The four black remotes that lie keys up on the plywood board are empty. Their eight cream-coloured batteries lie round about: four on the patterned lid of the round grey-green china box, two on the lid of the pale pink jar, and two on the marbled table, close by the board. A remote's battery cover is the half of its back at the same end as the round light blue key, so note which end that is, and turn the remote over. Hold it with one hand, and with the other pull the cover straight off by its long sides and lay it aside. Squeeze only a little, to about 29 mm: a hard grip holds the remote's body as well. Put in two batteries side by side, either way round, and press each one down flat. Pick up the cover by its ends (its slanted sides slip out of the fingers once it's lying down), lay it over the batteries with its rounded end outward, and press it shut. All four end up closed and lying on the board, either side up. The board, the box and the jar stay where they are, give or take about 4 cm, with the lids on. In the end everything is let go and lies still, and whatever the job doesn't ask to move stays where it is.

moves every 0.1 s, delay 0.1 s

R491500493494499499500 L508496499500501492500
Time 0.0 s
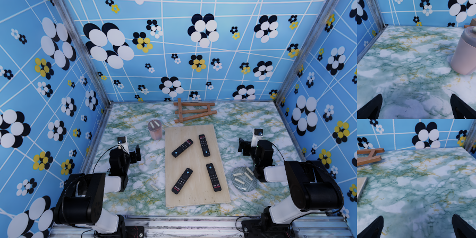C550 R586699381505539592600503493093 L428699373493539592600500507092

R481500485488497499500 L515492498500502484500
R470498477481496498500 L522488497500502477500
R467496474478496498500 L527484498501503473500
R479501481481499498500 L522488499501503479500
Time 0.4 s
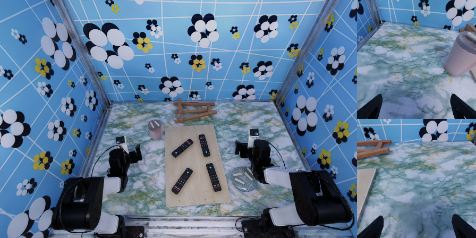C550 R576697377499549587600501500093 L432697372500540592599484507092

R482509475477500497500 L521489499500502478500
R480514470473500496500 L523487499500502476500
R483507475479500497500 L519487500501502481500
R480500475480500497500 L521484501502503479500
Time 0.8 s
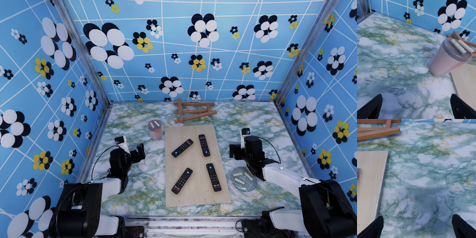C550 R567699370497567574600499505093 L437695371509539591594465505092

R480501471478500496500 L522484500501503477500
R485500477482501497500 L520485501501503480500
R481499474480500497463 L522482500502503479500
R481504470476500496463 L523481500502503476500
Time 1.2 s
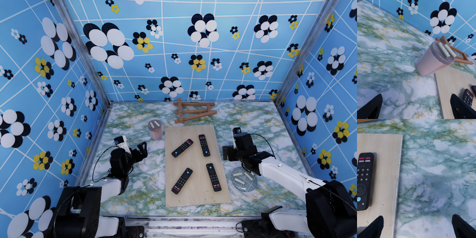C550 R561697365496577564600499508084 L441693370517538591587450504092

R485504475480500496480 L519482500502502481500
R480502472480499496500 L520480500503502479500
R480503468477499496500 L522478500503502476500
R483501474481499496500 L519481500503502480500
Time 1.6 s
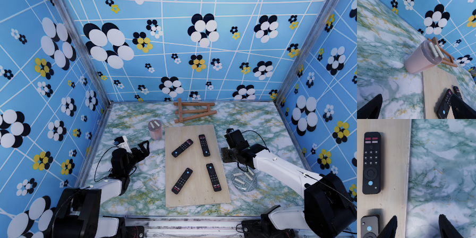C550 R554698359497588548599498511056 L447691370525535590576435504092

R479500472479499497500 L520480499503503479500
R478500467477499496500 L522479498504503477500
R482500473480499497500 L518482498504502481500
R479499470479498497500 L519483497503502480470
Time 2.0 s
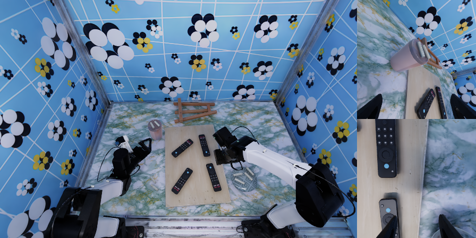C550 R545698353497595531599498515056 L452687370533528590561421502092

R479499466478499496500 L519484497502502478470
R481499470480499496500 L517487498502502480483
R481506470480498497500 L520487497501503478500
R488512471480499496500 L520486497501503477500
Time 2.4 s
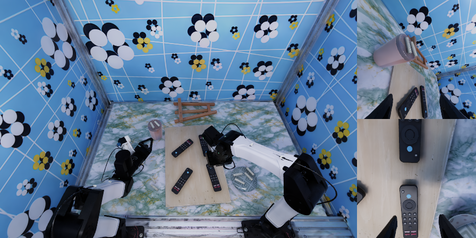C550 R536698346498599513598500520056 L458683369539520590544410501063

R491511477483499496500 L517486497502502481500
R495505483489499497500 L517486497502502480500
R499499488493500499500 L515486497502502480500
R501495492496501499500 L515487497502501481500
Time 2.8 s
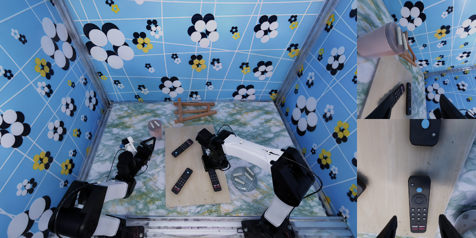C550 R533702342500600501598500521056 L464681368545512589526403500063

R501495494497501499500 L509488498502500486500
R502495495 L507488499502500487500
R502495495 L505489499502499488500
R502496496 L507492499501500488500
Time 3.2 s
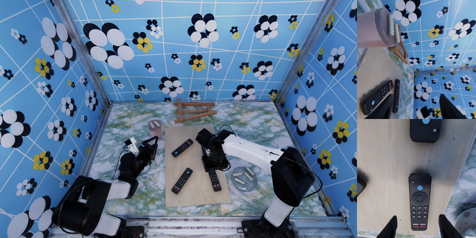C550 R533702341500600500598500520056 L467678368547506588515401499063

R501498497 L508493498501500489500
R501499498 L507492498501500489500
L505492498501500490500
L503494499501499492500
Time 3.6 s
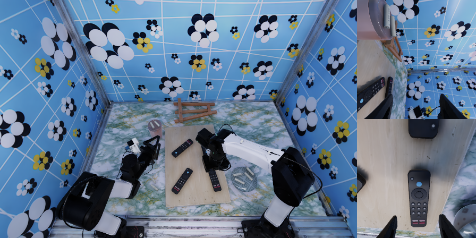C550 R534701340501600498598500519056 L470677367548501587504400499063

L500496499501499495500
L500498499501499497500
hold
hold
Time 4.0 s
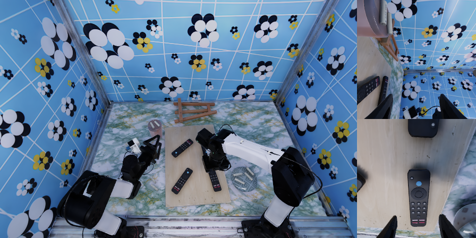C550 R534701340501600498598500520056 L471676367548499588500400498063

hold
hold
hold
hold
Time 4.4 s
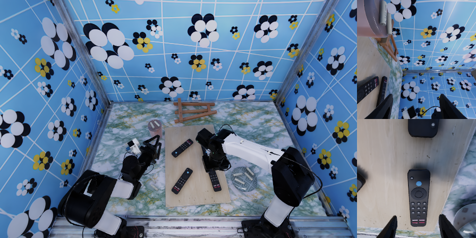C550 R534701340501600498598500520056 L471676367547498588499400498063

hold
hold
R500509502
R501517503
R501517503
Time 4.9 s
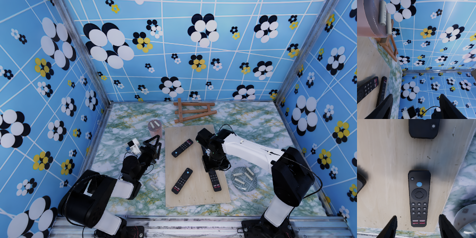C550 R533701341499600500598501519056 L471676367547498588499400498063

R504523500
R504524500
R505524499
R505520499
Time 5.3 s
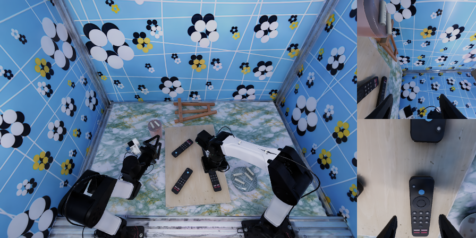C550 R533706341500600499598501519056 L471676367547498588499400498063

R504517499
R504516499
R504517498
R505519497
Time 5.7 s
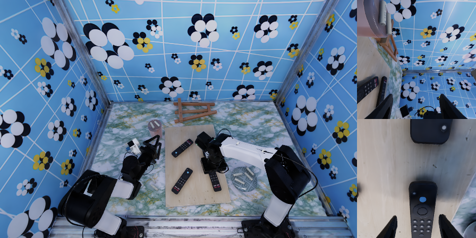C550 R532709342499600500598501520056 L471676367547498588499400498063

R506518497
R506516497
R505512497
R505510497
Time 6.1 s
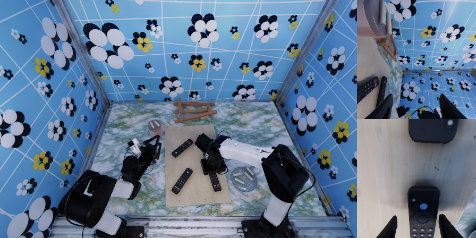C550 R533711342499600500598501520056 L471676367547498588499400498063

R506509497
R506509497498500498500
R507509496497500498500
R506507496498500498500
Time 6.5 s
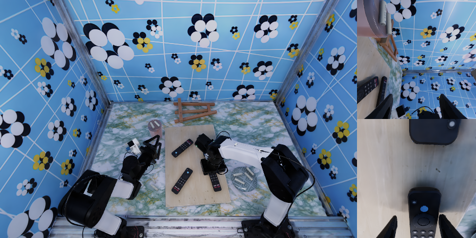C550 R533712341499600500598501519056 L471676367547498588499400498063

R504504498
R502501500
hold
hold
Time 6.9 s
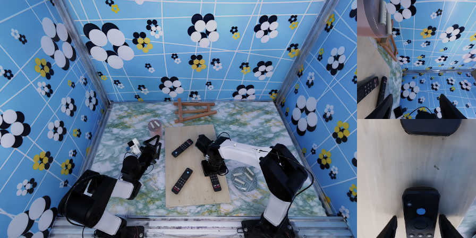C550 R534714341500600499598500519056 L471676367547498588499400498063

hold
hold
hold
R500500500500500500470
R500500500500500500470
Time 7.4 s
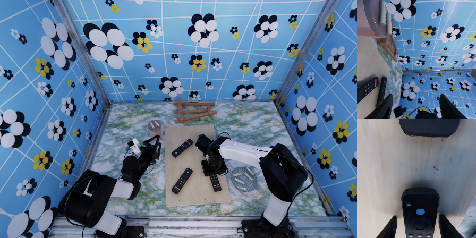C550 R534714341500600499598500520042 L471676367547498588499400498063

R500500500500500500485
R500500500500500500492
R500500500500500500492
R500500500500500500492
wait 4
R500489500 L502500499
R501479500 L503500498500501500500
R500468500500500502490 L506500496500502500500
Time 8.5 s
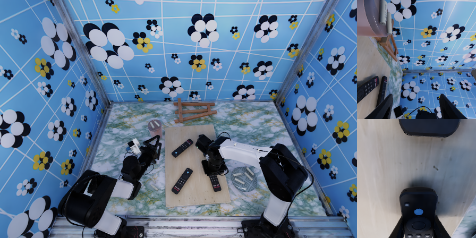C550 R534713340501600497598499520035 L471676367548498588499400498063

R497459502501501505490 L507500494500503500500
R494459503502502513490 L510500492500504500500
R493462502502504520504 L512498491500504500500
R492467501501504525500 L514497490501505500500
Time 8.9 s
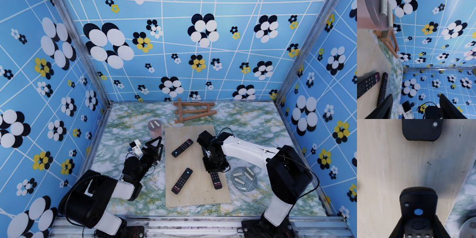C550 R534706342496600498598504518035 L474677365551499586500400499063

R490472499501504528490 L515495488501505499500
R486474499501503529490 L515494487502506499500
R482474500502503531490 L516492487502506499500
R480471503503503532504 L517490487503506499500
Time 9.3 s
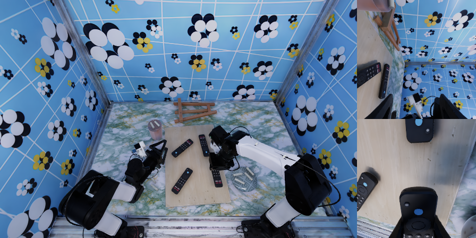C550 R535699341471596499595529510035 L480678361557501582500400501063

R479470504504503533500 L517489486503506499500
R478469506504503533490 L517491486503506499500
R477469507505503533490 L516492486502506499500
R477468508505503534490 L516492487502506499500
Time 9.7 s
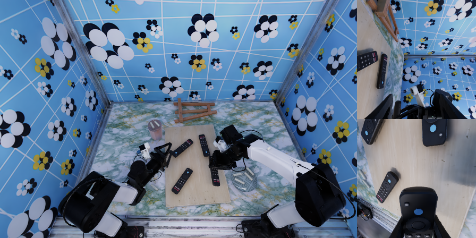C550 R532695342447585502585552505035 L486678356563501577500400501063

R477467509505504534504 L516492487503506499500
R476464511505504535500 L517492487503506499500
R475462512505504535490 L517492486503506498500
R475461513506504535490 L517492487503506498500
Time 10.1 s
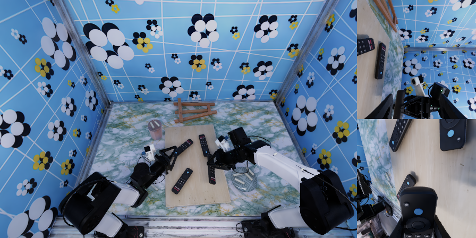C550 R529692343430571507571571500035 L491678352568501573500400501063

R476460514507504535504 L516491487503506498500
R477459515507504536500 L516492488503506498500
R478456516508504536490 L517492488502506498500
R482458514509501528490 L511492493502504498500
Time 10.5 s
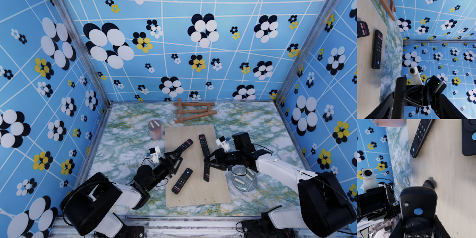C550 R524689346413547514546588494035 L498678347574501567500400501063

R483458514509501526490 L511491494503503498500
R485460513509501525504 L510491495503503498500
R487467510507501523500 L512491494502504498500
R490470506507500518490 L508490498503502498500
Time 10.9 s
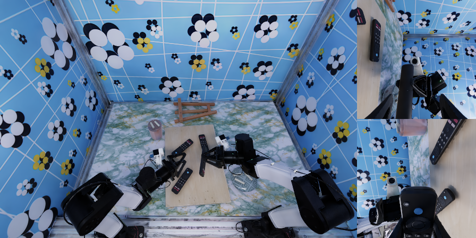C550 R521685349407531519530595494035 L501678344577501564500400501063

R490467506509499517490 L507490499503502498500
R491467505510499517504 L508490499503502498500
R491471504508499517500 L510490499503502498500
R492472503507500516490 L511489498503503498500
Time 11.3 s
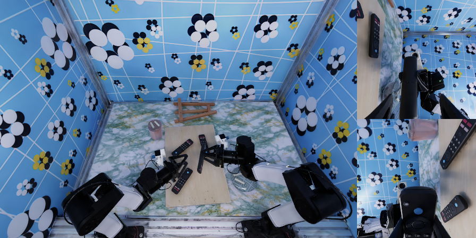C550 R520683352404518523517598494035 L503679342579501561501400501063

R492470502508500516490 L510488499503502498500
R493470500509499513490 L507488501503501498500
R494473500509499510504 L505490502503501498500
R496476499509499507500 L503490504503500498500
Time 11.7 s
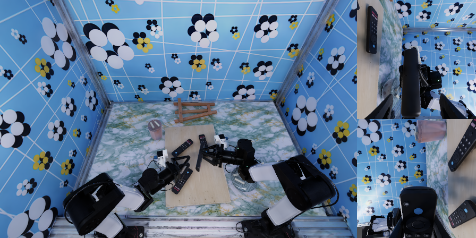C550 R518681352403509524508599494035 L505678341580501560501400501063

R496480498508499505490 L503490504503500498500
R497484498506499504490 L503489504503500498500
R497485498505499504504 L502488504503500497500
R498487498505499503500 L502490504503500498500
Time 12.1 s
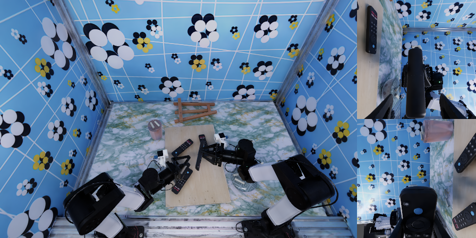C550 R518678352403506524505600497035 L505678341580501560500400501063

R498490499504499502490 L501493502
R499493499503499502490 L501495500
R500495500502500501504 L500497500
R500496500 L500497500
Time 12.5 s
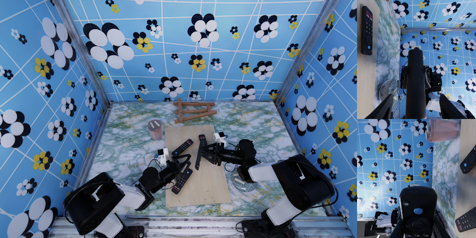C550 R517676352403503523503600500035 L505676342580499560499400499063

R500499500501500500490 L500498500
hold
R500499500500500500504
hold
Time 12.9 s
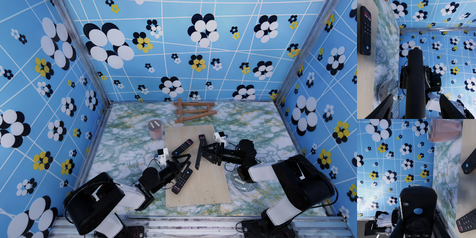C550 R517676352403503523503600501035 L505676342580498560499400499063

R500499500500500500490
hold
R500500500500500500504 L508501501
L515501503499499500500
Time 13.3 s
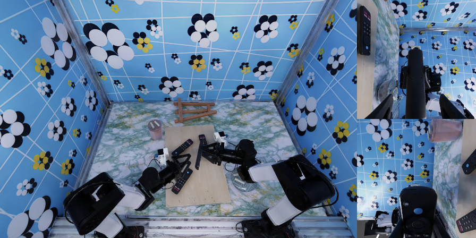C550 R517675352403502523503600501035 L506676342580498560499400498063

R500500500500500500490 L514501503
L513502503
R500500500500500500504 L510504504498497501500
L511506504498497501500
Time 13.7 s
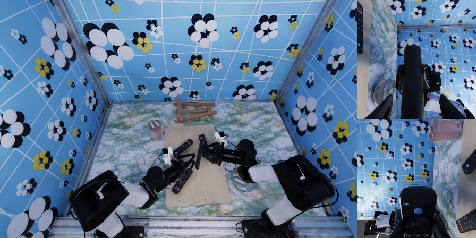C550 R517675352403502523503600501035 L511675342581497558498400498063

R500500500500500500490 L510505504498497501500
L505507504498497501500
R500500500500500500504 L503506503498497501500
L504506503498497501500
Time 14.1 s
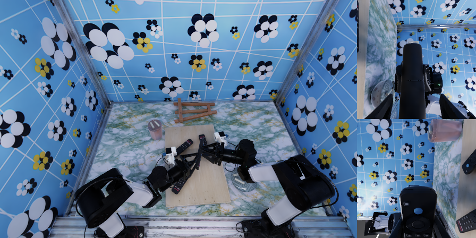C550 R517675352403502523503600501035 L514675343581497559498400498063

R500500500500500500490 L507504502
L508503502
R500500500500500500504 L505504502
L501505502498498502500
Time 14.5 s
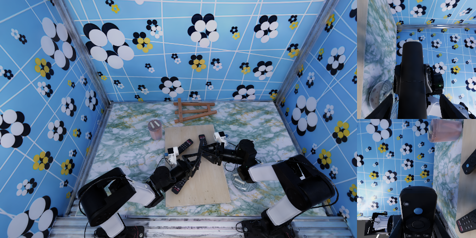C550 R517675352403502523503600501035 L517675343581496559497400498063

R500500500500500500490 L499507502498498502500
L499507502498498502500
R500500500500500500504 L499507502498498502500
L499507502498498502500
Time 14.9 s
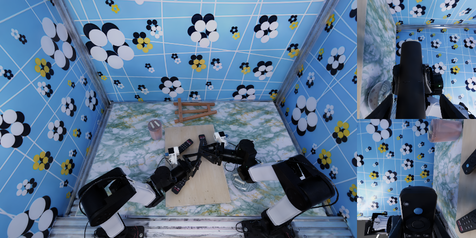C550 R517675352403502523503600501035 L517674343580496559497400498063

R500500500500500500490 L499507501498499502460
L500506500498499502460
R500500500500500500504 L500504500499500501460
L500501500500500500466
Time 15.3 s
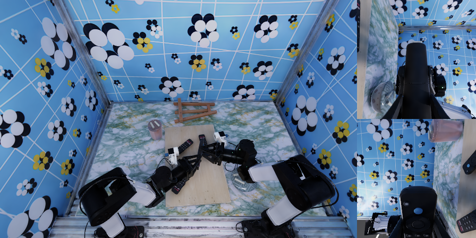C550 R517675352403502523502600501035 L517676343580498560499400499035

R500502500500500499490 L499501500500500500466
L500501500500500500466
R500501500500500499504
hold
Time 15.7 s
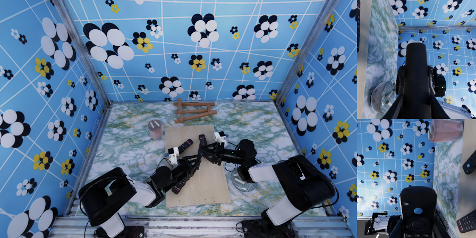C550 R517675352403502523502600501035 L517676343580498560499400499035

R500501500500500500490
hold
R500501500500500500504
R500501500500500500521
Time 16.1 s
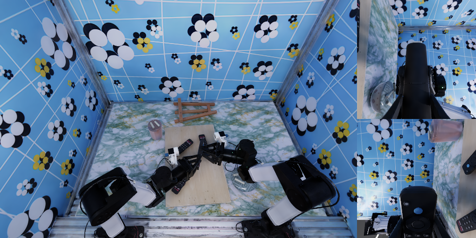C550 R517675352403502523503600501035 L517676343580498560498400499035

R500501500500500500520
R500501500500500500513
L499496499
L499495499
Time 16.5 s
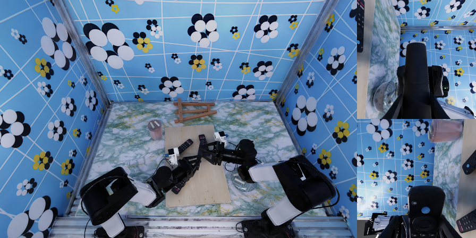C550 R517675352403502523503600501054 L517677343580500560500400500035

L499495499
R509501498 L499495499
R519501496 L499495499
R528501492 L499495499
R534498490 L499495499
R529497486498498496500 L501500497504502506490
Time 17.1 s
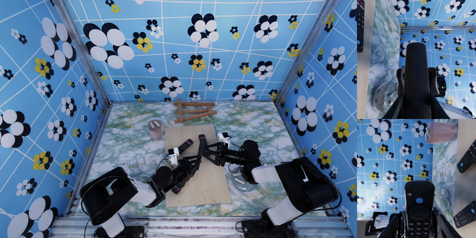C550 R523676352403503525503600500054 L517677343580500560500400500035

R524499483494498492500 L503506494507504513490
R518504479488498486500 L504512493509506520490
R515511479483499482500 L506518491510507525490
R513518481478500479500 L508523490510508527490
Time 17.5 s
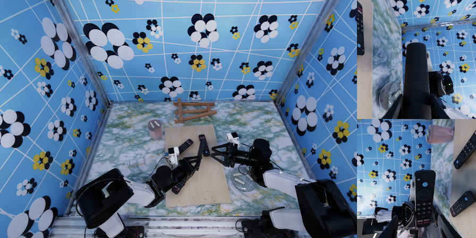C550 R530672347404509525509600501054 L517678342581504559510401493035

R514523480475501478500 L509523491511508528490
R515526479474502476500 L510522491511508527490
R515526479474503476500 L509521491511508527490
R514524480476503476500 L509521491511508527490
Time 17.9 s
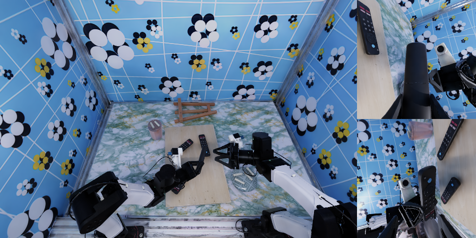C550 R533673344408531523528595485054 L518684339582518555533408481035

R513522481477503476500 L508521491511508528490
R511522483478502477500 L507521492511508528490
R510523486478502477500 L504521494512507528490
R509524488478503476500 L503521495512506528490
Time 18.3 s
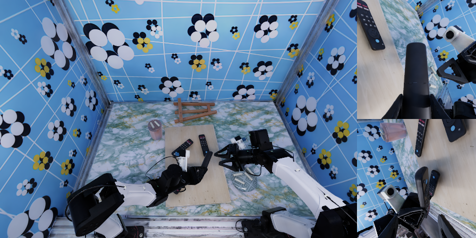C550 R536677341417553518546583468054 L521689336580533549552421467035

R509523490479503476500 L502520496512505528490
R508522493480503477500 L501519497512505528490
R508523495480504477500 L500519498512505528490
R507524497480505477500 L498521499512505528490
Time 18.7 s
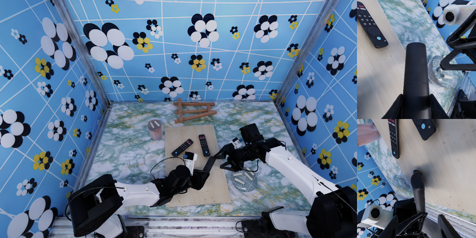C550 R536684341432573506564562455054 L523694333574547549567443453035

R506524498480505476500 L498523499511505529490
R506523500480506476500 L497526500511505530490
R506522500480506476500 L497529500511504531490
R507522498480506476494 L495529500511504531490
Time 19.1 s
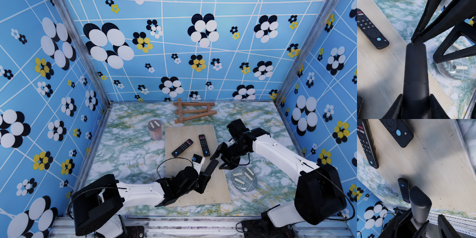C550 R535691344449586494574540446054 L525698332565557550574467442035

R507522497480506476494 L494529500511504530490
R507522495480506475500 L494530501510504527490
R508520492480506476500 L494530502509502523490
R510513490483506481500 L494525503506501517490
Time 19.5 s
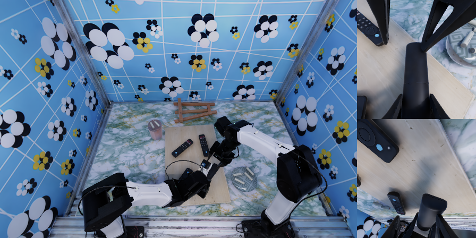C550 R533697346464592484578520441048 L525704330555565553576488436035

R511510486487505486500 L494521503504499512490
R510509484490505490500 L496516505502499507490
R507509485492504492500 L498514504502498505490
R506511485492503493500 L499514503501498503490
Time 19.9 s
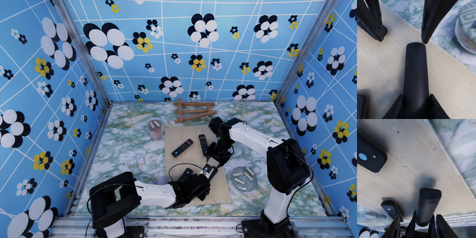C550 R533700346472594479578509438048 L524709330549568554575498434035

R506514485492503493500 L499514503501498502490
R507515485492503493500 L498514503
R507515486492503493500 L497516502500498503490
R507512487493503494500 L495516501500498503490
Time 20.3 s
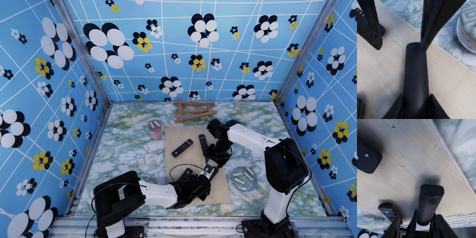C550 R532702345474594478578507438048 L525711331550567555575498434035

R508510488493503494500 L494515501500498504490
R508508487493503494500 L493513500500498504490
R508506488493503494500 L494512500500498504490
R509506487493503494500 L494511500499498504490
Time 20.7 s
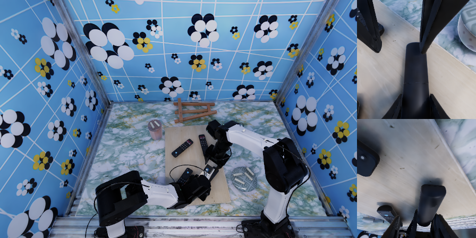C550 R532704345474594478578507438048 L525712331550567555575498434035

R509506487493502495500 L493512500499498504490
R509506487493502495500 L494511500499498504490
R508505488493502495500 L495508500499499503490
R507503491494502496500 L495506499
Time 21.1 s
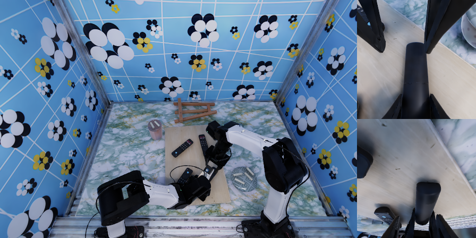C550 R533705343476594475577503436048 L525713331549567556576500434035

R505501494496501497500 L496505499
R503499497 L496505499
L496505499
L496505499
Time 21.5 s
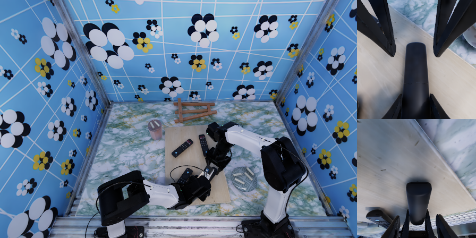C550 R534705341478593472577498436048 L525713331549567556576500434035

R499499502 L496505499
R499499502 L496505499
R499499502 L496505498
R499499502 L497505498
R499499502 L497505498
R499499502 L497505498
R499499502 L497504498
R499499502 L497504498
R499499502 L497504499
R499499502 L497503499
R499499502 L498503499
L498503498
L498503499
L498503499
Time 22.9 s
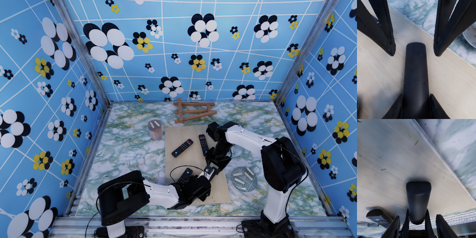C550 R534705342478593472577498436048 L525713331549567556576500434035

L498503499
R498507497499501502500 L494509496498500504490
R497512494497501503500 L491513494497501506490
R497515492497502503500 L488516493496501507490
R498515490496501502500 L486519492495501508490
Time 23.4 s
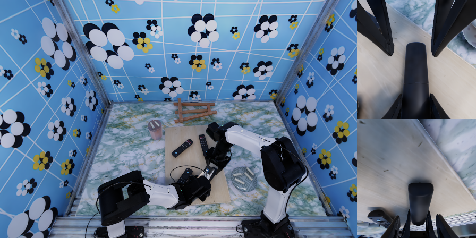C550 R534706342477593472577500436048 L525713331549567556576500434035

R497513492497501502500 L485521490495501509490
R497510494 L483523489494501510490
R498509494 L482525488493501511490
R498509492 L480526488493501511490
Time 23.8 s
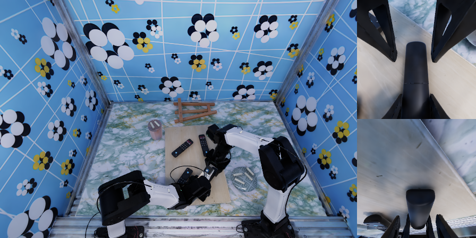C550 R533709341476593472576500435048 L525714331548567556576500434035

R498509492 L478528487492502512490
R498509492 L478529487492502513490
R499507492 L478529486492502513490
R499506492 L478528486492502513490
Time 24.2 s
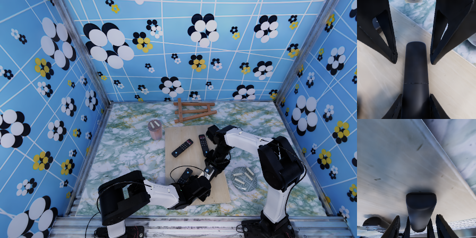C550 R533710341476593472576500435048 L525714331548567556576500434035

R499505492 L478528486493502513490
R499505492 L478529486493502513490
R500504492 L478528486492502513490
R500504493 L478528486492502513490
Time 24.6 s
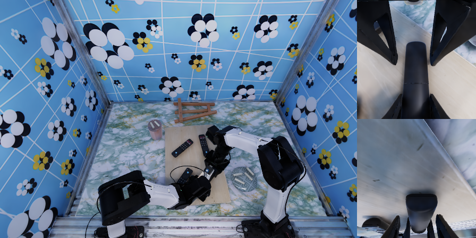C550 R533711341475593472576500435048 L525714331548567556576500434035

R500502496 L478529486492502513490
R499501498 L478528486493502513490
R499500499500500500478 L478529486493502513490
R500500500500500500478 L478529486492502513490
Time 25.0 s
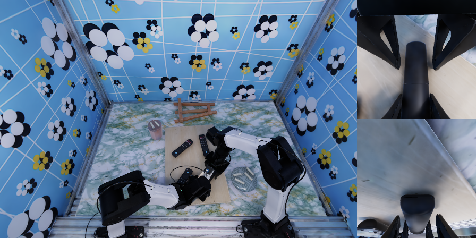C550 R532711339475592470576499435038 L525714331548567556576500434035

R501500500500500500488 L478529486492502513490
L478529487492502513490
L478528486492502513490
L478528486492502513490
R501500499500500499506 L478528486492502513490
L478529486492502513490
L478529486492502513490
L478528486492502513490
L478528486492502513490
L478528486492502513490
L479528486492502513490
L478528486493502513490
R501492500 L478528486493502513490
R501484500 L478529486492502513490
R502475501 L478529486492502513490
R502466501 L478528486492502513490
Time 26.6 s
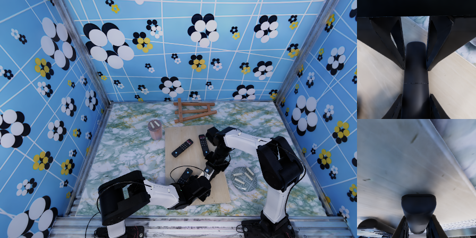C550 R532711339475592470576499435030 L525714331548567556576500435035

R503457502 L478529486493502513490
R502451502 L477530486492502514490
R501446502 L475532485492502515490
R501449503502500503500 L477528486492502513490
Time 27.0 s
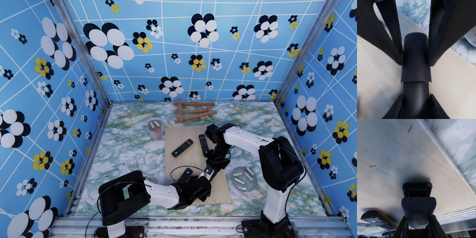C550 R533704339477592468576496435030 L525714331548567556576500434035

R503465502 L477528487492502513490
R503478501 L477529487492502513490
R502485502 L477529487492502513490
R500487505503499503500 L477529487492502513490
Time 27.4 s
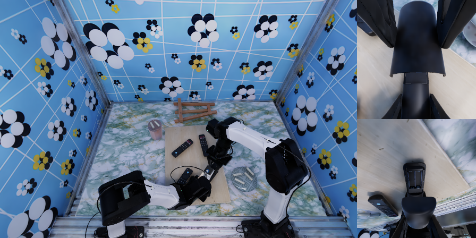C550 R533697338478592467575494435030 L525714331548567556576500434035

R499487507504499503500 L477528486492502513490
R498487508504499504500 L477529486492502513490
R498489507504499504500 L477529487492502513490
R499492504503499503500 L477529487492502513490
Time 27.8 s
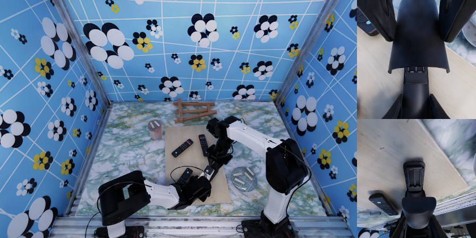C550 R533695339477592468575496435030 L525714331548567556576500434035

R499495501 L477529487492502513490
R498498500 L477528486492502513490
L477528486492502513490
L477529487492502513490
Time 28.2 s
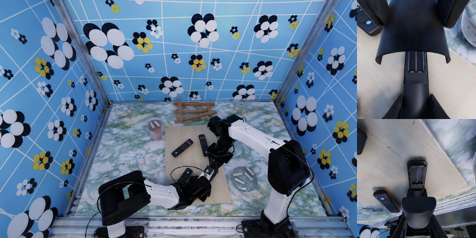C550 R533693340476592470576499435030 L525714331548567556576500434035

L477528487492502513490
L477528487492502513490
R497500508500502499500 L486517492495501508490
R494499516501504498500 L496506497498500503490
R493500518501504498500 L500500499500500500490
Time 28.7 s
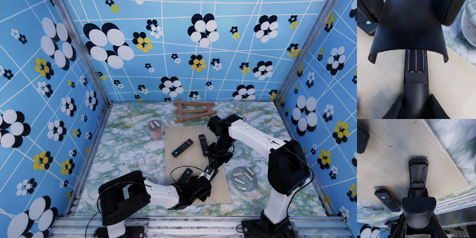C550 R532691342474592472576501435030 L525714331548567556576500434035

R484507520500508495500 L500501499499501500518
R476512520500511492500 L499501499499500500518
R468513523501514491500 L500501499499500500517
R465520522502514491500 L501500498
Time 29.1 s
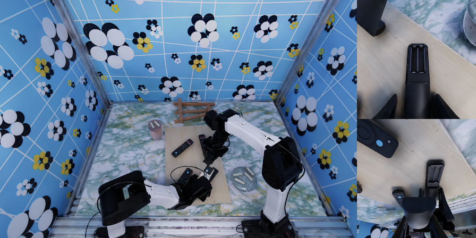C550 R525691349475594476571502430030 L524714331547567557577500436052

R467527523503515491500 L501499497
R469533525503516491500 L501498497
R470538526504516491500 L501490497
R471539526505515492500 L500484497
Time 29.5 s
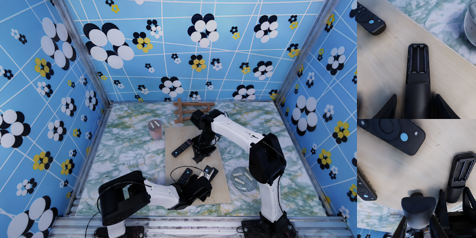C550 R514697355477595481563499423030 L524714331547567557577500436052

R473538524505514493500 L500479496
R480531520504511494500 L503477497
R487527516504509495500 L504472495501503497500
R493525511503507496500 L504468494502503496500
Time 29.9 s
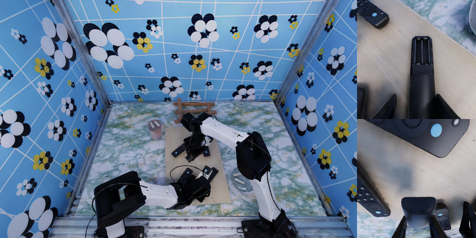C550 R507704360480597486556499417030 L521714330543572555577503436052

R495524508502506496500 L504465494503502494500
R496525506501505496500 L507462495504502491500
R497526504500504495500 L511460498505502489500
R498525503500503495500 L514459501505501487500
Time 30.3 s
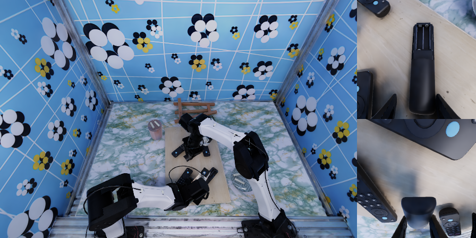C550 R506706362480597488553501415030 L516713326539576552576506435052

R498523503501503496500 L517458502506500486500
R498522503501503496500 L517459502506500486500
R498522503501503496500 L517459502506500486500
R500522501500502496500 L517460504506500486500
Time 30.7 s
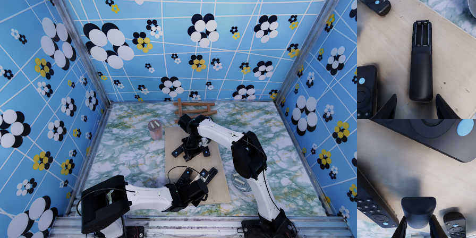C550 R505708362480597489552501415030 L515711324538577551575506434052

R501522500500502496500 L518461506506499486500
R501520500499502496500 L519463507507499486500
R502520499499502495500 L520464508507499485500
R503520498499502495500 L521464509507500485500
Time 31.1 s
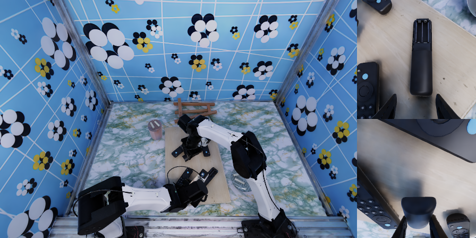C550 R504709363479597490552502414030 L514710323538578551575507434052

R503519498499502495500 L522463509507500484500
R502516498499501496500 L522463509507500484500
R502511499499501497500 L522465509507500485500
R502505500 L518474508505500488500
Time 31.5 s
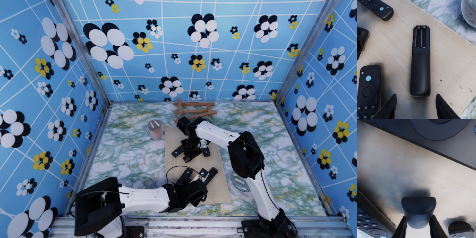C550 R505714362483598489551499414030 L516705324542573553575504435052

L514484506504500492500
L511489504502500495500
L508492503502500496500
L506494502
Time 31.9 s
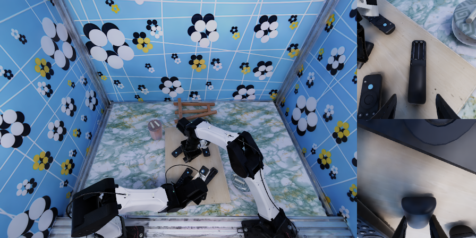C550 R505714363484598489550499414030 L518702325546570555576501435052

L503497501
hold
hold
hold
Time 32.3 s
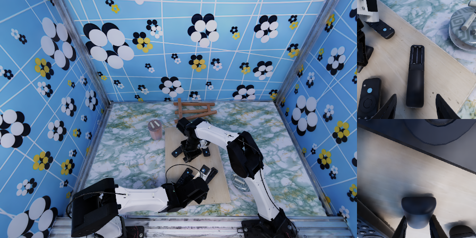C550 R505714363484598489550499414030 L519701325548568556576500435052

hold
L499502499
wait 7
R500498499 L488500502498499502500
R500496499 L477499504497498502500
R500496499500500500516 L464497506496497503500
R500496500500500500516 L453498507494496504500
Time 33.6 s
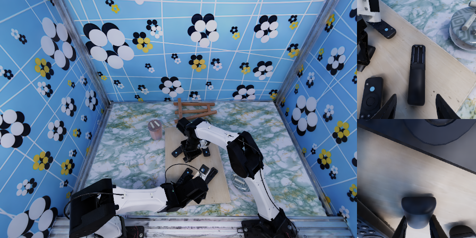C550 R505714362484598489550499414035 L516699327547568556577499436052

R500496500500500500510 L451502506493497506500
R499488501 L450506503492498507500
R499480501 L450509501491499507500
R498474502 L449510500491499507500
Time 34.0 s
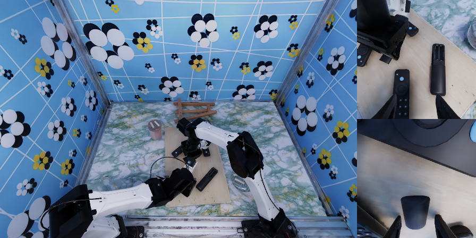C550 R506714362485598487550497414045 L504695331543570557581498441052

R499466503503497502500 L450509499491499507500
R502462503504494502500 L451508498490500507500
R506460501505492502500 L452509497490500507500
R511458499506487502500 L452510497490500507500
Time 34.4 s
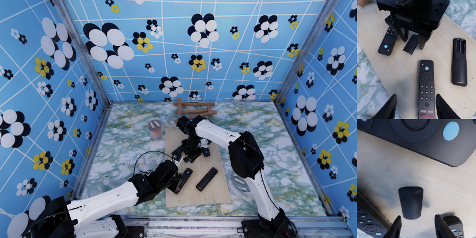C550 R507709360487598486553495415045 L487693335536574556585498447052

R514458498507484502500 L452511495489501506500
R517461497508481502500 L453510495489501506500
R521466496507480501500 L454509494489502506500
R524472495507479500500 L457508494489502505500
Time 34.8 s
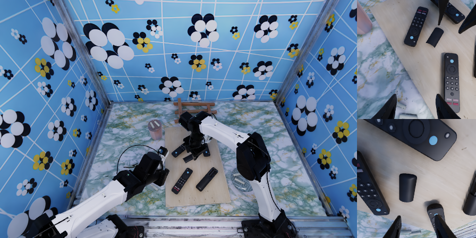C550 R511700359487599489563500422045 L473692338530578555588499453052

R523475495506479500500 L459505495490503504500
R524478494506479500500 L461500497491503503500
R525479494507478501500 L463495499492503502500
R526480494507479501500 L465494500493503501500
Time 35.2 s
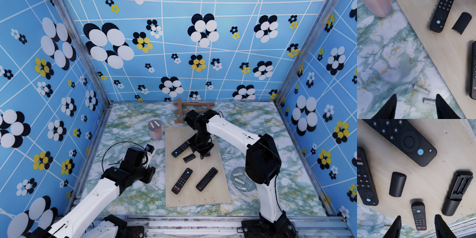C550 R519694356490599490578501437045 L455693340522584549591501458052

R526482495508478501500 L465495500492503501500
R526484496508478501500 L464498500491503501500
R526487496508478501500 L465499499491503500500
R526489497509478502500 L465498500492503500500
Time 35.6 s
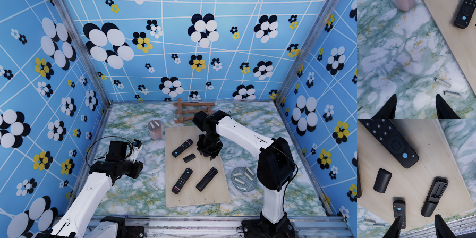C550 R528691352493599492587502451045 L443691343517587546593502463052

R525490498509478502500 L466497500492503499500
R525491499509478502500 L467497501493503499500
R528491498510475502500 L481499499494504498500
R533492496511472502500 L496501496496505497500
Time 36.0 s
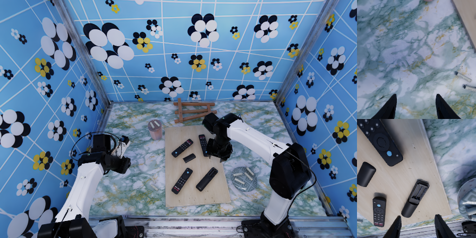C550 R539691348495600494595503470045 L427689346512590541594503467052

R537492495512470502500 L506502494497506496500
R537491496512469502500 L508501495498504496500
R523491501510476502500 L507501496498503496500
R522493501510476502476 L507501496498503496500
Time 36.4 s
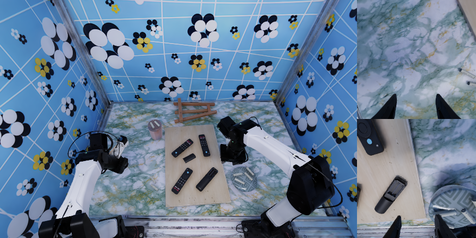C550 R551690343495600499599505491045 L428689345513591540593503464052

R526495499509475501476 L505501497499502496500
R524495497508478501487 L504500498499501497500
R528492498510476501500
R528493498510473501500
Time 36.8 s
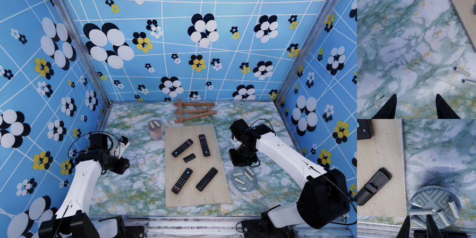C550 R560690340495600503599505510022 L429689344517591538592499461052

R520495499508477501500
R519494500508478501500
R516495500507478501500
R517496498507479501500
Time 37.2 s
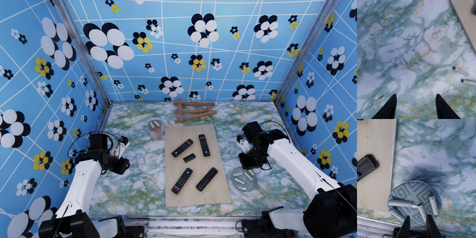C550 R569689337496600506596502528022 L429689344517591538592499461052

R514494500507482502500
R508497502507484502500
R504500503506486503500
R502502504505488503500
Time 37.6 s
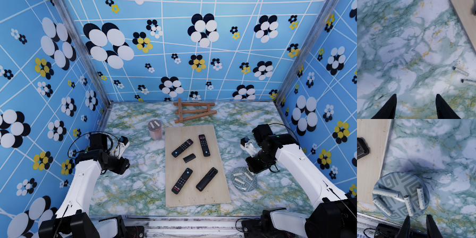C550 R576690335496600508591500541022 L429689344517591538592499461052

R501501506506490504500
R500499507506490504500
R500499507507491504500
R499499508506491503500
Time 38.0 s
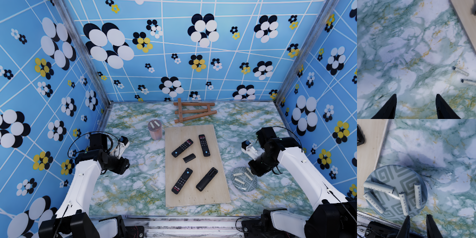C550 R579692334495600508587500548022 L429689344517591538592499462052

R497498508506493503500
R495496509506495503500
R495495509506497504500
R495494509505497504500
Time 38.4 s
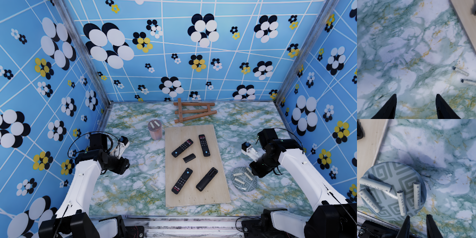C550 R579693333495599509585500552022 L429689344517591538592499462052

R495494509505498504500
R495494509505498504500
R495495508504498503500
R497495507503499502500
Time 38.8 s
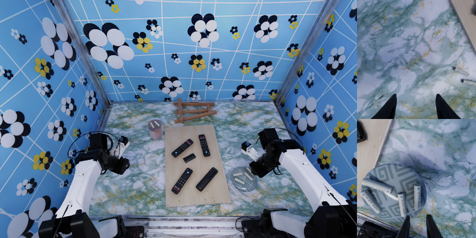C550 R579693334493599511585500553022 L429689344517591538592499462052

R498496505
R499496504
R500497503
R500497503
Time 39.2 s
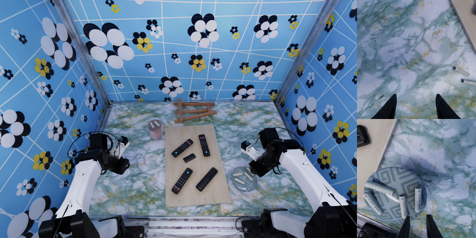C550 R578692335491599512584501554022 L429689344517591538592499462052

hold
hold
hold
hold
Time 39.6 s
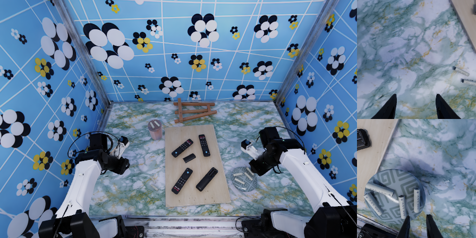C550 R578692336491599513584500554022 L429689344517591538592499462052

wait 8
R501506499
R500511500500502500500
R500514500
R500517498
R501516498
R501514499
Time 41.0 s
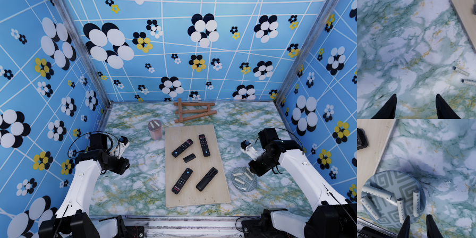C550 R578694336491599513585500553022 L429689344517591538592499462052

R501514499
R501515499
R501515498
R500511498
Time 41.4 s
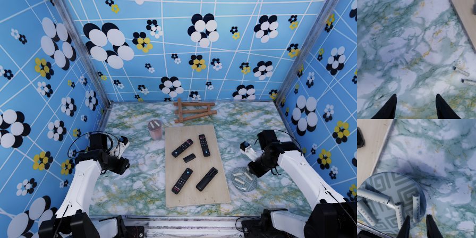C550 R578697336491599514585500553022 L429689344517591538592499462052

R500508498
R500507498
R501507497
R501507497
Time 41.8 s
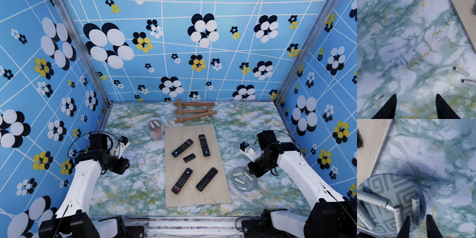C550 R578698337491599514585500553022 L429689344517591538592499462052

R501505497
R500503498
hold
hold
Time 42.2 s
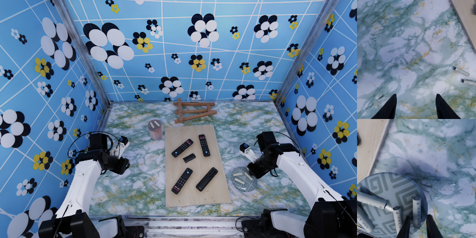C550 R578699336491599513585500552022 L429689344517591538592499462052

hold
hold
hold
R500500500500500500485
R500500500500500500485
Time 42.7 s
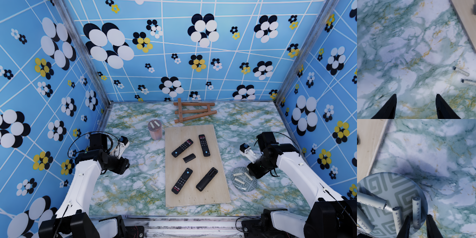C550 R578699336492599513585500552014 L429689344517591538592499462052

R500500500500500500493
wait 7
R500489500
R500479500
R492474501499506500500
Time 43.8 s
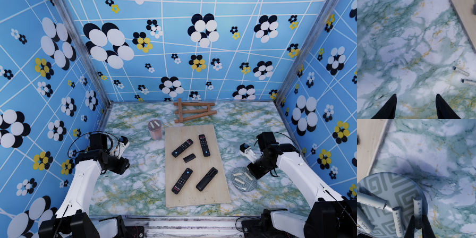C550 R578699336492599513585500552009 L429689344517591538592499462052

R485473503498512500500
R479482502495518500500
R478491500493524501500
R477496500491528500500
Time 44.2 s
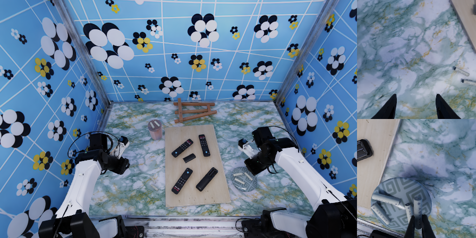C550 R572693337493599511591502542009 L429689344517591538592499462052

R475496501492530500500
R469494504493531500500
R465494505494531500500
R463495505494532500500
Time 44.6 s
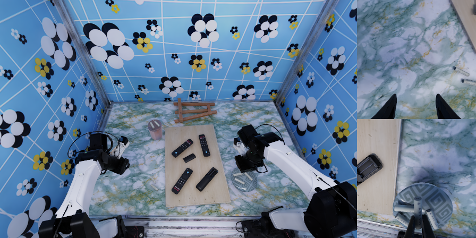C550 R564693337494600504598505521009 L429689344517591538592499462052

R462495505493532500500
R464496504493533500500
R463497504493532500500
R466500502493532501500
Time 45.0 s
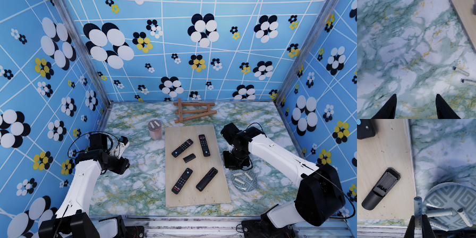C550 R550693339496600499599504490009 L429689344517591538592499462052

R467502502492531501500
R472504501492531501500
R473505502492530501500
R475510501493529501500
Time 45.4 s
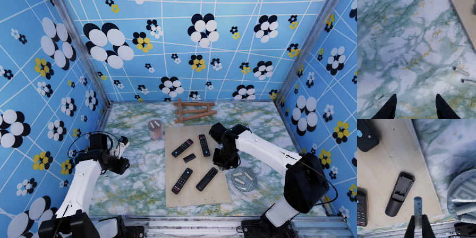C550 R542695339494600493594503465009 L429689344517591538592499462052

R477512502494526501500
R479512503495522501500
R484511503497516501500
R488510504498511501500
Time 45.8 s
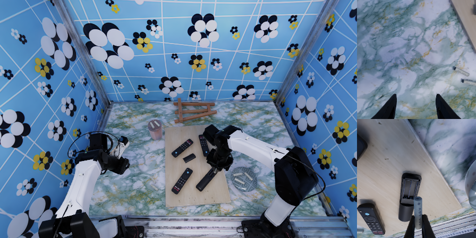C550 R536700339492599487582499442009 L429689344517591538592499462052

R491508503499507501500
R494510501499504500500
R495511499498503500500
R497512498498502499500
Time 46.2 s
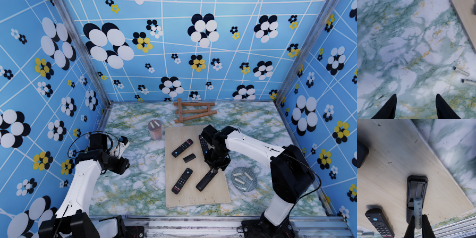C550 R534702340490599489578501437009 L429689344517591538592499462052

R497513497497502499500
R497510497
R498508497
R499505497
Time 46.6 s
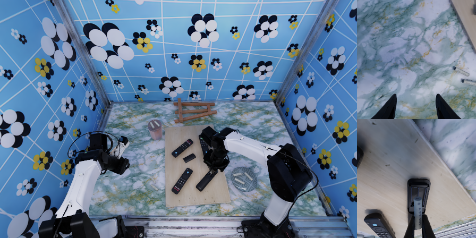C550 R533705340489599488576500436009 L429689344517591538592499462052

R500504497
R500504496
R500504496
R500503496
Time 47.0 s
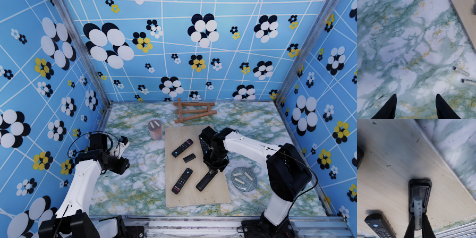C550 R533705340489599488576500435009 L429689344517591538592499462052

R501502497
R501500498
R501500498
R501500498
hold
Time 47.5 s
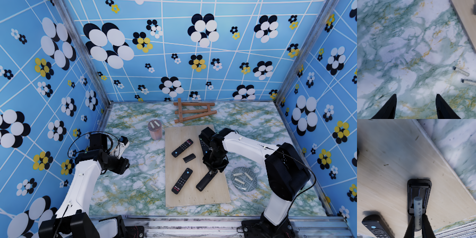C550 R533706340490599487577499436009 L429689344517591538592499462052

hold
hold
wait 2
R498502500500503500500
R496504501500507500500
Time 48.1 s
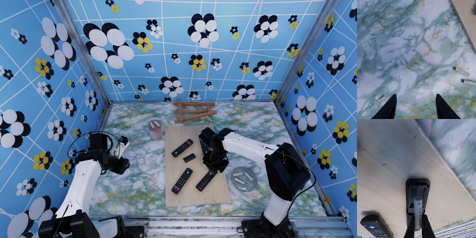C550 R533706339490599486577498436009 L429689344517591538592499462052

R496507502501506500500
R496509503501504501500
R496509505
R496508506
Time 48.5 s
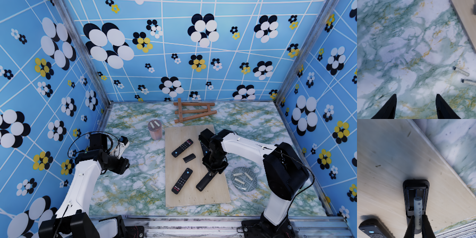C550 R532708339491598485573497432009 L429689344517591538592499462052

R496505506
R497503505
R498501505
R498501504
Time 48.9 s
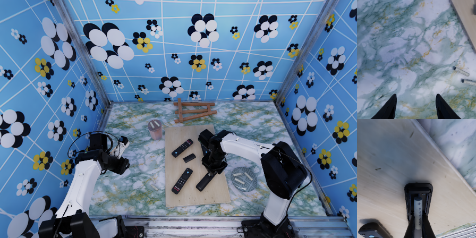C550 R532709339490599486573497432009 L429689344517591538592499462052

R498501503
R498501503
R499501503
R499500502
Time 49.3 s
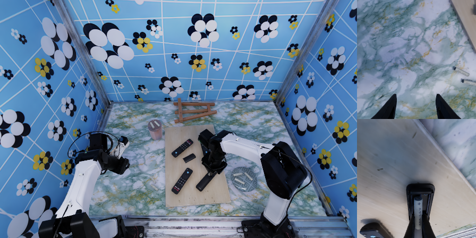C550 R531709340490599487573498432009 L429689344517591538592499462052

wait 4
R503500502
R505500505
R504500504
R505500505
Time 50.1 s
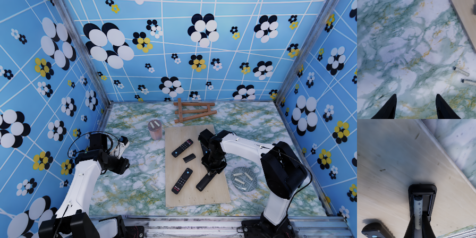C550 R531710340489599487573499431009 L429689344517591538592499462052

R506499506
R505499506
R503499504
R502499503
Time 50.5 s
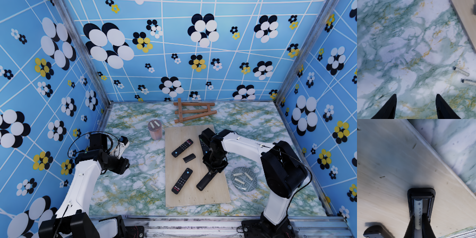C550 R533710341489598487572499431009 L429689344517591538592499462052

R502499503
R502499503
R502499503
R501499503
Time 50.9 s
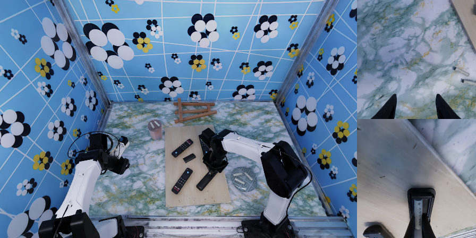C550 R533710341489598487573499431009 L429689344517591538592499462052

R501499503
R501499503
R501499502
R501499502
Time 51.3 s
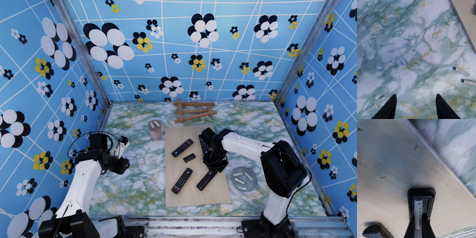C550 R533710342489598486573499432009 L429689344517591538592499462052

hold
hold
hold
hold
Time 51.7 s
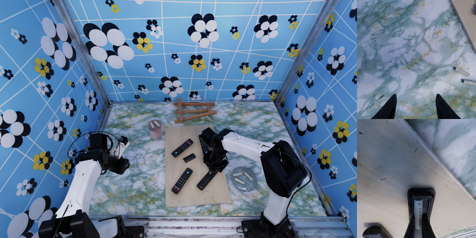C550 R533710342490599487573499432009 L429689344517591538592499462052

R499499500
R498499500
R498499500
R498499500
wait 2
R499499499500500500505
R499499499500500500505
hold
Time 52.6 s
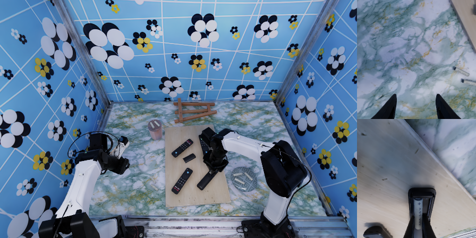C550 R533710342490599487573499432013 L429689344517591538592499462052

hold
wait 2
R500492502503501502500
R500483504505501504500
R499484504505501504500
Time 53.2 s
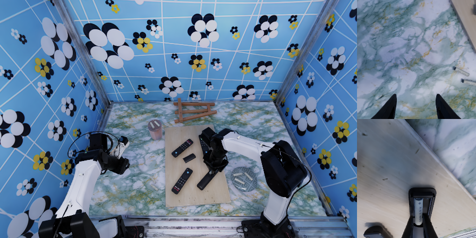C550 R533709342489599487573499432013 L429689344517591538592499462052

R499486503504500503500
R500492502503500502500
R500495501
R500496501501500501493
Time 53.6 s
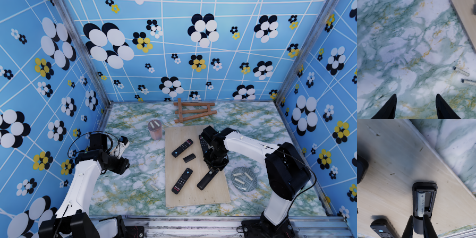C550 R533707343487599490573503432013 L429689344517591538592499462052

R500496501501500501493
R500496501
R500496501
R500497500
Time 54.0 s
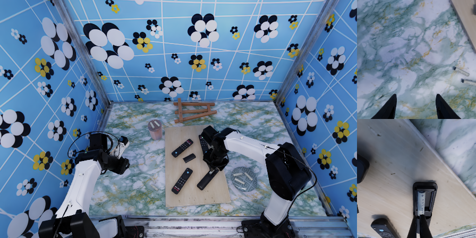C550 R533706343487599491573504432004 L429689344517591538592499462052

hold
R500505497498500499500
R499511495497500498500
R498516493495500496500
R498521492493500495500
R501526491492500494500
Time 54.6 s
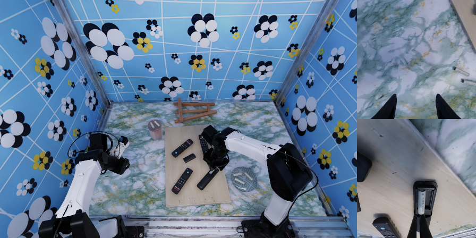C550 R533706343487599491573503432004 L429689344517591538592499462052

R502524491493500494500
R503520491494500495500
R502516492495500496500
R503518491495500495500
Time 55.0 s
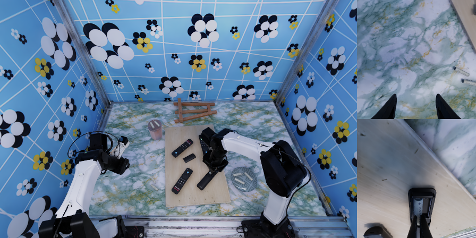C550 R533710342490599487573498431004 L429689344517591538592499462052

R505521490494500494500
R506523489494500493500
R507525489493499493500
R507525488493499492500
R507525488493499493500
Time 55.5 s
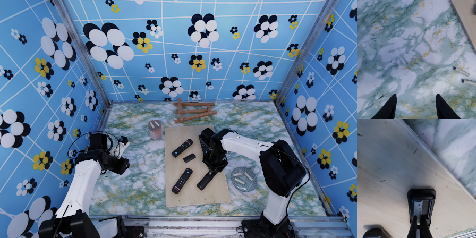C550 R533711342491599485572497431004 L429689344517591538592499462052

R507522489494499493500
R507522489494499493500
R507522489494499494500
R507522489494499494500
R507522489494499494500
R507522489494499494500
R507522489494499494500
R504511494497500497500
R501500500500500500500
R501492500
R500483499
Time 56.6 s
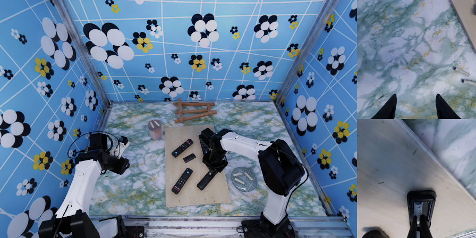C550 R533711342491598485572496431004 L429689344517591538592499462052

R499475499
R500470498
R504468495499502498500
R509467492499505497500
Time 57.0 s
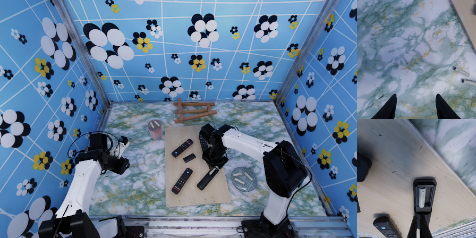C550 R532703344489599487572499431004 L429689344517591538592499462052

R517468490499512495500
R524470489500518494500
R533477488500523493518
R539484488501525492518
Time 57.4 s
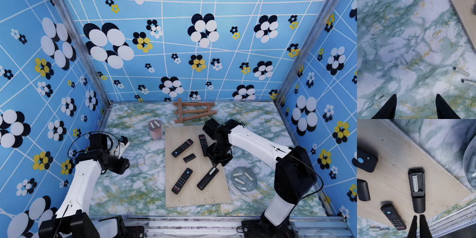C550 R536692342489599491565500424007 L429689344517591538592499462052

R544494486500524492510
R547503483499523492500
R542507485498519493500
R536508487499517493500
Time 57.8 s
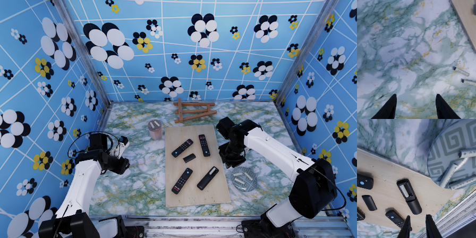C550 R550687339492600496542500409021 L429689344517591538592499462052

R529507490500516494500
R526508491499514494500
R520507493499512495500
R516510494499509495500
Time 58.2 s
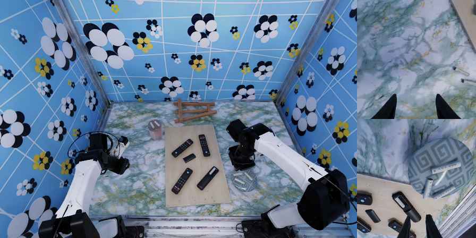C550 R557687337495600499530501405021 L429689344517591538592499462052

R513513493498507496500
R512515494498506496500
R510514497499506497500
R509513498500506497500
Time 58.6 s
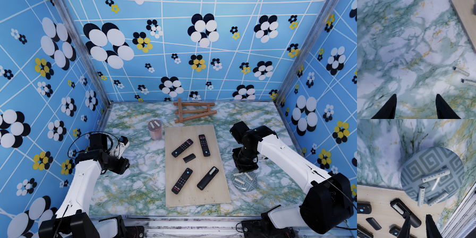C550 R561689335497600498524499403021 L429689344517591538592499462052

R509513498500505497500
R508512498500505497500
R506510499500503498500
R504508500500502498500
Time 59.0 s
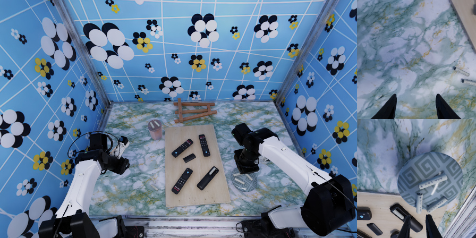C550 R562691335498600499519499402021 L429689344517591538592499462052

R504507500
R503507499
R503507498
R503506498
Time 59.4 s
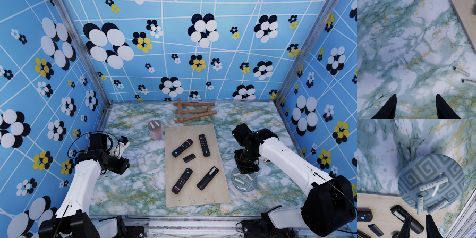C550 R563692335498600499519500402021 L429689344517591538592499462052

R502504499
R501502500
hold
hold
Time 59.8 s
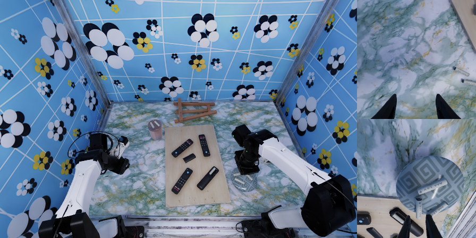C550 R563693335499600499518500402021 L429689344517591538592499462052

hold
R500506499
R500510498
R501511498
R500510500
R499508502
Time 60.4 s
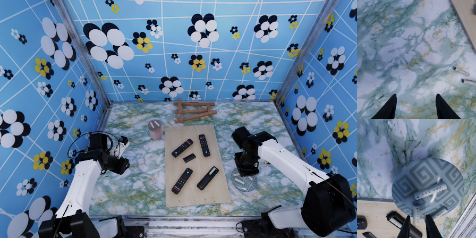C550 R564696334500600498518498402021 L429689344517591538592499462052

R499507502
R499508501
R499509501
R500508501
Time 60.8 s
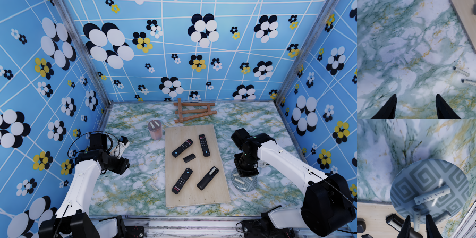C550 R564698334500600499518499402021 L429689344517591538592499462052

R499505502
R499502502
R499502501
hold
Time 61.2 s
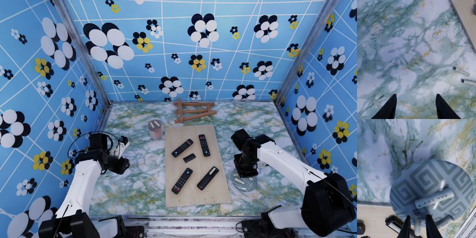C550 R564699334499600500518500402021 L429689344517591538592499462052

hold
hold
hold
hold
hold
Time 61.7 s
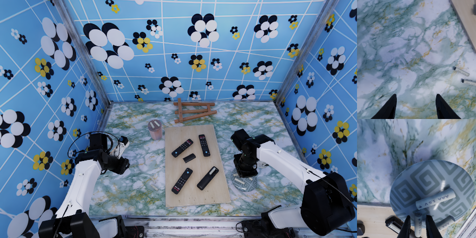C550 R564699334499600499518499402021 L429689344517591538592499462052

hold
R500500500500500500486
R500500500500500500486
R500500500500500500493
hold
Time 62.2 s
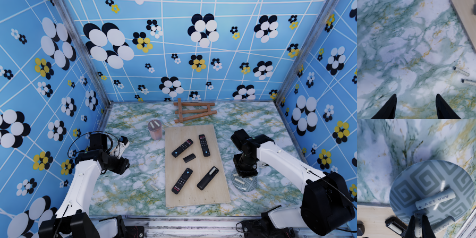C550 R564699334499600499518499402009 L429689344517591538592499462052

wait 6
R500489500
R499479500
R492474503501495498500
R483471508504490496500
R475479511505484493500
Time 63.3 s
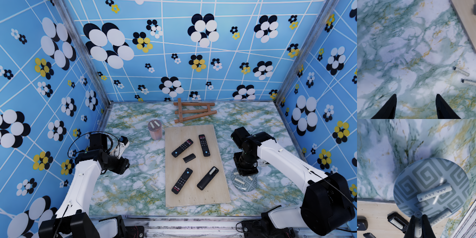C550 R562694336500600501521501402009 L429689344517591538592499462052

R471487512506481491500
R471494514507480489500
R472497516509479489500
R472502519510478489500
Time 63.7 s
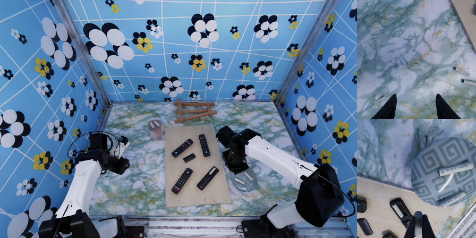C550 R552693338510599505541501409009 L429689344517591538592499462052

R472506522511477490500
R474510522511478491500
R476511521511480493500
R479509520510483495500
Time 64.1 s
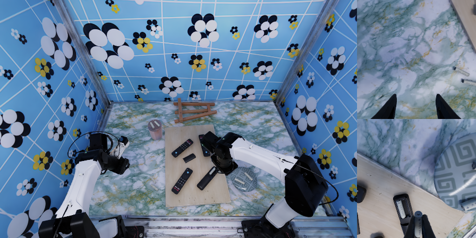C550 R544698341517597514560501420009 L429689344517591538592499462052

R485506516508487496500
R490508512506490497500
R493509509505492498500
R495510507504493498500
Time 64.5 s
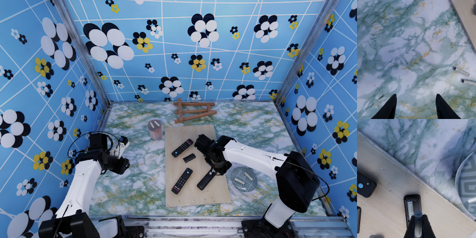C550 R541701344518596521567504426009 L429689344517591538592499462052

R495509506503494498500
R495508506503495498500
R495508505503495498500
R496508504503495498500
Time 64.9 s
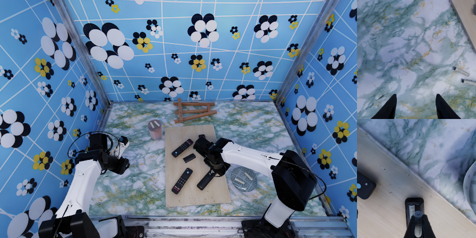C550 R540705345519596523569504428009 L429689344517591538592499462052

R497506503503495498500
R497503504502496499500
R497501504502497499500
R498500503502497499500
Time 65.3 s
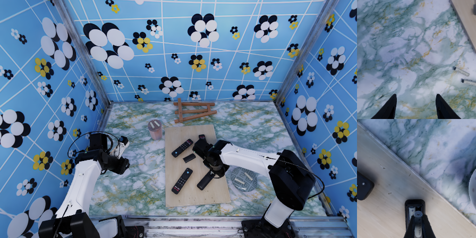C550 R539706345519595524571504429009 L429689344517591538592499462052

R498499503502497499500
R499499502501497499500
R498499502501497499500
R499499502
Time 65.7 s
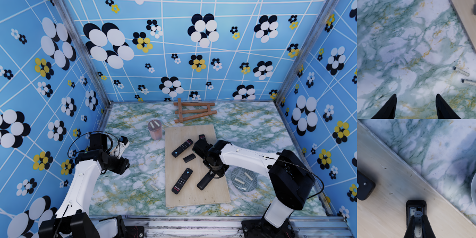C550 R539706345519595525571504430009 L429689344517591538592499462052

R499499501
hold
hold
hold
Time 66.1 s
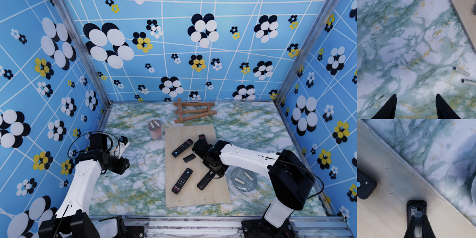C550 R539706346519595526573504432009 L429689344517591538592499462052

hold
R499501500500500499500
R498502499499499499500
R498505498498499498500
R499506498497500498500
R500507498497500497500
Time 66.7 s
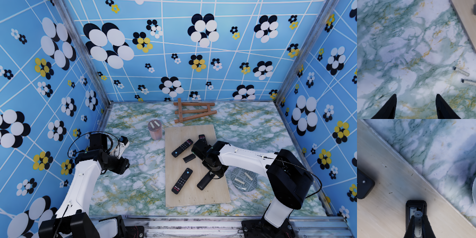C550 R539708345521595524574501432009 L429689344517591538592499462052

R500506499498500498500
R499502500
hold
hold
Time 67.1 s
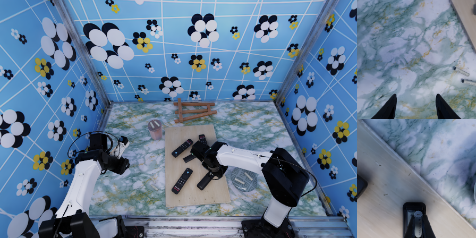C550 R539710345522595523574499432009 L429689344517591538592499462052

hold
hold
hold
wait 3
R498499498
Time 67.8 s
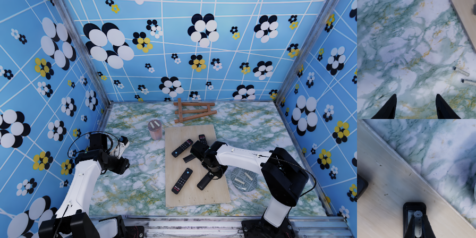C550 R539710345523595523574499432009 L429689344517591538592499462052

R496499495
R496499495
R496500494
R496500494
R497500495
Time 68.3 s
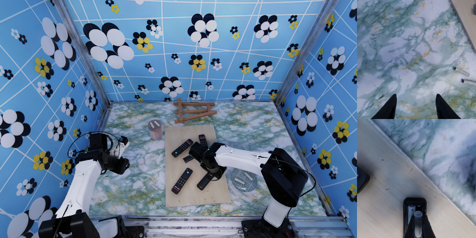C550 R538710344522595523575499434009 L429689344517591538592499462052

R498500497
R500500498499503500500
hold
hold
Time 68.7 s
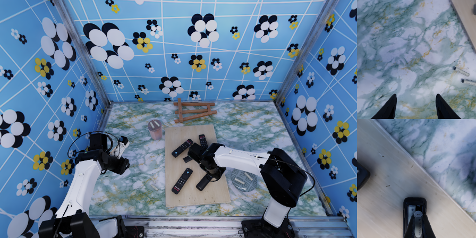C550 R537709343523595523575498434009 L429689344517591538592499462052

hold
hold
R501501499500501501505
R500501499500501501505
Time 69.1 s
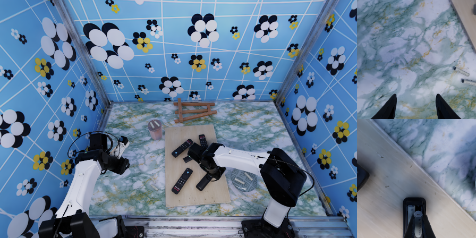C550 R537709343523595523574498433009 L429689344517591538592499462052

hold
hold
hold
hold
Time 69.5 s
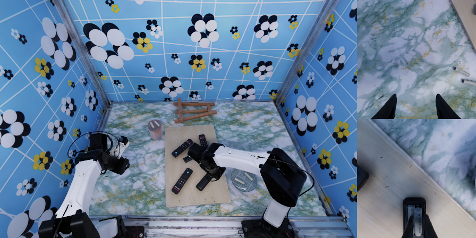C550 R537709343523595523573499432013 L429689344517591538592499462052

R499492502502500503500
R497484504504500505500
R497484504504500505500
R498487503503499504500
R499492502502499502500
R499495502
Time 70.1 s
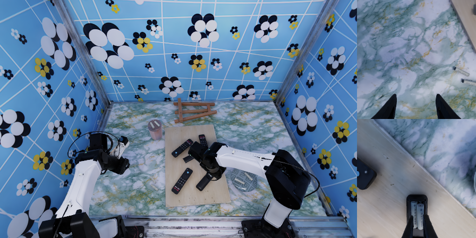C550 R536707343520595525573503432013 L429689344517591538592499462052

R499495502501500501494
R499495502501500501494
R499495501
R499495501
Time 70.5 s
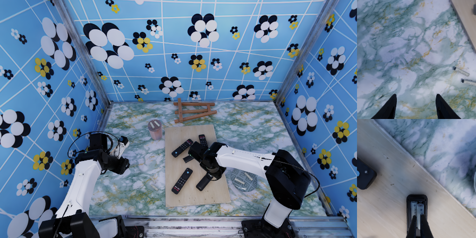C550 R536707343520595525573503432005 L429689344517591538592499462052

R499496501
R499498501
R501505501499499498500
R503510500497500497500
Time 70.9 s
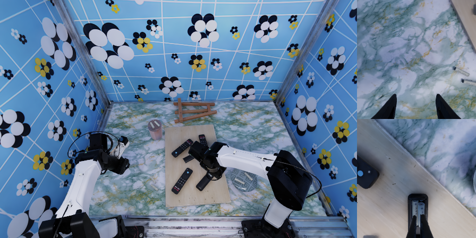C550 R536706343519595526573504432005 L429689344517591538592499462052

R505516500496499495500
R506521499494499493500
R506524496493499493500
R506523494493500494500
R505519494493500496500
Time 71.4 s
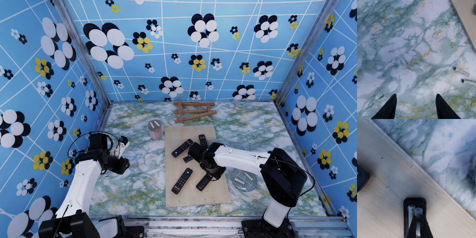C550 R537709343523595522573499432005 L429689344517591538592499462052

R504517494494500496500
R505519493493500496500
R506521491492500496500
R506523490492500496500
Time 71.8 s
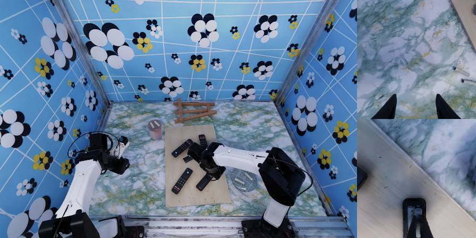C550 R537710343523595521573497432005 L429689344517591538592499462052

R507526488491500495500
R507526487491500495500
R507525488491500495500
R507523488492500496500
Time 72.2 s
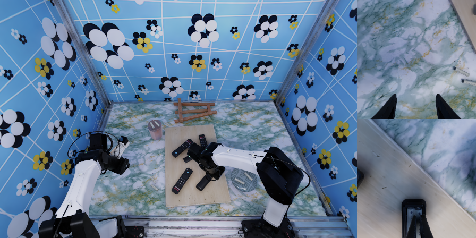C550 R537711343524595520573496432005 L429689344517591538592499462052

R507523488492500496500
R507523488492500496500
R507522488492500496500
R508523488492500496500
R507523488492500496500
R507523488492500496500
R504511494496500498500
R500500501500500500500
R500492500
R500483500
R500474501
R500468500
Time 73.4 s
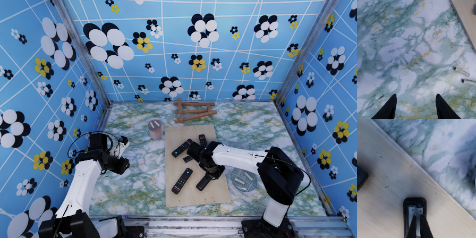C550 R536707344523595521573497432005 L429689344517591538592499462052

R496475502497492499500
R493484504494484498500
R489494506491477498500
R486499509490474498500
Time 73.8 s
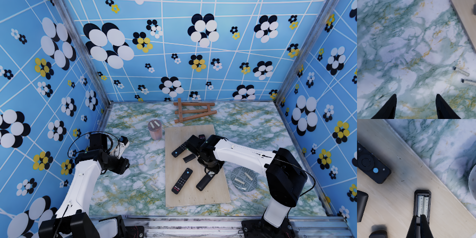C550 R533698346519596522580499440005 L429689344517591538592499462052

R484505511489472498540
R483509510489471497540
R482511510489470497540
R481512510489469498540
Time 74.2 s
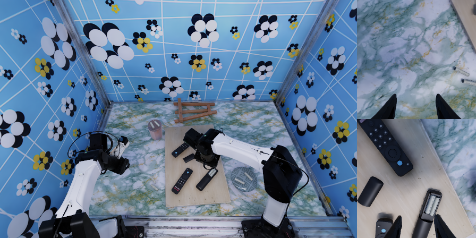C550 R527697350513597520593495462053 L429689344517591538592499462052

R480513511489469499531
R480515512489469499512
R480516512490469499500
R479518512490469499500
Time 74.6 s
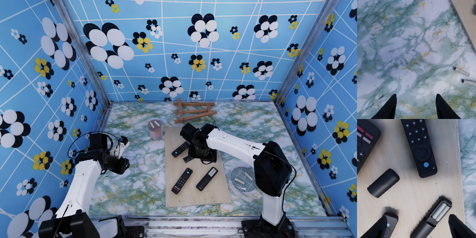C550 R521698355507599515599494490084 L429689344517591538592499462053

R479520511490469499500
R479521511489470500500
R486518507491478499500
R488517505492479499500
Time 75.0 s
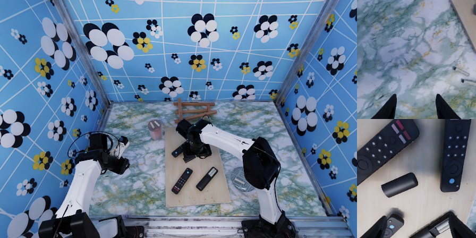C550 R514701360503599510598495517084 L429689344517591538592499462052

R489517504492480499500
R488517505492481500500
R492517503493486500500
R495517501494488499500
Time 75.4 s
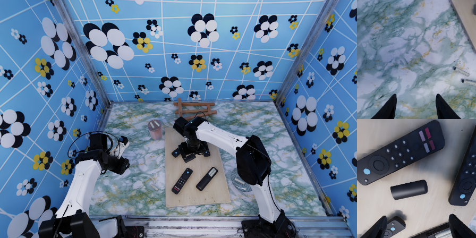C550 R511702362502600507595496532084 L429689344517591538592499462052

R495516501494489499500
R492516503494488499500
R492517504494488500500
R493517503494489499500
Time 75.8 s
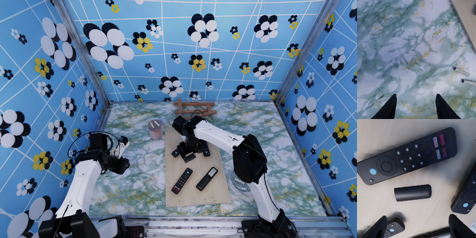C550 R509703363501600504590498543084 L429689344517591538592499462052

R495517501494490499500
R496515500495493499500
R499515498495496499500
R500514498496498499500
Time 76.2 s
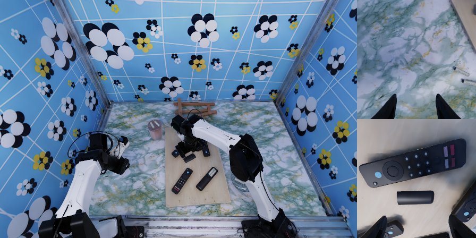C550 R508704364501600502587498549084 L429689344517591538592499462052

R500514499496498499500
R499514499496499499500
R499512499497499499500
R500508499
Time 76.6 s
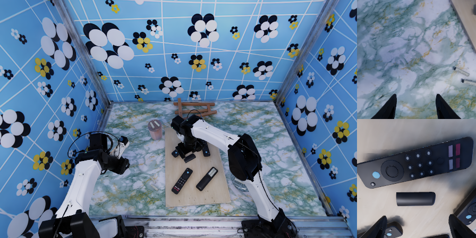C550 R508706364502600500587498550084 L429689344517591538592499462052

hold
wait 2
R499505501
R498510502500501500500
R497513502500502500500
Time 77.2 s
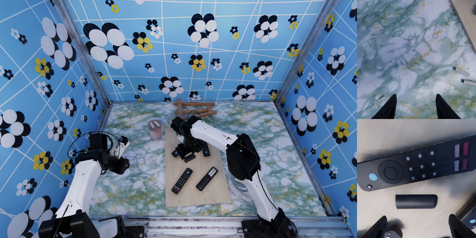C550 R507708364502600499586499551084 L429689344517591538592499462052

R498516501
R499516500
R500514499
R500514499
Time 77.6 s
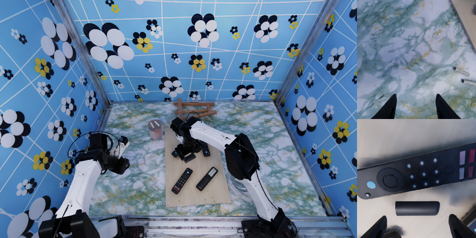C550 R507711365501600499586499551084 L429689344517591538592499462053

R501515499
R501515498
R502513498
R501509498
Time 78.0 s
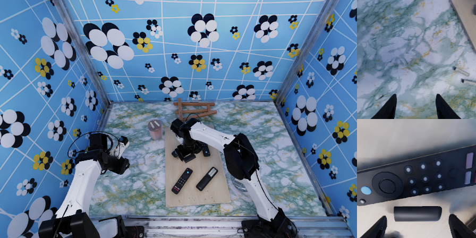C550 R507713365501600499586499551084 L429689344517591538592499462053

R501507499
R501507498
R502507498
R502506498
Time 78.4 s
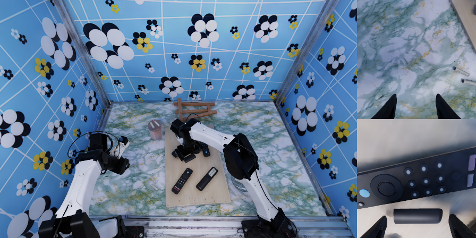C550 R506714365501600499586499550084 L429689344517591538592499462053

R501504498
hold
hold
hold
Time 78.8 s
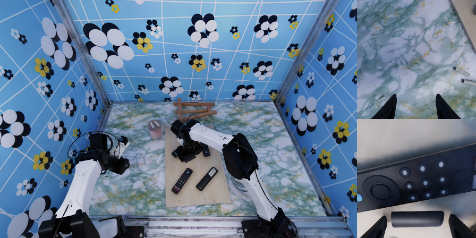C550 R507715364502600499587499549084 L429689344517591538592499462053

R500500500500500500477
R500500500500500500477
R500500500500500500487
hold
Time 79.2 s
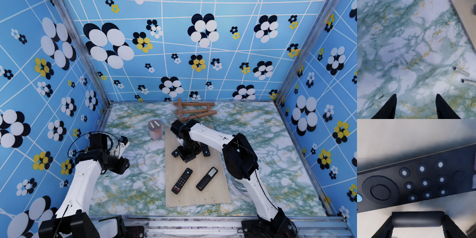C550 R507715364502600499587499549065 L429689344517591538592499462053

hold
hold
R500500500500500500506
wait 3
R500489500
R500478500
R505466496500498500500
R508456494501497501500
R519462484501493501500
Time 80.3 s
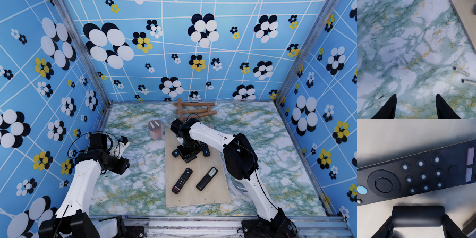C550 R508712363504600497587498549065 L429689344517591538592499462053

R527463477502490502500
R534468472503488503500
R523474483504489504500
R521482487505489504500
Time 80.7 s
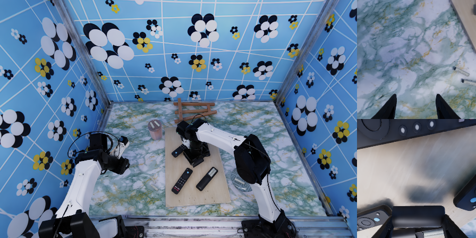C550 R517706354506600494584498555064 L429689344517591538592499462053

R521488487505488505500
R526491481504488504500
R521487486505489504500
R514487493506490505500
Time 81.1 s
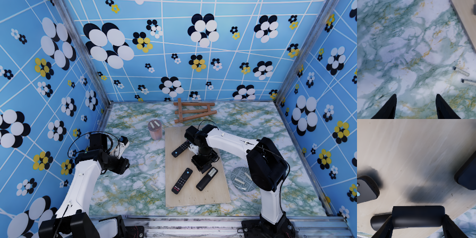C550 R527706346506600494578499562064 L429689344517591538592499462053

R510491496506491505500
R510494496504492504500
R509493497504493503500
R506491499504494504500
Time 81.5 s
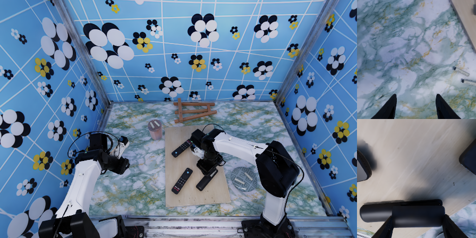C550 R531707343505600495575500567064 L429689344517591538592499462053

R505491499505494504500
R505491500505495503500
R505491500504495503500
R504491500504495503500
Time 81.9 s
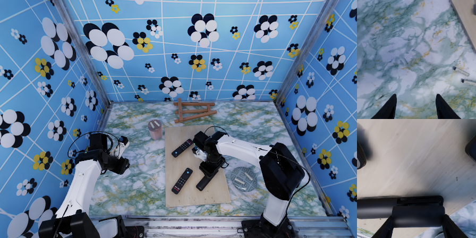C550 R533708341504600496572500569064 L429689344517591538592499462053

R503491501504496503500
R502490502504496503500
R500489504504497503500
R500489504504497503500
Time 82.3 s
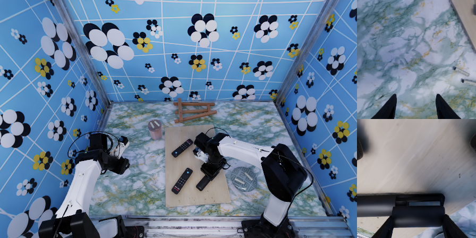C550 R534709340504600496571500571064 L429689344517591538592499462053

R500488504504498503500
R500488504504498503500
R499490503503498502500
R499495502
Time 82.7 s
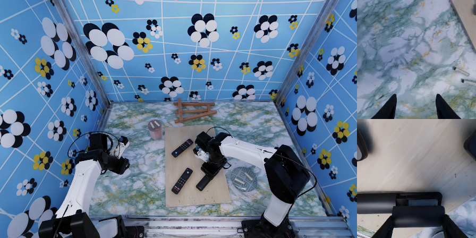C550 R534707340502600498570500571065 L429689344517591538592499462053

hold
hold
hold
R499503502
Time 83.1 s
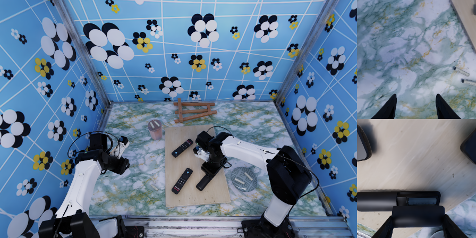C550 R534706341501600499569500572065 L429689344517591538592499462053

R498505504500499500500
R497507506
R497508506
R498511505
R498513504
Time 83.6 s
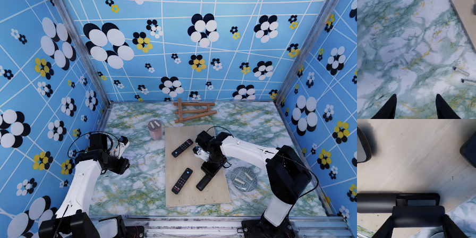C550 R533707342501600500568500573065 L429689344517591538592499462053

R498513503
R499511501
R501510500
R502510498
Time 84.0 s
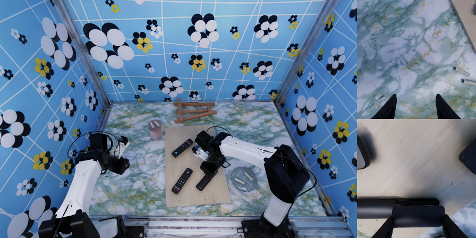C550 R533707343500600501568499573065 L429689344517591538592499462053

R502510498
R502510498498500498500
R502508498
R501504499
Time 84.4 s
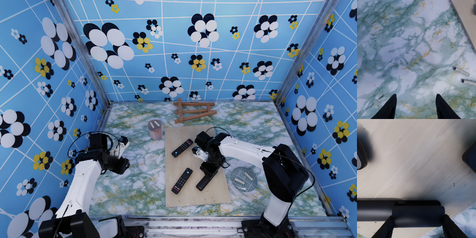C550 R533709342501600500568500573065 L429689344517591538592499462053

hold
hold
hold
R500500500500500500514
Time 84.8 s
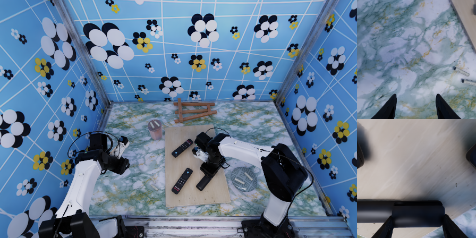C550 R533710342501600499568500573065 L429689344517591538592499462053

R500500500500500500508
hold
hold
hold
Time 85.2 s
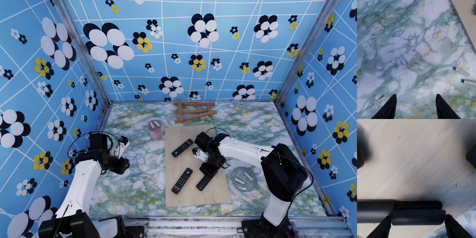C550 R533710342501600499568500573073 L429689344517591538592499462053

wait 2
R500495501501500501500
R499491501502500502500
R498482503505500505500
R496473505507500507500
R496475504507500506500
R497480503505499505500
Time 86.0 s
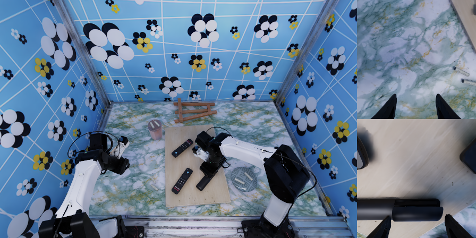C550 R532706343498600503568499573073 L429689344517591538592499462053

R498489501503499503500
R498492501502499502500
R498492501502500502463
R498492501502500502463
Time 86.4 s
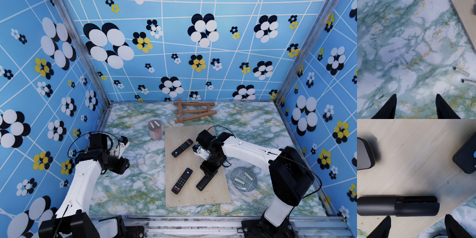C550 R532705343497600504568499573056 L429689344517591538592499462053

R498492501502500502480
R499493501
R499496500
hold
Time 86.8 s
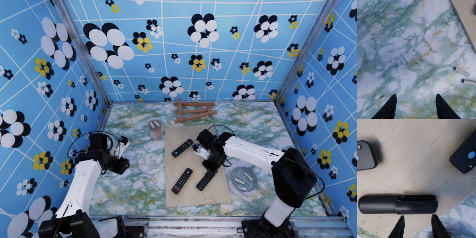C550 R532703344496600506568499573036 L429689344517591538592499462053

R501508499498500498500
R502516497495500496500
R505524494493500494500
R507532491490500492500
R511533488489500491500
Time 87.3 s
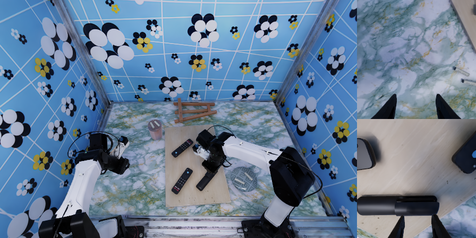C550 R533707343499600502568499573036 L429689344517591538592499462053

R512530486490500491500
R513526485491500492500
R512522487492500493500
R513523485492500493500
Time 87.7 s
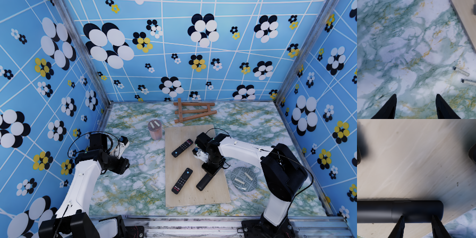C550 R534710342502600498568500573036 L429689344517591538592499462053

R514526483491500492500
R516528482490500491500
R517530481489500491500
R518532479488500490500
R519534478488500489500
R520535477487500489500
R520535477487500489500
R520535477487500489500
R520535477488500489500
R520535477488500489500
R520535477487500489500
R520535477487500489500
R520535477487500489500
R520535477488500489500
R515526483491500492500
R510518489494500494500
R505509494497500497500 L512501499498502501500
R500501500500500500500 L524502498496503502500
R500496500 L536503496494503504500
R500490499 L541504495493502504500
R500485499 L539504495492500505500
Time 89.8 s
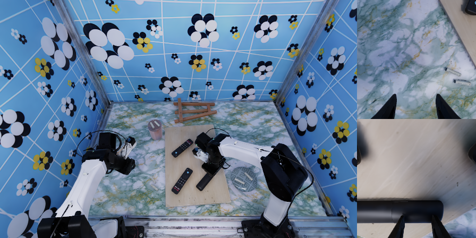C550 R534710342502600498568500573036 L438690343518592534590499456053

R500486500 L523501498495497504500
R500482502 L523500499495496504500
R500481501 L527500498495496505500
R500477501 L537501498493499505500
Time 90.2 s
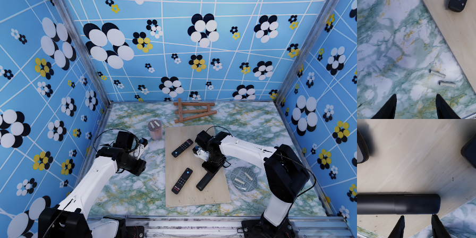C550 R534706342502600498568500573036 L449692342515595527588499453053

R500482501 L527500498495498504500
R501485501499503503500 L525500498495497505500
R502488502499505507500 L528500497495497505500
R502487504499508510500 L537501497493500506500
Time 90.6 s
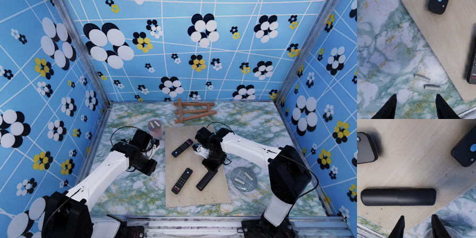C550 R533701342501600499569500573036 L460692341513597521587499450053

R500489503499506509500 L528501497495499504500
R498492503499507511500 L526502496495498505500
R496495503498508513500 L528502495494499506500
R497495504498510515500 L536502496493500506500
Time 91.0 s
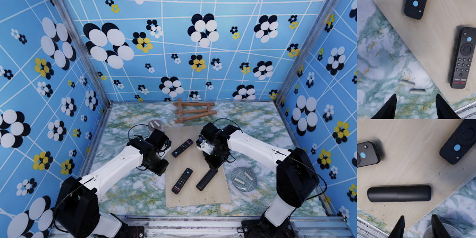C550 R535697344492600500573506568036 L472693340511598515585499447053

R496496504499508512500 L528502496495500505500
R494495504499508513525 L526502494495499505500
R494495505499509514525 L528502493494499506500
R495494506498511516514 L536503495493501507500
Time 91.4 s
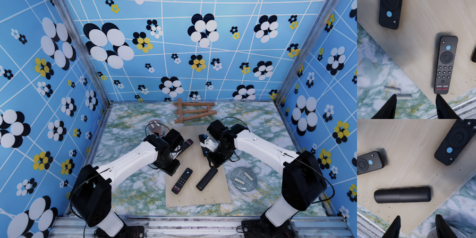C550 R535695346480598501577516562060 L484694339507599508583498445053

R496494506499509513500 L527503494494501506500
R493493506499509515500 L523509492494500506500
R493492507499510517500 L523515491493500507500
R494493507499510517500 L524517493493500506500
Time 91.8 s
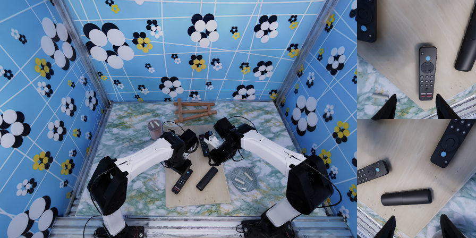C550 R536693347470595503580524556061 L495696338505600505582499442053

R494489510499512520500 L517513493495500505500
R492487512500514523500 L504505493497499504500
R492485513499515525500 L498499495498499503500
R492483514500516527500 L498498496
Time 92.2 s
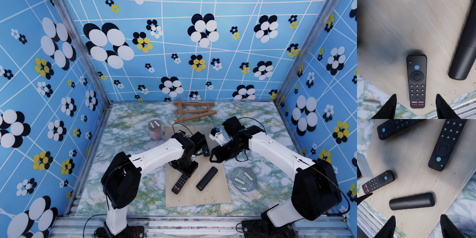C550 R537690350455589507581537545061 L500700337502600501581499441053

R490481516500515528500 L498499497
R490480516501515528500 L498499497
R490478518501515528500 L498500498
R491477518501515529500 L499501498
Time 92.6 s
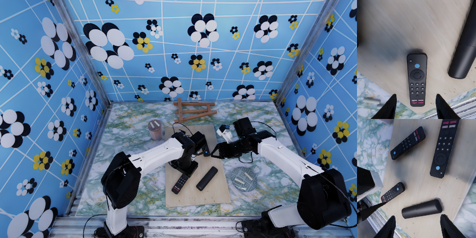C550 R537686353437575518576557529061 L500699337501600500581499442053

R492476519502515529500 L499502498
R492476519502515529500 L500502499
R492474520503515529500
R493472521503515529500
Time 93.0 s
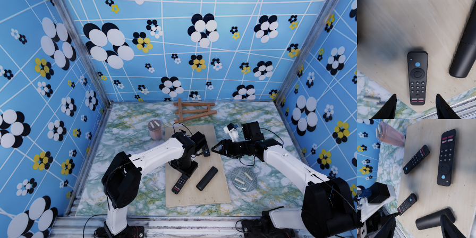C550 R537683356426561528567572518061 L499699337500600499582500442053

R495470522504515529500
R496468522504515529500
R496467522505515529500
R497465522506515528500
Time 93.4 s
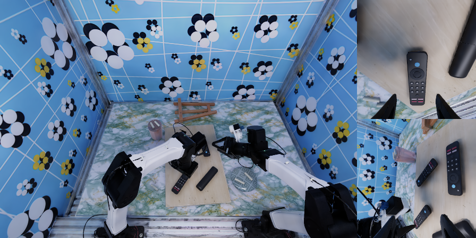C550 R536679361419541543548588506061 L500699337500600499582500442053

R499464522506516528500
R500462522507517528500
R501468518507513521500
R501471517506512520500
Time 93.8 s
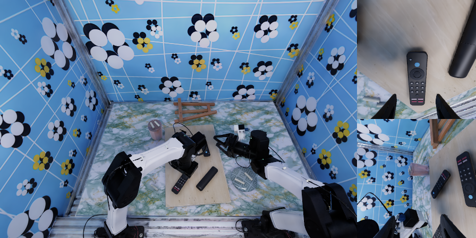C550 R537673366421522557527596501061 L500699337500600499582500442053

R501475515505511518500
R500480512504510518500
R501484509504508514500
R501483509505508513500
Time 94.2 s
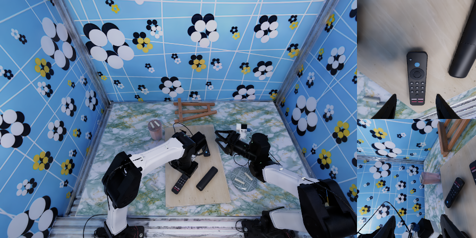C550 R537670368423512563515599500061 L500699337500600499582500442053

R502483509505508513500
R501484509504509514500
R502485509503509514500
R502487506503507511500
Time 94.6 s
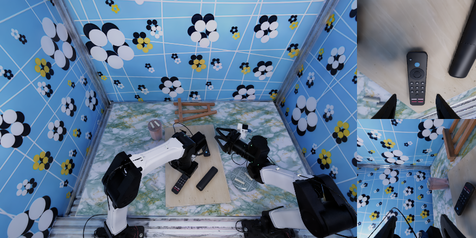C550 R537667370427503569505600501061 L500699337500600499582500442053

R502489504504505508500
R502492502504503505500
R501495501503501503500
R500497501502501503500
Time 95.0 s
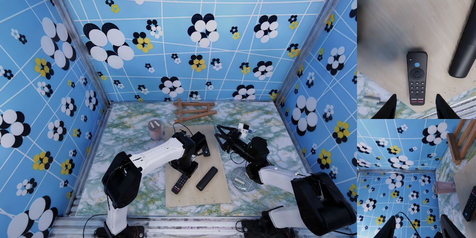C550 R538665372431498572499600502061 L500699337500600499582500442053

R500497500502501502500
R500498500
R499497500
R499497500
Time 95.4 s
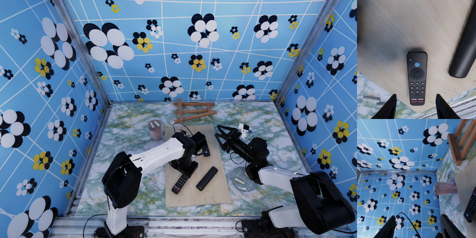C550 R538665372431497573498600502061 L500699337500600499582500442053

hold
hold
hold
hold
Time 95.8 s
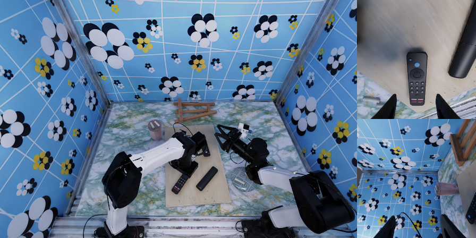C550 R538664372431496573498600504061 L500699337500600499582500442053

hold
L499510499
L499520498
L498519497
L496524495499499501500
L498523496
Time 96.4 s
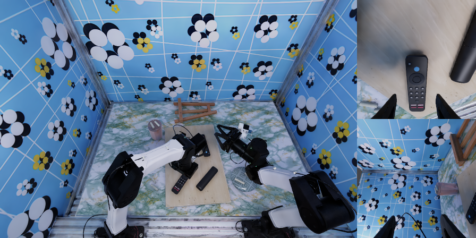C550 R538664372431496573497600504061 L500703337501600500582499442053

L498523496
L498521496
L498518497
L497516497
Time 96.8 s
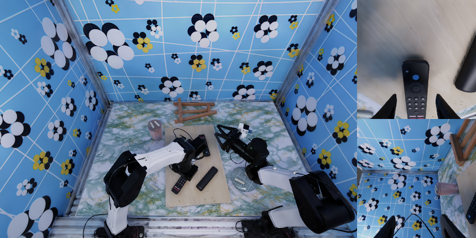C550 R538664372431496573497600504061 L500708337501600500581499442053

L496516496
L496516496
L495516495
L495514496
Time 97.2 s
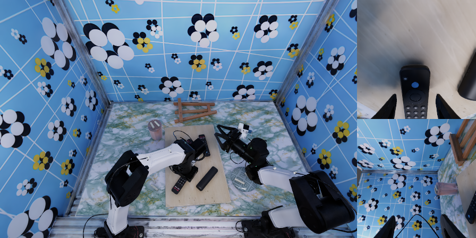C550 R538664372431496573498600503061 L501711337502600501581499442053

L495511495
L495508495
L495507495
L494507495498499502500
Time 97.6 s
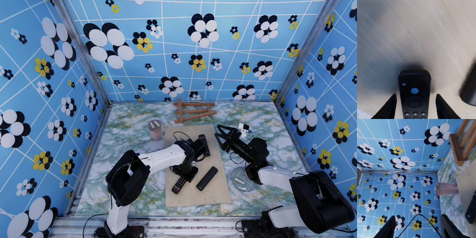C550 R538664372431496573498600503061 L501713337502600501581499442053

L494507494498499502500
L494506495
L496503497
hold
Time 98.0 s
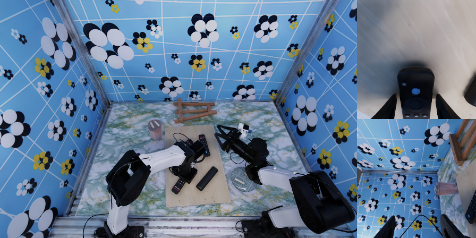C550 R538664372431496573498600503061 L500714336501600500582499442053

hold
hold
L500500500500500500475
L500500500500500500475
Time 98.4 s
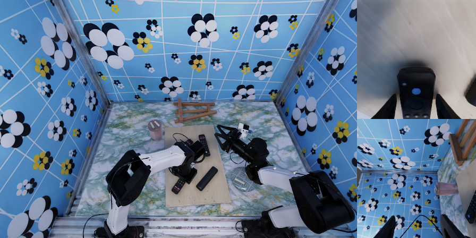C550 R538664372431496573498600503061 L499714336501600500582499443047

L500500500500500500486
L500500500500500500493
L500500500500500500493
L500500500500500500493
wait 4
R499500499501499500500 L500489500500500500504
R497501497 L500478500
R494502495501497500500 L500467500500498498500
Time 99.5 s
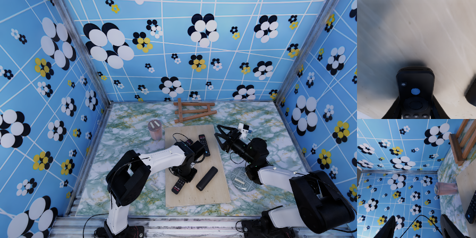C550 R537664372431496572498600503061 L499714335500600499582500443035

R492503493501497500500 L502458503501497495500
R491504492500496500500 L502458504502494487500
R490506491500496500500 L502459503502491480500
R488506489500495500500 L501462505502488475500
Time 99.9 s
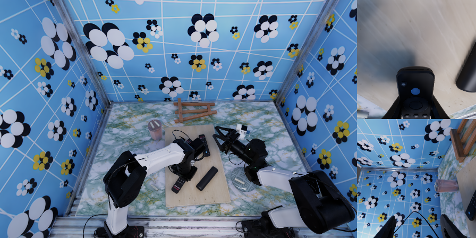C550 R535665370429496570498600503061 L499708335504600498583496445035

R486507488500494500500 L502467506501487473500
R485508487500494500500 L506471507501487472500
R485508487501494501500 L509471507502487471500
R484509486500493501500 L511469508503487470500
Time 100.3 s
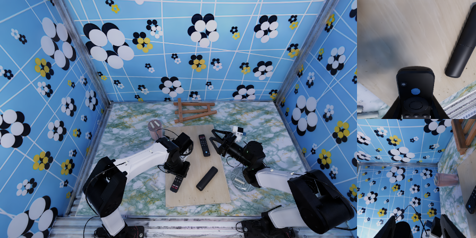C550 R531666366425496566497600503061 L496701335524597498588477457035

R484508486501493501500 L511467510503487469500
R484506486501493501500 L512466512504488468500
R484506485501493501500 L511466514504488468500
R484507485500493500500 L510465514505488468500
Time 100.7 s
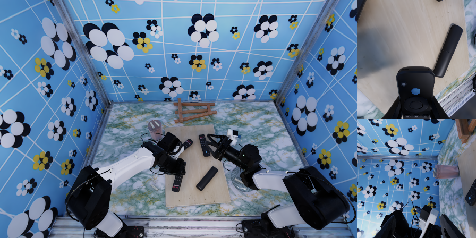C550 R524669362420496560497600503061 L495697336549587503584453473035

R484507485500493500500 L510463516505488467500
R484508485500493500500 L509462517506488467500
R484509485500493500500 L508461518507488467500
R484509485500493500500 L507460519507488467500
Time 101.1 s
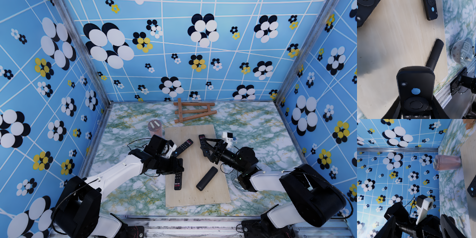C550 R520670358417496555497600503061 L494694338566575510575436485035

R485508485501494501500 L506458520508489467500
R485507486501494501500 L505457522509489467500
R485508486501494501500 L504455522510489467500
R485506486501494501500 L503454522510489467500
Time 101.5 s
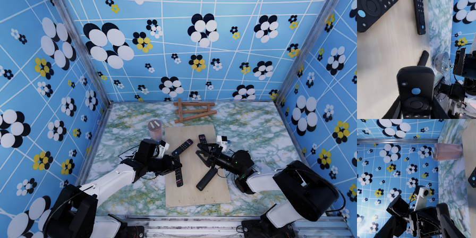C550 R514673353413497549497600502061 L493691341580557521559419497035

R485506486501494501500 L501452522511488467500
R491504491500496501500 L503454519512492474500
R492504492500496501500 L502454518513493476500
R492504493500496501500 L501455517513494478500
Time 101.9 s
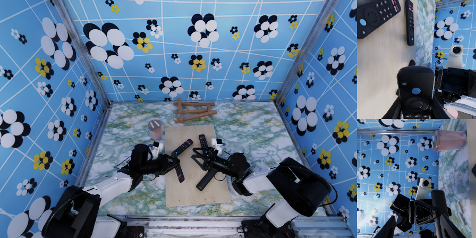C550 R509674349410496543497600502061 L492687345587536533536407505035

R490505491500496500500 L498461515511493479500
R493504494 L499467511510495484500
R495502495500498501500 L499467510511496485500
R495502496501498501500 L498467511511496486500
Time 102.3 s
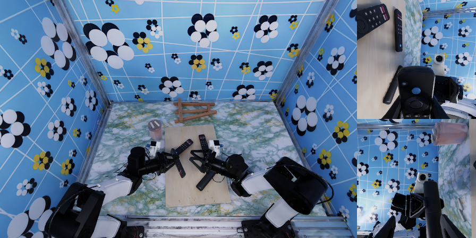C550 R507675346408496540497600502061 L492683347589523539523403506035

R493503495500497501500 L496470511511495486500
R493504495500497501500 L495471511510494486500
R493502496 L495470510510494486500
R495501498 L496470509511495489500
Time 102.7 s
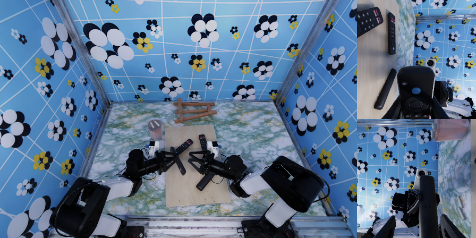C550 R505677345408497538497600502061 L491682348589516543514401507035

R497499499 L496471508511496492500
R499499501 L497474506511497494500
L497478505510497496500
L497480504510498497500
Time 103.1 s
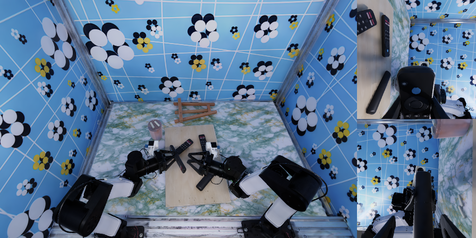C550 R504677344407496537497600502061 L491680349589510545508401506035

L497482504509498497500
L498483503508499497500
L498486503507499498500
R500498501 L499490502505499499500
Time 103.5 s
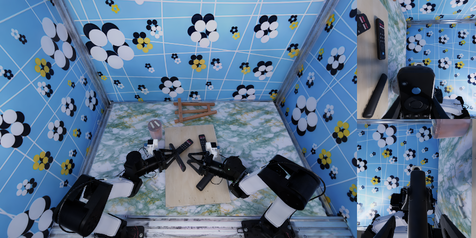C550 R504677344407496537496600502061 L491677350588506546506400501035

R500498501 L499494501
L500496500
L500497500
hold
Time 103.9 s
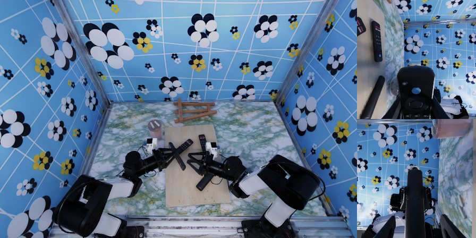C550 R504677344407496537496600502061 L491675350588504547505400499035

hold
hold
hold
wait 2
R492498499
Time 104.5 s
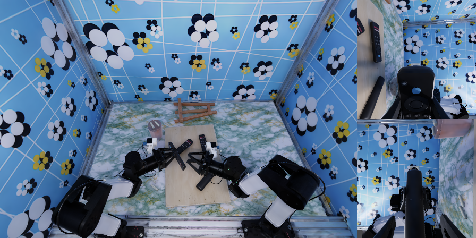C550 R504677344407495537496600502061 L491675350588504547506400498035

R484496498
R485497498
R485501498
R488505499498501497500
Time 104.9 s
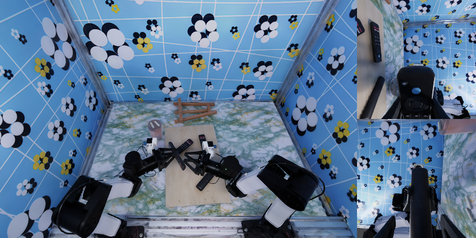C550 R500674343407493536494600504061 L491675350588504547506400498035

R486506498498501497500
R488506498498500497500
R492508499498501497500
R493508500498501497500
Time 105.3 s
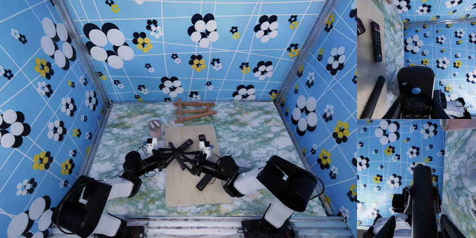C550 R496673343407493536494600503061 L491675350588504547506400498035

R492508499499501497500
R490507498
R490507497
R493507498
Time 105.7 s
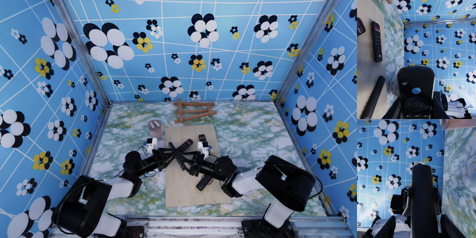C550 R494673342407494536494600502061 L491675350588504547506400498035

R496508499
R498507500
R499507500
R498506499
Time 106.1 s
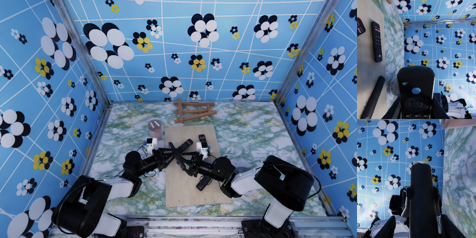C550 R493674342407494537494600502061 L491675350588504547506400498035

R498506499
R498506499
R499505499500500498460
R500502500500500499460
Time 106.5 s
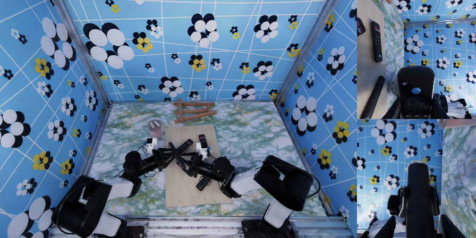C550 R493675342407496537496600502052 L491675350588504547506400498035

R500500500500500500460
R500500500500500500465
R500500500500500500465
R500500500500500500465
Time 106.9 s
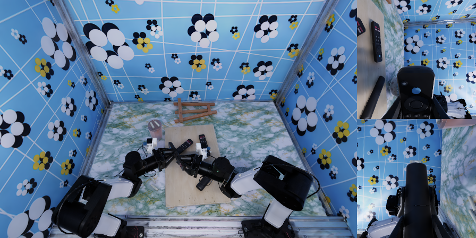C550 R493675342407496537497600502035 L491675350588504547506400498035

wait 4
L500500500500500500521
L500500500500500500521
L500500500500500500514
R500497500
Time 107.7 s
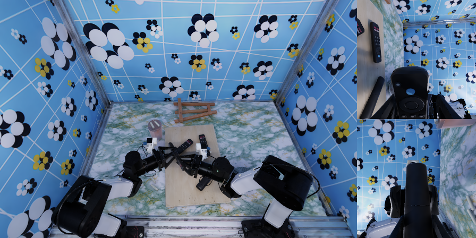C550 R493676342407497537498600501035 L491675351588504547506400498055

R500496500 L500502499
R500497500 L500502499
R500496500 L493502495
R500497500 L486502492
R500497500 L479502487
R501498500 L475506483
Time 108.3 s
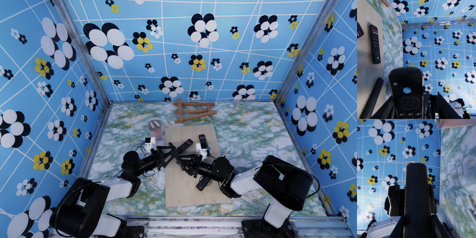C550 R493675342407497536497600501035 L487673350587502550505400496055

R502504496505499494490 L478508478496503502500
R503510491509498487490 L481510476494504503500
R504514487512497481490 L489514475488505507500
R506516483514496478490 L494518475483504510500
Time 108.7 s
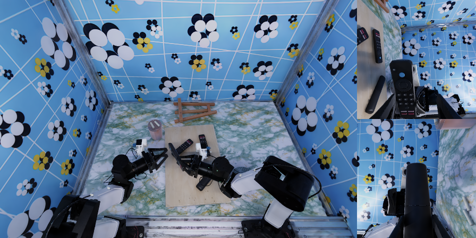C550 R493677341407502536505600508035 L479670346586502550506400494055

R507521481515496476490 L497523475478504513500
R508528481514496473490 L498525477476503515500
R509533481513496472490 L498528478474502516500
R510534482513497472490 L498531477472501517500
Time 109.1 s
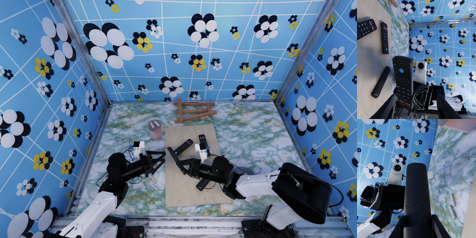C550 R493678336407513533521595523035 L479669341586515548516401503055

R511534483514498472490 L497532478472501517500
R512534483514498472490 L497530478473501517500
R512532485515498472490 L497529479475500517500
R513530487515498473490 L498528479476500517500
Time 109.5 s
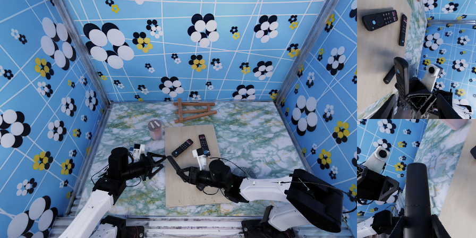C550 R494686330411533533544581538035 L478673336582539542532408523055

R512528489515498474490 L499528481476500517500
R511523490516498474490 L499528484476500517500
R510519492516499475490 L499527486477500517500
R509515494517499476490 L499526486478499517500
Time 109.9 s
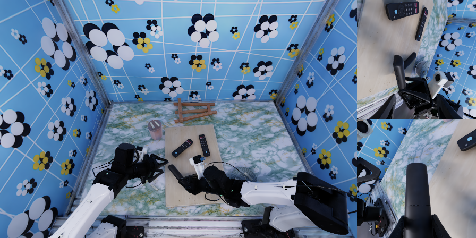C550 R496694325419548534559564550035 L479676333576555534543418537055

R510515497517499476490 L499526487478499517500
R511516498517499476490 L500526488478499517500
R511518499517499475490 L500527490478498517500
R511521499516500475490 L501528490478498517500
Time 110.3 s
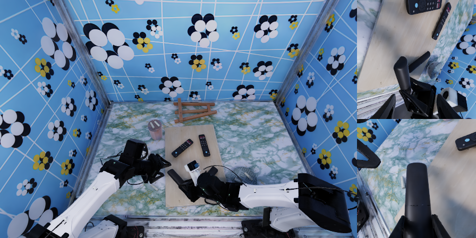C550 R497698322429558540568541561035 L481681332567571523556432548055

R512525499516500474490 L501528491478497517500
R513525499516500474490 L502528492478497517500
R513526501515500477490 L501526493478497517500
R512526502513501480490 L501525492478497518500
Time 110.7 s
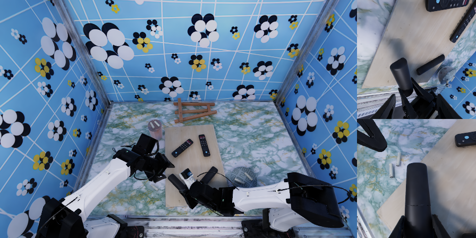C550 R498704319441566547571515568035 L483687333555583511565449557055

R511530504509502487490 L501526492477497518500
R508532505506503492490 L501527490477497518500
R506521505504503497490 L499528488477497518493
R506511504502502499490 L498527486477497519493
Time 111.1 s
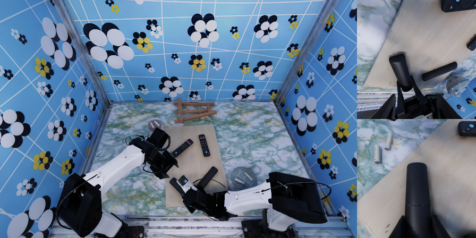C550 R499713320450569552572500570035 L487692335543590498571467563054

R510509501 L497525485477497519500
R510508501500502497490 L497524484477497520500
R510508501500502497490 L495523481481497516500
R510508501500502497490 L493521478485497512500
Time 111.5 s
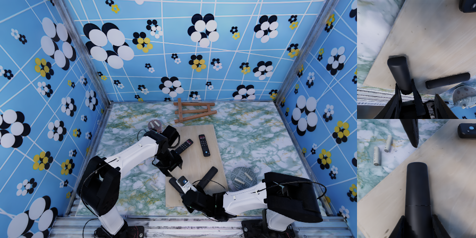C550 R498714320449568553572499569035 L491699336531594484574487566049

R510508501500502497490 L491518477488497509500
R509508500499502497490 L492517479489497508500
R508507500499501497490 L492520479490497508500
R508507500499501496490 L493521480490497508500
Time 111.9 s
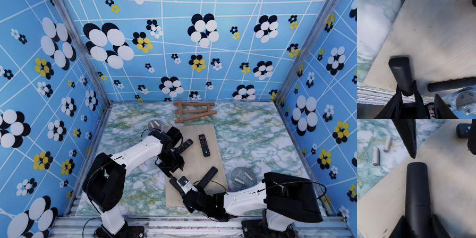C550 R499714320449567554572500569035 L491700335529594483574489567049

R508507500499501496490 L493523480490497507500
R507507499499501496490 L492520482490497507500
R507507499499500496490 L491517482490497507500
R507507499499500496490 L491515483491498507500
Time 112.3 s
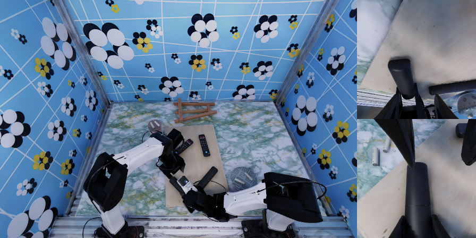C550 R499714320449567554573500569035 L492702334529594482574490567049

R507506499499500496490 L490514482491498507500
R506506498499500497490 L490514482490498507500
R505506498499500497490 L489514482490498507500
R505506499499500497490 L490512484491498507500
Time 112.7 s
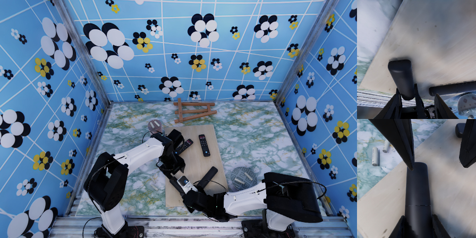C550 R499714320449567554573500568035 L491704333527594480573493568049

R506505499500500497490 L492507487493498505500
R506505499500500497490 L496502492496499503500
R505505499500499497490 L498500496
R505505499499500497490
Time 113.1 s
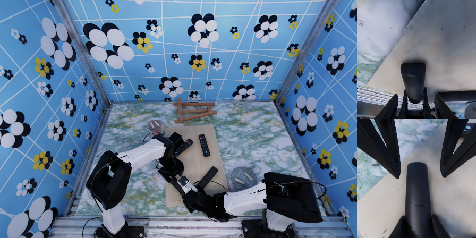C550 R499714320449567554573500568035 L490706330524594475572500569049

R505505499499499497490
R505505498499499497490
R505505498499499497490
R508509497499499495490 L502506498
R510512496498499493490 L504510495500499500500
R512515495497499492490 L505513494
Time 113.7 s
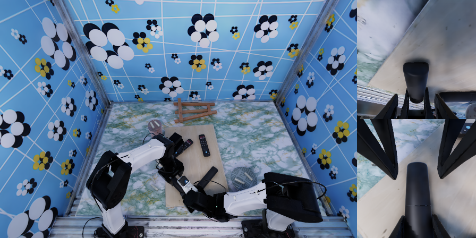C550 R499714320449567554573500568035 L489707329523594474572501569049

R513515495497499492490 L506511498
R515518494497498491490 L506508502
R516520493496498490490 L506507504
R518522492496498489490 L506507503
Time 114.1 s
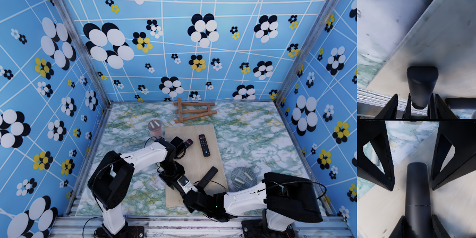C550 R499714320449567554573500568035 L490710326522594473572503569049

R520525492495498488490 L505507502
R522527491495498487490 L505507502
R522527491495498486490 L504505503
R522527491495498486490 L504504504
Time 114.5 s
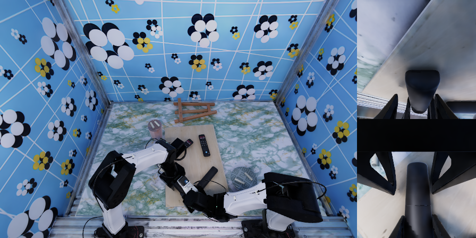C550 R499714320449567554573500568035 L491712326522594473572503570049

R522527491495498486490 L503502504
R522527491495498486490 L503501504
R522527491495498486490 L503501503
R522527491495498486490 L503501503
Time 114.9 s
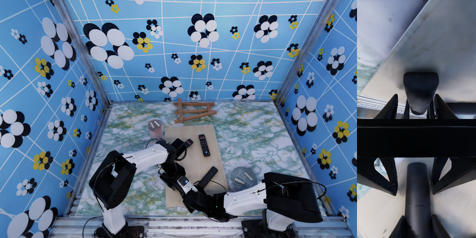C550 R499714320449567554573500568035 L491712326522594474572502570049

R522527491495498486490 L502501502
R522527491495498486490 L501501502
R522527491495498486490
R522527491495498486490 L500500500499500500478
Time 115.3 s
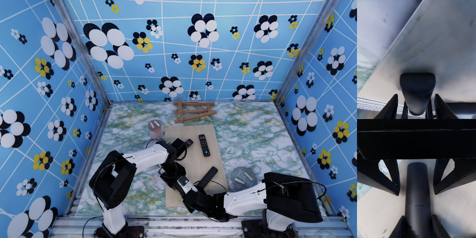C550 R499714320449567554573500568035 L491712327523594475572501570049

R522527491495498486490 L500500500499500500478
R522527491495498486490 L500499500499500500488
R522527491495498486490
R522527491495498486490
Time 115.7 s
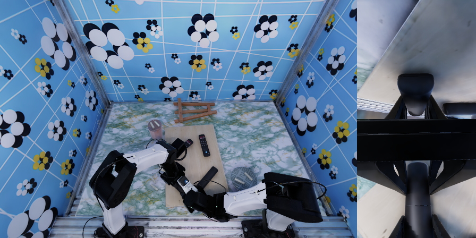C550 R499714320449567554573500568035 L492713327523594475572501570030

R522527491495498486490
R522527491495498486490 L499499499499500500507
R522527491495498486490
R522527492495498486490
R522527492495498486490
R522527491495498486490
R522527491495498486490
R522527491495498486490
R522527491495498486490
R522527491495498486490 L499492499
R522527491495498486490 L499484500
R522527491495498486490 L499475500
R522527491495498486490 L498466500
R523528492494498486490 L498458502
R525530491494498485490 L499453501
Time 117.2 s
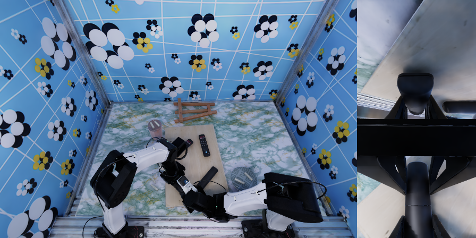C550 R498712321448565556573501568035 L491710327520594474573504569030

R526533490493497484490 L500449501501499497500
R528537489493497482490 L500445500501498496500
R521528491494497486490 L498460502503498496500
R520527491494497487490 L497478501502499497500
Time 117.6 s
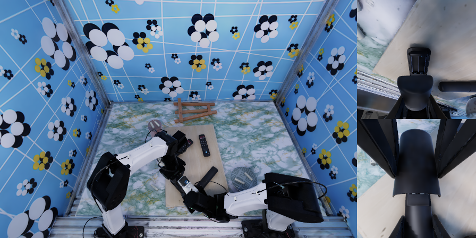C550 R499714320450567555574499568035 L491699327521594473573504569030

R520527491494497487490 L498491501
R520527491494497487490 L501493504503499498500
R520527491494497487490 L503493506504499497500
R520527491494497487490 L503494507504499496500
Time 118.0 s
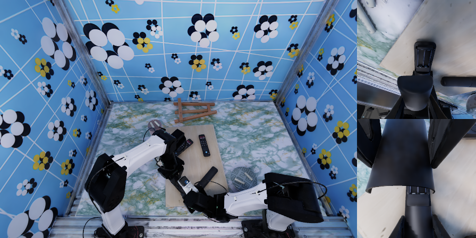C550 R499714320450567555574499568035 L490696326520594471572506569030

R520527491494497487490 L503494507504499496500
R520527491494497487490 L503494507504499497500
R520527491494497487490 L503495505504500497500
R520527491494497487490 L503498504503500498500
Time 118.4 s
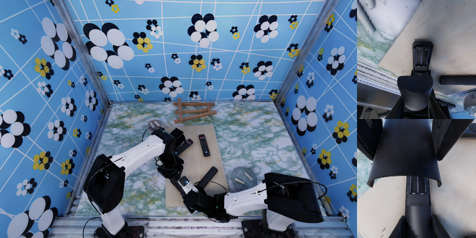C550 R499714320450567555574499568035 L490695327522594473572503570030

R520527491494497487490 L502499503
R520527491494497487490
R520527491494497487490
R520527491494497487490
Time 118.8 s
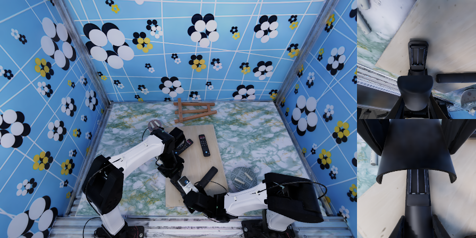C550 R499714320450567555574499568035 L491694328523594475572501570030

R520527491494497487490
R511515495497499493490 L498505508500498502500
R502503500500500498490 L495509518501495503500
R500501500500500500490 L495510519501495503500
R500502500500500499517 L500519527502490505500
R500502500500500499517 L505528530503486507500
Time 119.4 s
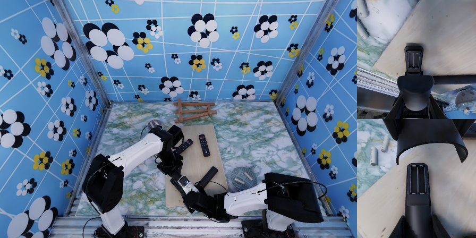C550 R499714320450567555574499568035 L490695332524594478569499573030

R500502500500500499516 L508529530503485508500
R498500497 L508532534504483508500
R497499496498497500500 L509532537505482508500
R497499496498497500500 L509532537506483508500
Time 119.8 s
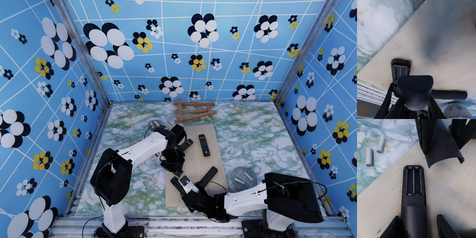C550 R500714321452566558575497566051 L493702341522596484558500582030

R497488495498497500500 L506536529505485507500
R498478495498497501500 L504537522504488506500
R496478495498497501500 L502530513502492505500
R494473493498498504500 L499524506500495505500
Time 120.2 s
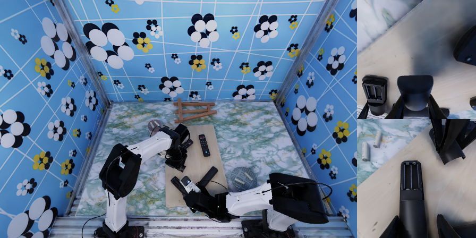C550 R505713320457570556575493566051 L496710349521597492548497588030

R489469492499498508500 L497519501499497504500
R488465492500498510500 L497516498498498504500
R484463492501499512500 L496515497498498504500
R482464494501499514500 L495516496497498505500
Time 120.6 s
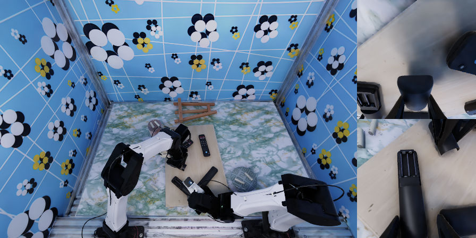C550 R509712318460574555573490567051 L496710350521598493546496589030

R481465496501500514500 L495516495497499505500
R480465498501500515500 L495514495497499504500
R480465498501501515500 L496509496498500503500
R479464497502501515500 L498503498
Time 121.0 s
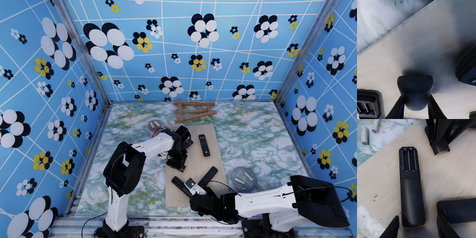C550 R511710316461574554573489568051 L495714349518598491545500589030

R478465498502501515500
R476467500502500516500
R474468502501501517500
R473468502501501517500
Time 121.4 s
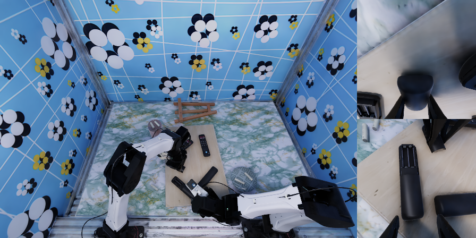C550 R512709315461575554572488568051 L494714349517598491545500589030

R473469502501500517500
R472468502501500517500
R473470502502500516500
R476475502501500514500
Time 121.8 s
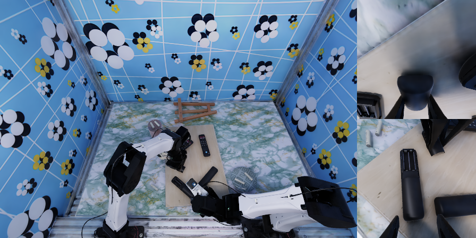C550 R511706315459573554573491568051 L494714349517598491545500589030

R483484501501500510500
R490492501501500506500
R494496500500500503500
R497498500
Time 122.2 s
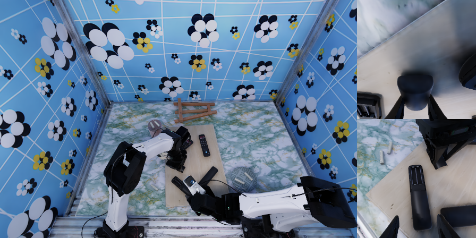C550 R506701315452568555574498567051 L494714349517598491545500589030

hold
hold
R501502500
R501502500
R501502500
hold
R501502500
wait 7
R510495504499501498500 L501500501500500500516
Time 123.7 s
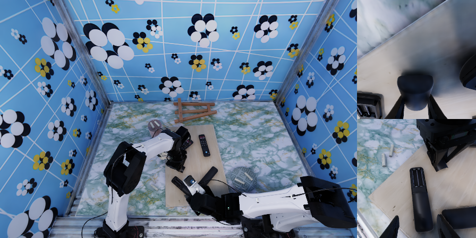C550 R505700315451567555574498567051 L494714349517598491545500589030

R519488508497502498500 L501500501500500500516
R529480512496502497500 L501494501500500500511
R534474516495503497500 L501488501
R537476515494502495500 L501482501
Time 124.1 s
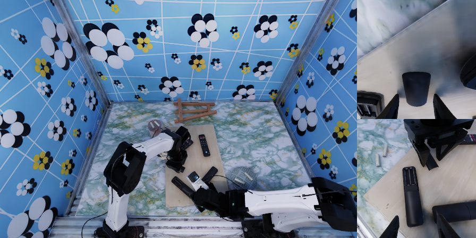C550 R512695320454569555577501564051 L494714349517598491545501589046

R541486513493501493500 L496479499501501500500
R544494512493500491500 L491477497502503500500
R546499511493499491500 L488474496502504500500
R531500504494498493500 L491476497503504500500
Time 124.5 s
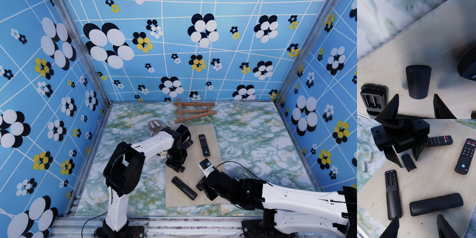C550 R523690326459573555581502559051 L494711348515598489546502589046

R529501504494497494500 L481480495504507501500
R530501506494497495500 L471485494505510503500
R538501512494498495500 L461487491506513504500
R527499507496497497500 L468490493505510504500
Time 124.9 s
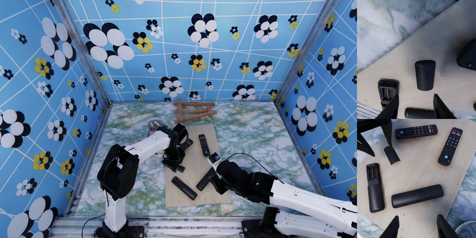C550 R534690330465578551583501555051 L489706346514599490552501586046

R525500505496495497500 L467493492505512504500
R526500506495495497500 L466496492506513504500
R535498512495498497500 L458498489506515505500
R524497507497497498500 L469496495506511504500
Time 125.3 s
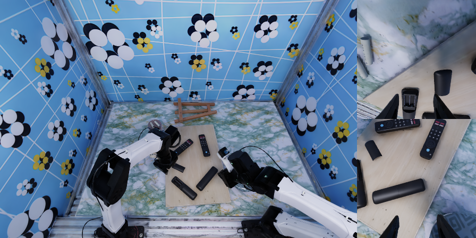C550 R545691335470582549586501551051 L479706342509599491560502580046

R522497505496494498500 L470496497507512503476
R524498506496494498500 L468498496507513503476
R533498512495497497500 L459501491507514504486
R522499507496495498500 L469499496507511503500
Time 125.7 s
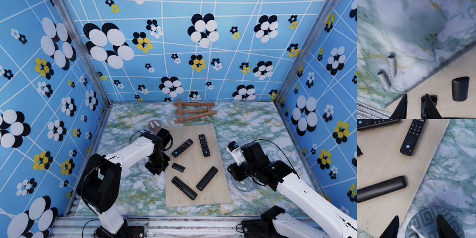C550 R558690341476585547589500546051 L467706338505600493569502572023

R520501505495493498500 L476503500507511503500
R523500507495494498500 L480509502507511503500
R529500511495496498500 L478513500506510503500
R521499508497496499500 L481509501506508503500
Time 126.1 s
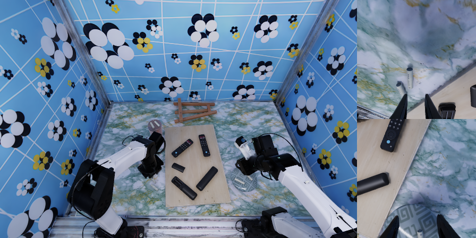C550 R568690345479588542590500545051 L460709336501600494575503566023

R515499505497495499500 L489502505507505501500
R513499503497495500500 L495498508507504500500
R513499504497496500500 L497497507506502500500
R512499503497497500500 L496498505505501501500
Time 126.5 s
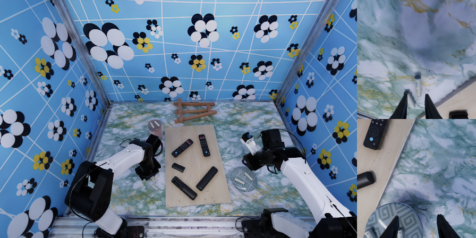C550 R574690348481590540590499545051 L459710336501600496578502563023

R507500501497496500500 L496498504504501501500
R505499501498496501500 L496498504504501501500
R504500500498497501500 L496498503503500500500
R504499500498497501500 L497499502
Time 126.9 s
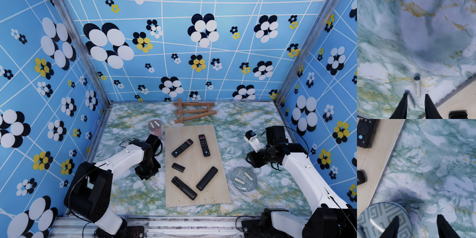C550 R578690350483591538590498544051 L458710337500600498578501562023

R504499500498497501500 L498500501
R504499500498497501500
R501500498499497502500
R498500497499497502500
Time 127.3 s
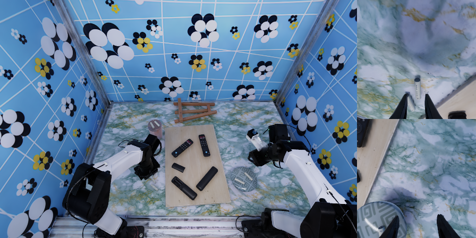C550 R581690351484592537590498544051 L458709337501600500578500562023

R496500496499497502500
R496500496499497502500
R496500496499498502500
R496500497499498502500
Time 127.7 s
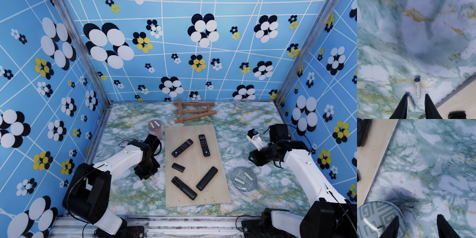C550 R581690351484592537589498545051 L458709337501600500578500562023

R496500497499498502500
R497500498
R498499499
hold
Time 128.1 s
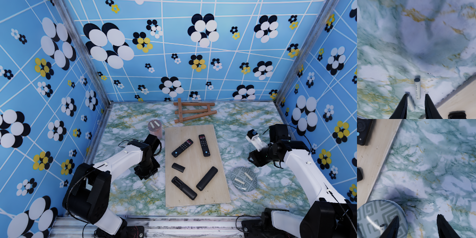C550 R580690350482592536589500546051 L458709337501600500578500562023

hold
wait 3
L502505499500499500500
L503510498500498500500
L504513498500497500500
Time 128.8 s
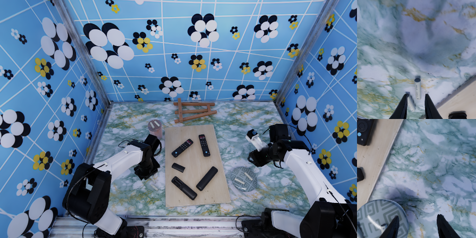C550 R580690350481592536589500546051 L457710337500600500578500563023

L505513499500496500500
L505511501500497500500
L505511501
L504512501
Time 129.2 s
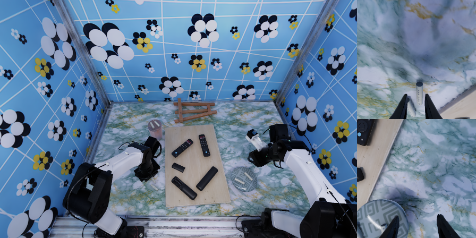C550 R580690350481592536589500546051 L458713336501600500576499564023

L504511500
L503511500
L503512500
L503510500
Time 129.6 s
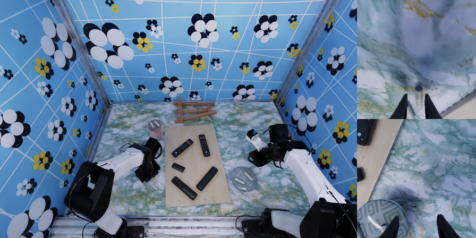C550 R580690350481592536589500546051 L458715337501600500576499565023

L503508500
L503505500
L503505500
L502504499
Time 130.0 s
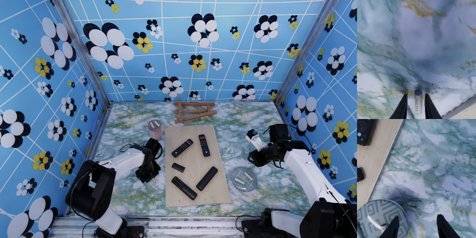C550 R580690350481592536589500546051 L458716337501600500576499565023

L501502500
hold
hold
hold
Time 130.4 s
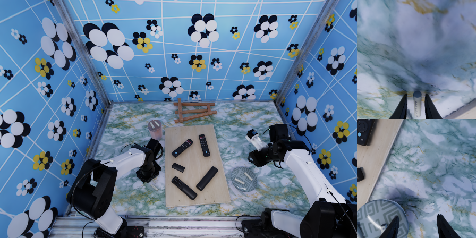C550 R580690350481592536589500546051 L458717336500600500576500565023

L500500500500500500485
L500500500500500500485
L500500500500500500493
hold
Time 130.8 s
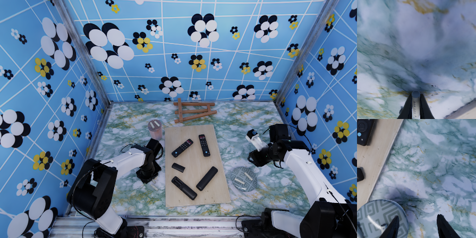C550 R580690350481592536589500546051 L458717336500600500576500565009

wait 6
L500491500
L500482500
L512473499503499503500
L523465500507498505500
L535465499511497507500
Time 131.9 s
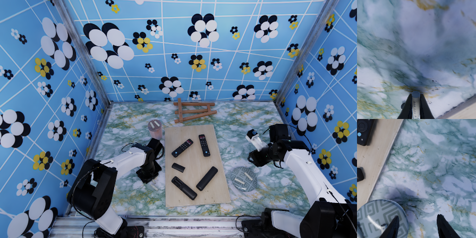C550 R580690350481592536589500546051 L462713335498600500577502564009

L536469498512495509500
L531476499512492509500
L527480500511491510500
L522485501510491510500
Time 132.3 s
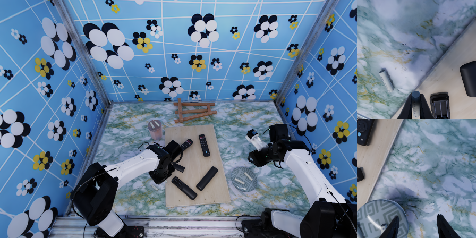C550 R580690350481592536589500546051 L476706334492599511577499564009

L518488501508491510500
L515488501507492508500
L509489502506493507500
L505494502506495506500
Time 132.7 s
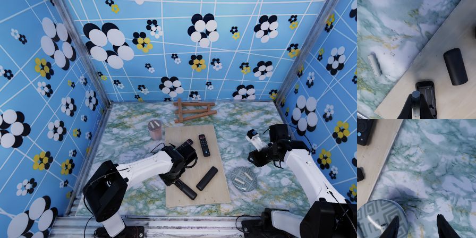C550 R580690350481592536589500546051 L483704333485597517574500567009

L502499502505496505500
L501502502504497505500
L502502503503497504500
L503502504504498503500
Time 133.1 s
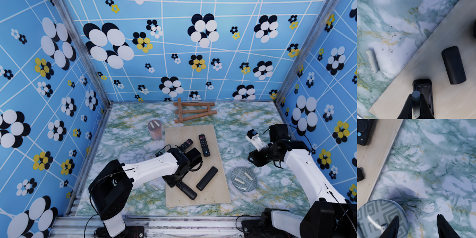C550 R580690350481592536589500546051 L485706332480596519572501570009

L505501504504498502500
L506500504504499502500
L504499505504499501500
L503497506503499501500
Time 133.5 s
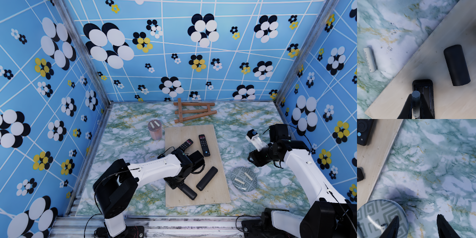C550 R580690350481592536589500546051 L486707331477595520571502570009

L502495506503499500500
L501495506
L501495505
L501495505
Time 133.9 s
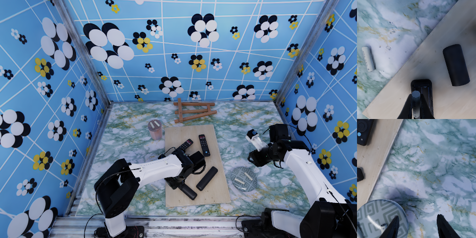C550 R580690350481592536589500546051 L487707332478595521571501571009

L501496504
L500497503
L499499501
hold
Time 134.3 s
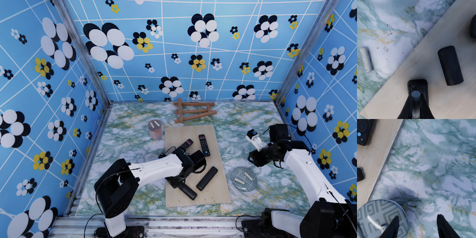C550 R580690350481592536589500546051 L487706333478595523571499571010

L498500499
L498500499
L498500499
hold
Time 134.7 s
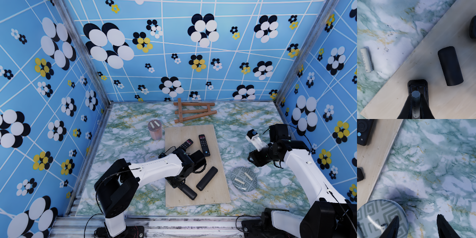C550 R580690350481592536589500546051 L487706333477595523571500571010

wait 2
L502502500500498500500
L503503501500496500500
L505504502500493500500
L505504502500492500500
L504506502500494500500
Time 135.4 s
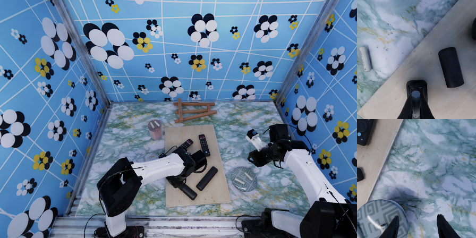C550 R580690350481592536589500546051 L488707334476595522568501573009

L503507501500496500500
L502509500
L503508501
L503506501
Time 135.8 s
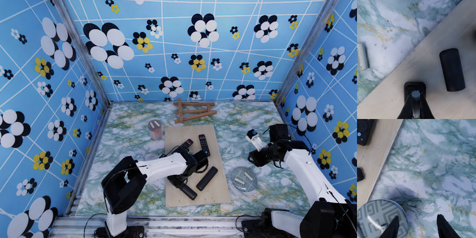C550 R580690350481592536589500546051 L488709334474594520565502576010

L503504501
L503503501
L502503501
L502503501
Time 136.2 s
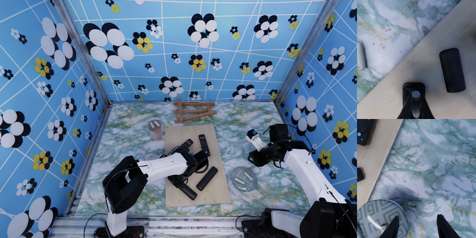C550 R580690350481592536589500546051 L489710334474594520565501576010

L501502500
L500502499
L500502499
L500502499
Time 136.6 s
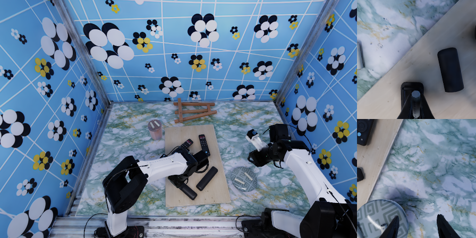C550 R580690350481592536589500546051 L489710335475595521565500576010

L499502499
L499501499
L499501498
hold
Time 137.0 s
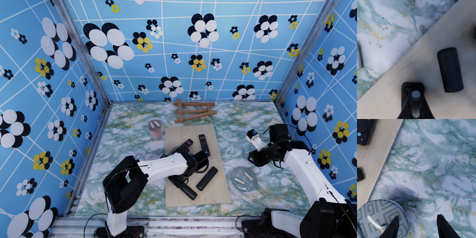C550 R580690350481592536589500546051 L489710335475595521565500576010

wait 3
L502500497
L504500495
L504500496
L505500495
L506499495
L505498496
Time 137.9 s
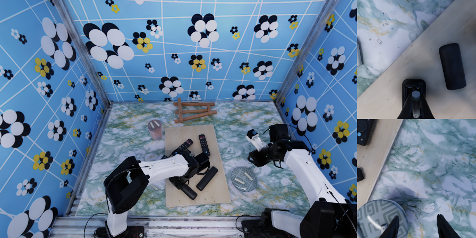C550 R580690350481592536589500546051 L490711333475594521565500576010

L504498497
L503498499
L503498499
L503498499
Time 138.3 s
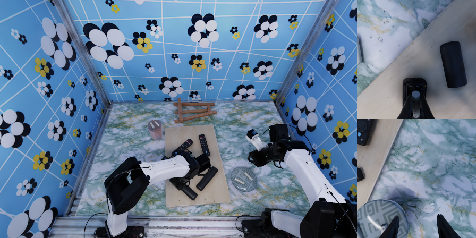C550 R580690350481592536589500546051 L491711333474594521565500576010

L503498499
L503498499
L502498500
L501499500
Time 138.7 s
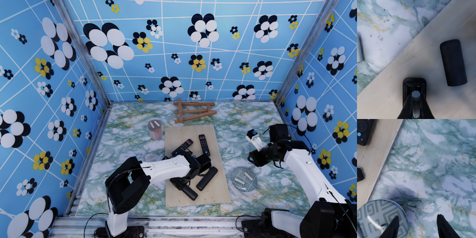C550 R580690350481592536589500546051 L491711332475595520565501576010

L501499501
hold
L502499501
L503500501
L502500501
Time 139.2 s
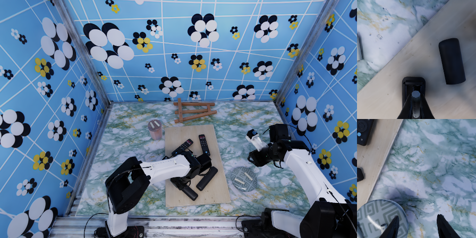C550 R580690350481592536589500546051 L492710332475595520565501576010

hold
hold
hold
L500500500500500500505
L500500500500500500505
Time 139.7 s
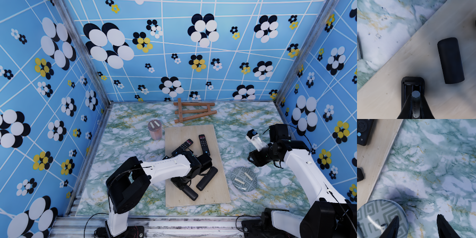C550 R580690350481592536589500546051 L492710332475595520565501576010

hold
hold
hold
hold
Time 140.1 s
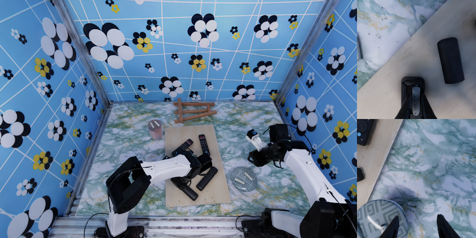C550 R580690350481592536589500546051 L492710332475595520565501576014

L502492501502500497500
L503484502504500495500
L503484502504500495500
L503485502503500495500
L502487502503500496500
L501490502502500497500
L501491502502500497494
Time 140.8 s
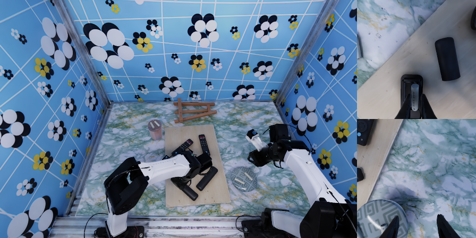C550 R580690350481592536589500546051 L493709332477595521565499576014

L501491502502500497494
L501492502502500497500
L500494501
hold
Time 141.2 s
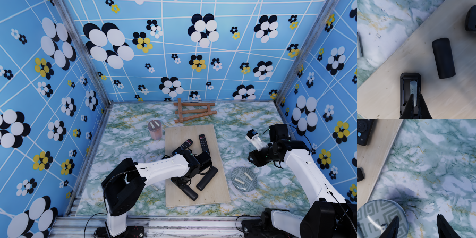C550 R580690350481592536589500546051 L493706333480595523565495576006

hold
L497508500498500503500
L496514500497500504500
L495519499496500506500
L494524498495500507500
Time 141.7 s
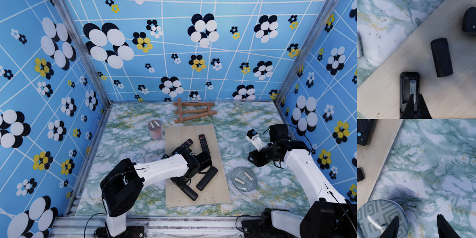C550 R580690350481592536589500546051 L493706333480595523565495576006

L493527497494500508500
L493525496494500506500
L493522495494500505500
L494520496494500505500
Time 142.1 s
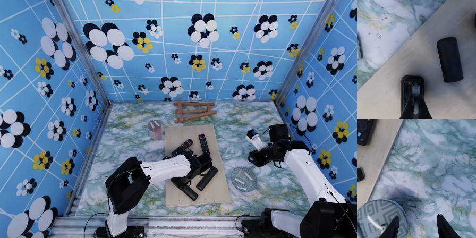C550 R580690350481592536589500546051 L492710332476595521565500576006

L493522495494500505500
L493525494493500506500
L492527492492500506500
L491529491491500507500
L491529491491500506500
L491527491492500506500
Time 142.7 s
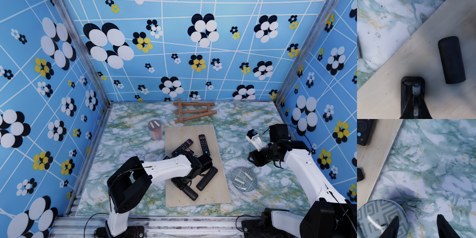C550 R580690350481592536589500546051 L492711332475595520565501576006

L491527491492500506500
L490527491492500506500
L491527491492500506500
L491527491492500506500
L490527491492500506500
L490527491492500506500
L490527491492500506500
L495514495496500503500
L500500500500500500500
L500492499
L500484499
L500475499
L500468500
L490466496499499499500
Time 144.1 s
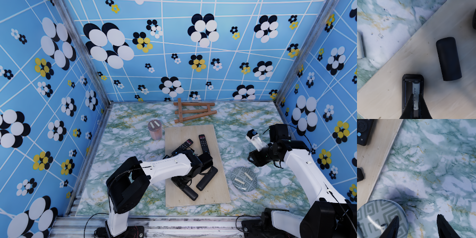C550 R580690350481592536589500546051 L493707332475595520565501576006

L480468492497498499500
L466478486496497499500
L456490484495495498500
L453501481494496499500
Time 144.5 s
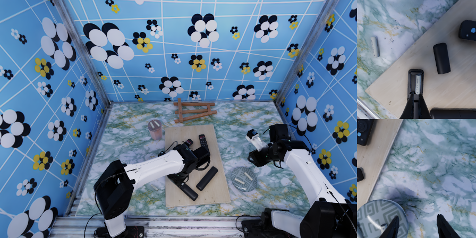C550 R580690350481592536589500546051 L486696330480596520562497579006

L457511483493497498517
L466517486495498496517
L472521489495498496510
L483518494497499496500
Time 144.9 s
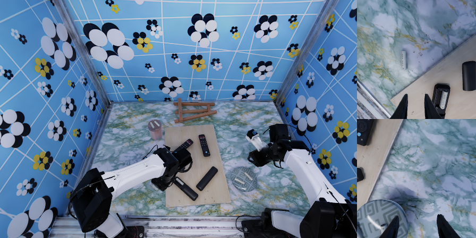C550 R580690350481592536589500546051 L473699325480597513557501582022

L491517498498500496500
L495517500499500496500
L494517499499500497500
L495516500500500497500
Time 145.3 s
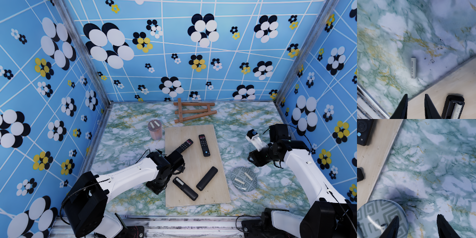C550 R580690350481592536589500546051 L468704323482598510555501583022

L497513501
L497511501
L497511501500500498500
L496511501
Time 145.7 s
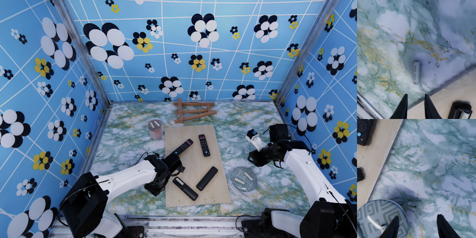C550 R580690350481592536589500546051 L467708323484598510555500583022

L496511500499500498500
L498508501
L499505501
L500503501
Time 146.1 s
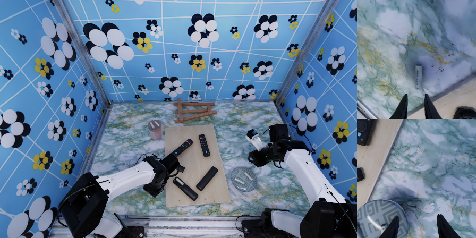C550 R580690350481592536589500546051 L466709323485598510554500584022

L499503501
L498503500
L498503500
L498503500
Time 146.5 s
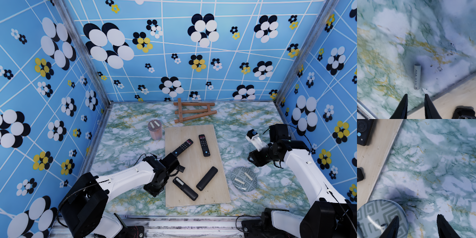C550 R580690350481592536589500546051 L466710323486598510555500584022

L499502500
hold
hold
hold
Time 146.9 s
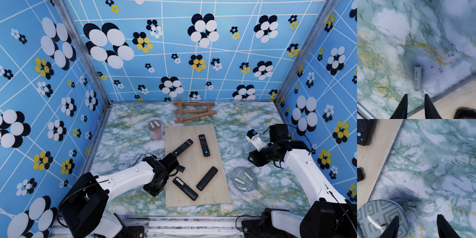C550 R580690350481592536589500546051 L466710323486599510555500583022

L499506501500501500500
L498509502
L498511503500502501500
L499511503
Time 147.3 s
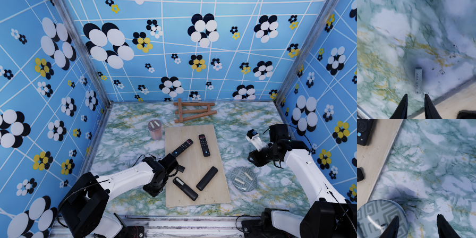C550 R580690350481592536589500546051 L465711323486599510556499583022

L500511503
L500511502
L500511502
L500511502
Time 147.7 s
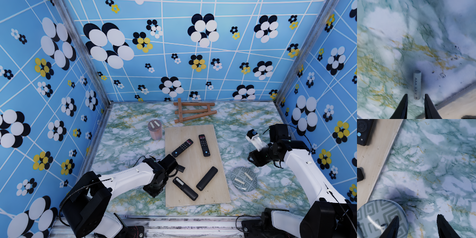C550 R580690350481592536589500546051 L465714324487599510557499582022

L499510501
L499508501
L499505501
L499504501
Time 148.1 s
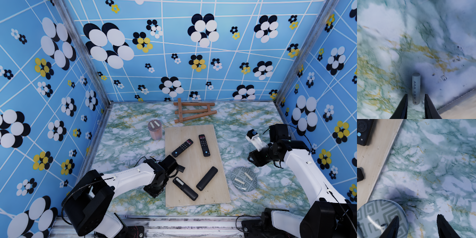C550 R580690350481592536589500546051 L466716324487599511557498582022

L498504500
L498504500
L498503500
L498502500
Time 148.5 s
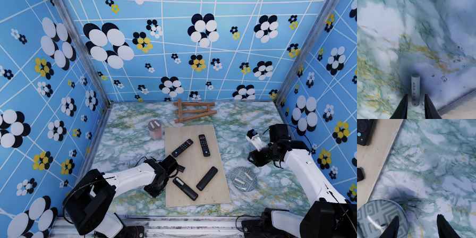C550 R580690350481592536589500546051 L466716324486599510557500582022

hold
hold
hold
L499500500500500500486
L499500500500500500486
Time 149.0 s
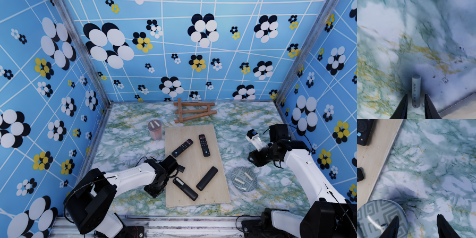C550 R580690350481592536589500546051 L465717324486599510557500582018

L500500500500500500493
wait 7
L500490500
L500481500
L513472501498501497500
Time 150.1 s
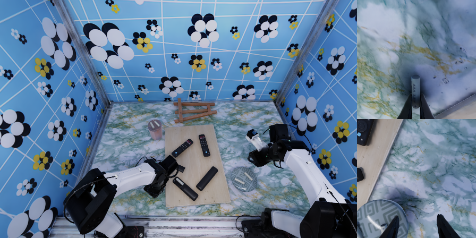C550 R580690350481592536589500546051 L465716323485598509557501582010

L527464505497503492500
L541467506495504487500
L546475501492505486500
L545484495490506487500
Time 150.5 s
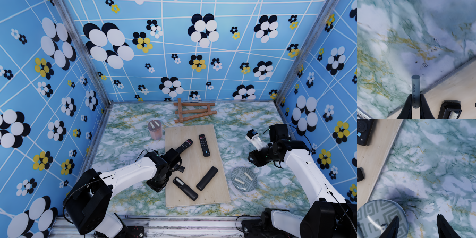C550 R580690350481592536589500546051 L472708327492599509558497582010

L544488493489507488500
L542487494490506488500
L539486495492505488500
L534488495493504489500
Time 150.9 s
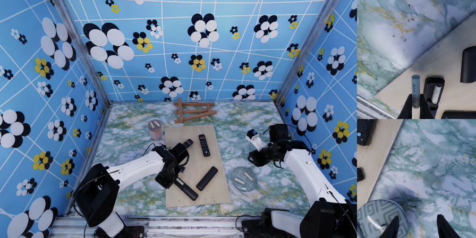C550 R580690350481592536589500546051 L484705328502600502561497579010

L527490494494504491500
L522495495494503493500
L520499495495503494500
L518501496496503494500
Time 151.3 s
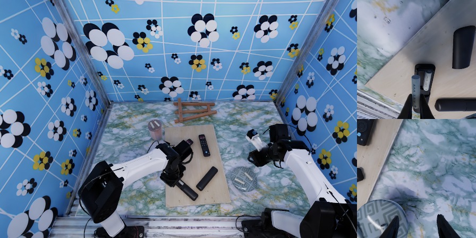C550 R580690350481592536589500546051 L490704328509600497563497578010

L518502497497503494500
L518501499498503493500
L518502499498503493500
L518502499498503493500
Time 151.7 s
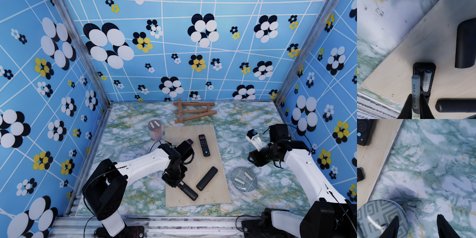C550 R580690350481592536589500546051 L491706327510599495564498577010

L516500498498502494500
L513499498498502495500
L511497497499502496500
L510497497499502496500
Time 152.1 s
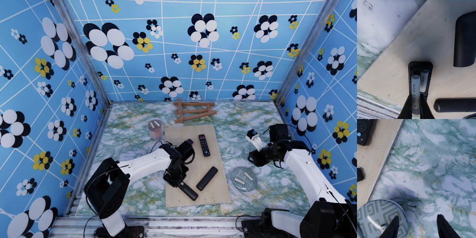C550 R580690350481592536589500546051 L493707328512599494564497577010

L510497497499502496500
L510497497499502496500
L508497498499501497500
L506497499
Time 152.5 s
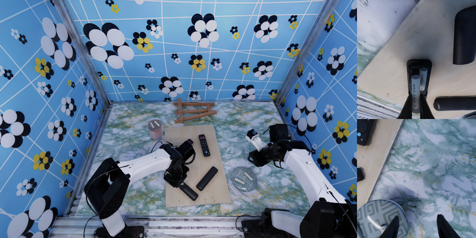C550 R580690350481592536589500546051 L494707327514599493565496576010

L504497501
L503498501
L502498502
hold
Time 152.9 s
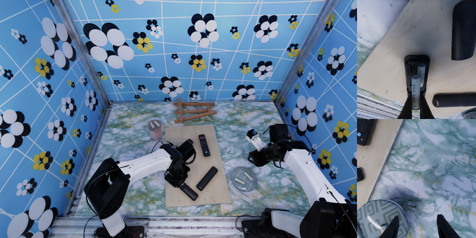C550 R580690350481592536589500546051 L495706327515599493565495576010

hold
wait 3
L499503499499500501500
L499506499499501502500
L498509498498501502500
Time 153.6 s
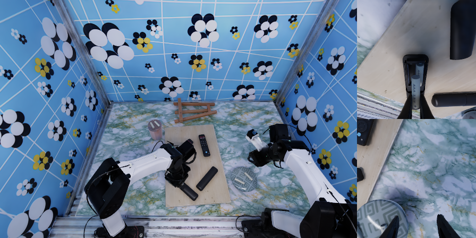C550 R580690350481592536589500546051 L496707327515599493565496576010

L498509498498501503500
L498509498498501502500
L498508498498501502500
L499505499
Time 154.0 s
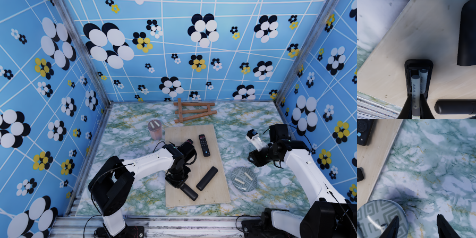C550 R580690350481592536589500546051 L495709327513599490565499576010

L499503499
hold
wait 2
L497500502
L495500504
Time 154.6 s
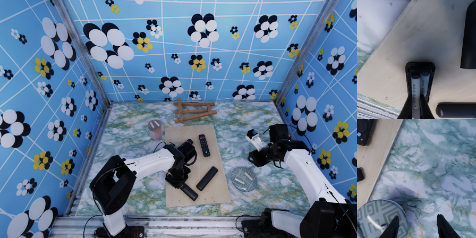C550 R580690350481592536589500546051 L495710326512599489566500575010

L495500504
L494500504
L492500506
L492500506
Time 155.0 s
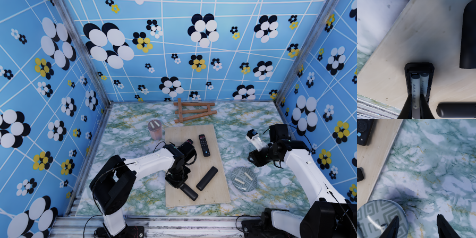C550 R580690350481592536589500546051 L494710327512599490567500574010

L494500504
L496500502
L496500501
L496500501
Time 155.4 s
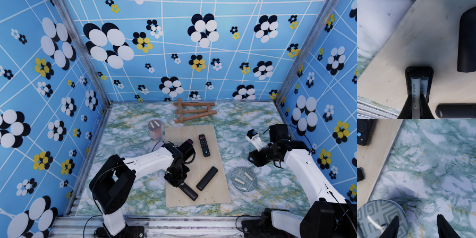C550 R580690350481592536589500546051 L494710328512599490567500574010

L496500501
L497500500
L497500500
L497500500
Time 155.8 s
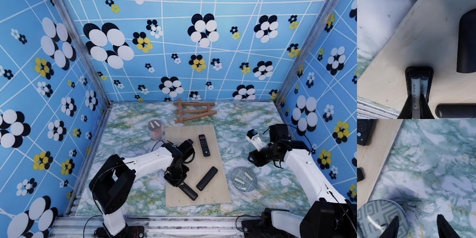C550 R580690350481592536589500546051 L494710328512599489567500574010

L498500499
L498500499
hold
hold
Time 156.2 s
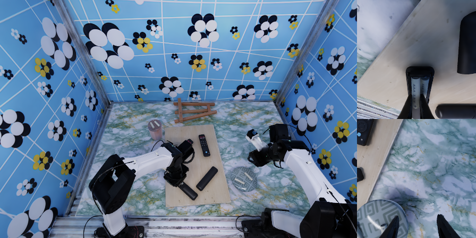C550 R580690350481592536589500546051 L493710328512599489567500575010

hold
L499500500500500500505
L499500500500500500505
hold
hold
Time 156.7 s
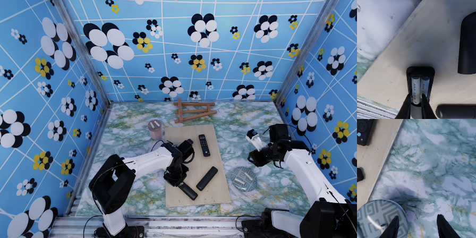C550 R580690350481592536589500546051 L493710328512599489567500575013

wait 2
L502492501503500498500
L503483503505500496500
L503484503505500496500
L503486502504500497500
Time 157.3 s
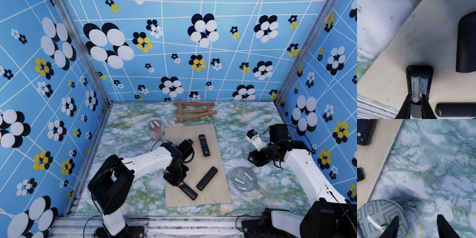C550 R580690350481592536589500546051 L493708329514599491566497575014

L502493501
L501497500
L502497501501500499494
L502497501501500499494
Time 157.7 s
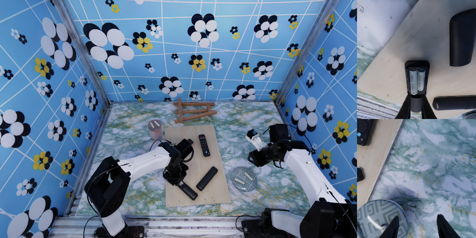C550 R580690350481592536589500546051 L493707329515599492566496575011

L502497501
L502497501
L502497501
L502497501
L502503499500500501500
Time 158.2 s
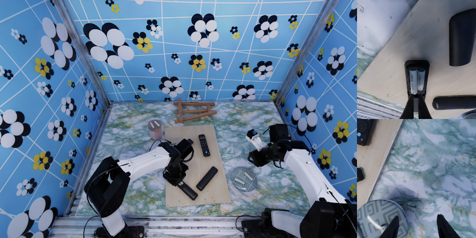C550 R580690350481592536589500546051 L493707329515599492566496575006

L502510497498500502500
L501516495496500504500
L500521494495499505500
L498525493494499507500
L496524493494499507500
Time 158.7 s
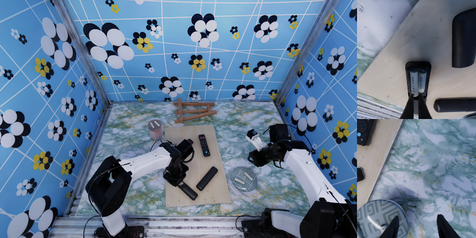C550 R580690350481592536589500546051 L493708328513599491567498574006

L494522494495499507500
L495518494495499506500
L493521494495499507500
L492523493494499507500
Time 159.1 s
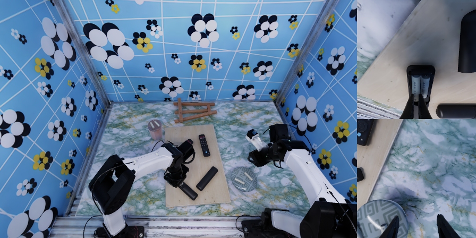C550 R580690350481592536589500546051 L493710328511599489567500574006

L491525492494499508500
L489525491494499509500
L489525491494499509500
L489525491494499509500
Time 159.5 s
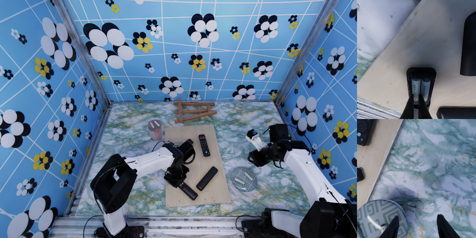C550 R580690350481592536589500546051 L493711328510599488567502574006

L489525491494499509500
L489525491494499508500
L489525491494499508500
L489525490494499508500
L489525491494499508500
L489525491494499508500
L489525490494499508500
L494513495497499504500
L500500500500500500500
L500492500
L499484499
L499474501
L500467503
L500474506501508500500
L498486506501517501500
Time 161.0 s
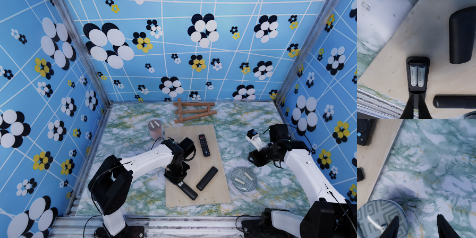C550 R580690350481592536589500546051 L494702329512599490568499574006

L495498507501524503500
L494504511501527503500
L495509515501529503540
L495513517501530503540
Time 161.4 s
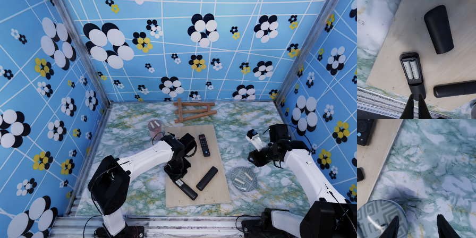C550 R580690350481592536589500546051 L494700332510599491583497556023

L495513516502530503540
L496512517502531503540
L497511518503531503532
L497512519503531502513
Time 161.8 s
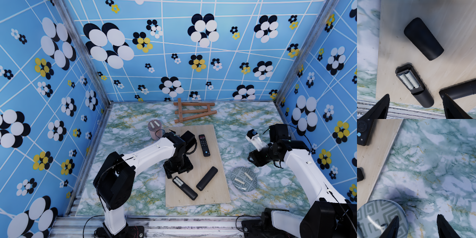C550 R580690350481592536589500546051 L494702336506599492594497534078

L496513518502531503500
L497513519502531502500
L498512521503531502500
L498512520503531502500
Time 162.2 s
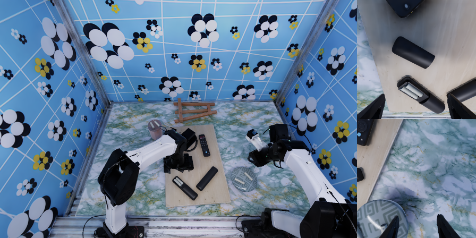C550 R580690350481592536589500546051 L493703340504600494600497506084

L498512520503529502500
L500512519503526501500
L500512517502523501500
L501511517502521501500
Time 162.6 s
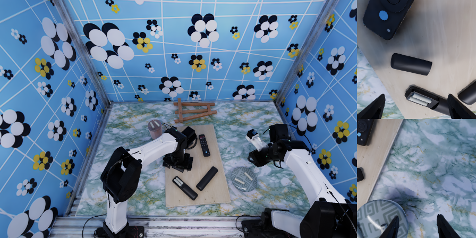C550 R580690350481592536589500546051 L492704344501600497598498479084

L501511517502519501500
L501511517503519500500
L501511515502516500500
L502511512501511500500
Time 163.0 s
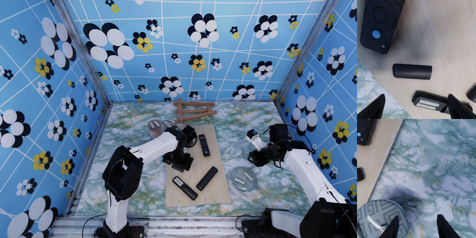C550 R580690350481592536589500546051 L492705347501600499592499462084

L502511509501506501500
L503510508500503500500
L503509508
L503509507
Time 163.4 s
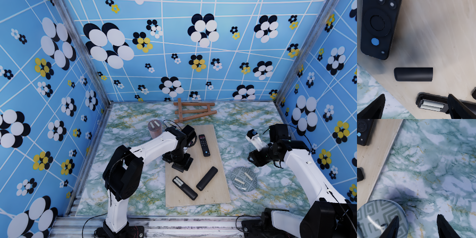C550 R580690350481592536589500546051 L492705348500600499590500456084

L502508506
L501505503
L501501502
hold
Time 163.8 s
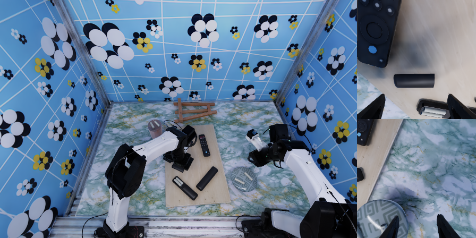C550 R580690350481592536589500546051 L492708350500600499589500455084

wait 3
L499506500
L498511500
L497515500500499500500
L497515498
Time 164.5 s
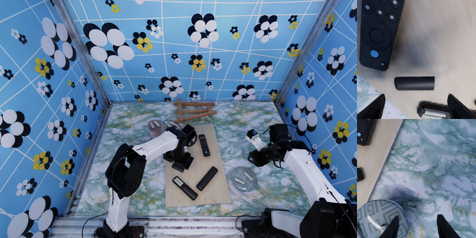C550 R580690350481592536589500546051 L493708351502600501590499456084

L496516495
L496515496
L496514495
L496514495
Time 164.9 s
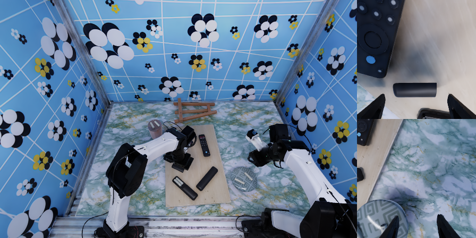C550 R580690350481592536589500546051 L493711352502600501590499456084

L496515495
L496515494
L495512494
L495509494
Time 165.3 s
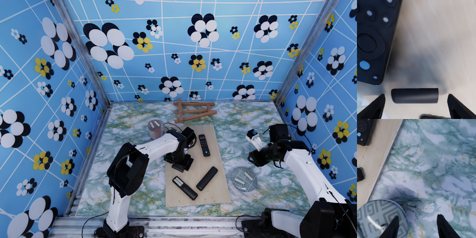C550 R580690350481592536589500546051 L493714352502600501590499456084

L496507494
L495507494
L495507494498499502500
L496505494
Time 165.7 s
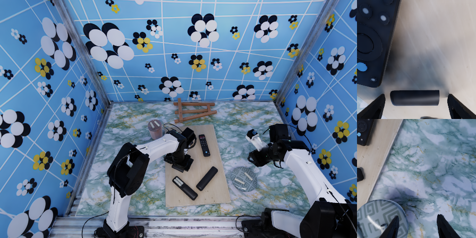C550 R580690350481592536589500546051 L493714351502600501590499456084

L497503497
L498502497
L498502497
L498502497499500501477
L498502497499500501477
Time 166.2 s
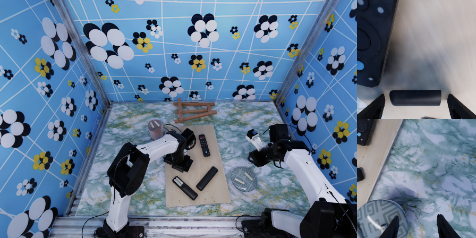C550 R580690350481592536589500546051 L492715351501600501590499456080

L498502497499500501487
L499502498
L499502497
L499502497
L499502497
L499502498
L499502498
L499502498
L499502498
L499502498
L499502498
L499502498
L499494498
L499487498
L499479498
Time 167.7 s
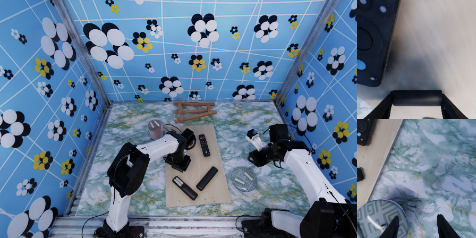C550 R580690350481592536589500546051 L492715351500600501590500456065

L499471499
L502461502
L505455504503500498500
L505459491503505497500
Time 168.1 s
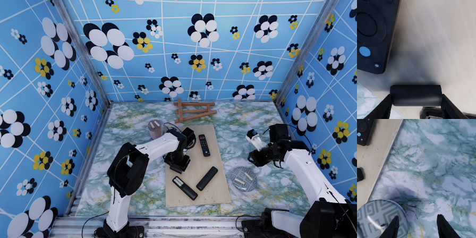C550 R580690350481592536589500546051 L491711350497600497590501456065

L505465478503510497500
L505473467504513496500
L506482464503515497500
L507488470503514497500
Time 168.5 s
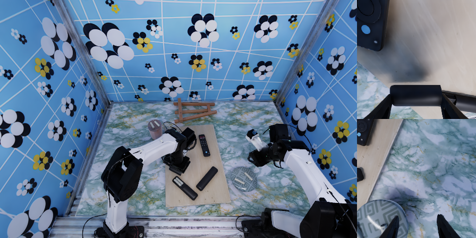C550 R580690350481592536589500546051 L490706342497600497587501450065

L509489482504511496500
L509490489505510495500
L509489493506508494500
L509489495506508494500
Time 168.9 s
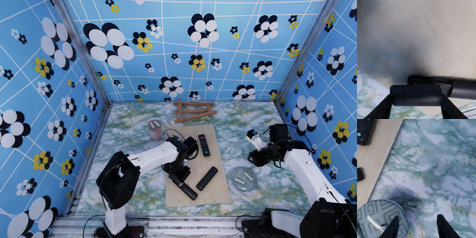C550 R580690350481592536589500546051 L490707334495600496581501441065

L510489496506507494500
L510489497505507494500
L510489497505506495500
L510489497505506495500
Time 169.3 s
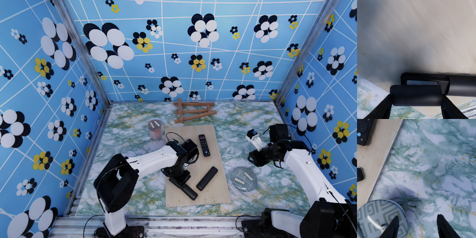C550 R580690350481592536589500546051 L490709331496600496578501437065

L509488499505505495500
L509487501505504495500
L508486503505503494500
L508485504505503495500
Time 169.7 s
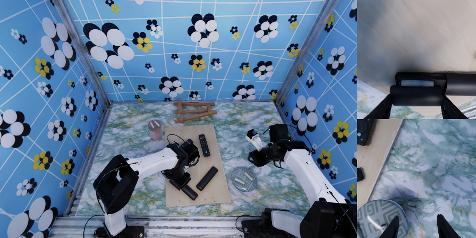C550 R580690350481592536589500546051 L491710329496600497576501435065

L508485503504503495500
L508485504504503495500
L508486504504502495500
L506490504503502497500
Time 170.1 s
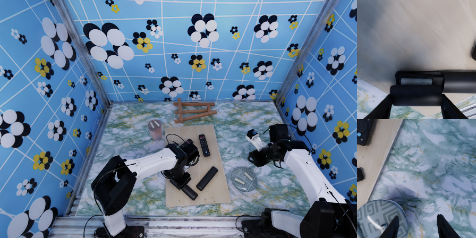C550 R580690350481592536589500546051 L491707329499600499575500434065

L505495503
L504498503
L502499502
hold
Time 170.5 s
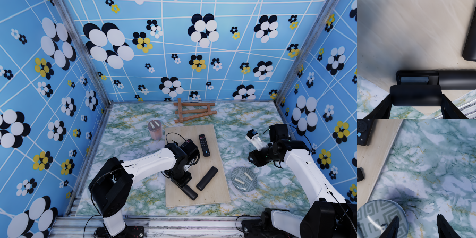C550 R580690350481592536589500546051 L492706330501600501574500433065

hold
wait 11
L501505501
L502507501
L504509502
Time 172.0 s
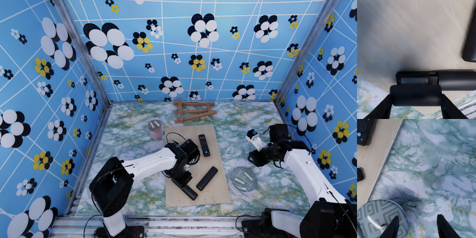C550 R580690350481592536589500546051 L493706330500600500574500433065

L505508503
L504508503
L504508502
L503508501
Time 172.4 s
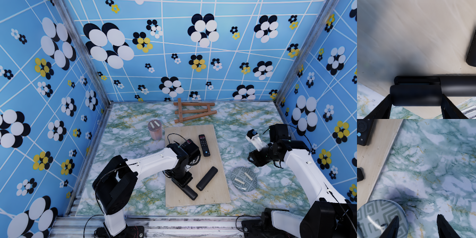C550 R580690350481592536589500546051 L493708331500600500574500433065

L502507500
L500507499
L499506498
L498505497
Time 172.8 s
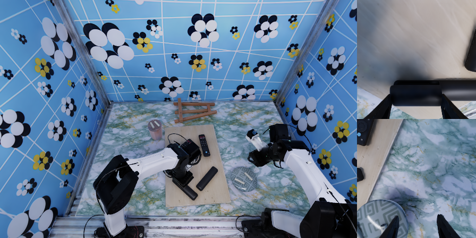C550 R580690350481592536589500546051 L494709331501600501574500433065

L498505497
L498505497
L498505497
L499504498
hold
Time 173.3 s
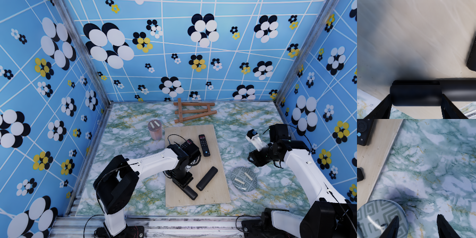C550 R580690350481592536589500546051 L494710331501600500574500433065

hold
hold
hold
L499500500500500500509
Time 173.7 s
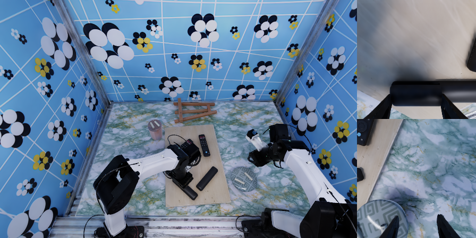C550 R580690350481592536589500546051 L494710331501600500574500433065

L499500500500500500509
L499500500500500500506
hold
hold
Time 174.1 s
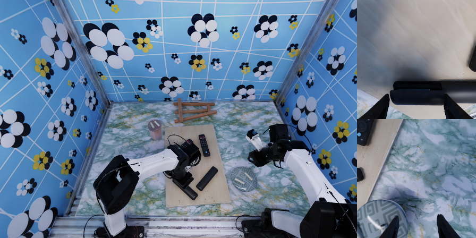C550 R580690350481592536589500546051 L494710331500600501574501433072

hold
L502487501503500496500
L505475503506500493500
L504475503505500493500
L505477503505500494500
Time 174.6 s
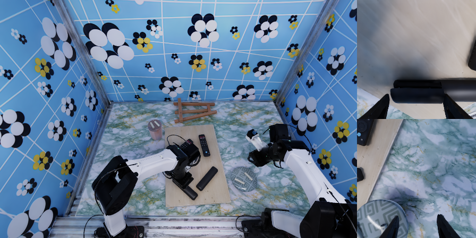C550 R580690350481592536589500546051 L494708331503600503574500433073

L504485502503500496500
L502490501502500497500
L502490501502500497464
L502490502502500497464
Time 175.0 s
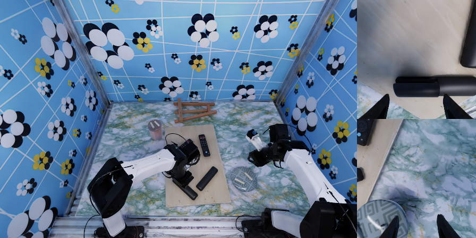C550 R580690350481592536589500546051 L494706331504600505574500433065

L502491502502500498480
L502493501
L501496501
L501498501
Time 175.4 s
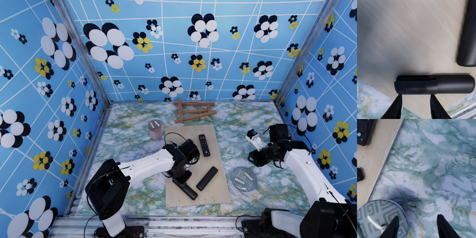C550 R580690350481592536589500546051 L494705332506600506574499433037

L499506500498500502500
L498514498496500504500
L495523495494500507500
L491531492492500509500
L488534489491500510500
L486531487491500510500
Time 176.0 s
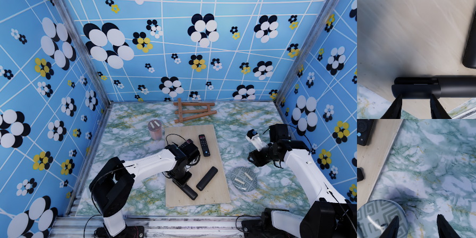C550 R580690350481592536589500546051 L494709331502600502574500433037

L484529486491500510500
L486525488492500508500
L484528486491500510500
L482531484491500510500
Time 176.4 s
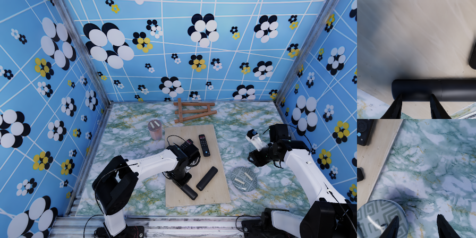C550 R580690350481592536589500546051 L493710330501600501574500433037

L481533483490500511500
L479535482489500512500
L477537480489500513500
L476539479488500513500
L475541478487500514500
L475541478488500514500
L475541478488500514500
L475541478488500514500
L475541478488500514500
L475541478488500514500
L475541478488500514500
L475541478488500514500
L475541478488500514500
R495498502495505504510 L481531484491500510500
R489496504489509508510 L488521489494500507500
R484493506485513511506 L494511494497500504500
R480490507483515513500 L499501500500500500500
R478490503482516515500 L499493500
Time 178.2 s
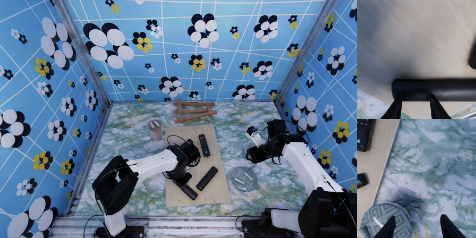C550 R579689353479593529592509538061 L493710330501600501574500433037

R477491501480516515500 L499485499
R477492499479517516500 L499475501
R475492499478517516500 L500467503
R477492498480515515500 L500472517
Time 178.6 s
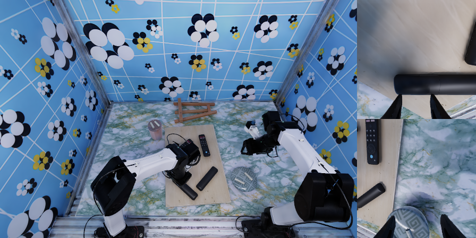C550 R573687356470594517594526521061 L493706331501600501574500433037

R479492497482513513500 L497482529499502501500
R481493496484512512500 L496491539498503502500
R485494495488509509500 L493503530496503504500
R485494496488508509500 L493509528495504505500
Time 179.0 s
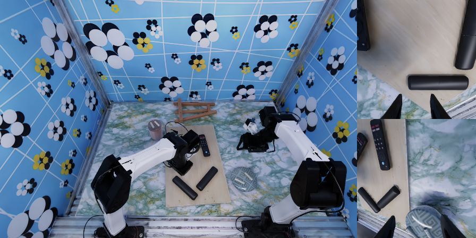C550 R568685357461592508592539502061 L495697342504600505574500433037

R485494498487508509500 L494508529495506505500
R483493500486509510500 L497505539497506503500
R485495499489507508500 L496506533498504503500
R485494497488507508500 L494508531497504503519
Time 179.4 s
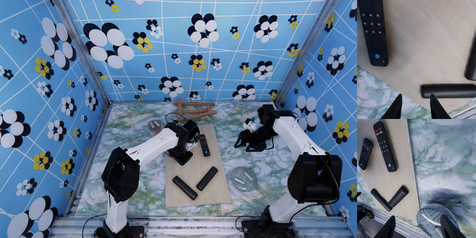C550 R566684359455589503589545490061 L496696353504600505572501431037

R484493497487508509500 L495508532496505504519
R483492500486509510500 L496508541496505503511
R486494498488507509500 L494509533496504503500
R484493498487508509500 L492516529495504504500
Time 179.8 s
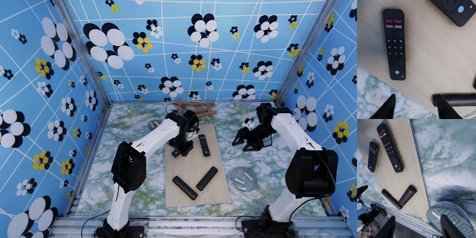C550 R563683360450586499585549481061 L496695364504600505571501429056

R482492498485509510500 L493522528493505504500
R483492500486509510500 L495525529494505504500
R480492500483511512500 L494523518494504504500
R479490500481513514500 L491519503493503504500
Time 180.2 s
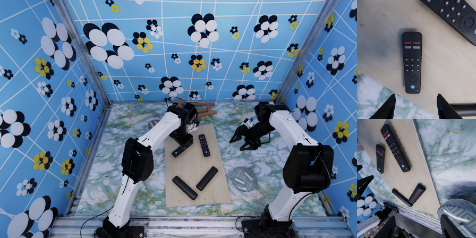C550 R559681361442581495578553467061 L496698375503600504569501427056

R476488502479515515500 L493513497494502503500
R475488502478515516500 L495511499496501502500
R474487502477515516500 L496512500497501502500
R474487502477516516500 L497512501497501501500
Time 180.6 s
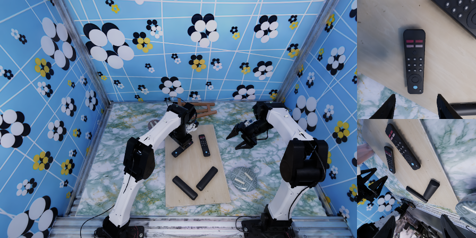C550 R554679363431572491564555447061 L496698374501600502568501426056

R474486503477516516500 L497512501497501501500
R475486503477516517500 L497510501
R476486505478515516500 L498505501
R478488506480514515500
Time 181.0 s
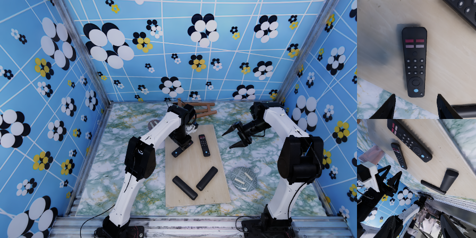C550 R549677365422561490549552430061 L495701374500600499567500426056

R481489505483512513500 L501498500
R486492503487508510500
R487495501488507509500
R487497500488506508500
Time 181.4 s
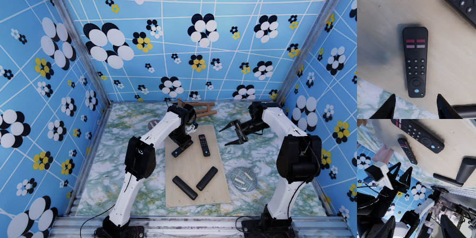C550 R544673367415552493535547419061 L495701375500600499567499426056

R487497500487507509500
R486496500487507509500
R488497499489506508500
R491496498492503506500
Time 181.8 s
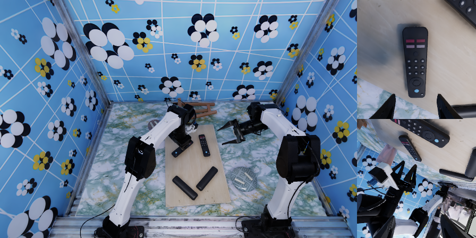C550 R542674368411546495526541413061 L495701375500600499567499426056

R493495497495502504500
R495495497496501504500
R495496496497500503500
R495496495497499503500
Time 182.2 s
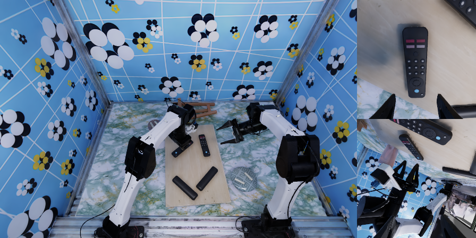C550 R541673369410544495524539411061 L495701375500600499567499426056

R496497495498499502500
R498498496
R500499497 L501498500
R500500497 L501498500
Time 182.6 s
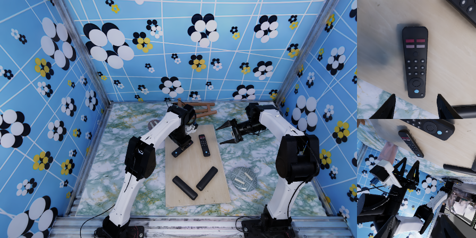C550 R540672368410542494524538411061 L495702374500600499567499426056

R501500498 L500498500
L500498500
L500498500
L500498500
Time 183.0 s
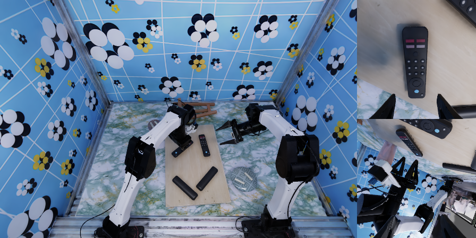C550 R540673367409542493524537410061 L495702374500600499567499426056

hold
hold
hold
hold
hold
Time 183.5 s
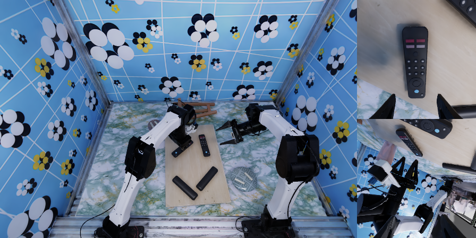C550 R540673367409542493524537410061 L495702374500600499567499426056

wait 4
L500508500500499500500
L499517499500498500500
L499517500
L501517502
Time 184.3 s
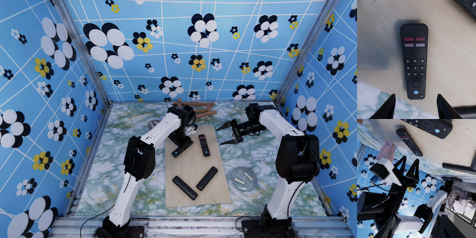C550 R540673367409542493524537410061 L494705373499600497567499426056

L503515505502498499500
L502516505
L501513504
L502511504
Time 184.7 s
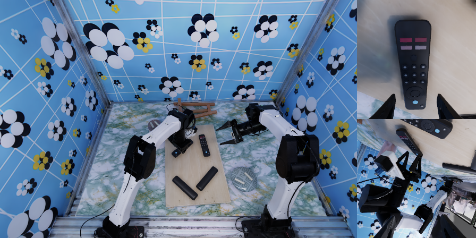C550 R540673367409542493524537410061 L494709373499600498567499426056

L501511504
L501511503
L501512502
L501513502
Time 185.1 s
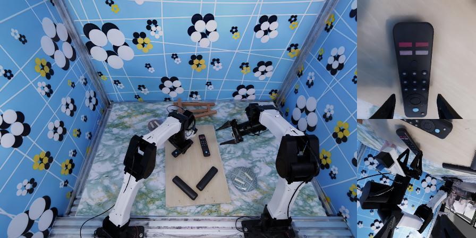C550 R540672367409542493524538410061 L494711374500600499567499426056

L500511502
L500507502
L500505502
L500505501
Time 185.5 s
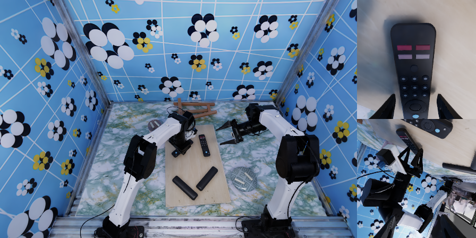C550 R540672367409542493524538410061 L494713374500600499567499426056

L500505501
L500505501
L499505501
L499505500
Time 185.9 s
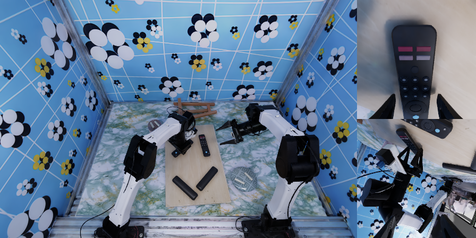C550 R540672367410542493524538411061 L494713374501600500568499427056

L499505500
L499504500
L499504499
L499504499
L499504500
L499504499
L499504499
L499504499
L499504499
L500504499
L500503499
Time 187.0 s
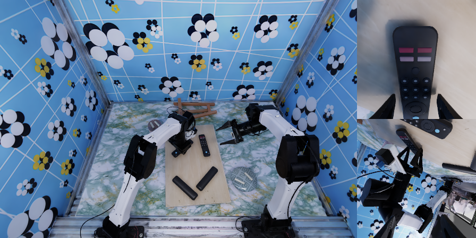C550 R540673367410542493524538411061 L494713374501600500568499427056

hold
hold
hold
hold
L500499500500500500472
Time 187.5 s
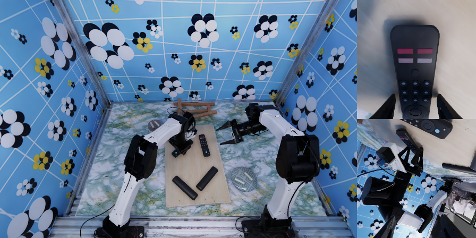C550 R540673367410542493524538411061 L494714374500600499568499427056

L500499500500500500472
L500499500500500500484
L500499500500500500493
L500499500500500500493
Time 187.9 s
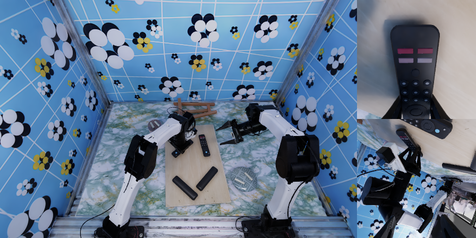C550 R540672367410542493524538411061 L494714374500600499568499427035

L500499500500500500493
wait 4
R497502499500498500500 L500489500500500500504
R495503498501496500500 L500479501
R492506497501494500500 L501468500502500499500
R490510494500492500500 L502461500504501498500
R488515492499490500500 L503462495509503494500
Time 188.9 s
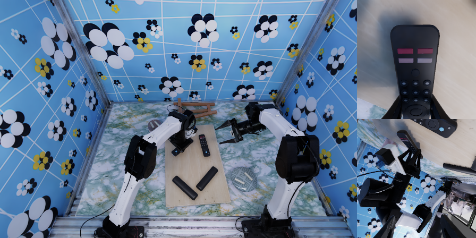C550 R539671367410542492527542413061 L494710374500600498568499427035

R488519492498489500500 L504457493516506489500
R489519492498489500500 L507452494522508485500
R489518491498489500500 L513449500527509481500
R489516491499489499500 L519453506530510480500
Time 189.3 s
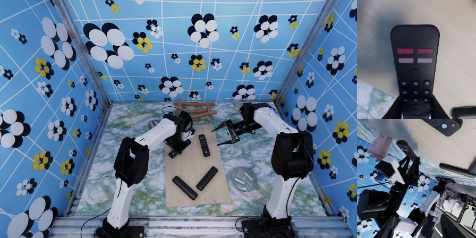C550 R535673366411542484535544417061 L491702367506600507566502425035

R489516490499489499500 L521460506530511479500
R489515490498489499500 L522463503529511479500
R490515489498489499500 L523462502530512479500
R489514488497490499500 L524459500531512478500
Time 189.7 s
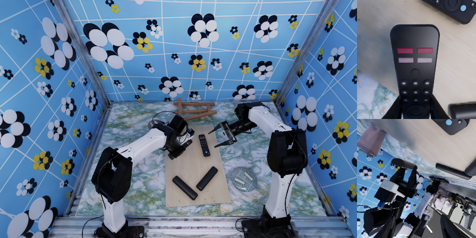C550 R532675364413544477544547423061 L492697363521594526561508421035

R488513486496492499500 L525457498531512478500
R486511484494494499500 L525457496532512478500
R484509483493496499500 L526456494532511477500
R484507482492498499500 L525457492532511477500
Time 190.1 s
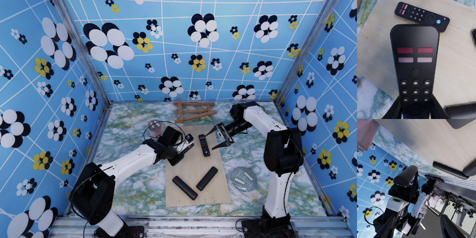C550 R528675362415544472549547427061 L494694357535585540556516418035

R484504481491500499500 L525456491532511477500
R484499482492501499500 L524455491533511477500
R484494483494501500500 L524453491532511476500
R488495488494502500500 L521455498527508480500
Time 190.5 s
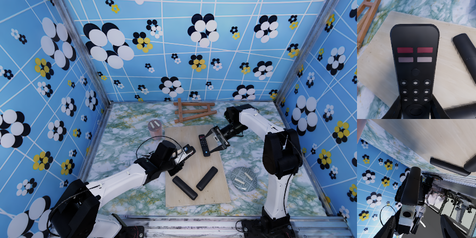C550 R523675356416544468551543426061 L497692348552568552551525418035

R490497489494502500500 L520453500526507481500
R491499489493502500500 L519454499525507482500
R490499488493501501500 L515458495524507483500
R491499489494501501500 L513460496521506484500
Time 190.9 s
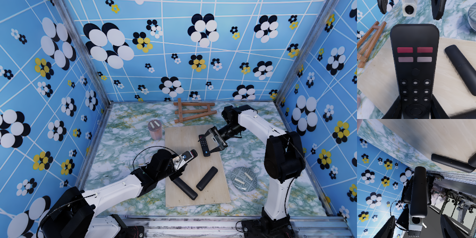C550 R520674354417545468551542425061 L499689345561554558549531419035

R491499490494501501500 L511460501518504487500
R492499490494501501500 L511461504515503488500
R492498490494501501500 L509464504513503490500
R492498489494501501500 L508468503511502491500
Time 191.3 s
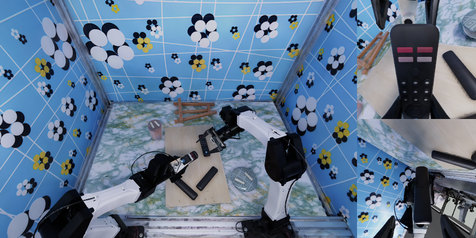C550 R518673353417545468551541424061 L501687345565548560549534420035

R492498489494501502500 L507470502511502492500
R494500491495501502500 L506471502510502492500
R496501493495500502500 L506474502509502493500
R497502495495500501500 L504481502507502495500
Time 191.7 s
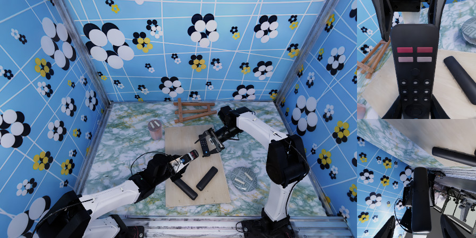C550 R516672351417544468551540424061 L501683345567543561550536421035

R497502495495500501500 L503490502504501497500
R498502495495500501500 L502496501
R498502495495500501500
R498502496496500501500
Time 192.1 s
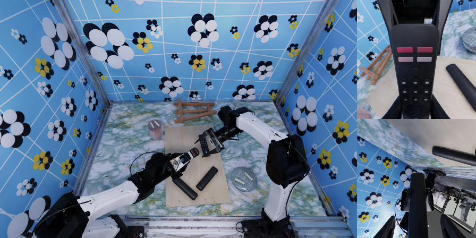C550 R516672351416544467551540424061 L502679345569537563550538422035

R499503496496500501500 L500502499
R499503497497500500500 L500503499
R500503498 L500503500
R500502500 L499502500
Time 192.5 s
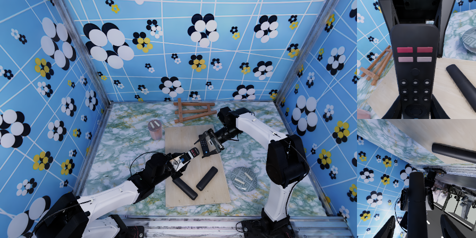C550 R516672350416542466550538422061 L503679345569536563550538422035

R500502500 L500502500
R500502500
R500502500
R500502500
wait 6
R494499496
R488498492
R489497492
R489491493504501501500
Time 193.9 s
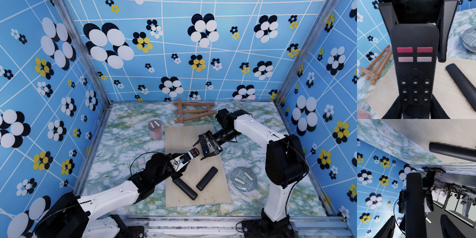C550 R514674348417542464552534421061 L503679345569537562550538422035

R491486496506502502500
R491484496506501502500
R491486497506501502500
R492489498505501501500
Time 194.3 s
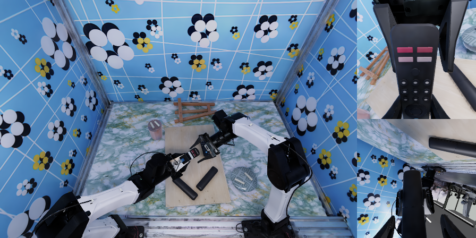C550 R510673345417542464552534421061 L503679345569537562550538422035

R493490498505501501500
R493489498505501501500
R493489497505501501500
R496490499505501501500
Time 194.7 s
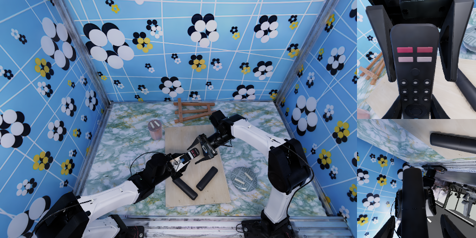C550 R508673343417542463552534421061 L503679345569537562550538422035

R498490501506501501500
R501491503506501501500
R501491503506501501500
R501491502506501501500
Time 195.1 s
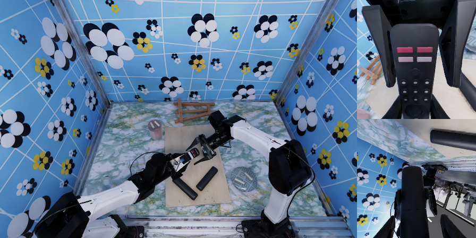C550 R507672342417542463551533421061 L503679345569537562550538422035

R501491502506501501500
R501492502505501501460
R501496502503501500460
R501500502501500500460
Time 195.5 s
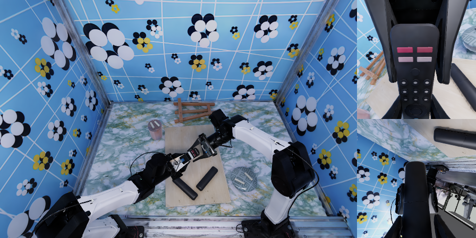C550 R507670343416542466551537422039 L503679345569537562550538422035

R501502502500500499465
R501502501500500499465
R500501501500500500465
R500501502
R500501502
R500501501
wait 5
L499500500500500500521
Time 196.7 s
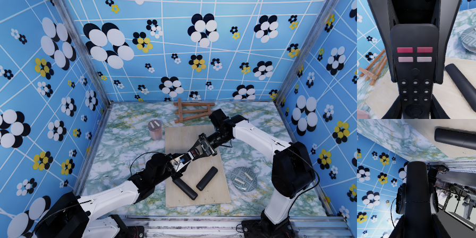C550 R507670343416542466551538422035 L503679345569537562549538422035

L499499500500500500521
L500499500500500500514
hold
hold
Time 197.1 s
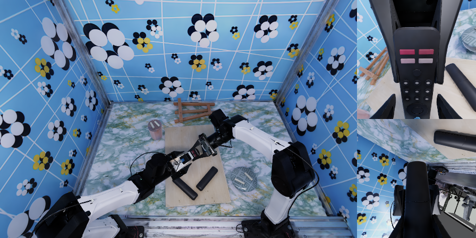C550 R507671343416543466551538423035 L503679345569537562550538422055

R499498500
R499498500 L493496493
R499498500 L486492486
R500498500 L477488480
L471492476
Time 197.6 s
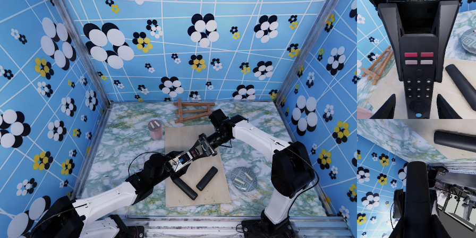C550 R507671343416543466551538423035 L501675343570535563550539423055

R499503500507497499490 L474506484491495502500
R498509501514493498490 L478517492484490502500
R497513503521490497490 L483523501478486501500
R497518503524489496490 L484518507476482499500
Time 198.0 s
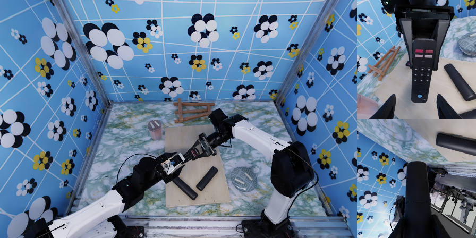C550 R507671344417545467553543427035 L494672339567536564554535424055

R498520502526488495490 L485509512477480497500
R499521503527488494490 L485509513477479496500
R499521505528488494490 L483512513477479497500
R499521507528488494490 L482514512477478497500
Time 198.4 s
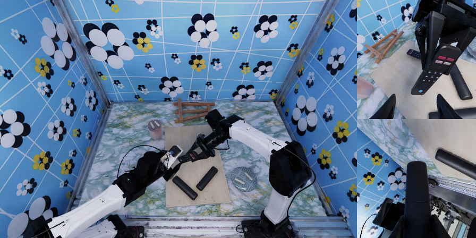C550 R506675343423555468562555444035 L492673343558548566567518428055

R498521508529488495490 L481513512477478497500
R499522509529488495490 L482512511477478496500
R499523509529488495490 L481512511477478496500
R500525507529489494490 L482513510477478497500
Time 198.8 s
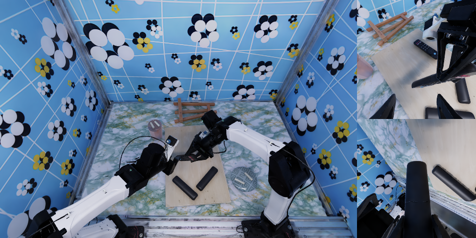C550 R504681345429566475570565471035 L488674348546560565582500443055

R500524507529489494490 L483515509477478497500
R500521507530489495490 L484515508477478497500
R500516510531488496490 L484516506477478497500
R500512511532488497490 L485516506476478497500
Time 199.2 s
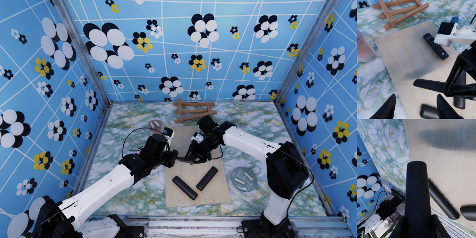C550 R504688345435574481576564491035 L486675352537570561590488459055

R499510511533488498490 L486516504476478497500
R499509511533489498490 L487517503476479497500
R499508511533489498490 L489518500476479497500
R499507513533489498490 L490519498476479496500
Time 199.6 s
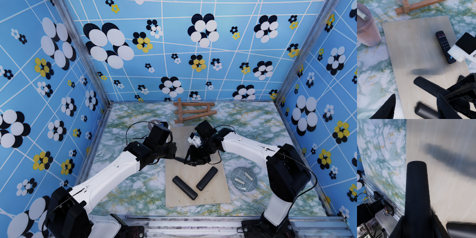C550 R504695345440580492578560519035 L483677357527581552596478484055

R498506514534489498490 L491520497476479496500
R498505514534489498490 L491520497475479496500
R498504514534489499490 L493520496475479497500
R498502515534489499490 L494520495475479497500
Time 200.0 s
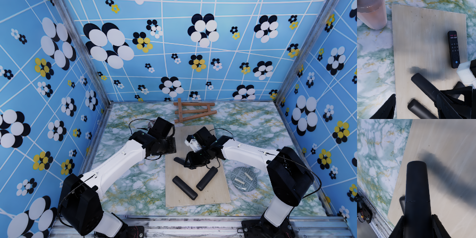C550 R503700346443582503576551541035 L482680359523588541596473505055

R497502516534489499490 L495521493475479497500
R496502516534489500490 L495522492474479497500
R496502516535489500490 L496523491474478497500
R496502515535490500490 L497523490474478497500
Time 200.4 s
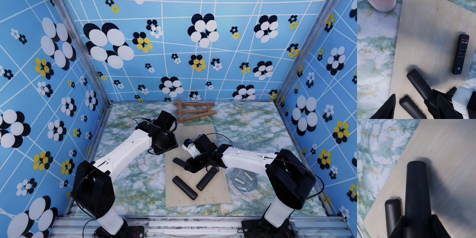C550 R503705346445582515570536562035 L483684361520594528592472528055

R496502515534490500490 L497523489474478497500
R496502515534490500490 L498523489474478497500
R497505515530492500490 L499524489474478497500
R497508514527493500490 L500525489473478497500
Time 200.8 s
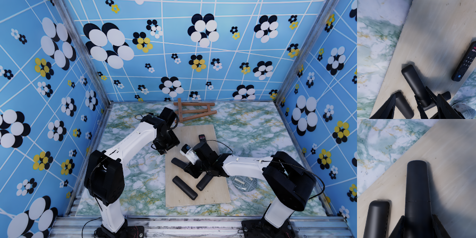C550 R503710348443576530560514579035 L484689363521597512581476553055

R497515513520497501490 L500524488473479497493
R498522511514499501490 L500523487473479497493
R501519508509501501490 L498518485478484498500
R504515504506502499490 L499517484478484498500
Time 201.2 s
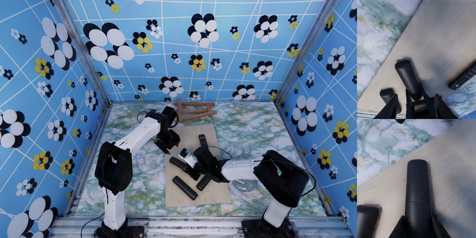C550 R500714351438569537555504584035 L486695364524597498569484570049

R508511501503503498490 L499517484476483498500
R509511499502503497490 L501519486479485499500
R509511498501503497490 L500520484483489500500
R509511498501504497490 L499518482487493501500
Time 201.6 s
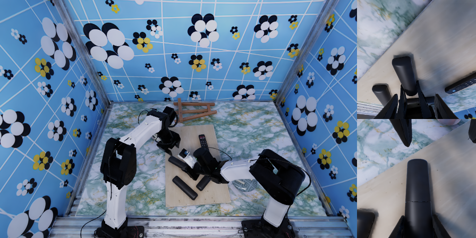C550 R500714351438568538554502584035 L487699364528595490561490579049

R509511498500504497490 L499516482489495502500
R509511499500503497490 L499519482489496502500
R509511499498503497490 L499520482489497502500
R509510498498503496490 L498521482489497502500
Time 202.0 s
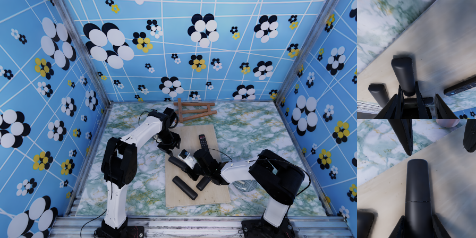C550 R500714351437566541555501584035 L488700364530595489557491582049

R508510498498502496490 L498521482489498503500
R508510498497502496490 L497518482490498503500
R508510498497502496490 L497516482490499503500
R508510498497502496490 L496514482490499503500
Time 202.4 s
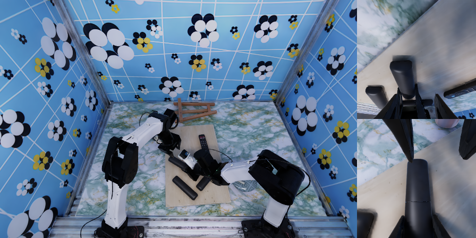C550 R500714351437566541555500583035 L489702364530595489556492583049

R507510497497501496490 L496513482490499503500
R507510497497501496490 L496513482490499503500
R507510497497501496490 L496513482491499503500
R507510496497501496490 L496512483491499502500
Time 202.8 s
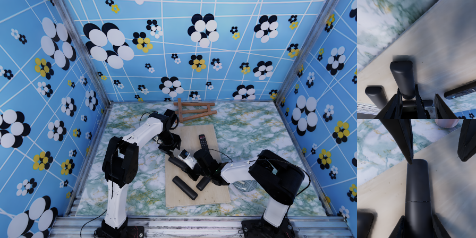C550 R500714351437566541555500583035 L489703363529595487556494583049

R506510496497501496490 L496508486493500502500
R506510496497501496490 L498503493496500501500
R507510497497501496490 L499500497
R507510497497501496490
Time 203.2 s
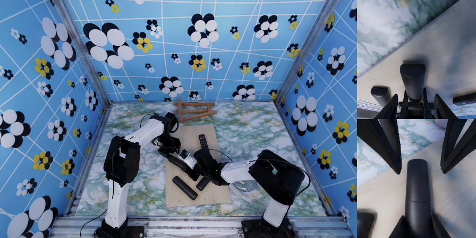C550 R500714351437566541555500583035 L488706359528594481555500583049

R507510497497501496490
R507510496497501496490
R507510496497501496490
R509514494496501495490 L503505497501499501500
R512517493495501493490 L506509495502498501500
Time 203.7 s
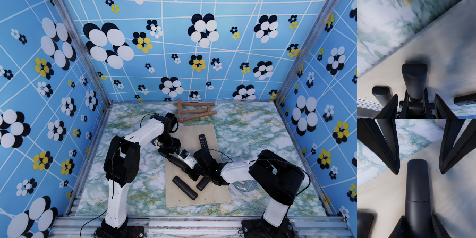C550 R500714351437566541555500583035 L488706359528594480555501583049

R513519491494501492490 L507512493503498502500
R513520491494501492490 L507507499505498501500
R515522490493501491490 L506502506506498500500
R517524489493501491490 L503499507506498500500
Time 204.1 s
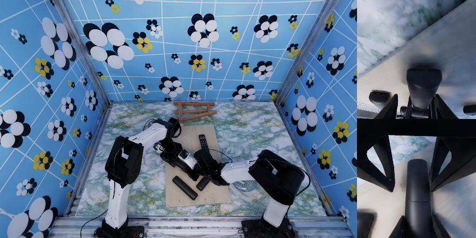C550 R500714351437566541555500583035 L490711355526594478555504584049

R518527488492501490490 L502499507506499500500
R519529486491500489490 L501500506505499500500
R520531485491500488490 L502500506505500500500
R521532484490500487490 L502499506505500500500
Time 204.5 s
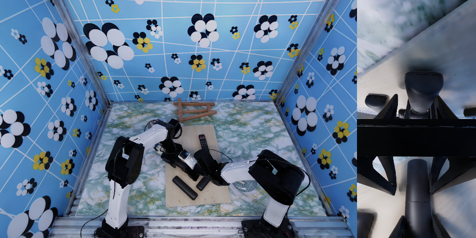C550 R500714351437566542555500583035 L490712355526594479554504584049

R521532484490501488490 L502499506505500500500
R521532484490501488490 L502499505505500500500
R521532484490500488490 L501499506505500500500
R521532484490500487490 L501499506505500500500
R521532484490500488490 L501499505505500500500
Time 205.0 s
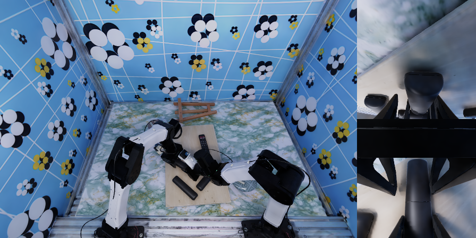C550 R500714351437566542555500583035 L490712355527594479554503584049

R521532484490501488490 L501499505504500500500
R521532484490500488490 L501497505503500500500
R521532484490500488490 L500493505
R521532484490500487490 L500493504502499499478
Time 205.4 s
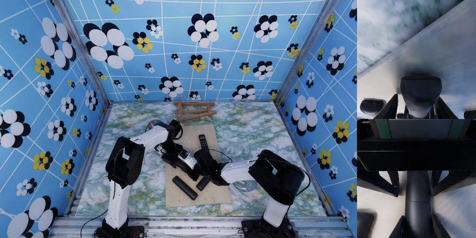C550 R500714351437566542555500583035 L491714355526595482554501584049

R521532484490500488490 L500493503501499499478
R521532484490501488490 L500493501501500499488
R521532484490501488490 L499494499500500500493
R521532484490501488490 L500494499500500500493
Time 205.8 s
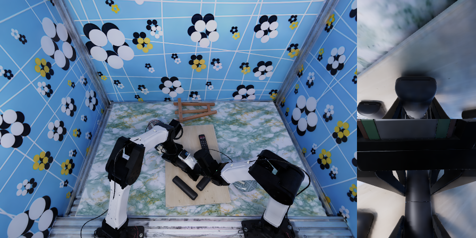C550 R500714351437566542555500583035 L491714356526595483554500584035

R521532484490500487490 L500494499500500500493
R521532484490500487490 L499494499
R521532484490500488490 L499494499
R521532484490501488490 L499494499
R521532484490501488490 L500494499
R521532484490501487490 L500495499
R522532484490501487490 L500495499
R522532484490501487490 L501495499
R523532485490501487490 L501496500
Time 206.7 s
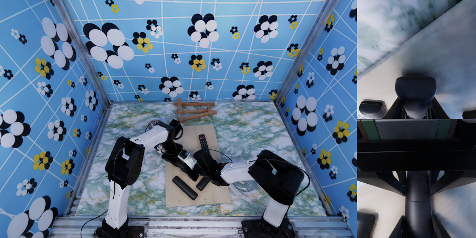C550 R499713351437565542555501583035 L491713356525595484554500584035

R524533485490501487490 L502496500
R524534485490501486490 L502497500
R524534484490501486490 L502498499
R524534484490501486490 L503498499
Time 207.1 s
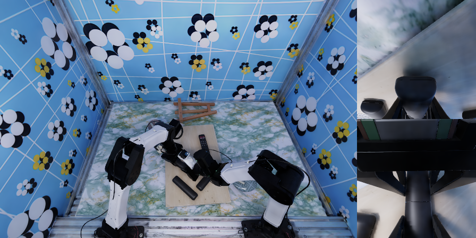C550 R499713351436565542555501583035 L490713356524596484554501584035

R524534484490501486490 L503498499
R525534484490501486490 L503498499499500498514
R524534484490501486490 L502498500499500498508
R523532485490501487490
R523532485490501487490 L499515502
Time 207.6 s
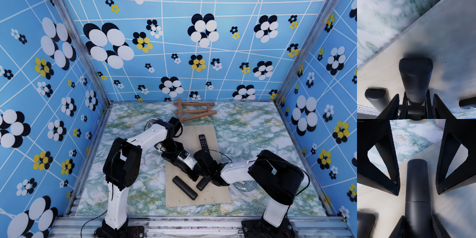C550 R499714351437565542555500583035 L492707355528595484554498584044

R523532485490501487490 L496526500498500504500
R523532485490501487490 L495526500498500504500
R523532485490501487490 L495524500498500504500
R523532485490501487490 L496516500498500503500
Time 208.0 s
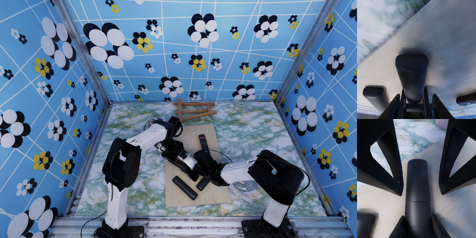C550 R499714351437565542555500583035 L492709356528595484554498584043

R523532485490501487490 L498506501
R523532485490501487490 L499499502
R523532485490501487490 L499497502
R523532485490501487490 L499497502
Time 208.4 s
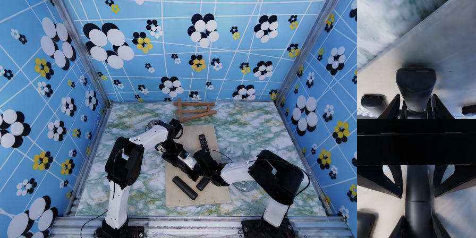C550 R499714351437565542555500583035 L491712355527595482554501584043

R523532485490501487490 L499497502
R523532485490501487490 L499497502
R523532485490501487490 L499497502
R523532485490501487490 L499497502
R523532485490501487490 L500497502
R523532485490501487490 L500497502501500500484
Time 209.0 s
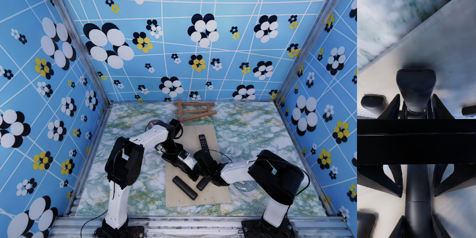C550 R499714351437565542555500583035 L491712355526595482554501584043

R523532485490501487490 L500497501501500500484
R523532485490501487490 L500497501501500500491
R523532485490501487490 L500497501
R523532485490501487490 L500497501
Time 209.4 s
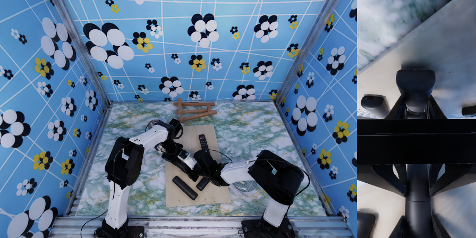C550 R499714351437565542555500583035 L491712355526595483554501584030

R523532485490501487490 L500497501
R523532485490501487490 L500497501501500500507
R523532485490501487490 L500497501
R523532485490501487490 L500497501
R523532485490501487490 L500497501
R523532485490501487490 L500497501
R523532485490501487490 L500497501
R523532485490501487490 L500497501
R523532485490501487490 L500498501
R523532485490501487490 L500498501
R523532485490501487490 L500498501
R523532485490501487490 L500498501
R523532485490501487490 L500498501
R523532485490501487490 L500498501
R523532485490501487490 L500498501
R523532485490501487490 L500498501
R523532485490501487490 L500498501
R523532485490501487490 L500498501
R523532485490501487490 L500498501
R523532485490501487490
R523532485490501487490
R523532485490501487490 L500490501
R523532485490501487490 L499483501
R523532485490501487490 L499474501
R524534484489501486490 L499467501
R526537483488501485490 L499461500
R528540480487501484490 L501457498499500496500
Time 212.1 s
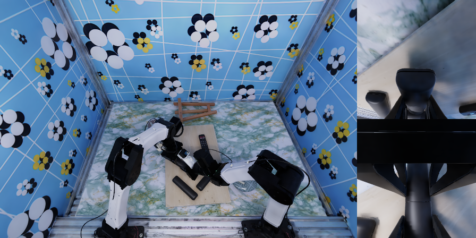C550 R498711352434561544555499583035 L490709357522596484554502584030

R530545478485501482490 L502454497498500494500
R533550476484501480490 L504451495498500493500
R535555474482501479490 L505459494498500492500
R521531482489499488490 L502481492497500496500
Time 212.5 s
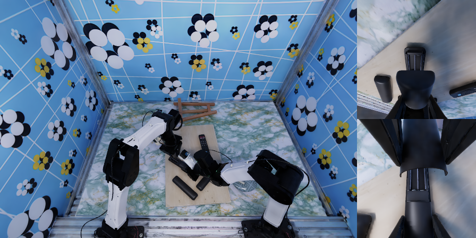C550 R500714352438565543557499582035 L490691360526596491553494584030

R521532482489499487490 L500510487491501499500
R521532482489499487490 L502523488489501500500
R521532482489499487490 L503523491490501500500
R521532482489499487490 L504524492491501499500
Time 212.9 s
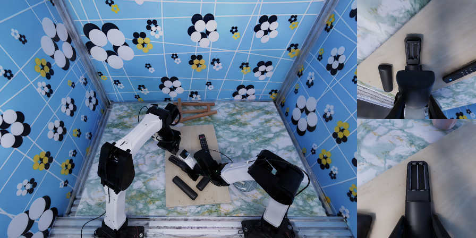C550 R500714352438565543557500582035 L489688358526596490553494584030

R521532482489499487490 L503523493492501500500
R521532482489499487490 L502519495494501500500
R521532482489499487490 L502510499
R521532482489499487490 L502503501
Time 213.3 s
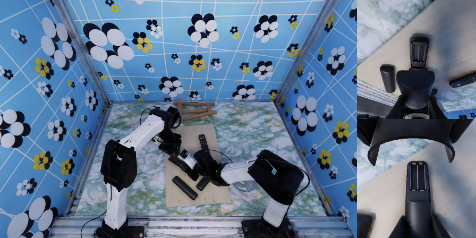C550 R500714352438565543557500582035 L490693356526595482554501584030

R521532482489499487490
R521532482489499487490
R521532482489499487490
R521532482489499487490
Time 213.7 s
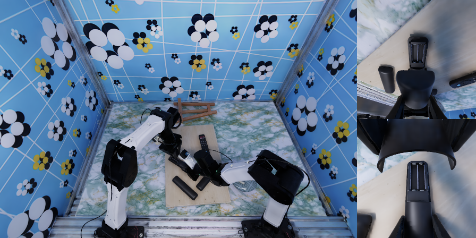C550 R500714352438565543557500582035 L490694357527595483554500584030

R521532482489499487490
R516524487492499490490 L496489505502498500500
R511516491495499493490 L493480511503496500500
R507510495497500496490 L499468518507493499500
R503504498499500498490 L506459524511491498500
R501502500500500499490 L509464520510491499500
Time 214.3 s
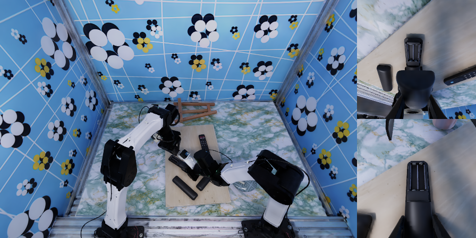C550 R500714352438565543557500582035 L490687361530595489551494586030

R501502500500500499517 L512475519513490496500
R501502500500500499517 L514485520517490494500
R502501499499500499516 L517497522516489495500
R500499496 L520501526516488496500
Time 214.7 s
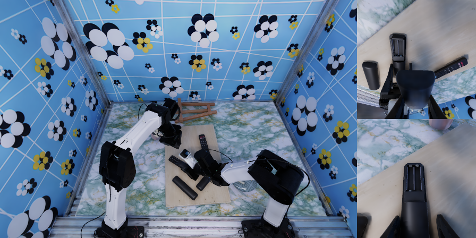C550 R500714353439565545558498581050 L492685365532595499544486589030

R500492495 L520511528509488500500
R500484495 L515523524501488504500
R500478495 L512532520495488507500
R506468491 L509540515492489509500
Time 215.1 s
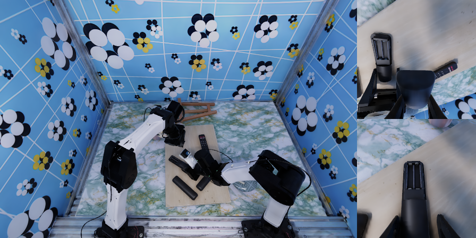C550 R502714352440567544559499581051 L497691371532595507536481591030

R508461490501497502500 L506538509491490509500
R508456491503497505500 L504529505492491508500
R503451496506497508500 L503522505494492507500
R496455502507497509500 L502513503496493505500
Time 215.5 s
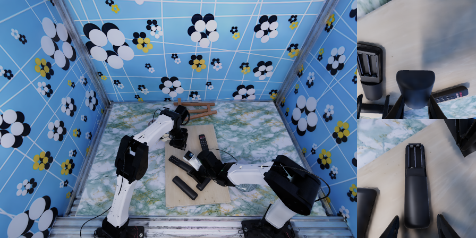C550 R508712346446574540559500581051 L499704374524597499530494595030

R490461505508497509500 L502511502497495504500
R486465508508497510500 L502510501498496504500
R484465509508497511500 L503511501499497504500
R482464510509496512500 L503511501499497504500
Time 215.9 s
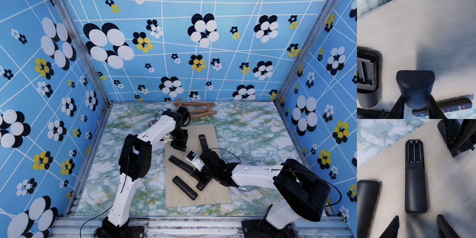C550 R511710345447576539559500581051 L499708374522598496527498596030

R482463511509496512500 L503510501499497503500
R483465511509497511500 L503510502499497503500
R484471510508498510500 L503509503500497502500
R487479508506498507500 L503508504500497502500
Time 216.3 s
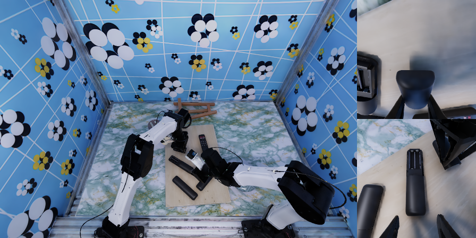C550 R510705346443571541558499581051 L499712374520598494525501597030

R490486506503499505500 L503505504501498502500
R494492503502499503500 L503504503
R497497501 L503502503
L503501504
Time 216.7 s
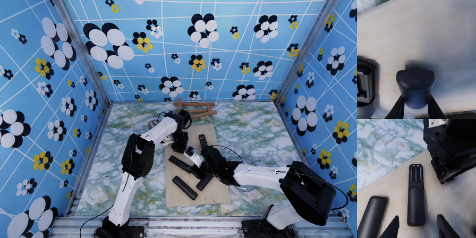C550 R507701348439566543557499582051 L499713374519598493525502597030

R501502499 L503501503
R501503499 L503501503
R502502499 L503500503
R501502499 L502500502
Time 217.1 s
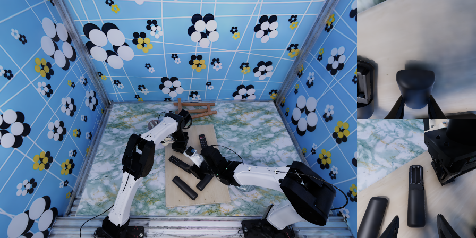C550 R506701348438566543557499582051 L499713374518598494524501597030

R501502499
R501502499
R502502499
R502502499
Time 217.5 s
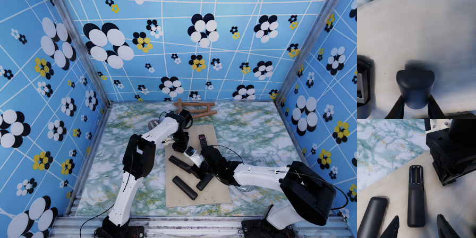C550 R506701348438566543557499582051 L499713374518598495523501597030

R502502499
R501502499
R501502499
R502502499
R502502500
R501502500
R501502499
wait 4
R511494500498503498500 L500500500500500500516
R521486501496505497500 L500500500500500500516
R532479502495507496500 L500493500500500500511
R538476503494509495500 L500486500
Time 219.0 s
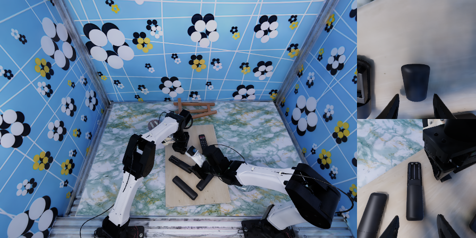C550 R512698348442568544560500580051 L499713374518598495523501597046

R540477503493509494500 L500480500
R527485500493506495500 L500483499
R530492499493506494500 L497481498501501501500
R535497498492506494500 L495478497502502501500
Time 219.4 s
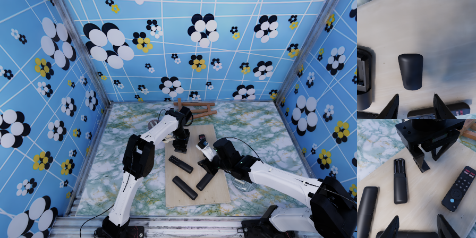C550 R522692349448572546567501574051 L500709376519598496523499597046

R543495499492507494500 L494472499504503501500
R531492500495505496500 L495472501505503501500
R529493498495503496500 L494463504510505501500
R531496498494503496500 L492457505514507501500
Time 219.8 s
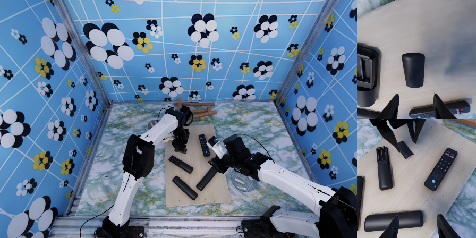C550 R535691349457578546574501568051 L499707375516599496525499597046

R539496499493504496500 L489450507518508501500
R529495500495503497500 L491459505515507500500
R527494499495502498500 L491463507515508501500
R530495498495502497500 L491467508516508502500
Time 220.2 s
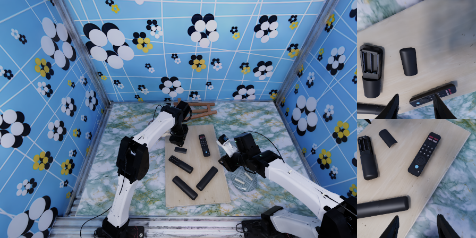C550 R546691350464582545579501562051 L497696377517598507530488595046

R538494499494503497500 L488466509517509502500
R528493499496502498500 L490469507515507501500
R526494499496501498500 L490466511517508501500
R529495498495501497500 L489468513518508501500
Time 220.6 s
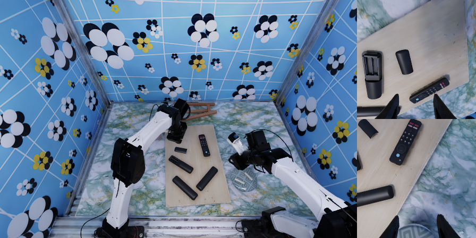C550 R559691350471586542583501556051 L495690378516597518537477590046

R537495499494503497500 L485469515519509502500
R528494500496502498500 L487473513516507501500
R526497498494501498500 L481473519513508504476
R529499498493502497500 L475474523510509508476
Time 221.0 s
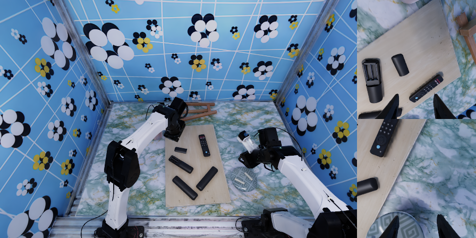C550 R571690351477588541587499550051 L492685380516595527544469584036

R537499500492504497500 L470474526508510512487
R528498500494503497500 L475481521506508511500
R512498498496499499500 L470495519502509513500
R500499497497497500500 L464504518500510515500
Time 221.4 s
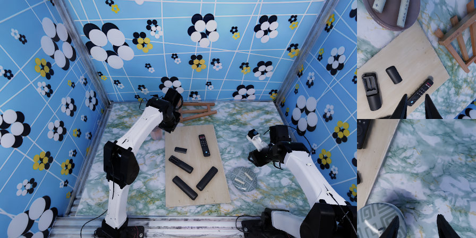C550 R581690351483591538590499543051 L486678388511594533552466578023

R498498498498497501500 L459504524500511516500
R497498500 L455500528502511517500
R497497501 L458498526502512517500
R497498501 L464498521502512516500
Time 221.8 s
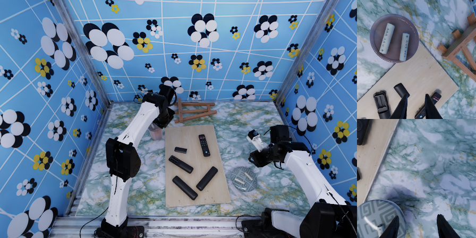C550 R581690350483591537589499545051 L476679395503594533561472574023

R498499500 L471499516501511514500
L476502513501509512500
L479504511501508509500
L481506510501506508500
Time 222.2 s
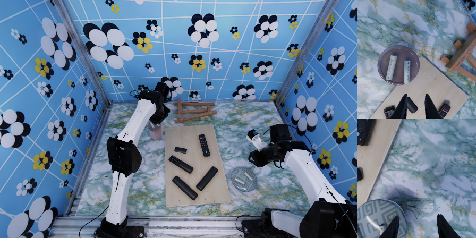C550 R581690350481591536589500546051 L468679400496594533571480567023

L484505510501505506500
L486507510501504506500
L487507511501504505500
L487506512502504505500
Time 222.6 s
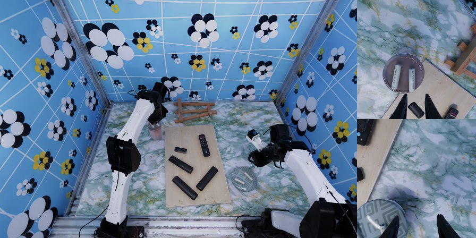C550 R581690350481591536589500546051 L465681401494594533574483565023

L487504512503503505500
L489501511503502504500
L492501509503502503500
L493502508502501503500
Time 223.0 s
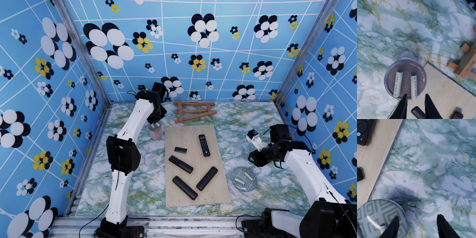C550 R581690350481591536589500546051 L463682402492594533577485562023

L493501508503501502500
L493501507502500502500
L494501507502500502500
L494501505
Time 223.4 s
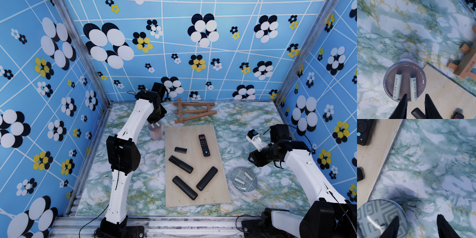C550 R581690350481591536589500546051 L463682403492594534577485562023

L497501504
L499500503
hold
hold
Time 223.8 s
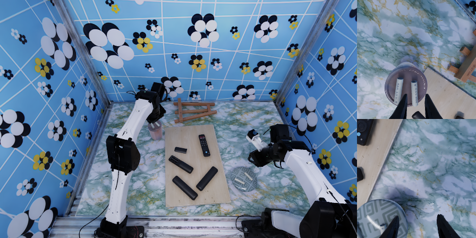C550 R581690350481591536589500546051 L462682404491593535577485562023

hold
hold
L501498500
L501498500
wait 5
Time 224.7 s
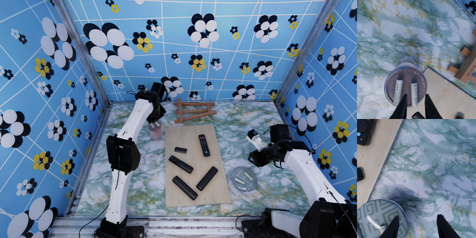C550 R581690350481591536589500546051 L462683404490593535577485562023

L501505499500498500500
L501510499500496500500
L502513499500496500500
L502514498500496500500
L502510499501497500500
L502506500502497499500
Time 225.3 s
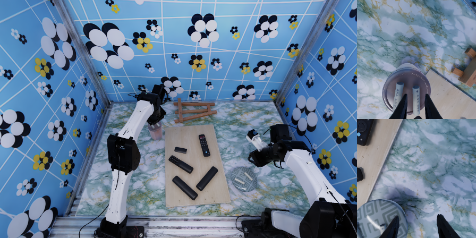C550 R581690350481591536589500546051 L461687404489594533576487564023

L502504500502498499500
L502502499
L502502498
L502503495
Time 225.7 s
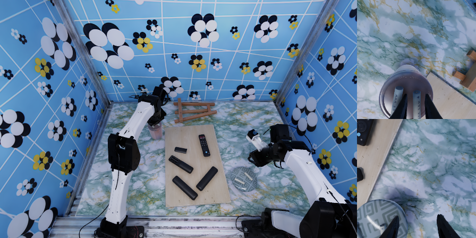C550 R581690350481591536589500546051 L461689406488593535575485564023

L503502494
L503503493
L503502492
L503503492
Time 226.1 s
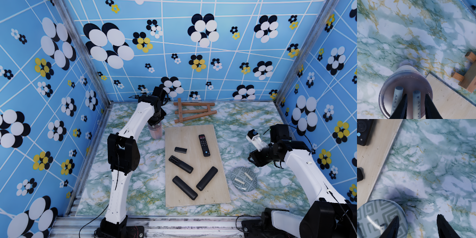C550 R581690350481591536589500546051 L461689406488593536575485564023

L503503492
L501502492
L501502493
L502502494
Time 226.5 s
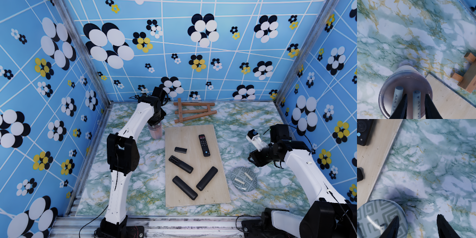C550 R581690350481591536589500546051 L461689406488592537574483565023

L502502495
L502502495
L502502495
L501502496
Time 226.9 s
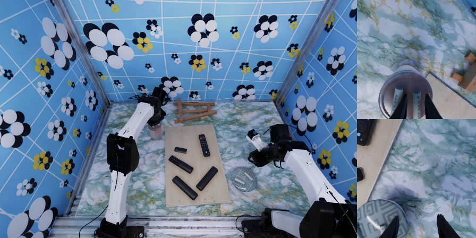C550 R581690350481591536589500546051 L461689406488592536574484565023

L501502497
L501502498
L500502499
L500501499
L500501499499500500485
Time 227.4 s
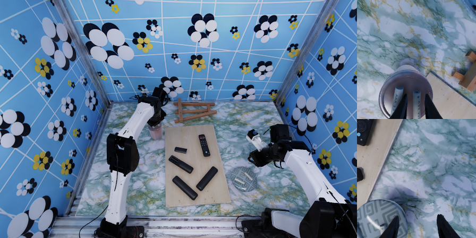C550 R581690350481591536589500546051 L461689405488593536574484565023

L500501499499500500485
L500501501500500500493
L501500503
L501500503
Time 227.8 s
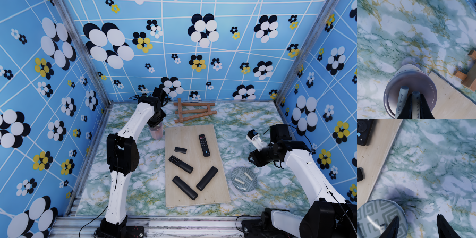C550 R581690350481591536589500546051 L461690404488593534574485566009

L501500503
L501500503
L501500503
L501500503
L501500503
L501500503
L500500503
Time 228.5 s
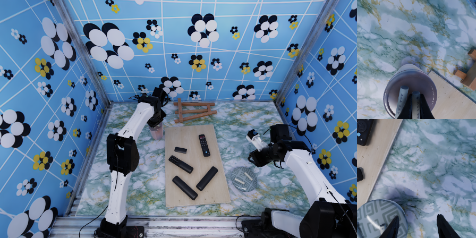C550 R581690350481591536589500546051 L461690404489593534574485565009

L500500503
L500500503
L500500503
L500500503
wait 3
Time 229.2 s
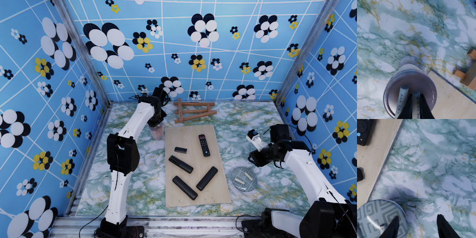C550 R581690350481591536589500546051 L462690404489593534574485565009

hold
L499498500
L499495500
L499485500
L499476500
L505470488502498503500
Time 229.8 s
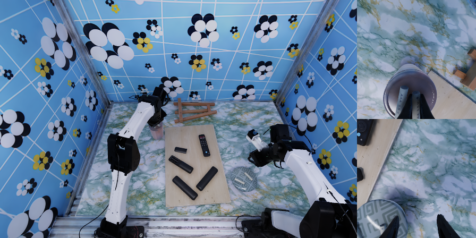C550 R581690350481591536589500546051 L462688405489594533574486565009

L511469474502495505500
L510476471501495506500
L512475466504493507500
L508474465508491509500
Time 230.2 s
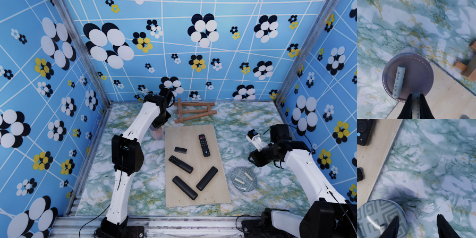C550 R581690350481591536589500546051 L469688398484594530574491566009

L507476463509489510500
L508481467511488509500
L510488470511488509500
L508494470511488509500
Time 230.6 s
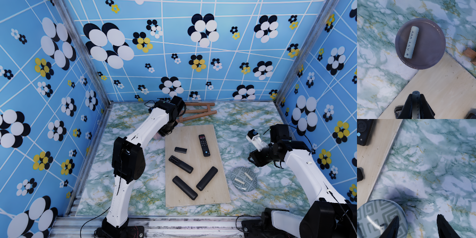C550 R581690350481591536589500546051 L474688386474592530571497571009

L507498472511488509500
L506498472511488508500
L506497474512488508500
L507497473512488508500
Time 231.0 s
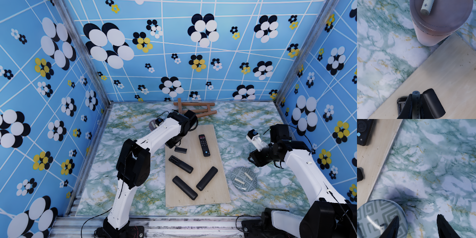C550 R581690350481591536589500546051 L480695375463588529565502576009

L506498474511489507500
L503500475509490508500
L498501479507491508500
L493505485505493507500
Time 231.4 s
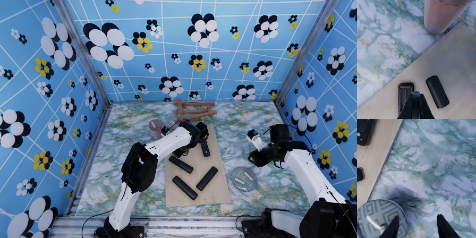C550 R581690350481591536589500546051 L486698367457584533559498581009

L490509489503494507500
L489509492502496507500
L491507495502497506500
L492505495502498506500
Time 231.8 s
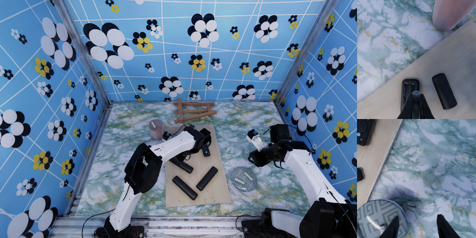C550 R581690350481591536589500546051 L486702363452582532554499584009

L494504496502498505500
L494504496502499505500
L493504496502499505500
L493502497502499505500
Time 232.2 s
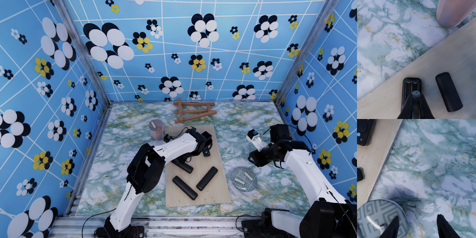C550 R581690350481591536589500546051 L487705362450581531553499585009

L493499498502500504500
L492497499502500504500
L492495500502500504500
L492494500502500504500
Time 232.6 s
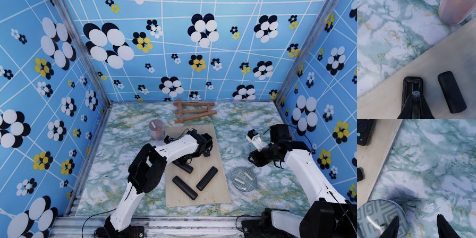C550 R581690350481591536589500546051 L487706362450581531552499585009

L492494500501500504500
L493495499501501504500
L494495498
L495496498
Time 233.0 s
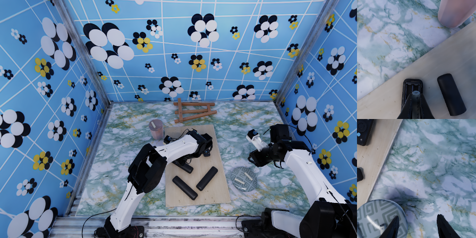C550 R581690350481591536589500546051 L486706362448579533552499585009

L497495499
L499495499
L500496499
L500496500
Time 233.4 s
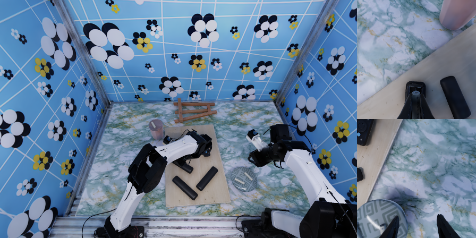C550 R581690350481591536589500546051 L485706362446578533553501585009

L501496500
L501496500
L501496500
L501497500
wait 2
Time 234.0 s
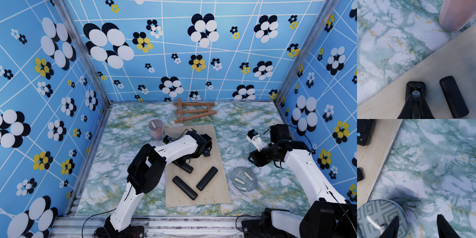C550 R581690350481591536589500546051 L485705362447578533553500585009

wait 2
L498503502499502500500
L496505504499503500500
L497505505500503499500
L501506507501503498500
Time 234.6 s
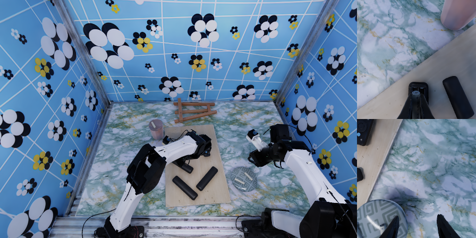C550 R581690350481591536589500546051 L484706361446578533554502584009

L503506509502502498500
L504508509
L503508509
L502508507
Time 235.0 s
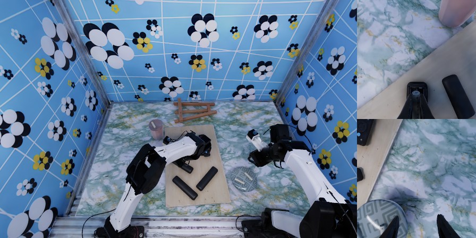C550 R581690350481591536589500546051 L484707361448578534556501583009

L501507506
L500507506
L500507505
L499507505
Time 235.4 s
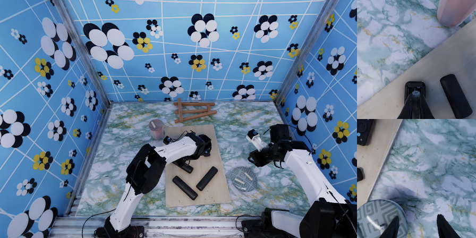C550 R581690350481591536589500546051 L485707362449578535556500583009

L499507505
L498507504
L498506502
L498505501
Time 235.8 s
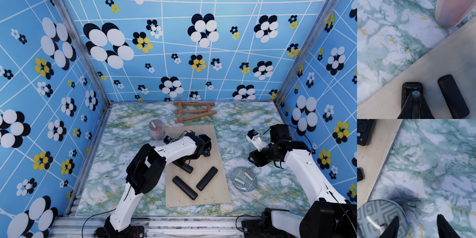C550 R581690350481591536589500546051 L485708363449578535556499583009

L499504500
hold
hold
hold
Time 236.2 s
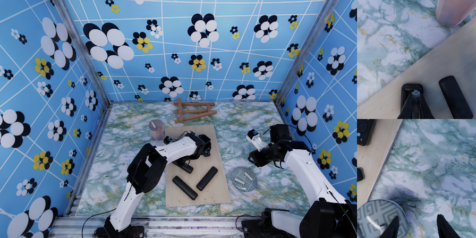C550 R581690350481591536589500546051 L485709363448578535556500583010

hold
L502500498
L505500496
L505500496
L507499495
L509497494
L508496494
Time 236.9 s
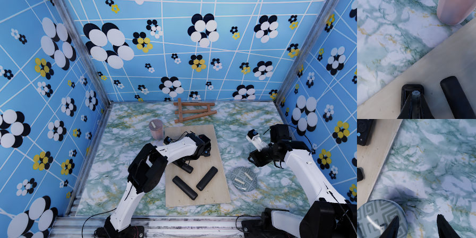C550 R581690350481591536589500546051 L485710363448578534556501583009

L508496495
L507496496
L505496497
L505496497
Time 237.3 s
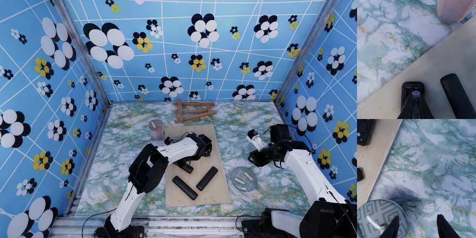C550 R581690350481591536589500546051 L485710362448578535556501583010

L505496497
L505496497
L504498498
L502499498
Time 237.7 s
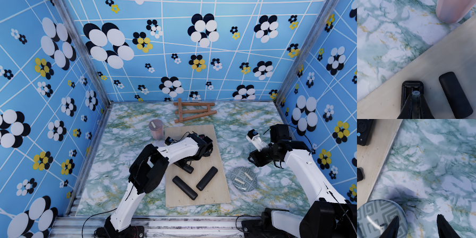C550 R581690350481591536589500546051 L487709362448578535556500583009

hold
hold
hold
hold
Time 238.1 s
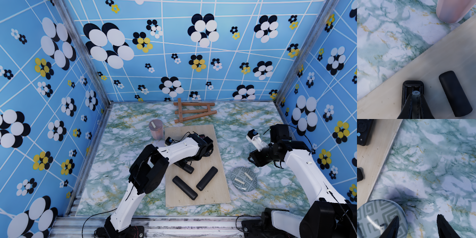C550 R581690350481591536589500546051 L487709362448578535556500583010

L500501500499500499505
L500501500499500499505
hold
hold
hold
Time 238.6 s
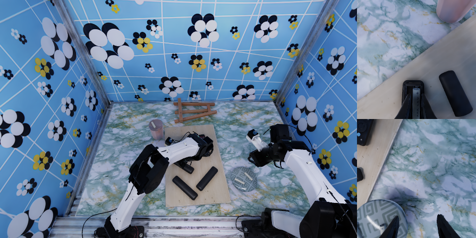C550 R581690350481591536589500546051 L487709362448578535555500583014

hold
L501494501501500499500
L502488502503500497500
L502488503503500498500
L502488503502500498500
L502488503502500498500
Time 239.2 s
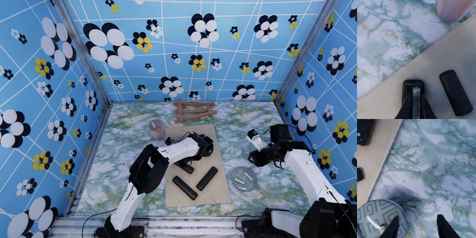C550 R581690350481591536589500546051 L487709362448578534555500583014

L501489502
L500491500502500499494
L500491500501500499494
L499491500
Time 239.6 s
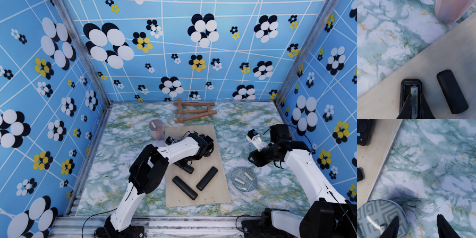C550 R581690350481591536589500546051 L488708362449579535555499583008

L499492500
L500492501
L501495501
L498504501500500501500
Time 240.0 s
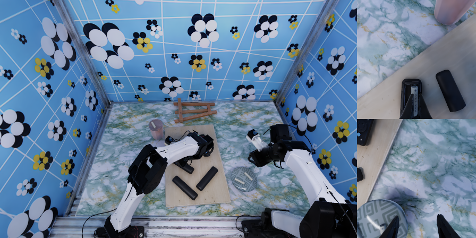C550 R581690350481591536589500546051 L488706362450579535555498583006

L497511501498501502500
L495517501497500503500
L494522501496501504500
L494528498494500504500
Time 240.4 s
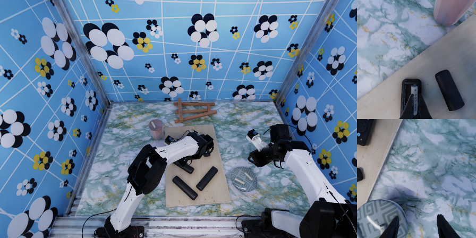C550 R581690350481591536589500546051 L488706362450579536556498583006

L494534496492500505500
L493534495492499505500
L494534494492499504500
L494531494492499503500
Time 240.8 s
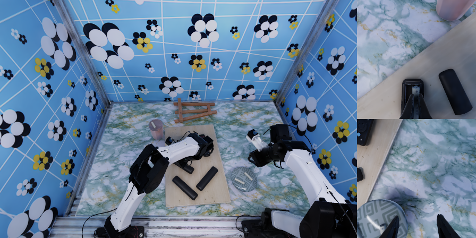C550 R581690350481591536589500546051 L487709361448579533556502583006

L494532494492499503500
L494532494492499503500
L494535493491499503500
L494538492490499503500
L494540491490499503500
L494543490489498503500
L494543489489498503500
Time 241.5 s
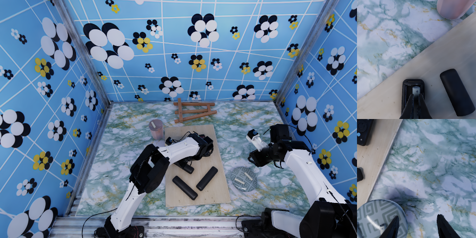C550 R581690350481591536589500546051 L487710361448579533556503583006

L493541490489498504500
L493539491490498503500
L493539491490498503500
L493539491490498503500
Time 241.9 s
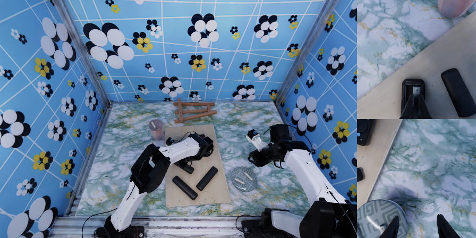C550 R581690350481591536589500546051 L487711361448579532556504583006

L493539491490498503500
L493539491490498503500
L493539491490498503500
L493539491490498503500
L497520495495499501500
L500500500500500500500
L500492500
L500485499
L500475499
L500469499
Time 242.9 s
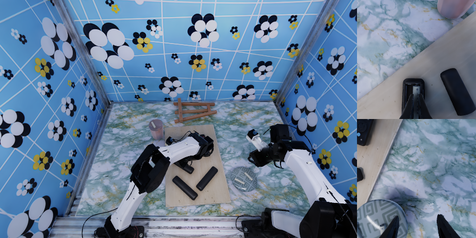C550 R581690350481591536589500546051 L487708361448579532556504583006

L496460502498502499500
L492455505497505498500
L483449513494511496500
L476445521493515495500
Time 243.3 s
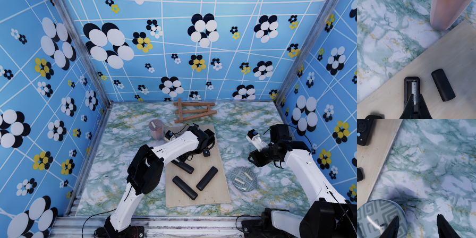C550 R581690350481591536589500546051 L488696363451581534558501581006

L472456528492517495517
L473470531491518495517
L476485531490519496510
L478497534491518496500
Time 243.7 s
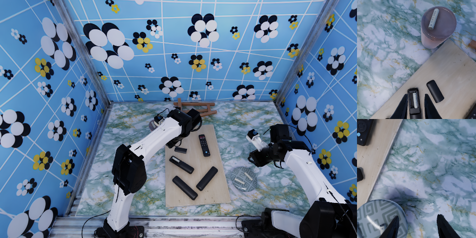C550 R581690350481591536589500546051 L478680371461585534567501574022

L480501538493518495500
L480502541495517494500
L490503533497514495500
L490507534497514495500
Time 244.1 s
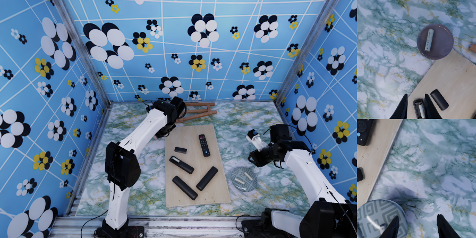C550 R581690350481591536589500546051 L468677380468589532576504565022

L490512534496514495500
L489515537495513495500
L487517536495511496500
L490521530496511497500
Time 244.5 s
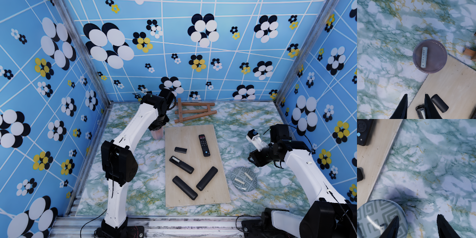C550 R581690350481591536589500546051 L462675388476591533582501557022

L495523523496510497500
L498524519496509498500
L499524520497507498500
L499523520498506498500
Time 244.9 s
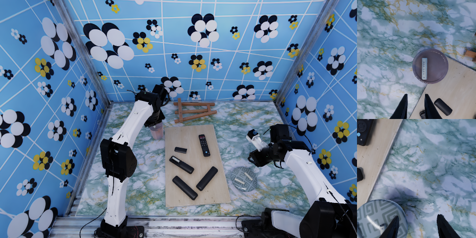C550 R581690350481591536589500546051 L459677393480593530587502549022

L498521520499505498500
L498519520500504497500
L498519521501504497500
L499518520501503498500
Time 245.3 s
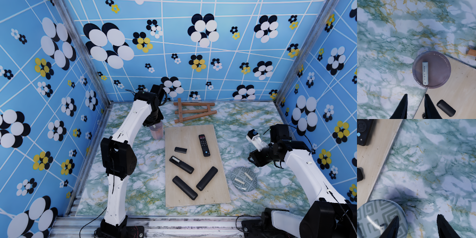C550 R581690350481591536589500546051 L457679394483594529589502546022

L501517519501502498500
L502517517
L502517515
L501516514
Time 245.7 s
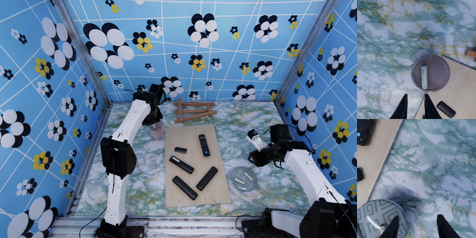C550 R581690350481591536589500546051 L457679395484594529589501545022

L501516514
L501514512
L501509508
L501501505
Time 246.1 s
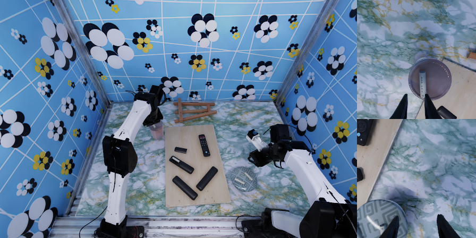C550 R581690350481591536589500546051 L457684398484595528589501545022

L501497502
L500498500
L500498499
L500498499
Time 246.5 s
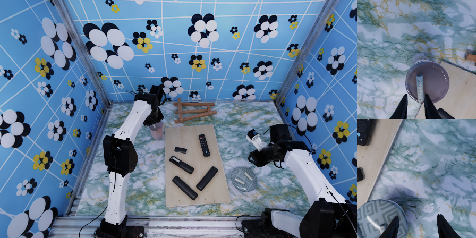C550 R581690350481591536589500546051 L458684399485594530589500545022

L500498499
L500498499
L499499498
L499499498
L499500498
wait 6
L503504497499497500500
L506507497500495500500
L508509497500494500500
L507510498500495501500
L507509500501496501500
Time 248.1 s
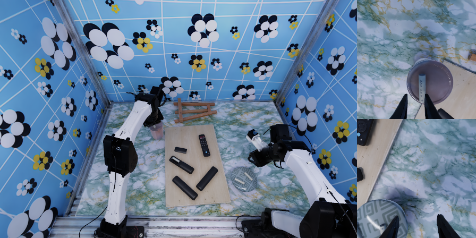C550 R581690350481591536589500546051 L457686398485595528588500548022

L506509501502497501500
L505511502502498501500
L504509503502498501500
L504507503
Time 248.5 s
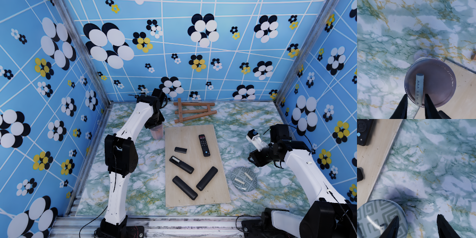C550 R581690350481591536589500546051 L458689397484595526587501549022

L504502504503499501500
L504501504503499501500
L503500503
L503500501
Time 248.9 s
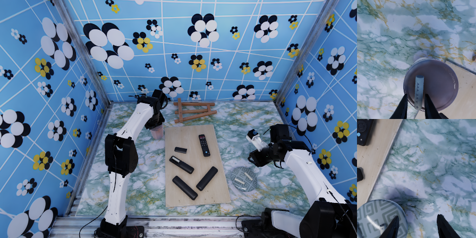C550 R581690350481591536589500546051 L458690398484595527587501550022

L504500501
L504500500
L503500500
L502500500
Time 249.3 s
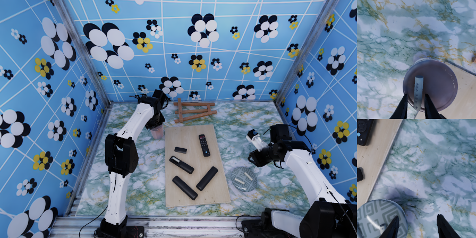C550 R581690350481591536589500546051 L459690398483594528587501550022

hold
hold
hold
L501500499500500499486
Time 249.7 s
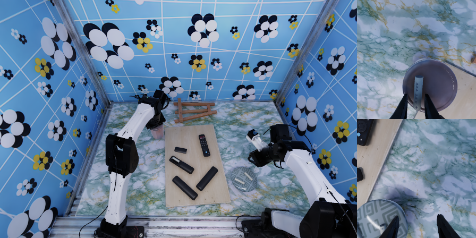C550 R581690350481591536589500546051 L459690398482594529586501551022

L501500499500500499486
L500500499500500500492
hold
hold
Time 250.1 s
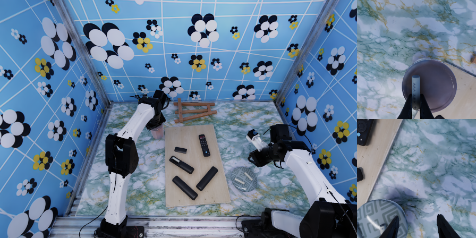C550 R581690350481591536589500546051 L459690398482594529586501551009

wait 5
L500497499
L501495499
L501485500
L501474500
L510470491499497497500
L518476481497494496500
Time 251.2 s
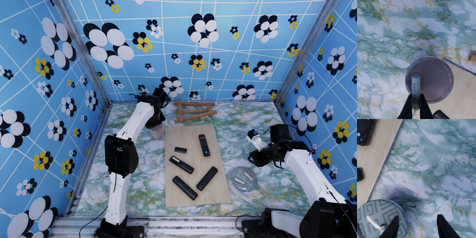C550 R581690350481591536589500546051 L459682398483594531586499551009

L518491476494493496500
L522501469493491495500
L522504468494489494500
L523504465495487493500
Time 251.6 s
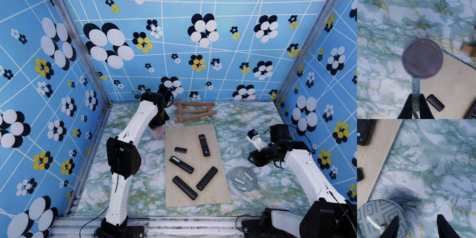C550 R581690350481591536589500546051 L466681391485596524583499555009

L525504465496486492500
L526506468497486492500
L526510471498486492500
L526515474498486492500
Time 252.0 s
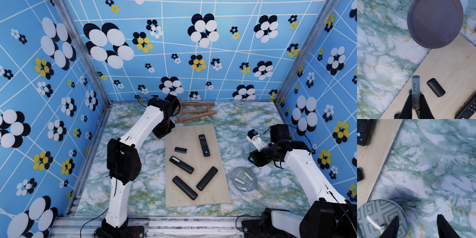C550 R581690350481591536589500546051 L473685378487598515577500564009

L526518474499486491500
L527517476499486491500
L528516477499486490500
L528514480500486490500
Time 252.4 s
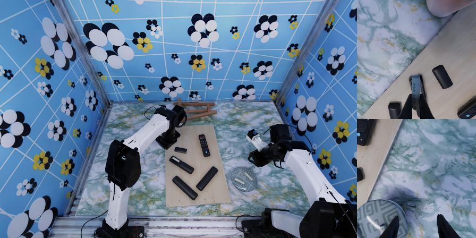C550 R581690350481591536589500546051 L480693367490599508569501572009

L525513482500488491500
L521510486500489493500
L517509493501492494500
L512509497501493495500
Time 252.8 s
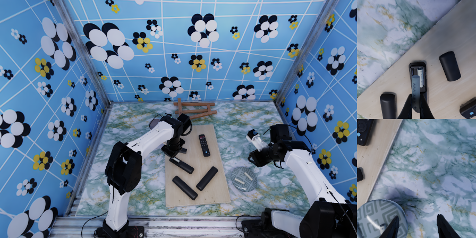C550 R581690350481591536589500546051 L487700359496600504561500579009

L508509499501495496500
L507507500501496496500
L507505501502497496500
L507504500502497497500
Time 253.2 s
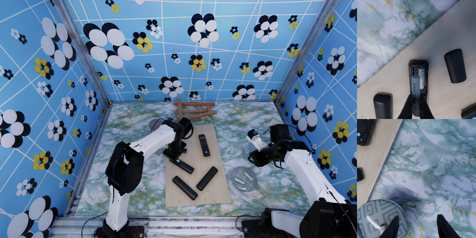C550 R581690350481591536589500546051 L488704357497600503557499582009

L507503500501498497500
L506502500501498497500
L505502501501498497500
L503501501
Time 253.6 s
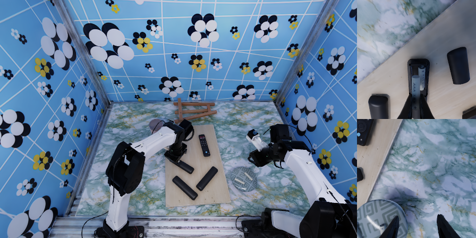C550 R581690350481591536589500546051 L489706356498600503556498583009

L504498502
L504496502
L503496501
L502496501
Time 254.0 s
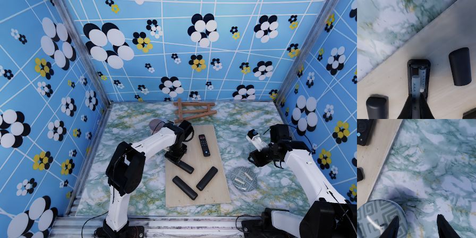C550 R581690350481591536589500546051 L490707357499600504555498583009

L502496501
L501496501
L501497501
L501497501
L501499501
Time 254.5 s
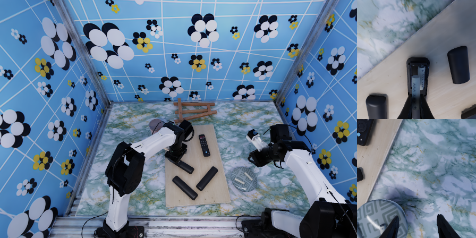C550 R581690350481591536589500546051 L490706357500600504555497583009

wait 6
L500503501
L500506501499500501500
L501506501
L500509501
L499512500497500502500
L498515500497500503500
L498517499496500503500
L498517499496500503500
L498516499496500503500
L498513499497500502500
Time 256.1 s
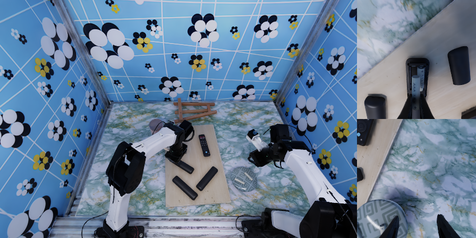C550 R581690350481591536589500546051 L490707357500600503555497584009

L498512499497500502500
L498512499497500502500
L498512499497500502500
L498510499498500502500
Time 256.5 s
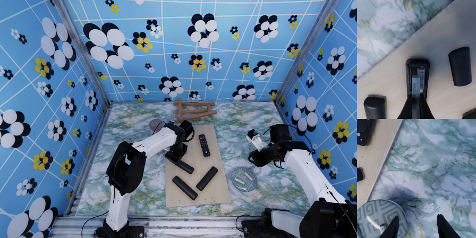C550 R581690350481591536589500546051 L490708357499600502555499584009

L499507499
L500502500
hold
hold
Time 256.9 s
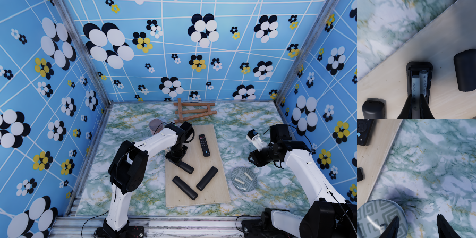C550 R581690350481591536589500546051 L490710356498600501555500584009

L497501502
L494501504
L495501503
L494501504
L491501505
L491501505
L493501504
L495501502
L497501501
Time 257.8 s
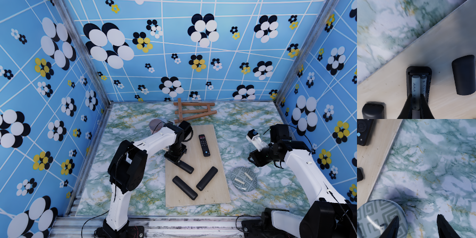C550 R581690350481591536589500546051 L489710358498600501554500584009

L497501501
L497501501
L497501501
L497501501
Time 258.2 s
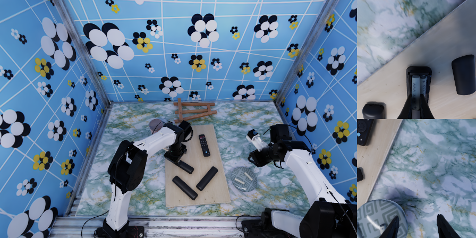C550 R581690350481591536589500546051 L489710358498600501555500584009

L497501500
L498501500
hold
hold
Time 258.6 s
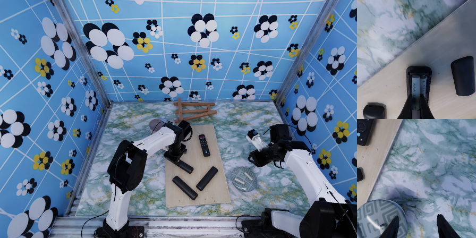C550 R581690350481591536589500546051 L488710358498600501555500583009

hold
L499501499499500500505
L499501499499500500505
hold
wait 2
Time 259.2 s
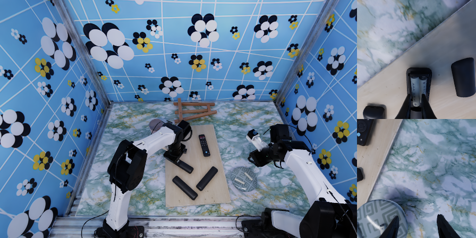C550 R581690350481591536589500546051 L488710358498600501555500583013

hold
L502492500502500499500
L503484502503500498500
L503485502503500498500
L503485502503500498500
L503485502503500498500
L503485502503500498500
L503485502503500498494
L504485503503500498494
L504487503503500498500
L503491502503500498500
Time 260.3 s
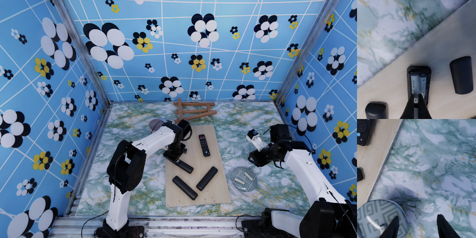C550 R581690350481591536589500546051 L488708359499600502555499583005

L501497500
hold
L501509497498500501500
L501515495497500502500
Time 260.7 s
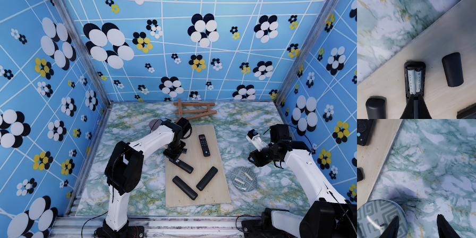C550 R581690350481591536589500546051 L488705359501600505555496583005

L501520494495500503500
L501525493494499504500
L500530491493499505500
L498533489492499506500
L496532489492499506500
L495530489492499506500
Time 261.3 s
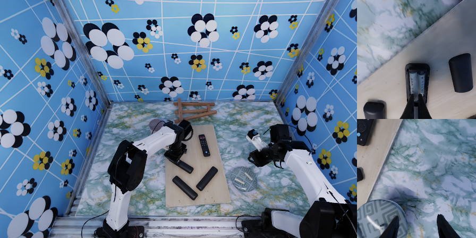C550 R581690350481591536589500546051 L489709358498600501555500583005

L494530489492499506500
L494529489492499505500
L494531489492499506500
L493532488491499506500
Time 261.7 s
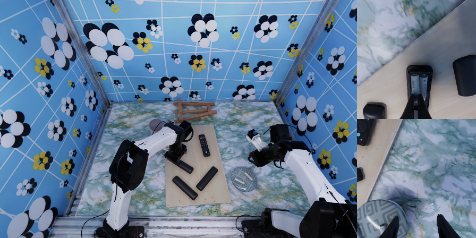C550 R581690350481591536589500546051 L488711357497600499555503583005

L493531488492499506500
L493533487491499506500
L492534487491499506500
L492534487491499506500
L492534487491499506500
L492534487491499506500
L492534487491499506500
L492534487491499506500
L492534487491499506500
L492534487491499506500
L492534487491499506500
L496517493495500503500
L500500500500500500500
L500492500
L500484500
L500475500
L501468501
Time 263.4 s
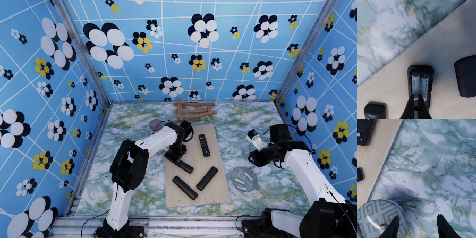C550 R581690350481591536589500546051 L489708358497600499555503583005

L501475502499507500500
L501484503498515500500
L501495505498522501500
L502502506497526501500
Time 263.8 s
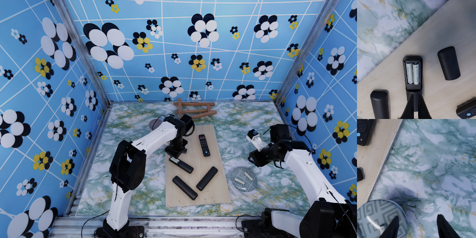C550 R581690350481591536589500546051 L490701360498600501561500579005

L504508508497528501540
L504514510496529502540
L504519510496529502540
L504520511496529502540
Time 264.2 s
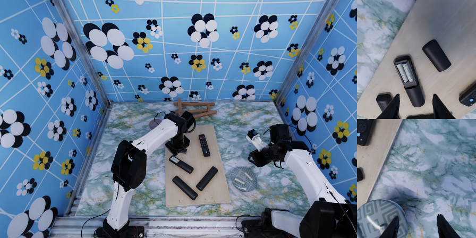C550 R581690350481591536589500546051 L492699363499600503579499561048

L503518511496529502533
L503516513496529501514
L503516513496529501500
L503517513496529501500
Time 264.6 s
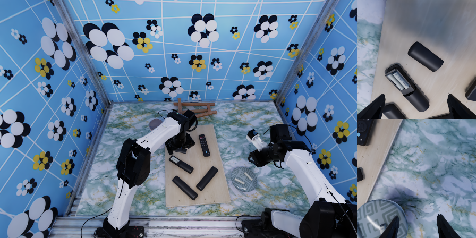C550 R581690350481591536589500546051 L495701367500600503594499535085

L503518512496529501500
L503519512496529501500
L503519511496528501500
L502518510496525501500
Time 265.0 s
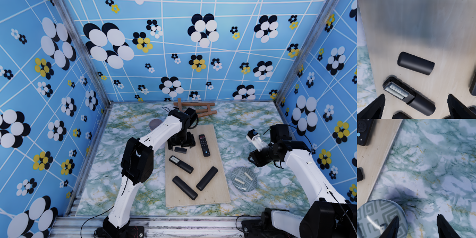C550 R581690350481591536589500546051 L496702371500600503600500508085

L502518509496522501500
L501517508496520501500
L501518508496519500500
L501518508496519500500
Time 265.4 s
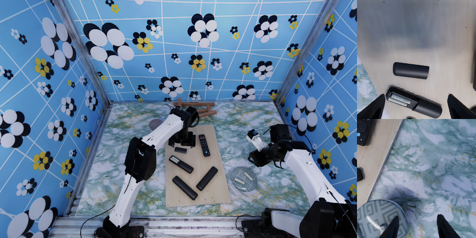C550 R581690350481591536589500546051 L498703374500600503599500488085

L501518506496514500500
L500517504497509501500
L499516501496505501500
L499515501497503501500
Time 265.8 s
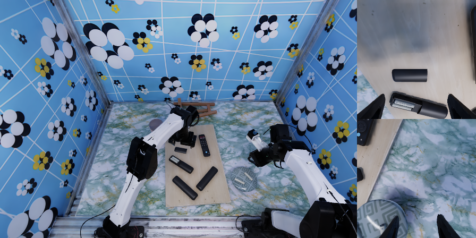C550 R581690350481591536589500546051 L498703375501600502597500478085

L500515502497502501500
L500516502497501500500
L500514502
L499509501
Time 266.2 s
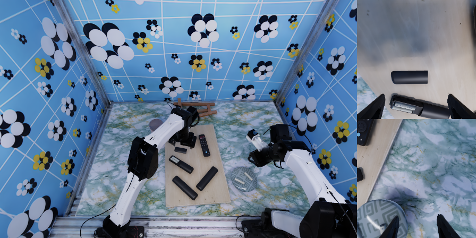C550 R581690350481591536589500546051 L498705375500600500597500476085

L500503501
hold
hold
hold
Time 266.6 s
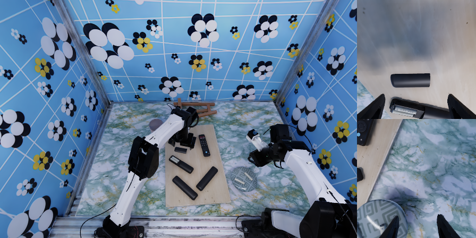C550 R581690350481591536589500546051 L498707375500600499597500476085

hold
hold
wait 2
L496507499
L494512500500498501500
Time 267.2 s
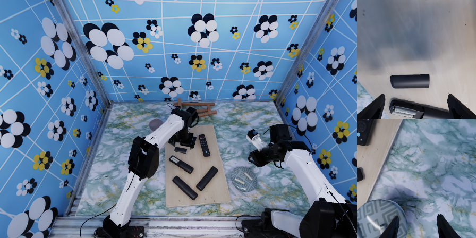C550 R581690350481591536589500546051 L498707376500600500597500476085

L493513501
L495504505502498499500
L498501506503498498500
L499500505503498498500
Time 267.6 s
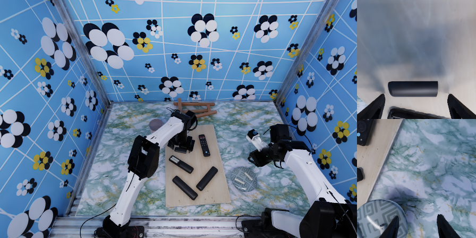C550 R581690350481591536589500546051 L496714375499600497597501477085

L499500504503499498500
L501499504503499498500
L501500504503499499500
L501502504
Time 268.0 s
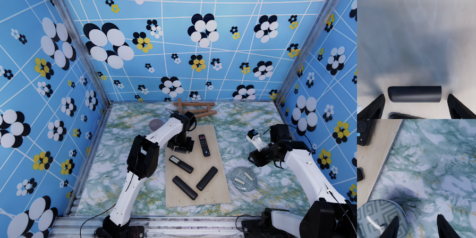C550 R581690350481591536589500546051 L495715374499600497597500478085

L500502503
L500502503
L500502503
L500502503
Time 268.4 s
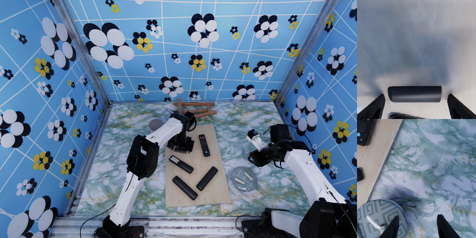C550 R581690350481591536589500546051 L495715374500600497597500478085

L500502503
L500502503
L500502503
L500502503
L500502503501499500477
L500502503501499500477
L500502502501499500486
hold
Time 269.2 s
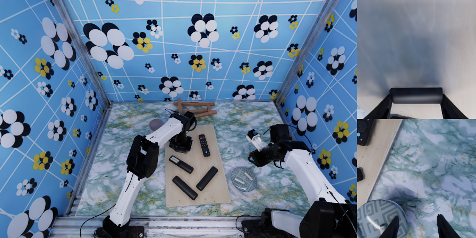C550 R581690350481591536589500546051 L495715375500600499597500478065

hold
L499502499
L499502499500499500507
L499502499
L499502499
L499502499
L499502499
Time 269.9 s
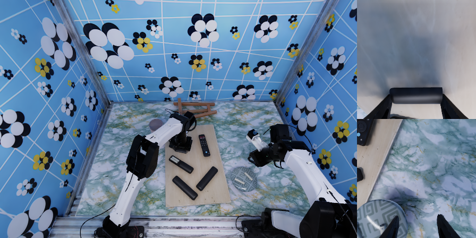C550 R581690350481591536589500546051 L495715375500600499597500478065

L499502499
L499502499
L499502499
L499493499
L499484499
L499474499
L500465501
L499458498
L497457494499500500500
L490470480498508501500
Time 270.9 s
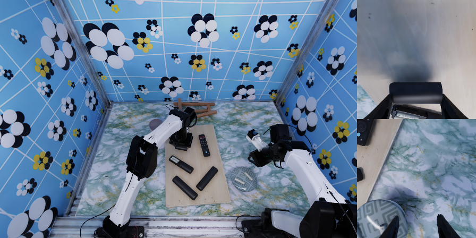C550 R581690350481591536589500546051 L496706377501600501597499478065

L486479470498516501500
L484486465499520501500
L490484473502520498500
L497483483505518496500
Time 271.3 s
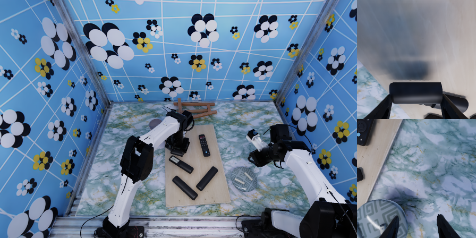C550 R581690350481591536589500546051 L490707367497600495595501468065

L500484488506515495500
L502485493505512496500
L503487495505511496500
L505488496504510497500
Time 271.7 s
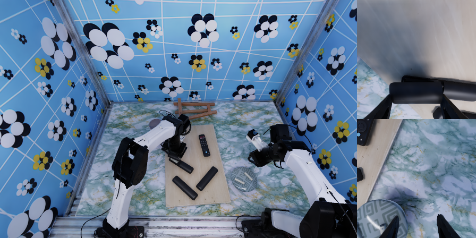C550 R581690350481591536589500546051 L487707363498600497590500456065

L503489493504510497500
L503488493504510497500
L503487493504510497500
L504487495504510497500
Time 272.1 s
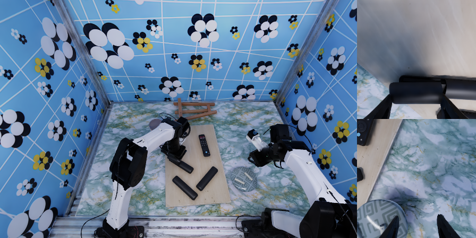C550 R581690350481591536589500546051 L486709360498600497587500450065

L505486497504508497500
L505486498503506498500
L505485498503505498500
L505484498503504498500
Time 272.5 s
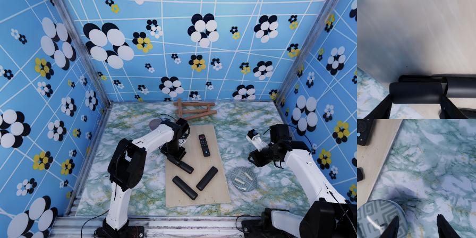C550 R581690350481591536589500546051 L486709360499600497585499447065

L505484499503504498500
L505484498502503498500
L504486499502503498500
L502490499
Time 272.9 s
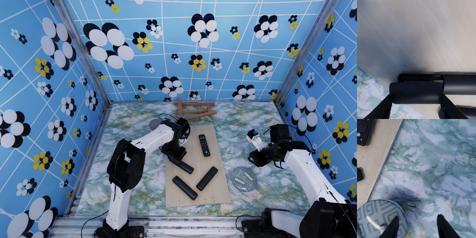C550 R581690350481591536589500546051 L487707359500600499583499445065

L500494500
L500497500
hold
L501498502
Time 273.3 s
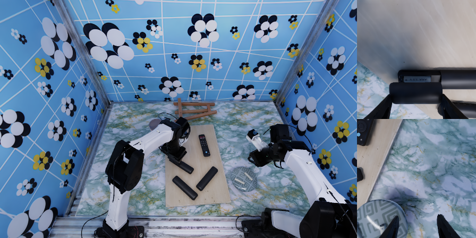C550 R581690350481591536589500546051 L487706359500600499583499444065

L501499502
L501500502
hold
hold
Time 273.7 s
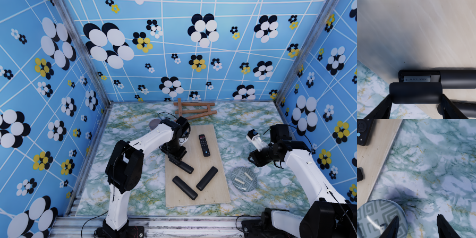C550 R581690350481591536589500546051 L487705359501600500582499443065

L502504500
L504507499500501500500
L505509499
L504512499
L503515499
L501517498
L499520496
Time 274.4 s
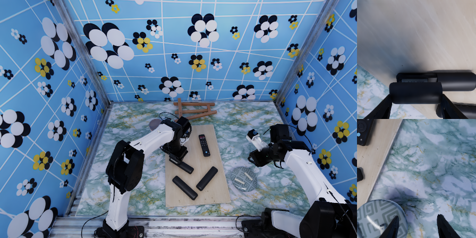C550 R581690350481591536589500546051 L489705360502600502582499443065

L498519495498500502500
L498517495497500502500
L498515496498500502500
L498514496498500502500
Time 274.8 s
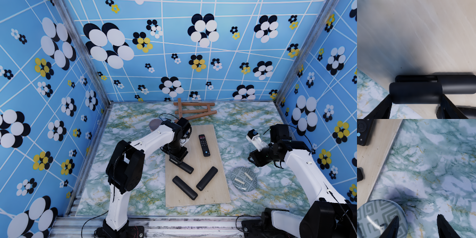C550 R581690350481591536589500546051 L489706360502600502582499443065

L498514496497500502500
L498514495497500502500
L498513495497500502500
L498512496497500502500
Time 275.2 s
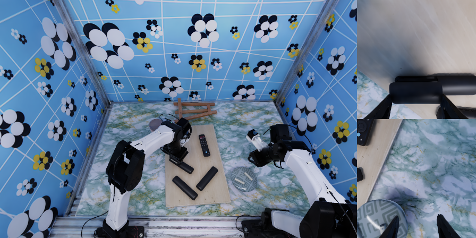C550 R581690350481591536589500546051 L489708359502600502582499442065

L499509498
L500504499
hold
hold
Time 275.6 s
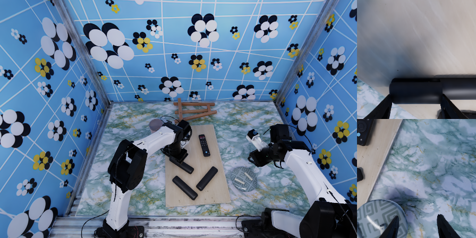C550 R581690350481591536589500546051 L489710359501600500582499442065

hold
L500499500500500500514
L500499500500500500509
hold
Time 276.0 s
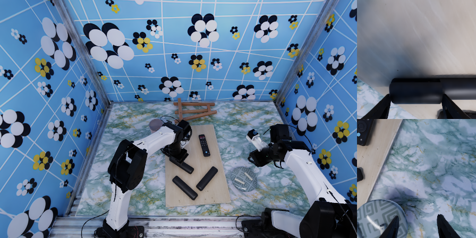C550 R581690350481591536589500546051 L489710359501600500582499442076

hold
hold
hold
hold
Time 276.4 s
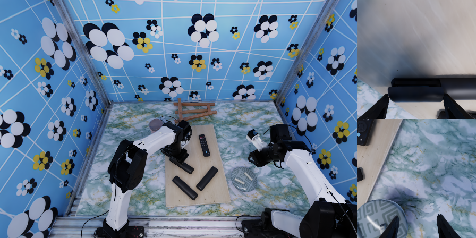C550 R581690350481591536589500546051 L489710359501600500582499442074

L501487502503500498500
L503474504507500496500
L502475504506500496500
L502476504506500496500
L501482503504500497500
L501488502503500498500
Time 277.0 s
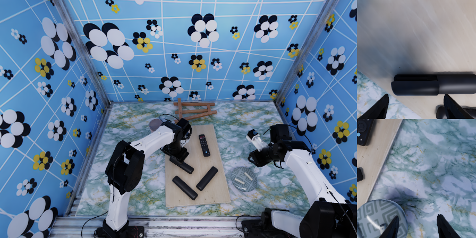C550 R581690350481591536589500546051 L489707359503600503582499442074

L501489502503500498462
L501489502503500498462
L501489502503500498480
L500491501
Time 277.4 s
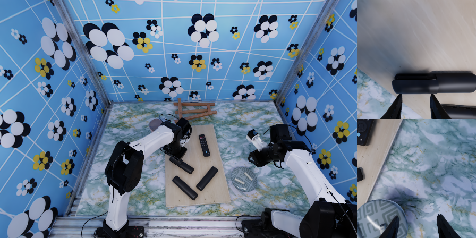C550 R581690350481591536589500546051 L489705359503600504582499442037

L500496501
hold
L498510499497500502500
L498518497496500503500
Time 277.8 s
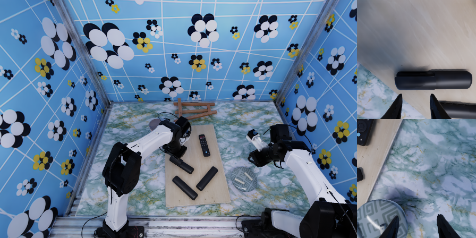C550 R581690350481591536589500546051 L490703360505600506582499442037

L496525495494500504500
L495533493492500506500
L492539489489500507500
L490542486488500508500
L492532488491500506500
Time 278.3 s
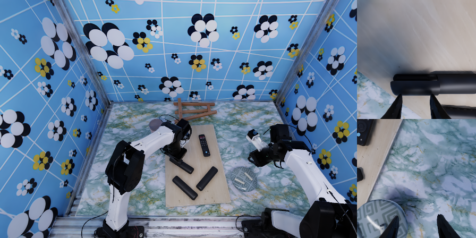C550 R581690350481591536589500546051 L488710358501600500582499442037

L491530488491500506500
L490532486491500507500
L488536484489500507500
L489536484489500507500
L488539482488500508500
L487541481488500509500
L485544480487500509500
L485546478486500510500
L484548477485500510500
L483551475484500511500
L483551475484500511500
L483551475484500511500
L483551475484500511500
L483551475484500511500
L483551475484500511500
L483551475484500511500
L483551475484500511500
L483551475484500511500
L483551475484500511500
R489501506497502499500 L487538482488500508500
R479502511495504498500 L492525488492500505500
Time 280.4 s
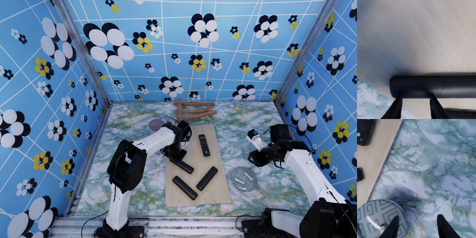C550 R580690350481592536589500546051 L488710358500600499582499442037

R468503518493506497500 L494517492495500504500
R466502522492510496500 L497510496497500502500
R467501524492513496500 L500502500499500500500
R480500517495512497500 L500503499
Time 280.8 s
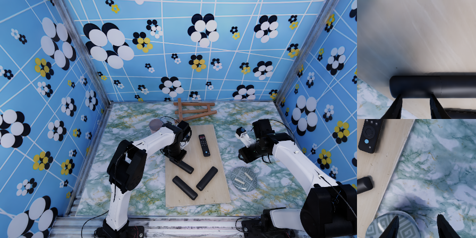C550 R569692355483594528589502546051 L488710358500600499582499442037

R481501515494512496500 L500497499
R477502515493512496500 L499491500
R468503521491512495500 L499486500
R476503514493509496500 L499486500
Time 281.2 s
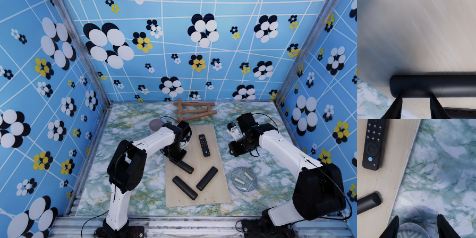C550 R558693362488597522593502538051 L488710357500600498582499442037

R478504512492510496500 L500481501
R477503511492511495500 L500478501
R469504517490511495500 L500473501
R476505510492508496500 L500477501
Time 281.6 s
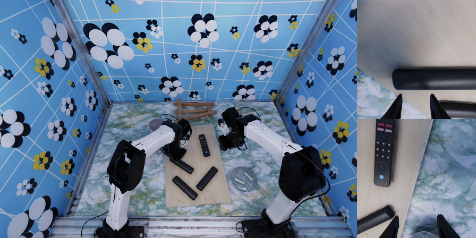C550 R550693367492598517595503532051 L488706357499600498582499442037

R478506508491509495500 L499479500499496498500
R477505508490510495500 L498480499496492496500
R469505515489510494500 L499479500495489494500
R476506507491507495500 L499482501496490494500
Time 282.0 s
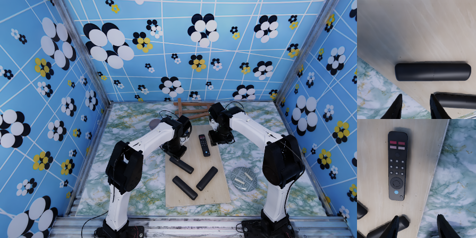C550 R540694373494599510597503525051 L489701357501600497583497444037

R480513503490507494500 L497481501494487493500
R483519501489508493500 L497479500493485491500
R482519506490508494500 L499478501493485491500
R488517500492505495500 L498476502492482489526
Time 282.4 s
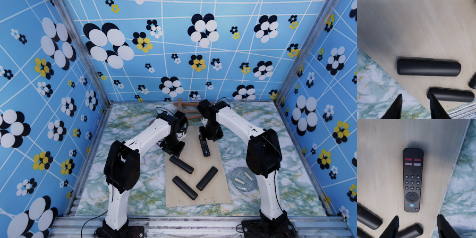C550 R529698380497600504598502518051 L487696358509599493589488456037

R499510492494503495500 L499473501491480488526
R504502491496502496500 L499470500489477486514
R503500494497502497500 L499468500489476486500
R503501495498501498500 L500466500488475485500
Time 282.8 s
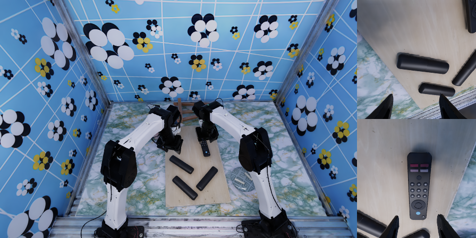C550 R528700379499600500599501516051 L486691360520597489593477472062

R502501496 L500466500488476485500
R501501497 L499467501488476484500
R501501498 L498468501488476484500
L498470502488475484500
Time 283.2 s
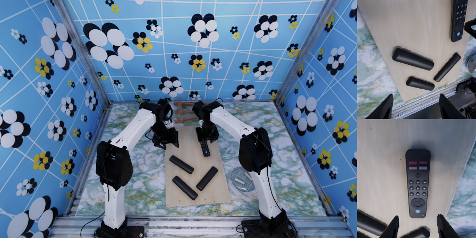C550 R529700378500600498599500515051 L485683361536592486593463497062

L498471504488475484500
L497474506488476484500
L496477507486476484500
L495481508485477485500
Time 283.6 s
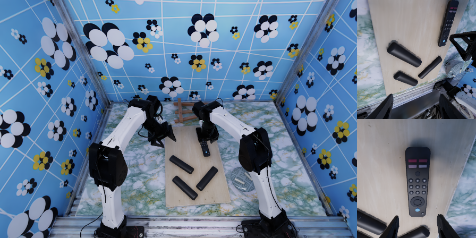C550 R529700377500600498599500515051 L482675363553584488584452526062

L494484509483477486500
L493487510482478486500
L492490511482478486500
L488493515481478486500
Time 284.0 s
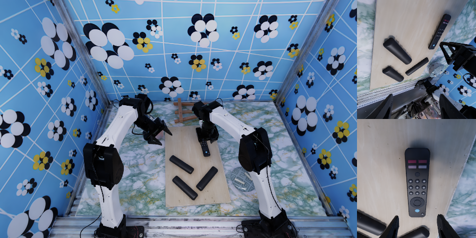C550 R529700378501600498599500515051 L478672366564576490569448550062

L486497518481478486500
L485500520480478486500
L487503519480479486500
L493503515484484489500
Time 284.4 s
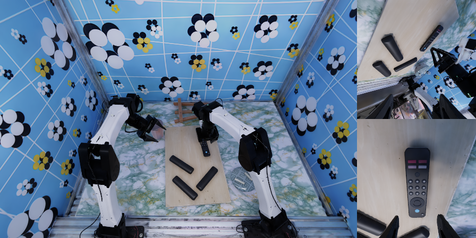C550 R529701378501600498599500515051 L472670371573568494551451571062

L495502514485485489500
L496503512485485488500
L495505511486485489500
L494507511487486490500
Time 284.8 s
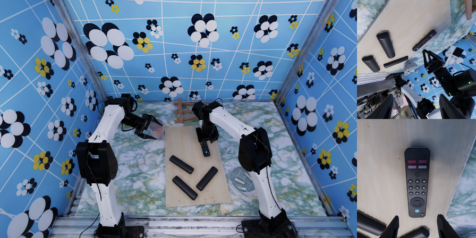C550 R529701378501600498599500515051 L470670374579561499537455581062

L495505511490488491500
L495500511492488491500
L494499510492488491500
L494497509493489491500
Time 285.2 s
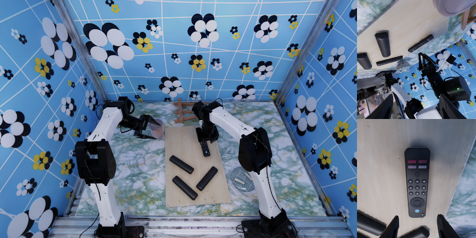C550 R529701378501600498599500515051 L468672376581558502526460588062

L497493507496493493500
L499491504498495494500
L500492502499497495500
L500492501499498496500
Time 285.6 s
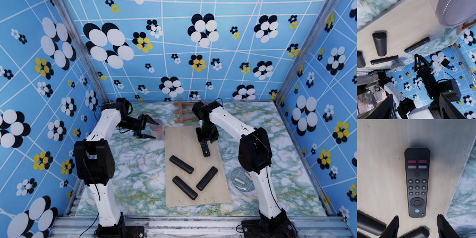C550 R529701378501600498599500515051 L467673377583556505519463591062

L500494501499499496500
L500494501499499496500
L500495501499499497500
L499497500
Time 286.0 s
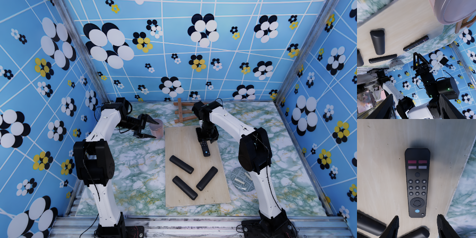C550 R529701378501600498599500515051 L467672377584554506517463591062

L500498500
hold
hold
hold
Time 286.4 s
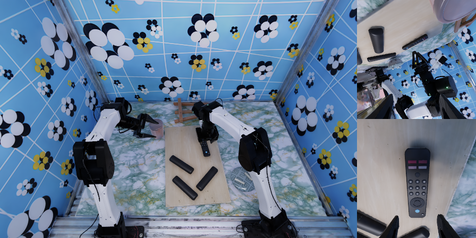C550 R529701378501600498599500515051 L467671377585553506517463591062

R501509499
R501517499
R501518498
R502519497499501499500
R501517499
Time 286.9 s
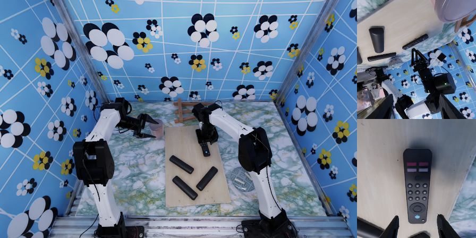C550 R529704378500600499599500515051 L467671377585553506517463592062

R502519498
R502517497
R502516497
R502515497
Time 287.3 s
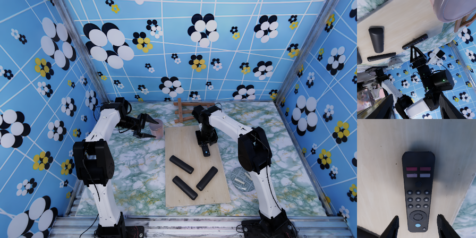C550 R528707378500600499599500515051 L467671377585553506517463591062

R503516496
R503517496
R503517495
R503514496
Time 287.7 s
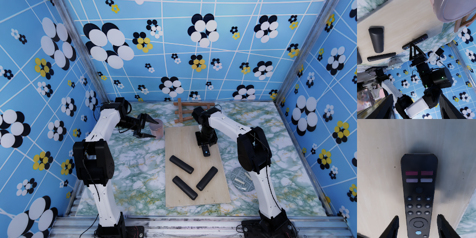C550 R528711378500600500599500515051 L467671377585553506517463591062

R503511495
R503508496
R503507495
R504507494
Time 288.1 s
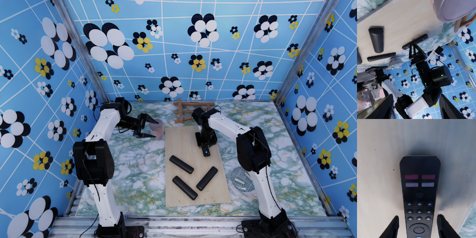C550 R528712379500600500599500515051 L467671377585553506517463591062

R504507494
R503506495
R502503497
hold
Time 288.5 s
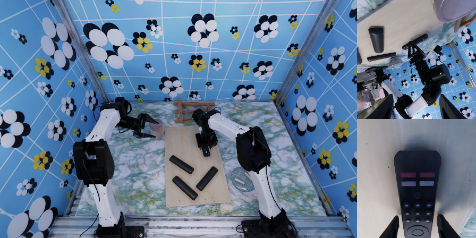C550 R529713377501600498599500514051 L467671377585553506517463591062

hold
hold
hold
hold
R500500500500500500475
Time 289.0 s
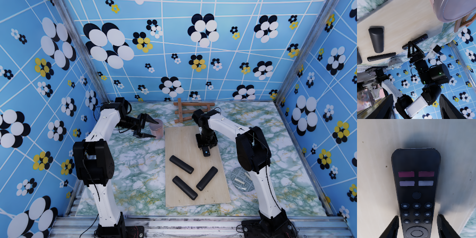C550 R529713377501600498599499514051 L467671377585553506517463591062

R500500500500500500475
R500500500500500500486
R500500500500500500492
R500500500500500500493
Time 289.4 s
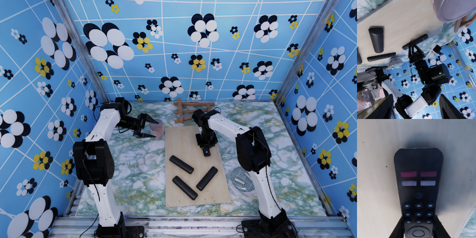C550 R529713377501600498599499514035 L467671377585553506517463591062

R500500500500500500493
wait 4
R500489500 L502500499
R500478500 L504500497500501500500
R499467499502499501490 L508500495500502500500
R498458500505497502490 L510500494500503500500
R497458497512492504504 L514500491500505500500
R495455496519488507500 L517500489500505500500
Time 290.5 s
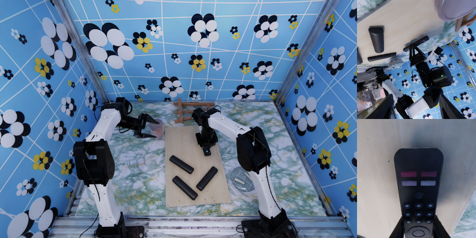C550 R529710376502600498599498515035 L469671377585553504518463591062

R494453495524484509500 L519500486500506499500
R490455501527482511490 L520500485500506499500
R488461507529482511490 L521500483500507500500
R488466509530482511504 L521500483500507500500
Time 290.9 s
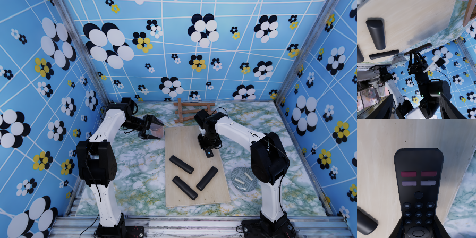C550 R530701370496599512596500527035 L474671374585553500523463590062

R487467508530482511500 L521500483500507500500
R485464508531481511500 L521501482500507500500
R483462508532481512490 L520502482500507500500
R482460507532481513490 L521502482500508500500
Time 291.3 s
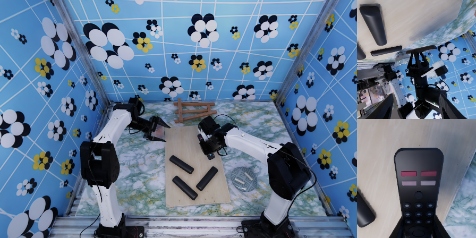C550 R529698366486594531590499543035 L481670370585553493530463588062

R482461504532481513504 L521502483500508500500
R482460503533481513500 L520502483500508500500
R480460500533481513500 L520502483500507500500
R479459499533481514490 L520502483500507500500
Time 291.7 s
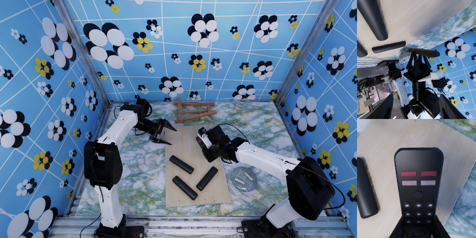C550 R528695361472583548581493559035 L489671365584553486537463585062

R478458497533481514490 L520502483500507500500
R479457496534481515504 L520502483500507500500
R479456495534481515500 L520502484500507500500
R478455494534480516500 L520501484500507500500
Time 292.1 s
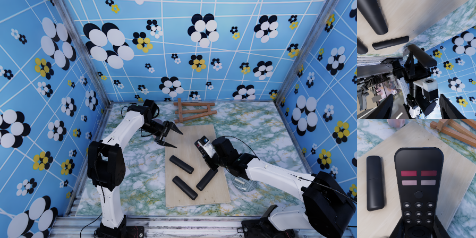C550 R526694356460571558572485568035 L495671361583553480543463582062

R478454495533481516490 L519501486500506500500
R478454495530482515490 L517501488500506500500
R480454496528485514504 L514501491500505499500
R482455500523488513500 L509501496
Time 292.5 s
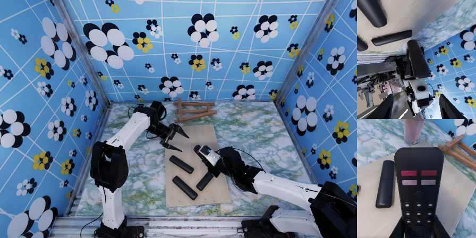C550 R524692352446556563562476575035 L501670356581553475549463579062

R484457500521490512500 L508503496
R486460500519491511490 L508504496499502500500
R488462497519491511490 L510503495499503500500
R489464496519490511504 L510504495499503500500
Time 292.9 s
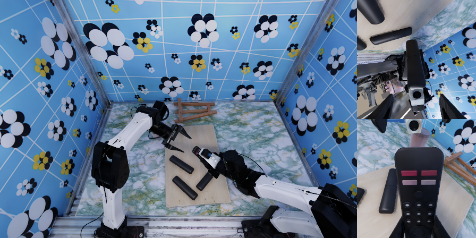C550 R522689350438545564557470576035 L504670355581553473551462577062

R488463495519490511500 L510504495499503500500
R489463497517491511500 L507506497
R490463500515493510490 L505506498
R491464501513495509490 L503506500
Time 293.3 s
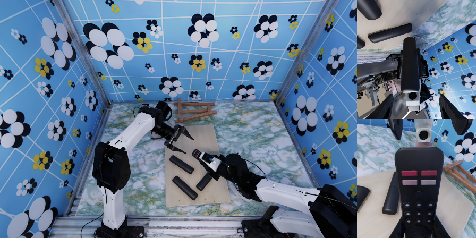C550 R521689348433540563553467578035 L506669353580553471553461576062

R493466502512497508504 L502506501
R494469502511497508500 L502506501
R494470502510497507500 L502506501
R495474502509498506500 L502506500
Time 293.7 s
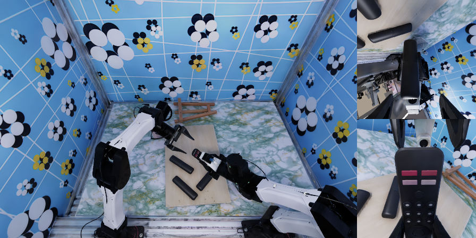C550 R520686348431535563553465577035 L506669353580553471553461576062

R496481502506499505500 L502506500
R497488502504499503490 L502504500
R498494501 L501502500
R499498501500500500504
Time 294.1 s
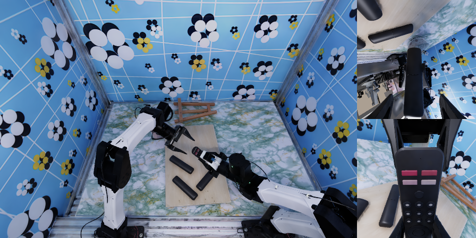C550 R519680349428528564553462576035 L506671353580553470553462576062

hold
hold
hold
L506502495
L512504489
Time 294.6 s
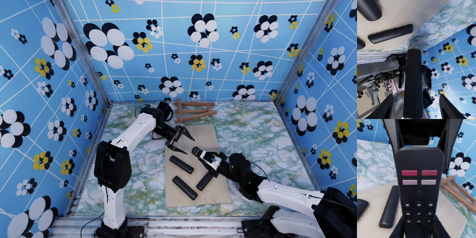C550 R519680349428528564553462576035 L507671354580553471553462576062

L511505489
L511501488500499500500
R501501501500500500490 L509493492503498499500
R501501500 L509491491504498499500
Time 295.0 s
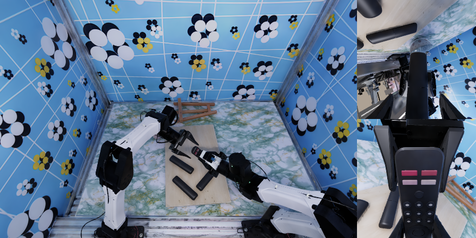C550 R519680349428528564553462576035 L511675350579552468554466577062

L508490492504498499500
L505490494504498499500
L503491496503498499500
L503491495503498500500
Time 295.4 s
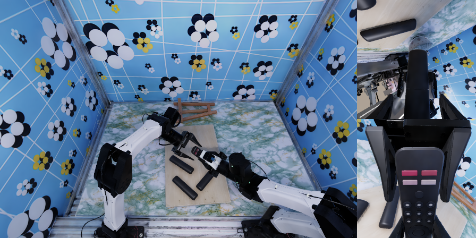C550 R519680349428528564553462576035 L514675348580552469553465577062

L504491494503499500500
L505491492503499500500
L502491494503499499500
L499491496503499499500
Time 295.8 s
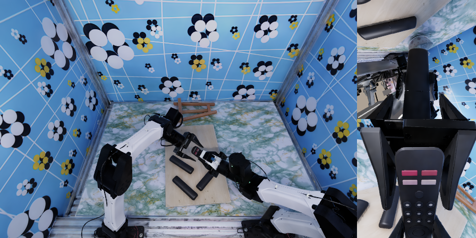C550 R519680349428528564553462576035 L516675346579552469553466578062

L498491498504499499500
L497491498504499499500
L497491498504499500500
L497491497503500500500
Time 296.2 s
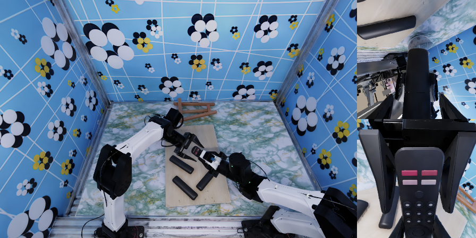C550 R519680349428527564553462576035 L516675346580552470552465578062

L498492498
R500502499 L498496498501500500460
R500502499 L499499499501500500460
R500502500 L499501499500500500460
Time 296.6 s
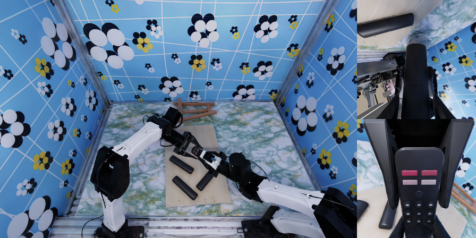C550 R518679349428527564553462576035 L516672346580553471552463577035

R501502500 L499501499500500500466
R501502500 L499501499500500500466
R500502500 L499501499500500500466
hold
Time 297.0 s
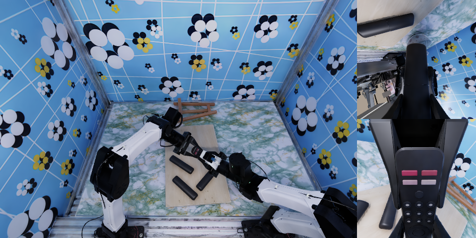C550 R518680349428527564553462576035 L516672346580553471552463577035

hold
hold
hold
R500501500499501500520
R500501500499501500520
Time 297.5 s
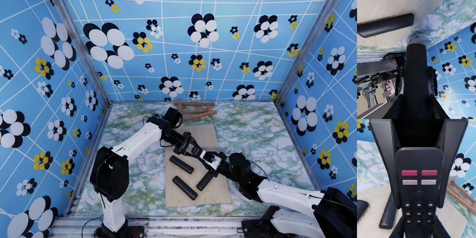C550 R518680349428527564552462576037 L516672346580553472552463577035

R501501501499501500515
R501501501 L501498501
L501497501
L501497501
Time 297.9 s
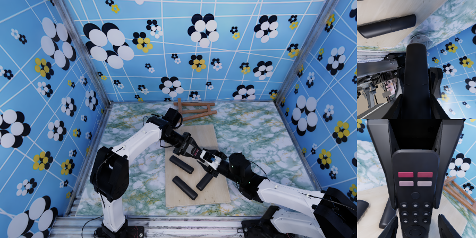C550 R518680349428527564552462576054 L515673345580553471552464577035

R508499494 L501497501
R516496487 L501497501
R525493481 L501497501
R529493478 L501498501
R524501487492505499500 L502502503507504501490
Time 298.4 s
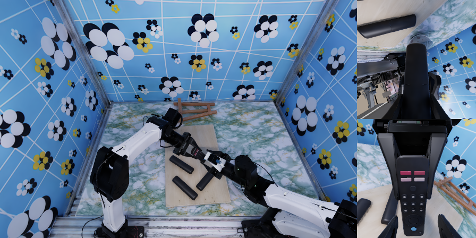C550 R523675345428524565555461574054 L515673345580553471552464577035

R517511494484508498500 L503507506515508502490
R513518504477512498500 L503512509521511503490
R512514511475516500500 L503519510523513505490
R512505515477518502500 L502526510524513507490
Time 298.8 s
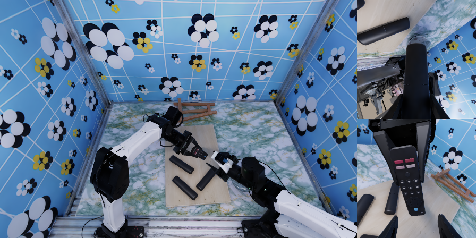C550 R529676344433531567561470574054 L516672347578557474557453567035

R512503516478519503500 L502530512524514508490
R513502516478520503500 L501531513525514508490
R513501516478520504500 L502530514525514507490
R514502516478520504500 L502530515526513507490
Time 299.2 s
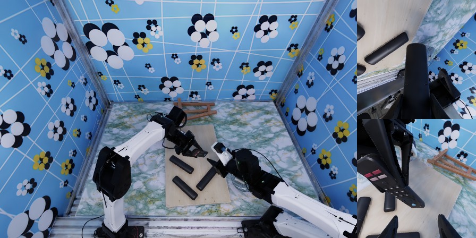C550 R531677349445546570575490566054 L516677348571567479568441544035

R515502515478520504500 L503530517526514507490
R514503514478520503500 L503532517527514507490
R514503513478519503500 L502534516526514507490
R514503513478519503500 L502536516526513507490
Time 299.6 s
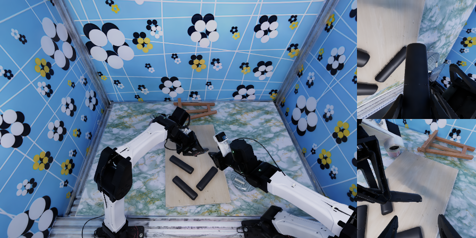C550 R534678354455557568585503553054 L517680351567573487574436521035

R514504512477520503500 L501535516526513507490
R512505510477519503500 L502532516528513507490
R511505509477519503500 L503528517529514506490
R511507507477519503500 L503524517530514506490
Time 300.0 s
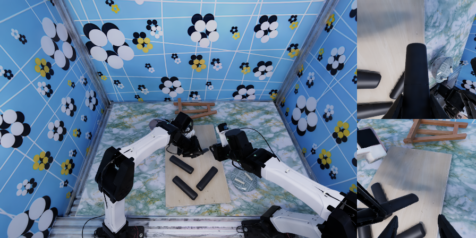C550 R537678359465570562593516534054 L517688353561579495579439497035

R510507506477519503500 L503519518530514505490
R508508505477519504500 L503516518531513504490
R507509504477519504500 L503513518532513503490
R506510502477518504500 L504510517532513503490
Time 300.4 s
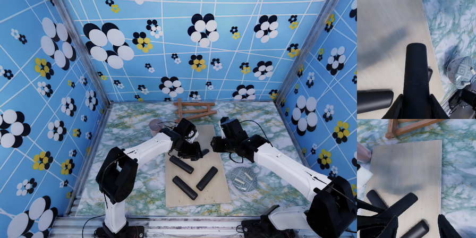C550 R539680364475582551597525508054 L517697355556582506580448469035

R505510501476518504500 L505507518533514503490
R504511500476518504500 L506506519533514502490
R503511499476518503500 L505507519533514502490
R502512497476518503500 L505508519533513502490
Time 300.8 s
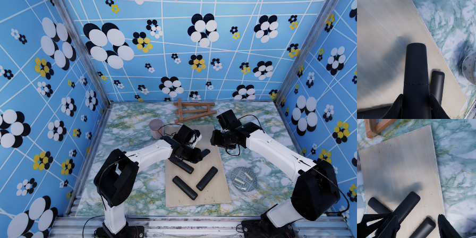C550 R539683368479590538595528485054 L517701356555581518575461446035

R501513496476518503500 L506509519533513502490
R501514496475519504500 L507507519534513502490
R500514495475519503500 L507505519534513501490
R499515494475519503500 L507506519532512501490
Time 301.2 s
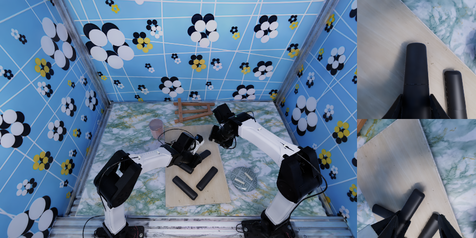C550 R538687371481596522589526462054 L517707357556578529566480428035

R498515493475518503500 L507509518529510500490
R498516492474518503500 L507516517522507499490
R497516492474519503500 L507526514515503499490
R497516492474519503493 L505525511509501499490
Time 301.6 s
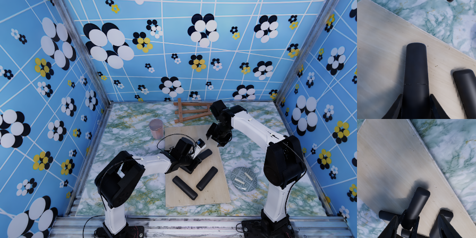C550 R536693373480598507579520442054 L518711360559571538559494419035

R496516491473519504494 L503518508507499499490
R496515489473519504500 L501511506505499500490
R497515488473519503500 L500510504504499500490
R497514484478513502500 L500510504503499500490
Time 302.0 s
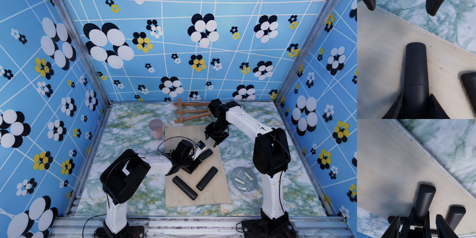C550 R534698375475596492565510425048 L519713361560569540558497419035

R497512482483508501500 L500510503
R498509482488505500500 L499509502
R498508484490503500500 L499507501
R499511484491502499500 L498507499
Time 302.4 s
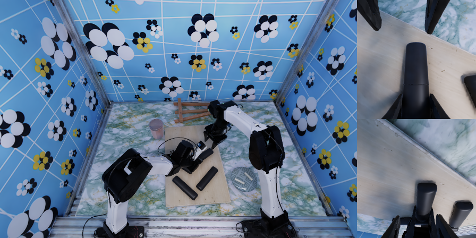C550 R533701375472595486560506420048 L520714362561567542558498419035

R499513484491501499500 L497506498
R500515485491501499500 L497506497
R499513486492500499500 L497506497498500502490
R500511486492500499500 L497506497498500502490
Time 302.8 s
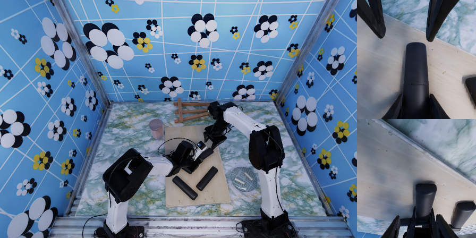C550 R532703374471595485558505418048 L520714362561566543559499419035

R500508486493499498500 L497506497498500502490
R500507486493499498500 L497506497498500502490
R501507485493499498500 L497506497498500502490
R501507485493499498500 L497505497498500502490
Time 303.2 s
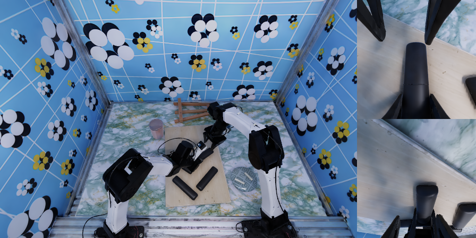C550 R532703374471595485557505418048 L520714362561566543559499419035

R502506487493499498500 L497506497498500502490
R502504490494500499500 L497505498498499502490
R502501493496500499500 L497505498498499502490
R501498497 L497505498
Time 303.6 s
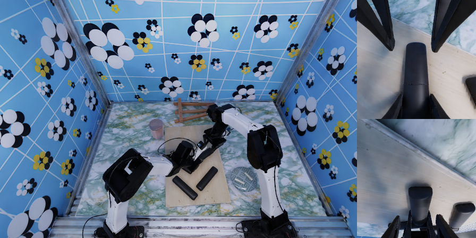C550 R532706371473594480558499418048 L520714362561566544558499419035

R500498499 L497505498
R500498501 L497505498
R500498502 L497505498
R499498502 L497505498
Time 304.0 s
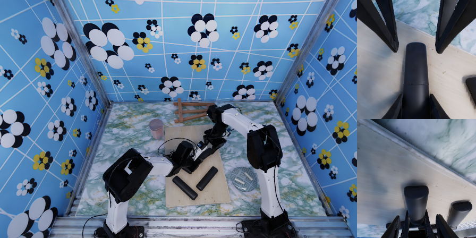C550 R533705370473594478558497418048 L520714362561566544559499419035

R499498502 L497505498
R499498502 L497505498
R499498502 L497505498
R499498502 L497505498
R499498502 L497505498
R499498502 L497505498
R500498502 L497505498
L497505498
L497505498
L497505498
L497505498
R496505497500500501500 L494512494496500504490
R493509494 L491517491494499506490
R493510494 L490518491494499506490
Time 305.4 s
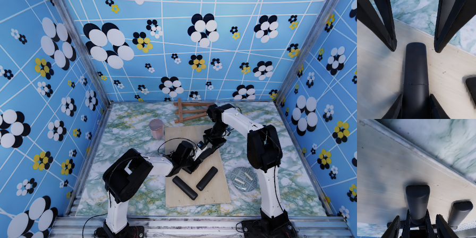C550 R532705371473594479558498418048 L520714362561566544559500419035

R494510493500500502500 L489521489493499507490
R495508496 L487524488492499508490
R497508496 L485527486491499508490
R496505497 L484529485490499509490
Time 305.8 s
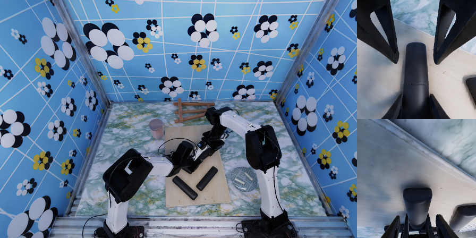C550 R530709369472593478558498419048 L520714362561566544559500419035

R496504497 L483532484489499510490
R496504497 L483531484490499510490
R497506496 L483531484490499510490
R498507496 L483531484490499510490
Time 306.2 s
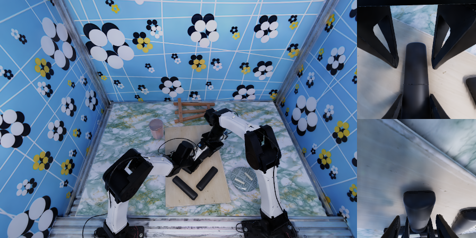C550 R529711368472593478558499419048 L520714362561566544559500419035

R498505497 L483531484490499510490
R499502498 L483531484490499510490
R499501498 L483531484489499510490
R500501497 L483531484490499510490
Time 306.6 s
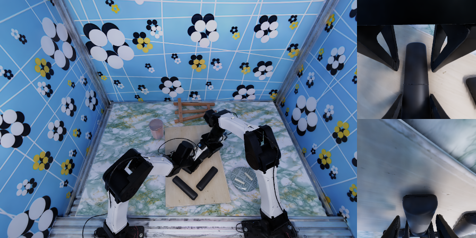C550 R529712369471593479558499419048 L520714362561566544559500419035

R500501497 L483531484490499510490
R500501497 L483531484490499510490
R500500497 L483531484490499510490
R500498499 L483531484489499510490
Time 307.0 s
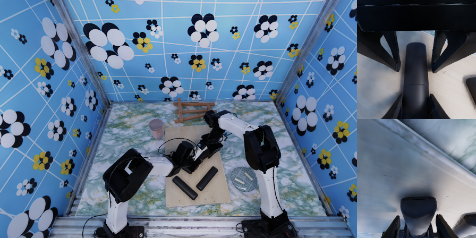C550 R529713368472593478558498419048 L520714362561566544559500419035

R500497500501500501478 L483531484490499510490
R500496501501500501478 L483531484490499510490
R500496501501500500488 L483531484489499510490
R501496499500500500493 L483531484489499510490
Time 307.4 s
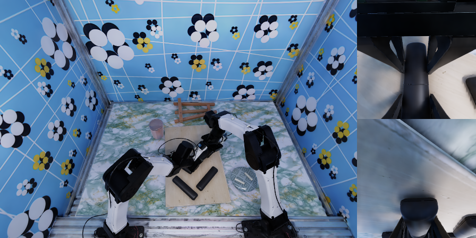C550 R529713368471593478558499418034 L520714362561566544558500419035

R500496499500500500493 L483531484489499510490
R500496499500500500493 L483531484489499510490
R501497500 L483531484489499510490
R501497499 L483531484489499510490
R500497499 L483531484489499510490
R500497499 L483531484489499510490
R500497500 L483531484489499510490
R500497500 L483531484489499510490
R500497500 L483531484489499510490
R500497500 L483531484489499510490
R500497500500500500514 L483531484489499510490
R500497500500500500508 L483531484489499510490
L483531484489499510490
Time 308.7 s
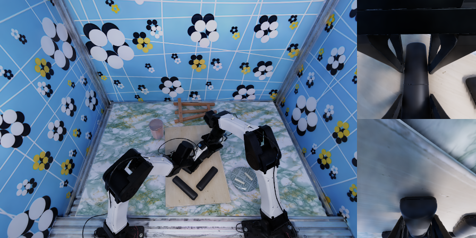C550 R529710367471593479558499418044 L520714362561566544558500419035

R499506503 L483531484489499510490
R499512502 L483531484489499510490
R499512502 L483531484489499510490
R499512502 L483531484489499510490
R499510502 L483531484489499510490
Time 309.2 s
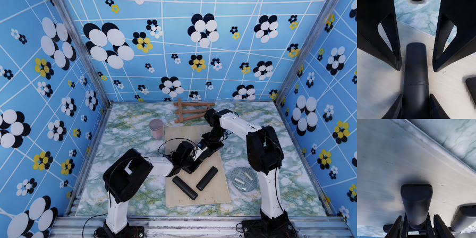C550 R529709367471593480558500418042 L520714362561566544558500419035

R500507501 L483531484489499510490
R500503501 L483531484489499510490
L483531484489499510490
L483531484489499510490
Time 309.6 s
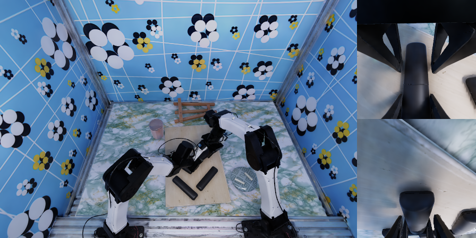C550 R529711368471593479558499418042 L520714362561566544558500419035

L483531484489499510490
L483531484489499510490
L483531484489499510490
L483531484489499510490
L483531484489499510490
R500501500500500500484 L483531484489499510490
R500501500500500500484 L483531484489499510490
R500501500500500500491 L483531484489499510490
L483531484490499510490
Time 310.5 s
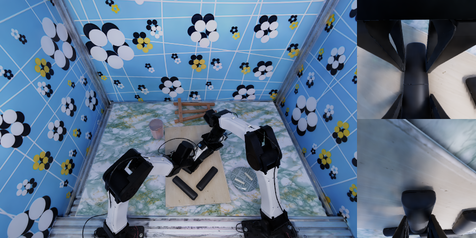C550 R529711368471593479558500418029 L520714362561566544558500419035

L483531484490499510490
L483531484489499510490
L483531484489499510490
L483531484490499510490
L483531484490499510490
L483531484490499510490
L483531484490499510490
L483531484489499510490
L483531484489499510490
L483531484489499510490
R500501500500500500513 L483531484490499510490
R500501499500500500513 L483531484490499510490
R500501499500500500509 L483531484490499510490
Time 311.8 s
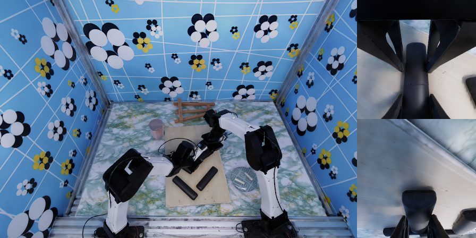C550 R528711368471593479558500418037 L520714362561566544558500419035

R501500498 L483531484489499510490
R501499498 L483531484489499510490
R501498498 L483531484490499510490
R501500498 L483531484490499510490
R501501498 L483531484490499510490
R501501498 L483531484490499510490
L483531484490499510490
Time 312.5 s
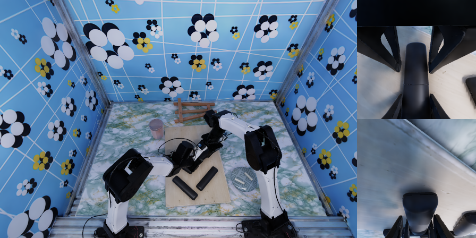C550 R529712368471593479558500418041 L520714362561566544558500419035

L483531484490499510490
L483531484489499510490
L483531484489499510490
L483531484490499510490
L483531484490499510490
L483531484490499510490
R500500500500500500485 L483531484490499510490
R500500500500500500485 L483531484489499510490
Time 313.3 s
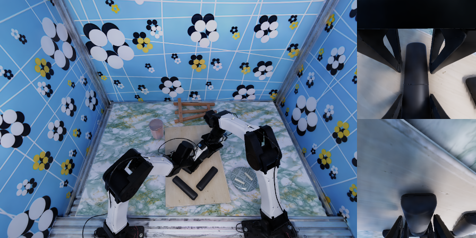C550 R529712368471593479558500418035 L520714362561566544558500419035

R500499500500500500491 L483531484489499510490
L483531484490499510490
L483531484490499510490
L483531484490499510490
R500499500500500500506 L483531484490499510490
L483531484489499510490
L483531484490499510490
L483531484490499510490
L483531484490499510490
L483531484490499510490
L483531484490499510490
L483531484490499510490
R501492500 L483531484490499510490
R501484501 L483531484490499510490
R502475501 L483531484489499510490
R502466502 L483531484489499510490
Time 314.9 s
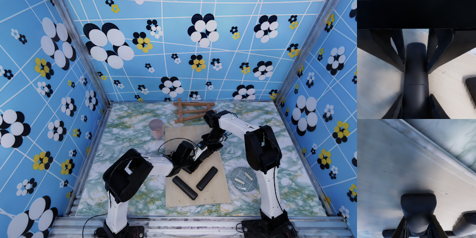C550 R529712367472593478558498419030 L520714362561566544558500419035

R501457502 L482531485489499510490
R499451502 L481534483489499511490
R497447499500500504500 L478538480487499512490
R496445498500500505500 L476542477486499513490
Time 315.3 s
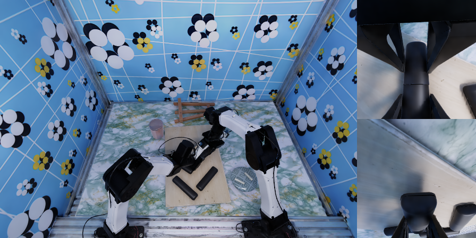C550 R530705369475594478558496418030 L522712363562564545558501419035

R497456497500500505500 L477539479487499512490
R500473495 L480532482489499511490
R501484494 L481531483489499510490
R500487498 L482531482489499510490
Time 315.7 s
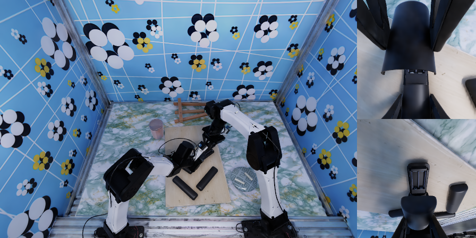C550 R529697368473593476558496418030 L521714362561566544558500419035

R499487501503499502500 L481531483489499510490
R499487502504499502500 L481531482489499510490
R499488503504499502500 L481531483489499510490
R498489503504499502500 L482531482489499510490
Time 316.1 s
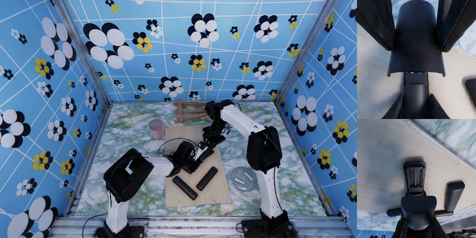C550 R530696368473593476558496418030 L521714362561566544558500419035

R499493503503499502500 L482531482489499510490
R499498501 L482531482489499510490
L481531482489499510490
R500502501 L481531483489499510490
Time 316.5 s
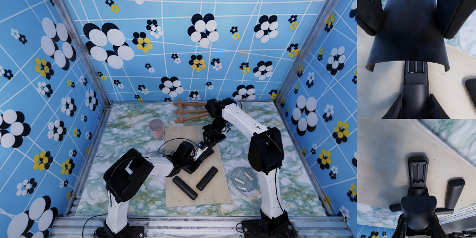C550 R529693368471593479558499419030 L521714362561566544558500419035

R500502501 L482531482489499510490
R500502501 L482531482489499510490
R500502501 L482531482489499510490
R500502501 L481531483489499510490
R500502501 L481531483489499510490
R500502500 L482531482489499510490
R500502500 L482531482489499510490
R500502500 L482531482489499510490
R501502499 L481531483489499510490
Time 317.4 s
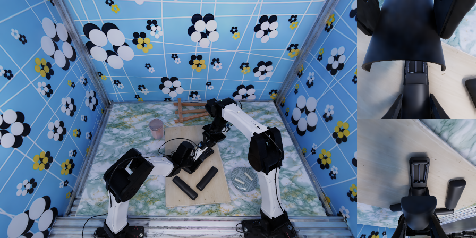C550 R529694369471593479558500419030 L521714362561566544558500419035

R501502499 L482531482489499510490
R501502499 L482531482489499510490
R501502499 L482531482489499510490
R501502499 L481531483489499510490
L481531483489499510490
L482531482489499510490
L482531482489499510490
R500504506500503498500 L489519489493499506490
R501508513500505497500 L496507496497500502490
R501510517501507497500 L500500500500500500490
R493518525502512494500 L500501500500500500518
R485526529503517491500 L500501500499500500518
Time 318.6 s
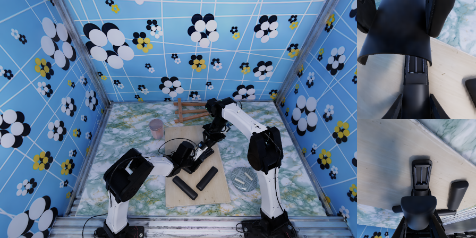C550 R529695371471594481555500416030 L521714362561566544558500419036

R482525528503516491500 L499501500499500501517
R479528528503517491500 L500500499
R477529528504518491500 L500498499
R478527528504518491500 L501498498
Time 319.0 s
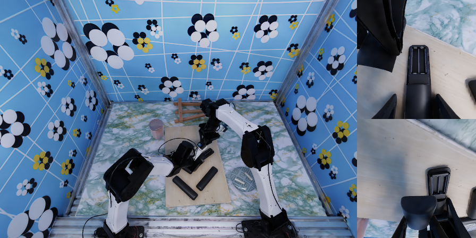C550 R524702379475596487542498409030 L520714363560565545559501420052

R484532523504516492500 L500487498
R489534517503514493500 L499477497
R495527512502510494500 L499477497
R497521508501507495500 L495471495
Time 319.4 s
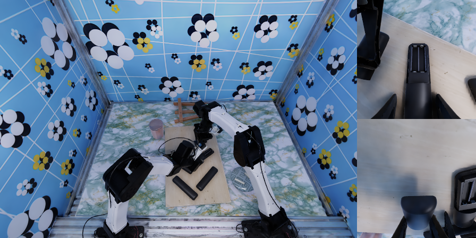C550 R519709385478597493530499405030 L519714361558569543559500420052

R499516504500504496500 L495467496502501497500
R498511502500503496500 L495464497504501496500
R498510502500502497500 L498461499505501494500
R498510501500502497500 L502459503507501493500
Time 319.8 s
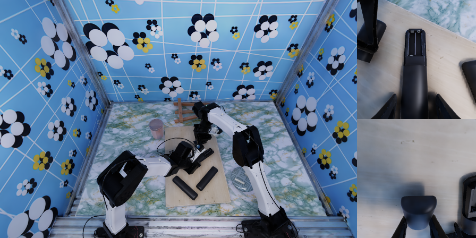C550 R520711385479598493528499404030 L515714357555574539559499419052

R498509501500501497500 L505456506508501491500
R498508501 L507454508509501490500
R499505501 L508452510510501490500
R500500502 L509450512510501489500
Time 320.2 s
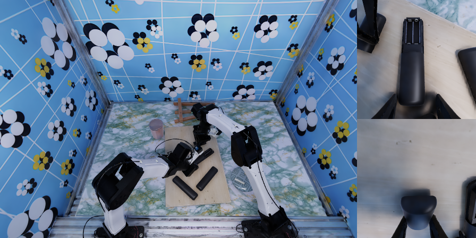C550 R519714385482598492527497404030 L512714354553576537559499419052

R500497503 L510450514511501488500
R500497502 L512451515512501488500
L513454516511501488500
L514454516511501488500
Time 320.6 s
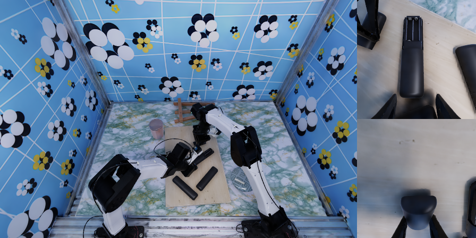C550 R519713385482598493527498404030 L511713353552577537559498419052

L515454517512501488500
L515453518512501487500
L515456517512501488500
L513465515510501490500
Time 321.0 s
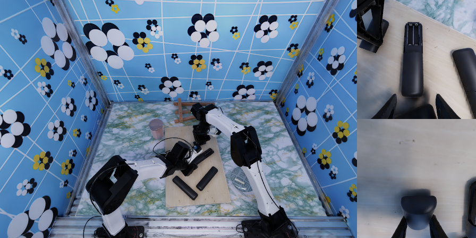C550 R519713385482598493527498404030 L512707355556573540559499419052

L511478511507501493500
L508488507504500496500
L504493505
L502497503
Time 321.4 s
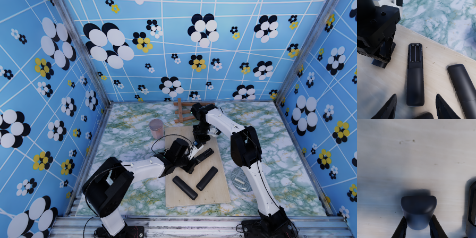C550 R519713385482598493527498404030 L514701357560567543558500419052

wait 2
L499502499
L499502499
L499502499
L499502499
L499502499
L499502500
L499502499
L499502499
L499502499
L499502499
L499502499
L500502499
R500499500500500500516 L488500497498498501500
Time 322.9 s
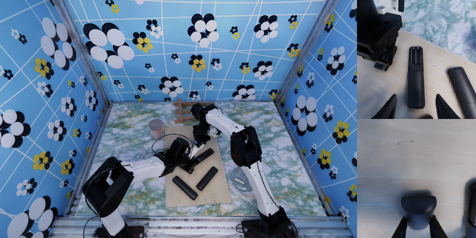C550 R519714385482598493527498404030 L515701357561567544558500419052

R499499500500500500516 L475499495497496502500
R499492500500500500510 L462496493495493503500
R500485500 L452496491494491504500
R500478501 L450498489493491505500
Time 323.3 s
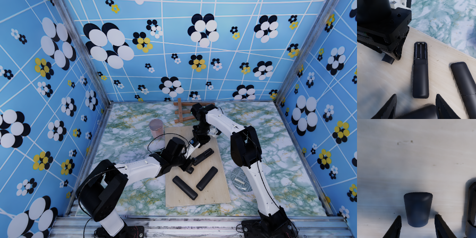C550 R519713385482598493527498404045 L508699357558568545562500421052

R500480501 L464504489494494505500
R502480498501498500500 L463507488493494505500
R506481493500495499500 L460508487492494505500
R507475491501492499500 L451506486491492506500
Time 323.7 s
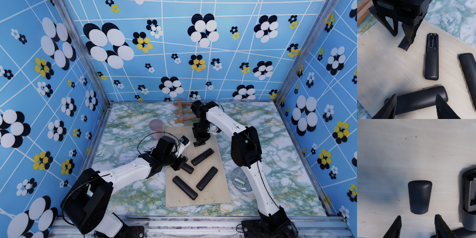C550 R519709385482598493527498404045 L495696356551572547569499427052

R506476494502493499500 L463504488493494504500
R508474492503489499500 L465505486493496504500
R512475490504486499500 L463508483492496505500
R515475488505482498500 L454508482490494506500
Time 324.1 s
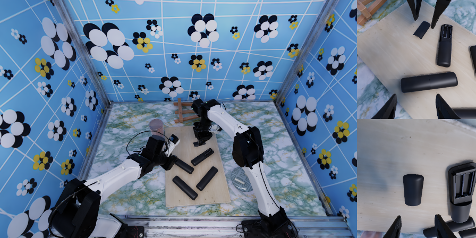C550 R520704383482598492534499406045 L485694355545574549574498433052

R513481489504486498500 L466506484492497504500
R513483490504485498500 L467506483492497504500
R514486490504483497500 L465507482491497504500
R516485488504481497500 L457506481491496505500
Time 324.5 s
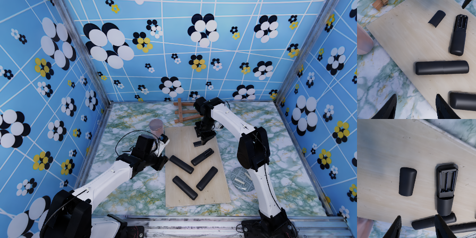C550 R523698379484598493548502412045 L471693354538579549580498441052

R513486492504485498500 L467506483493498504500
R515486491505485498500 L469506482492498504500
R517487489505484497500 L467506481491498504500
R520488488505481497500 L459504482491496504500
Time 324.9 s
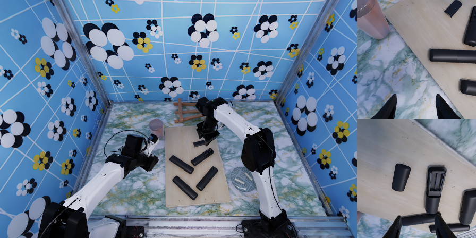C550 R526695375485599493558503419045 L461692352532582548584499446052

R514489494505485498500 L470502485493498502500
R515490495506485499500 L472499486493499502500
R516492492506484498500 L471497487494499502500
R519493488506481498500 L462494488494497503500
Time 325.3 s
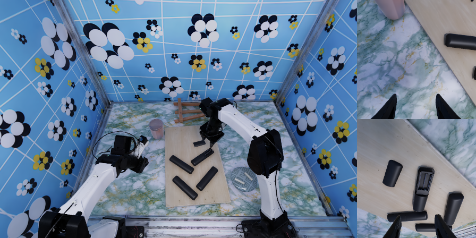C550 R530692371487599494569504428045 L449692349525586544588498453052

R514492494506485498500 L474495489495499502500
R515493495507485499500 L475495488495500502500
R516496494507484499500 L472496487494499501500
R521498488506481498500 L462494487494496502500
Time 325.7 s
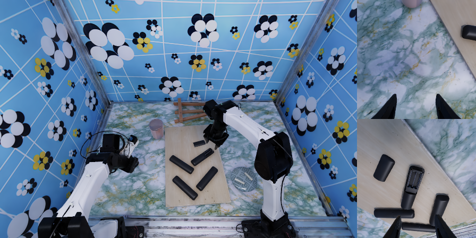C550 R535691366489599495579506439045 L438691347519589542591500459052

R515495495506485499500 L473496489495498501500
R517495493507482499500 L491499491496503500500
R521497488508478498500 L502503493496505499500
R528499480508473497500 L504503495497504498500
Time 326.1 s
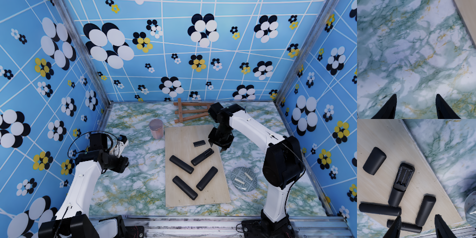C550 R541690360490599496588507454045 L428689345514590541593502464052

R530496480509471498500 L504502497498503498500
R529496482510469498500 L504502498498503498500
R528497482510469498500 L503502498498502498500
R528499480510468497500 L502501499
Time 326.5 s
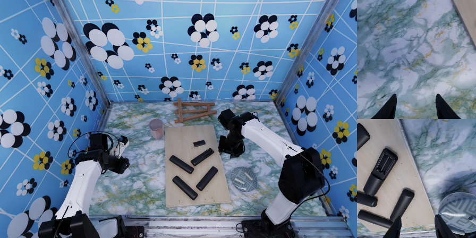C550 R551689351491600500597508478045 L429689345516591539593500462052

R529499479509468497500
R530499479509468497476
R530499480509468497476
R528499480508468497487
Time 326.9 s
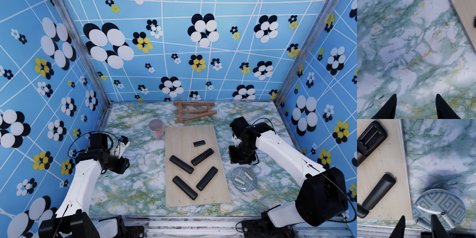C550 R561689341492600505600508506022 L429689344517591538592499462052

R526499481508467497500
R523500483507470497500
R520501484506473497500
R516502487504477497500
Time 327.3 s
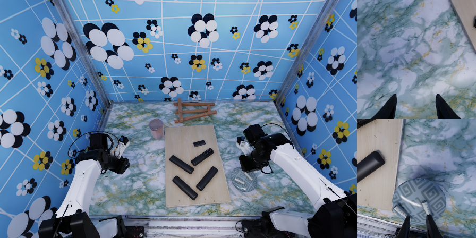C550 R568689335492599510595505529022 L429689344517591538592499462052

R513502489503481498500
R510504492502484498500
R507506494501487498500
R504507495501488499500
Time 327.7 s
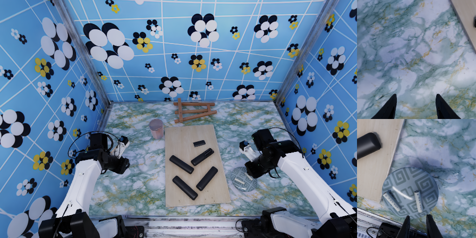C550 R573689331492599512589501545022 L429689344517591538592499462052

R504508497501490499500
R504507498502491500500
R503506500502491500500
R501505502502493501500
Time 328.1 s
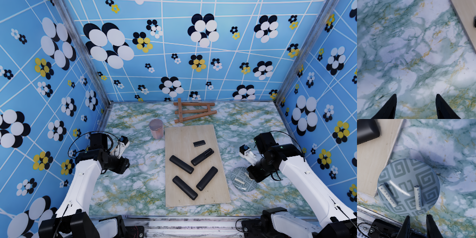C550 R575692328493599511586500552022 L429689344517591538592499462052

R499503503502494501500
R498501504502496501500
R498500504502497502500
R498500504502498502500
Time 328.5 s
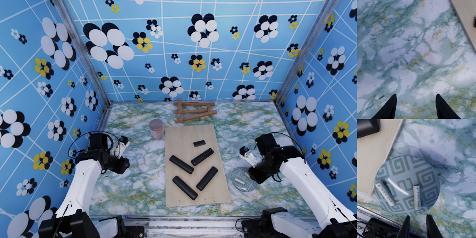C550 R575692328493599512584499555022 L429689344517591538592499462052

R498500504
R497500503
R498500502
hold
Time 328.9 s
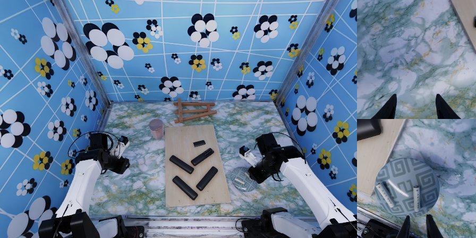C550 R575692329491599513583500556022 L429689344517591538592499462052

hold
hold
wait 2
R500506501499499499500
R499510501
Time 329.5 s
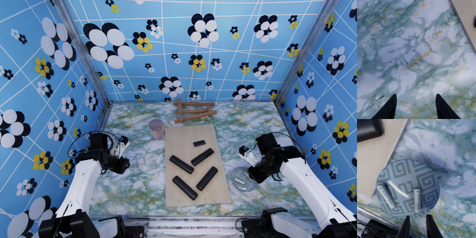C550 R575693329491599514583500556022 L429689344517591538592499462052

R499512502
R499510502
R500509504
R500507503
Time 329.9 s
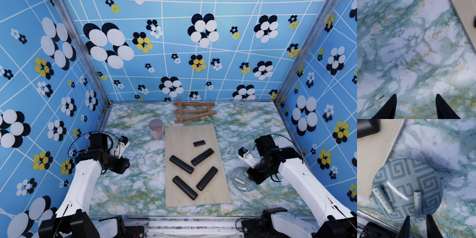C550 R575696329491599512583500556022 L429689344517591538592499462052

R500508503
R500508502
R500508502
R500505502
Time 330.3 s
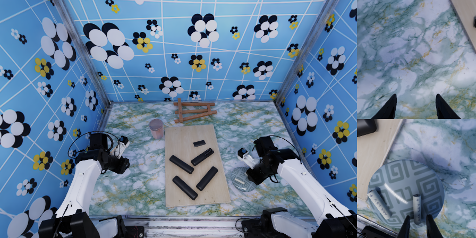C550 R575698329491599513583500556022 L429689344517591538592499462052

R500502502
hold
hold
hold
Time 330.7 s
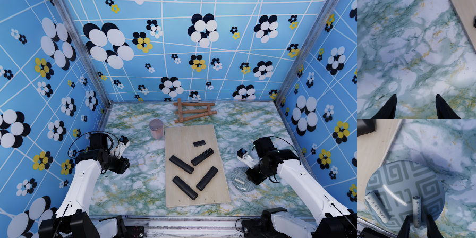C550 R575699330491599513583500556022 L429689344517591538592499462052

hold
hold
hold
R501500500500499500485
R500500500500499500485
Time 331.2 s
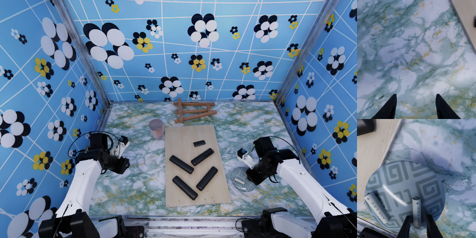C550 R575699330491599513583500556014 L429689344517591538592499462052

R500500500500499500493
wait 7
R500489500
R500479500
R494474506499506500500
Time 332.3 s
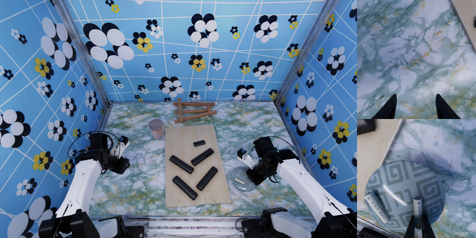C550 R575698329491599512582500557009 L429689344517591538592499462052

R488473511498512500500
R482482515496519501500
R479489516494525501500
R479493517494530501500
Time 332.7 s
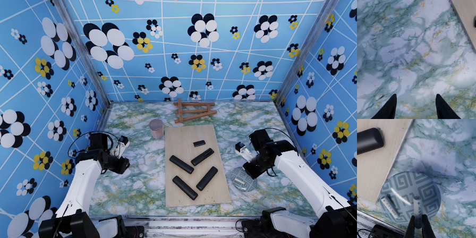C550 R570692334492599511586502551009 L429689344517591538592499462052

R479494518494532501500
R479494520495533500500
R478495521495533500500
R476497522495533500500
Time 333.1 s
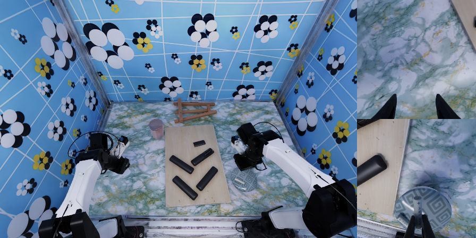C550 R563692340493600505596505527009 L429689344517591538592499462052

R476499523495533501500
R475501523495533501500
R474502523495533501500
R473502522495532501500
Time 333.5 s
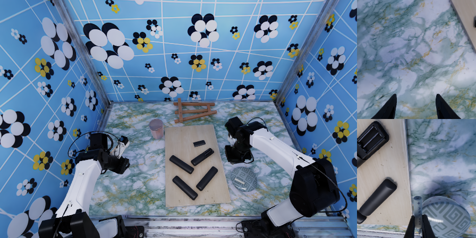C550 R554694348494600500600506496009 L429689344517591538592499462052

R473502522495532501500
R473502521494532501500
R474502520494532501500
R474503518493532501500
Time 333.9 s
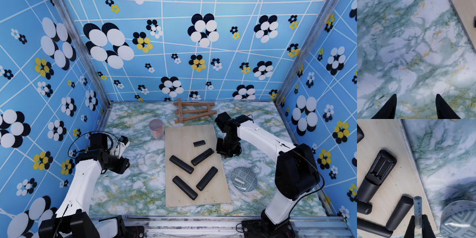C550 R547696355493600498596506472009 L429689344517591538592499462052

R475503517493531500500
R474503517493531500500
R474504517492531500500
R476505515492529500500
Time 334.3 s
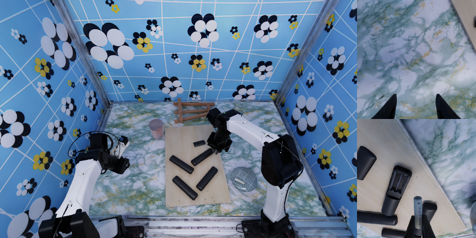C550 R537698363490599494582505443009 L429689344517591538592499462052

R479505512493526500500
R483505508493523500500
R488502503494517499500
R492504501495513499500
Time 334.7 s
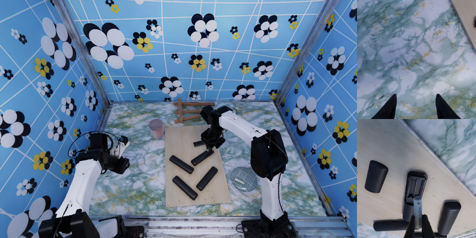C550 R531700368488599492570503429009 L429689344517591538592499462052

R496507499496510499500
R497508498497508499500
R497510499497506499500
R497512499497506499500
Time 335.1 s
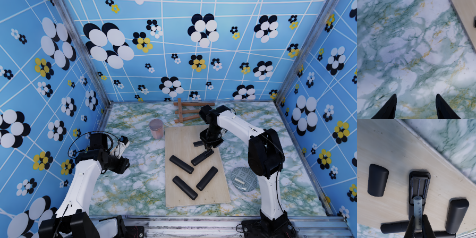C550 R530701369486599491564502423009 L429689344517591538592499462052

R497514499497505498500
R497513499497505498500
R498510498498504498500
R499507497498503498500
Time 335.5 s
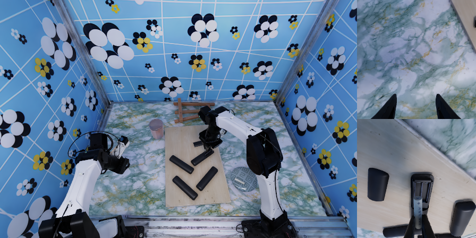C550 R529704370486599490561501421009 L429689344517591538592499462052

R499505497498503499500
R500505496498502498500
R500505496498502498500
R501505495498502498500
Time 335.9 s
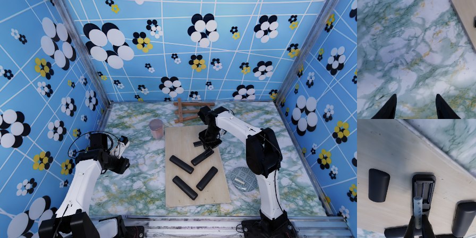C550 R529704370486599491560501420009 L429689344517591538592499462052

R501505496498501498500
R502504497
R501502499
hold
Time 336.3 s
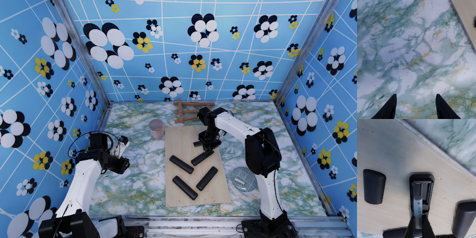C550 R528705369487599489559499420009 L429689344517591538592499462052

hold
hold
hold
hold
hold
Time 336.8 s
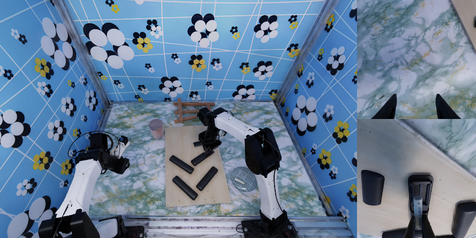C550 R529706369487599489559499420009 L429689344517591538592499462052

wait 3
R501502501500501501500
R503504501
R503504501
R502507502
R501509502
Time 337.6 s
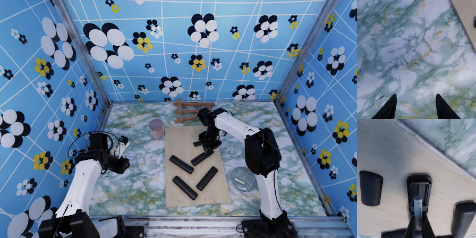C550 R529706368488599489559498420009 L429689344517591538592499462052

R500512503
R500513503
R500511502
R501508501
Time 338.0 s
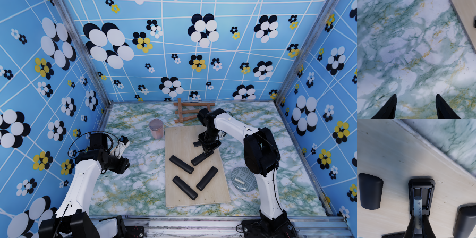C550 R529708369488599489559498420009 L429689344517591538592499462052

R501505501
R502504501
R502504501
R502504501
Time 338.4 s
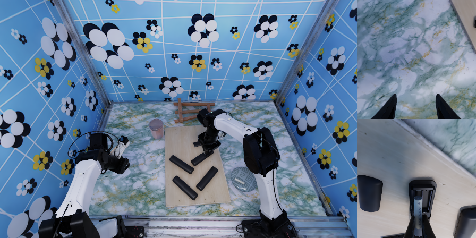C550 R529708369488599489559498420009 L429689344517591538592499462052

R501503500
hold
hold
hold
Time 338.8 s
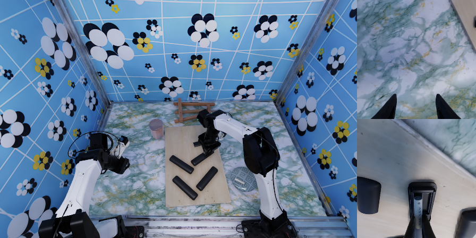C550 R529709369487599489559498420009 L429689344517591538592499462052

hold
hold
R502500501
R504500503
R504500503
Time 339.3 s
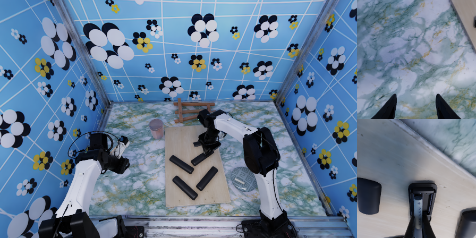C550 R529709369487598489559499419009 L429689344517591538592499462052

R506500504
R506500504
R504500504
R503500503
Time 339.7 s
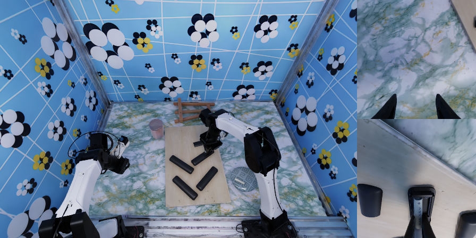C550 R531709370486598489558499418009 L429689344517591538592499462052

hold
hold
hold
hold
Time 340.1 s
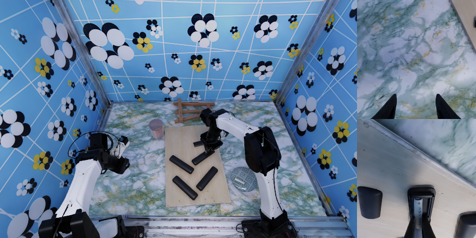C550 R531710371486598489558499418009 L429689344517591538592499462052

hold
R500498501
hold
hold
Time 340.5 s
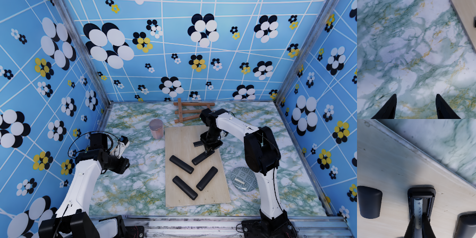C550 R531710371487598488559498419009 L429689344517591538592499462052

hold
hold
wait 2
R500500500500500499505
R500500500500500499505
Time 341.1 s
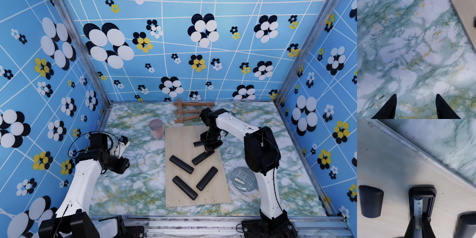C550 R531709371487598488559499419009 L429689344517591538592499462052

hold
hold
hold
hold
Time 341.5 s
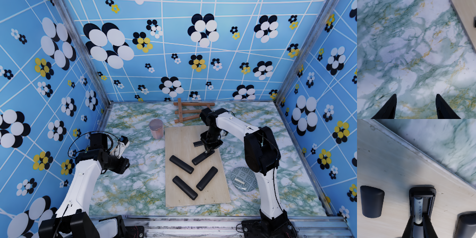C550 R531709371488599489559498419013 L429689344517591538592499462052

R499493501502501501500
R498484502504501502500
R499485502504501502500
R499485503504501502500
R499485503504501502500
R499485502504501502500
R499485502504501503494
R499485502504501502494
R498487502504500502500
R498492501
hold
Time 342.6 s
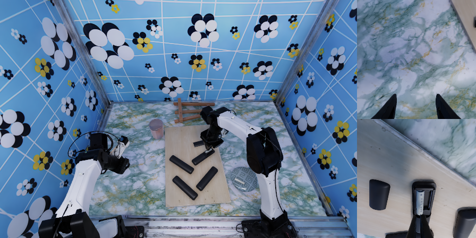C550 R531705372486599493559503419005 L429689344517591538592499462052

R501503500
R500509498498501499500
R498514497497500499500
R498519495495500498500
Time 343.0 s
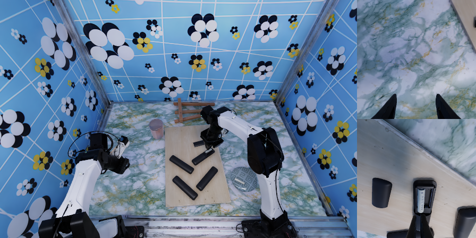C550 R531705372485599493559503419005 L429689344517591538592499462052

R498524494494500497500
R500529492492500496500
R501534490491500495500
R501529491492499496500
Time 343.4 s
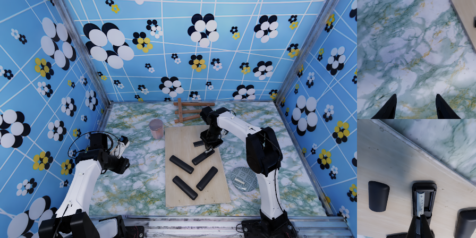C550 R531708371487599490558500418005 L429689344517591538592499462052

R502527491493499495500
R502525491493499496500
R503527491493499495500
R503527491493499495500
R504529490492499495500
R504532489491499494500
R505534488491499494500
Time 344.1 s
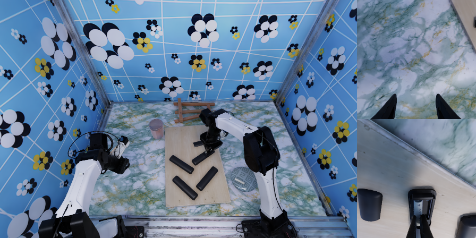C550 R531710371488599488558498418005 L429689344517591538592499462052

R506536487490499493500
R506534487490499493500
R506534487490499493500
R506533487491499493500
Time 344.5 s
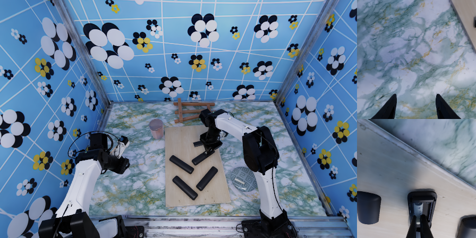C550 R531711371488599487558496419005 L429689344517591538592499462052

R506533487491499494500
R506533487491499494500
R506533487491499494500
R506533487491499494500
R506533487491499494500
R506533487491499494500
R503517494496500497500
R500500500500500500500
R500492500
R500484500
R500474500
R500465500
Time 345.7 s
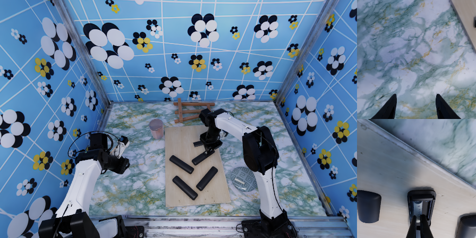C550 R531709371488599487558496418005 L429689344517591538592499462052

R503463496500496499500
R506464490500492499500
R510470485500485499500
R511476482500478499500
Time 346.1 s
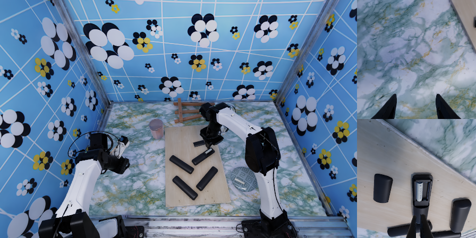C550 R532699371488599489561498421005 L429689344517591538592499462052

R511481482500473499516
R511485481500470499516
R512490480500468499510
R512492479500468499500
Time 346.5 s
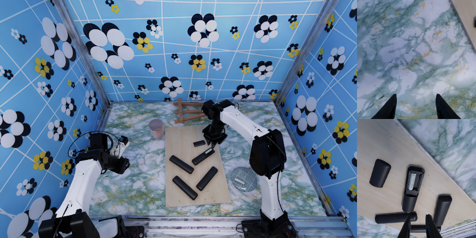C550 R534693368490599489575501434020 L429689344517591538592499462052

R512494478501467499500
R512494478501467499500
R513495477501467499500
R513496477502467500500
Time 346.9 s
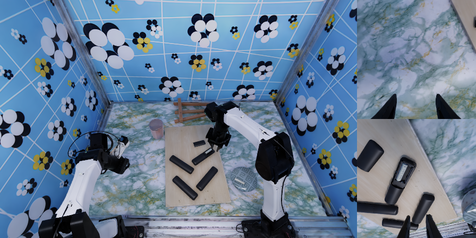C550 R539690361494599489592501461021 L429689344517591538592499462052

R514498476502467500500
R514499476502467501500
R512499479503467501500
R511501480503467501500
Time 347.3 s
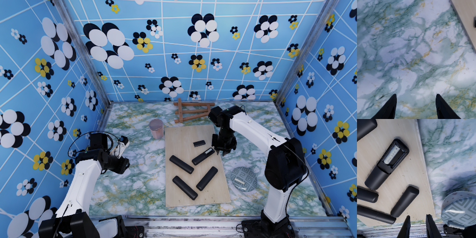C550 R544689353497599489599502488021 L429689344517591538592499462052

R511501481503467501500
R511502481503467501500
R512502479503467501500
R512502478502467501500
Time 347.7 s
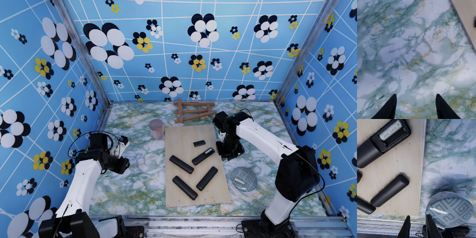C550 R549689345499600491599502517021 L429689344517591538592499462052

R512502478502467501500
R511502480502467501500
R510502481502467501500
R509502482502467501500
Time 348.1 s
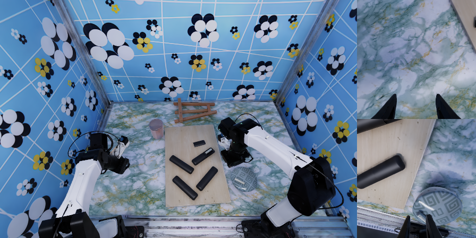C550 R554689338501600494590502543021 L429689344517591538592499462052

R508502484502467501500
R507503485502467501500
R507504486501469501500
R506504486501472501500
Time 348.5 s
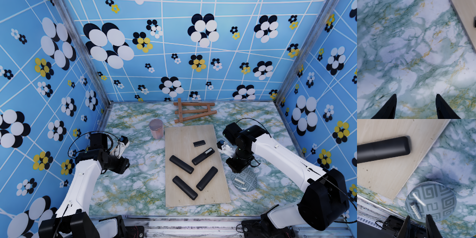C550 R557688333501600497574501567021 L429689344517591538592499462052

R505504487500475501500
R502503492500482500500
R500506495499486500500
R500509496499488500500
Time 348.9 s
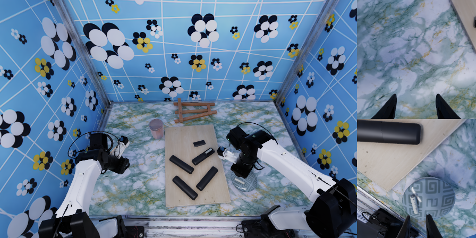C550 R559688330502600500563499578021 L429689344517591538592499462052

R500512495499489501500
R500511495499489501500
R499510496500489501500
R498508498499491501500
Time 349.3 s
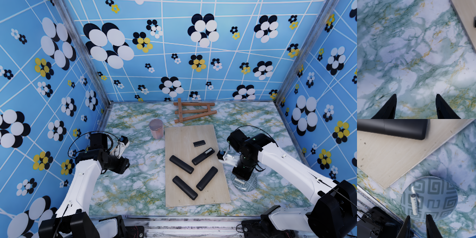C550 R560691329502600500556499583021 L429689344517591538592499462052

R498506498499493501500
R497504499499495501500
R497504499499496501500
R497504499499496501500
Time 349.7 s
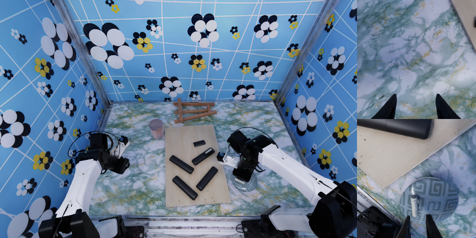C550 R560692328502600500553499585021 L429689344517591538592499462052

R497503499499497501500
R498503499498497501500
R498502499
R498502498
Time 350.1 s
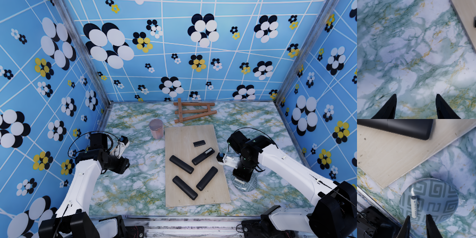C550 R560692328502600501551498586021 L429689344517591538592499462052

R498502498
R499502499
hold
hold
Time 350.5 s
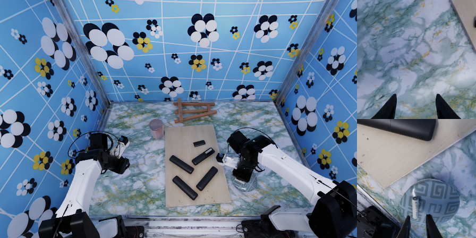C550 R560693328501600499550500587021 L429689344517591538592499462052

hold
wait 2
R500505499
R499509499500501500500
R499510499
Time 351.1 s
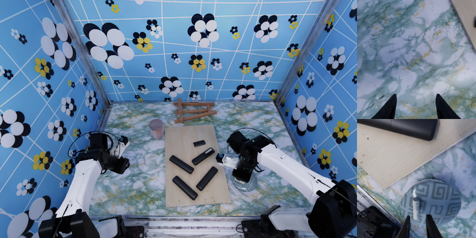C550 R560694328501600499550501587021 L429689344517591538592499462052

R497509501
R497508502
R497506502
R498507502
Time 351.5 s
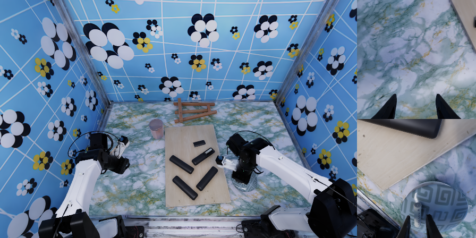C550 R560697327502600498550501587021 L429689344517591538592499462052

R498507502
R498507501
R498504501
R498501502
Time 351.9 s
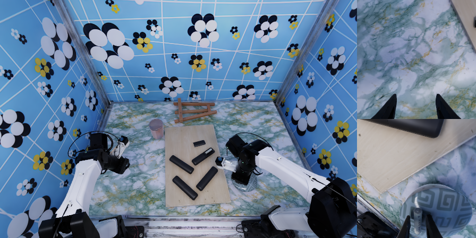C550 R560699327502600498550501587021 L429689344517591538592499462052

R498500502
R498499501
hold
hold
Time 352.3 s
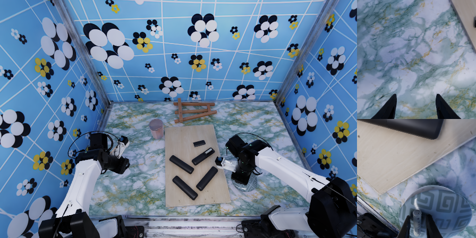C550 R560699328501600499550501587021 L429689344517591538592499462052

hold
hold
hold
R499499501501501500486
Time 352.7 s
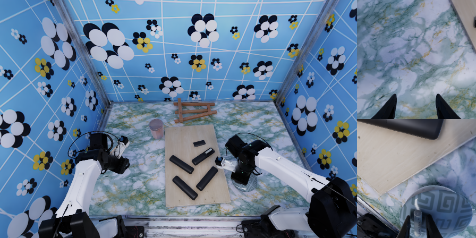C550 R560699327501600499550501586021 L429689344517591538592499462052

R500500501501500500486
R500499501501500500493
hold
hold
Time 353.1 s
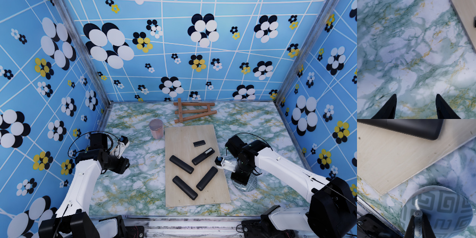C550 R559699327501600499551500586009 L429689344517591538592499462052

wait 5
R500489501
R500479501
R498474506502506500500
R496474509502512500500
R495483512502519499500
R494491513502523499500
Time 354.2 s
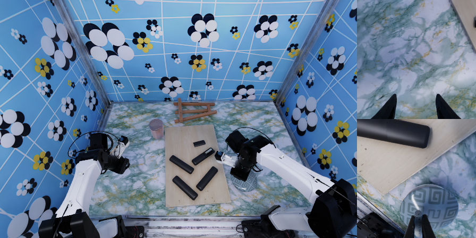C550 R558692331499600503556498583009 L429689344517591538592499462052

R494497515502526499500
R493498517503528499500
R491497521505529500500
R490497522506530501500
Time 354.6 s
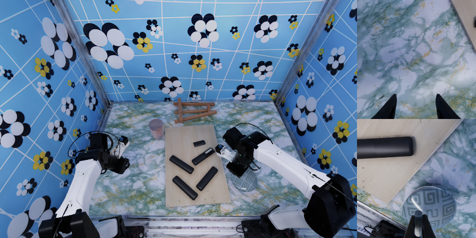C550 R556691334501600504574497568009 L429689344517591538592499462052

R490499523506530501500
R491499523507530501500
R490500525507530500500
R489501526507530500500
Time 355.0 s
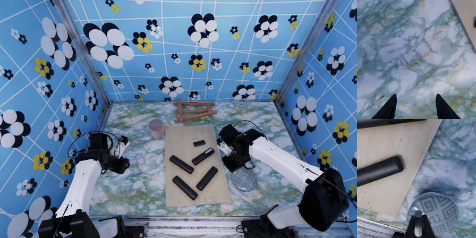C550 R553691340502600509591494542009 L429689344517591538592499462052

R489502528507530501500
R489503528508530501500
R489503529508530501500
R488503530508530500500
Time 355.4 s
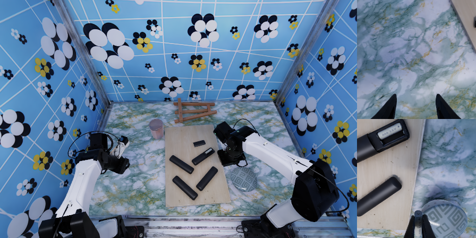C550 R549693347505599512599493515009 L429689344517591538592499462052

R489504530508530500500
R490504529508531500500
R491505527508531500500
R491504526508531500500
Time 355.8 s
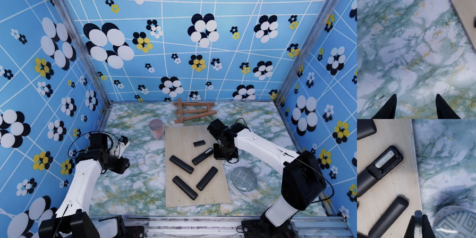C550 R546695354508598516599494487009 L429689344517591538592499462052

R492505526508530499500
R492505526508530499500
R493505526508530499500
R493505525508530499500
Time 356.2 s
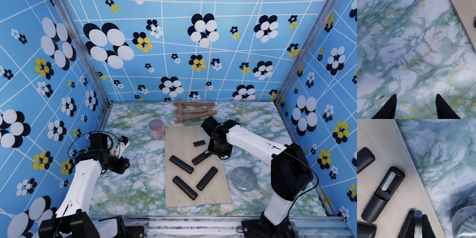C550 R543696360512598518593495463009 L429689344517591538592499462052

R493506526508530499500
R493507526508530498500
R497506519506522498500
R499507515505522497500
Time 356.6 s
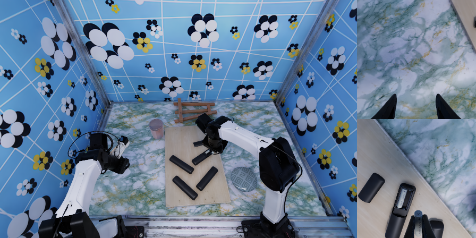C550 R538698368516597521578501437009 L429689344517591538592499462052

R500507513504522497500
R500507513504519497500
R502510509503514496500
R505511504502510496500
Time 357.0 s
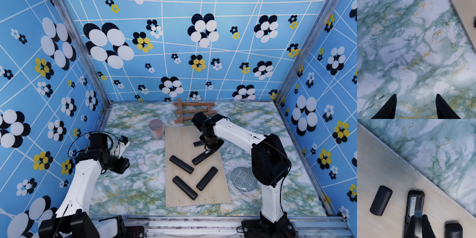C550 R537700372518596521567504425009 L429689344517591538592499462052

R504511504502507496500
R503512504501506496500
R503514504501505496500
R503515504501505496500
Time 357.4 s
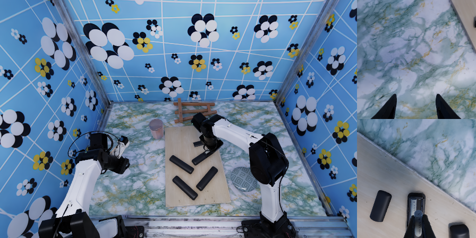C550 R537702372520596520561504421009 L429689344517591538592499462052

R503512504502504496500
R504510503501503496500
R505508502501502495500
R506508501500501495500
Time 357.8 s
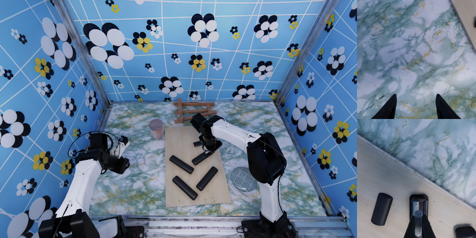C550 R536703373519596521558506419009 L429689344517591538592499462052

R506508501500501495500
R506508500499500495500
R505507500499500495500
R503504500500500497500
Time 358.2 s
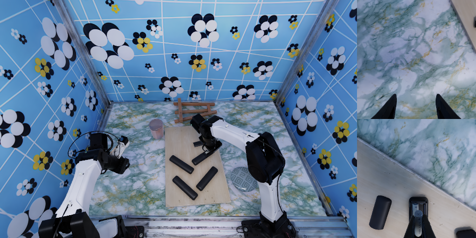C550 R537705373522595520558504419009 L429689344517591538592499462052

R502501499
hold
hold
hold
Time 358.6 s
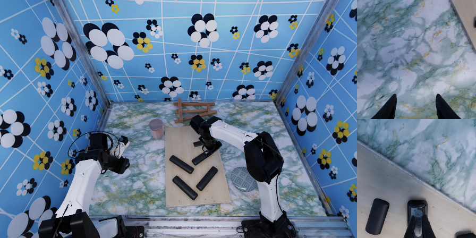C550 R538706373524595521558503419009 L429689344517591538592499462052

hold
hold
hold
R499498500
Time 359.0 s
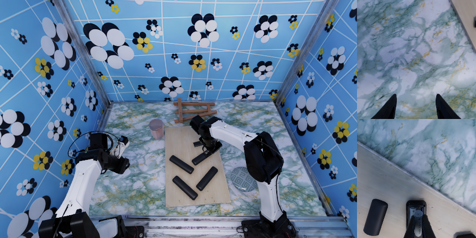C550 R538706373524595520558502419009 L429689344517591538592499462052

R499498501
R498500499500500500500
R496502498499500499500
R496503498
R498505498
R500508499498500498500
R502511499497500498500
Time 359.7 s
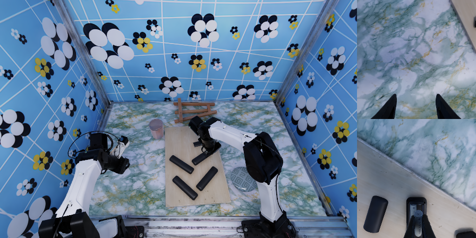C550 R537706372524595521558503419009 L429689344517591538592499462052

R502513498496500497500
R502512499497500497500
R502510499497500498500
R501506499
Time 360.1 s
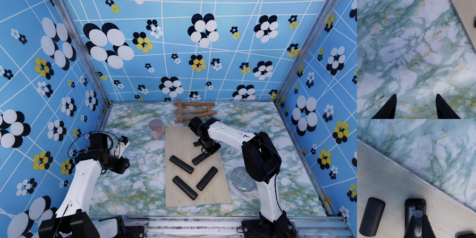C550 R537708372525595519558501419009 L429689344517591538592499462052

R501505500
R501506500
R501505500
R501505500
R501502500
hold
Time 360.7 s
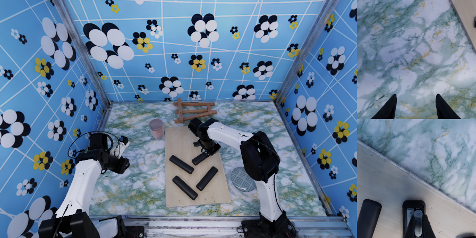C550 R537710372526595518558499419009 L429689344517591538592499462052

R500498501
hold
hold
hold
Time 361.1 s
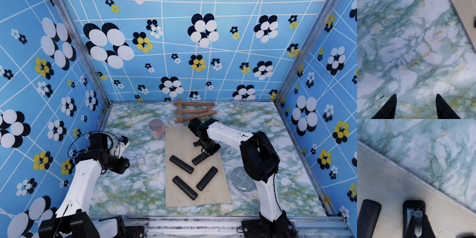C550 R537709372526595517558499419009 L429689344517591538592499462052

R497500499
R494500497
R495500497
R493501495
R492501494
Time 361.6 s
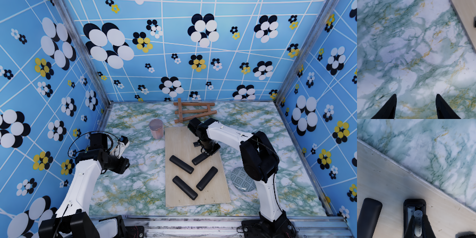C550 R537709371526595517559499419009 L429689344517591538592499462052

R493501495
R495501497
R497501498
R498501498
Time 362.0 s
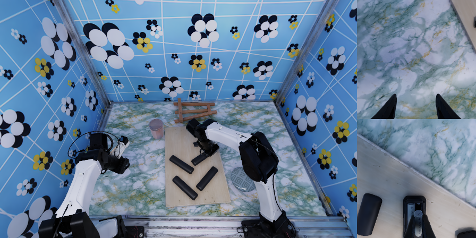C550 R535709370527595518559499419009 L429689344517591538592499462052

R498501498
R498501498
R498501499
R498501499
R499501499
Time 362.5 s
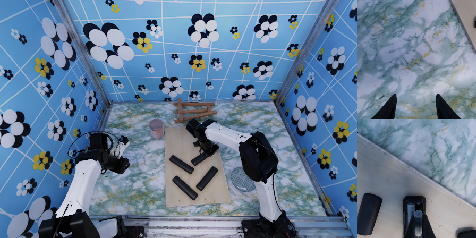C550 R535709370527595518558499419009 L429689344517591538592499462052

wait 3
R500501500500500500505
R500501500500500500505
hold
hold
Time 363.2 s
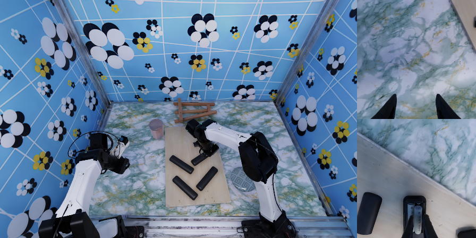C550 R535709370527595518558499419013 L429689344517591538592499462052

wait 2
R499492501502500501500
R499485503503500503500
R499485503503500503500
R499485503503500503500
R499486503503500503500
R499486503503500503500
R499487503503500502493
R499490502502500502493
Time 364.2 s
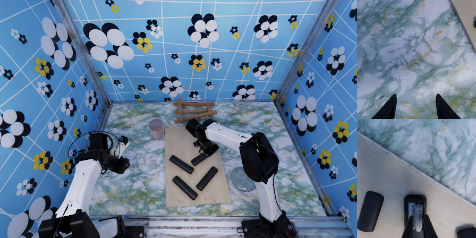C550 R534708370525595519558500419011 L429689344517591538592499462052

R500495501
hold
hold
hold
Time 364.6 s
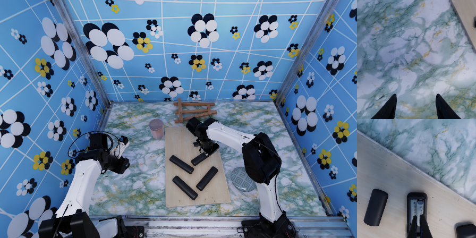C550 R534706371524595520558503419004 L429689344517591538592499462052

R501505500499500499500
R503510501498500498500
R504515501496500497500
R505521500495500496500
R506527497493500495500
R507532493491500494500
R506528493492499495500
R506526492492499496500
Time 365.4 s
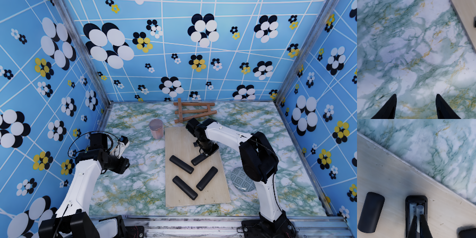C550 R535710370526595517558498419004 L429689344517591538592499462052

R506525491492499496500
R506528490491500496500
R506528490491500496500
R507530489490500495500
R507533488490500495500
R507536486489500495500
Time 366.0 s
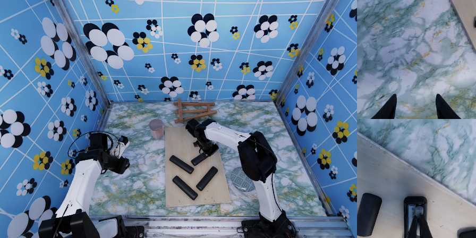C550 R535710370526595516558498419004 L429689344517591538592499462052

R508538485488500495500
R508538485488500495500
R508537485489500495500
R508534486489500495500
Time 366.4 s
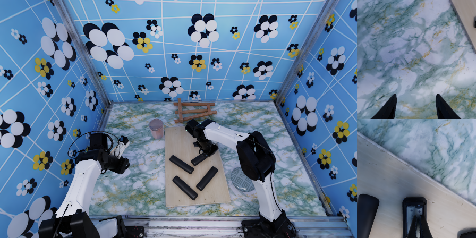C550 R535711370527595515558496419004 L429689344517591538592499462052

R508535486489500495500
R508535486489500495500
R508534486490500496500
R508534486490500496500
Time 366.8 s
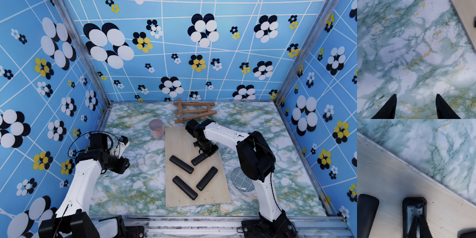C550 R535711370527595515558496419004 L429689344517591538592499462052

R508535486490500496500
R508535486490500496500
R504517493495500498500
R500500500500500500500
R500491500
R500483499
R500475500
R501470500
R500477501497493499500
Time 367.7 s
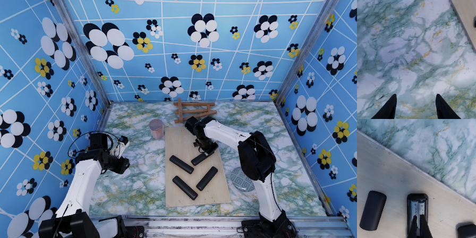C550 R533705372526595516558498419004 L429689344517591538592499462052

R499487501494485500500
R498498502492478500500
R497504504491475500500
R494505508491473501540
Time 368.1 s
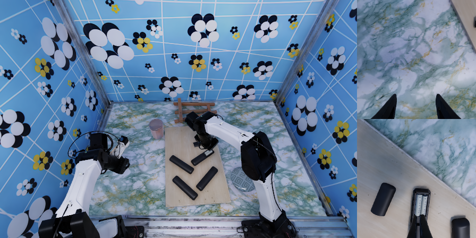C550 R532701373522596516570495428004 L429689344517591538592499462052

R491507510491471502540
R491511511491470502540
R491518510490470501540
R491522510489470500533
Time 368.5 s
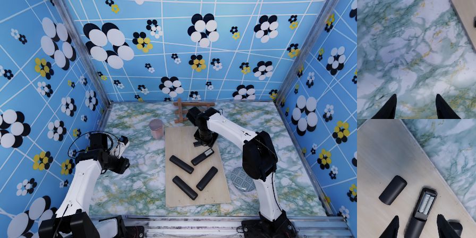C550 R530698376514598516586496449070 L429689344517591538592499462052

R489523510489470500514
R489521510489470500500
R491520508489470501500
R491520508489470501500
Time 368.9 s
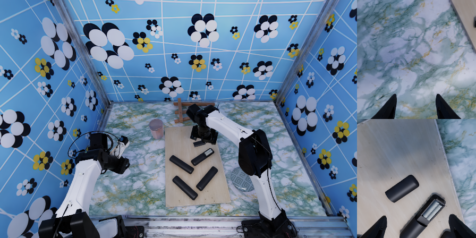C550 R526700381508599513597496474084 L429689344517591538592499462052

R492521507489470501500
R494520503491478500500
R495521501491479500500
R496520501491481499500
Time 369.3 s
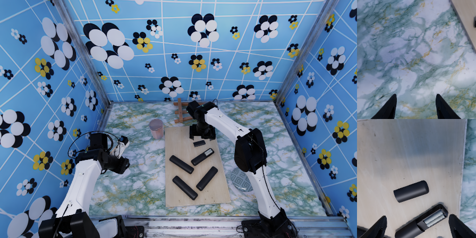C550 R524701383504600509600497495084 L429689344517591538592499462052

R495520504492481500500
R496521504491481500500
R497521502491481500500
R496521503491481500500
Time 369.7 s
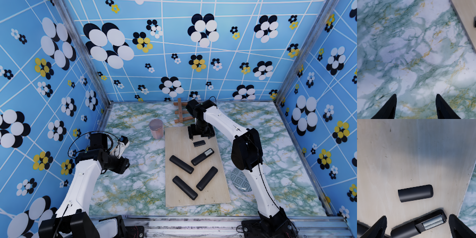C550 R522701386501600506599498512084 L429689344517591538592499462052

R497521500492485499500
R499520497492490499500
R501520495493494499500
R501519496494496499500
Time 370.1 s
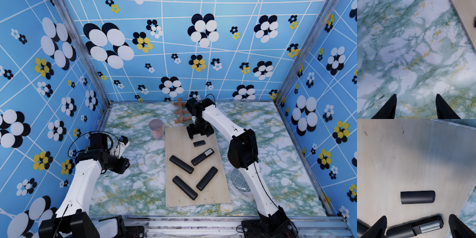C550 R521702387500600503597499524084 L429689344517591538592499462052

R501518497495498499500
R501518498496498499500
R501516499496499499500
R500511499
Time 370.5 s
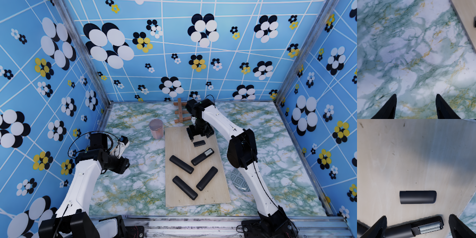C550 R522705386501600500596499527084 L429689344517591538592499462052

R500506500
hold
R499497501
R499497501
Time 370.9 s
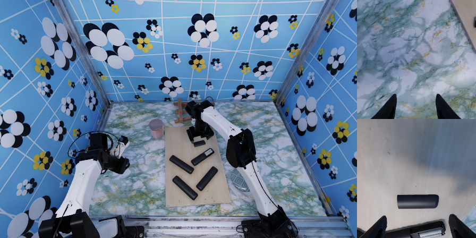C550 R522707386502600498596499527084 L429689344517591538592499462052

R500498500
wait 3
R500505500
R501510501
R501513501501501500500
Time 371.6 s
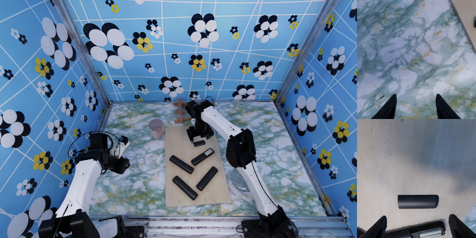C550 R522708386502600498596499527084 L429689344517591538592499462052

R500510502
R499506504
R498502506503501502500
R498502505503501501500
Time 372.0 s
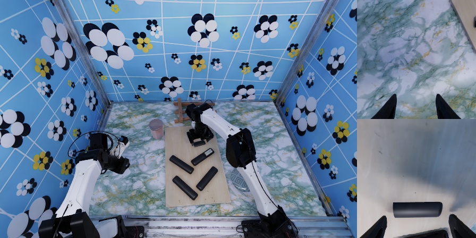C550 R522712386502600497596499527084 L429689344517591538592499462052

R500504503
R500505502
R500505502
R499500503
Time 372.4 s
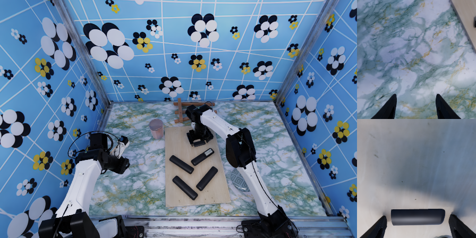C550 R522715386502600496596499527084 L429689344517591538592499462052

R499499502
hold
R499499502
R499499502
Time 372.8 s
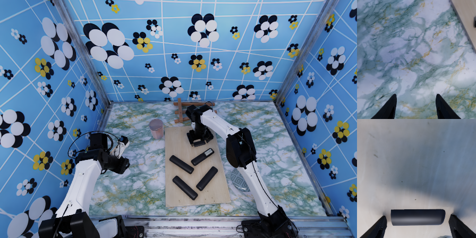C550 R522715386502600496596499527084 L429689344517591538592499462052

R499499502
R499499502
R499499502
hold
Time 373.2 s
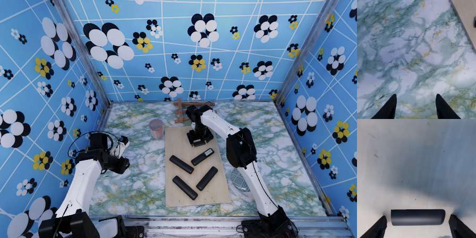C550 R522715386502600497596499527084 L429689344517591538592499462052

hold
hold
hold
hold
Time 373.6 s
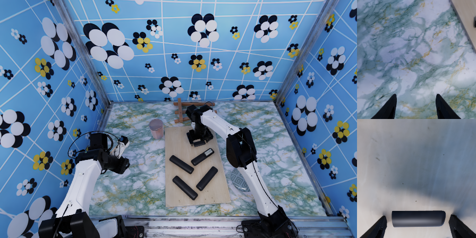C550 R522715386501600498596500527084 L429689344517591538592499462052

R501499500500501500476
R501499500500501500476
R501499499499500500487
R501499498
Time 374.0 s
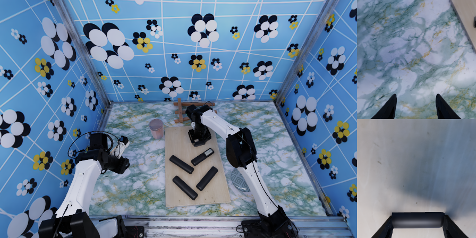C550 R521715387500600499597500526065 L429689344517591538592499462052

R501499498
R501499498
R501499498499500500506
hold
hold
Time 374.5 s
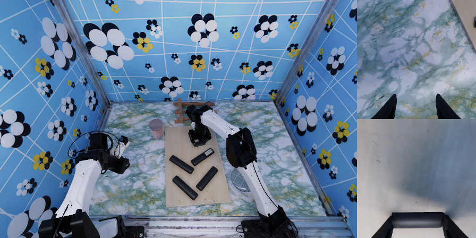C550 R521715387501600498597500526065 L429689344517591538592499462052

hold
R500490499
R500481499501500501500
R500471500503500502500
R500466500504500503500
R506467490504493503500
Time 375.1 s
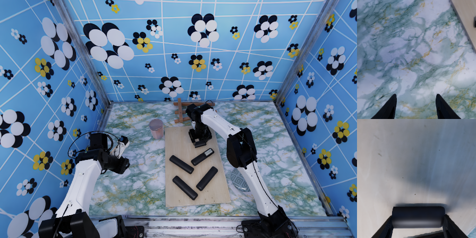C550 R522712385502600497597499526065 L429689344517591538592499462052

R511470481504487502500
R515481474503483501500
R513490478503482502500
R508498485503484502500
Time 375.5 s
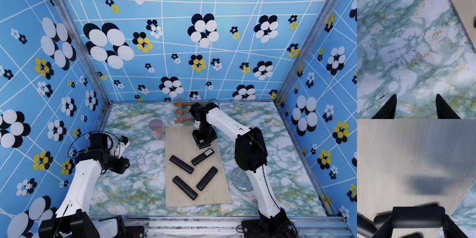C550 R528703376502600496593500536065 L429689344517591538592499462052

R505501489503486502500
R501501496504489502500
R500500498504490502500
R499500499504491502500
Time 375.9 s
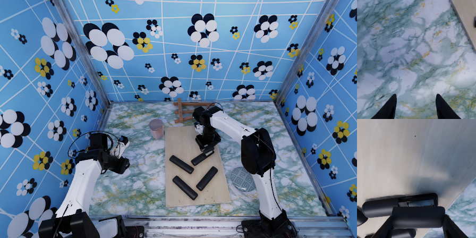C550 R530704372502600496589500546064 L429689344517591538592499462052

R500501497503492502500
R501501496503492502500
R501501497503492502500
R501501497503492502500
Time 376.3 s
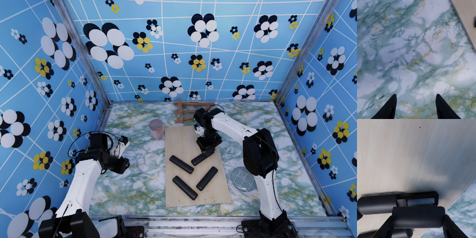C550 R532705370503600496586500551064 L429689344517591538592499462052

R500501497503493502500
R499500499503494502500
R497499501503496502500
R496498503503497502500
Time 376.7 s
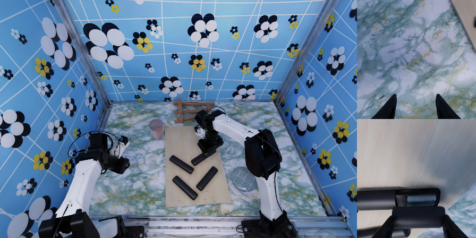C550 R533706368503600496584500554064 L429689344517591538592499462052

R497498503503497502500
R497498503503497502500
R497498503503498502500
R497498502503498501500
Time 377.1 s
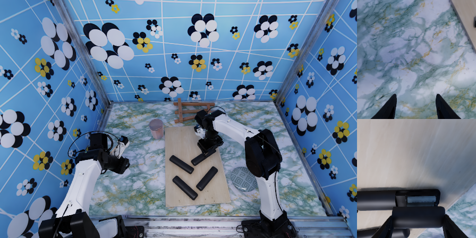C550 R533706369502600497583500555064 L429689344517591538592499462052

R498499501
hold
hold
hold
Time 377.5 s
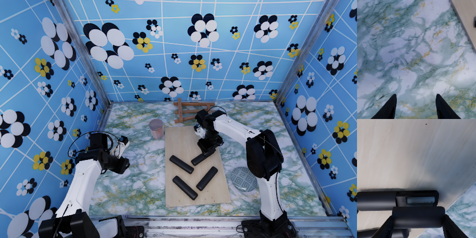C550 R532705369501600499583500556064 L429689344517591538592499462052

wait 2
R499504501499499500500
R498506503
R497509504499498500500
R497510505
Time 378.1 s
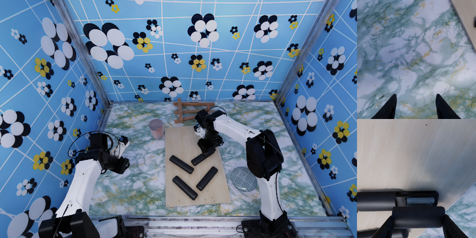C550 R532705369501600499583499556064 L429689344517591538592499462052

R497513504
R497516504
R498518503
R499518501
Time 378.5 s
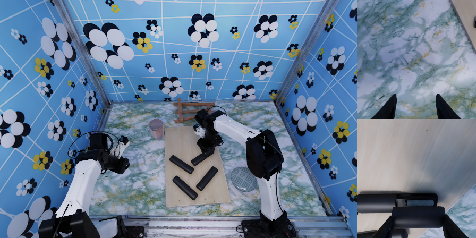C550 R531705371500600501582499557064 L429689344517591538592499462052

R500517500497500499500
R500517498496500499500
R500516498496500499500
R501515498496500499500
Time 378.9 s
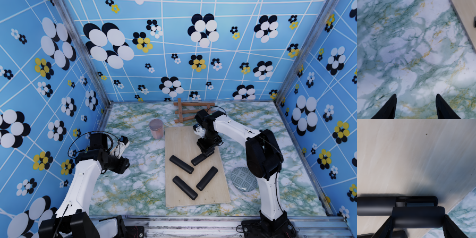C550 R531706371499600502582499558064 L429689344517591538592499462052

R501515498496500498500
R501513498497500498500
R501509499
R500502500
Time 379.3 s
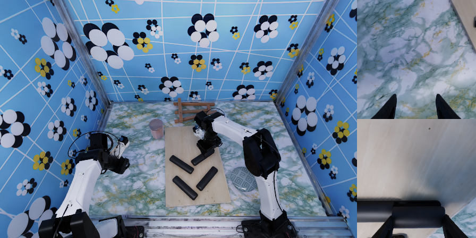C550 R532710371501600499582500558064 L429689344517591538592499462052

hold
hold
R500499500500500500514
R500499500500500500508
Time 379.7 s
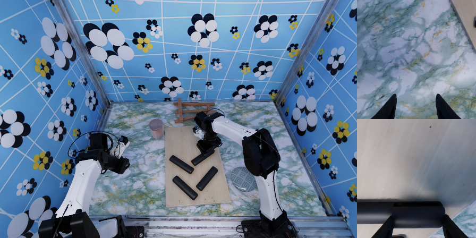C550 R532710371501600499582500558067 L429689344517591538592499462052

hold
hold
hold
hold
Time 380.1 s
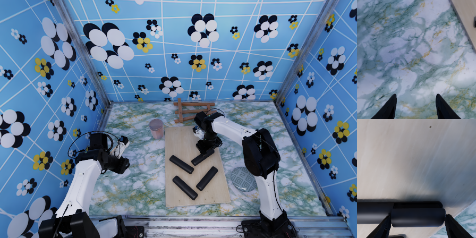C550 R532710371501600499582500558073 L429689344517591538592499462052

hold
R500494501501500501500
R499490502502500502500
R498481503504500503500
R497472505507500504500
R498472504507500504500
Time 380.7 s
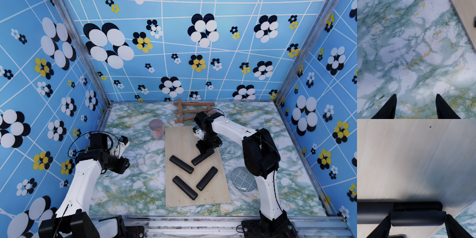C550 R532710371501600499582500558073 L429689344517591538592499462053

R498474504506500504500
R498480503505500503500
R499486502503500502500
R499487502503500502463
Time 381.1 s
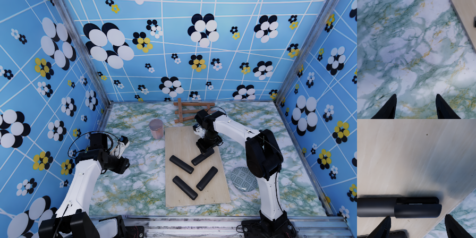C550 R531706371499600502582499558073 L429689344517591538592499462053

R499487502503500502463
R499487502503500502480
R499489502503500502500
R499494502
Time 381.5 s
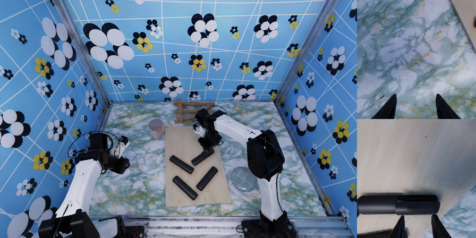C550 R531704371498600504582499558036 L429689344517591538592499462053

hold
R500509500498500499500
R501517499496500498500
R502525496494500496500
R503533494492500495500
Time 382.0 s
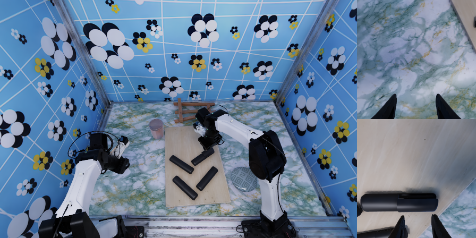C550 R531703372498600505582499558036 L429689344517591538592499462053

R506539490489500494500
R509542487488500493500
R510540484488500493500
R510537482489500493500
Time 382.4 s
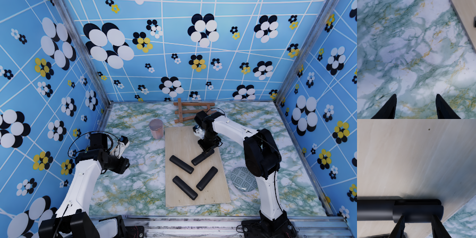C550 R532709371501600499582500558036 L429689344517591538592499462053

R511537481489500493500
R510535482489500494500
R512538481488500493500
R512540479487500493500
R513542478487500492500
R513545476486500492500
R514548475485500491500
R515550474484500491500
R516550474484500491500
R516550474484500491500
R515550473484500491500
R515550473484500491500
R515550473484500491500
R515550473484500491500
R515550473484500491500
R515550473484500491500
R515550473484500491500
R511537480488500493500
R508525487492500495500
R504513493496500497500
R501501500500500500500
R501493500
R501485499
R501474498
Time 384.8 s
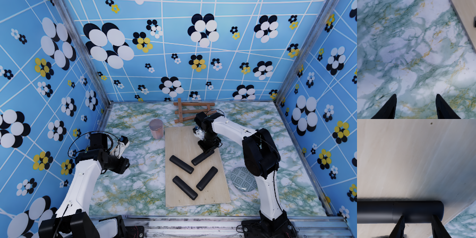C550 R532710370502600498581500558036 L429689344517591538592499462053

R502467498
R515467491502501501500
R527472484504502502500
R538477478505503503500
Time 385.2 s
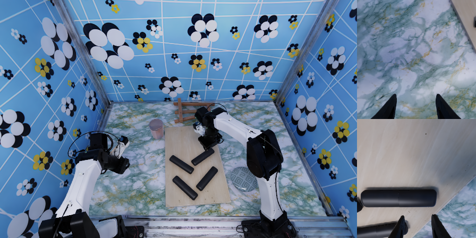C550 R533700370500600501581499558036 L429689344517591538592499462053

R529488486504503502500
R526492490506502503500
R526495490507502504500
R533494484507502505500
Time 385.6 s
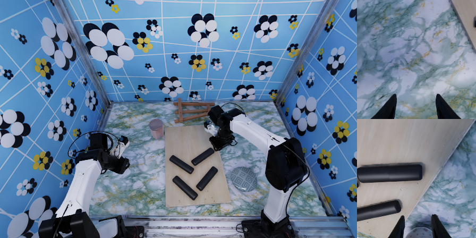C550 R543693364497600507584499555036 L429689344517591538592499462053

R526491490507502504500
R524489493508501505540
R525492491507501506540
R531494484507501506538
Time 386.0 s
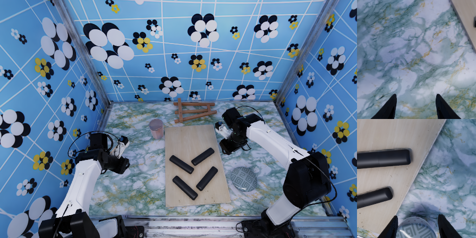C550 R555688358493599515585498552075 L429689344517591538592499462053

R525494489506501505517
R523492490507500505509
R523493489506500506500
R527494485506500506500
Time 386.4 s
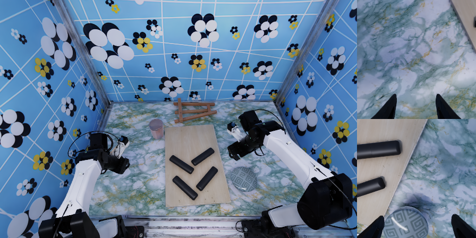C550 R564684354490597523587497549091 L429689344517591538592499462053

R523495488505500505500
R517496489504498505500
R514499490502497504500
R513501489501498504500
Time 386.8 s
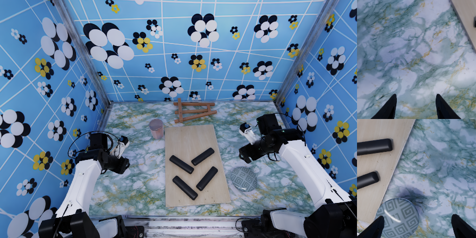C550 R573679350487594532589497546091 L429689344517591538592499462053

R511501490501498504500
R507503492500498504500
R504504493500498504500
R503505495499498504500
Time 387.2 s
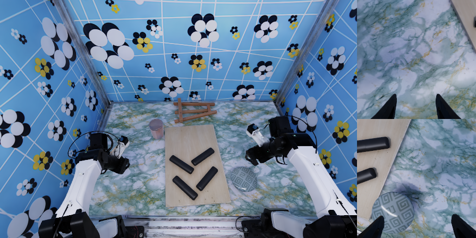C550 R578677347485592535589497545091 L429689344517591538592499462053

R503505495499498503500
R504504495500499503500
R504504495500499503500
R502505496499499503500
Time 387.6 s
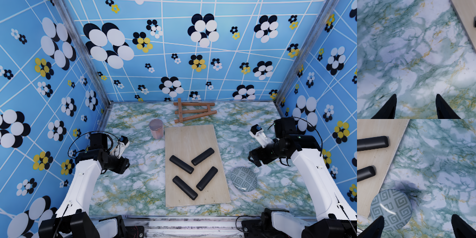C550 R580676346484592537589497545091 L429689344517591538592499462053

R499506498498498503500
R496508499498498503500
R496507500498499503500
R497507501498499503500
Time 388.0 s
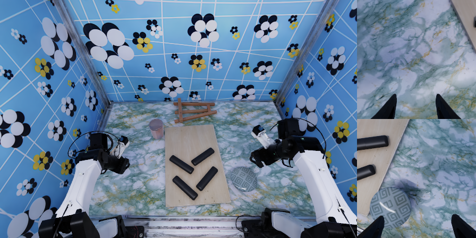C550 R581675345483591537589497546091 L429689344517591538592499462053

R497507501498499503500
R498507501
R498506501
R499503502
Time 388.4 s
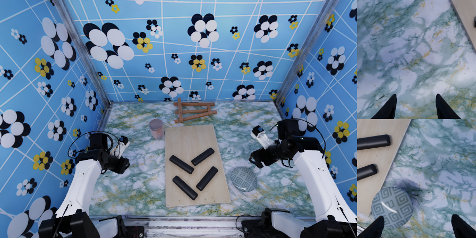C550 R581677345481592536589500546091 L429689344517591538592499462053

R500501502
R500500502
hold
hold
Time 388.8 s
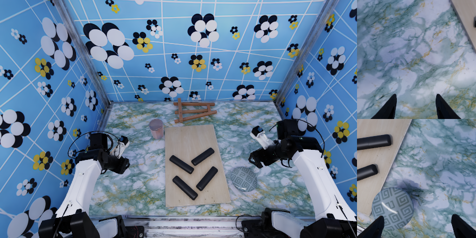C550 R580677345480591536588501547091 L429689344517591538592499462053

hold
hold
hold
hold
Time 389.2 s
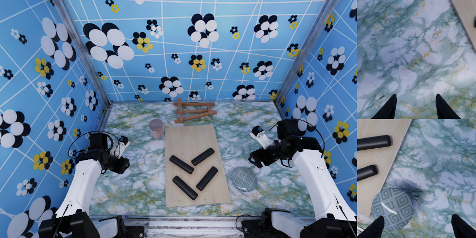C550 R580677345480591536588501547091 L429689344517591538592499462053

hold
hold
hold
hold
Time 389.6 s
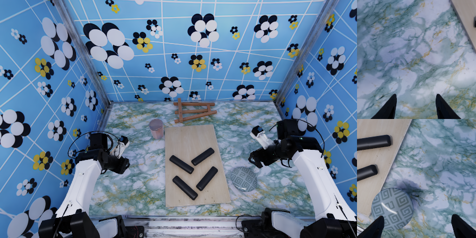C550 R580677345480591536588501547091 L429689344517591538592499462053

hold
hold
hold
hold
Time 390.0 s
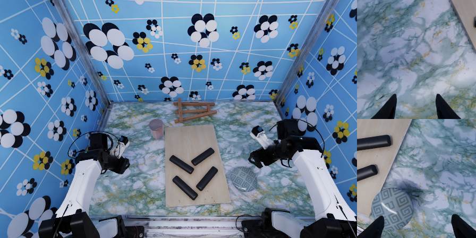C550 R580677345480591536588501547091 L429689344517591538592499462053

done
